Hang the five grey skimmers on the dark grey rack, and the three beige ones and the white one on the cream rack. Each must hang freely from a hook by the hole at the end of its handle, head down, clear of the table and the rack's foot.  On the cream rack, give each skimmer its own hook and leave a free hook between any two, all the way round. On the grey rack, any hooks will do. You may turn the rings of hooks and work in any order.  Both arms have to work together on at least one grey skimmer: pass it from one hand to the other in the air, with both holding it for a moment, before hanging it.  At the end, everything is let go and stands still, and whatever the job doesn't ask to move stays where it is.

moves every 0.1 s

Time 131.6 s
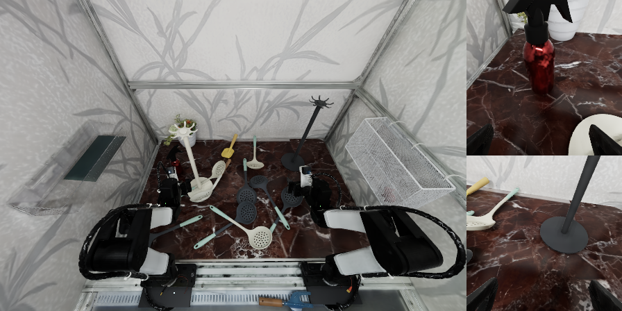C550 R581676361496536593599492508095 L430681359477546586597506523095

L498505497497497496500
L496511494494494492500
L492514491492488485495
L490512490491483480495
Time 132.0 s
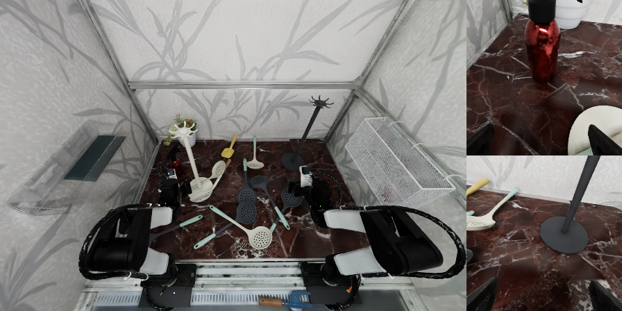C550 R581676361496536593599492508095 L430686356477554581596501527092

L488505492491478476492
L485499493492474474495
L487497493491472473493
L489499490490471472495
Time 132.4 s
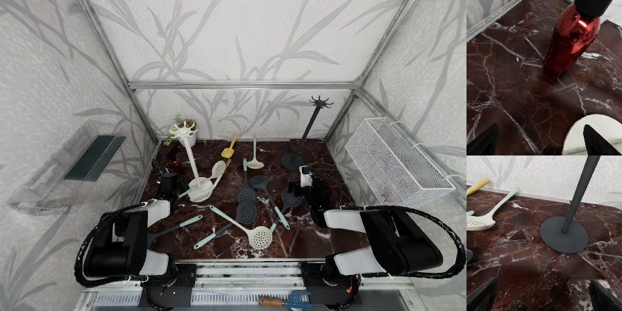C550 R581676361496536593599492508095 L428686356475567570586481548083

L494500487488470472493
L496500486488470472495
L500499486487470472493
L502500486487470472495
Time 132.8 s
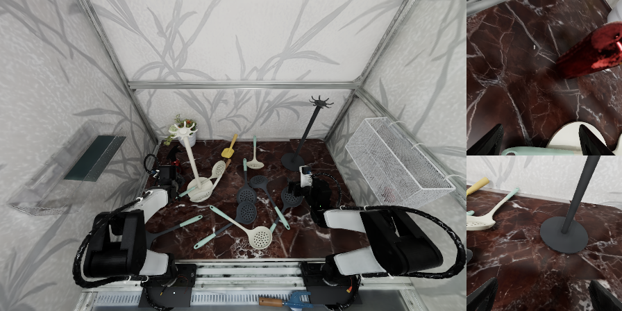C550 R581676361496536593599492508095 L428683356477579557562467571074

L505502485485470472493
L507505483484471472495
L509505483483471472493
L510504483483471472495
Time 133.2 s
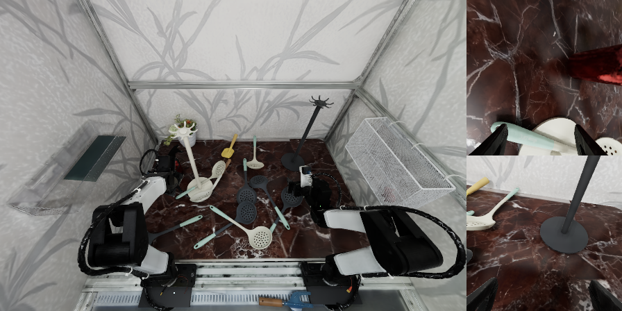C550 R581676361496536593599492508095 L431681355485590542532464588065

L512503484483470472494
L514503485483470472500
L515503485483470472493
L516503485483471472495
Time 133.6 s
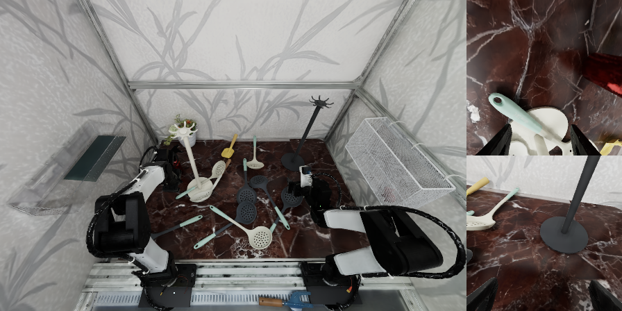C550 R581676361496536593599492508095 L434681355500596528498472596057

L517503485483471472493
L518503486483471472500
L518503488483472472494
L518502489483472472500
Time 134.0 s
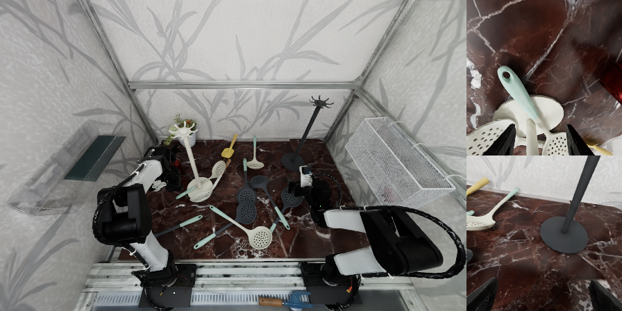C550 R581676361496536593599492508095 L437681355518597519467487594049

L516502490483475475494
L514501490484478478495
L511500491487484483500
L507500492490488488500
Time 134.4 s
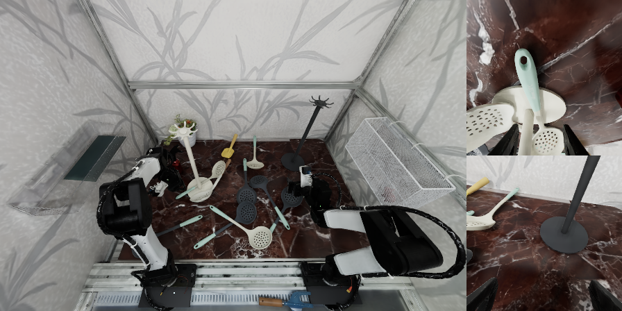C550 R581676361496536593599492508095 L440682355531594514449504586044

L505499492492492492500
L504498493493495494500
L503498493494497495500
L502498493495497496500
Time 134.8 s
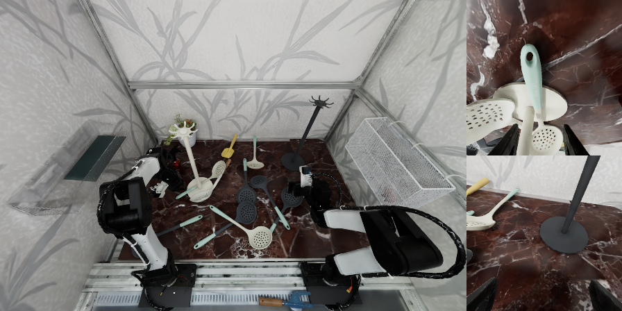C550 R581676361496536593599492508095 L440682355534593513447508584044

L502499493495498497500
L502499493495498497500
L502500495497499498500
L501500497
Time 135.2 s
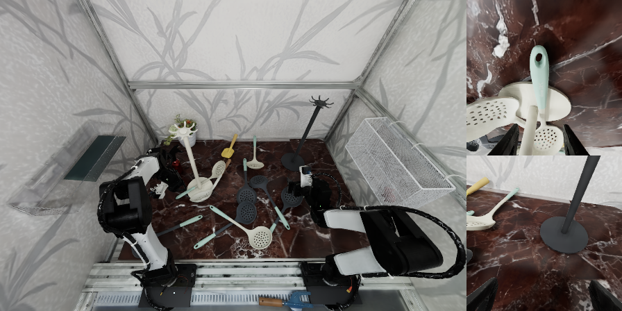C550 R581676361496536593599492508095 L441682354536593510445512583044

hold
hold
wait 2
L499505502501500501500
L499510505503499501500
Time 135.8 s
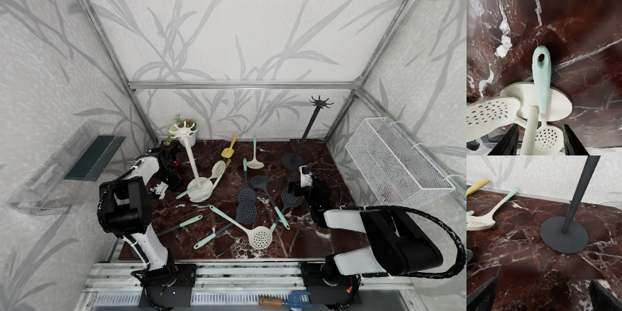C550 R581676361496536593599492508095 L441682354537592510445513583044

L500518502
L502526498
L503527497500499501500
L503524500
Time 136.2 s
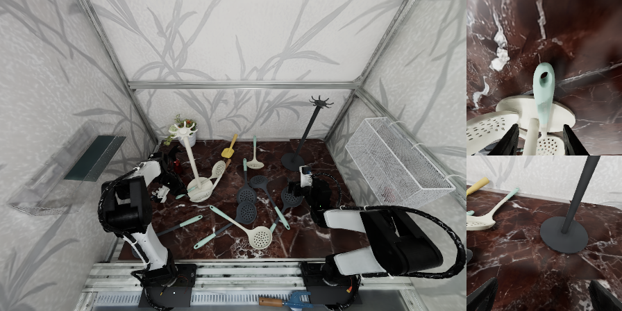C550 R581676361496536593599492508095 L441688352537592511444513582044

L503521502
L503519502
L503516500500501501500
L503513500
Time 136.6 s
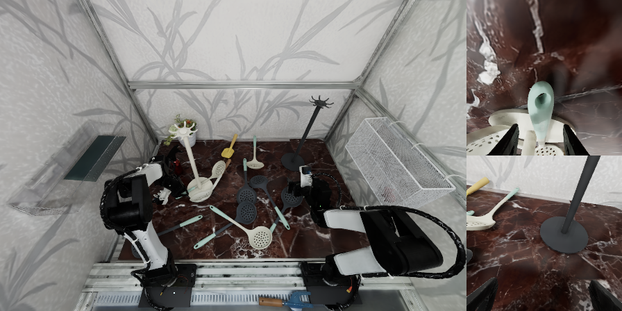C550 R581676361496536593599492508095 L441693352537592511443513581044

L503510499
L503507499
L504506498
L504505498
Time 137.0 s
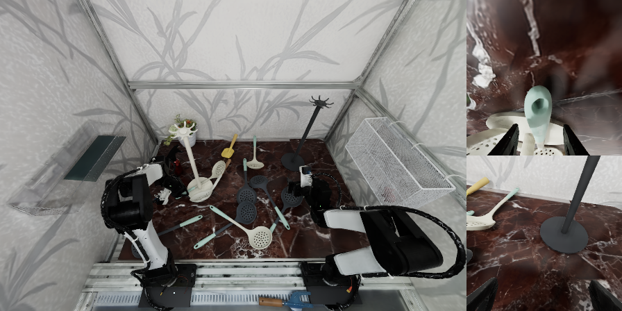C550 R581676361496536593599492508095 L441693353537592511443513581044

L504505498
L504505498
L502505498
L500503499
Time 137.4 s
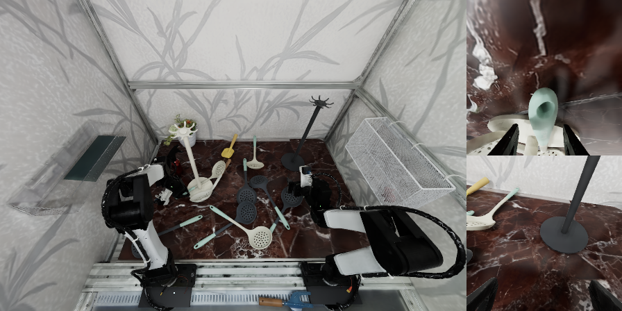C550 R581676361496536593599492508095 L442694352537592511444513582044

L499502500
hold
hold
hold
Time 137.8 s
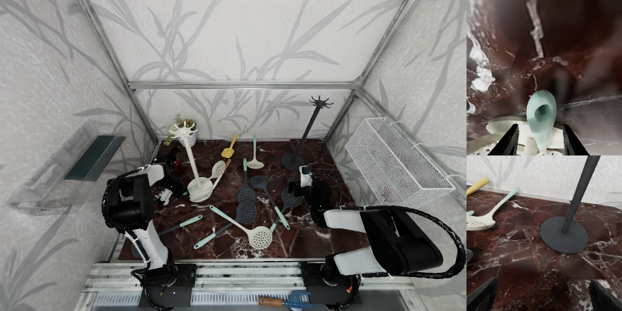C550 R581676361496536593599492508095 L442695352536593511444512582044

hold
L500500499499500500460
L500500499500500500460
L500500499500500500478
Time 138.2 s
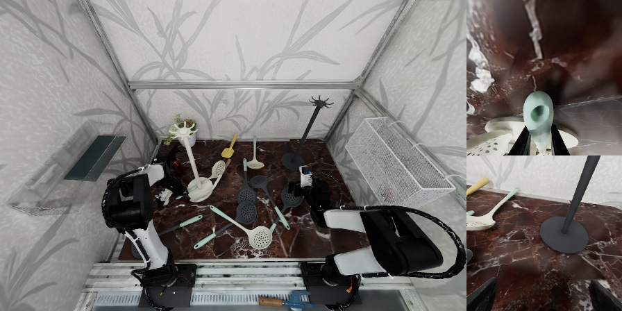C550 R581676361496536593599492508095 L442695352536593511444512582019

L501500499499500500481
L501500499499500500481
L500500499500500500481
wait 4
L499497498498501499490
L497495496
L492488497497501499490
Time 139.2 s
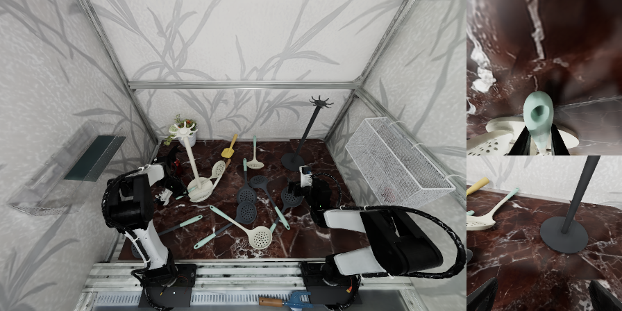C550 R581676361496536593599492508095 L442694352536593510444513582019

L486481498496501499490
L481470503498501500490
L477461510501501501490
L478449515505501504490
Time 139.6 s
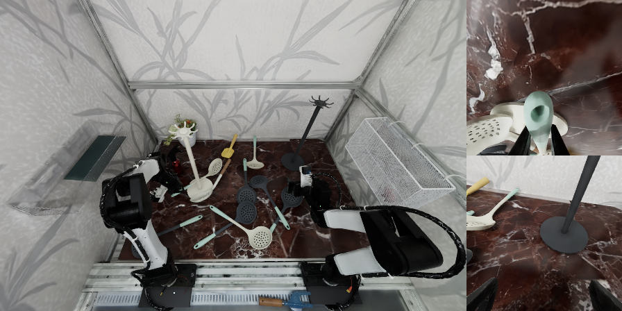C550 R581676361496536593599492508095 L437687354535593508443514581019

L481439517508501507490
L486427514512502510490
L489414512515502512490
L490403507518503516490
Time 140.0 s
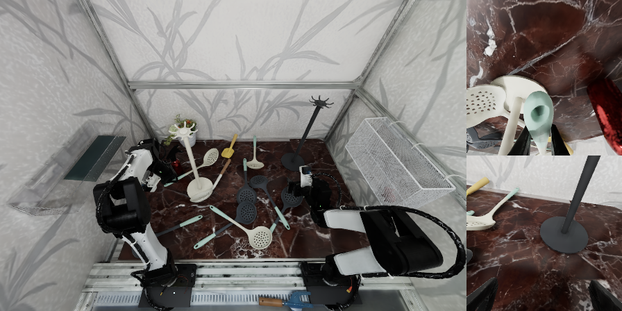C550 R581676361496536593599492508095 L432669359526595516442502582019

L491400504519503518490
L491404497518503523490
L488408492516502527490
L484411490516500532490
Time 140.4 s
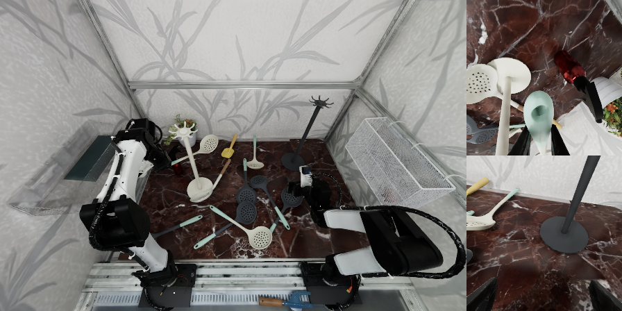C550 R581676361496536593599492508095 L431642359506595531447477582019

L479411489516499535490
L474413488516499538490
L470414488516499540490
L464417488514501541490
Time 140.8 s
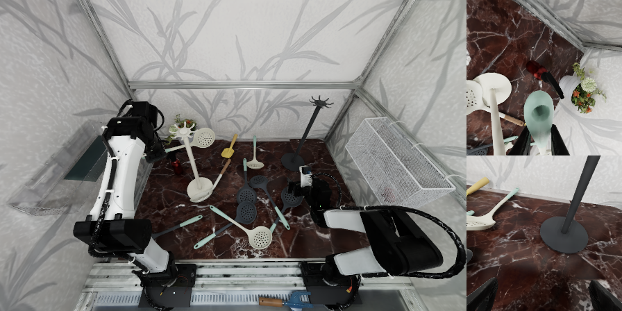C550 R581676361496536593599492508095 L428621357476587543462451578019

L459418488513503541490
L452420486509506541490
L448423483505508541490
L449428476500512539490
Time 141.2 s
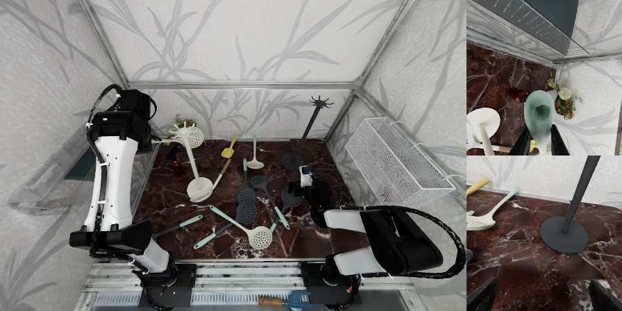C550 R581676361496536593599492508095 L417605355453573549489439579019

L449432469496513538490
L461439464494517535490
L474444462493520533490
L494453464494524529490
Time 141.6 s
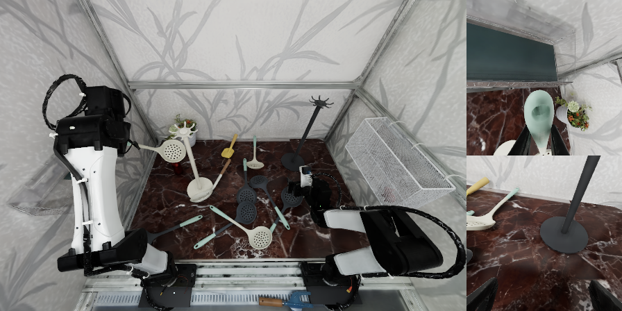C550 R581676361496536593599492508095 L406594344442564550519450585019

L507463467493527525490
L523474476495531520490
L533480483496534516490
L542486489498536513490
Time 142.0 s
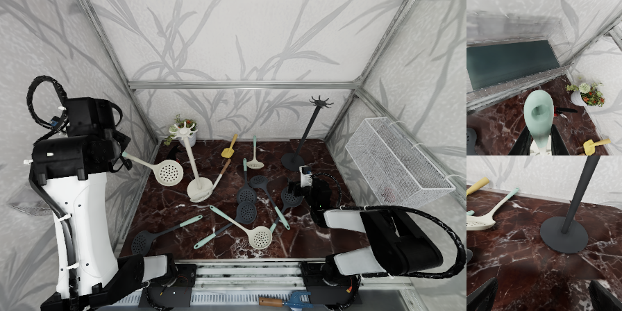C550 R581676361496536593599492508095 L412592333448562559550466580019

L549487494500538511490
L551490497501539511490
L552491498502539511490
L552492500502538511490
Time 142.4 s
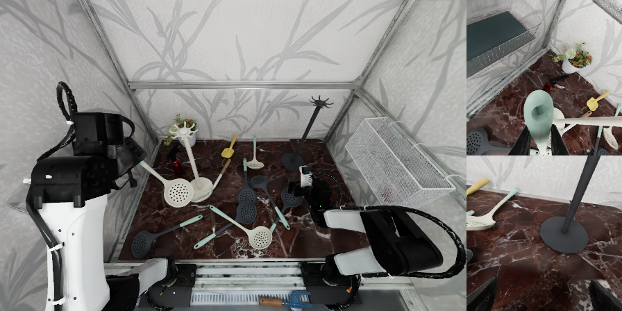C550 R581676361496536593599492508095 L428596329469565569579477557019

L552491501504538511490
L552491502504538510490
L552492501504538510490
L552491502506537509490
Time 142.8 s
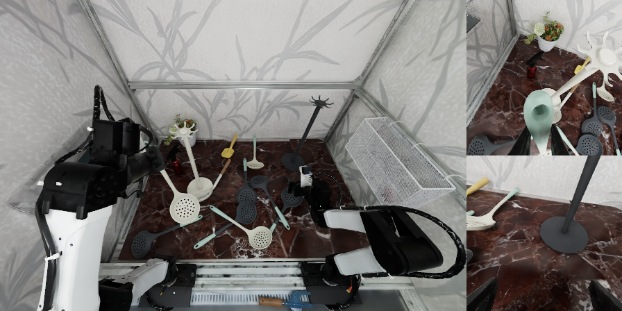C550 R581676361496536593599492508095 L443600328492568572596487524019

L552494501506537509490
L544493505507532507490
L538489509509528505490
L526487515510519502490
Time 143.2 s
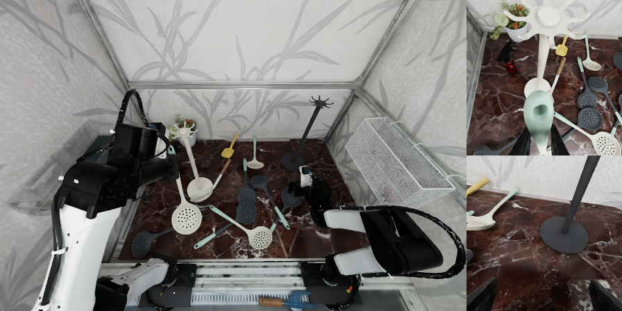C550 R581676361496536593599492508095 L455604327509572569600494494019

L519487519510514500490
L511487519510508499490
L506485517510505499490
L504481513511503498490
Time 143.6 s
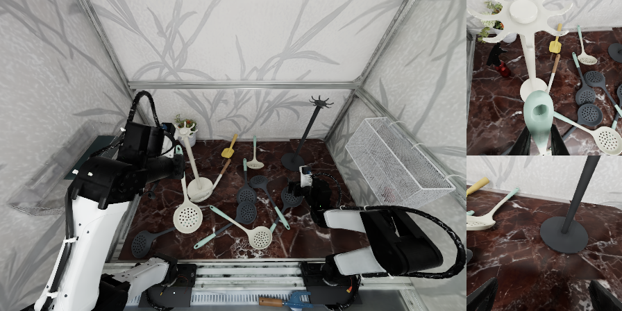C550 R581676361496536593599492508095 L458607329513573567599495486019

L503479511511502498490
L502479510511502498490
L502480510510502498490
L502480510510502498490
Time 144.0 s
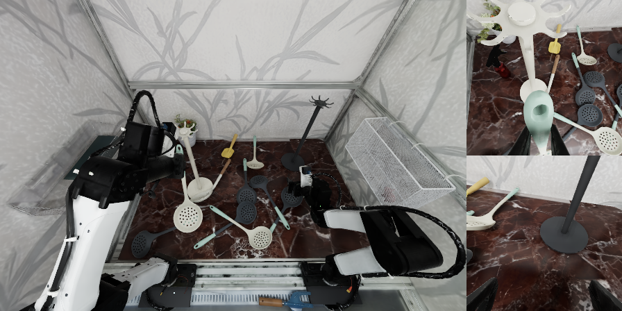C550 R581676361496536593599492508095 L459606330513573567599496485019

L502480510510501498490
L501481509510501498490
L501483506508501498490
L500486504506500498490
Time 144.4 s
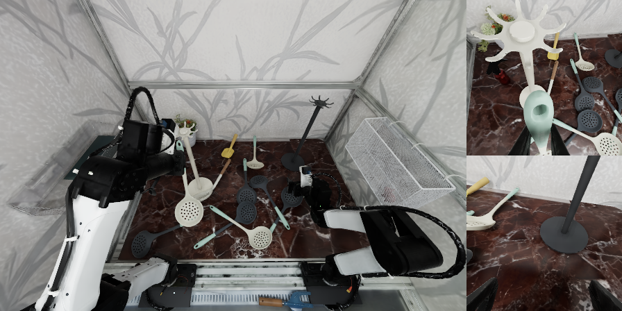C550 R581676361496536593599492508095 L459604332514569571599495484019

L500490501504500499490
L500493499503500499490
L500497498
L500499498
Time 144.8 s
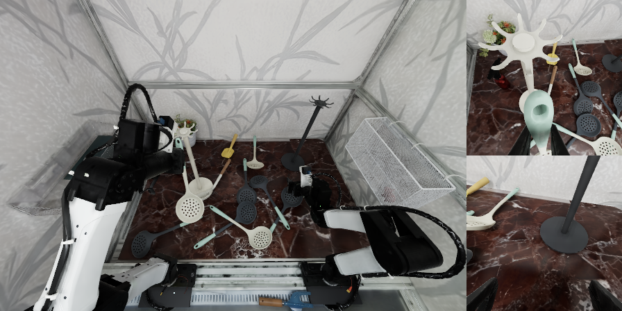C550 R581676361496536593599492508095 L459602333515566573599495484019

hold
hold
L500502500
hold
L500502500
L500502500
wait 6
L501503503500501500490
L502503507
L500508512
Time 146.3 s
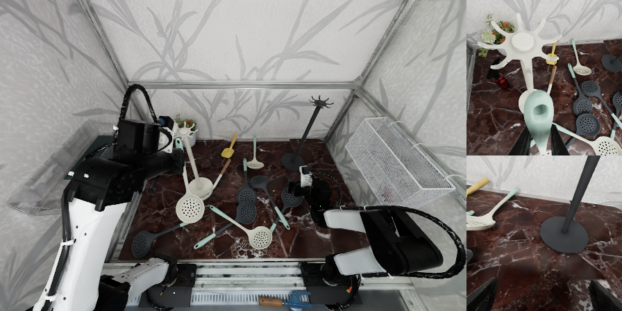C550 R581676361496536593599492508095 L459602333516566573598494484019

L498511516500500499490
L498513516
L499510513499500500490
L501504509
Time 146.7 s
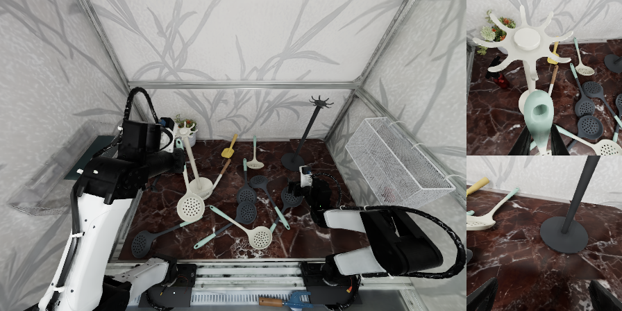C550 R581676361496536593599492508095 L458605336516567572599493485019

L501501507
L501501505
L500501504
L500501504
L500501504
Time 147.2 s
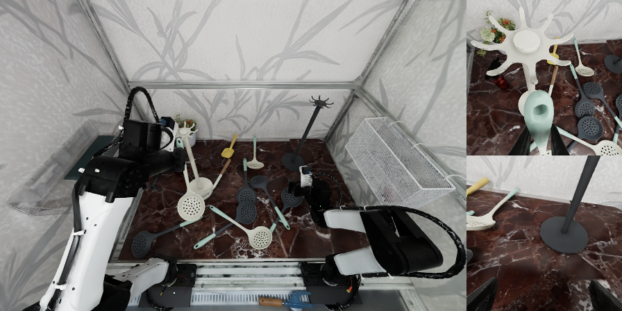C550 R581676361496536593599492508095 L458605336516567573599493485019

L500501503
L501502503
L500501502
L500501501
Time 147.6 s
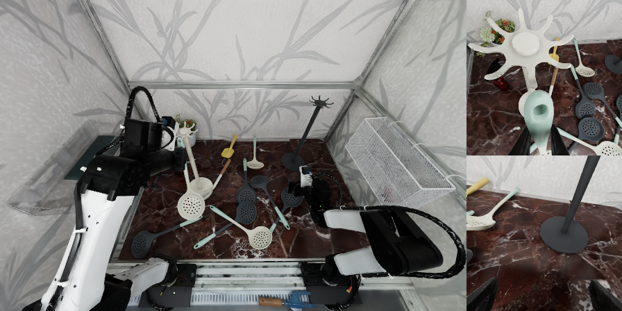C550 R581676361496536593599492508095 L458606337516567572599494484019

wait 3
L500500501
L500500503
L500502506
L500504507
L500505508
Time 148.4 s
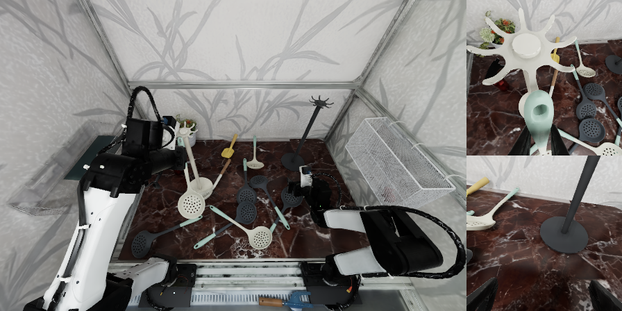C550 R581676361496536593599492508095 L458607339516567572599494485019

L500505508
L500505508
L500505509502501500490
L501506508
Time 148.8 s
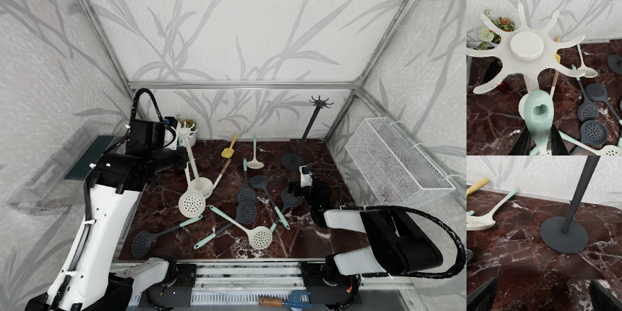C550 R581676361496536593599492508095 L458609341515568572599494485019

L501505508
L500502507501500500490
L499500506
L499500504
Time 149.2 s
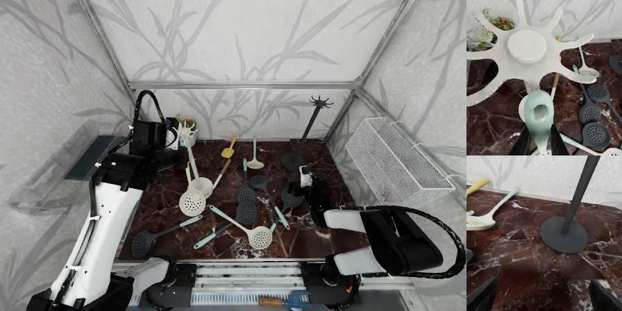C550 R581676361496536593599492508095 L458611343515567572599494484019

L500500503
hold
hold
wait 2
L498500502501496500490
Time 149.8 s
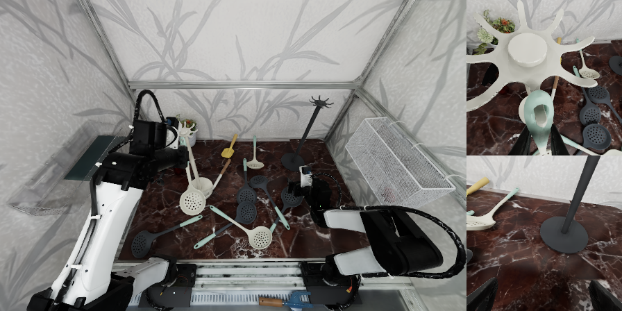C550 R581676361496536593599492508095 L458611344515567573599494484019

L495499504502492501490
L496499505504487501490
L497498505505482501490
L500497504506480501490
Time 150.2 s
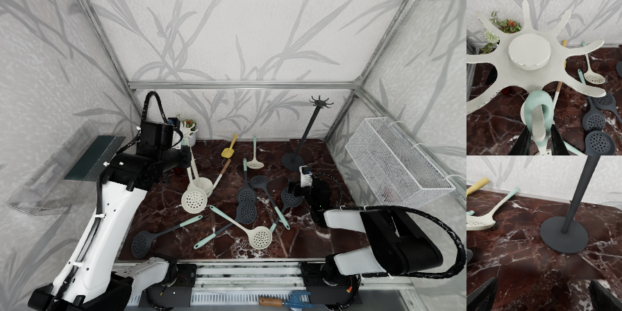C550 R581676361496536593599492508095 L459612345508566575600496492019

L498496503507478500490
L496496503508477500490
L496497503508477501490
L496496503508477501490
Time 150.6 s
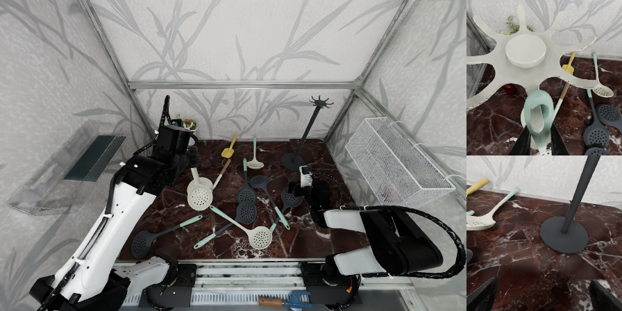C550 R581676361496536593599492508095 L462612346495561579600498508019

L496497504507477502490
L495497504507476502490
L495497503507477502490
L494497502507477503490
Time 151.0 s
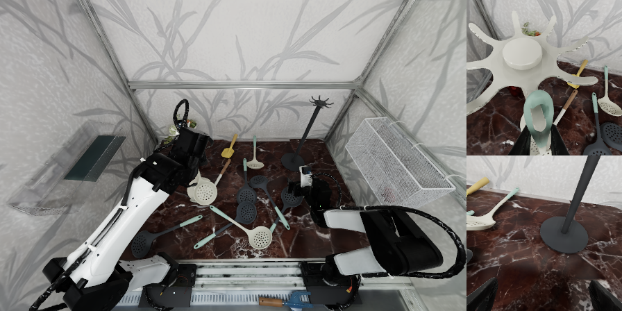C550 R581676361496536593599492508095 L464613348480556580597499525019

L493497500506477503490
L494497500505479504490
L496498499504481505490
L496498498503486505490
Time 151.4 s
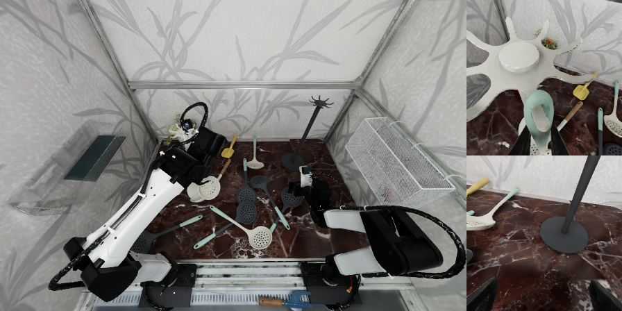C550 R581676361496536593599492508095 L466613351466552579592499540019

L497498497502489504490
L496497495501493504517
L495498494500495504517
L495497493500496503515
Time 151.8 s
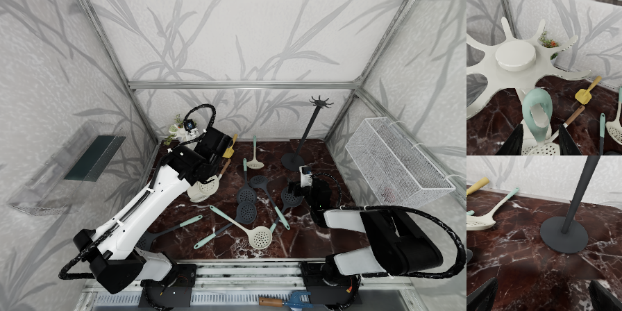C550 R581676361496536593599492508095 L467614351462551578590499544035

L494496494500497503500
L494496494500497504500
L495496494500497504500
L495496495500497503500
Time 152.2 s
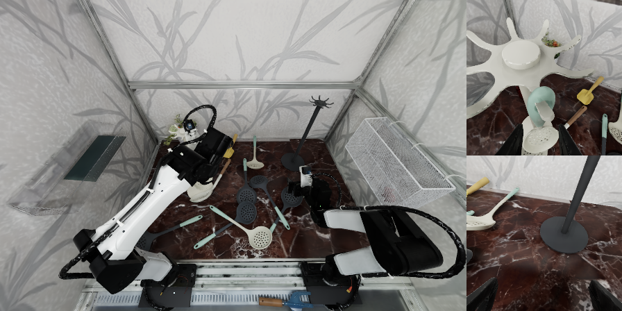C550 R581676361496536593599492508095 L466613350461550577589500545035

L496497497
L497499498
hold
hold
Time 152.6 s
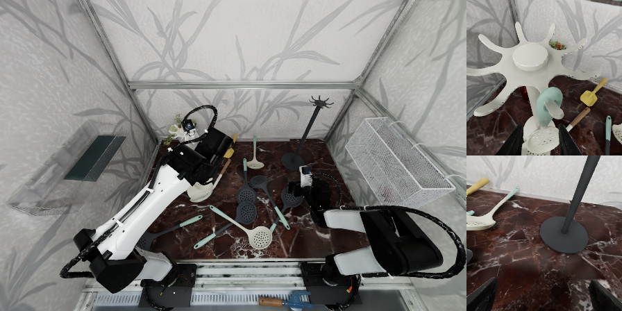C550 R581676361496536593599492508095 L465613350458549576588502547035

hold
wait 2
L501501494500499500500
L501503486499497500500
L510507479497500500500
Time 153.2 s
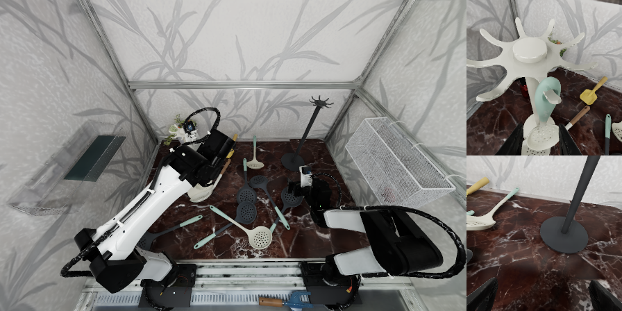C550 R581676361496536593599492508095 L466613347458550576588502547035

L517510476494502500500
L530520484488508501500
L539529493483512502500
L542545510476517504500
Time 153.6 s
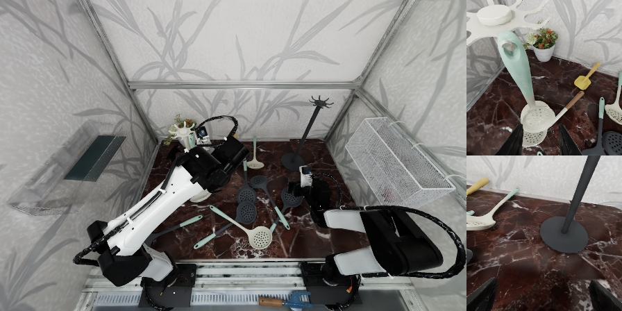C550 R581676361496536593599492508095 L476617344464556575592507539035

L544557522471520505500
L536564534468523506500
L528565542468523505500
L518566545469524504505
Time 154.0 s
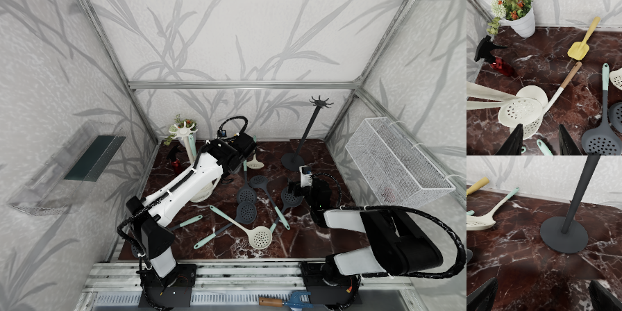C550 R581676361496536593599492508095 L485636354469574560595524519036

L515565546471526504505
L515567544473527503500
L515568543474528502500
L514570541475529501500
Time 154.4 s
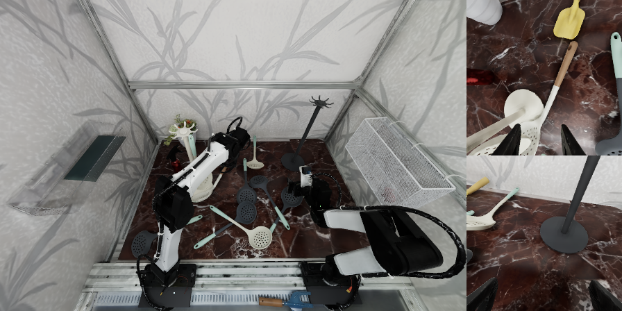C550 R581676361496536593599492508095 L487657369474587543594532492039

L512570539477529500500
L508565534480526499500
L504559529483523498500
L502543521487517497500
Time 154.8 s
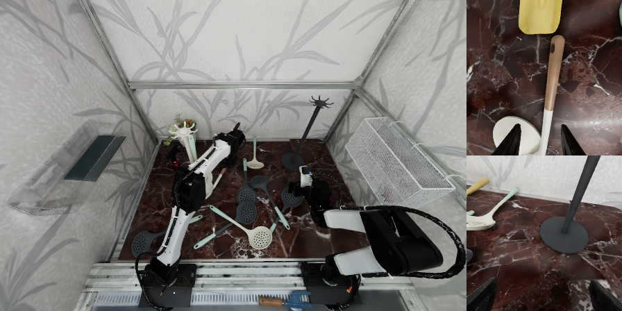C550 R581676361496536593599492508095 L488678381479593530589530467039

L500531515491512496500
L500516506494508496500
L501508501496506496500
L502505499497504496500
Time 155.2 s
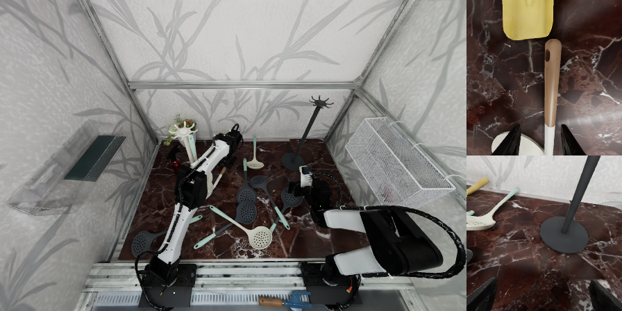C550 R581676361496536593599492508095 L487682384482595527587528460039

L502505500497503497500
L501505499497502497500
L501505499497502497500
L500506499497502498500
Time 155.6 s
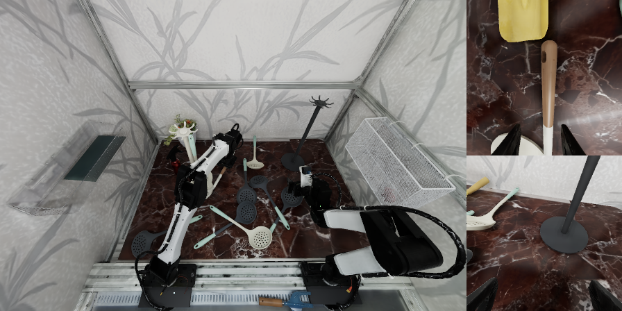C550 R581676361496536593599492508095 L488682384484595526587526458039

L499505499
L499505499
L500503499
L500502499
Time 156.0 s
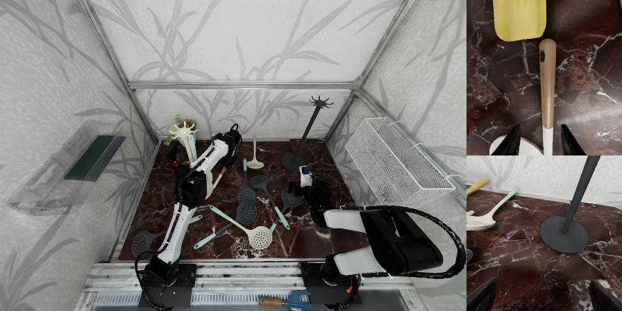C550 R581676361496536593599492508095 L488683384485596525587525457039

hold
hold
hold
L503504507505500498500
L506508515509501496500
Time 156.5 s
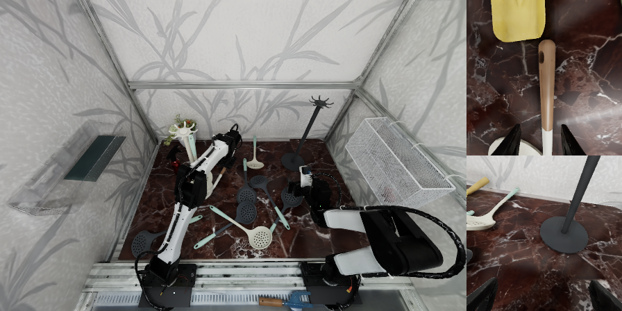C550 R581676361496536593599492508095 L488686384485596525587525457039

L504516513510501495500
L502513511511501495500
L501504510511501495500
L502494512511501495500
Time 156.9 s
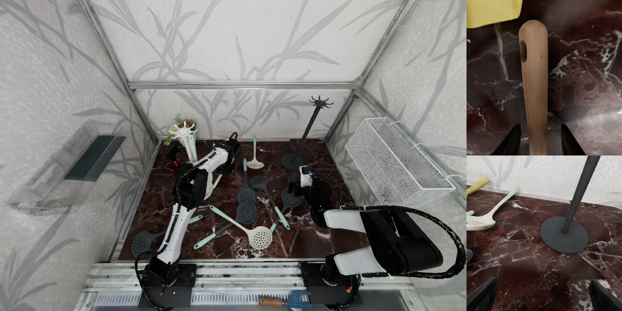C550 R581676361496536593599492508095 L487697383487595527586525456039

L502496513508500496500
L501501510506500497500
L500503506504500498500
L499506502
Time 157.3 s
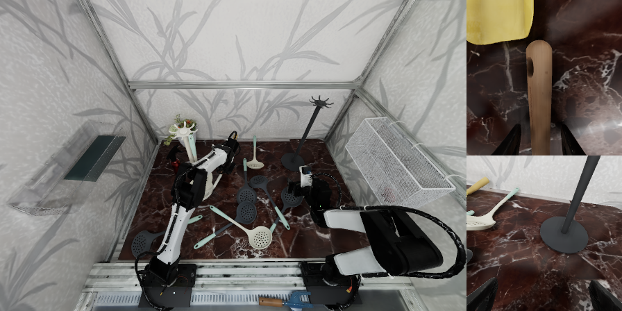C550 R581676361496536593599492508095 L488697386489594532587525457039

L498506499
L498506498
L497506498
L497506497
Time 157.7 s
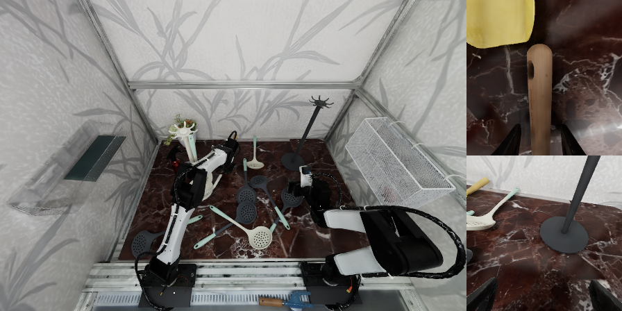C550 R581676361496536593599492508095 L488697386490594534587525457039

L497506497
L497506497
L497506497
L497506496
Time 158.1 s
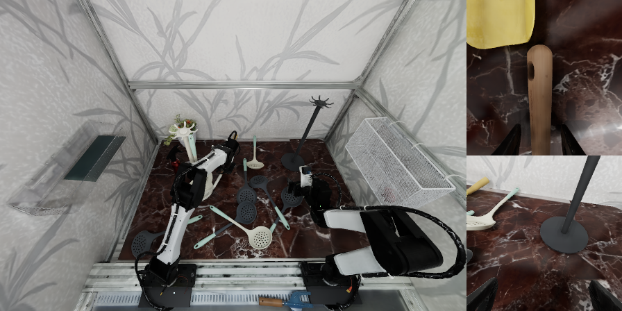C550 R581676361496536593599492508095 L488697386490594534587525458039

L497506497498499501460
L497506497498499501460
L497504497498499500483
L497504497499499501484
L497504498499499501484
L497504498
L498504498
L497504498
L497504498
L498504498
L498504498
L498504498
L498503498
L498502495
L498500493
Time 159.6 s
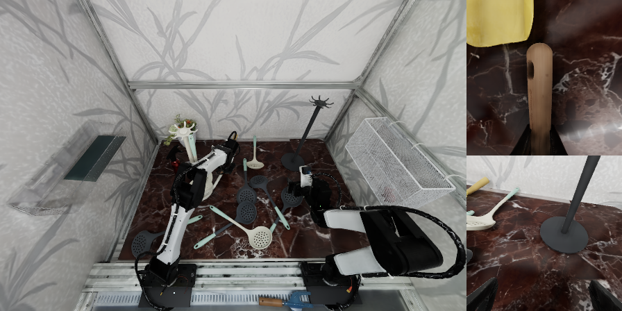C550 R581676361495536593599492508095 L488697386490594534587525458016

L499496485
L500492477
L506484465
L512476455499499503490
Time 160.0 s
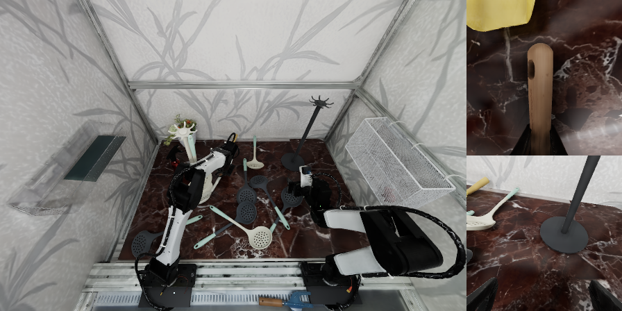C550 R581676361495536593599492508095 L486697381489593534588525459017

L524464446500501503490
L534453442502504502490
L539440443506506500490
L537430447510506498490
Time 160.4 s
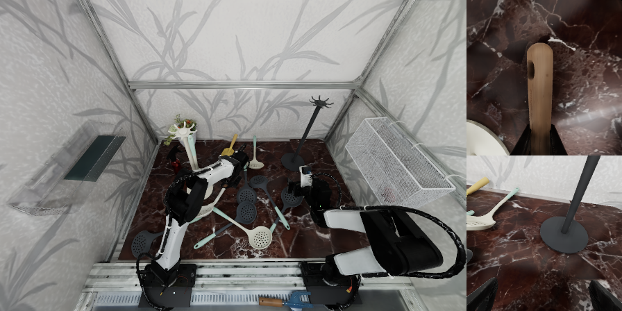C550 R581676361495536593599492508095 L495692360486594530583528452017

L529423451514506496490
L522423450515506495490
L509425449515507494490
L500426450515509493490
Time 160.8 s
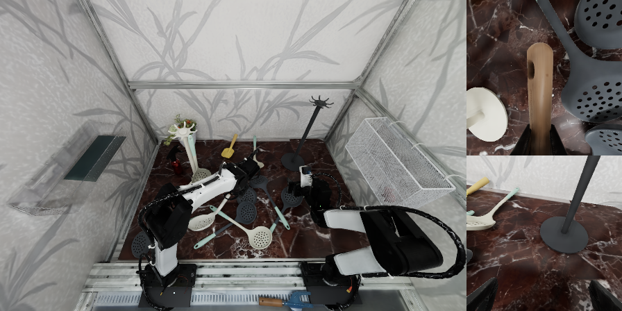C550 R581676361495536593599492508095 L500675342492592539579530446017

L485428457516511491490
L474429464516512489490
L462432474518513488490
L456435482519513487490
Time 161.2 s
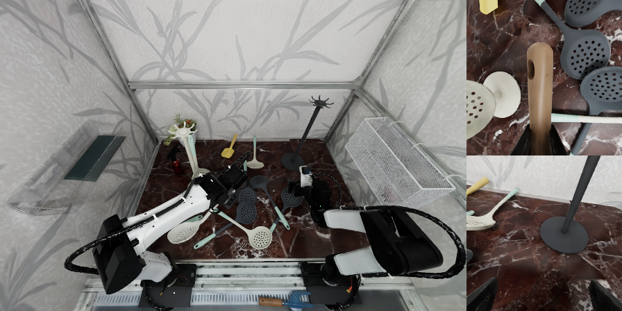C550 R581676361495536593599492508095 L489659329504587549576530442017

L449439490521511487490
L449440494523510486490
L452437497527506486490
L454434498530504485490
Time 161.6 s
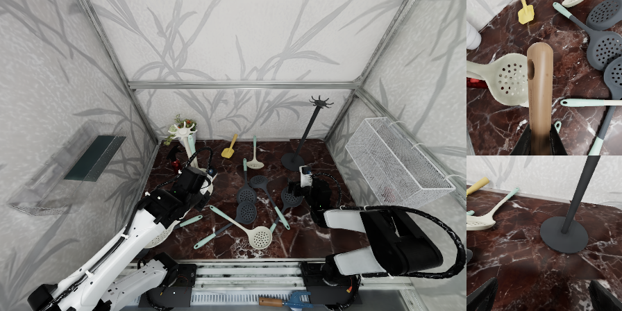C550 R581676361495536593599492508095 L467646327513576564580530448017

L459429499535500486490
L461425499538497486490
L466419502540496489490
L467414506542494490490
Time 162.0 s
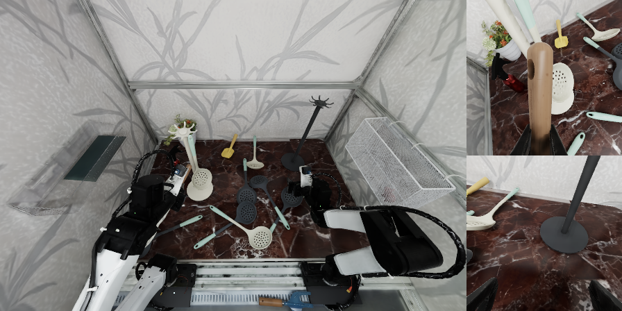C550 R581676361495536593599492508095 L450632326510553584589532469017

L469411513542494495490
L471412517540493499490
L478419521534495502490
L484426523530496503490
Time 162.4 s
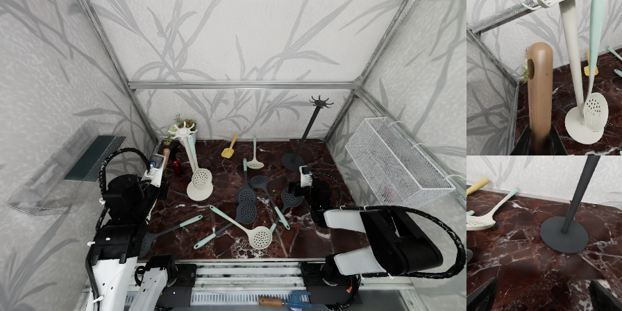C550 R581676361495536593599492508095 L438619333499532595593534490017

L494438521524499504490
L502443516522500504490
L508446507521502503490
L510449501519503503490
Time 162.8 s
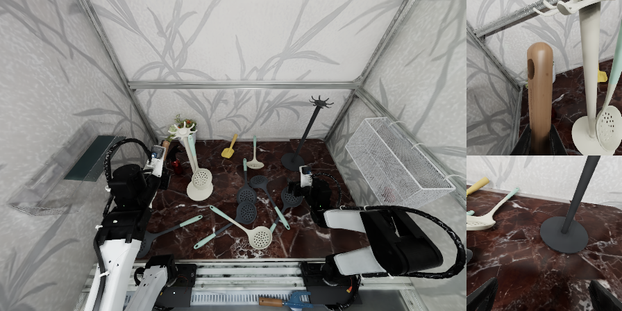C550 R581676361495536593599492508095 L437618341497529596593535492017

L509449496519503502490
L507452495517502502490
L505454495517502502490
L505455495516502502490
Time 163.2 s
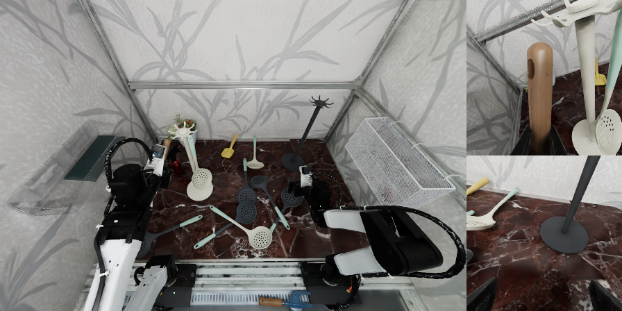C550 R581676361495536593599492508095 L437617341498528596593536492017

L505455494516502502490
L505456494516502502490
L505458494515502502490
L503465495512501502490
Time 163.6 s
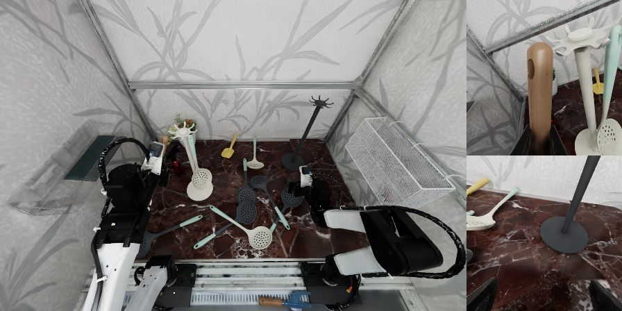C550 R581676361495536593599492508095 L438610340499518598593537494017

L502479497507500501490
L500494500
L500504501
L499506501
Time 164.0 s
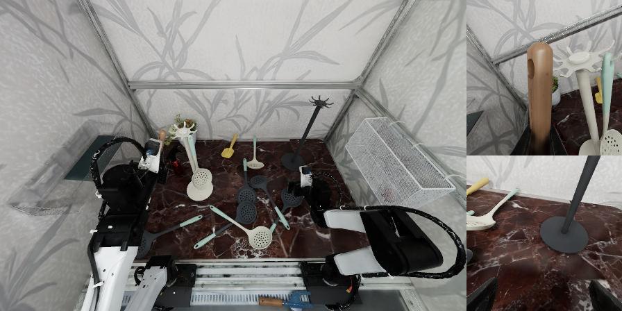C550 R581676361495536593599492508095 L439605340499513599592538496017

L499506501
L499506501
L500506501
L500506501
L500505501
L500505500
L500505500
L500504500
L500505501
L500504500
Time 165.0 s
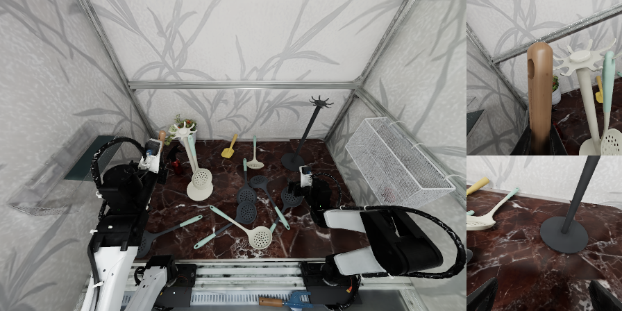C550 R581676361495536593599492508095 L439605340499513599592538496017

L500503500
hold
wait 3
L501500501501502500490
L502501503501504501490
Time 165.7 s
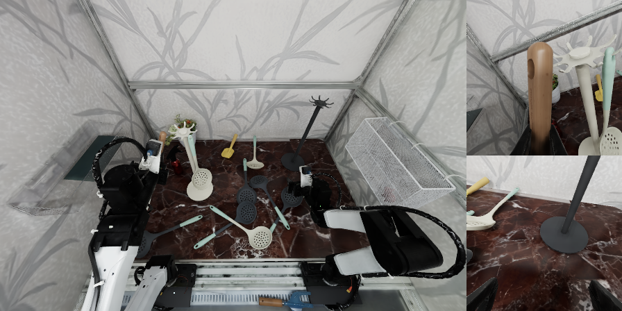C550 R581676361495536593599492508095 L439607340499515599592538495016

L501502504502503501490
L501500505
L503498506503501501490
L504497506503501501490
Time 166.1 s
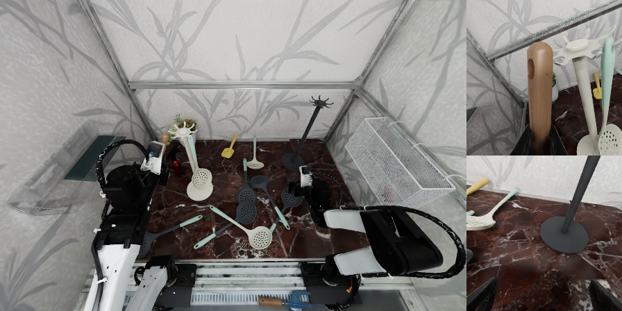C550 R581676361495536593599492508095 L439609341501516599592538493016

L505496506504500501490
L506497506504500500490
L505497507503499500490
L503496507504499500490
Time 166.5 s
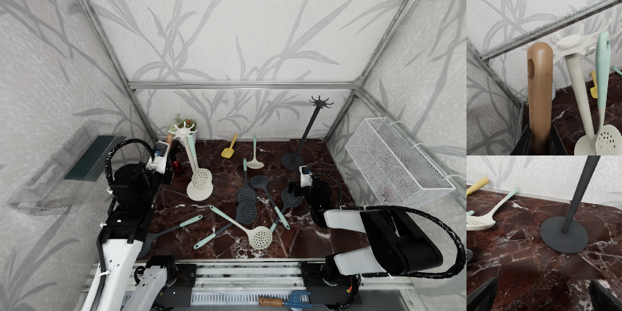C550 R581676361495536593599492508095 L441612343502517599592538491016

L503495507504499500490
L503496506504499500490
L503498506504499500490
L503499506504498500490
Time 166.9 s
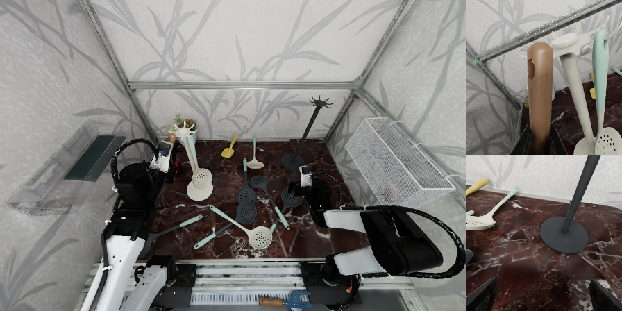C550 R581676361495536593599492508095 L443613345502516599592539491016

L503500506503499500490
L504499506
L502499504
L501499502
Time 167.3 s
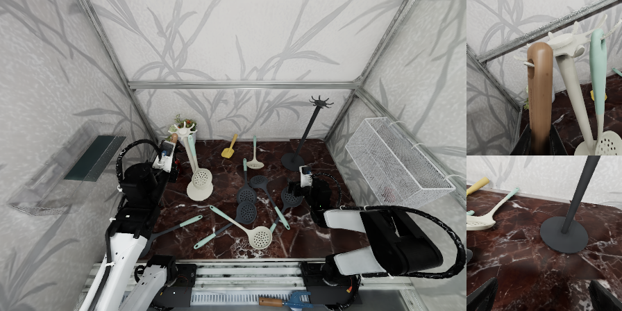C550 R581676361495536593599492508095 L444614346502515599592539492016

hold
hold
hold
hold
L504496502502504498490
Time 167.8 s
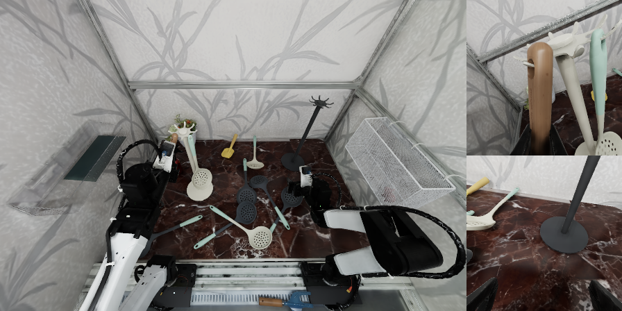C550 R581676361495536593599492508095 L444614346502514599592539493016

L509493503504509497490
L509491504506513496490
L508490505507517495490
L506490506508519494490
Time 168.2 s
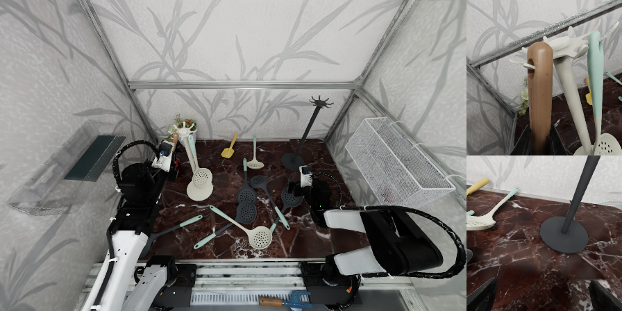C550 R581676361495536593599492508095 L444614348511512599592537486016

L507489506508521493490
L508489505508522493490
L508488504508522493490
L509488503508522493490
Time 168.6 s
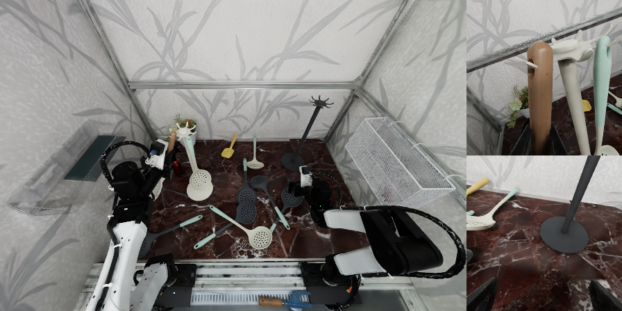C550 R581676361495536593599492508095 L443615352526506596591531473016

L509488503508522493490
L509489502508522493490
L508489502508521494490
L507489501507521494490
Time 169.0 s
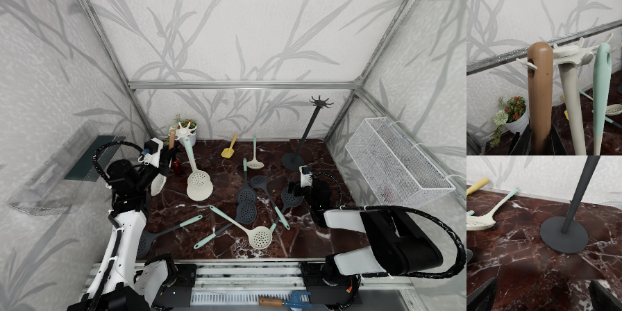C550 R581676361495536593599492508095 L443615355543499590588525459016

L507488500507521494490
L507489500506520493490
L507488499505520493490
L507488499505520494490
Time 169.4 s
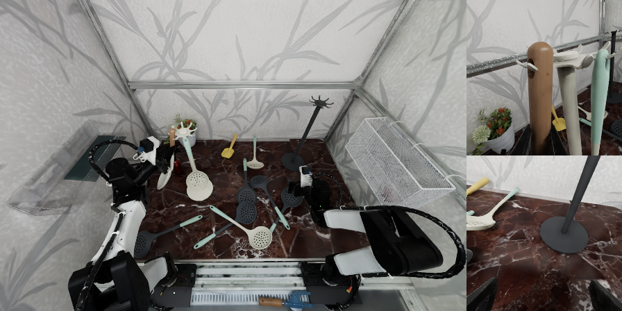C550 R581676361495536593599492508095 L444615358558492581581519445016

L506488498505519494490
L506487498504519494490
L505484498504519494490
L503485499504518495490
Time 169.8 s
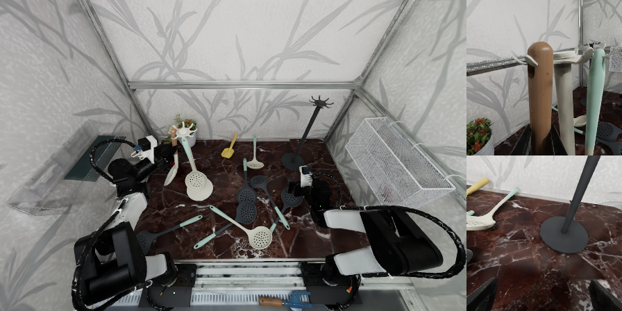C550 R581676361495536593599492508095 L446616360570486570571513431016

L502487501503516495490
L501491501502512496490
L499493502501508497490
L498493501500505499520
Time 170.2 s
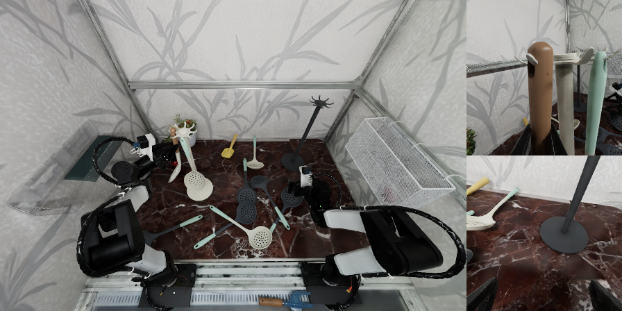C550 R581676361495536593599492508095 L447616361577482561563510423017

L498492501500503500520
L497493501500501500517
L496496502
L496499503
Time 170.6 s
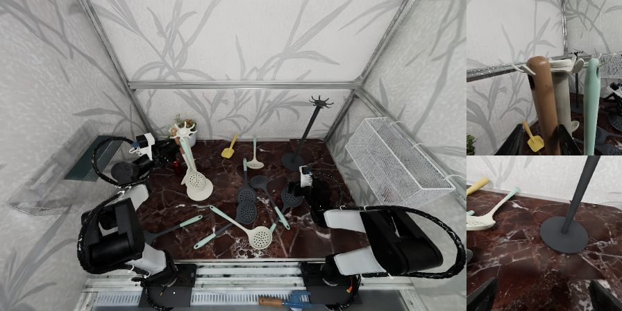C550 R581676361495536593599492508095 L447614361578481560562512423035

L496499503
L496500503
L496501503
L497502503
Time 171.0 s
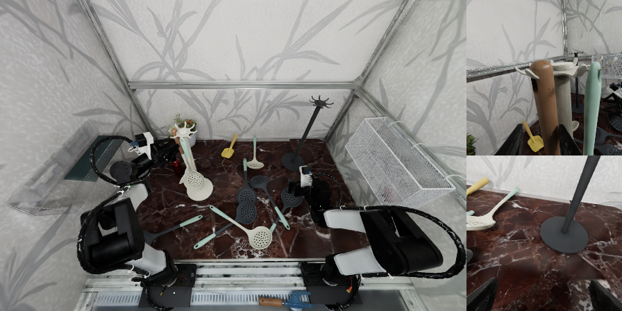C550 R581676361495536593599492508095 L447614361578482560562511422035

L498502503
L499502502
hold
hold
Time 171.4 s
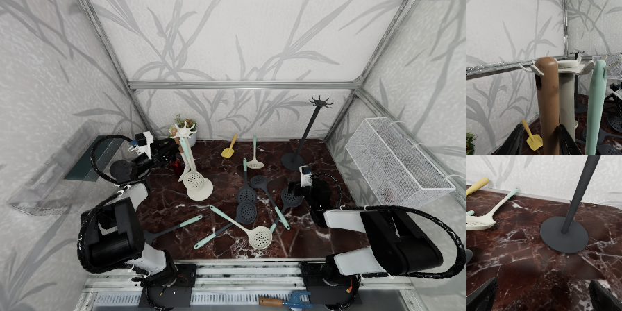C550 R581676361495536593599492508095 L446614361578482560562509422035

hold
hold
R494505498496499498500 L496500496
R489510496491497497500 L491499493501498500500
R472510494487493495494 L482501489499493499500
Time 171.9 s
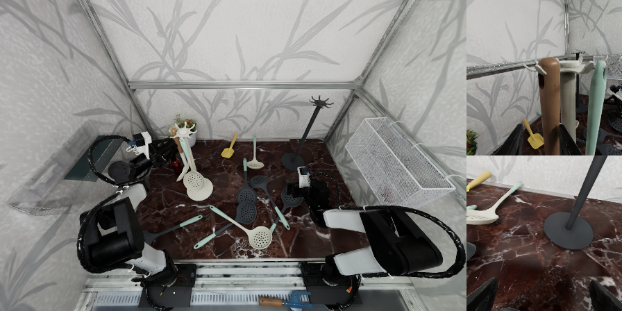C550 R579678360493541591599492511094 L444614361577482562564509423035

R461506494484490493494 L476504485497489499500
R445497492484486492489 L474510482494484497500
R437495488483484490492 L475510481493481496500
R434498479481483490490 L482516484490478496500
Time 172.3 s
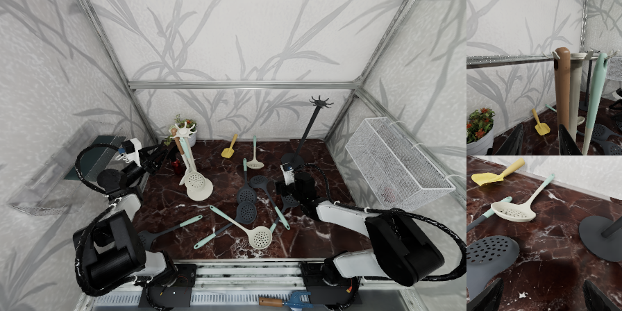C550 R558675359480552583595489530081 L435617355566485574575501434035

R435502473480484489493 L485522489487476496500
R438507467479485489490 L488529490484474498500
R440512463478485488493 L487535490481473499500
R443518459476486487490 L486542487478471500500
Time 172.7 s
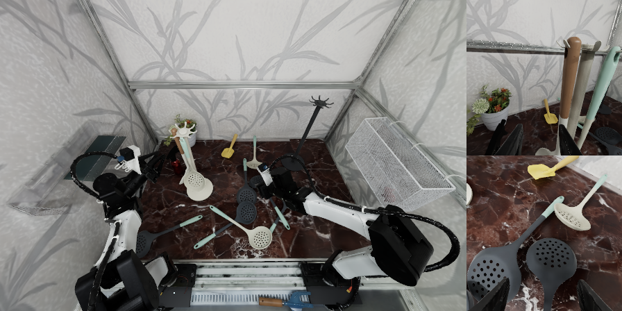C550 R533672351467566568585488552068 L433621350546494588588492453035

R445520455476486486493 L486547484475471501500
R447520452477485486490 L486550478472470502500
R449520449477485486493 L488552473470471503500
R452522446478485486489 L487552466469471505500
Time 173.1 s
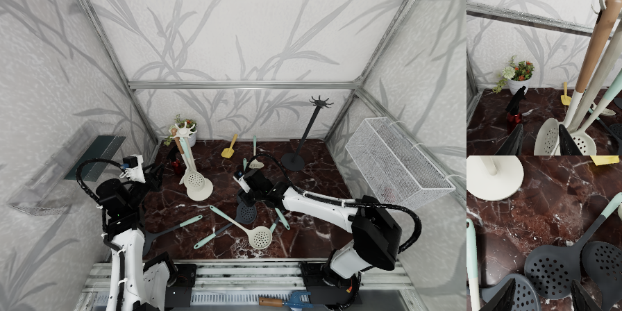C550 R511675339465580548572490569056 L430630343520516597597485482035

R453523444478485485493 L486549461468471507500
R460524447480486486490 L485541456469472508500
R467523452483488487493 L485532452471473510500
R481520464487492490500 L486523454476477510500
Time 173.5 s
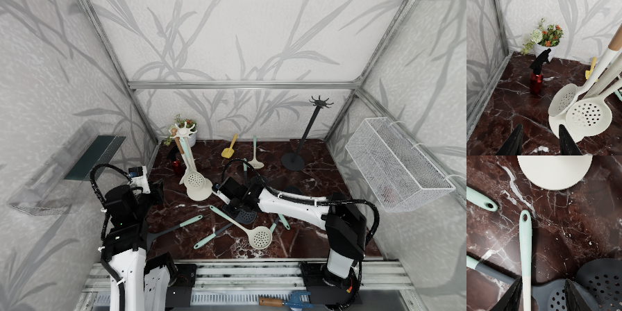C550 R494680325466590529559496581044 L428639330494543590599491511035

R489516474490495492500 L488518457479481510500
R498511485493498494500 L490509468486487508500
R501507491495500496500 L493504478491491506500
R503505494496500496500 L495500487497495504500
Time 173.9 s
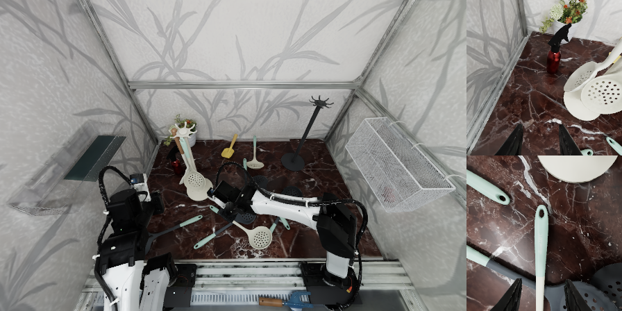C550 R492682321469592524556498583044 L426642321481556581597501523035

R503505494497500497500 L498496493500497503500
R502504495497500497500 L498493497502499502500
R502505495498500497500 L499492499503499502500
R501504496498500498500 L500491500504500502500
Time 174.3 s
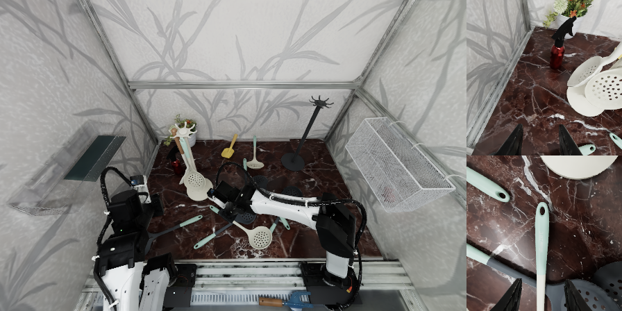C550 R493683320470593523556498583044 L426643319479558579597502525035

R501503497 L501491501504500502500
R501501499 L501491501504500502500
R500500500 L500493502504500501500
L499494502503500501500
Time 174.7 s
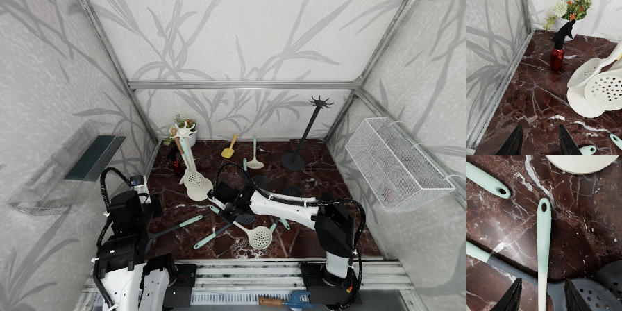C550 R493683319471593521556498583044 L426642319478556580597503525035

L499496502
L500497502
hold
hold
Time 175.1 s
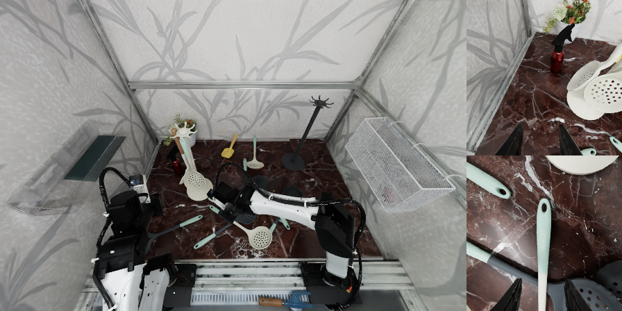C550 R493683320471593521556498583044 L426641319478554581597503525035

hold
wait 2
R496503502501501501500
R492506504502501503500
R489514505502502503500
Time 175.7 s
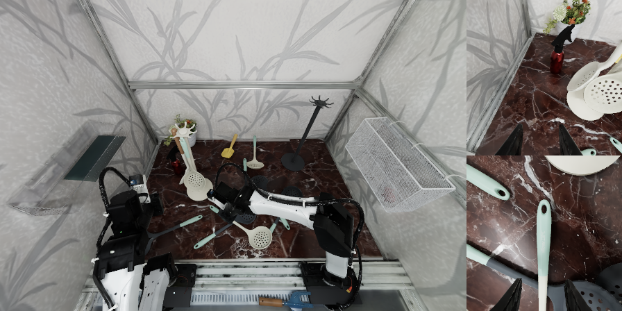C550 R492684320470593522557499582044 L426641319478554581597503525035

R489519505502502503500
R492524502
R496526500
R498524500
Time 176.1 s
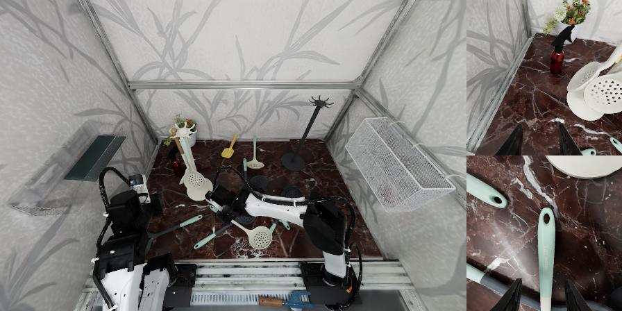C550 R489690321469592522558499582044 L426641319478554581597503525035

R499521501
R499518501
R501517500
R503515499500501499500
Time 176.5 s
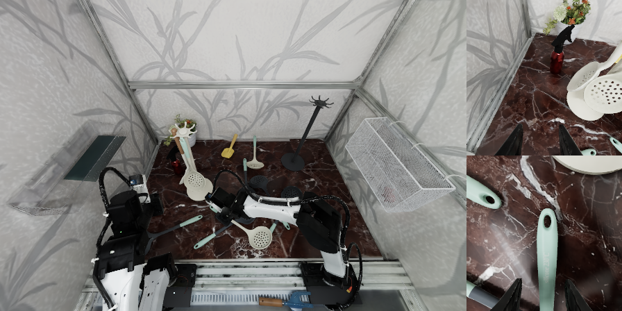C550 R488695321468592523558500582044 L426641319478554581597503525035

R505514499
R505511499
R505508499
R505507499
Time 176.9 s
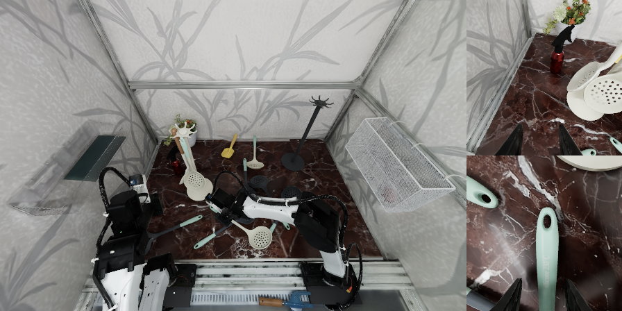C550 R488696321468592523558500581044 L426641319478554581597503525035

R505507498
R504506499
R502503500
hold
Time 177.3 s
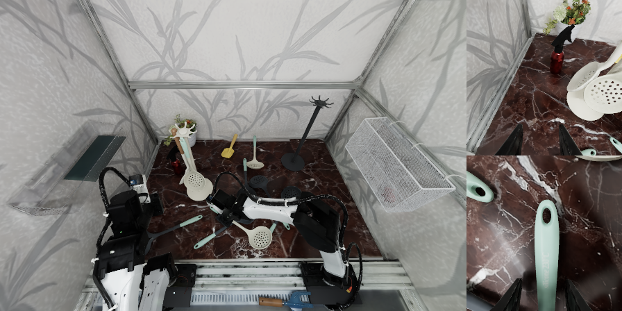C550 R489698321469592522558500581044 L426641319478554581597503525035

hold
hold
hold
R501500500500500499460
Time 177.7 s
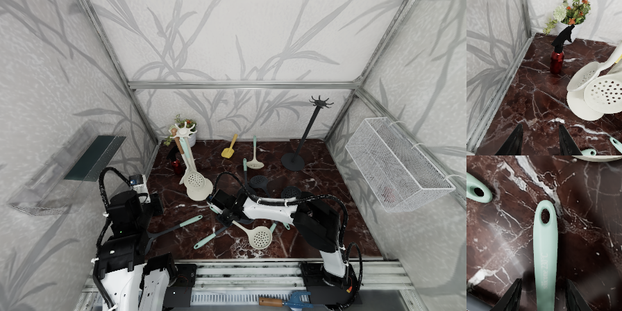C550 R489698321469592523558499581033 L426641319478554581597503525035

R501500499500500499460
R501500499500499499477
R500500499500499499484
R500500499500499499484
R500500499500499499484
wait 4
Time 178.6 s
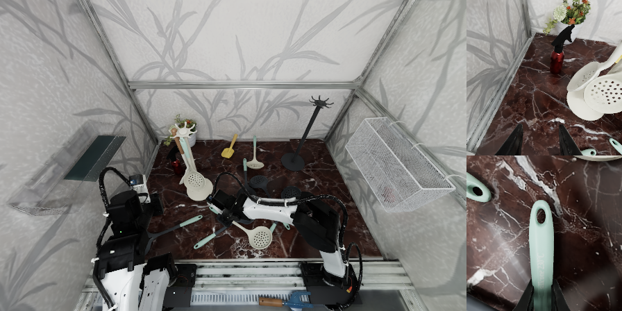C550 R489698321470592523558498581016 L426641319478554581597503525035

R502497499499500499490
R504495498499500498490
R504485497498500499490
R502475497
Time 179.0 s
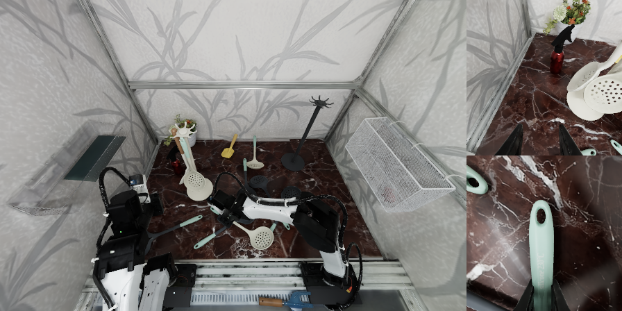C550 R491698320473594522558498581016 L426641319478554581597503525035

R501456501498500506490
R499438504499500511490
R499418513500499519490
R498404522501498525490
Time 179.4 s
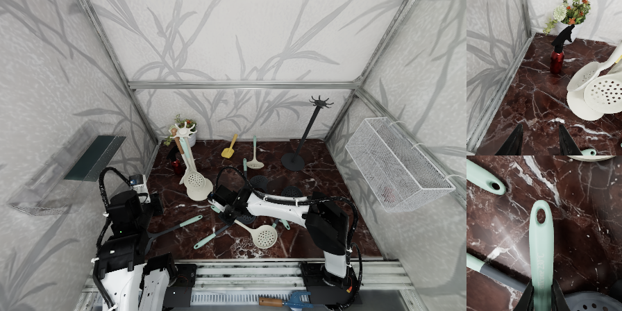C550 R492687320468593519558503582016 L426641319478554581597503525035

R495400535504496530490
R492402540505493532490
R485406541508488533490
R480406542511485536490
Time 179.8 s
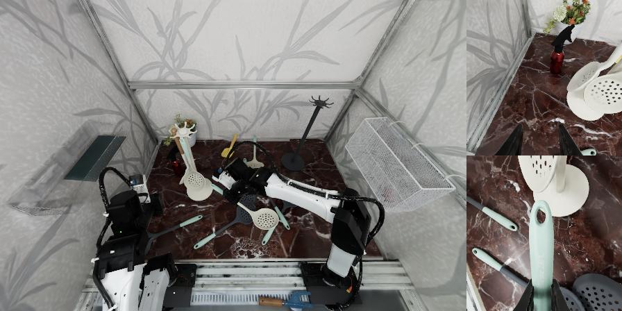C550 R491664334445581520553516583016 L426641319478554581597503525035

R479401541514483538490
R481396539517482541490
R487393535519481541490
R492394531520480540490
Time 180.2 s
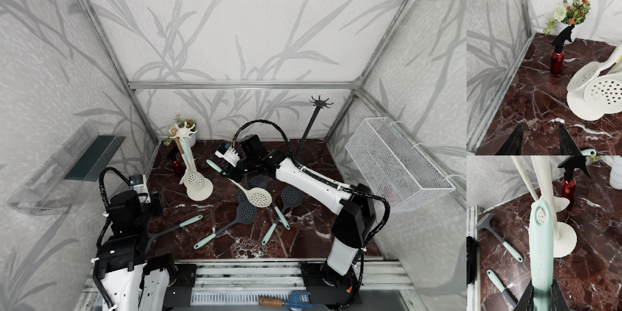C550 R488641348420557519537521590016 L426641319478554581597503525035

R495396526522480538490
R496399522523480536490
R493417516522482530490
R492431512520485524490
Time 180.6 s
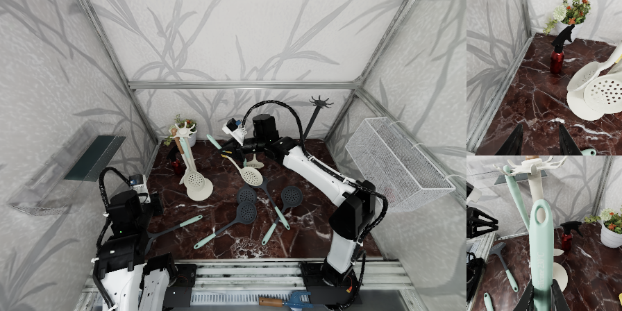C550 R487618358405528514519514597016 L426641319478554581597503525035

R489450507516489518490
R488462504513492513490
R491471500510495510490
R494476499508496508490
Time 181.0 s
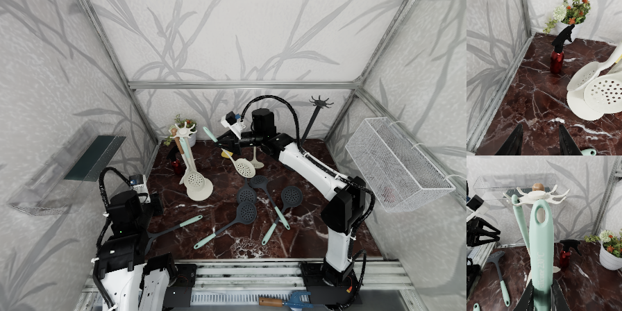C550 R483613360402519511512508599016 L426641319478554581597503525035

R496478497507497507490
R497478496506497506490
R499477497506498506490
R500477497506498506490
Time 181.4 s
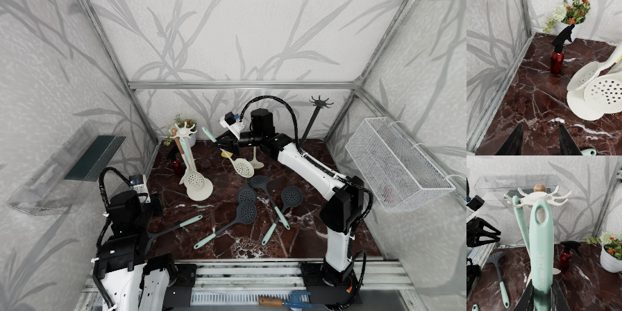C550 R482613360402518510511507599016 L426641319478554581597503525035

R501478497506498506490
R501478497506498506490
R501480497505498505490
R501482498504499504490
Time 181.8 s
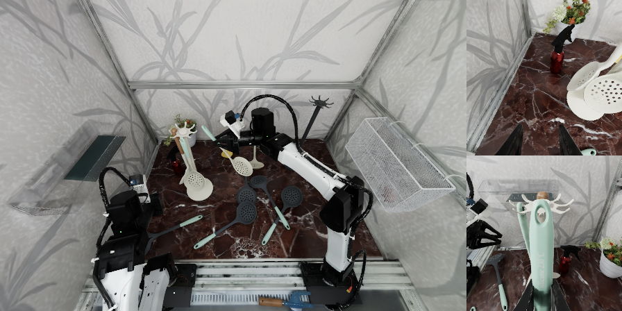C550 R482610360401515509509505599016 L426641319478554581597503525035

R502487498503500503490
R502492499
R502497499
R502498499
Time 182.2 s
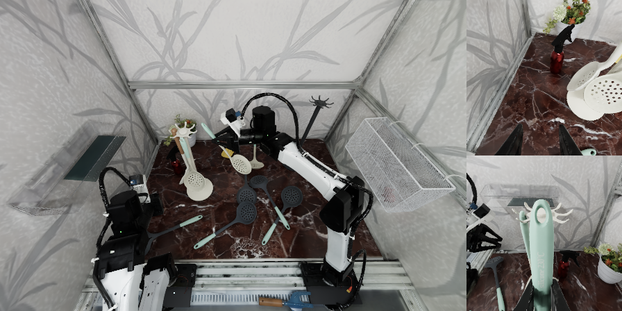C550 R482607360401512509509503600016 L426641319478554581597503525035

R502499499
R502499499
R502499499
R502499499
R502500499
hold
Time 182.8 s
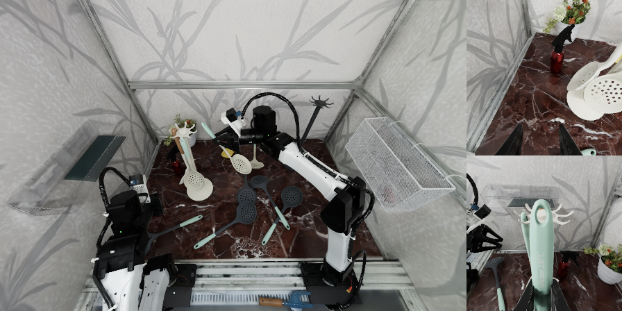C550 R482607359401512509509502600016 L426641319478554581597503525035

R501502500
R500502501
R500502501
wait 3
R498502502500501500490
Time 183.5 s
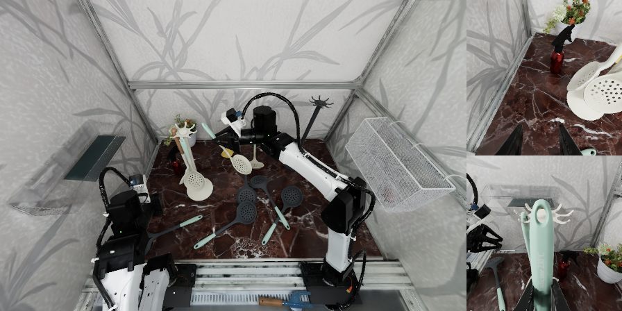C550 R482607359401512509509503600016 L426641319478554581597503525035

R496502504500503501490
R491506504
R487510502499502501490
R486508499
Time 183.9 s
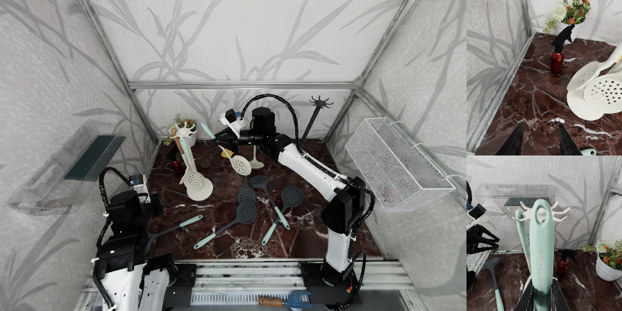C550 R481608360401513512512504599016 L426641319478554581597503525035

R487509499
R491509501
R494508503
R494507503
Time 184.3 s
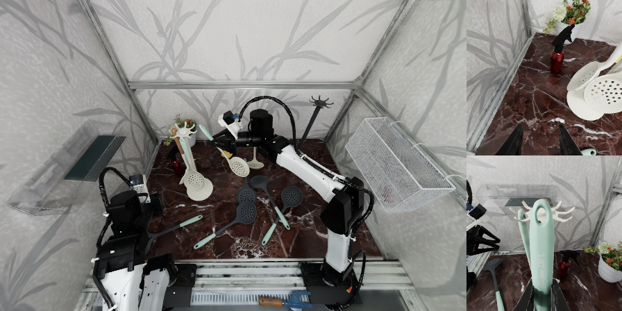C550 R480609359401512512512504599016 L426641319478554581597503525035

R494506503
R495506502
R495507502
R495508502
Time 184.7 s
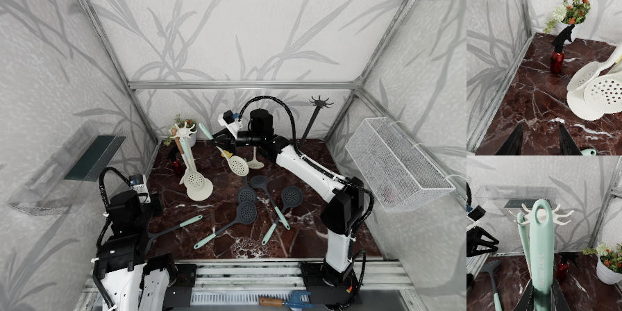C550 R479608359401511512512502599016 L426641319478554581597503525035

R496509502
R497509503
R498507502
R500503501
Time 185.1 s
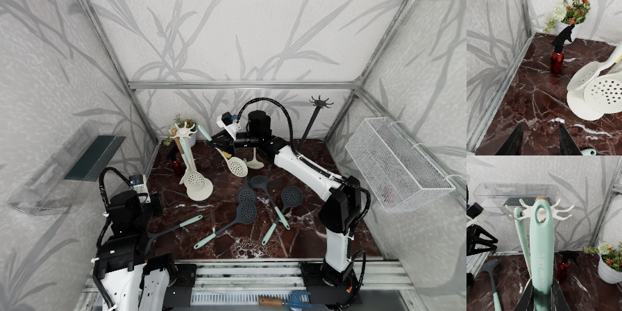C550 R478611360401512512512504599016 L426641319478554581597503525035

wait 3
R499500500500500499490
R498501500
R496503500
R493504500
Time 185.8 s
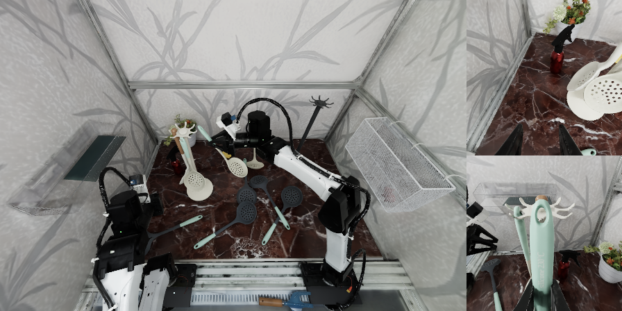C550 R478611360401512511512504599016 L426641319478554581597503525035

R491505500
R491505501
R491503501
R492500502
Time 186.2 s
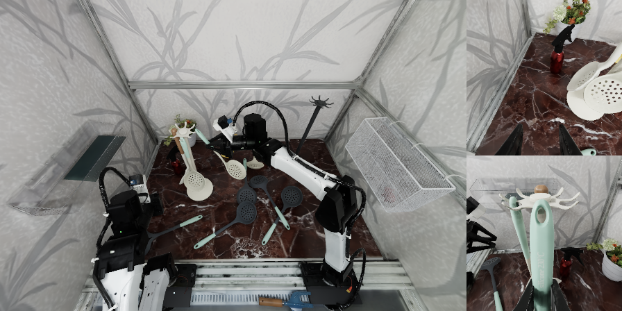C550 R475615360402514511512505599016 L426641319478554581597503525035

R492499502
R491500502
R491499502
R491498501
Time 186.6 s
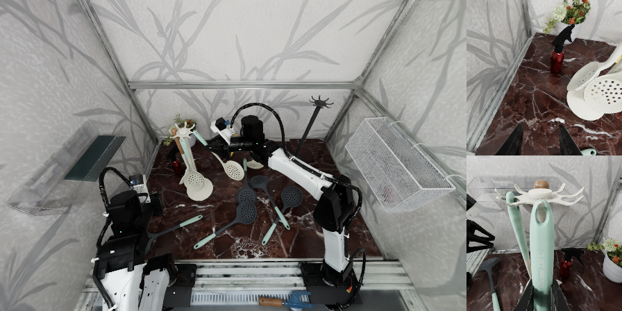C550 R473617360402514511512505599016 L426641319478554581597503525035

R493497501
R496496501
R498496502
R498496502
R498496501
R498496502
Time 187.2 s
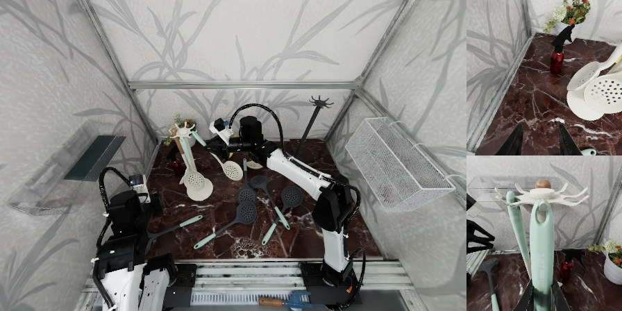C550 R472617360402513511512504599016 L426641319478554581597503525035

R498496501
R499496501
R500496500
R500496499
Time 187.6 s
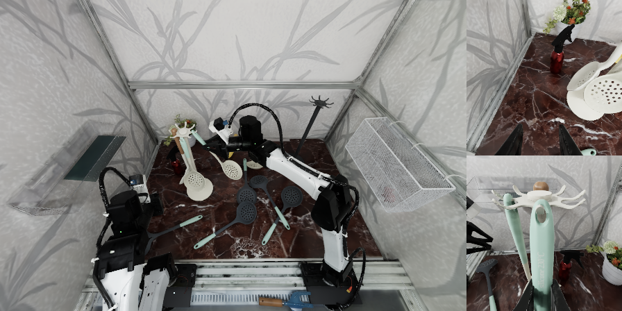C550 R472616360402513512512504599016 L426641319478554581597503525035

R500498499
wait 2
R500496502501503501490
R500494505502507502490
R499494502502512503490
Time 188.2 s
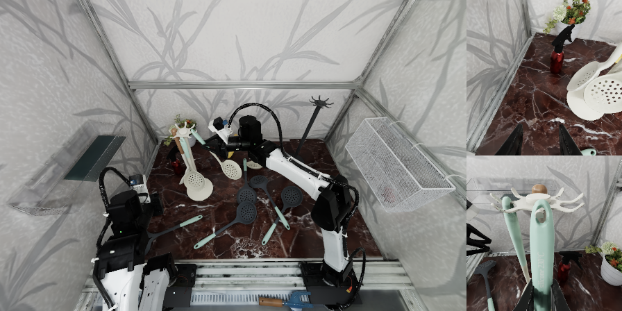C550 R471616361402512514515503599016 L426641319478554581597503525035

R500495499501516504490
R502495494500518504490
R504492492500520504490
R504493492501520504490
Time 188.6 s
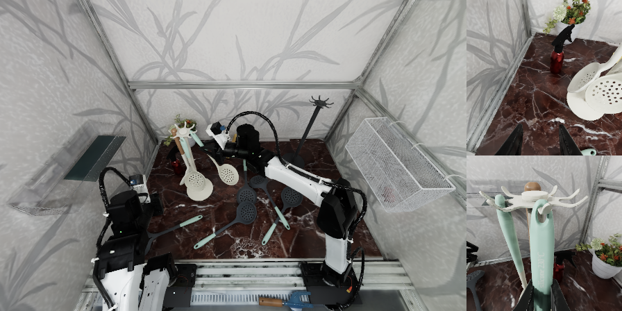C550 R469617359405510530531503595016 L426641319478554581597503525035

R504493492501521504490
R504493493501521504490
R504494493501521504490
R504494493502521504490
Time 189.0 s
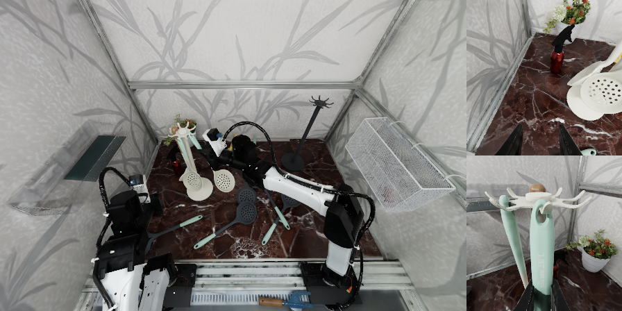C550 R468617356412507547547504588016 L426641319478554581597503525035

R504495494502521504490
R505495495502521504490
R505495496502521504490
R505495496502521503490
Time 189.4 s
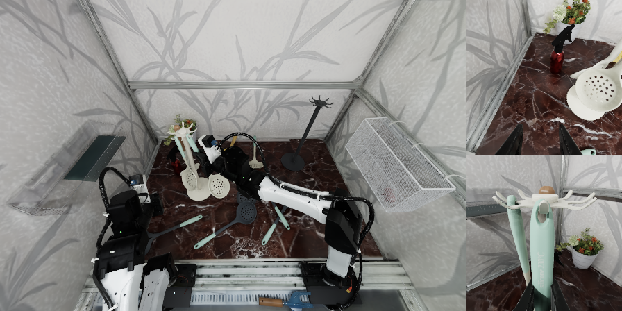C550 R465617353422503563563503578016 L426641319478554581597503525035

R505495496502521503490
R504496497503521504490
R503497499503521504490
R502500502503521503490
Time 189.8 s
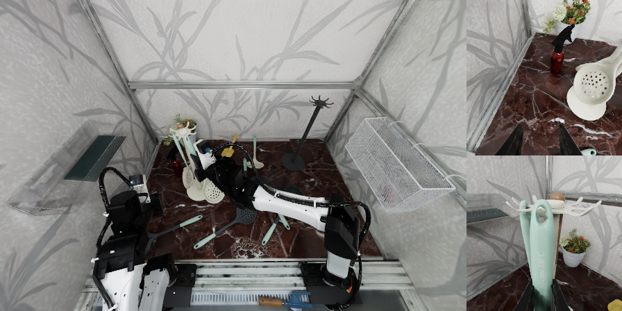C550 R464616350434500575575503566016 L426641319478554581597503525035

R500501504503522503490
R500498504504522503490
R500496503504522503490
R500496503504522502490
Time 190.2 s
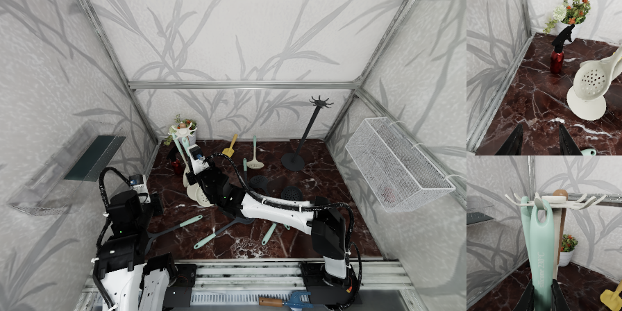C550 R461617349449497586586504551016 L426641319478554581597503525035

R500496504504521501490
R500496504505521500490
R501498504505521500490
R501499504504521499490
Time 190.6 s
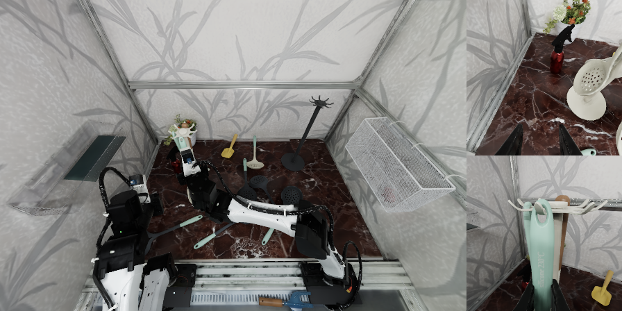C550 R458617349466492594594504534016 L426641319478554581597503525035

R500500503504521499490
R499500503503520498490
R498501502503518498490
R498503502502514498490
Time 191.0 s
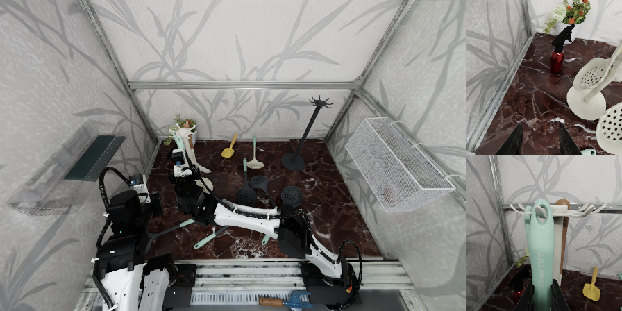C550 R456616350484488598598505517016 L426641319478554581597503525035

R498504501502510498490
R500504501501506498520
R500503501500504497520
R501503501500502497517
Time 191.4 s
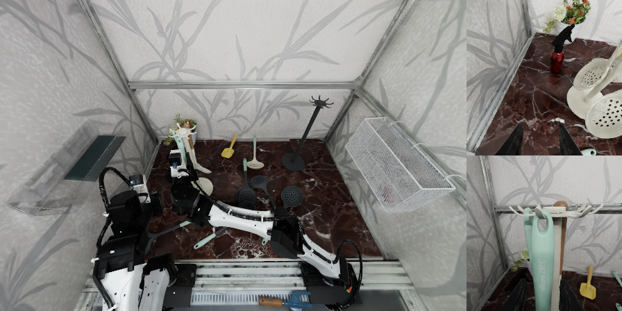C550 R455615350490486599599507511035 L426641319478554581597503525035

R500505501500502497500
R498510501499501495500
R498510501499501495500
R497510501499500495500
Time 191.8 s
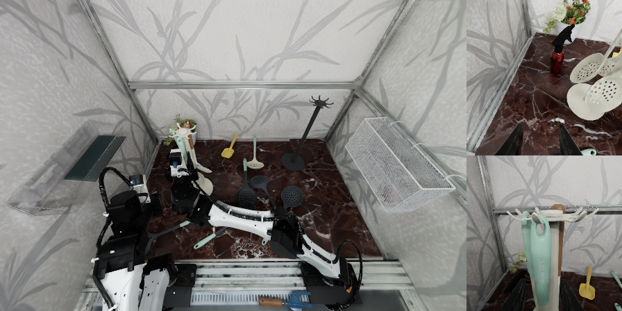C550 R456615350491486599599507510035 L426641319478554581597503525035

R498508501499500496500
R498506501500500497500
R499504501
R499503500
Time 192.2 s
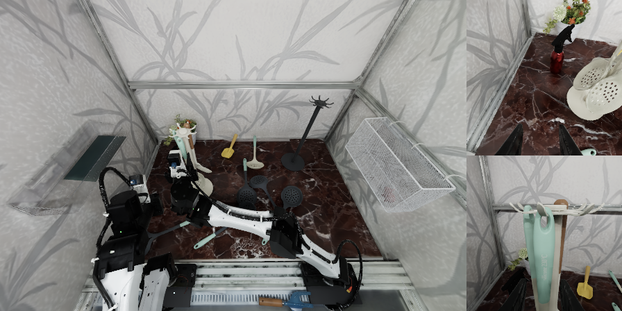C550 R455616350491487599599503510035 L426641319478554581597503525035

hold
hold
hold
R502499495
R504498490500501502500
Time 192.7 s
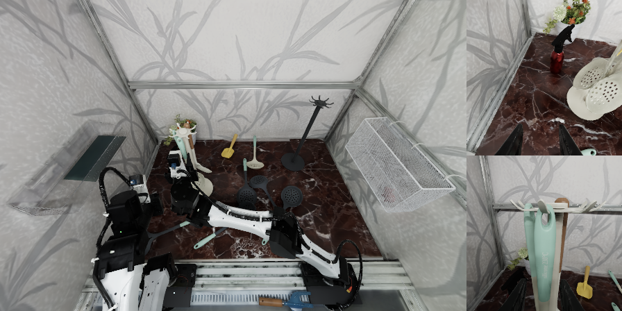C550 R455618350491487599599502510035 L426641319478554581597503525035

R508498481 L500501500
R513492473499501503500 L499501500
R526487473497500503500 L501503500499497498500
R540474476495500505500 L502505500498495496500
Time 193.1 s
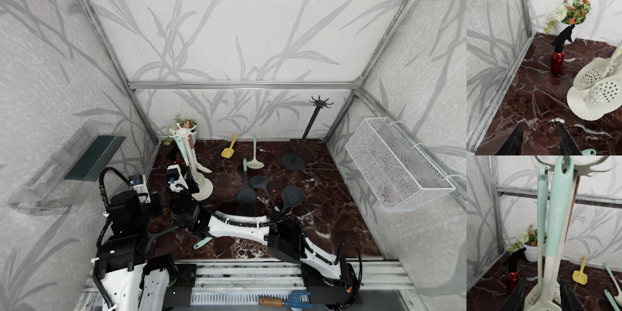C550 R456628342488492599599493512035 L426641319478554581597502525035

R561464487494501507500 L511509502495494492500
R574464497492501508500 L518513504493492489500
R583475503491501506500 L535514508491493488500
R586486509490501504500 L545514511491493487500
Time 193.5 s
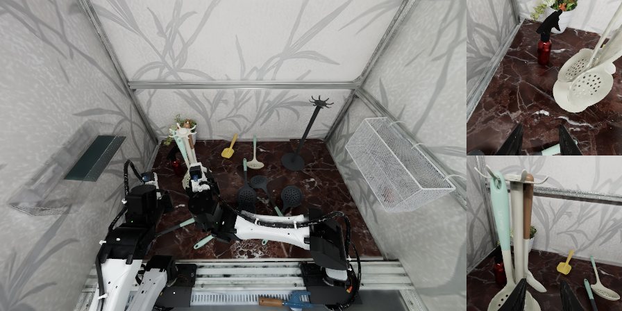C550 R477622339488500599599494512035 L438645322486563576598495521035

R585496509489501502500 L554515511490493488500
R582501506488500501500 L555515510491490490500
R580504502487499501500 L559515507492489492500
R580505500487498502500 L561514506493489493500
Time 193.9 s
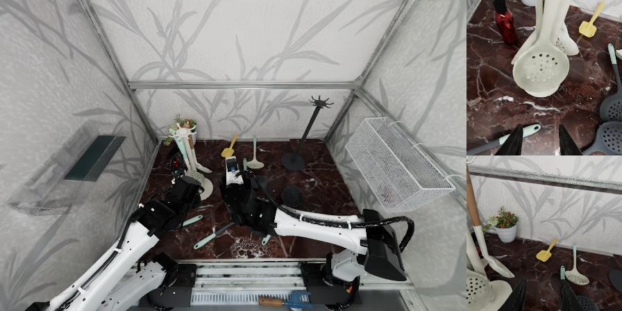C550 R503624341489512599599493511035 L462652325495575566598490519035

R580507498487498502500 L560515505494488494500
R580509497487499501500 L559514505495488495500
R578511494486499501500 L560515504496488496505
R577514492486499501500 L560516504496488497505
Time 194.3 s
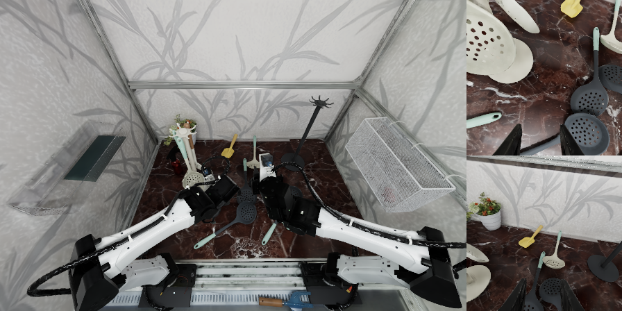C550 R529626341490524597599495511035 L487657327496580559597488523039

R576517489486499501500 L560518503496489498500
R575519486486499501500 L560519503496489498500
R572520482485499501500 L559521501496490499500
R570522479485499501500 L558523500496490500500
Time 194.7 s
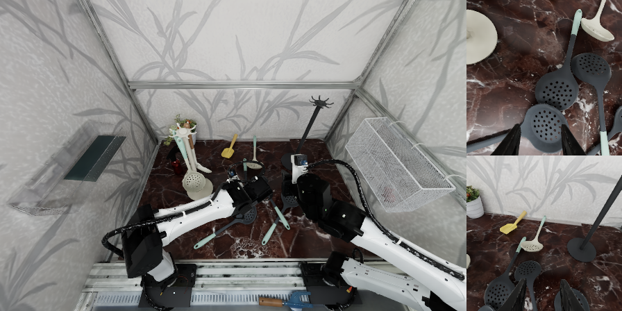C550 R555629338494535593600498508035 L511664328497584555594485529040

R568524475485499500500 L557527498496491501500
R566526472486499500500 L556530497496491501500
R563525469487501500500 L555533495496492501500
R559524467488502500500 L555534493496492501500
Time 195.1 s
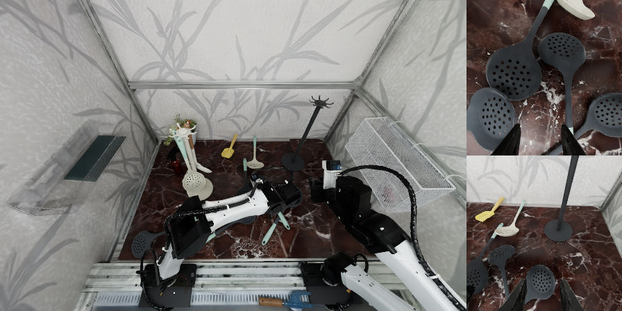C550 R581634332502545589600500498035 L536672329498585552592481535040

R550521468490504501500 L547534492496494501500
R542517470492505501500 L539533491496495502500
R527513476495503501500 L523528491496496503500
R519509482497503501500 L513522493497497504500
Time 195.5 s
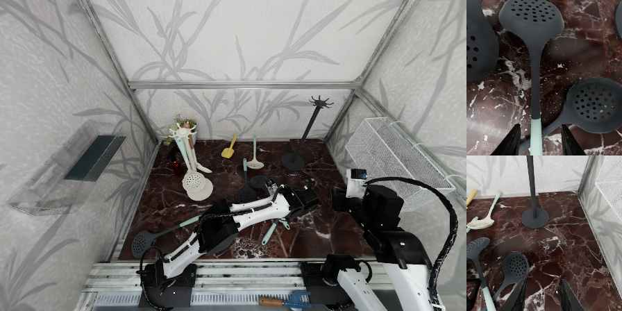C550 R598638324512551585599501485035 L552680328501586551589477538040

R507505488 L501516493498498505500
R500501493 L494512494498499506500
R497500495 L491510494498499506500
R499499496 L491510495498499506500
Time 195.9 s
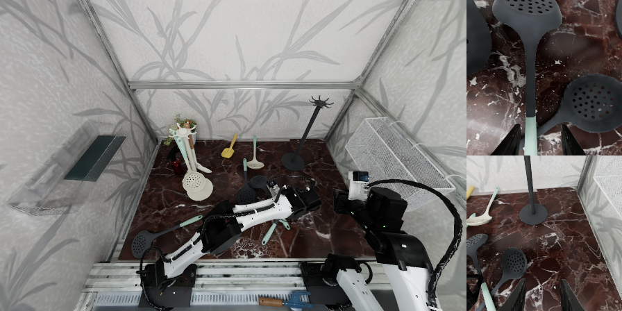C550 R599639323512553584599501486035 L554681327501586551589476539040

R500499496 L491510495498499506500
R500498496 L491510495498499507500
R500498497 L492509496498500506500
R500499498 L494507497499500504500
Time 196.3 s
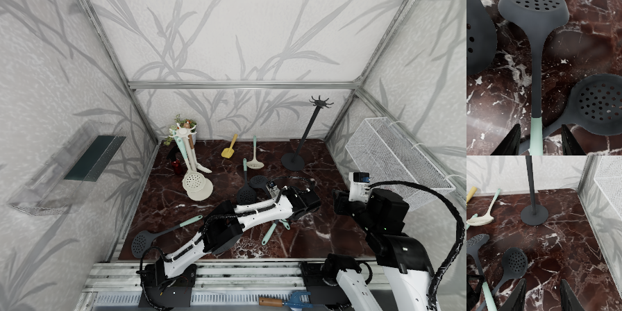C550 R598638322511551585599501486035 L553682327497587549590480540040

L495503498
L497502499
L497502499
L498501500
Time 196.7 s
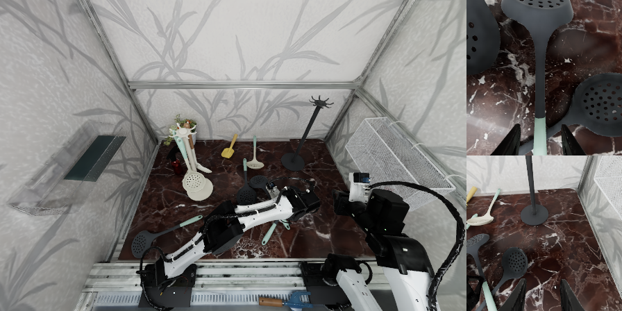C550 R598639322511551585599501486035 L552683326496587549590482540040

hold
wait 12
L502502504
L505505507501501498500
L504512511
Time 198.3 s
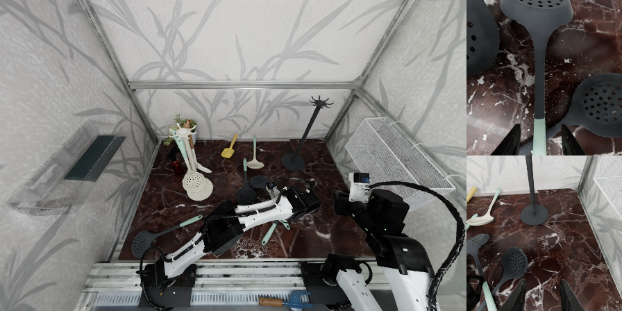C550 R598639322511551585599501486035 L552684326497587549590480540040

L503519514
L501523516
L499526519
L498529517
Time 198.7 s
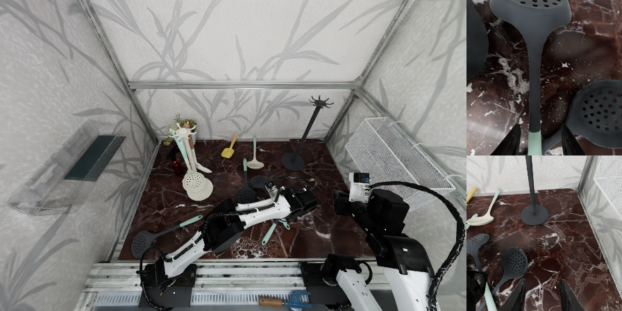C550 R598639322511551585599501486035 L552687330499586550589478539040

L498532514499501503500
L499530510498502503500
L499527508498502503500
L498523505498501503500
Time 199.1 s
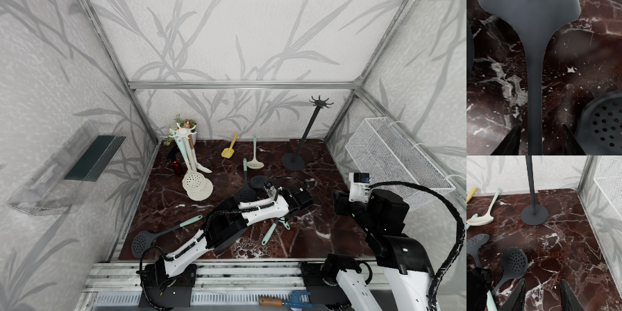C550 R598639322511551585599501486035 L552693332498586551590480539040

L497521504498501503500
L497518503498501503500
L496516502498501502500
L497515502498501502500
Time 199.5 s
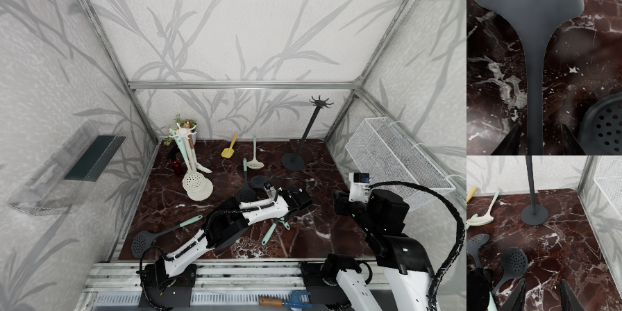C550 R598639322511551585599501486035 L552695332497586550590480539040

L496514502498501502500
L498510503
L498510503
L498509502
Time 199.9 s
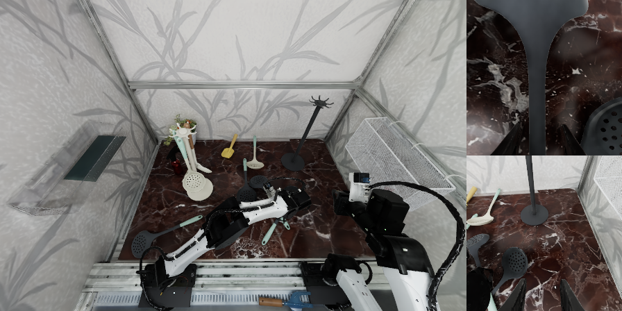C550 R598639322511551585599501486035 L551696333497586550590481539040

L499509501
L500506499
L501503498
L501503498
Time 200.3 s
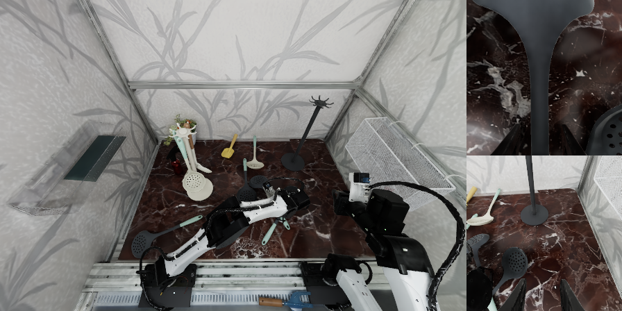C550 R598639322511551585599501486035 L551697334496586550591482538040

L501503498
L501502498
L501503498
L501503498
L501502498
L501502498
L501502498
L501502499
L501502499499500500460
L501502499499500500460
L500500500500499500482
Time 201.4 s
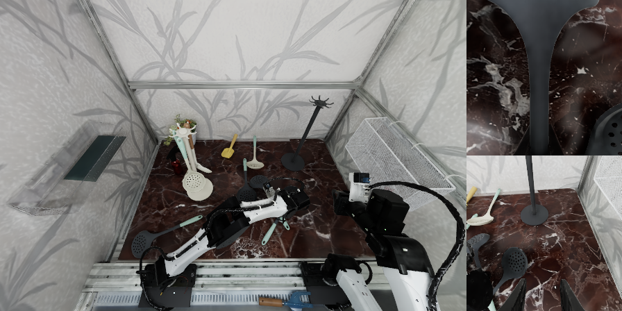C550 R598639322511551585599501486035 L551698333497587549591482538012

L500499501500499500488
L500499501500499500488
L500499501501499500488
hold
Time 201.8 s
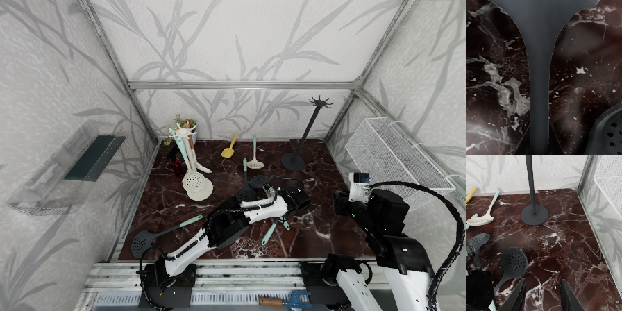C550 R598639322511551585599501486035 L552698333497587549591482538012

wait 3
R500499501 L497495499500500502490
R500499501501499500500 L494491498499500503490
R496494504505496499500 L493478497499500504490
R492489507508493498500 L491466496499500505490
R483480512515487496500 L493450501501499503490
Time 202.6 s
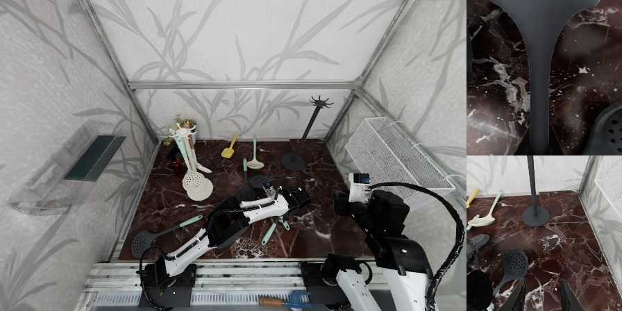C550 R598638322509549587599501489035 L551694332494588547591486539012

R476472516520482494500 L494439506504497500490
R469466516525478492500 L487442513504495498490
R464460516529475491500 L478448518504492496490
R461457513532473491500 L465456524499490492490
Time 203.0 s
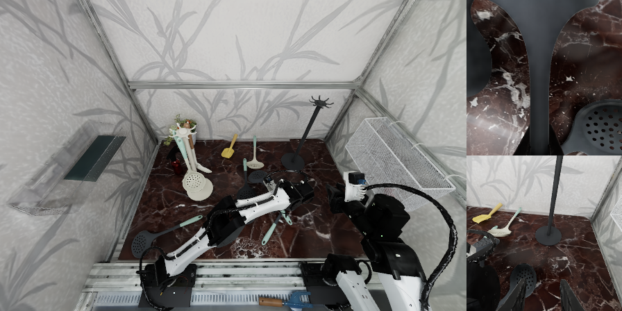C550 R590632326494530595600496507035 L549686335492589546589485544012

R460455511533473490500 L459454527496489487490
R457454507534472489500 L461446521491492478490
R456452504535472489500 L470440515489496471490
R456452499536473489505 L485430501488502466490
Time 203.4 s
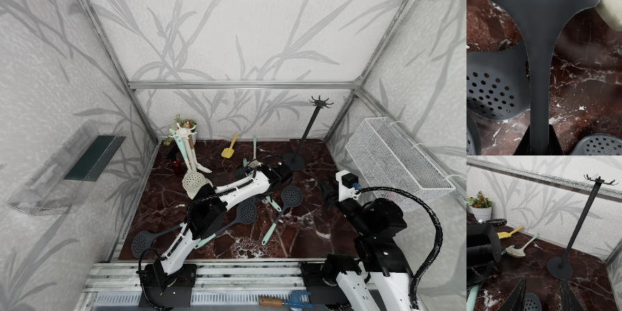C550 R579623329471504596594482529036 L533678343500595532579480558012

R457453496536473488505 L497423491489507463490
R456457492535473488500 L507415481490511461490
R457459490535474488500 L509412472491513461490
R457462485535474488500 L512410469492515460490
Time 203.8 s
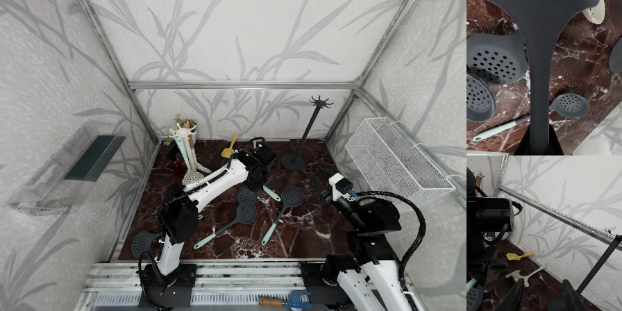C550 R567614329447482583581462544039 L532658339533593517571464560012

R459463482536475488500 L511409469493516460490
R461466480535476489500 L512411475494516460490
R462469478534476489500 L513413478494517460490
R467476481529479491500 L518415483495518459490
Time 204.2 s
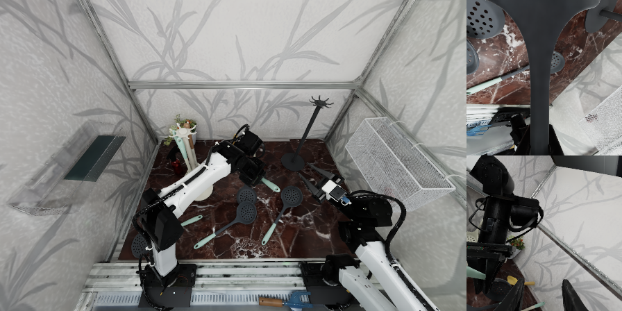C550 R555607327426468560565441549039 L533640334562578501561450561012

R472481483526482492500 L522412487497519458490
R479484488519487495500 L529410492499520458490
R485485491515491497500 L534413495500521458490
R491486494510495498500 L536432496500520464490
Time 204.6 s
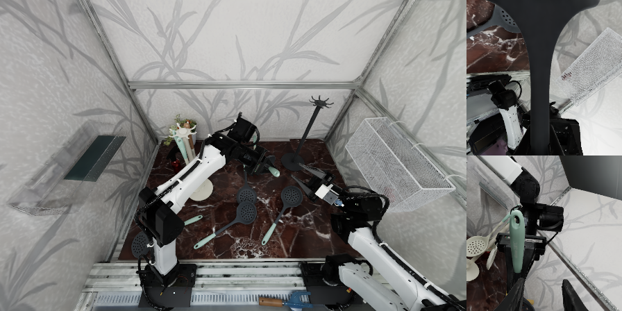C550 R549607325418466545555432548039 L541622335584552486549435558012

R495485494508497499500 L533450495500519471490
R497488497505498500500 L525462494501516478490
R497491499503499500500 L519464493504513482490
R498493500 L510465491506509486490
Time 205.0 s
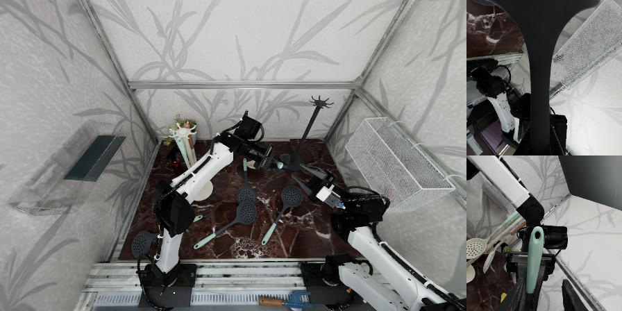C550 R549605324417464542553429546039 L548620337589538474546433559012

R498494501 L504465491507506488490
R498495502 L502467491507505490490
R498498502 L501469491507505490490
R499501502 L501470491508504491490
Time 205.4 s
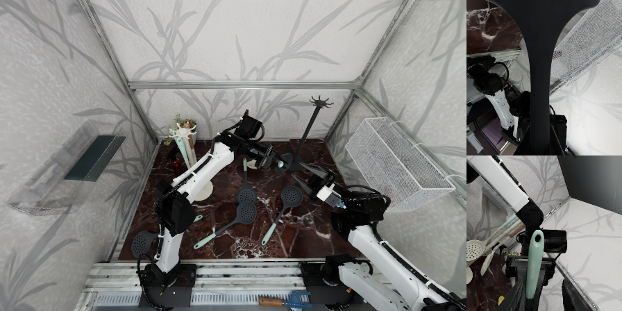C550 R548603324416464541553428545039 L549618336590535473545432558012

R500502502 L501471491508504491490
R501502502 L500474492507503493490
R501501502 L499476492506503494490
L498480493505502495490
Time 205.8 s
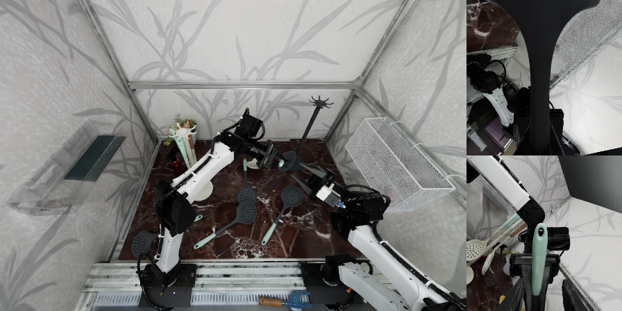C550 R548604324416464541553428545039 L550615336590532472543428555012

L497484495504501497490
L497490496503500498490
L499497498
L500503500
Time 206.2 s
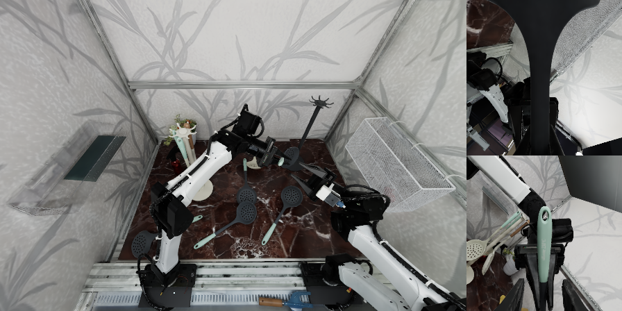C550 R548604324416464541553428546039 L549610334591530472540424551012

L501507502
L500509502
L500508502
L500508502
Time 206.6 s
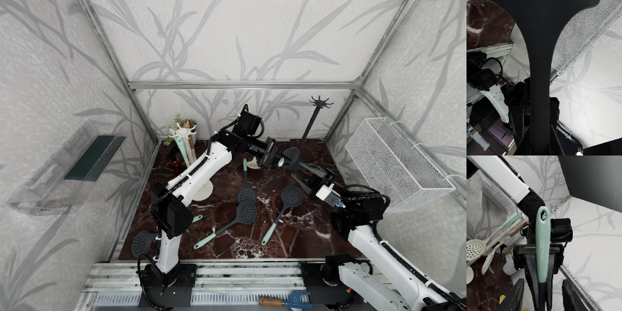C550 R548604324416464541553429545039 L549610334591530472540424552012

L500506502
L500504502
L500504502
L500503502
L501503502
L500503502
L501503502
L501503502
R498499503500501501500 L500502502
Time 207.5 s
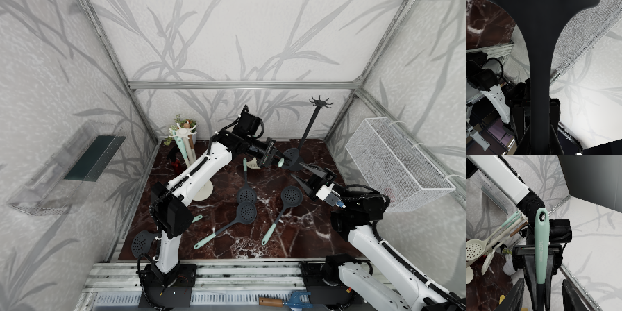C550 R548604324416464542553429545039 L549611334591530472541425552012

R495497507 L500502502
R488495510500501502500 L500502501
R482491511501500502500 L500502501
R479491511501500502500 L501502501
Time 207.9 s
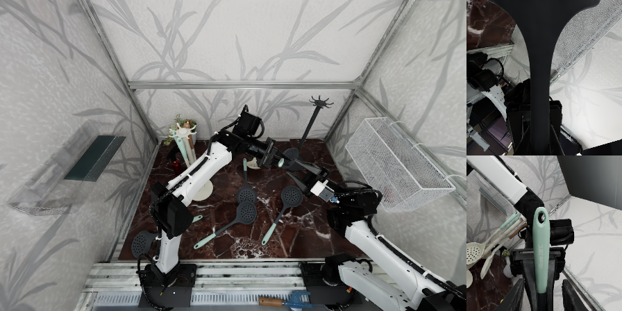C550 R544603327417463541554430547039 L549611334591530472541425552012

R479492513500501501500
R480492512
R480490511501501500500
R484491507
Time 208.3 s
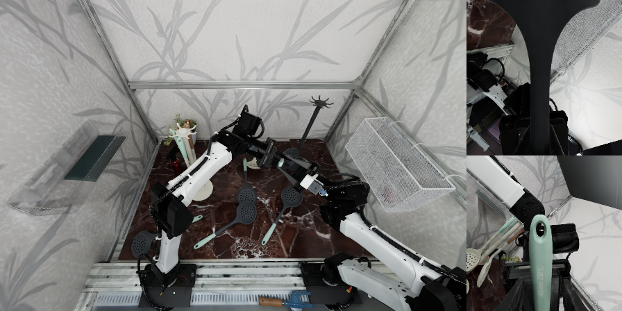C550 R537601330417463540554431548039 L549611334591530472541425552012

R487493505501500500500
R493496502
R496497501
R498498500
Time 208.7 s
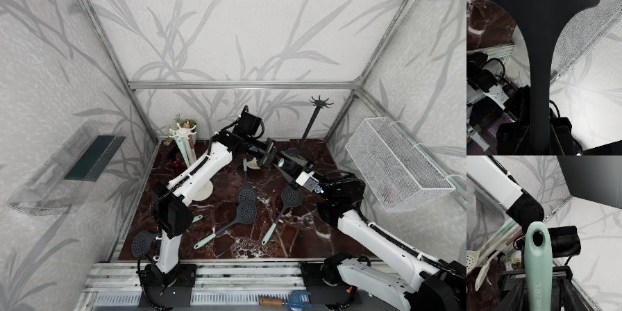C550 R535600332417463541555432549039 L549611334591530472541425552012

R498498499
R498497498
R498497498
R498498499502499499460
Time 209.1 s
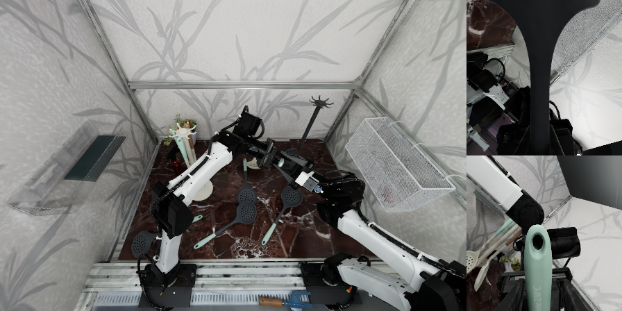C550 R534600331416463540554431549029 L549612334591530472541425552012

R499498499502499499460
R500498500501500500482
R501498500501501500483
R501498500501501500483
R501498500
R501498500
R501498500
R501498500
R501498500
R501498500
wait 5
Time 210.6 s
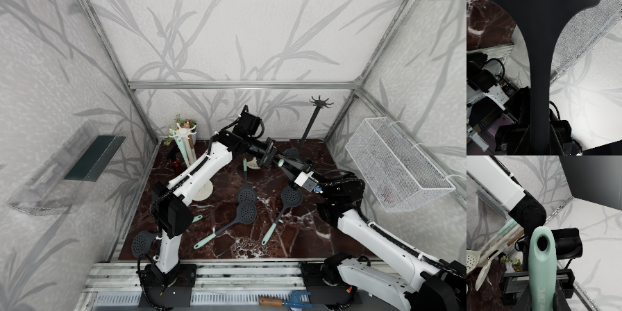C550 R534600331416463540553430548017 L549611335591530472541425552012

hold
L500500499500501500532
L500500499500501500532
L496500498499501501524
R499500497 L492501498498502501500
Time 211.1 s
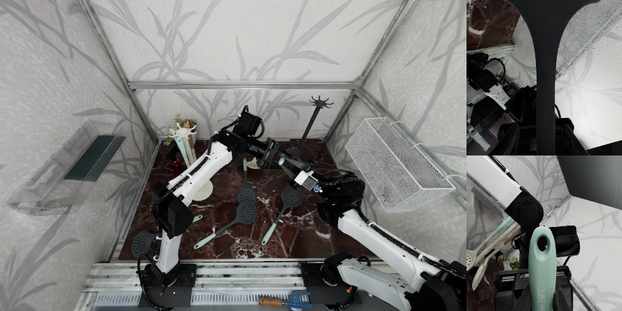C550 R535599332417463542555431547017 L549611334591531472542425551043

R498501497 L481500502499501502500
R499501497 L471497506
R501502503497500501490 L457495510505497504500
R504503508494503502490 L446494513509494506500
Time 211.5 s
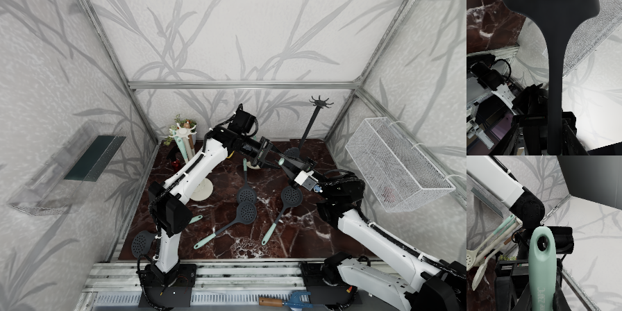C550 R535599332417463542555431548017 L542612336590534473544426551043

R510503518487508504490 L439497505517491511500
R518502528482514506490 L434497495523489515500
R527500537477520509490 L432502480528489519500
R534501543474524511490 L431509473529490523500
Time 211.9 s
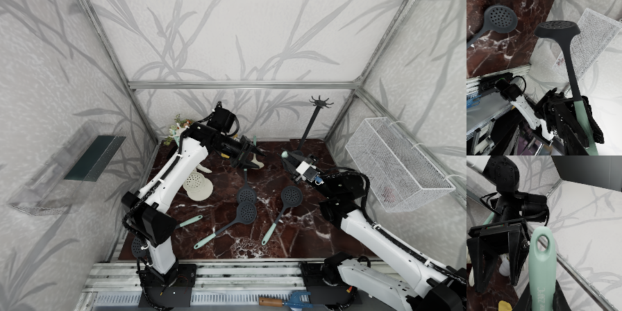C550 R539598339425465557565441549017 L524612334586550490550423539043

R538504546472526512490 L431519472529491526500
R541508547471527512490 L430525475529491528500
R542510545471527513490 L427529478529491529500
R543512542471528513490 L425528480529491530500
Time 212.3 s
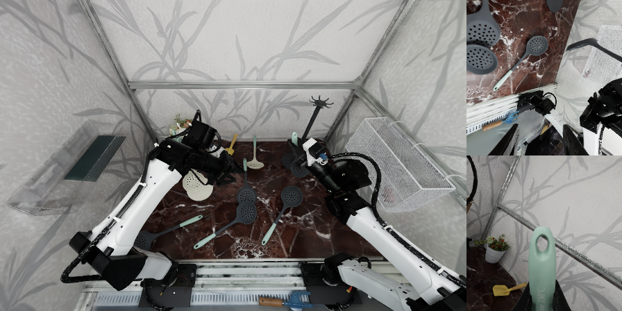C550 R551596351447474581582460541017 L504619323571569511566428521043

R544514540471528513490 L422526486530491529500
R545517539471528513490 L420525490530491529500
R546522538471529513490 L418525497529490530500
R545526536470529513490 L419524502528490530500
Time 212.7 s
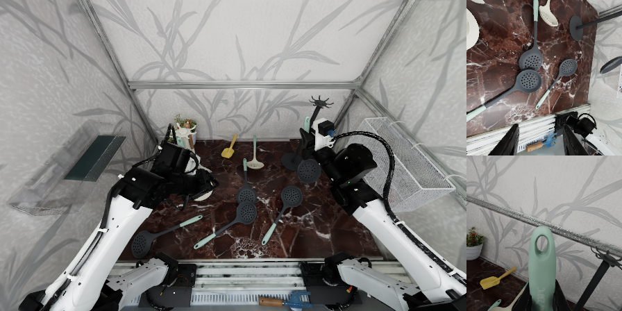C550 R564595361475490596595479523017 L481626317551578538582443507043

R545528533471529513490 L419522507527490530500
R546527530472529513490 L420520510527489531500
R545526527474529512490 L422515512527488531500
R543525526476528512490 L424512513527488531500
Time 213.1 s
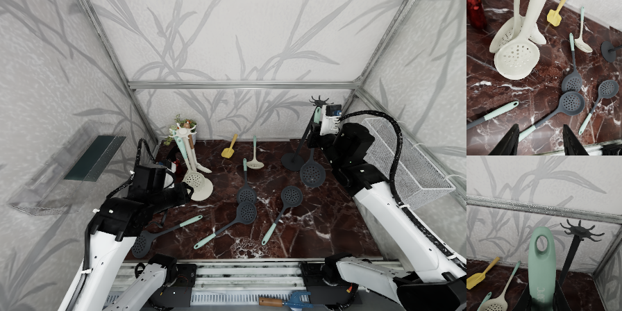C550 R577596370503511599600493498017 L457634318524576560594466506043

R536523525481524510490 L424509512526487531500
R531521524484520509490 L426506511525486532500
R523521522489514506490 L435504507521487529500
R516518521492509505490 L443502505518488526500
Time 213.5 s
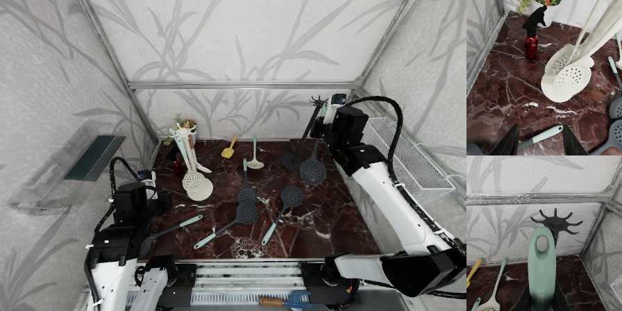C550 R586599378520524595598499480017 L436640318494564576598490516043

R510517516495505503490 L457501503513490520500
R505514514497503503490 L468501502509491514500
R502511509498502502490 L481497503507495509500
R501508507 L488495503506496506500
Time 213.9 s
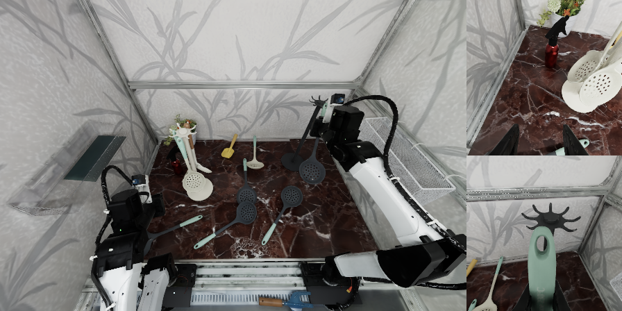C550 R587601380523527594597499477017 L428642319482559579598501521043

R501506506 L491495503505496504500
R501506506 L493496502505497503500
R501506506 L493497501504496502500
R500507505 L493498501504497502500
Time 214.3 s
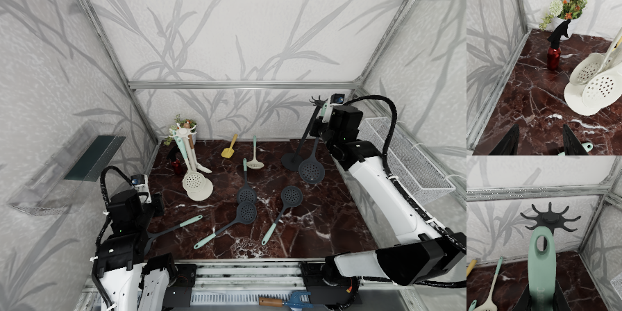C550 R588602381523528593597499476017 L427642319480557580597502522043

R500504504 L495498501503497501500
L496498501503498501500
L498498501
hold
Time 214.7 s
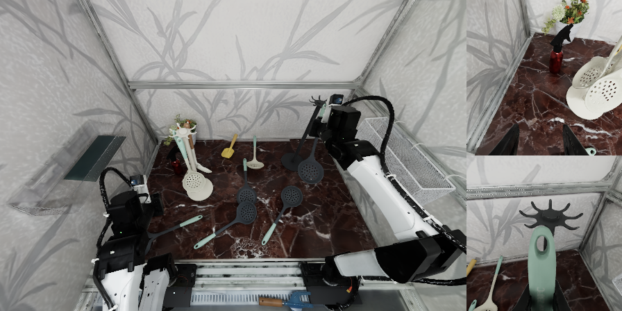C550 R588603381523528593597500476017 L426641319478554581597503524043

hold
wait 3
R500500503501499501490
R501500505
R503502509501499502490
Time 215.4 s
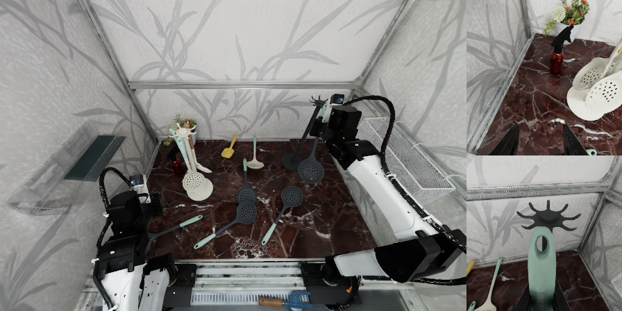C550 R589603382524528593597500475017 L426641319478554581597503524043

R504505513501499503490
R505507514501499503490
R505507514501499503490
R502505510
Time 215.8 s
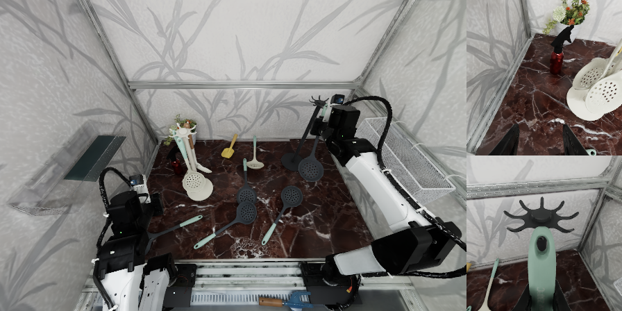C550 R592606386525530592596502473017 L426641319478554581597503524043

R499503507
R497500504
R496500503
R496502502
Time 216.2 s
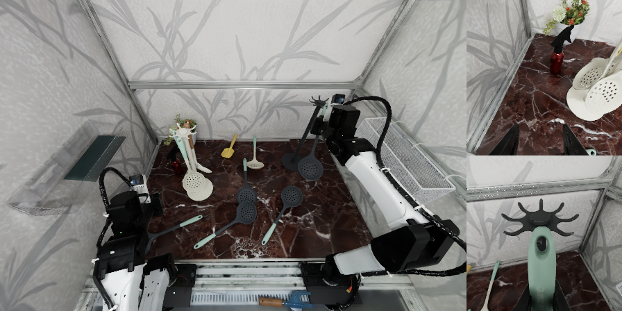C550 R592606387524528593596503474017 L426641319478554581597503524043

R497502502
R497503502
R497503502
R497503501
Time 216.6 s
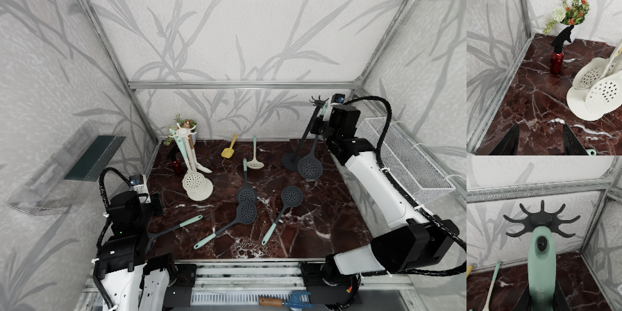C550 R592606387523528593597504475017 L426641319478554581597503524043

R498504501
R499504500
R499504500
R500505500
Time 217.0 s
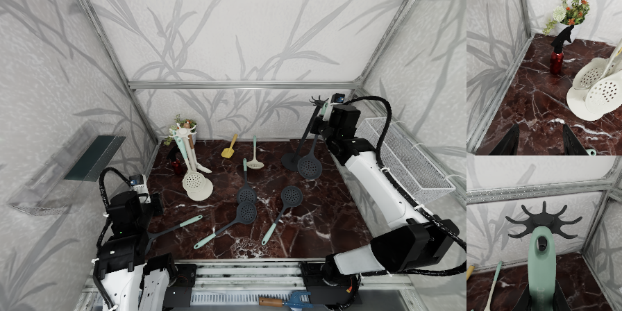C550 R591606387523528593597504475017 L426641319478554581597503524043

R500505500
R500504500
hold
hold
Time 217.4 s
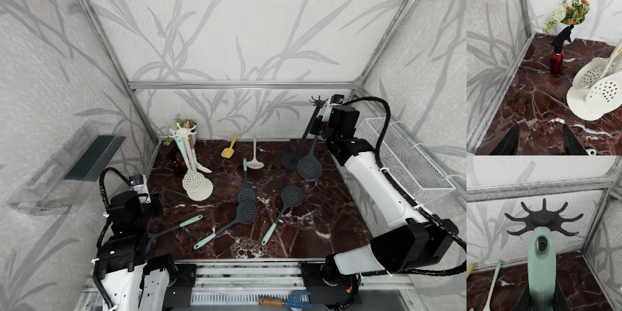C550 R591606387523528593597504475017 L426641319478554581597503524043

hold
R500501500499500500490
R499503501498500500490
R500504503
R500504505
R501503506
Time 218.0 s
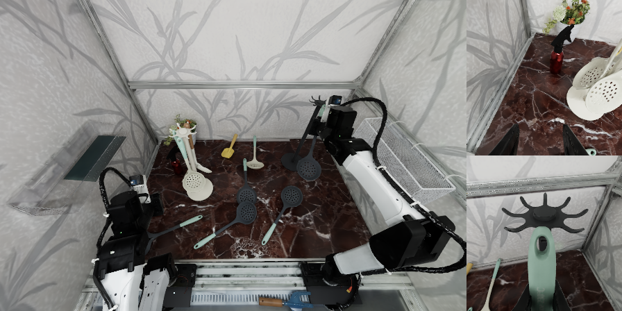C550 R591609389523530593597503475017 L426641319478554581597503524043

R502501506
R502499507
R502497507
R502497508
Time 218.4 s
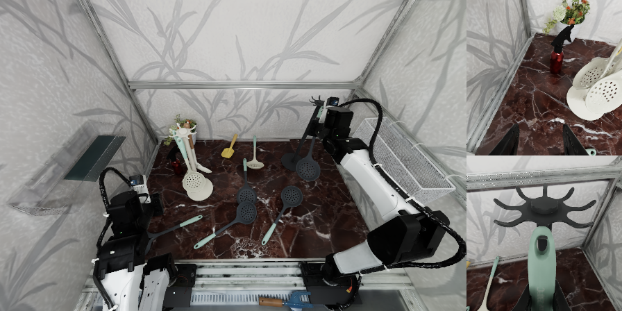C550 R592612390523532592597503475017 L426641319478554581597503524043

R502498508
R502496508
R502497508
R501496506
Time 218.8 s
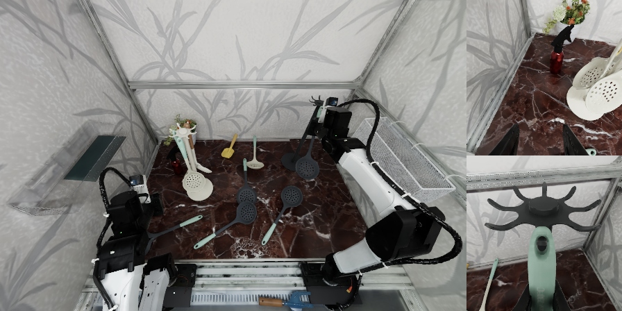C550 R592613393523531592597503475017 L426641319478554581597503524043

R501495503
R501495502
R501495501
R501495501
R501495501
R501495501
R500495501
R500495501
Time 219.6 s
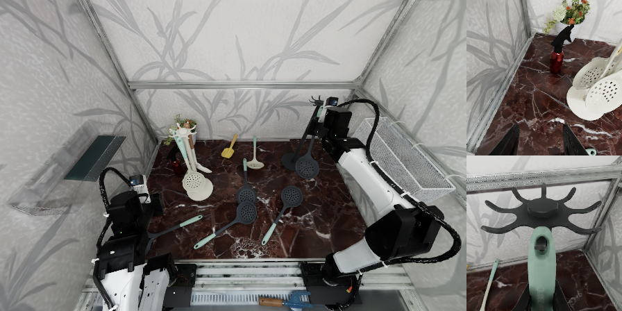C550 R592613393523531592597504475017 L426641319478554581597503524043

R500495500
R500496500
R500497499
R500498499
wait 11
R502496500502504500490
R505493500504507499490
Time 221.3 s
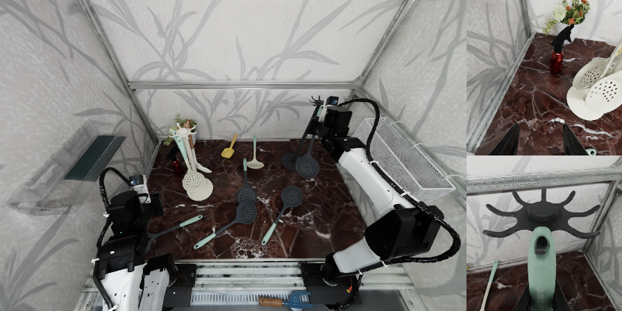C550 R593612393524530592597503474017 L426641319478554581597503524043

R504493501506512499490
R503494502508515499490
R499498503508517498490
R499500505510518498490
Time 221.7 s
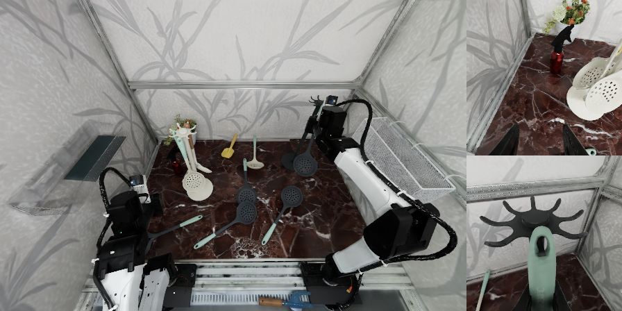C550 R593611394535524591593501464017 L426641319478554581597503524043

R500501506510519498490
R501501506511519498490
R501501506510519498490
R501501505510519498490
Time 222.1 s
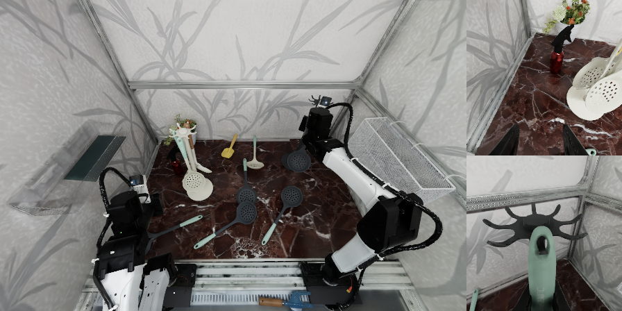C550 R592610396549515586587502450017 L426641319478554581597503524043

R501501504510519497490
R501500504509519496490
R499501505508518496490
R498501505506516496490
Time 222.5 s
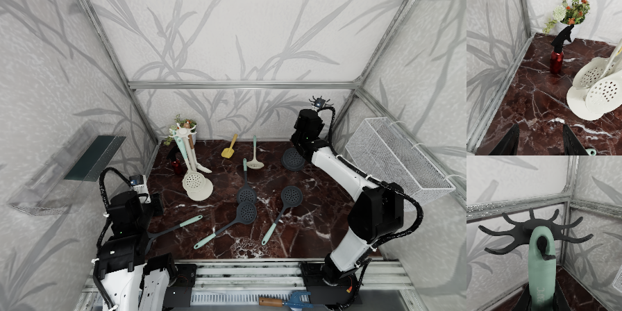C550 R592611397563506577577503437017 L426641319478554581597503524043

R496504504504512497490
R496505504502508497490
R496506503501505498519
R496506503499503499519
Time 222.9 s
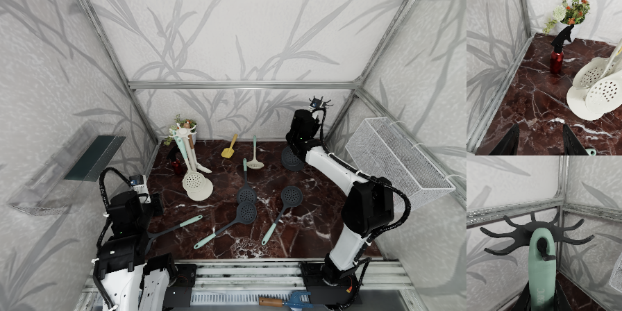C550 R592610398569502573572504431027 L426641319478554581597503524043

R496506502499502499516
R495509502
R494513503496501499500
R494514503495500499500
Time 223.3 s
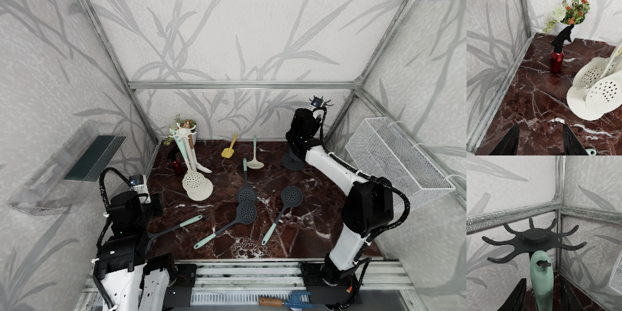C550 R591609398570500572571506430035 L426641319478554581597503524043

R495514503495500499500
R497511502496500499500
R499507501
R500504500
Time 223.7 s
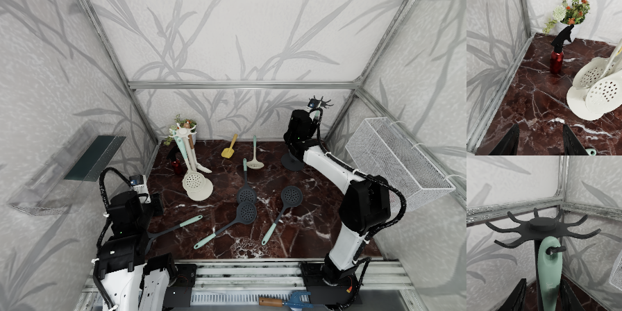C550 R590612399570502572572503430035 L426641319478554581597503524043

hold
hold
hold
hold
R498500496500501500500
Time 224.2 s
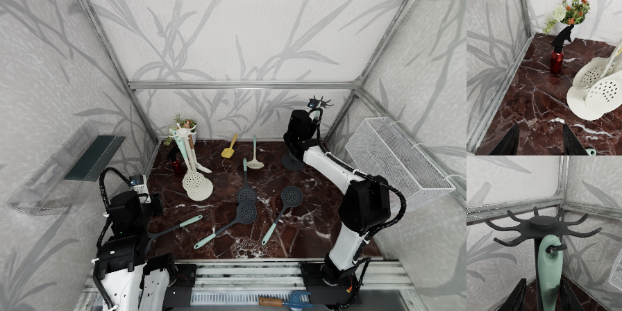C550 R590612399570502571571503430035 L426641319478554581597503524043

R496500491
R486503485
R479507481499499501500
R469513482497495502500
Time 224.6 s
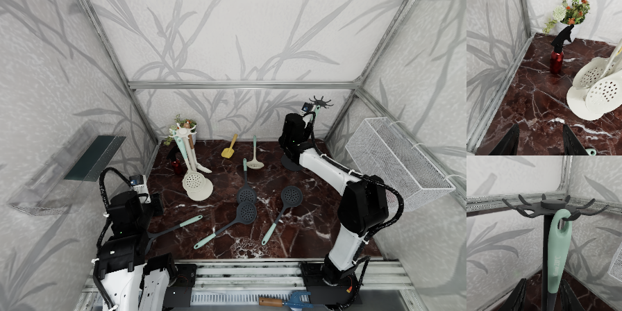C550 R584617397569504572572500431035 L426641319478554581597503524043

R464514485497492504500
R463523496494489506500
R463533507491486507500
R464546520488484508500
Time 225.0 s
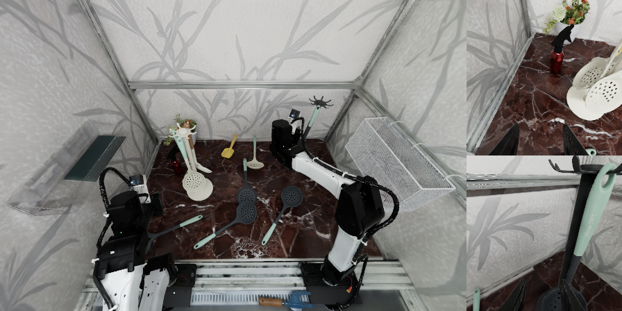C550 R571624396560512579580499440035 L426641319478554581597503524043

R462556531486483508500
R460565536484482508500
R459567535483481509500
R459564533483481510505
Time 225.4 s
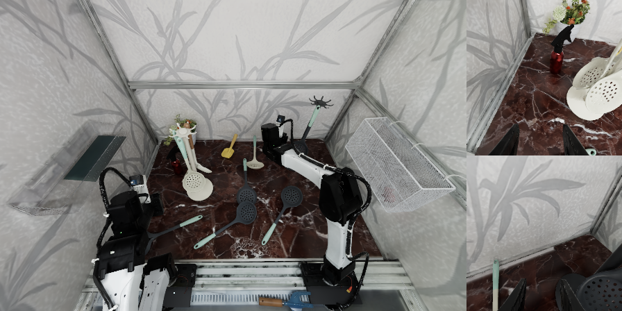C550 R560645407545529584588496454036 L426641319478554581597503524043

R460561532484481511505
R461561530484481512500
R462563529483481512500
R463564528483482512500
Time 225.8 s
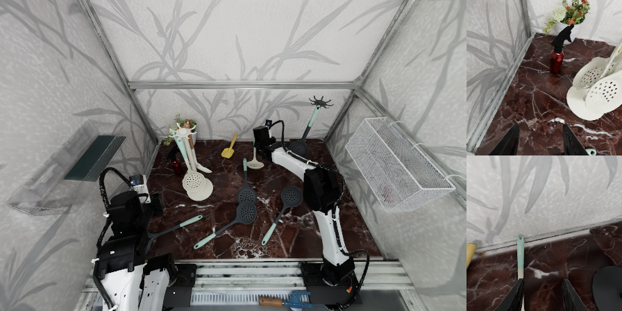C550 R547664417526546585596500471039 L426641319478554581597503524043

R467564527484482512500
R474558522486485510500
R479551518488487509500
R486536513492491507500
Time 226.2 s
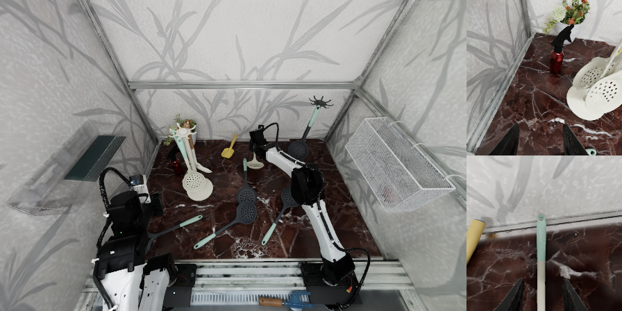C550 R538682424510559580599506484039 L426641319478554581597503524043

R491523511495493506500
R497511506497496504500
R500503505499498503500
R502501504
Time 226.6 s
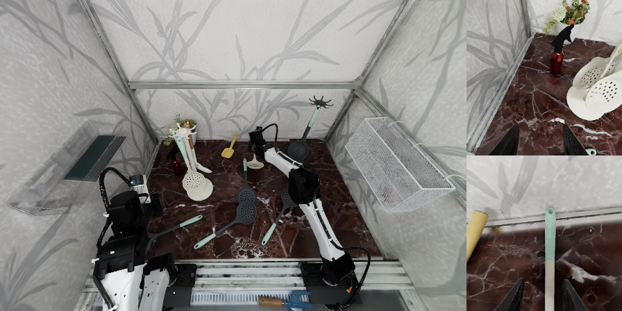C550 R536686425505562578599508488039 L426641319478554581597503524043

R503501504
R504501504
R504503503
R504504502
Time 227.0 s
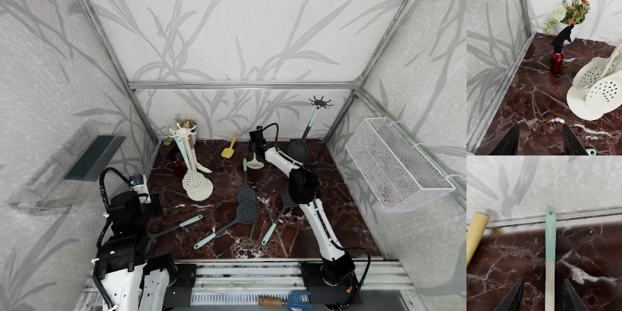C550 R536686426504562578599509488039 L426641319478554581597503524043

R503503502
hold
hold
R499498501
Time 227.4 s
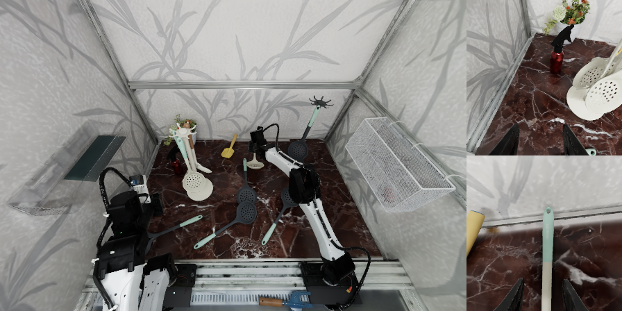C550 R537687426504563578599509488039 L426641319478554581597503524043

R499497501
R499498501
R499498500
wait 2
R498501495497497498500
R498504490495494496500
R498504482491490494500
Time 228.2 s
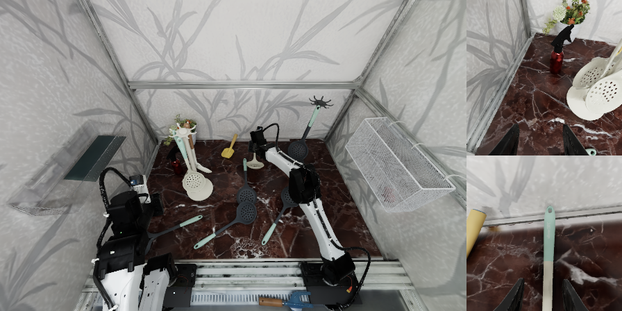C550 R536687426502564577599509490039 L426641319478554581597503524043

R499502474488488492500
R501498469487487492500
R502485469488487492500
R501472476493490495500
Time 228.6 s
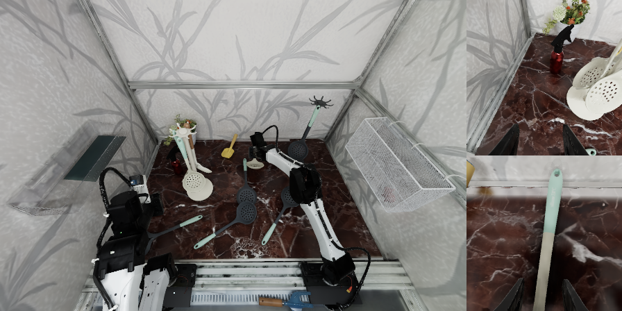C550 R537694418500574567600501500039 L426641319478554581597503524043

R500465483497492497500
R501471488499495498500
R502478490499496499500
R502484492
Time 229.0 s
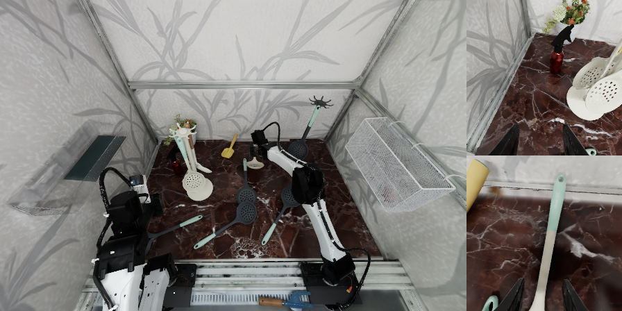C550 R536690416498575566600500504039 L426641319478554581597503524043

R501485492
R501482494
R502481495
R501482496
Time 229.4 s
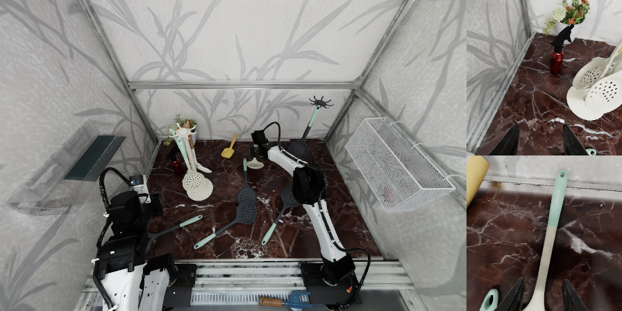C550 R536689415497576565600499505039 L426641319478554581597503524043

R501485498
R500492499
hold
R501507498
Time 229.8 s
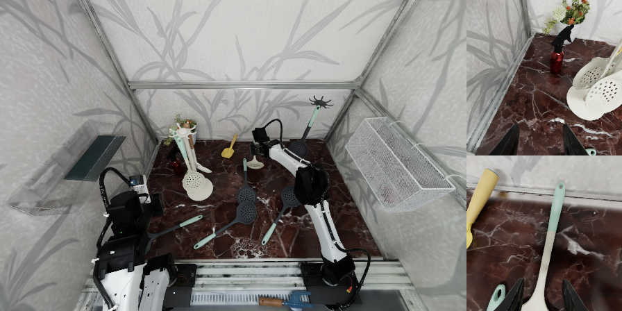C550 R536684415496575566600500506039 L426641319478554581597503524043

R501507499
R500506499
R500503501
R500502501
R500502501
R500502501
R500502501
R500502501
R500502501
R500502501
R500502501
R500502501
R500502501
R500502501
R499504502
R499506504
R499509506
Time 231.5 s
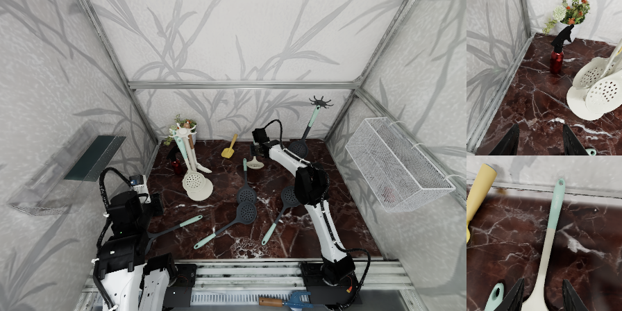C550 R537685414497575566600499506039 L426641319478554581597503524043

R499511507
R500512506
R501512506
R500511507
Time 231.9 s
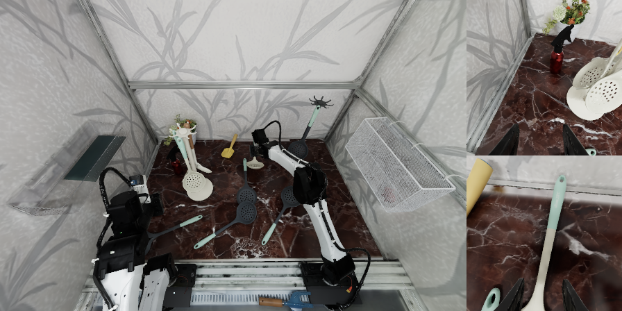C550 R537688415497576565600499505039 L426641319478554581597503524043

R500509507
R499509507
R499510507
R499510507
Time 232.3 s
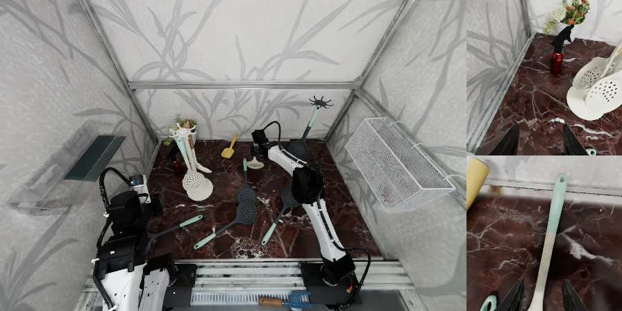C550 R537690417497575566600500505039 L426641319478554581597503524043

R500511506
R500511506
R499510507
R499510507
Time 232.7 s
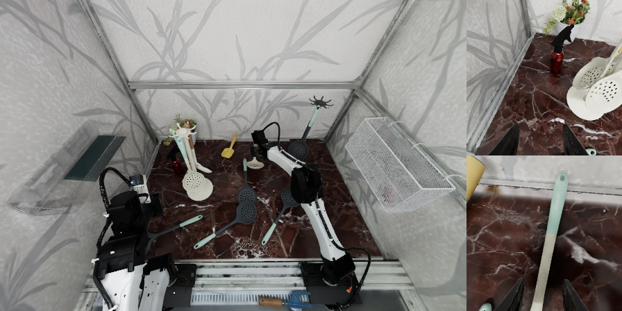C550 R537692418497575566600500505039 L426641319478554581597503524043

R499511505501500500500
R500510503
R500511503
R501516501
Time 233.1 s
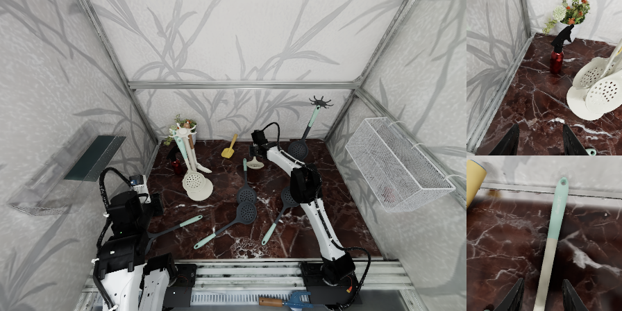C550 R536692420496574567600500505039 L426641319478554581597503524043

R501518499
R502521498
R502523498
R502522498
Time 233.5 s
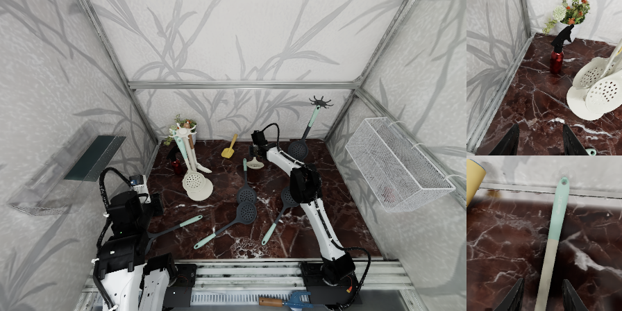C550 R536693420496573568600501505039 L426641319478554581597503524043

R502523497498500498500
R503523496497500498500
R503521496497500498500
R503518497
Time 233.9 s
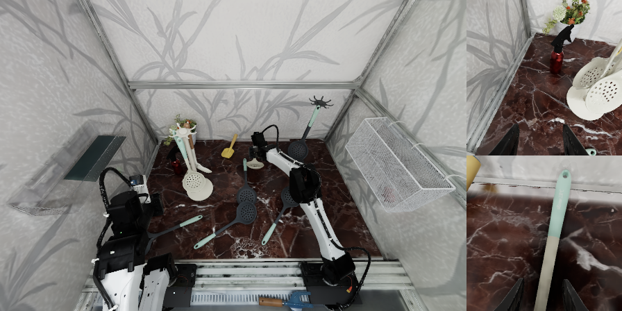C550 R536696420496574567600500505039 L426641319478554581597503524043

R502516497
R502514497
R502512497
R503511497
R502508498
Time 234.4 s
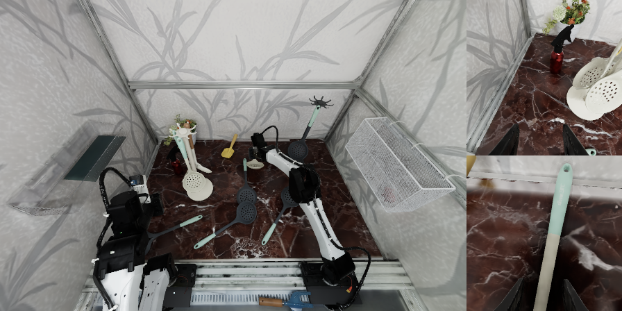C550 R536698420497574567600500505039 L426641319478554581597503524043

R502505498
R502504498
R502504498
R502504498
R502504499
R502504499
R502503499
R501502499
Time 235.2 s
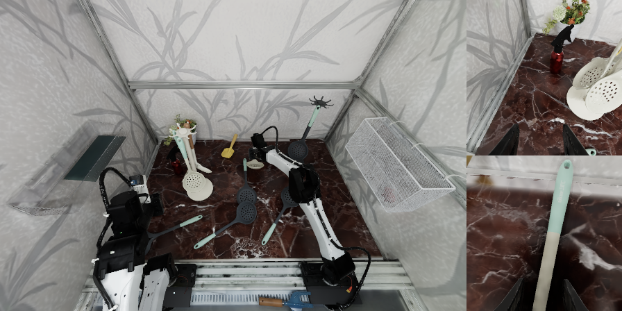C550 R536699419497575566600499505039 L426641319478554581597503524043

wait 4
R499499498501500500500
R497497496502501501500
R496496487
R495496477
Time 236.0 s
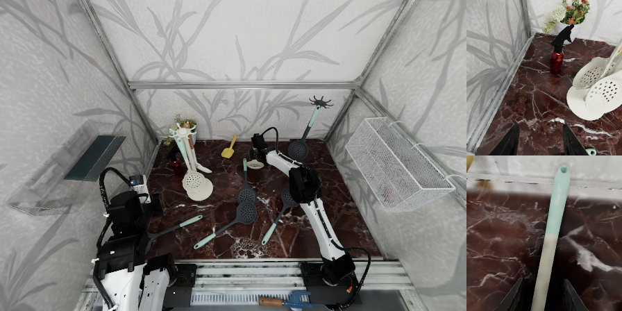C550 R537699419497572569600499504039 L426641319478554581597503524043

R496496467
R493496462
R493497459
R495497460498498501500
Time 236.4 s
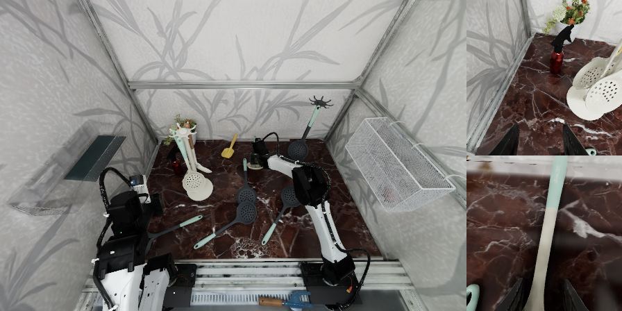C550 R538698409499572569600499503039 L426641319478554581597503524043

R499497461
R503497462
R505498463
R506498462
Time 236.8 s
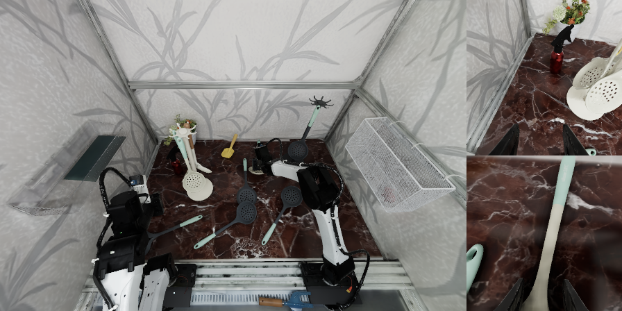C550 R540698400498572570600499504039 L426641319478554581597503524043

R506499462497499501500
R506500461497499500500
R506500461497499500500
R506501459496499500500
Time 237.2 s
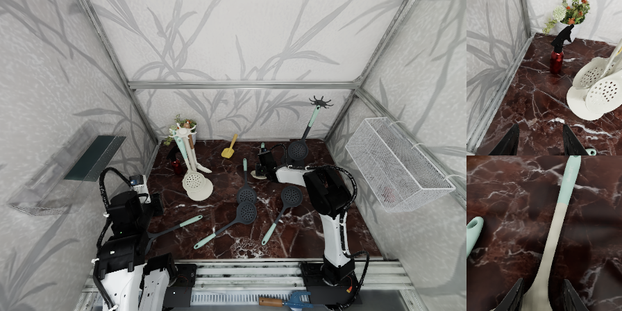C550 R544697390498571570600500504039 L426641319478554581597503524043

R507502459496499500500
R508503459495499500500
R508505461494498499500
R507506464493498498500
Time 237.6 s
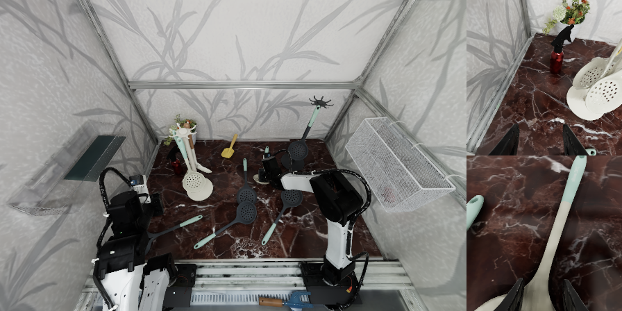C550 R547696382497571570600500504039 L426641319478554581597503524043

R506503475491498497500
R504498484490498497500
R505492497488500497500
R507485507487502497500
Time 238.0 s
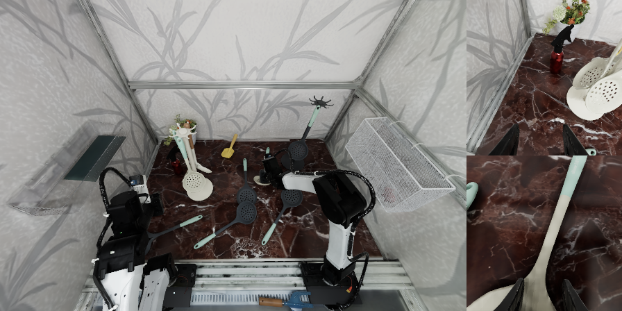C550 R548696379500576565600497503039 L426641319478554581597503524043

R507482523487506499500
R507481537487509500500
R506485540487511501500
R505488536486511501500
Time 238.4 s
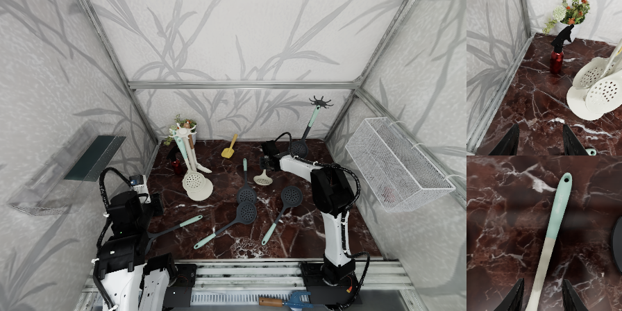C550 R550690395506581558600496495039 L426641319478554581597503524043

R503489530488510501500
R502488528490509502500
R500488521494506502500
R500488516497505503500
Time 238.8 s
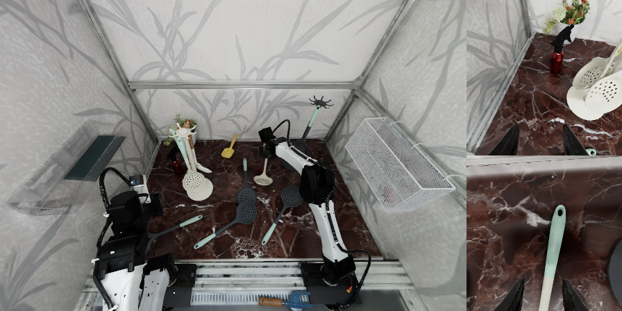C550 R551687408510584553599496487039 L426641319478554581597503524043

R499492504498503502500
R498493500499502502500
R497494498
R497492500
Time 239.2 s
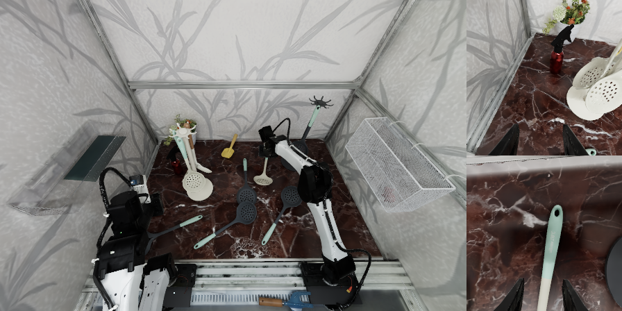C550 R552687408511586550599496485039 L426641319478554581597503524043

R496491501501501503500
R496491502502501503500
R496491503502500503500
R496492503502500502500
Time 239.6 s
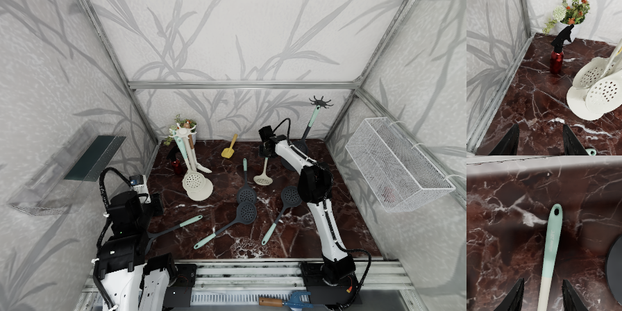C550 R551687407511586550599496484039 L426641319478554581597503524043

R496492503
R497494502
R499497500
hold
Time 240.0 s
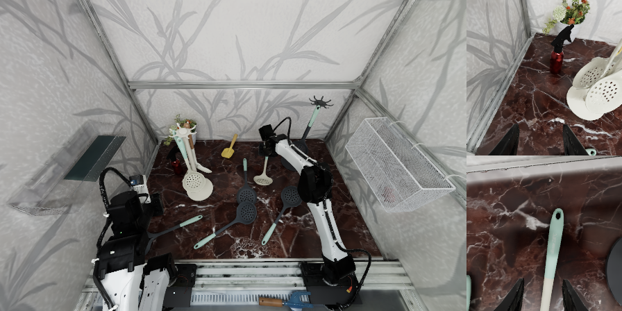C550 R551685408510585551599498484039 L426641319478554581597503524043

hold
R502501505503503500500
R505504510506507500500
R508511512508510500500
R511521512508512499500
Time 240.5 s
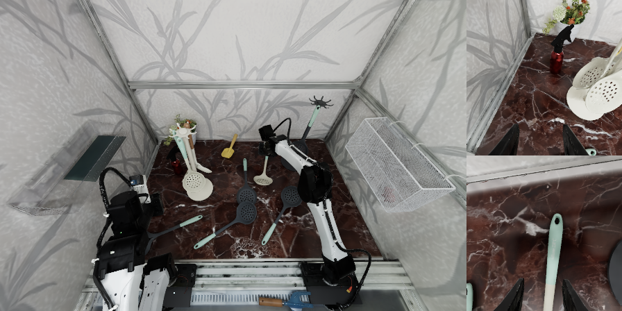C550 R551686410511583554598500479039 L426641319478554581597503524043

R512527509506512498500
R511528509505511497500
R509528509504508497500
R508530506501505497500
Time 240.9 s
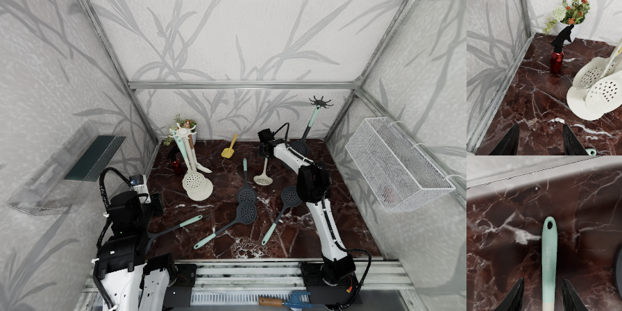C550 R553692412516581557596501471039 L426641319478554581597503524043

R507529504500503497500
R506525504500502497500
R506521502500502497500
R507519501500502497500
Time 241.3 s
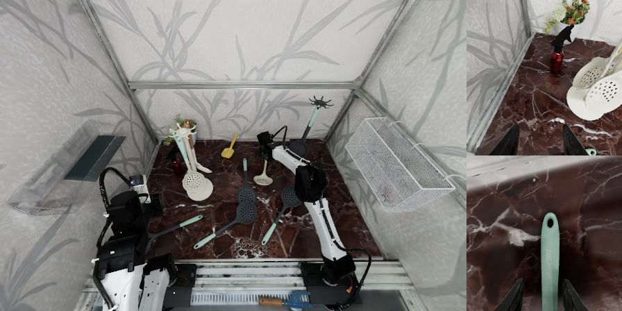C550 R553696413517581556596500471040 L426641319478554581597503524043

R507515500500502497500
R507515500500502497500
R507514499499502497500
R507514499499502497500
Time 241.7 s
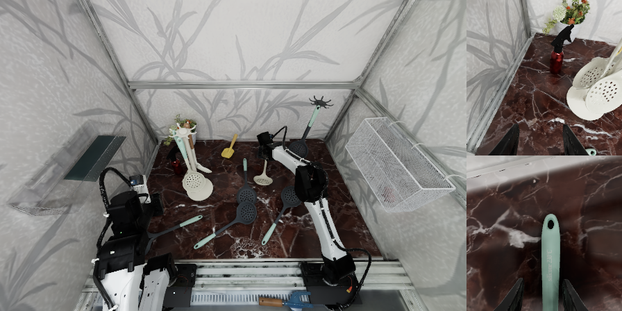C550 R553697413517580557596501471040 L426641319478554581597503524043

R507514498499502497500
R507514498499502497500
R506513498
R504509499
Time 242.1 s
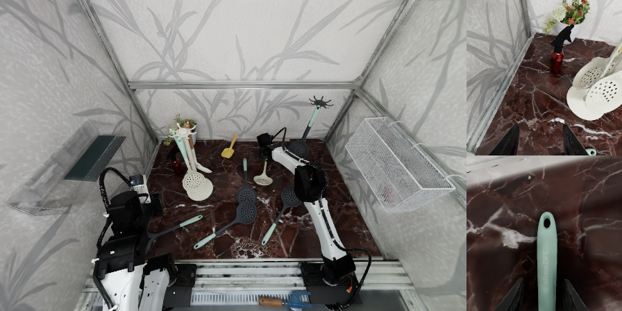C550 R554699413519580557595499469040 L426641319478554581597503524043

R503506499
R502506498
R502506497
R502506497
R502506497
R502506497
R501506497
R501506497
R501505497
R501505497
R501505497
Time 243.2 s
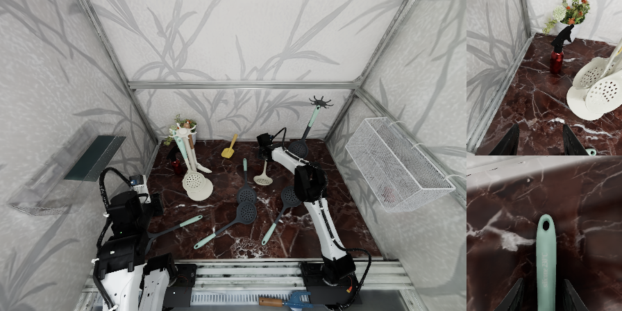C550 R554699414520579558595499469040 L426641319478554581597503524043

R501505497498499500460
R501505497498500500460
R501505496498499500483
R501505496498499500483
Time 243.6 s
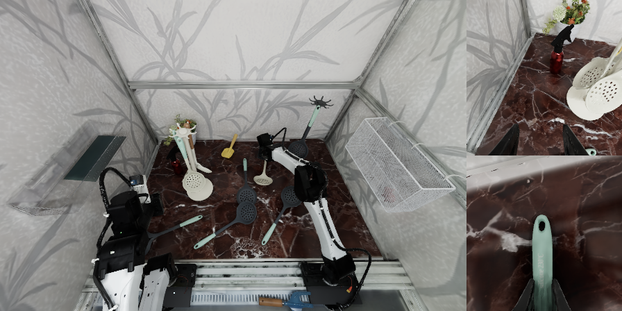C550 R554699414520579558595499469017 L426641319478554581597503524043

R501505496498499500483
R501505496
R501505496
R501505496
R501505496
R501505496
R501505496
R501505496
R501505496
R501503494497499499490
R502500493496499499490
R500491494496498500490
R497481495497497501490
R486464496501492503490
R475448499505488506490
R459428496511480511490
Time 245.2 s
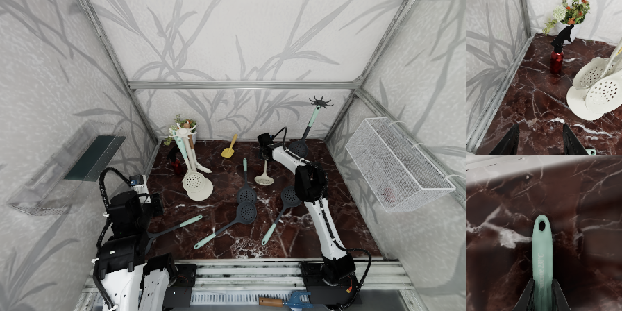C550 R554698412518581556596498472017 L426641319478554581597503524043

R446409494516475515490
R434392490522470518490
R424376493529467521490
R422369491533466523490
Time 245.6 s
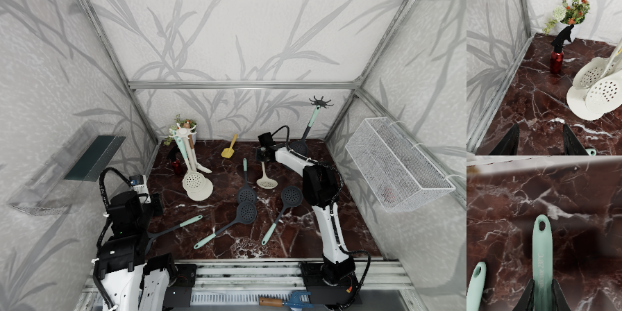C550 R542687404494580559599510496017 L426641319478554581597503524043

R425368488535466524490
R430371483536467524490
R433374478536467524490
R435375473536467524490
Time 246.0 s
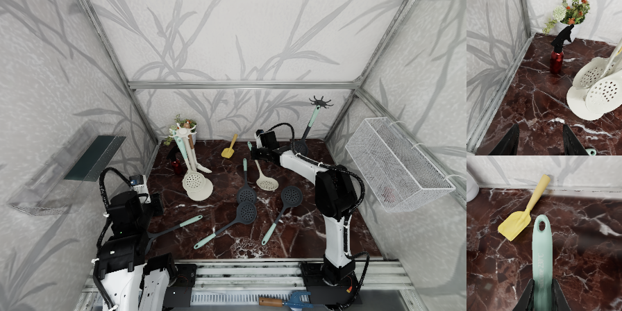C550 R526669397464566566593525525017 L426641319478554581597503524043

R436373469537467525490
R439371463537467525490
R442370458538467526490
R446370453538467526490
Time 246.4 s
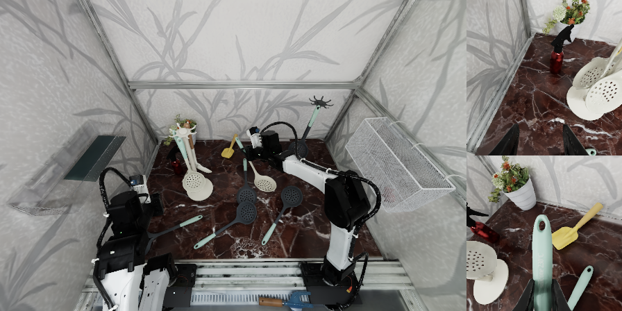C550 R512653387436545563577533554017 L426641319478554581597503524043

R449371448539467526490
R453372442539467526490
R456373438539468526490
R460377434539469525490
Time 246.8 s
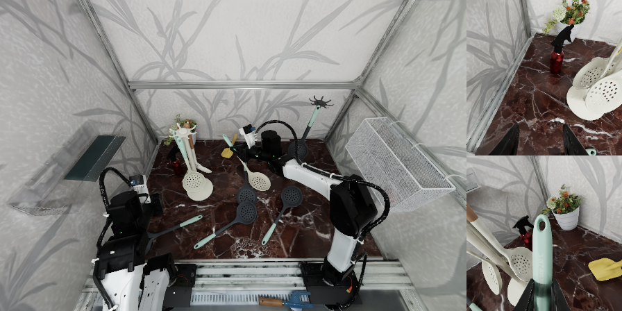C550 R498636376415521549553532578017 L426641319478554581597503524043

R463382432538470525490
R467394436535474522490
R470405442531478520490
R476418454526484517490
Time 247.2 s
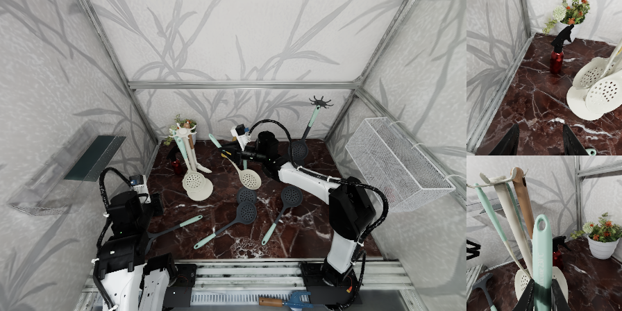C550 R486624363405503530530523592017 L426641319478554581597503524043

R480427464523488515490
R486434475520492513490
R489442481518495512490
R494448484515496510490
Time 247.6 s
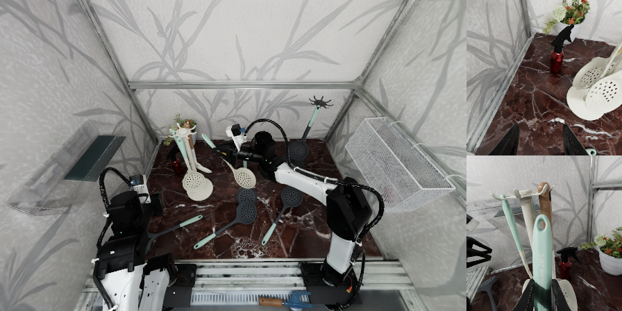C550 R482620360403498525524519595017 L426641319478554581597503524043

R496448484515496510490
R498446484515497510490
R499445484515497510490
R499445484515497510490
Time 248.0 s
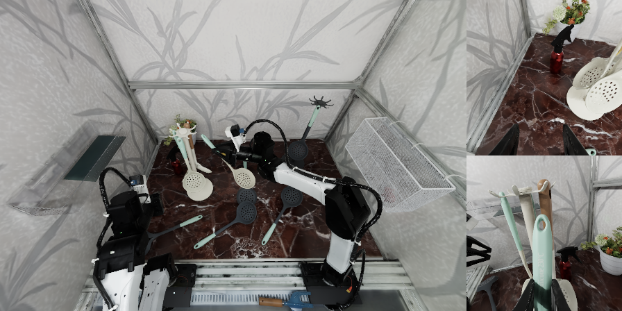C550 R481620360403498524524519595017 L426641319478554581597503524043

R499445483514497510490
R500450485513497510490
R502460487510498508490
R505470490507499505490
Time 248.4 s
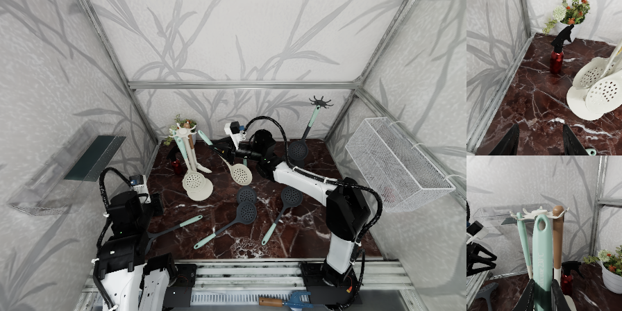C550 R480612357403490521520511597017 L426641319478554581597503524043

R505478494505500503490
R503487497503500502490
R501497500
R499506502
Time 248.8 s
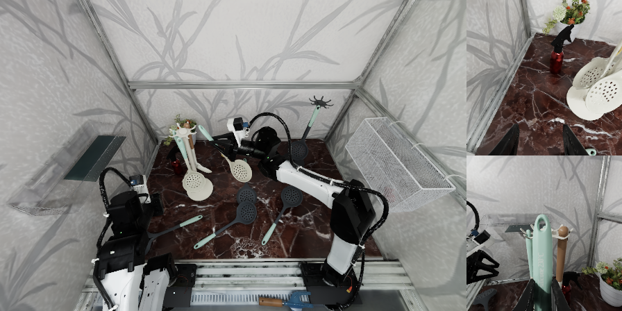C550 R481605356403485520519507598017 L426641319478554581597503524043

R499509503497500498490
R499509503497500498490
R499509502497500498490
R499508502497500498490
R499508502
R499507502
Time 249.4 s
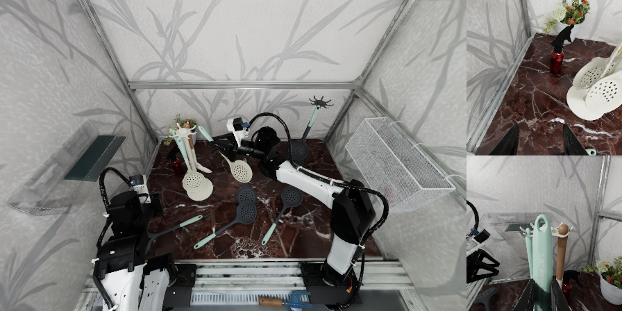C550 R481606356403486520519508598017 L426641319478554581597503524043

R499506502
R499505502
R499504502
R500504502
R500503501
R499503501
R499504502499501500490
R499505503
R497507504
R495509504
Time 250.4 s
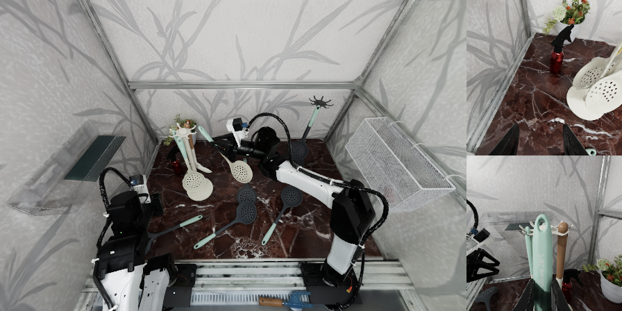C550 R480606356403487520519508598017 L426641319478554581597503524043

R495509504
R495507503
R496503501
R497500500
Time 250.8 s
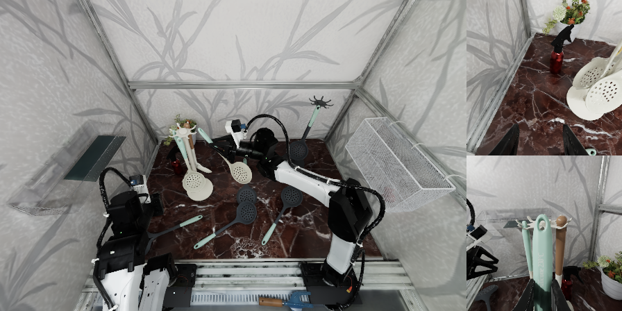C550 R480609357403488520519509598017 L426641319478554581597503524043

R497499500
R497500500
R497500501
R498500501
R498500501
hold
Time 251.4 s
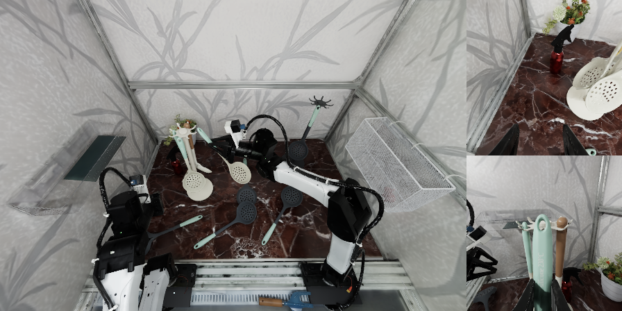C550 R479609357403487521520509598017 L426641319478554581597503524043

hold
hold
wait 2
R498501500
R497501500
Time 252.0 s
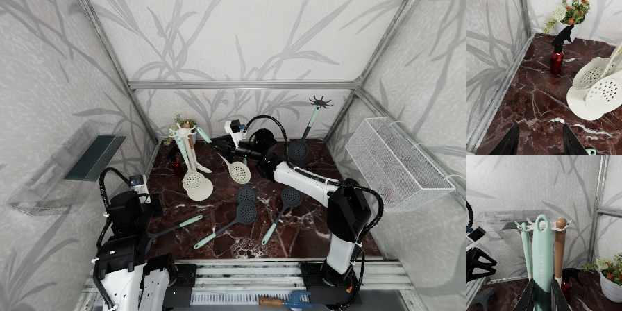C550 R479609357403487521520509598017 L426641319478554581597503524043

R495503500
R494503501
R494502501
R494500502
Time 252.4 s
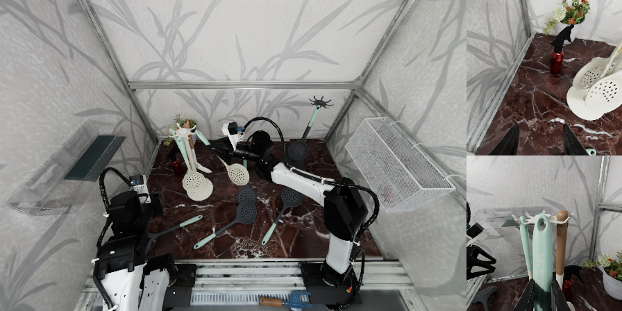C550 R477612357403488521520510598017 L426641319478554581597503524043

R494497501
R493498501
R493500501
R493500502
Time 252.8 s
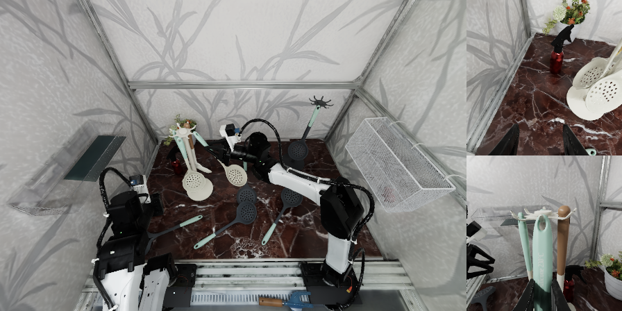C550 R475614357403488521520510597017 L426641319478554581597503524043

R494498502
R493497502
R495497501
R497496501
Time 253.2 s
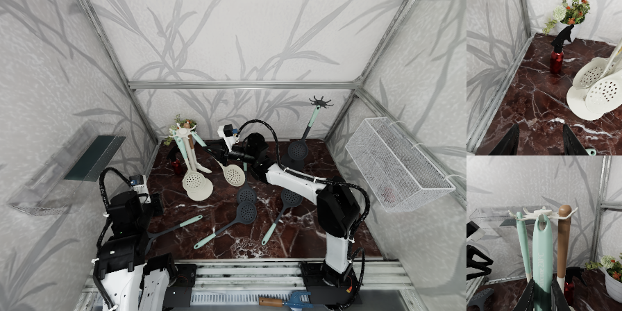C550 R473614357403487521520510598017 L426641319478554581597503524043

R499496501
R500496501
R499496501
R500496501
R500496501
R500497500
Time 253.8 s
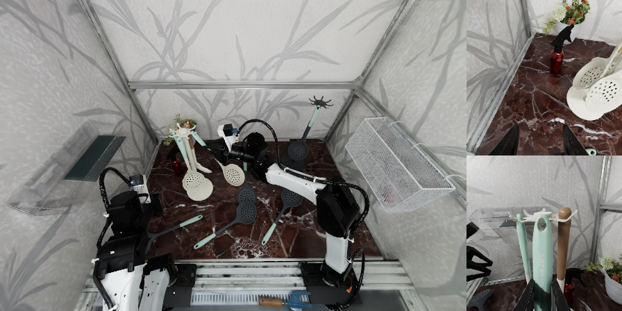C550 R473613357403487521520509598017 L426641319478554581597503524043

hold
hold
hold
hold
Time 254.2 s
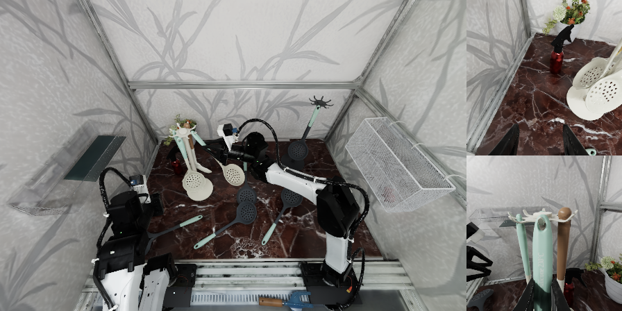C550 R473613358403487521520510598017 L426641319478554581597503524043

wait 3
R501494499502500504490
R501489499503500508490
R499489500505500513490
R498494500505500516490
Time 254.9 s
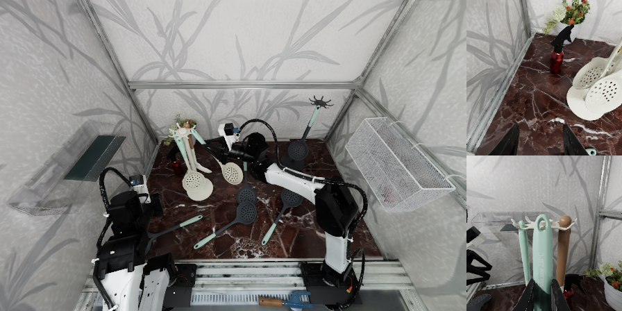C550 R473611358404481520519507598017 L426641319478554581597503524043

R496499500504500518490
R496500499503501519490
R496501498502501519490
R496502498502501519490
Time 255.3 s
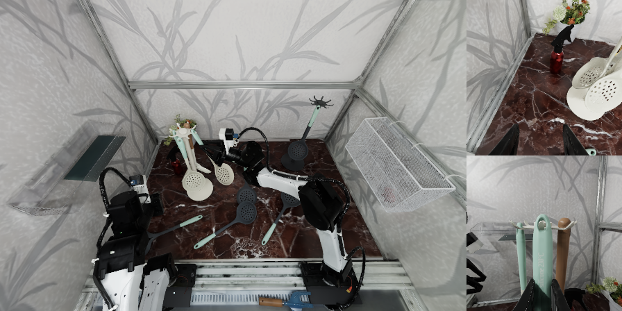C550 R470613359408466520519506598017 L426641319478554581597503524043

R496502499501500518490
R496501500501500517490
R497498501501500514490
R498499501500500511490
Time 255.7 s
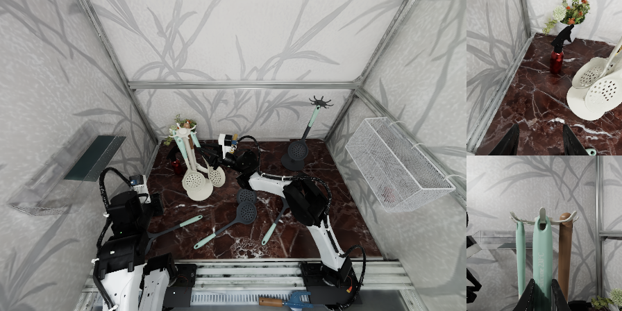C550 R467616359413454518518506598017 L426641319478554581597503524043

R500499500499500507519
R501499500499500505519
R502499500499500503517
R501502501
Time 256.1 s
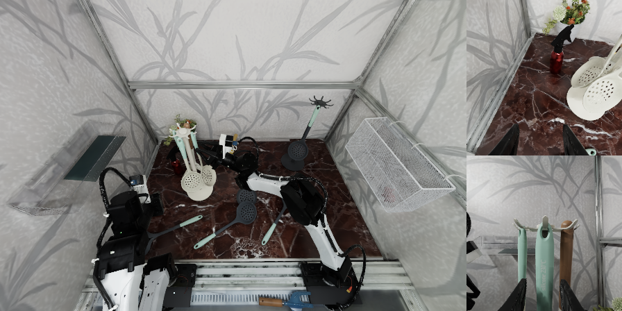C550 R467614358416449517517505598035 L426641319478554581597503524043

R499506502497500500500
R499507503496500500500
R499508502496500500500
R498508502
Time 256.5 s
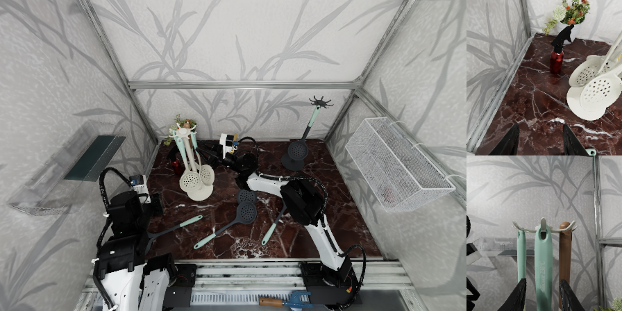C550 R467614359416448518517507598035 L426641319478554581597503524043

R498508501
R498507501
R500504500
R500503500
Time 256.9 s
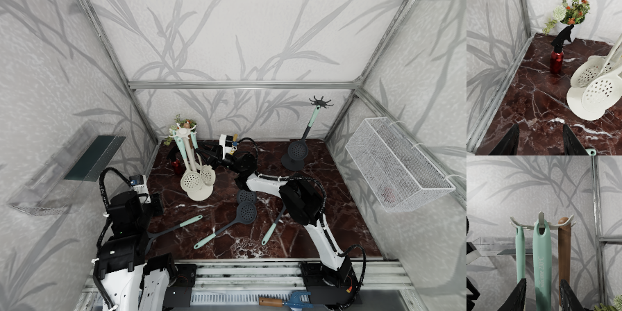C550 R467615359416449519517508598035 L426641319478554581597503524043

R500502500
hold
hold
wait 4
R506498497501500500500
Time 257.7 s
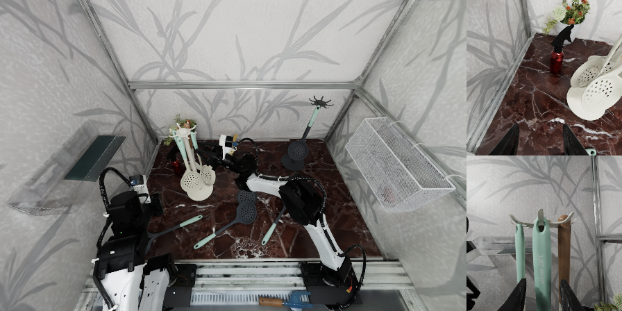C550 R467616359416449519517509598035 L426641319478554581597503524043

R512496495502499501500
R520498493502499498500
R526493490504499496500
R527496485506499489500
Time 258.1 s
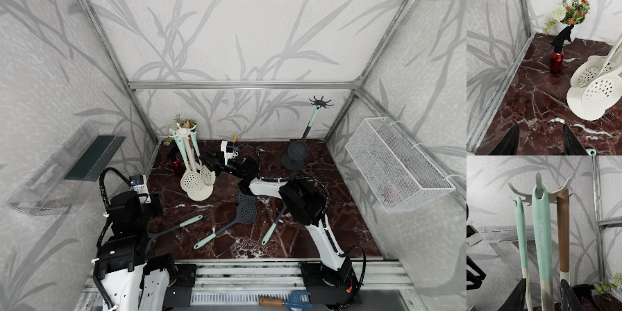C550 R470626357412457521517513598035 L426641319478554581597503524043

R526495482508499484500
R515505474510497476500
R505518469509494470500
R499531465508492466500
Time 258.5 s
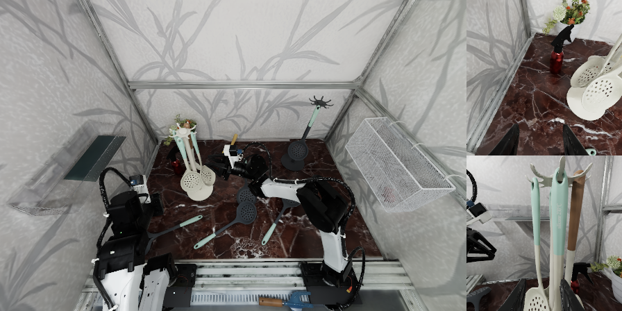C550 R475630351404478518518504598035 L426641319478554581597503524043

R497541463507491464500
R496546458507490463500
R497548454507489463500
R501547454507488463500
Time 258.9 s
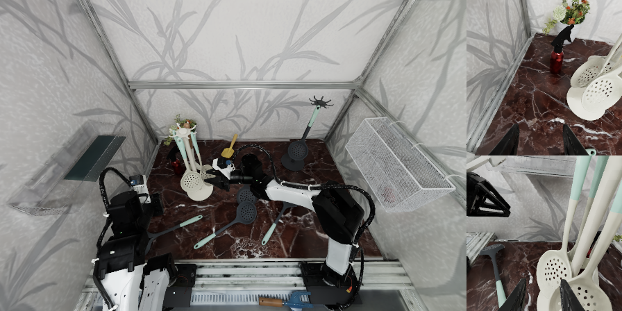C550 R473645340401513510509496599035 L426641319478554581597503524043

R504545456507488463500
R506538459507488464505
R508530461508487465505
R511526462509487466500
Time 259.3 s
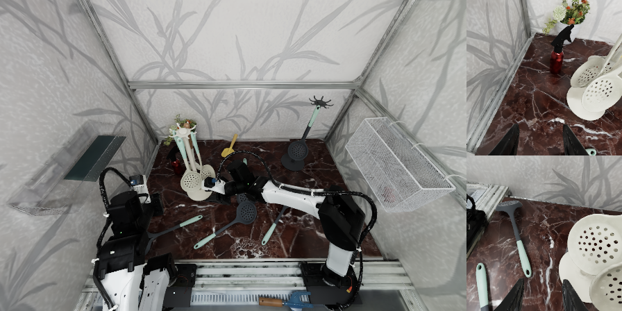C550 R472659327412548500495491599039 L426641319478554581597503524043

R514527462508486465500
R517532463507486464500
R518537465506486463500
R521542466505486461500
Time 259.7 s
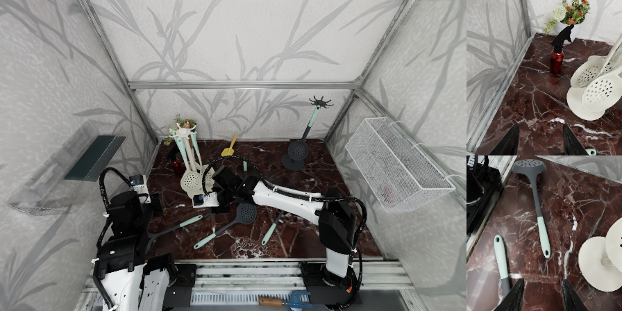C550 R473667316433574495478487597040 L426641319478554581597503524043

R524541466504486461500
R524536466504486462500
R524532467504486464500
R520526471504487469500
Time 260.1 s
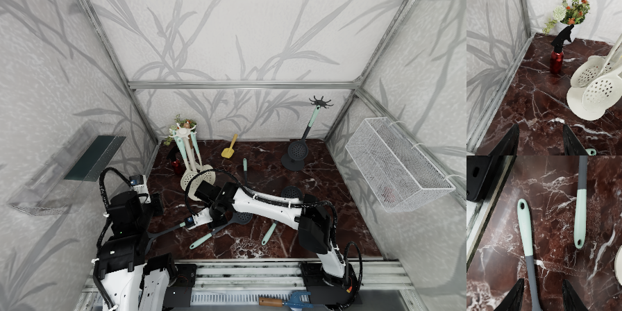C550 R475679305464593492461492592040 L426641319478554581597503524043

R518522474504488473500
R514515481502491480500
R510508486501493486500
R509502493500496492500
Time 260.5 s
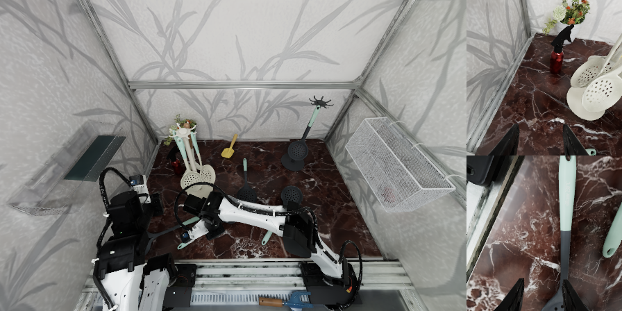C550 R476685300482598494452496588040 L426641319478554581597503524043

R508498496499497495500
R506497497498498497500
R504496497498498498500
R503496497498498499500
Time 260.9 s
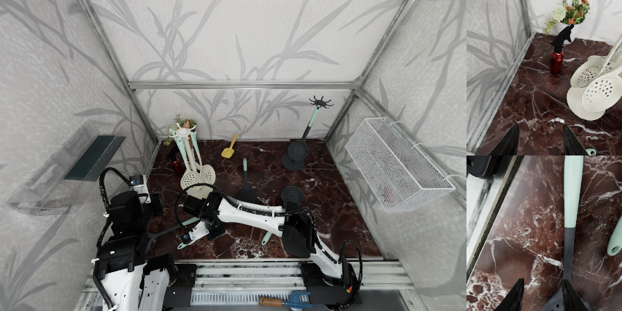C550 R477685299484599495451497587040 L426641319478554581597503524043

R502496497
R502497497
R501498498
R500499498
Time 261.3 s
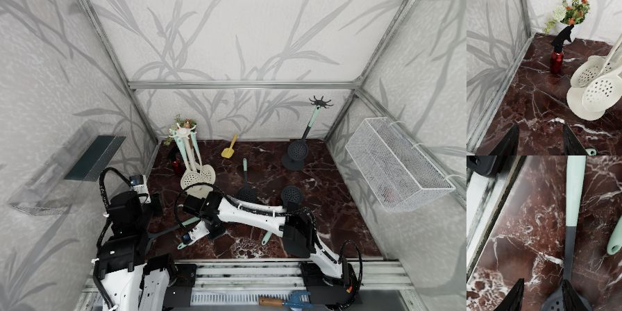C550 R478684299485599494450498587040 L426641319478554581597503524043

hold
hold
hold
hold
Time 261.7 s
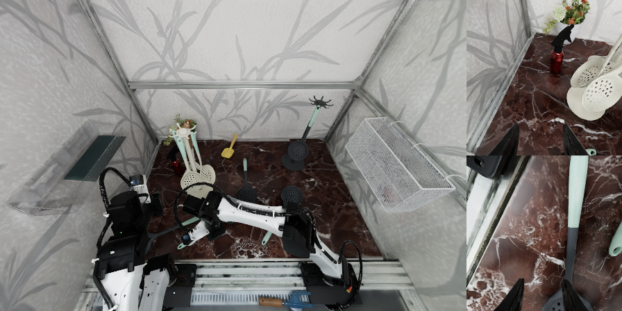C550 R478684299485599493450499586040 L426641319478554581597503524043

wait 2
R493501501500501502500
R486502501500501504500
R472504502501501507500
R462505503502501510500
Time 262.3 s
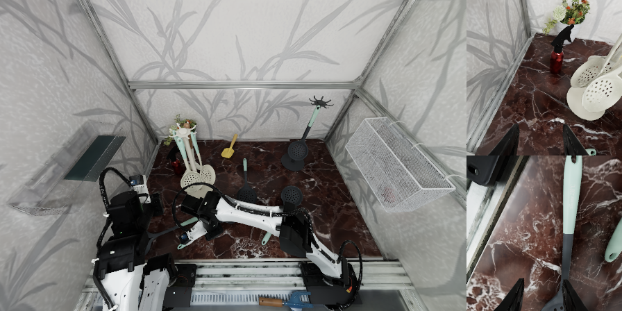C550 R474685299482598493450498586040 L426641319478554581597503524043

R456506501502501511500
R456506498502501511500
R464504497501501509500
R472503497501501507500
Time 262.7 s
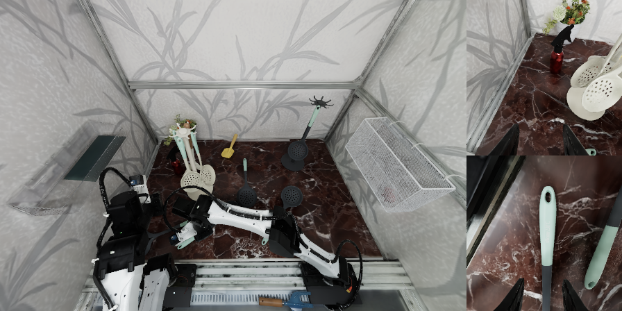C550 R462688299474596494449492586040 L426641319478554581597503524043

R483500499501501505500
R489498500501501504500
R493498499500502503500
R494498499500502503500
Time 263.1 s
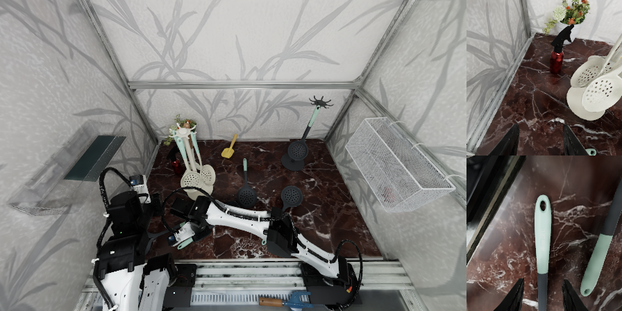C550 R460689299473596494450491586040 L426641319478554581597503524043

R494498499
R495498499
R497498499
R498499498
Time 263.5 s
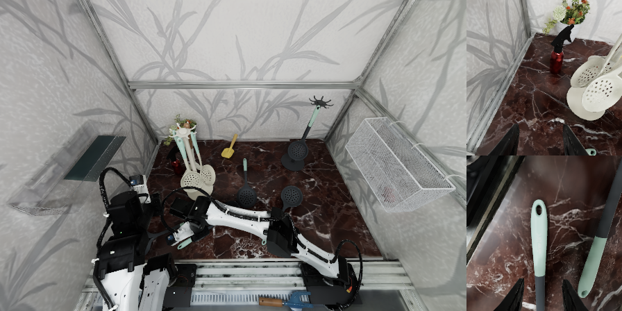C550 R459688299471595495451490586040 L426641319478554581597503524043

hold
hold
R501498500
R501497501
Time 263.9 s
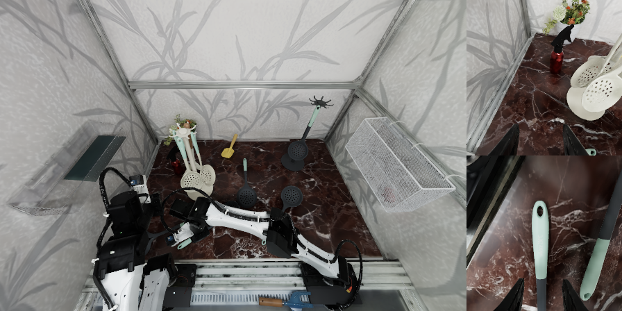C550 R459689299471596495451490587040 L426641319478554581597503524043

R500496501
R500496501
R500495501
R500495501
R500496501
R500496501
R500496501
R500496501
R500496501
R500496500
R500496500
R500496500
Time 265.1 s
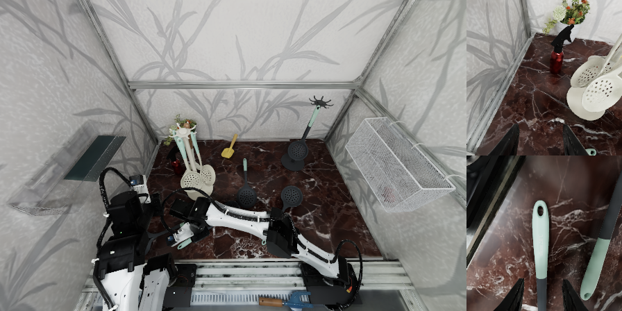C550 R459689299471595495451490587040 L426641319478554581597503524043

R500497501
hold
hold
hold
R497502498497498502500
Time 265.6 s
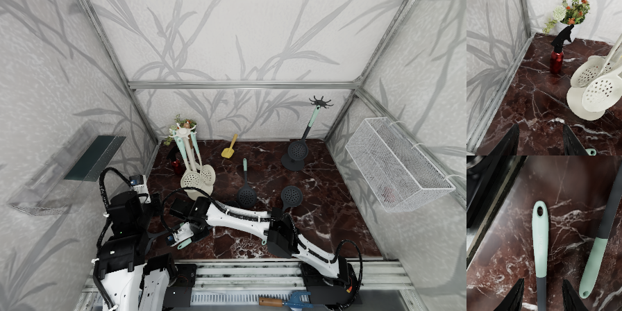C550 R459688299470595494451490587040 L426641319478554581597503524043

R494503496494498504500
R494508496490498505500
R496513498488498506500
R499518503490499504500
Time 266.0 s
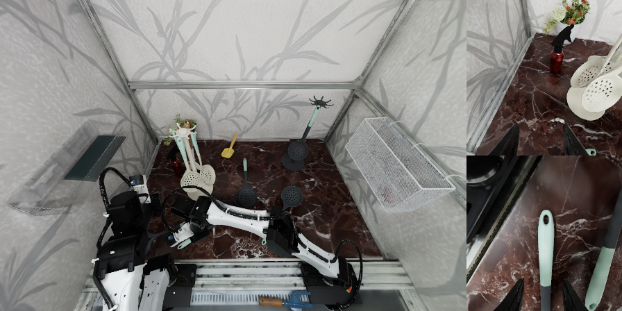C550 R458690297467593485450496587040 L426641319478554581597503524043

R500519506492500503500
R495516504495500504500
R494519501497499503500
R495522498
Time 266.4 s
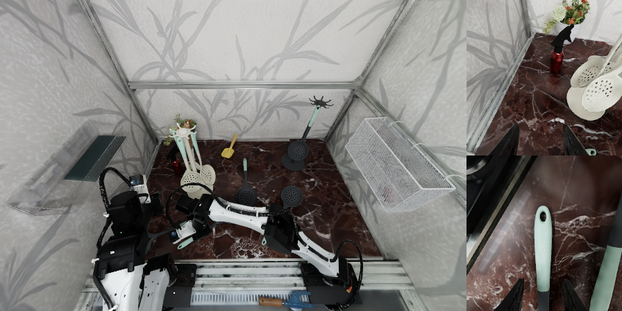C550 R458693298464592481451499587040 L426641319478554581597503524043

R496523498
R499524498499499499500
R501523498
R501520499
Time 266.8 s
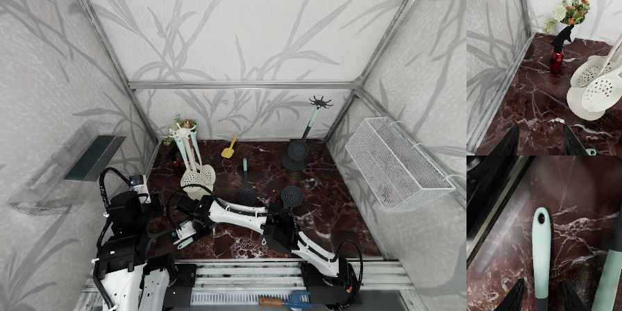C550 R458694298463591481451498587040 L426641319478554581597503524043

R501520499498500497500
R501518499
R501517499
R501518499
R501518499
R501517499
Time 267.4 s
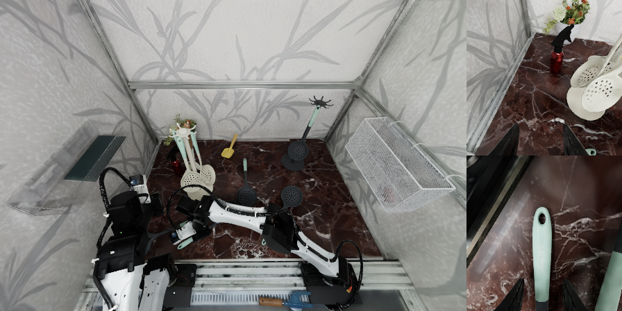C550 R458696298464591480450499587040 L426641319478554581597503524043

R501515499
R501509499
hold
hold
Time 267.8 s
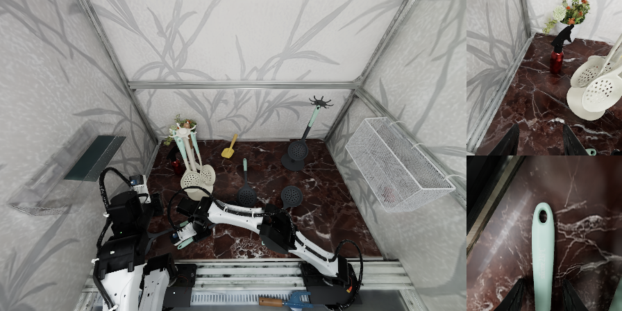C550 R458699298466592480450501587040 L426641319478554581597503524043

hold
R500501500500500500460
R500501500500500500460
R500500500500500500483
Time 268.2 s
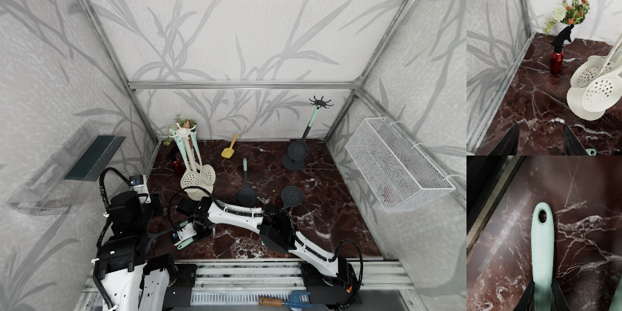C550 R458699298466592480450501587016 L426641319478554581597503524043

R500501500500500500484
R500501500500500500484
R500501500500500500484
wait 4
R502498499
R504495498500500498490
R505486500
R506476501500502498490
R507460509502506500490
R510448514504509502490
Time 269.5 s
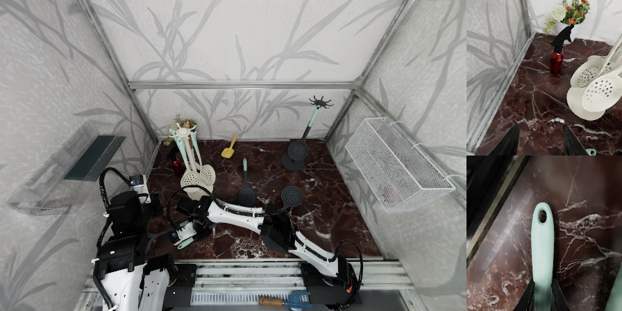C550 R459697298467592479451503587016 L426641319478554581597503524043

R519433525506515505490
R526416535508519508490
R537410544509522512490
R541414549509524514490
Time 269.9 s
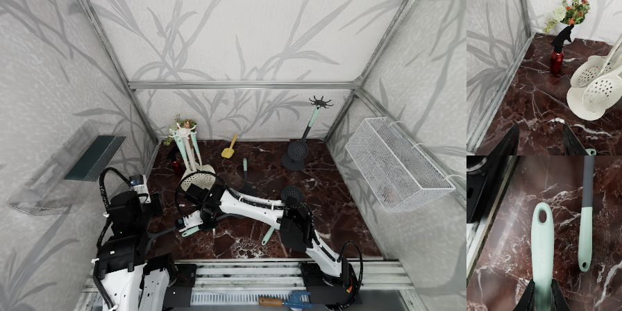C550 R469679306461591488466498594016 L426641319478554581597503524043

R548427550508524514490
R548436550508524515490
R550442549508524516490
R552442549508524517490
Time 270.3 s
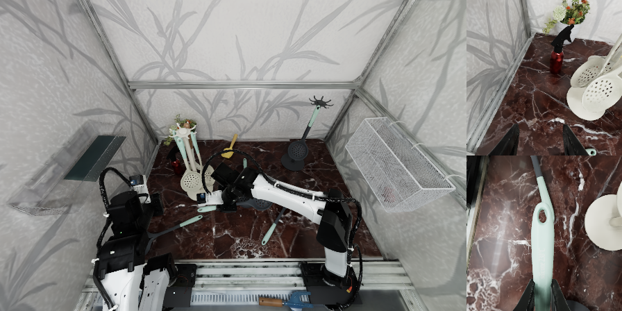C550 R486665320451587502490493599016 L426641319478554581597503524043

R553440548510525518490
R553439546511525519490
R555440543511524520490
R556442541511524520490
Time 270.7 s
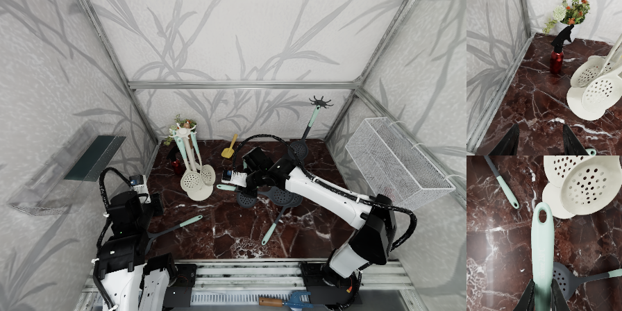C550 R506652335442579522518487597016 L426641319478554581597503524043

R557443540512525521490
R558444538512525521490
R558444536513524521490
R559443536514524521490
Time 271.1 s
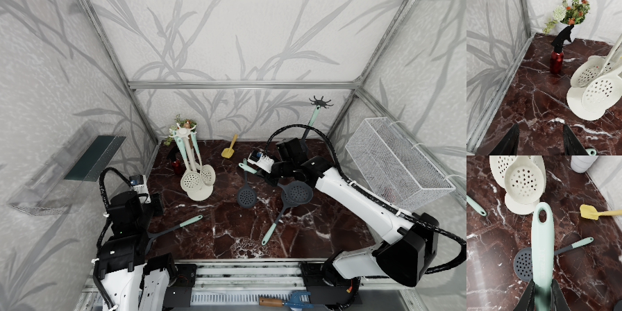C550 R527641347440567544546485587016 L426641319478554581597503524043

R561444535515524521490
R563444533516524520490
R564444531517524520490
R564443529517524520490
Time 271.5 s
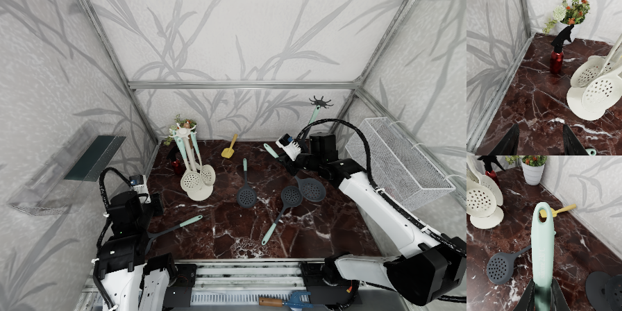C550 R549631358445553565571487570016 L426641319478554581597503524043

R566443527518524520490
R567443525518524519490
R568443523519524518490
R569443521519524518490
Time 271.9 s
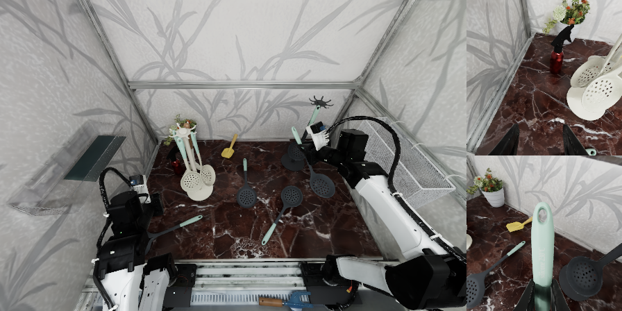C550 R573622368459538583589494546016 L426641319478554581597503524043

R569445520520523517490
R570447519519523515490
R560455519518520512490
R551463520515517510490
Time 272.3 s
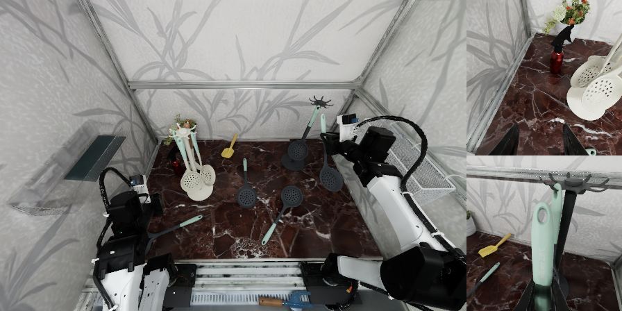C550 R595615374476524594597504523016 L426641319478554581597503524043

R533470520513512507490
R522472517512509504490
R512469512512506501490
R508466508512505500490
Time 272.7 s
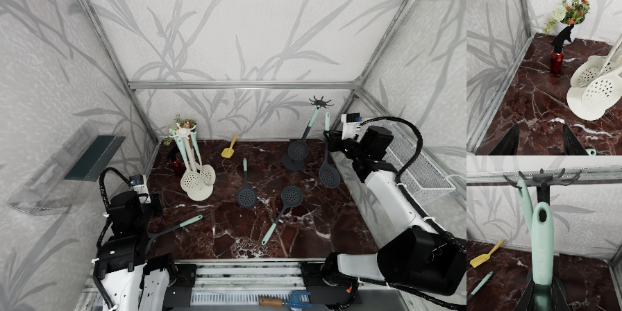C550 R600617380480523595598509518016 L426641319478554581597503524043

R506465504511504499490
R506466501511504499490
R506468500510504498490
R506469500510504498490
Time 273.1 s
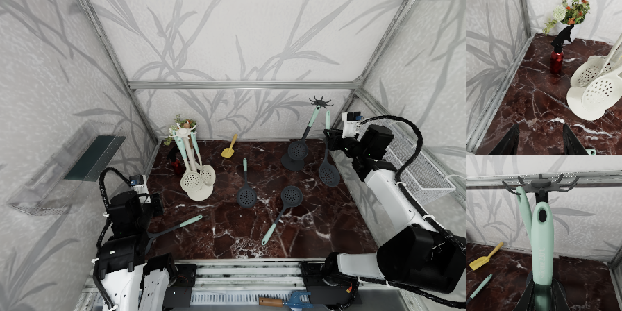C550 R600616381480521596598510518016 L426641319478554581597503524043

R505470500510504498490
R506469500510504498490
R505472499509503499490
R503478498507502499490
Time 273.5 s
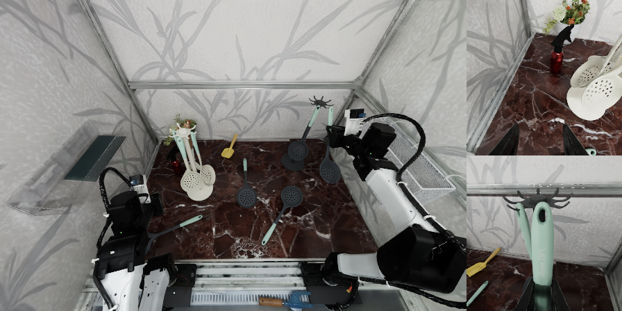C550 R601611382482516597598507516016 L426641319478554581597503524043

R501486497504501500490
R500491496
R499494496
R499496497
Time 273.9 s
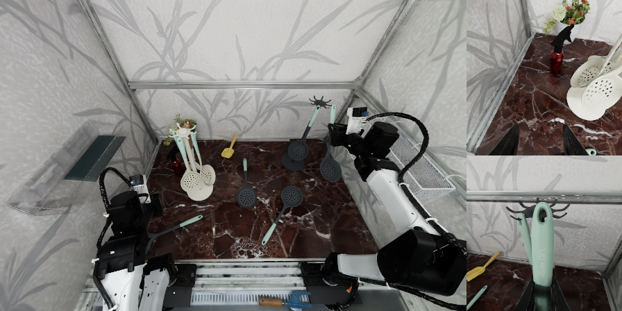C550 R601609381483513598599507516016 L426641319478554581597503524043

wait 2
R500503500
R500503500
R500503500
R500503500
R500503500
R500503500
R500503500
R500503500
R500502500
R500502500
R500502500
R500503502499502500490
R501503503499503500490
R498504505
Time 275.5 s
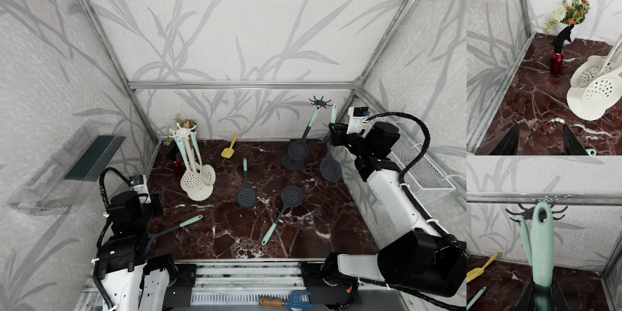C550 R602608381485513598599507514016 L426641319478554581597503524043

R495505506
R493506507
R494508507
R497507506
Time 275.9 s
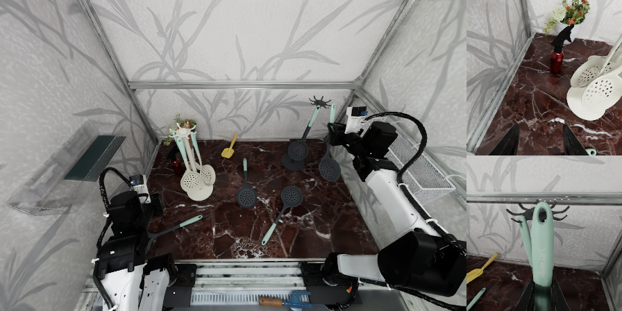C550 R601608381486513598599506513016 L426641319478554581597503524043

R498507506
R498507506
R497507506
R497507506
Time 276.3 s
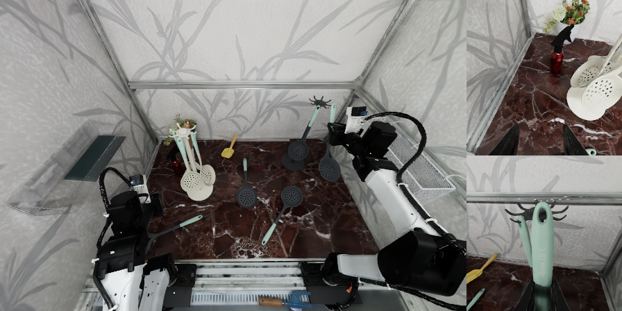C550 R601608382486513598599506513016 L426641319478554581597503524043

R498507505
R499505503
R500503501
R500502500
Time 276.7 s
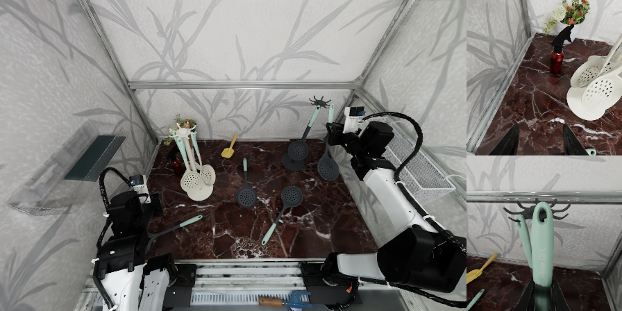C550 R600609383486513598599507513016 L426641319478554581597503524043

R500503500
R500503500
R499503500
R500503500
R500502500
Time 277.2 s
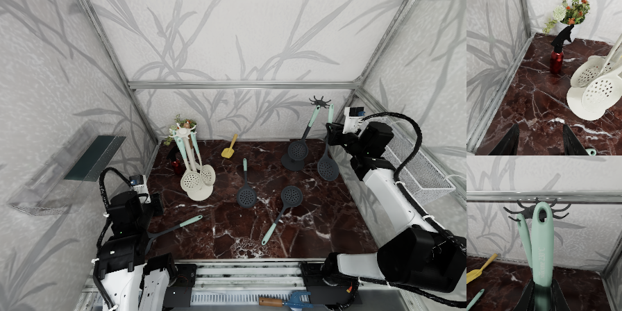C550 R600610383486513598599507513016 L426641319478554581597503524043

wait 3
R499500500
R499500499
R498501500499499500490
R498501501
R498501500
R498501500
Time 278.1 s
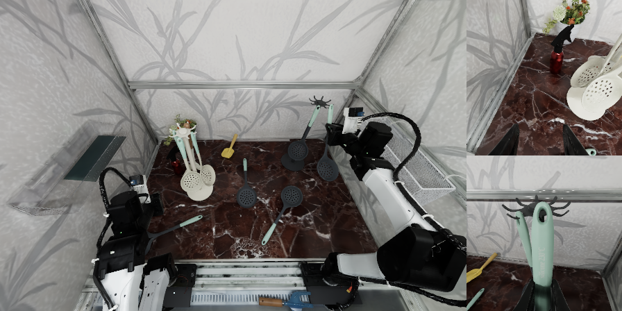C550 R600610383486514598599507513016 L426641319478554581597503524043

R498499500
R498499499
R498499499
hold
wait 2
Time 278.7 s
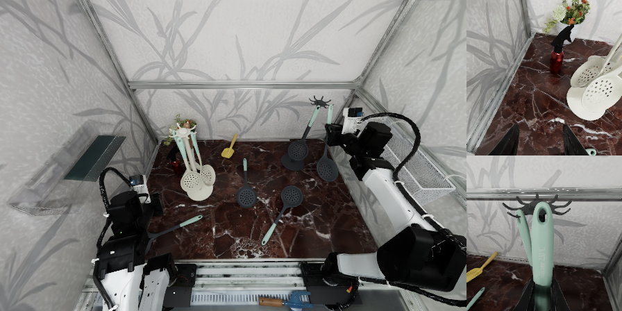C550 R600611383486515598599507513016 L426641319478554581597503524043

R500497500
R500497500
R500496500
R500496500
R500496500
R500496500
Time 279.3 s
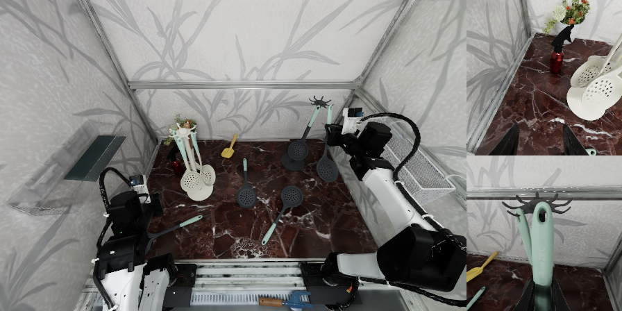C550 R600611383486515598599507513016 L426641319478554581597503524043

R500496500
R500497500
hold
hold
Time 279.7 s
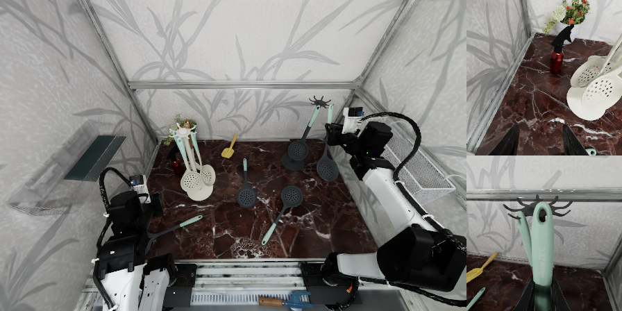C550 R600610383486515598599507513016 L426641319478554581597503524043

hold
R499500501
R498500503501500500490
R498502505
R498504507
R499506509
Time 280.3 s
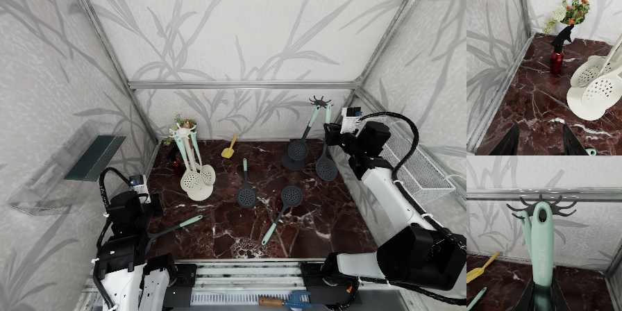C550 R598611384485515598599507514016 L426641319478554581597503524043

R500506510
R500507510
R500508510
R499507509
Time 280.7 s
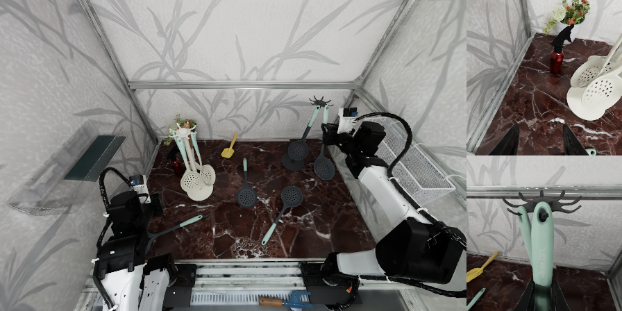C550 R598613386485515598599507515016 L426641319478554581597503524043

R499507509
R500505506
R501505504
R502504503
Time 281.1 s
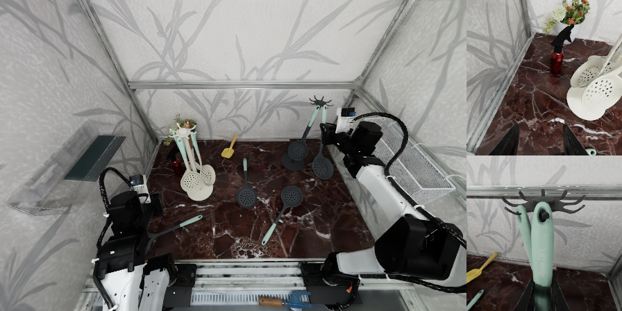C550 R597614387485514598599507514016 L426641319478554581597503524043

R502504503
R502504503
R502504502
R502505502
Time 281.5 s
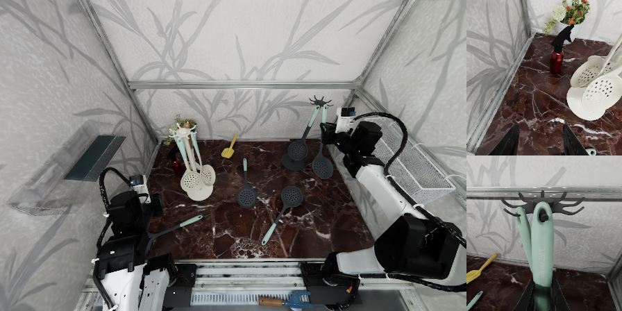C550 R597613388485513598599506514016 L426641319478554581597503524043

R501504501
R501505500
R501505500
R500505500
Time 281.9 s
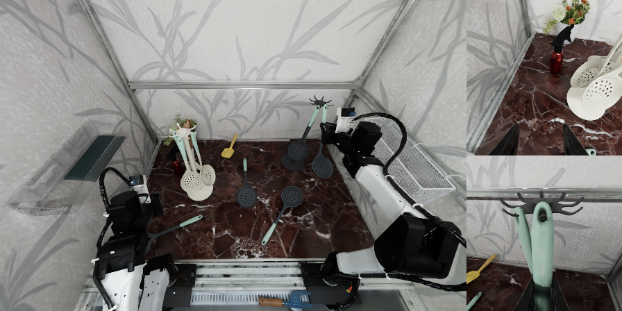C550 R598614388485513598599506514016 L426641319478554581597503524043

R500504500
R500502500
hold
hold
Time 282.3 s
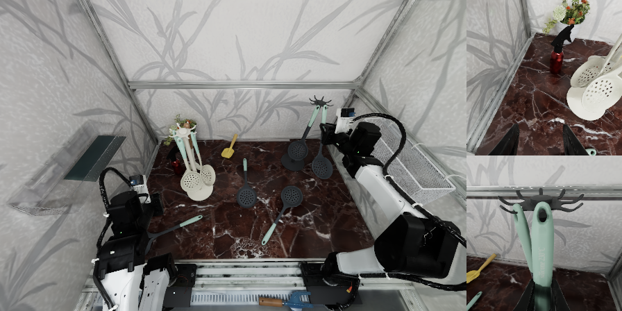C550 R598614388486514598599507514016 L426641319478554581597503524043

hold
R503500500500504500490
R506499501500508500490
R504499501501513500490
R502498500502517501490
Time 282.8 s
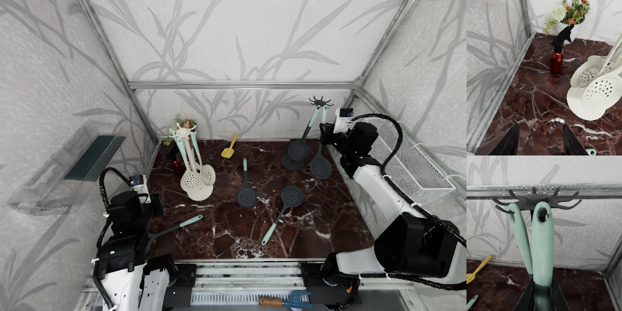C550 R598615389492514599600507507016 L426641319478554581597503524043

R500497498503519501490
R499496497504521501490
R499496495504521500490
R499496495503522500490
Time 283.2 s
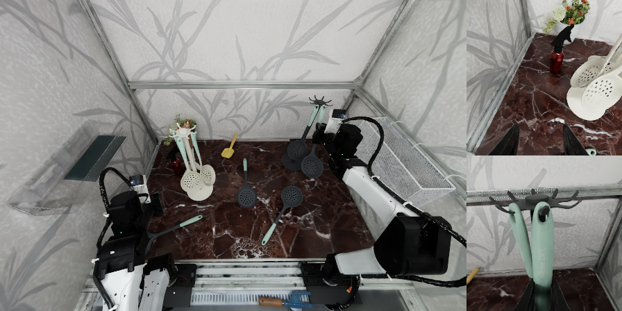C550 R594615390510510599599507489016 L426641319478554581597503524043

R500496495503521499490
R499496497504521499490
R501497499504522499490
R501498501505522499490
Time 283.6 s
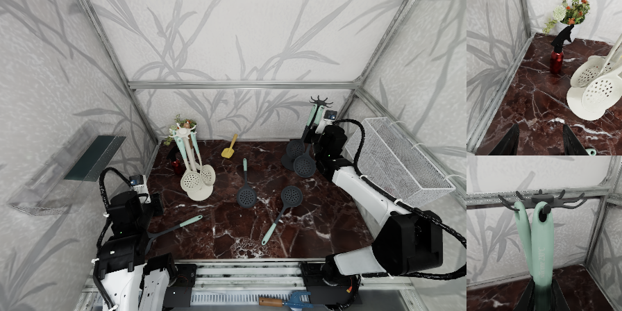C550 R591616389527507596596506472016 L426641319478554581597503524043

R501496501505522499490
R501495502504522499490
R500495502503522499490
R500495502503522498490
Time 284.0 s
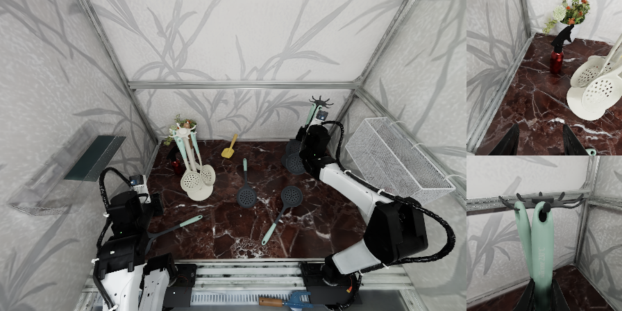C550 R588616391545503589589506455016 L426641319478554581597503524043

R500495502503521498490
R499495503502521497490
R499495503502521497490
R499494503501521496490
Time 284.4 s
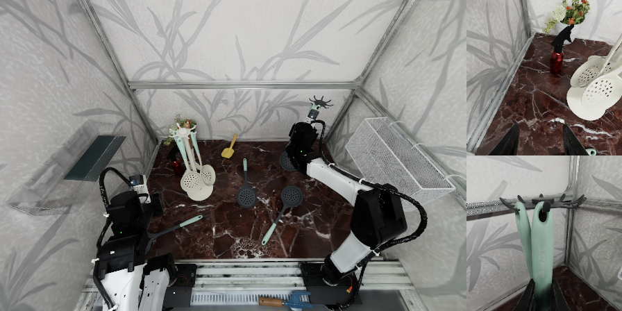C550 R586616393561499579579507439016 L426641319478554581597503524043

R499494503501520496490
R499493503501520496490
R498493504501519496490
R498494505501518496490
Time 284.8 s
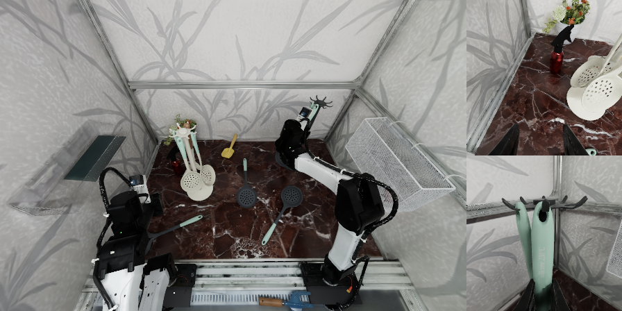C550 R585616395575495566566506425016 L426641319478554581597503524043

R497495505500513497490
R497497504499509498490
R498497502498506498520
R498497501498503498520
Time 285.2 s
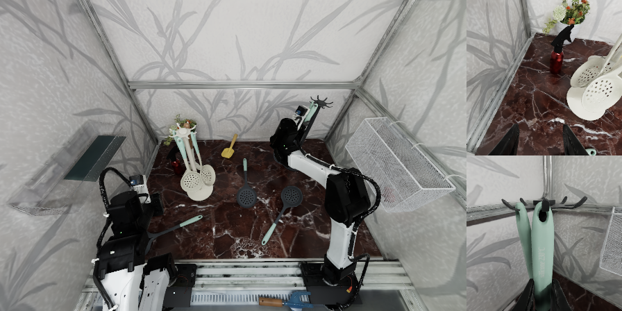C550 R584616396581494558559506419026 L426641319478554581597503524043

R498497501498502498517
R498497502
R498498503
R498499503497499498500
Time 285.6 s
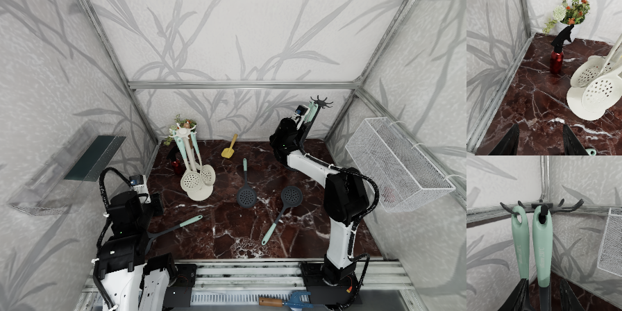C550 R584616396582493557557507418035 L426641319478554581597503524043

R498500503497499499500
R498501502
R498500502
hold
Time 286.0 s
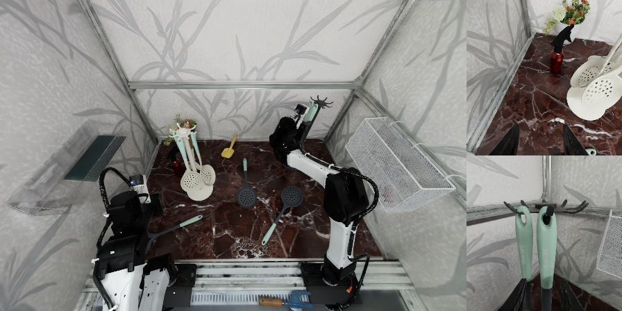C550 R584616397582494557558503418035 L426641319478554581597503524043

hold
hold
hold
hold
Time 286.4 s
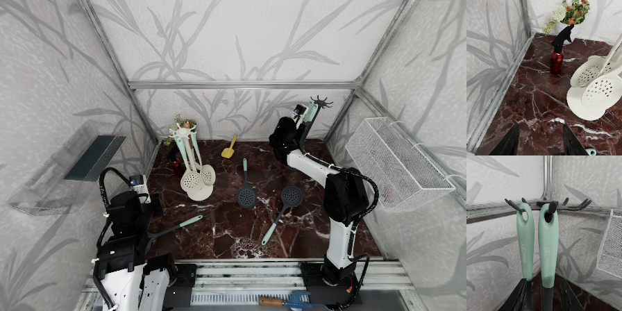C550 R584616397582494558558503418035 L426641319478554581597503524043

hold
R499495497503500499500 L503505499496504502500
R498491494504501498500 L506509498493507504500
R493490489505501497500 L511518496488514507500
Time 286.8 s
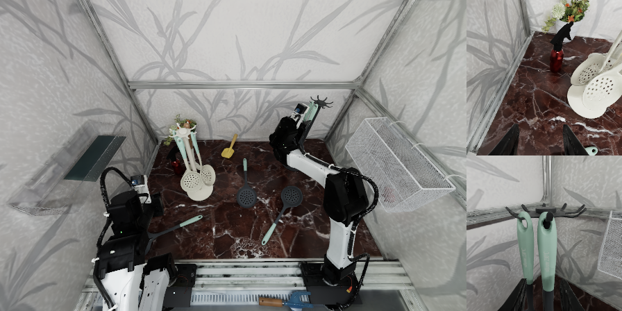C550 R583613396581492558558506419035 L426642319479556580597506522043

R489493485505502495500 L515524494484519509500
R484504482503501494500 L518530492481525510500
R482512481501501493500 L520534491478528511500
R486516481497498493500 L521536489477531511500
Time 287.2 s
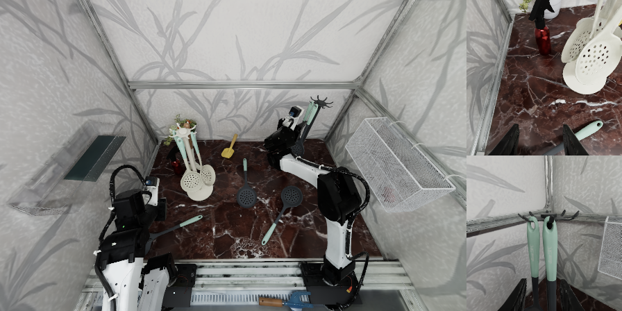C550 R576613393579485559560507421035 L430650317489568572599517499043

R490515481495496493500 L520536487477531511500
R502517477491490494500 L519535486478532511500
R510510471490485495500 L518534485478533510500
R520503461489481499500 L518534484478534509500
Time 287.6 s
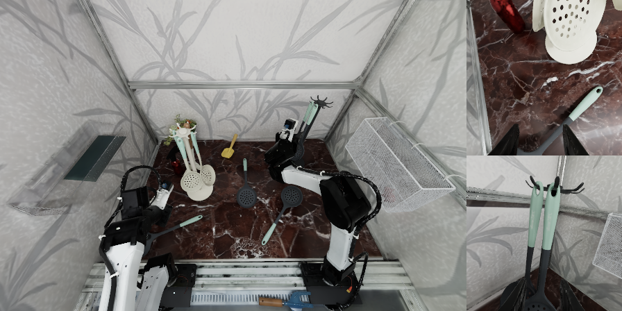C550 R576622385572488568568491427035 L433660314499583556592523467043

R524502457488479503500 L517534483478534508500
R525516455483477506500 L516532482478535508500
R526531454478476506500 L514531482479535507500
R524543449473475508500 L512531482479534506500
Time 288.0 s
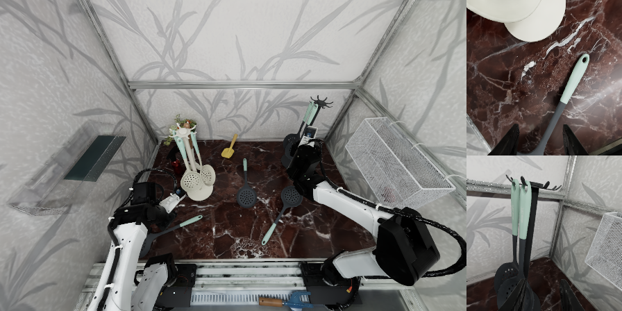C550 R584621370555500583583487445035 L436670311506593535574519436043

R522549444470475510500 L510530483479533506500
R519551436469475512500 L508527484480529504500
R517554430468475513500 L506525486481526504500
R513555423468476514500 L504518488485519502500
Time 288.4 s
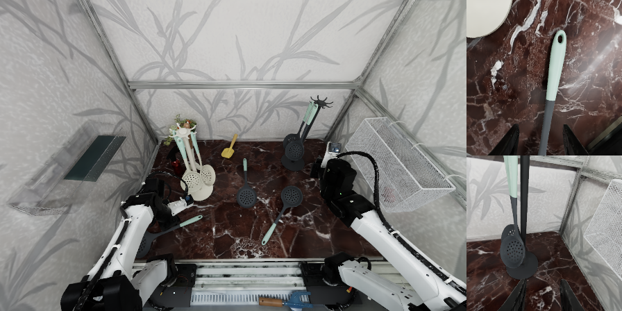C550 R593628350533526591594489469035 L437679309509599514553507416043

R510554419469477515500 L503512490488514501500
R505547425474482514500 L502504493493508501500
R501541433478485513500 L502501494495505501500
R497532452484489509500 L502499495497504500500
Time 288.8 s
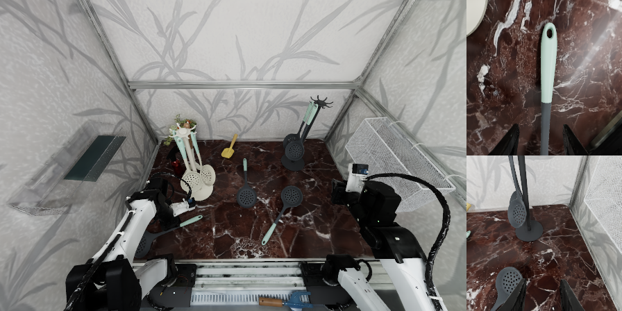C550 R599634328517544588598499481035 L437681309509599508547503412043

R498524467489493506500 L501498495497503500500
R495514482494495502500 L501498495497502500500
R495507490498496500500 L501498494497502500500
R498503496 L501499494496501499500
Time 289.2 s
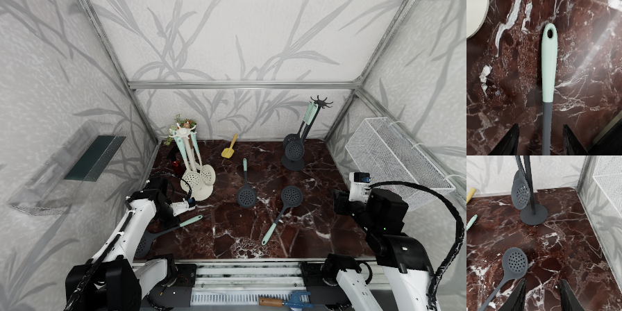C550 R598639322511552585599503485035 L437681309509599508546503411043

R501501497 L502500493496501499500
R501500498 L501501495
R501499499 L501500497
R502500499
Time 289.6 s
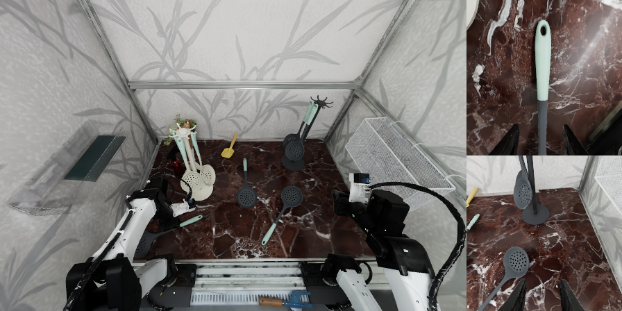C550 R598638321510551585599502487035 L438681308509599505545500411043

R502502500
R502502501
R502501501
R502499501
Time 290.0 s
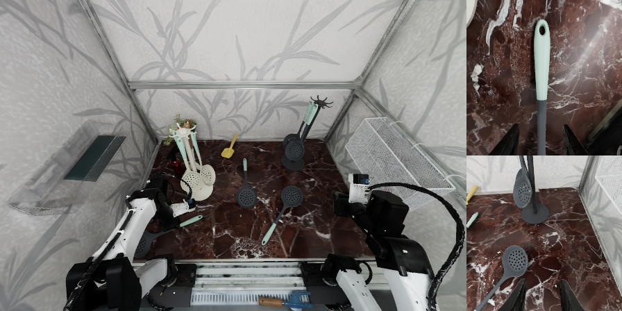C550 R598639321511552585599501487035 L438681308509599505545500411043

R501499501
hold
hold
hold
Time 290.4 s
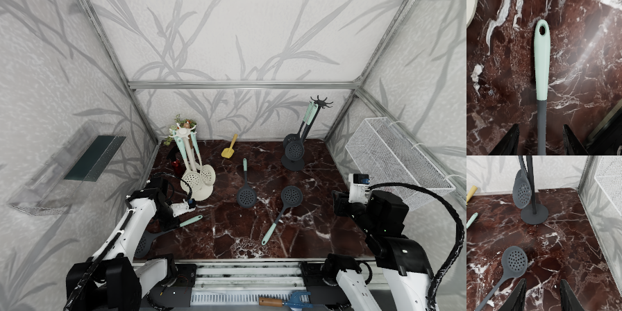C550 R598639321511551585599501487035 L438681308509599505545500411043

hold
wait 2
L499504502502502499500
L497508504504503499500
L493515502504504499500
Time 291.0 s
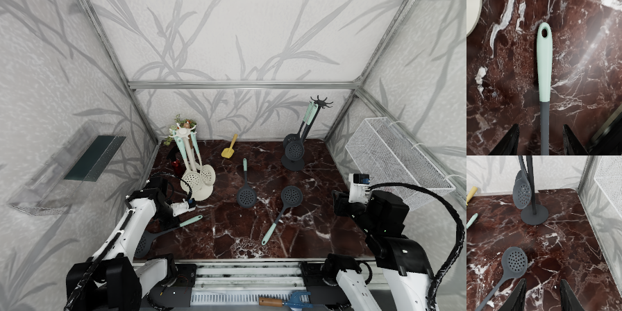C550 R598639321511551585599501487035 L437681309510599507543502410043

L490522496503503498500
L489526492502502498500
L489527492502502498500
L492524495502501499500
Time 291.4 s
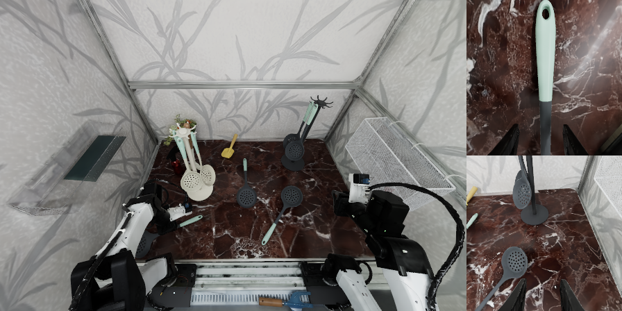C550 R598639321511551585599501487035 L433688307512599508544502410043

L495523497501500499500
L499521498
L501520498
L501516496499500499500
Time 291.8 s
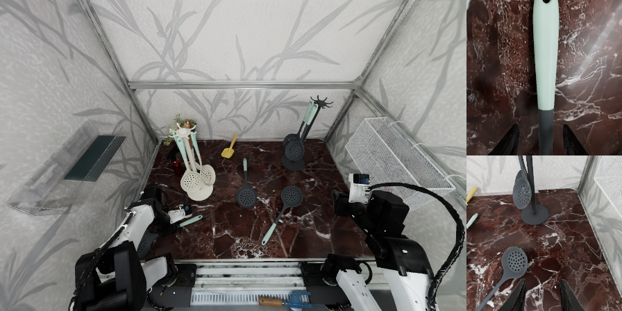C550 R598639321511551585599501487035 L433693306513599508544502410043

L502513494
L502510494
L502508493
L501506494
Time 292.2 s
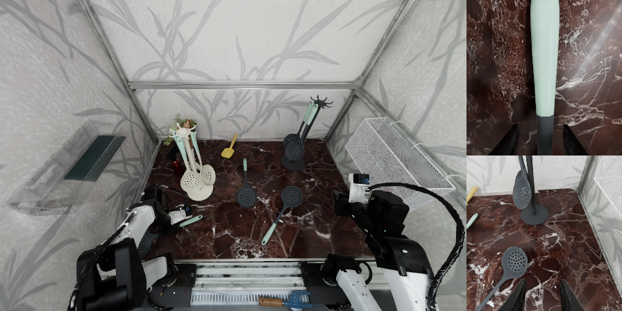C550 R598639321511551585599501487035 L433695306513599508544502410043

L501505495
L501505494
L501505494
L501504494
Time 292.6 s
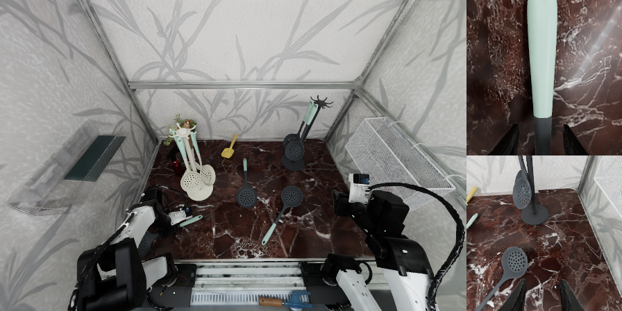C550 R598639321511551585599501487035 L433696305513599508544501410043

L501502497
hold
hold
hold
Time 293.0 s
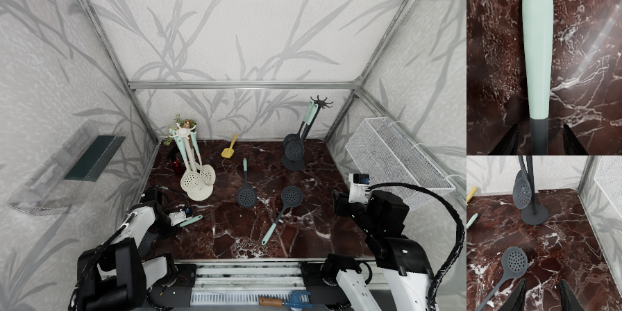C550 R598639321511551585599501487035 L433696305513599507544501410043

L500500500500500500460
L500500500500500500460
L500500500500500500478
L500500500500500500487
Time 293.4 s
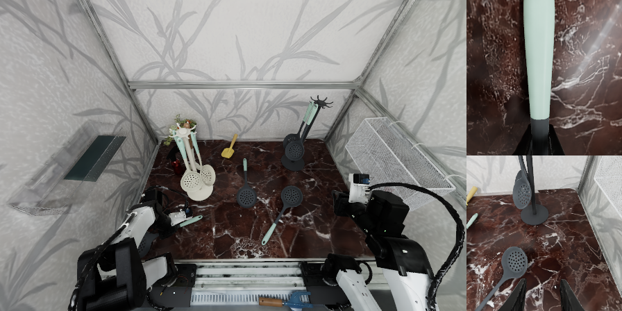C550 R598639321511551585599501487035 L433696305513599508544501410014

L500500500500500500487
L500500500500500500487
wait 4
R494497504502497504500 L501497497498500499490
R488493508505495509500 L502493494497500499490
R478487514508491515500 L504484492496500498490
R472483519510488520500 L506475493496499497490
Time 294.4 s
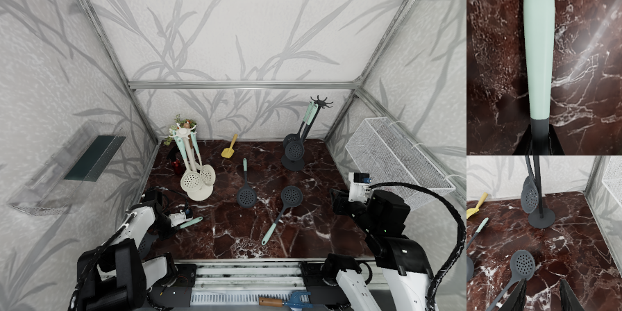C550 R595637323503548588599509492035 L434695303515599505543498410014

R466480523512485525500 L514463503500498495490
R463478525512483528500 L522456509502497493490
R462475524513480530500 L539452514503497487490
R462470523513479531500 L552451517504496482490
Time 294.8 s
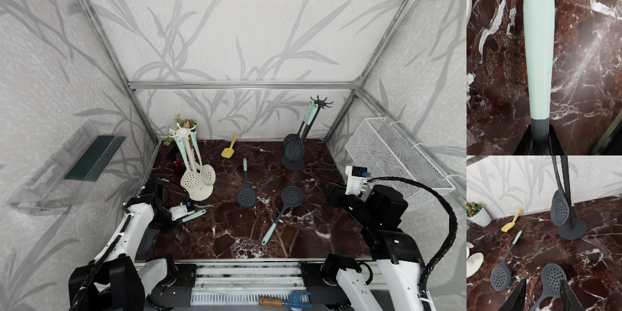C550 R586633330479536591593535508035 L441683307522597509543499409014

R464466520513478531505 L564453519503495477490
R463464516514477530505 L571455521502494473490
R466462512513476529500 L576455520500493469490
R468461509513475528500 L578455520498491467490
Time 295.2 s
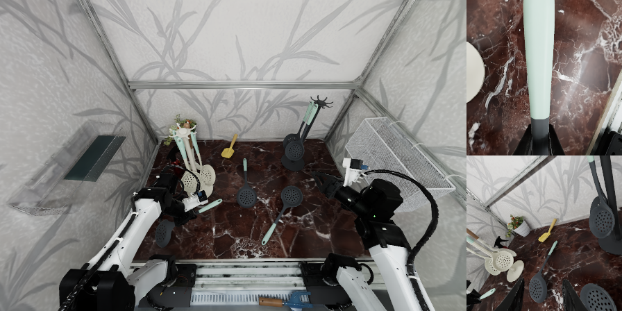C550 R576626336453517586575559529039 L462672312544589511541491409014

R471462507511475526500 L579455520495491466490
R473466505509475525500 L581452521493492465490
R478474502506478520500 L581449523491493464490
R481481501504481516500 L582446524491495463490
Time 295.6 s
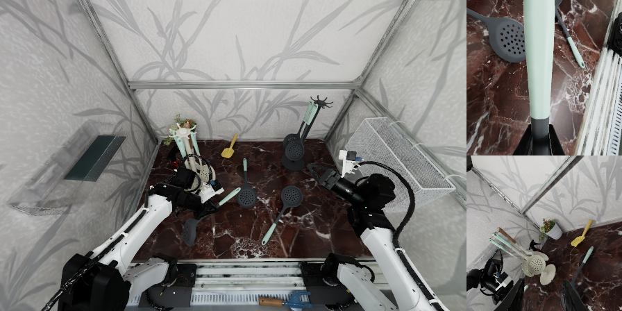C550 R569621340434501575550574544039 L485663314568573506540470413014

R486489500502486511500 L582444527490497463490
R489493499502490507500 L582442528490499464490
R492495498502494504500 L581440530490501465490
R495497499502496502500 L580439530491502465490
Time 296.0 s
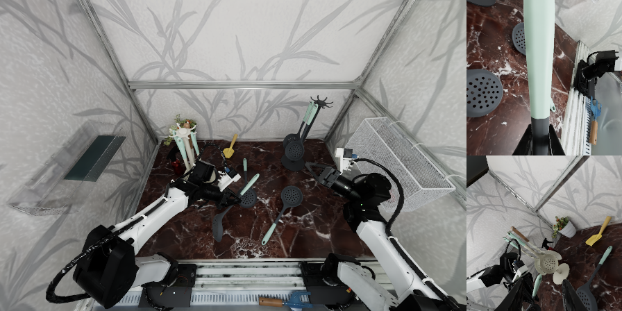C550 R567620340427494568540577549039 L509654320586550498529447420014

R497499499 L577439529491504466490
R498500500 L575438528492505467490
R498502500 L571437526493506468490
R498503501 L568435523494506468490
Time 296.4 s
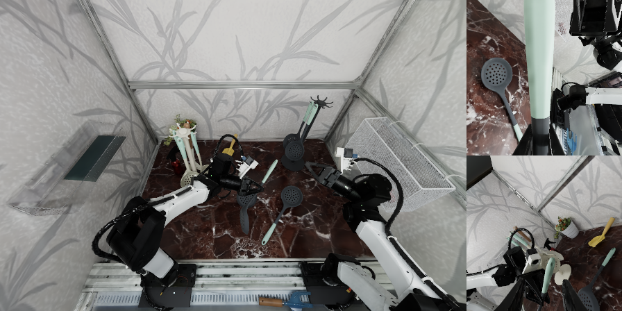C550 R566619340426493567539577551039 L532646327596526490511430430014

R498503501 L563437520494507468490
R499503501 L560439517494507469490
L551446512496507472490
L544452507497506475490
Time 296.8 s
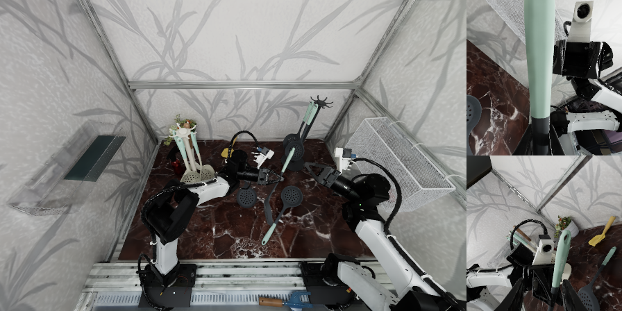C550 R566620340426493567539577551039 L551638333598503482491422439014

L531461503499505480490
L523469501501503484490
L513475500502501488490
L508478500503500491490
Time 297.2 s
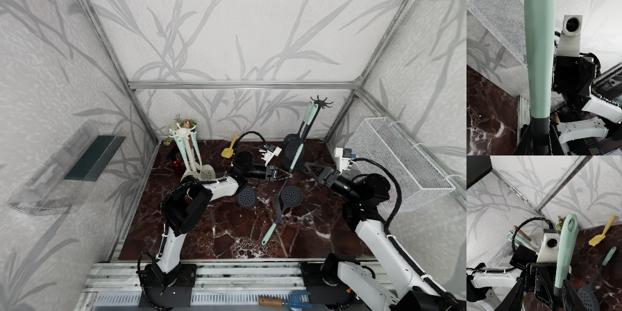C550 R566620340426493567539577551039 L557634334597492478480421442014

L505480500504499492490
L505482500504499493490
L505484501504499494490
L505485501504499494490
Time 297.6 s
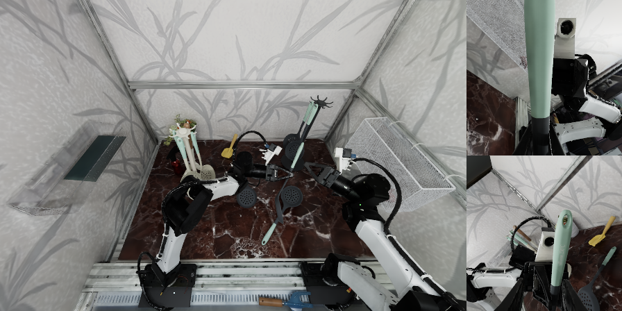C550 R566620340426493567539577551039 L557632334597490477478422442014

L504487501503498495490
L503492501502498496490
L501496502
L501499503
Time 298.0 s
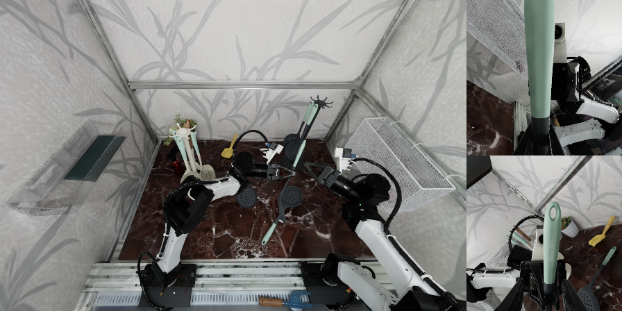C550 R566620340426493567539577551039 L558630333596487477475424439014

L500500503
L500501502
hold
hold
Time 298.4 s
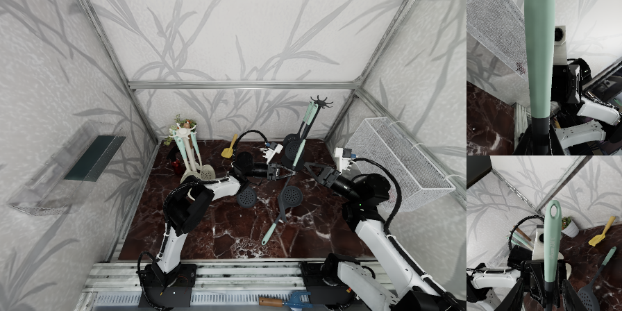C550 R566620340426493567539577551039 L558630334597486478476424439013

hold
R499499505500502501500
R499498511500504502500
R493501517499505502500
R489502521499505503500
R486499521500504502500
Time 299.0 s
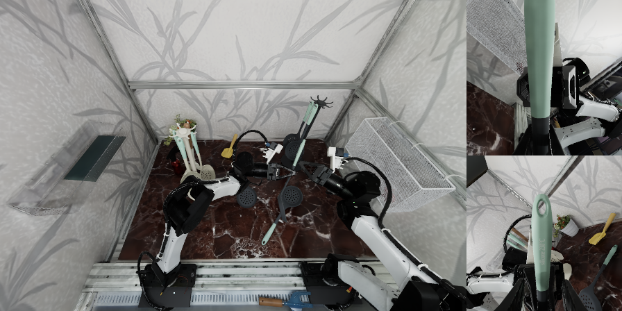C550 R562623344426495567538580547039 L558630334597486478476424439013

R486494521501504501500
R488488517503503501500
R490483514505502500500
R496483510505503500500
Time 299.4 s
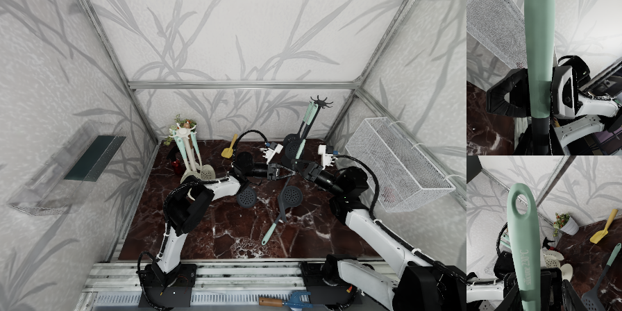C550 R557625348426496567537581545039 L558630334597486478476424439013

R500484507505503500500
R502485505505503500500
R501485504505502500500
R501485503505502500500
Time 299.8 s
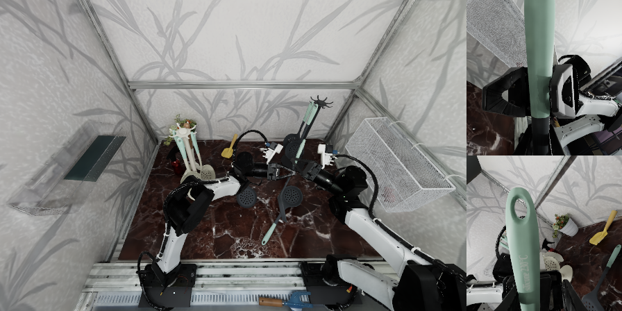C550 R557624349427496568537581545039 L558630334597486478476424439013

R501485503505501500500
R501488502504501500460
R500492501503501500460
R501498501501501500483
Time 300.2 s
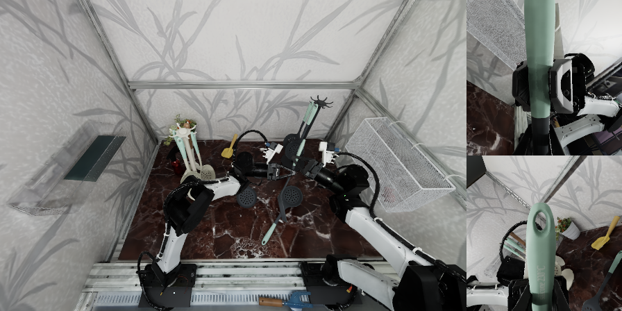C550 R557621349427494568537579548017 L558630334597486479476424439013

R501499501501501500483
R501498501501501500483
R501499501
R501499501
R501498501
R501498501
R501499501
R501499501
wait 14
L500500500500500500531
L500500500500500500531
L500500500500500500523
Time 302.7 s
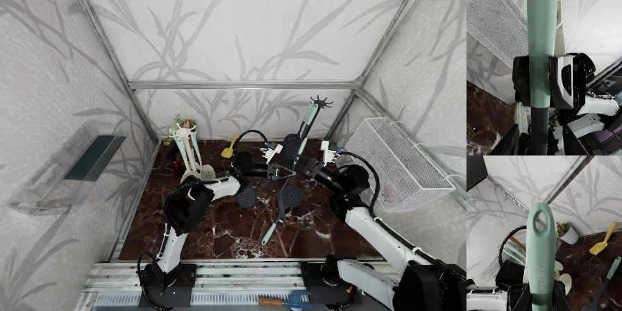C550 R558620350430491570539578549017 L558630334597486478476424439043

R496504497497497500490
R496506496496496500490
R496506496496496500490
R496505496496496500490 L498499500
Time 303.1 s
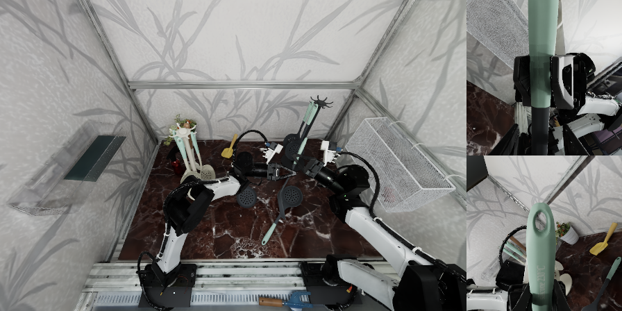C550 R558620350429492570539578549017 L558630334597486478476424439043

R496505497497497500490 L495499499500501500500
R498503498497498500490 L486501501
R499502499 L477503502
R503504504498502498490 L463506508500497502500
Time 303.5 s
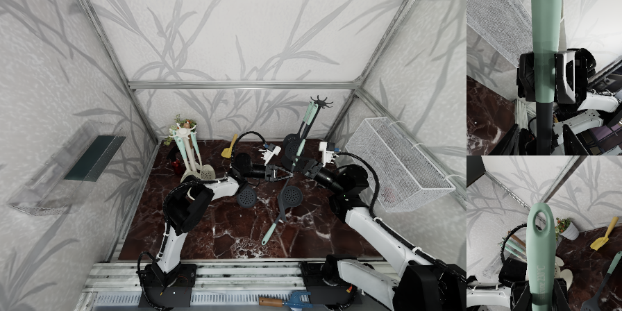C550 R557622349427494569538579547017 L555633334597488477477423441043

R506505507499505495490 L452504514501492504500
R512504515500510490490 L444499512502485508500
R519504522500515485490 L441494508504480510500
R528500529502521479490 L438494500506476514500
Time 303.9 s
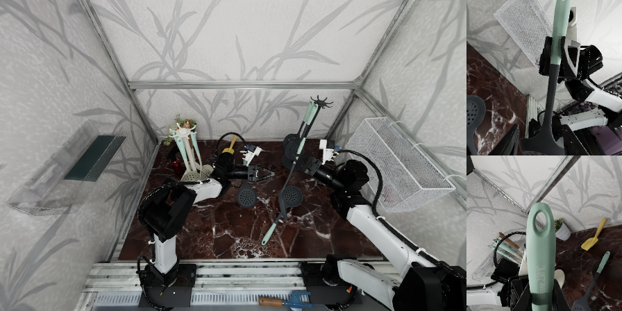C550 R559622353432501573548576544017 L538637338600498492494419441043

R534499533502524474490 L436500498506473518500
R539498533501526470490 L434509496505471521500
R541500533499526469490 L432516496504470524500
R543502532497527468490 L431521494503470525500
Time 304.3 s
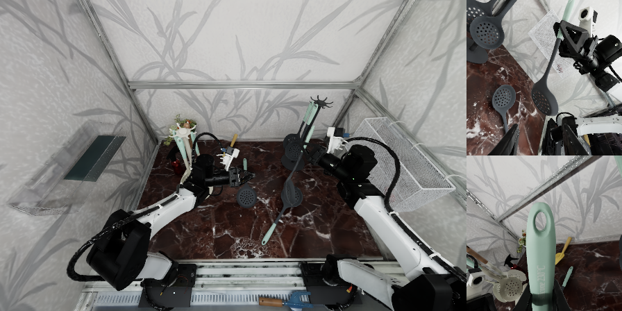C550 R569615362452511587574559533017 L517635335597514520524425438043

R544504530496527467490 L429524493503470527500
R545502528495526466490 L427525491502470527500
R545499527495525466490 L426525490502471527500
R542495525495523467490 L425525489501471527500
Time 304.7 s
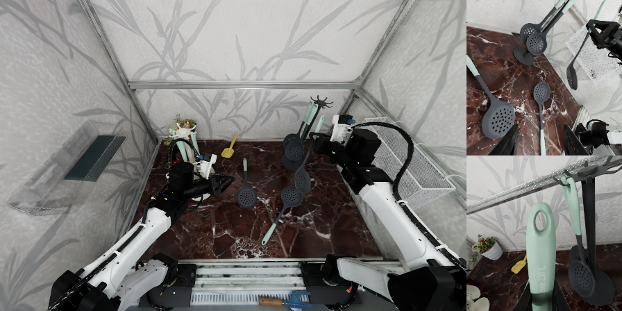C550 R581611372479523595593534512017 L496636332581532549557438446043

R538493524496522469490 L424525488501472528500
R531495522496517474490 L423524487500472528500
R526496522497514478490 L422523486500472527500
R520501520498510485490 L423521485499472527500
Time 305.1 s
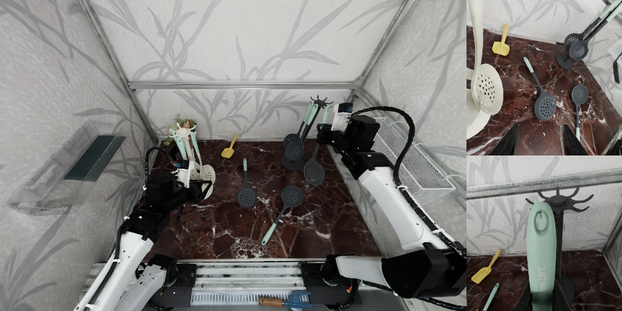C550 R590608379500528596599512496017 L473639329554545571583456465043

R515504519499507490490 L423519485499472526500
R510505514499504494490 L424516484498472526500
R508503511500503496490 L424511484498472525500
R506500507501502497490 L426506483498472525500
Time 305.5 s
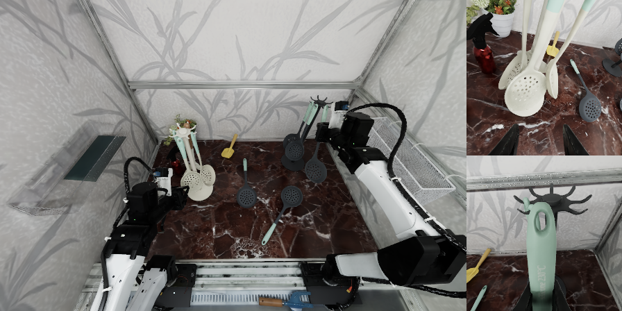C550 R591610382504530595600507494017 L450642326520554582597477491043

R505498505501502497490 L428501482499473524500
R505497504502502497490 L437496482499476521500
R505497504502502498490 L445492483500478519500
R504498504 L461490486500484514500
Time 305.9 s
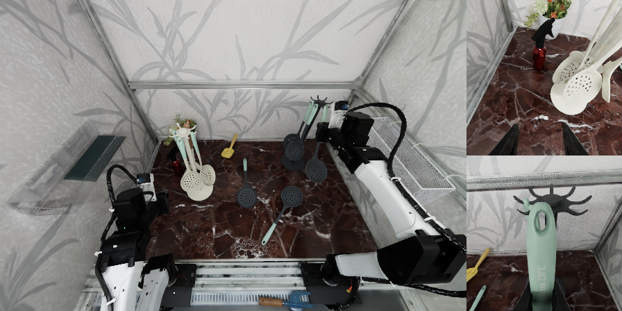C550 R591610383504530595600506493017 L432643321489557581598496517043

R504498504 L472490489501489511500
R504498504 L483490493502493507500
R503497503 L490489495503496505500
R502496502 L495490497503498503500
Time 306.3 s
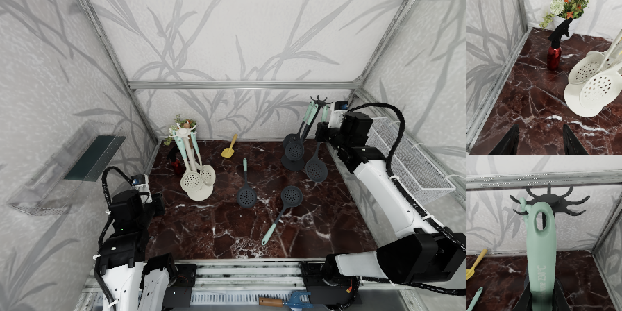C550 R592610383506530595600505492017 L427643320481557580597501523043

R501496501 L496490497503498503500
R500498501 L496490497503498503500
L497490497503498503500
L498491498503499502500
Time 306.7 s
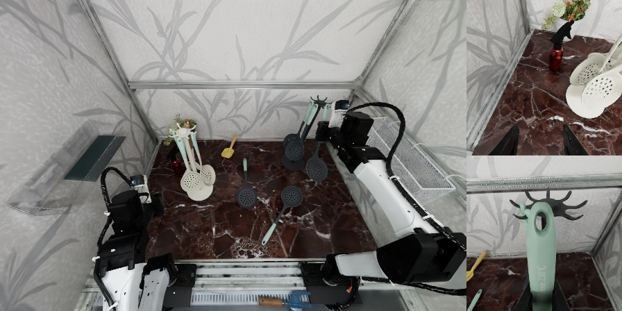C550 R592609384506528596600505492017 L426642319479556580597502524043

L498494499
L499497500
hold
hold
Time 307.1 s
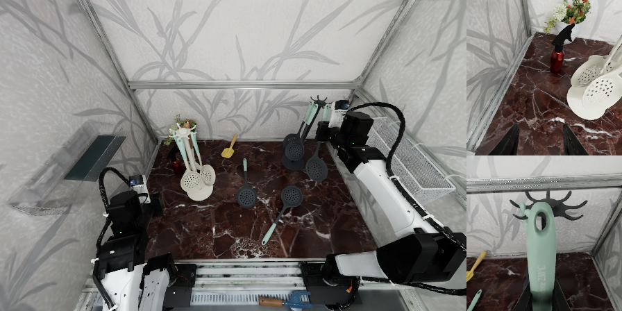C550 R592609384506529596600505492017 L426641319478555581597503525043

hold
R502502500498501500490
R504503500497503500490
R504504502498503500490
R502506503497503500490
R501508503497502500490
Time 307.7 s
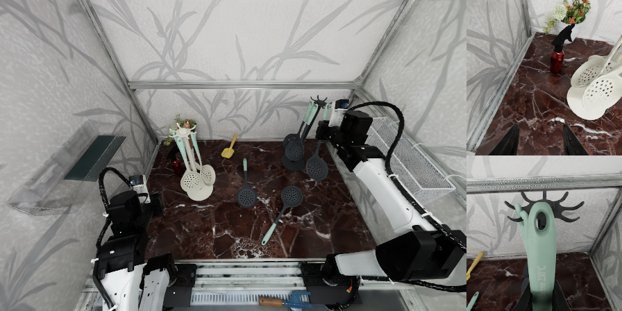C550 R594610385509529595599504490017 L426641319478555581597503525043

R500508503
R499506501
R499503499
R499503499
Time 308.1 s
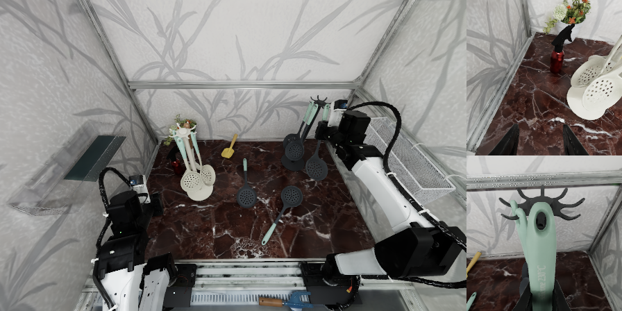C550 R594611386510530595599504489017 L426641319478555581597503525043

R499502499
R498502499
R499502499
R500502499
R500502499
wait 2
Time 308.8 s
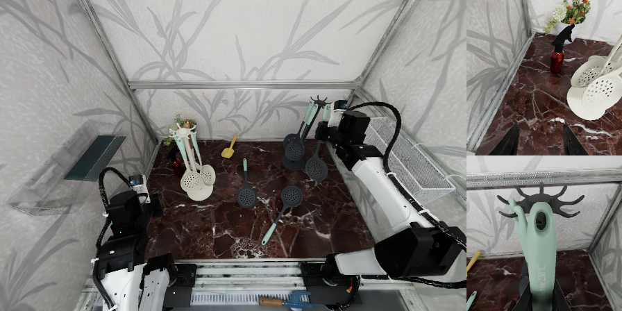C550 R594611385510531595599504488017 L426641319478554581597503525043

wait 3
R499499500
R497498499
R497499500
R497500500
R497501500
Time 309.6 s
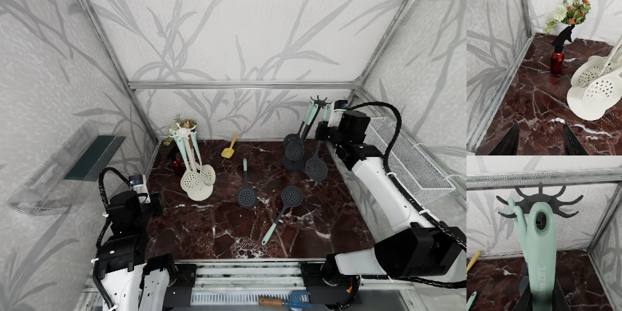C550 R594611385511531594599504488017 L426641319478554581597503525043

R497501500
R497501500
R497501500
R497501500
R497501500
R498501500
hold
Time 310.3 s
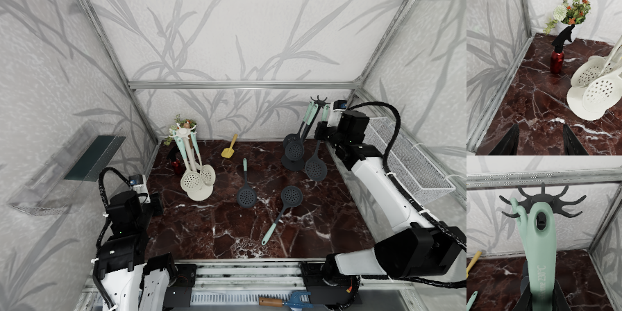C550 R593611385510531595599504488017 L426641319478554581597503525043

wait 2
R500502502500499500490
R499502504
R499504506
R500506508
R500505509
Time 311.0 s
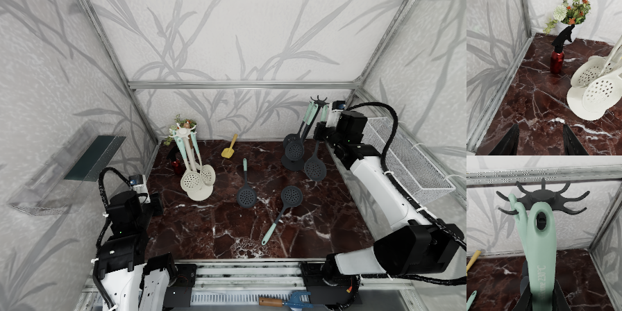C550 R593613387510532594599504488017 L426641319478554581597503525043

R500504509502499500490
R500505510
R500506510
R501508509
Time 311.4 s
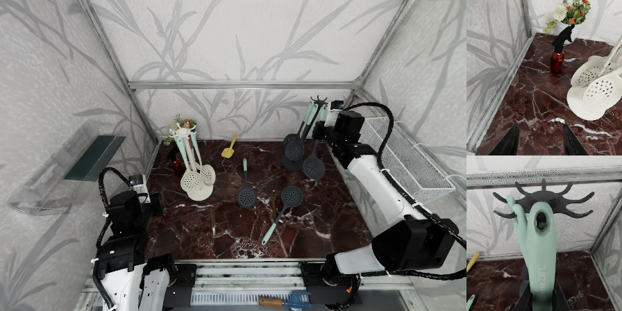C550 R593614389510530595599504488017 L426641319478554581597503525043

R501509509
R501508506
R501507504
R501505502
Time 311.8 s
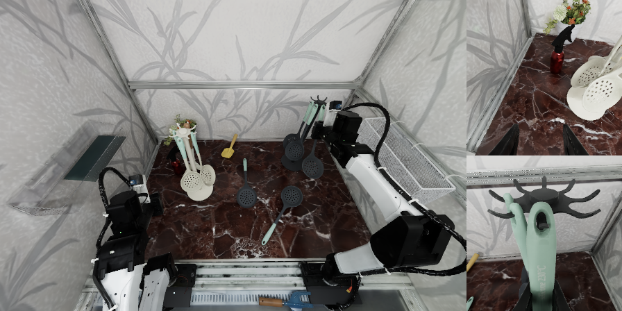C550 R593615390510530595599504488017 L426641319478554581597503525043

R501505502
R501505502
R501505501
R501506501
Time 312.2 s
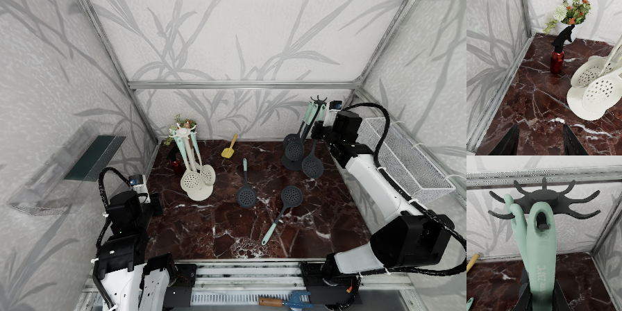C550 R593615391510530595599504488017 L426641319478554581597503525043

R500505501
R500503501
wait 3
R504499500500504500490
R507498501501509500490
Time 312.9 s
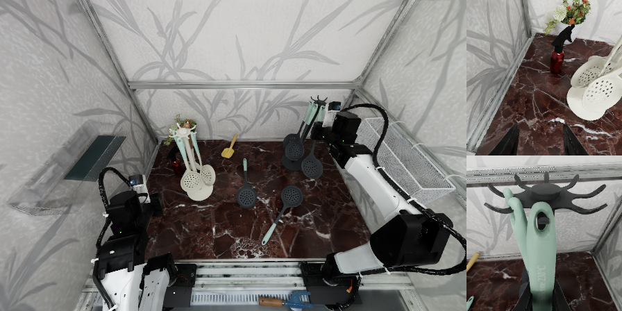C550 R593616391510530595599504488017 L426641319478554581597503525043

R505498501503514500490
R504498502504518500490
R498498502505520500490
R498499502505521500490
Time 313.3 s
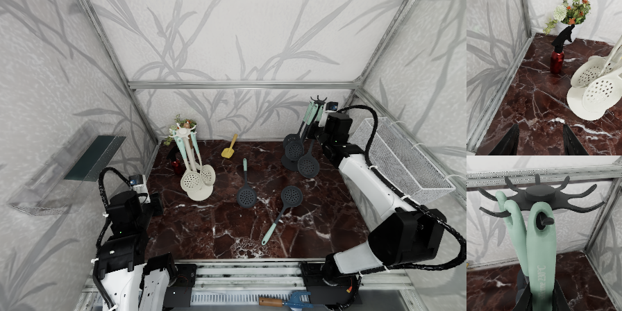C550 R593616392523528593597503476017 L426641319478554581597503525043

R499499502505522500490
R499498502505523500490
R499497502504523499490
R499497502504523499490
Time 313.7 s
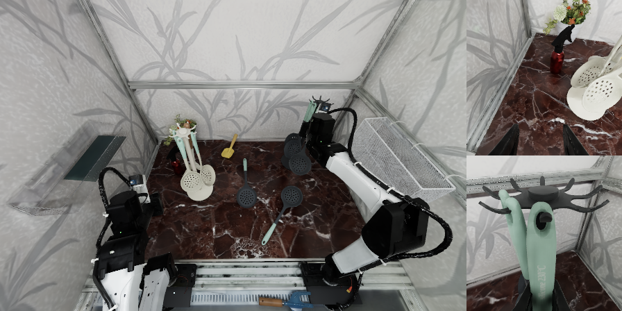C550 R590617394540523589591503458017 L426641319478554581597503525043

R499498502503522499490
R499498501503522499490
R498498502503521498490
R497499502502520498490
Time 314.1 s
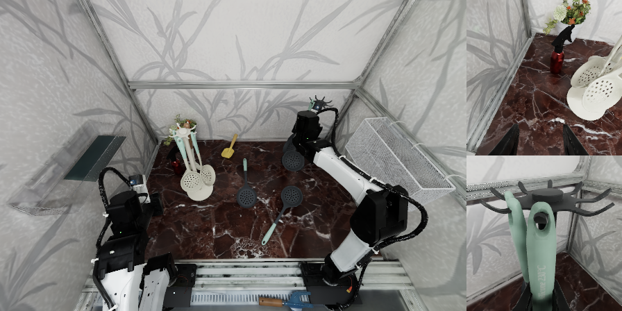C550 R588617396556518581582504442017 L426641319478554581597503525043

R496498501502516498490
R496499501501512499490
R498499498500508499519
R499498497499505499519
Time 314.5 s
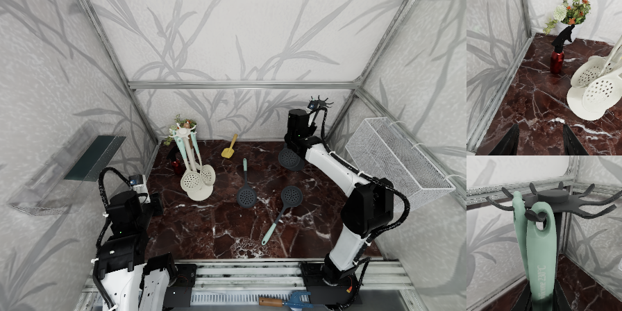C550 R587617398564516576576505435027 L426641319478554581597503525043

R499499496498504499516
R499498496499503499500
R498499497499503499500
R498500497
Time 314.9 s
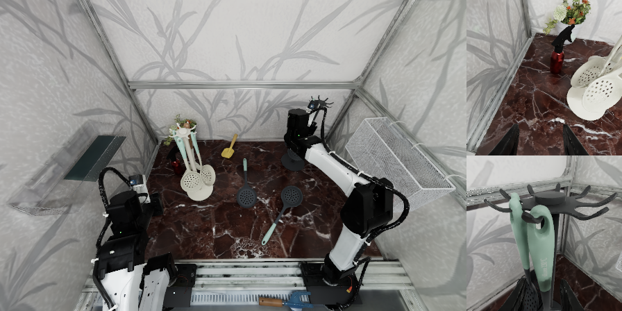C550 R587617398565515574575504434035 L426641319478554581597503525043

R498500498
R499500498
hold
hold
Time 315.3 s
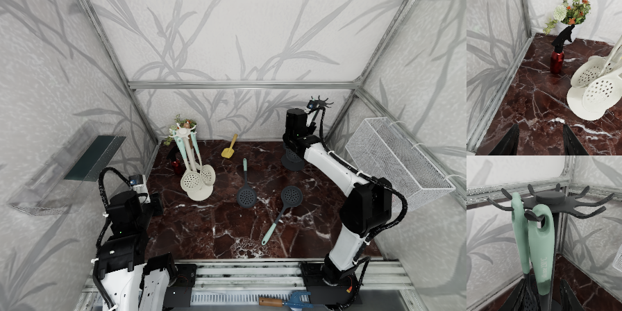C550 R587617397566516573574503433035 L426641319478554581597503525043

hold
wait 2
R497500496
R495500490500501501500
R485506483497500501500
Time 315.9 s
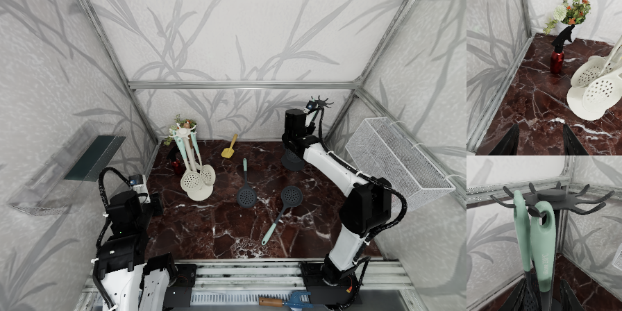C550 R585617396566516573574503432035 L426641319478554581597503525043

R478512476495498501500
R467524474490493502500
R461532474486489503500
R457541479481486506500
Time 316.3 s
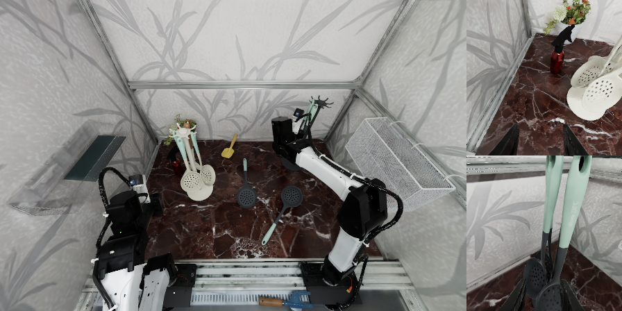C550 R572626391560525576579497439035 L426641319478554581597503525043

R454550485476483508500
R451558489472482510500
R447566492470482510500
R444574489467482510505
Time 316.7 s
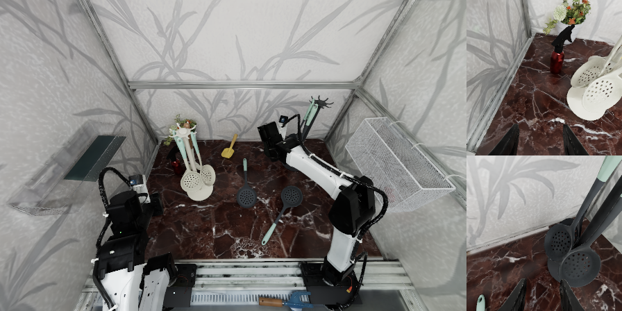C550 R556640390544547577589492454036 L426641319478554581597503525043

R443576485466482510505
R444572483466482511500
R445569480466482511500
R445566479467483511500
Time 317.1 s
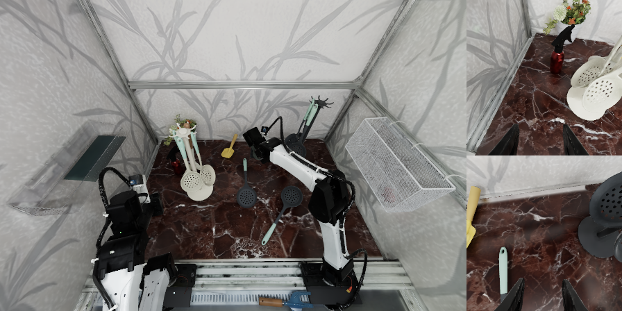C550 R538661388525572564596490474039 L426641319478554581597503525043

R445566477467483511500
R452560478471485510500
R459554478474487509500
R472539482481491506500
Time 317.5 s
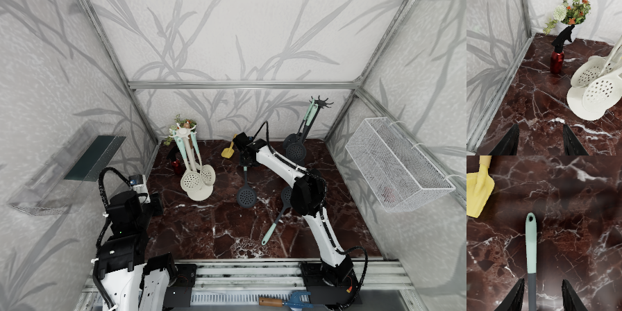C550 R523678385510588547599495488039 L426641319478554581597503525043

R480527487486493504500
R490515489491495503500
R496508491494496502500
R500506492495497500500
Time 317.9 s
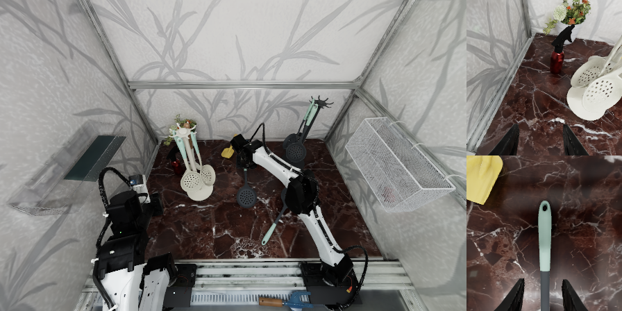C550 R519682383505591541600498492039 L426641319478554581597503525043

R501505493496498500500
R501505493496498499500
R501505494496498499500
R502504494497498499500
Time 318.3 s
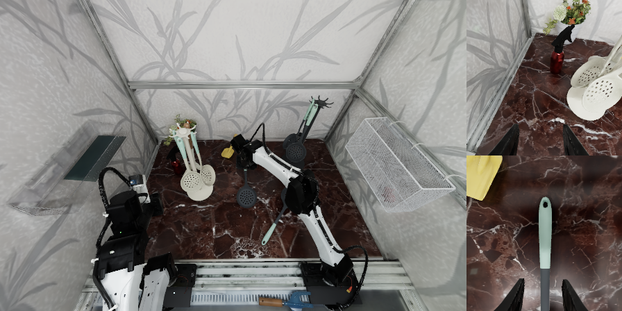C550 R519683382505592540600498493039 L426641319478554581597503525043

R501503496
R501503498
R501502499
R501502499
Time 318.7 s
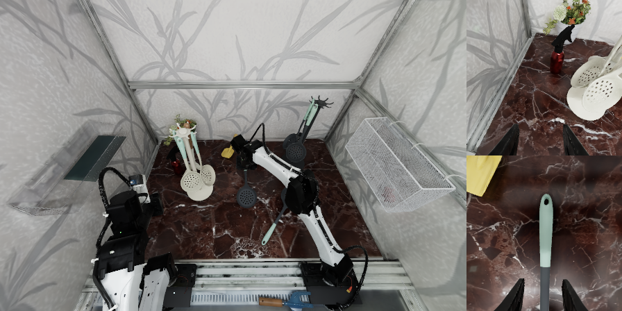C550 R519683382504592539600498494039 L426641319478554581597503525043

R501501499
hold
hold
hold
R498503507504501501500
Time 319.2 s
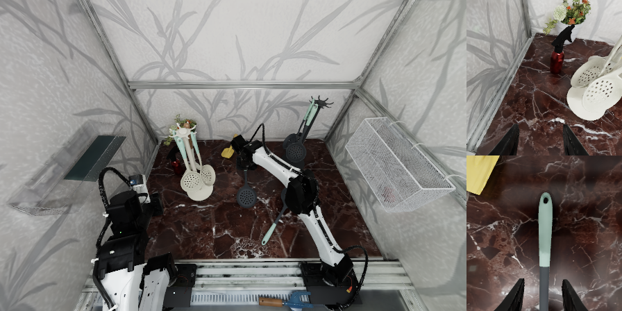C550 R519684382505592538600497494039 L426641319478554581597503525043

R496506514508501502500
R497513518510502502500
R497512521512502502500
R498511520512502502500
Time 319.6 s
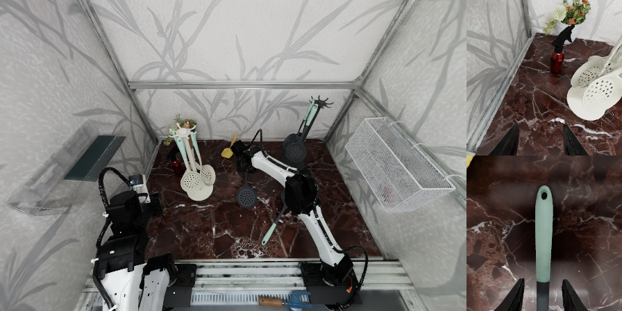C550 R519693382506592540600496493039 L426641319478554581597503525043

R500511517510501501500
R499507516509501502500
R499503517508501502500
R499501516507502502500
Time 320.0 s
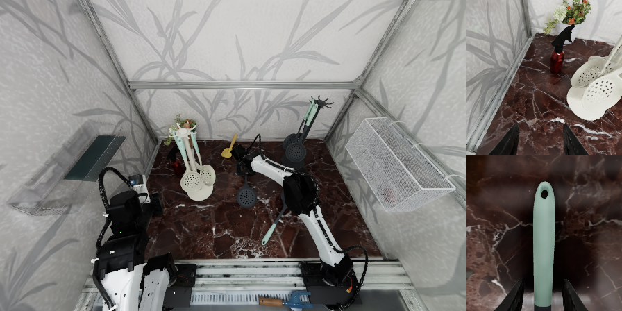C550 R519698384505590543600497494039 L426641319478554581597503525043

R500502513505502501500
R501503509504501500500
R502504508503501499500
R503504507502501499500
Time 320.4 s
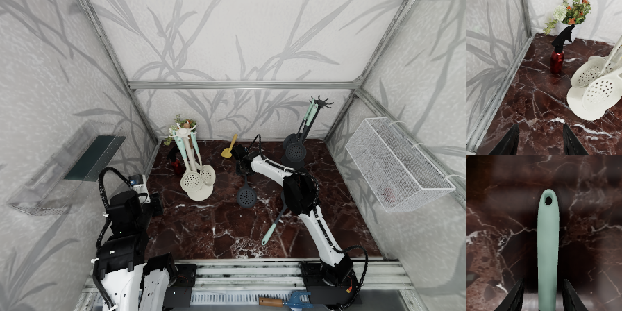C550 R518698385504589545600499494039 L426641319478554581597503525043

R502503507502501499500
R502503507502502499500
R502503507502502499500
R502501507503502500500
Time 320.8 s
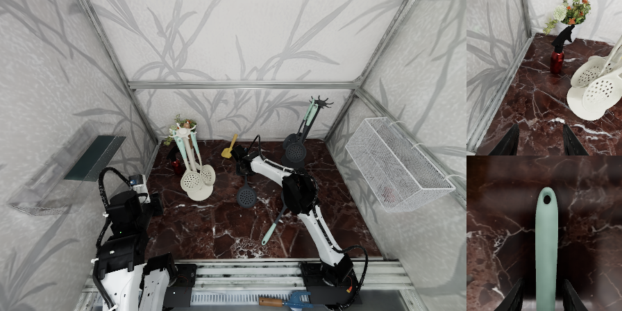C550 R519699385505589545600497494039 L426641319478554581597503525043

R501498506
R501498504
R501499502
hold
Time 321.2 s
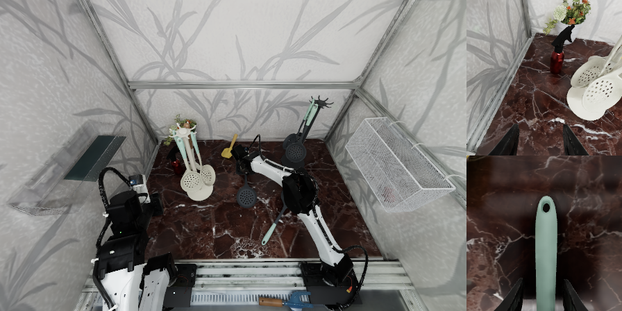C550 R519698387505588547600498493039 L426641319478554581597503525043

hold
hold
R501501499499500500460
R501501499499500500460
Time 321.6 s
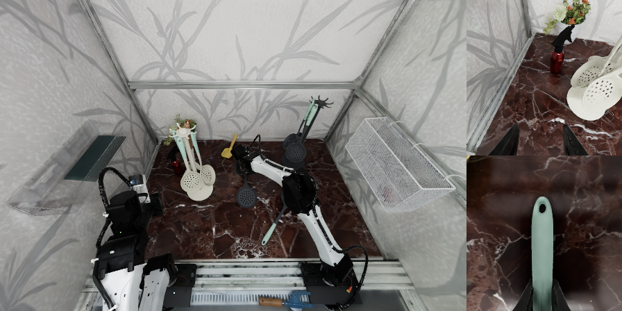C550 R519698387505588547600498493016 L426641319478554581597503525043

R500501499499500500483
R500500499499500500485
R500501499499500500485
R500500499499500500485
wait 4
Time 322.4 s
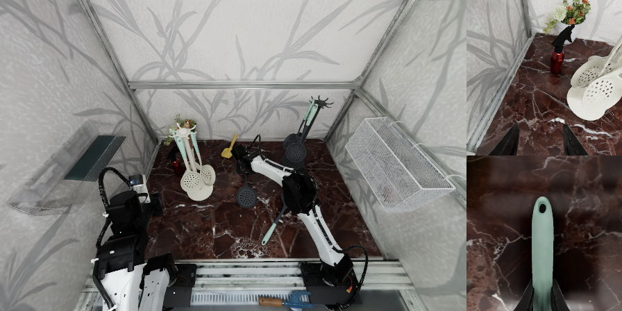C550 R519698387506588547600498492015 L426641319478554581597503525043

R501497497
R502495496498500499490
R502485498499499499490
R502475500501499499490
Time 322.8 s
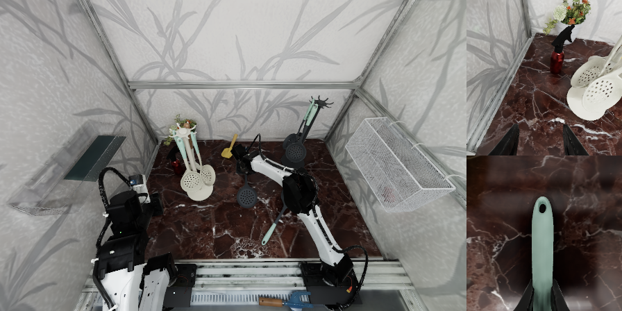C550 R520697386507589546600496492015 L426641319478554581597503525043

R506458506507499501490
R510442512513499502490
R522421514520499502490
R530401517528499503490
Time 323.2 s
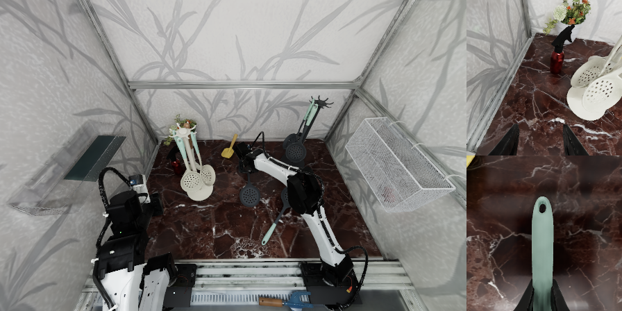C550 R525690386508587549600495492015 L426641319478554581597503525043

R538391515533499504490
R541391513536499504490
R544397509537500503490
R545402506537500503490
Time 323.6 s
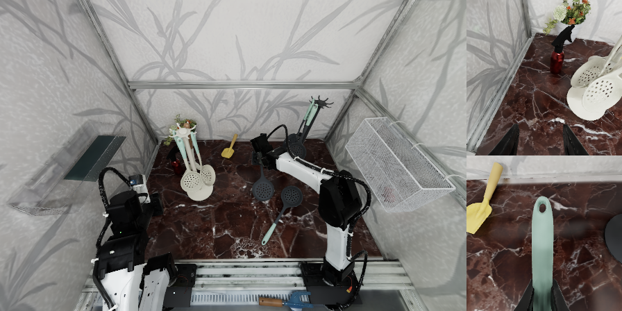C550 R539666386506572570600499492015 L426641319478554581597503525043

R545404502537500502490
R546402499538500503490
R547400496540500503490
R548399493541500503490
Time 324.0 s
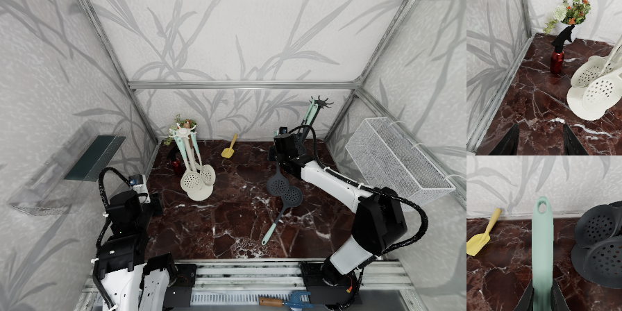C550 R556646384507550586600503490015 L426641319478554581597503525043

R547399489543500502490
R545399485544499502490
R546405482543499502490
R548410481542499502490
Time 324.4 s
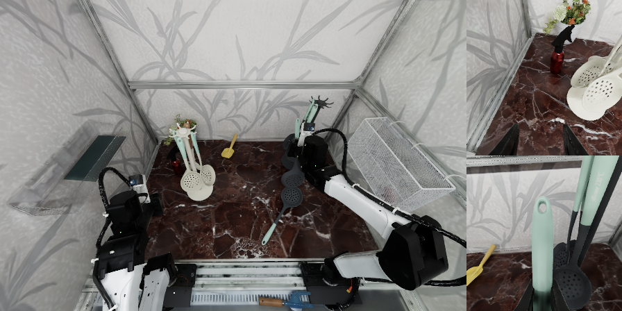C550 R573626380510521597599507488015 L426641319478554581597503525043

R545425485536500501490
R540439489531501500490
R527456496523500499490
R518468500518499499490
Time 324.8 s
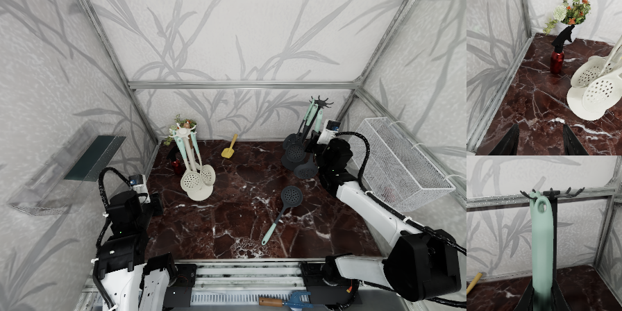C550 R588616380516501599598510484015 L426641319478554581597503525043

R508474501514498499490
R502482502510498499490
R498483499509497499490
R497481497509498499490
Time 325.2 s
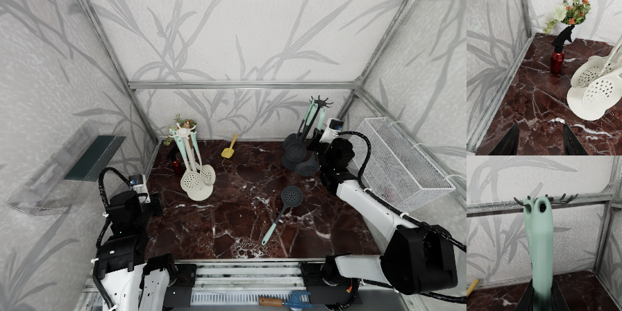C550 R590616382516498599598511485015 L426641319478554581597503525043

R497480496508498499490
R498480495508498499490
R498481495508498499490
R498481495508498499490
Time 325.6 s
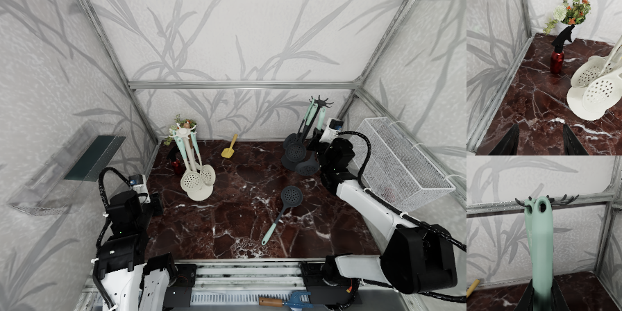C550 R590615382515497599598511486015 L426641319478554581597503525043

R498481495508499499490
R499485495506499499490
R500489495504500499490
R500493495
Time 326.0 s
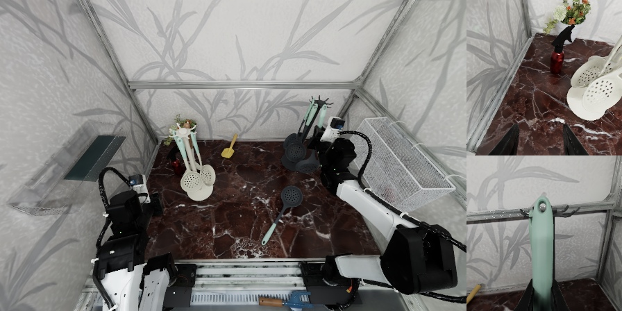C550 R590612382514492599599510487015 L426641319478554581597503525043

R500495496
R500497497
hold
R500502500
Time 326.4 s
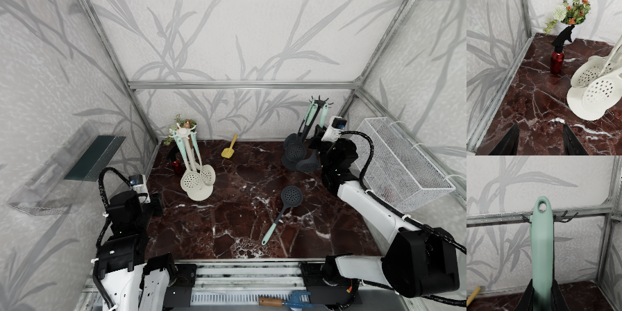C550 R590610381514490599599510487015 L426641319478554581597503525043

R500503501
R500502501
R500502501
R500502501
R500502501
R500502501
R500502501
R500502501
R500502501
R500502500
R500502501
R501502501499502501490
R502503501499504501490
R501503503500504501490
R499502505500503501490
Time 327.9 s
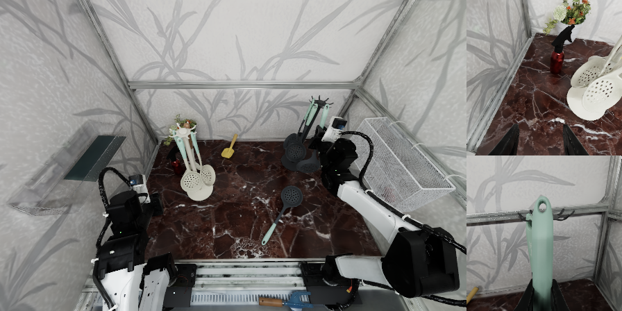C550 R591611381516491598598510485015 L426641319478554581597503525043

R498504507
R498505509
R500503510
R500501510
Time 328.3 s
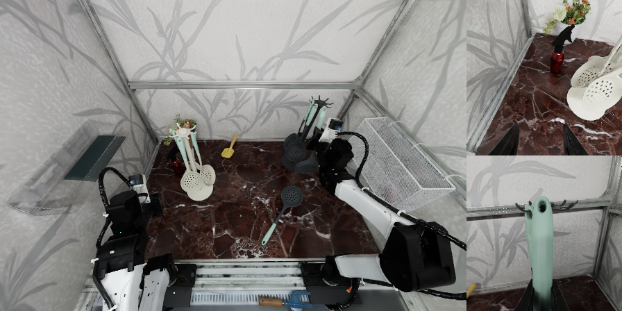C550 R590615383517494598598509484015 L426641319478554581597503525043

R501498510504501501490
R501497510504501501490
R501500511503500501490
R502503512
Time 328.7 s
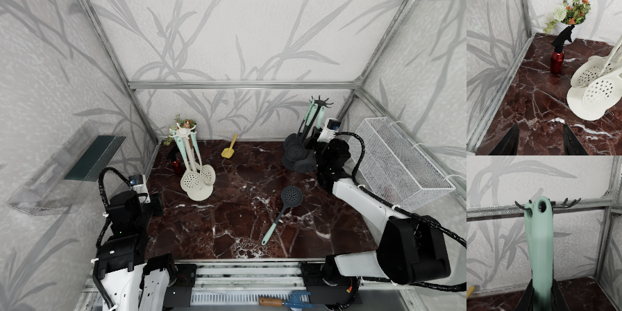C550 R590616385517493598598510484015 L426641319478554581597503525043

R502503512
R502502512
R502499509
R501498507
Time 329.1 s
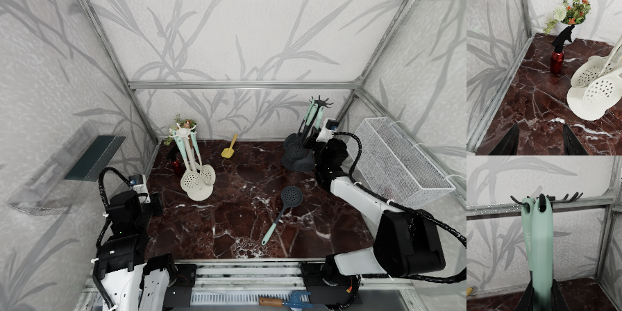C550 R591618386517492598598510484015 L426641319478554581597503525043

R501497505
R501497505
R500497504
R500497502
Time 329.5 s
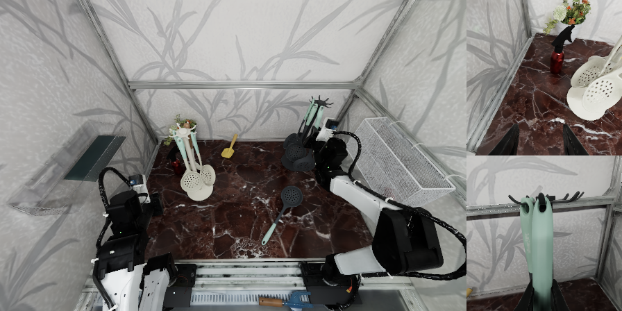C550 R591618388517492598598510484015 L426641319478554581597503525043

R500497501
R500497500
R500497500
R500497500
R500497500
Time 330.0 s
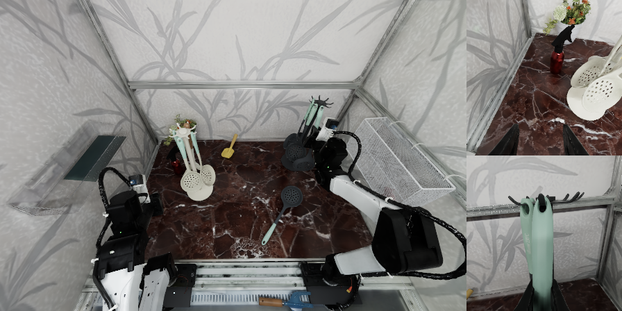C550 R591617388517492598598511484015 L426641319478554581597503525043

R500498500
hold
hold
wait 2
R503499500500505500490
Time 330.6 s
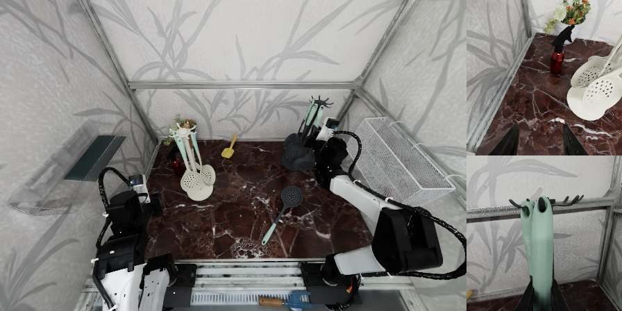C550 R591617388517491598598511484015 L426641319478554581597503525043

R505497499502509500490
R503497500504514499490
R501497501505517499490
R498497502505519498490
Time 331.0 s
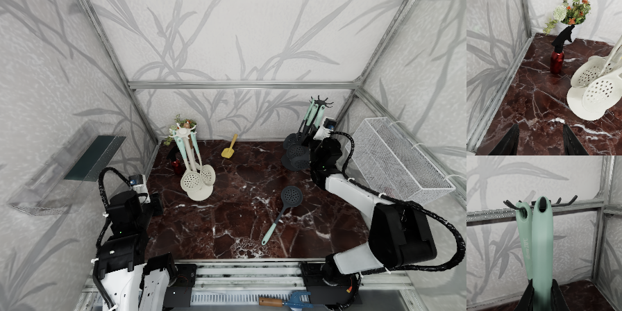C550 R591617389527488596596512474015 L426641319478554581597503525043

R497497502505521497490
R498496501506521496490
R498496501506521496490
R499496500505521496490
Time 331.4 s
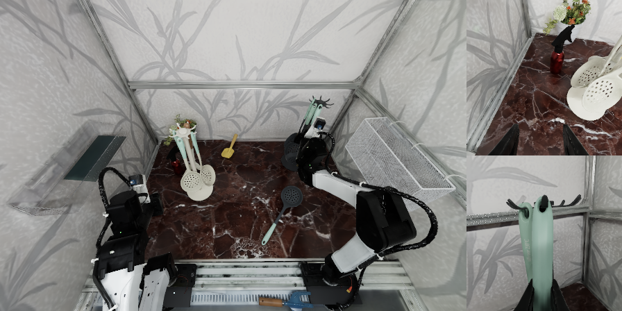C550 R588617392543482589590511458015 L426641319478554581597503525043

R499496500505521496490
R498498501504520496490
R497500502503519496490
R496503502501515496490
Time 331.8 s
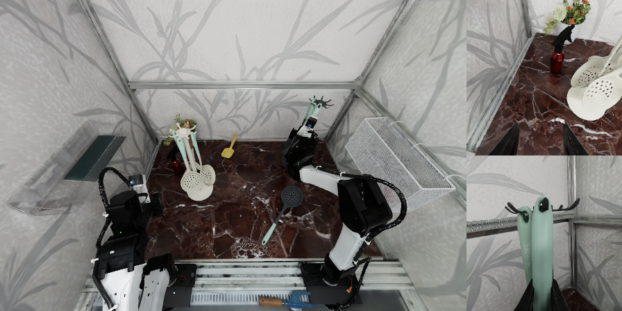C550 R587617394558476578582512443015 L426641319478554581597503525043

R495505502499511496490
R496504500498507497521
R497504499497504498521
R496504498497502498517
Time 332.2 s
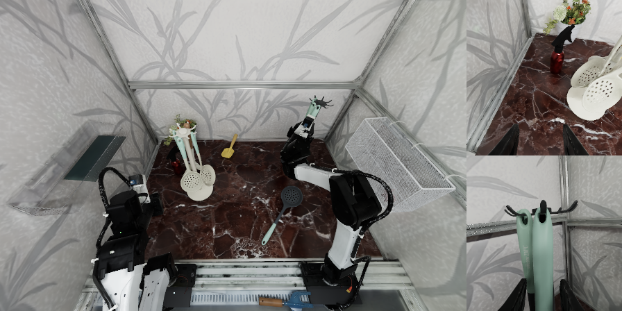C550 R587616394563473573578513438035 L426641319478554581597503525043

R496507499496501498500
R495508500495501497500
R495509501494500497500
R495509502495500498500
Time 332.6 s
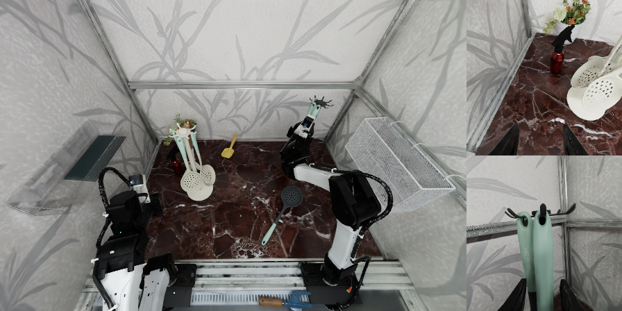C550 R586616394563473573577512438035 L426641319478554581597503525043

R497509502495500498500
R499508502496500498500
R499507502497500499500
R500506501
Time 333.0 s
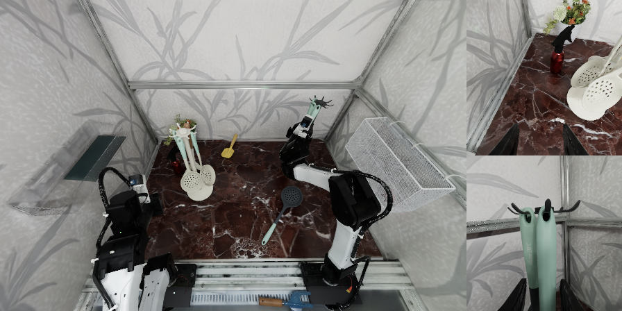C550 R586617394563474573577510437035 L426641319478554581597503525043

R500505501
R500504500
R500503500
R500503500
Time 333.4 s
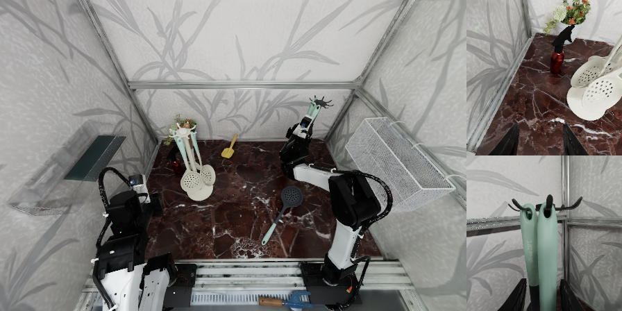C550 R586618394563475574577509437035 L426641319478554581597503525043

hold
hold
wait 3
R498498494501501500500
R496497489
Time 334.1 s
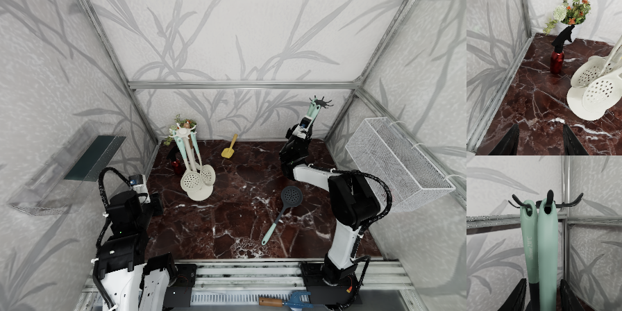C550 R585619394563475574577508437035 L426641319478554581597503525043

R487498482499500499500
R480496477498498497500
R474495474495494493500
R472490472494490489500
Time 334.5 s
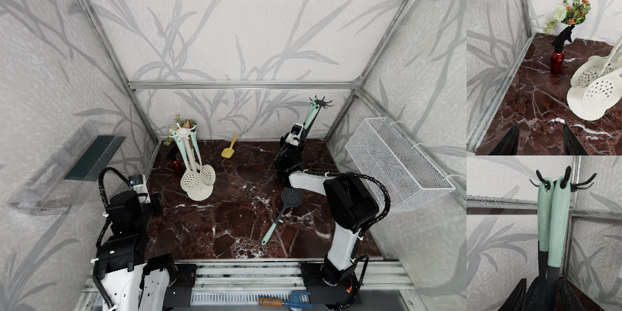C550 R577626389558479579580497440035 L426641319478554581597503525043

R476489473491485486500
R477493477488481483500
R478501480484478480500
R476507482482476479500
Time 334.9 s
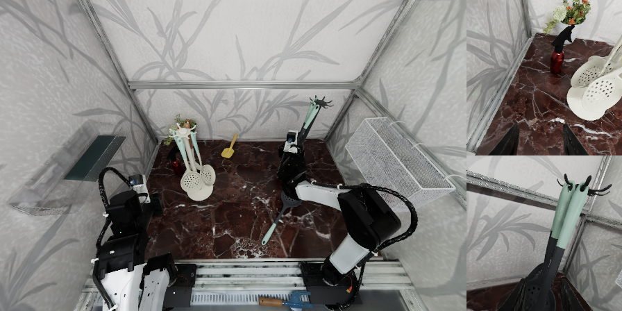C550 R571629381540484590587476457035 L426641319478554581597503525043

R474513481481475478500
R473516480481474478500
R473519477481473478500
R473521476481473478500
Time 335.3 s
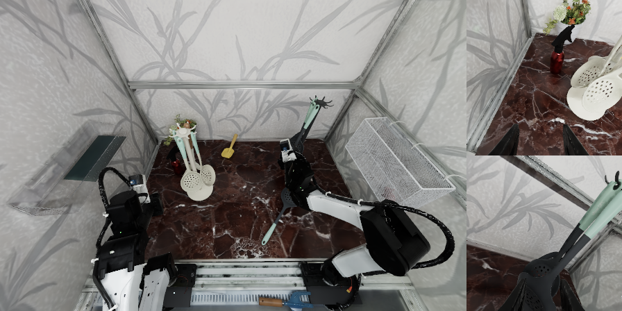C550 R565636375516499599586451486035 L426641319478554581597503525043

R475522473481473478500
R476523472481473478500
R478525469482473478500
R480526468482472478500
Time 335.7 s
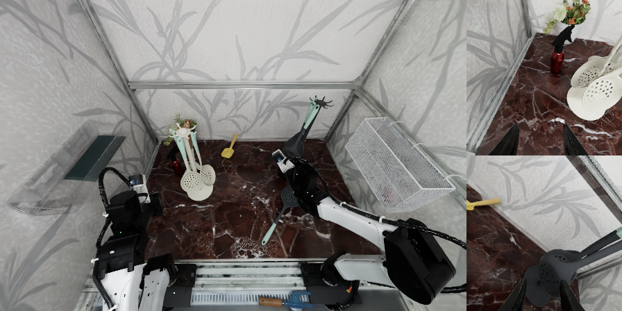C550 R558644367492519598573435519035 L426641319478554581597503525043

R482528465482472479500
R483527464482472479500
R486527462482472479505
R488527461482472480505
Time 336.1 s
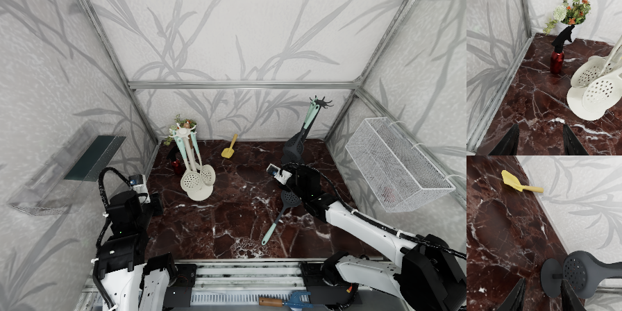C550 R553654356473542587550429550038 L426641319478554581597503525043

R489524460483472481500
R489519461484472482500
R489514461485471483500
R489511462486471484500
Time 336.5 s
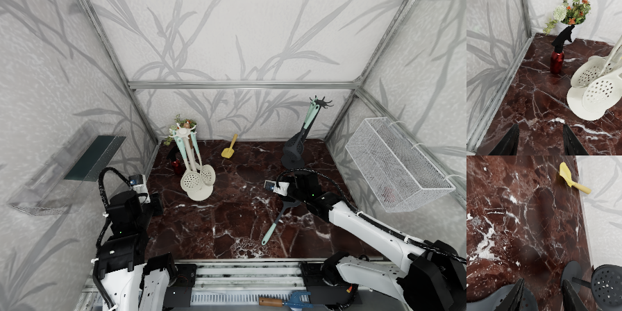C550 R550664345463564567520435573039 L426641319478554581597503525043

R490512460486470485500
R492513459485470485500
R493516458484470485500
R493517457482469485500
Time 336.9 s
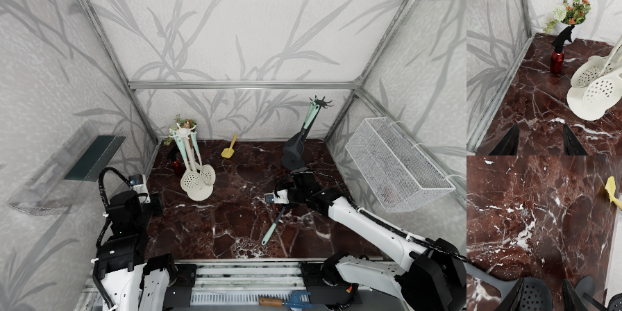C550 R548670334459580545490447584039 L426641319478554581597503525043

R494517455482469485500
R495516455482469486500
R497515455482469487500
R499514456481469487500
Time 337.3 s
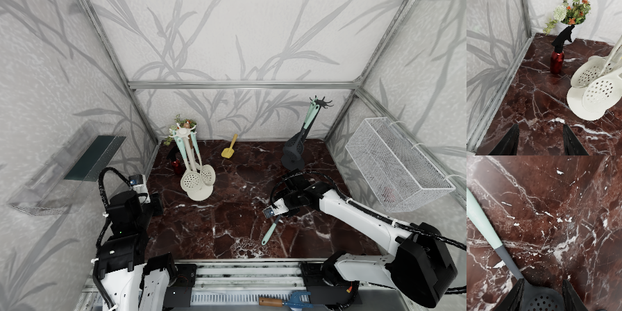C550 R547678323464592517458468585039 L426641319478554581597503525043

R500513457481470488500
R500511458480471488500
R500508461482474490500
R500506466483477492500
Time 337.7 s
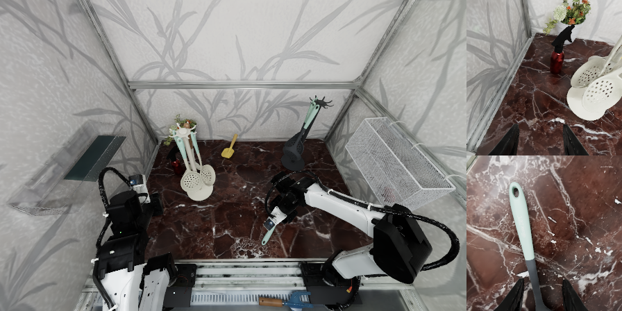C550 R546684313476597493434489574039 L426641319478554581597503525043

R501502474487483495500
R500499481490488497500
R500495486493493499500
R500492490495496500500
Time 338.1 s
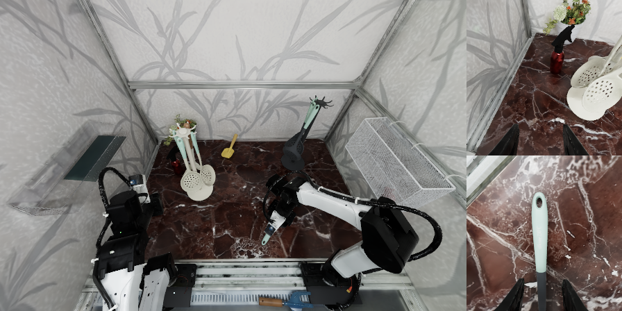C550 R546687309481597483426497567039 L426641319478554581597503525043

R500491492496497501500
R499491493496498501500
R499492493497498501500
R499492493497498501500
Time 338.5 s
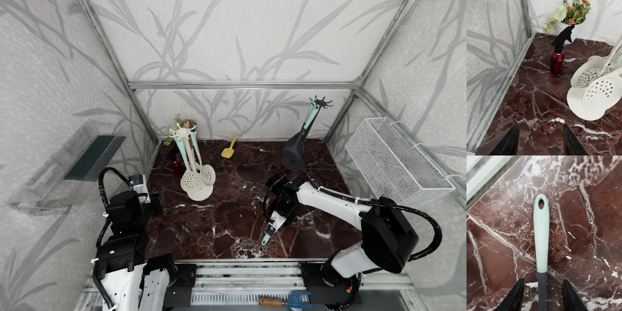C550 R546686308482597482425498566039 L426641319478554581597503525043

R500493494497499501500
R500495496
R500496497
R500498499
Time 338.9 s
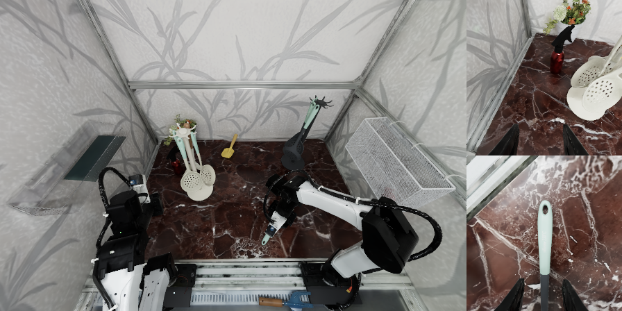C550 R546685307481596479424499565039 L426641319478554581597503525043

hold
R500498501
R500499502
R500499502
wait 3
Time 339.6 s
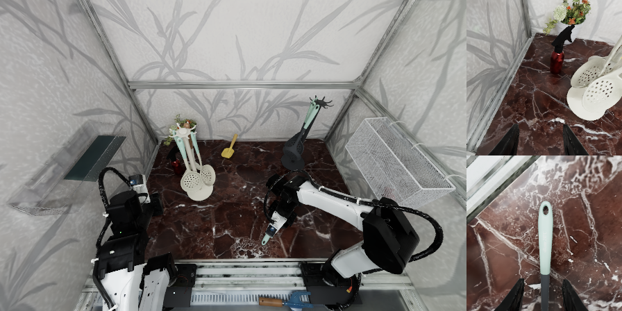C550 R546685307481596479424499565039 L426641319478554581597503525043

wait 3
R497505503501500501500
R494510506502500502500
R494519505501500503500
R496527502
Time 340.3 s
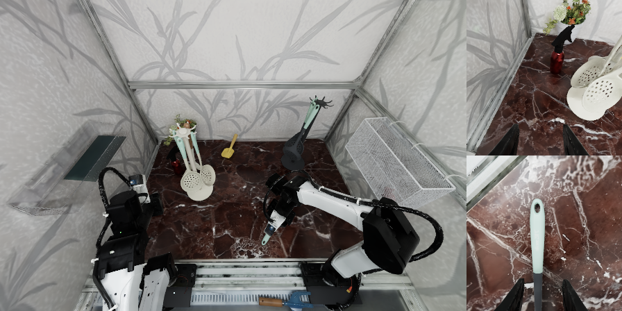C550 R544686308478596483424495565039 L426641319478554581597503525043

R499533497497501500500
R500535495496501499500
R499530496497501500500
R499527496
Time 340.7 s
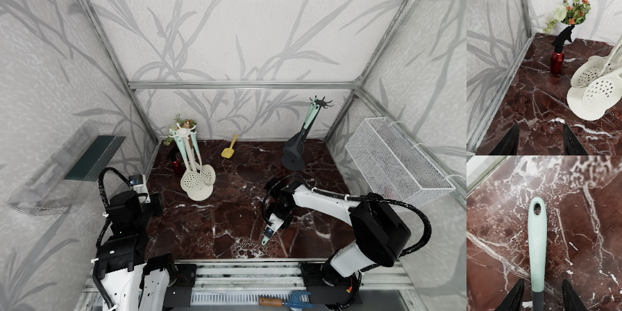C550 R544694308478596481424496565039 L426641319478554581597503525043

R499524496
R500523495497501499500
R502520493496501498500
R503518492496501498500
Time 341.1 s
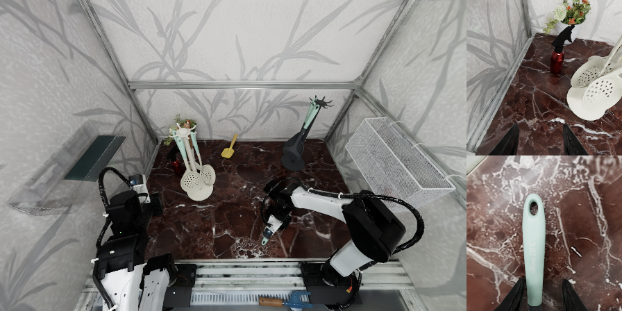C550 R544697308478596481424495565039 L426641319478554581597503525043

R503514492496501498500
R503512492496501498500
R503511493496501498500
R503510493496501498500
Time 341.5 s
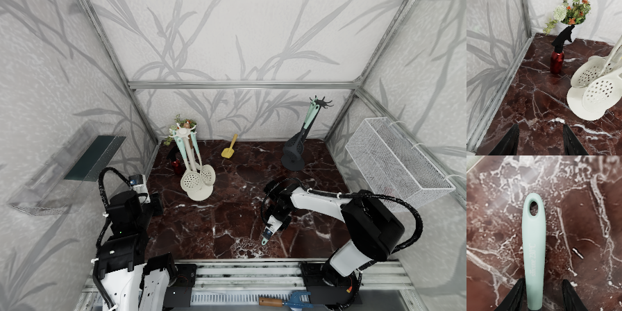C550 R544698308478596481424495565039 L426641319478554581597503525043

R503510493496501498500
R503508493497501498500
R503508494497501498500
R503508494497500498500
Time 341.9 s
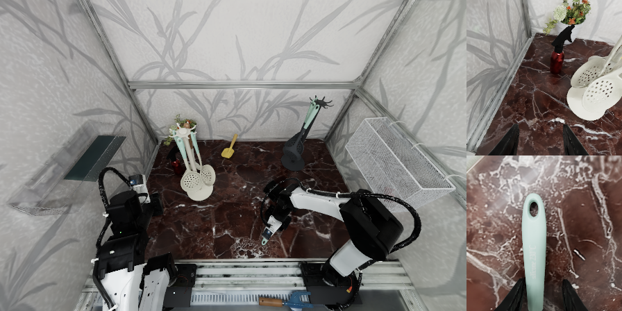C550 R544699308478596480425496566039 L426641319478554581597503525043

R503508494497500498460
R503508494497500498460
R501507497499500499482
R501506498499500499484
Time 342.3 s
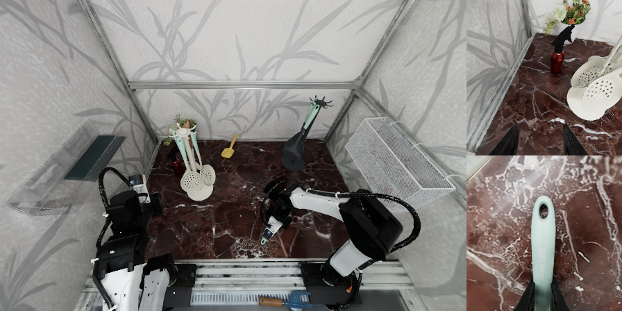C550 R544699307479595479425498566016 L426641319478554581597503525043

R501506498499500499484
R501506498499500499484
R501506498
R501506498
R501506498
R501506498
R501506498
R501506498
R501506498
R501506498
R503502496
R504499494497500498490
R504490494497501498490
R503481495497502499490
R502469501498507502490
R500458511500512507490
R498450526505519513490
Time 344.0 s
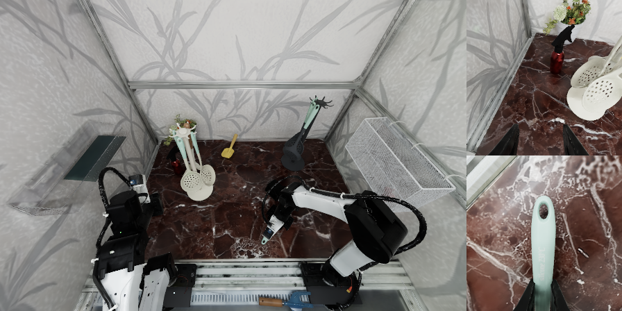C550 R545694307475594477429498571016 L426641319478554581597503525043

R501447535507525516490
R504448538508529518490
R506448539507531519490
R507447542508532520490
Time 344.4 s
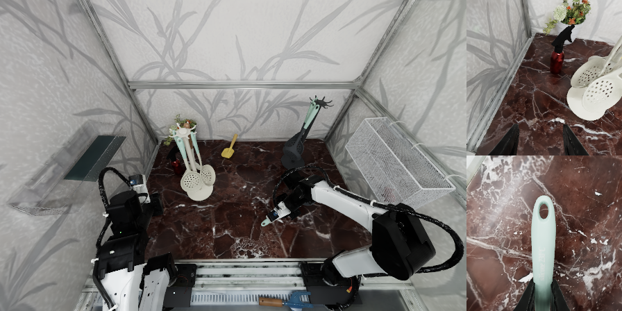C550 R548682317456590493455485588016 L426641319478554581597503525043

R508445545510532520490
R509442547511531521490
R511438548512531522490
R514435549513532523490
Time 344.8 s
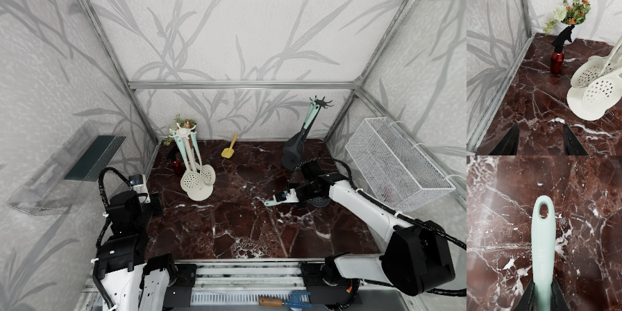C550 R554671328443581515491476597016 L426641319478554581597503525043

R516433549513532523490
R519430549514532523490
R522428550514531523490
R526426550515531523490
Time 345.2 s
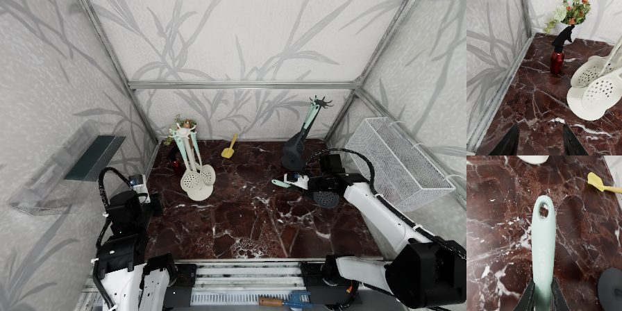C550 R562658341438568540529473592016 L426641319478554581597503525043

R530423549515531523490
R533420547516531523490
R536417546517531523490
R539414544518531523490
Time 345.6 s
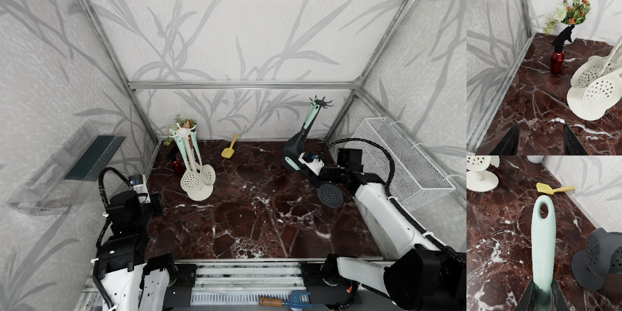C550 R573645353444554563563478575016 L426641319478554581597503525043

R542413542518531523490
R545411540519531523490
R547410538520532523490
R549413537520532522490
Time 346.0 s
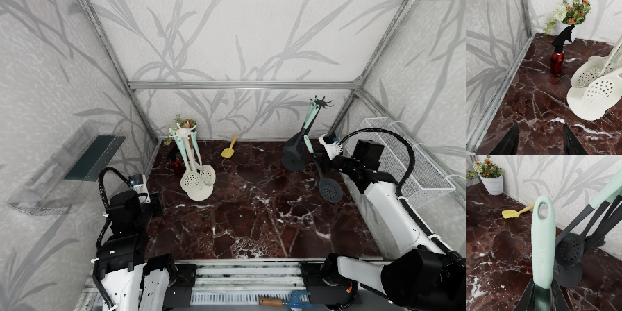C550 R585629364456538582586490550016 L426641319478554581597503525043

R551416537519531521490
R547426537518527518490
R542435536517524514490
R529448530515518509490
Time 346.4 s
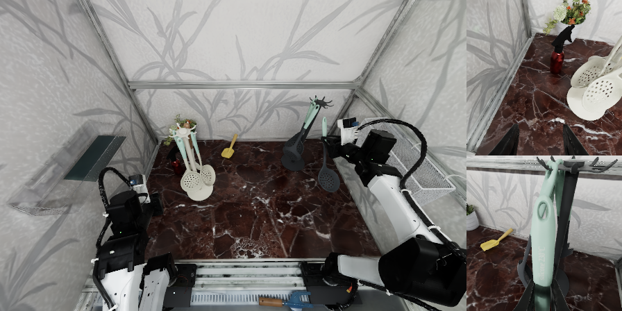C550 R596619375472526592596505528016 L426641319478554581597503525043

R521455525514513505490
R514459517514509501490
R510461512514506499490
R507460507513505498490
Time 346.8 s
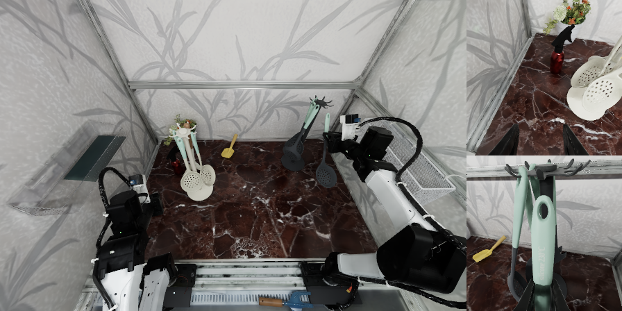C550 R600619380477525594597509521016 L426641319478554581597503525043

R506459505513504497490
R506459504513504497490
R505459503513503497490
R505461503513503497490
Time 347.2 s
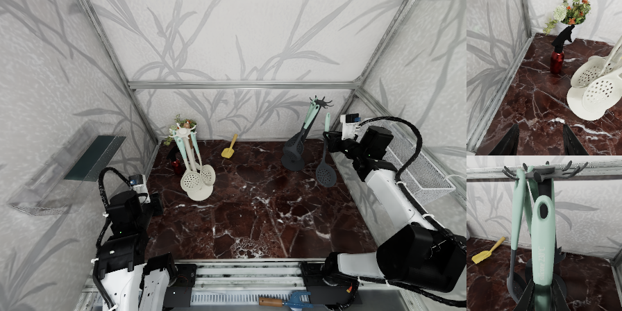C550 R600618380477524594597509521016 L426641319478554581597503525043

R505461503513503497490
R504464502512503497490
R503474500509502498490
R501484498505501499490
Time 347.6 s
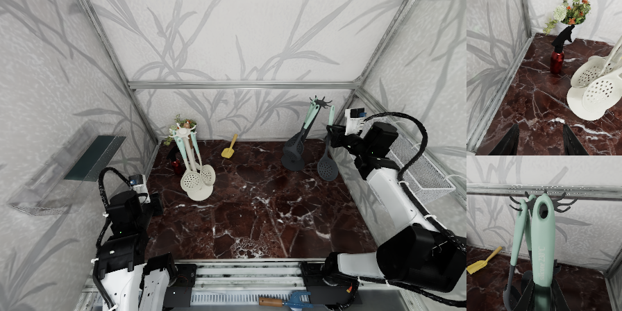C550 R601611382480516597598505520016 L426641319478554581597503525043

R500492497
R500494497
R500495497
R499496497
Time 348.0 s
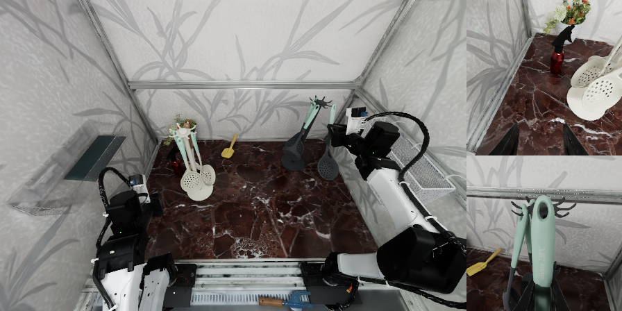C550 R601609381480515597598505520016 L426641319478554581597503525043

R500498498
hold
R500502500
R500503500
R500503500
R500503500
R500503500
R500503500
R500503500
R500503500
R501503501
R500503500
R502503502499505500490
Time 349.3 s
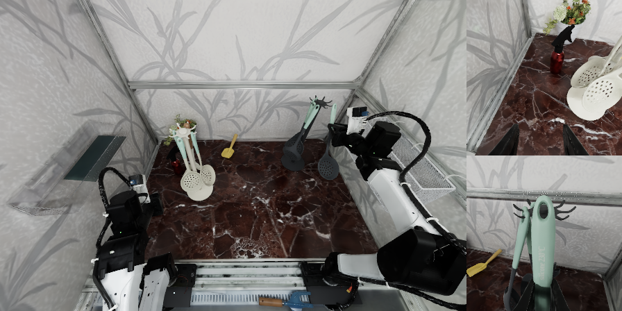C550 R601609381480514597598504519016 L426641319478554581597503525043

R503504504499510500490
R496505505499509500490
R489506504499506500490
R491507504499504500490
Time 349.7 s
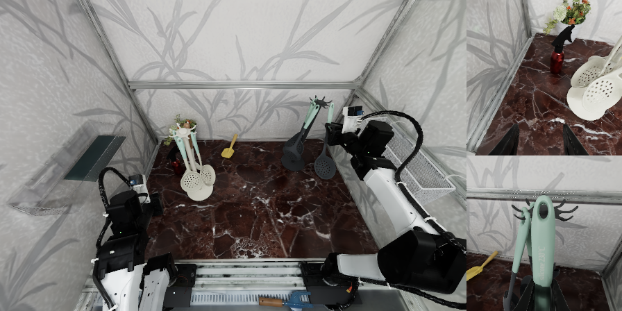C550 R598609382485515598599504514016 L426641319478554581597503525043

R496508503499503500490
R501508502
R501508502
R500508502
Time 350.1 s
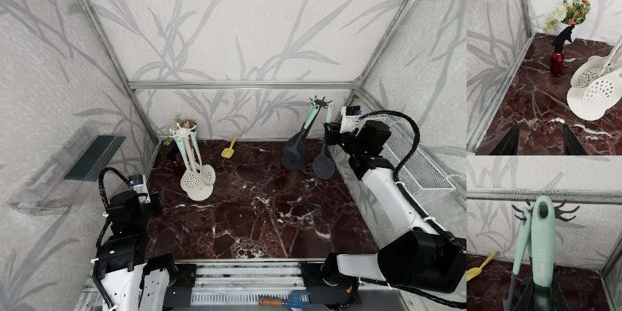C550 R598609383487515598599504512016 L426641319478554581597503525043

R500508501
R499508501
R499508501
R499506501
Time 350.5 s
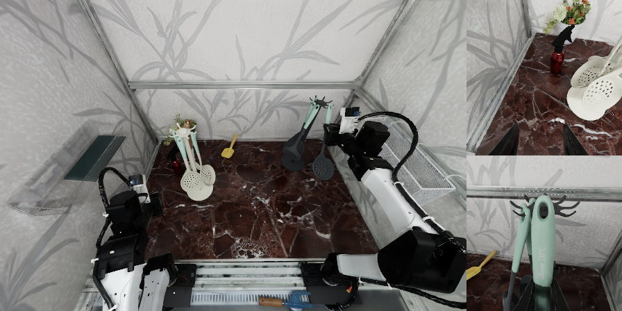C550 R598611383488516598599504512016 L426641319478554581597503525043

R499502501
hold
hold
hold
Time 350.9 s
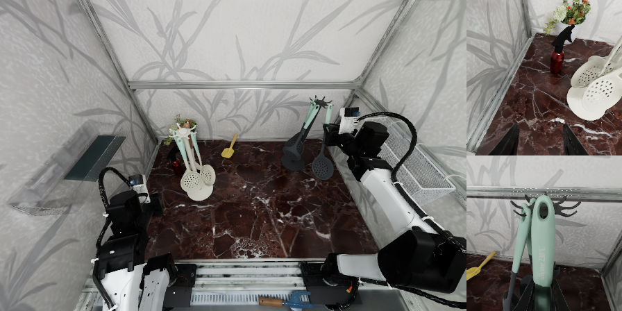C550 R598611383488515598599504512016 L426641319478554581597503525043

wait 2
R500502502
R500503504
R500505506
R500507508
R500509510
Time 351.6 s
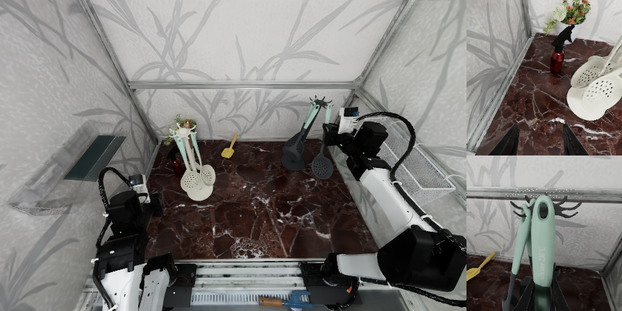C550 R598611384488515598599504512016 L426641319478554581597503525043

R499510511
R499510511
R499510511
R500509510
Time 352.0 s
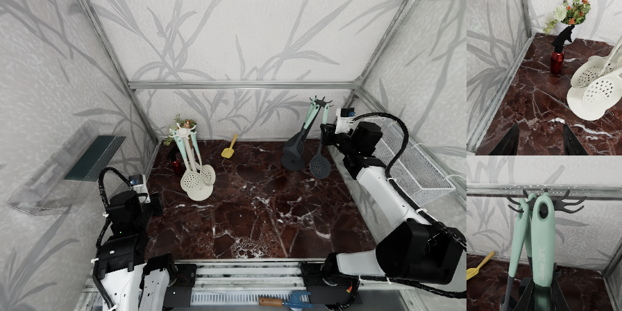C550 R597614386488515598599504512016 L426641319478554581597503525043

R500508510
R500507507
R500505505
R500504503
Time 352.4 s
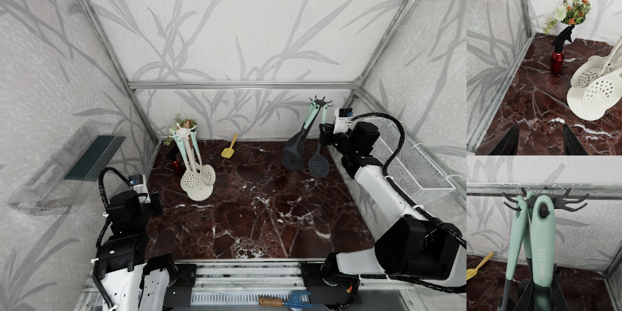C550 R597614388488515598599504512016 L426641319478554581597503525043

R500504503
R500504503
R500505503
R501505503
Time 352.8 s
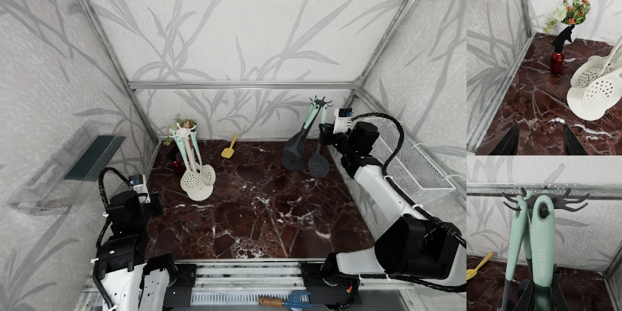C550 R597615388488515598599504512016 L426641319478554581597503525043

R501503502
hold
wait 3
R499494501503498500490
R497489502507496500490
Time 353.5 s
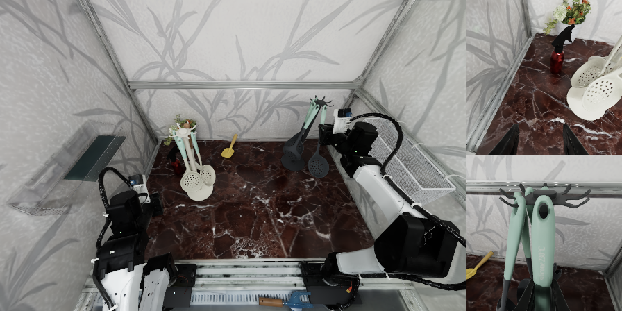C550 R597615389488515598599504512016 L426641319478554581597503525043

R496489503511493500490
R496491504514491501490
R497494504515489502490
R498494505516489502490
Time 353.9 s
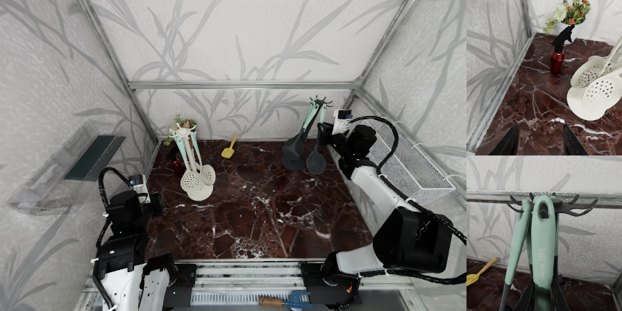C550 R596615390481505598598504519016 L426641319478554581597503525043

R500498504514490502490
R500501504512491502490
R500502502508493502520
R501503502505495501520
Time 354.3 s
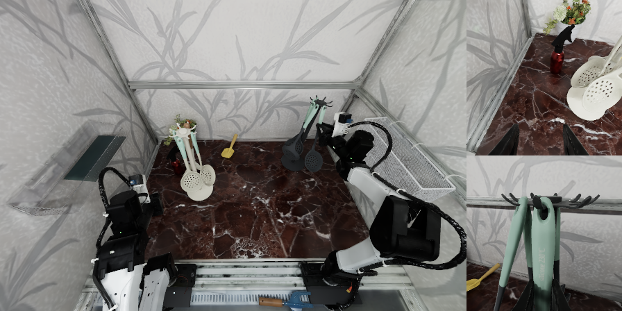C550 R596617393474495596596504526026 L426641319478554581597503525043

R501500499503497501517
R501503499
R501506499
R502509500
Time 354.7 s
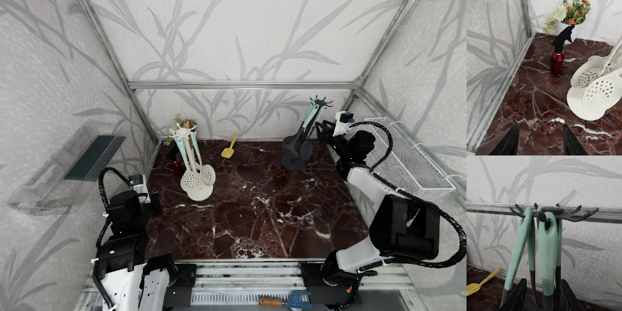C550 R596615392473491596596503528035 L426641319478554581597503525043

R502511500
R502511500
R502510500
R502507501
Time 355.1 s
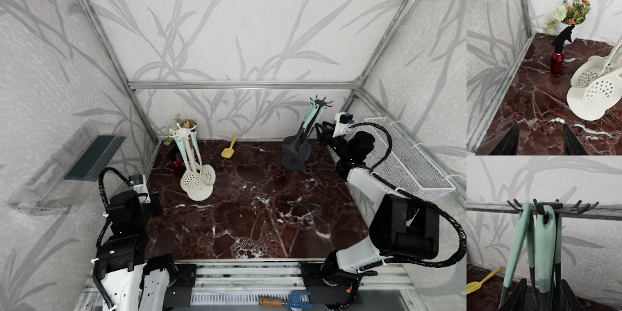C550 R596616392472492596596504528035 L426641319478554581597503525043

R501504500
R500503500
R500503500
R500502500
R500502500
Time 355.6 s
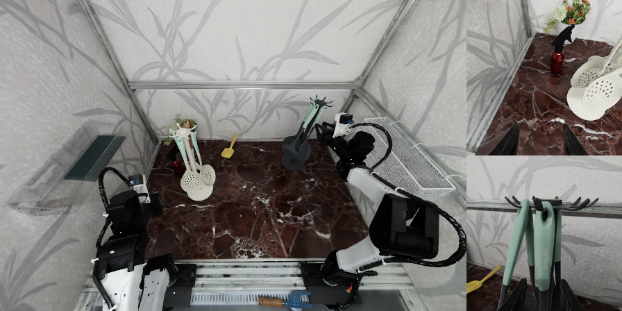C550 R597617392472493596596505528035 L426641319478554581597503525043

hold
hold
hold
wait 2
R501500494
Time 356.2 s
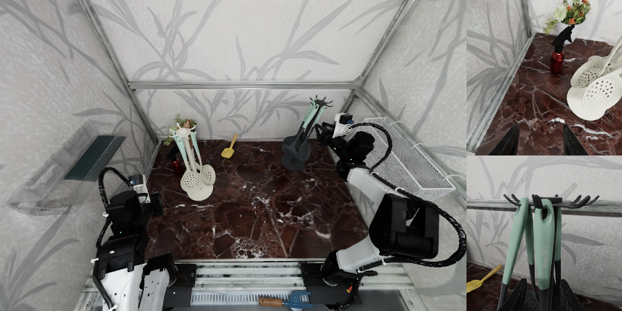C550 R597618392472493596596505528035 L426641319478554581597503525043

R502500489500499500500
R506505477496501500500
R509502466494503499500
R507504449489507499507
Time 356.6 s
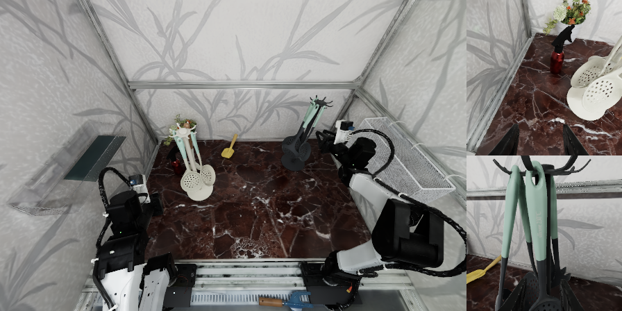C550 R599624386474502597596509525036 L426641319478554581597503525043

R505508439485510498507
R500518429479513496511
R501528425474516495508
R502536420472517494512
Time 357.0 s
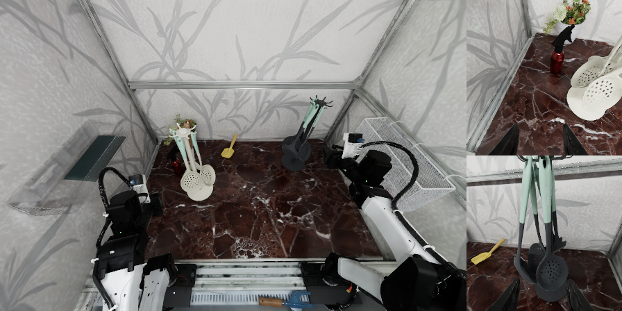C550 R599626363486518597599511512050 L426641319478554581597503525043

R502542417470518494508
R502545416470517494511
R503545416471516494507
R505539424476514494511
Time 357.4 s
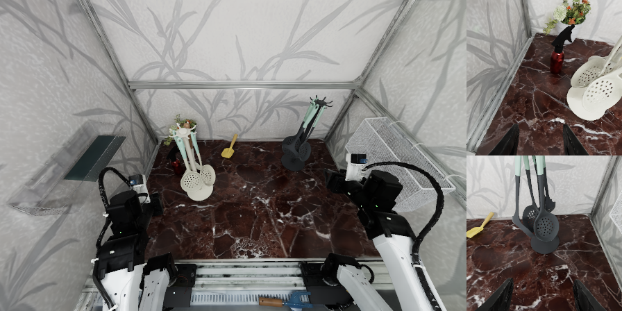C550 R598633338501540592600507495064 L426641319478554581597503525043

R505533433480511495507
R504523452486508496500
R502514467491505497500
R501509481494503498500
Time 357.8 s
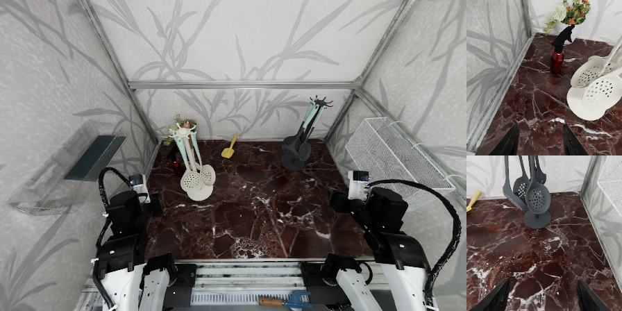C550 R598639323509550586599503488069 L426641319478554581597503525043

R502502489498502498500
R502498494
R501495497
R501494498
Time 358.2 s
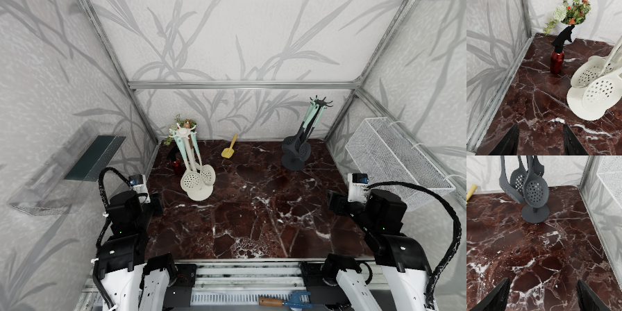C550 R598640322510553584599502487069 L426641319478554581597503525043

R500493498
R500494499
R500495500
R500496500
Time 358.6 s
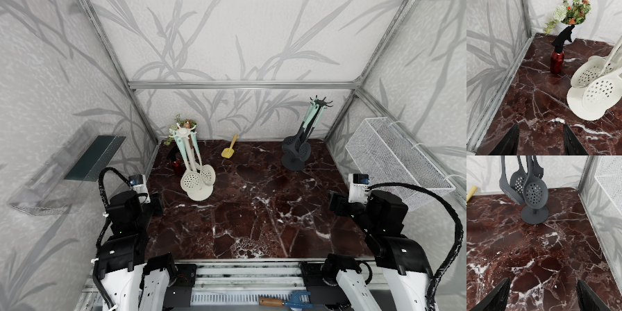C550 R598640321511552585599501486069 L426641319478554581597503525043

R500497500
R500497501
R500497501
R500497501
R500497501
R500497501
R500497501
R500498501
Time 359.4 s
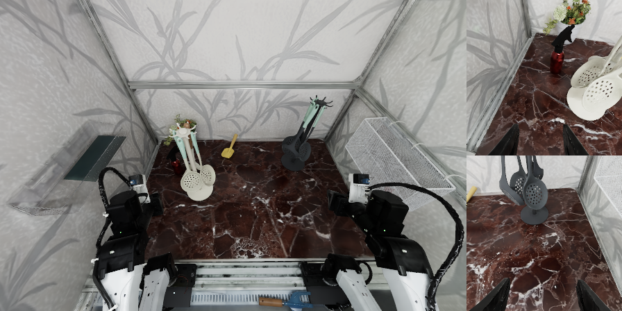C550 R598639321511551585599501486069 L426641319478554581597503525043

hold
hold
hold
hold
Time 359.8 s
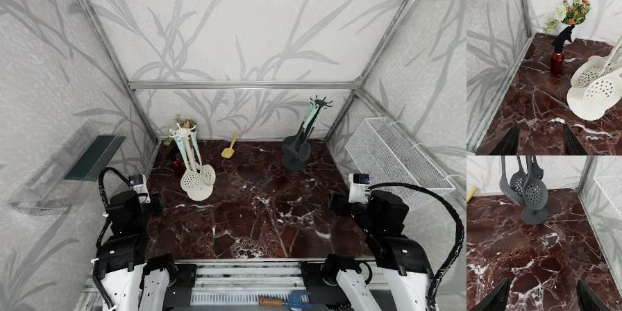C550 R598639321511551585599501486069 L426641319478554581597503525043

hold
hold
hold
hold
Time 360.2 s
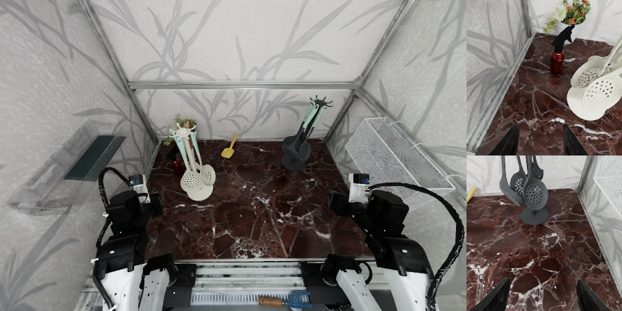C550 R598639321511551585599501486069 L426641319478554581597503525043

hold
hold
hold
hold
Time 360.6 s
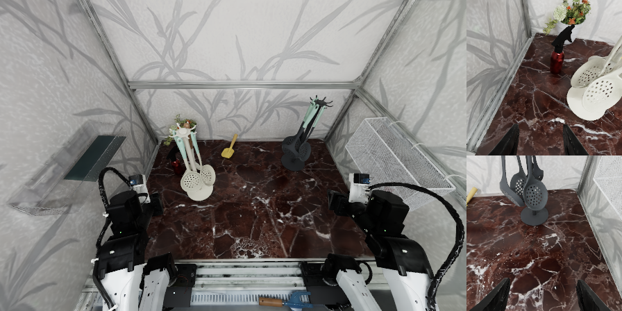C550 R598639321511551586599501486069 L426641319478554581597503525043

done
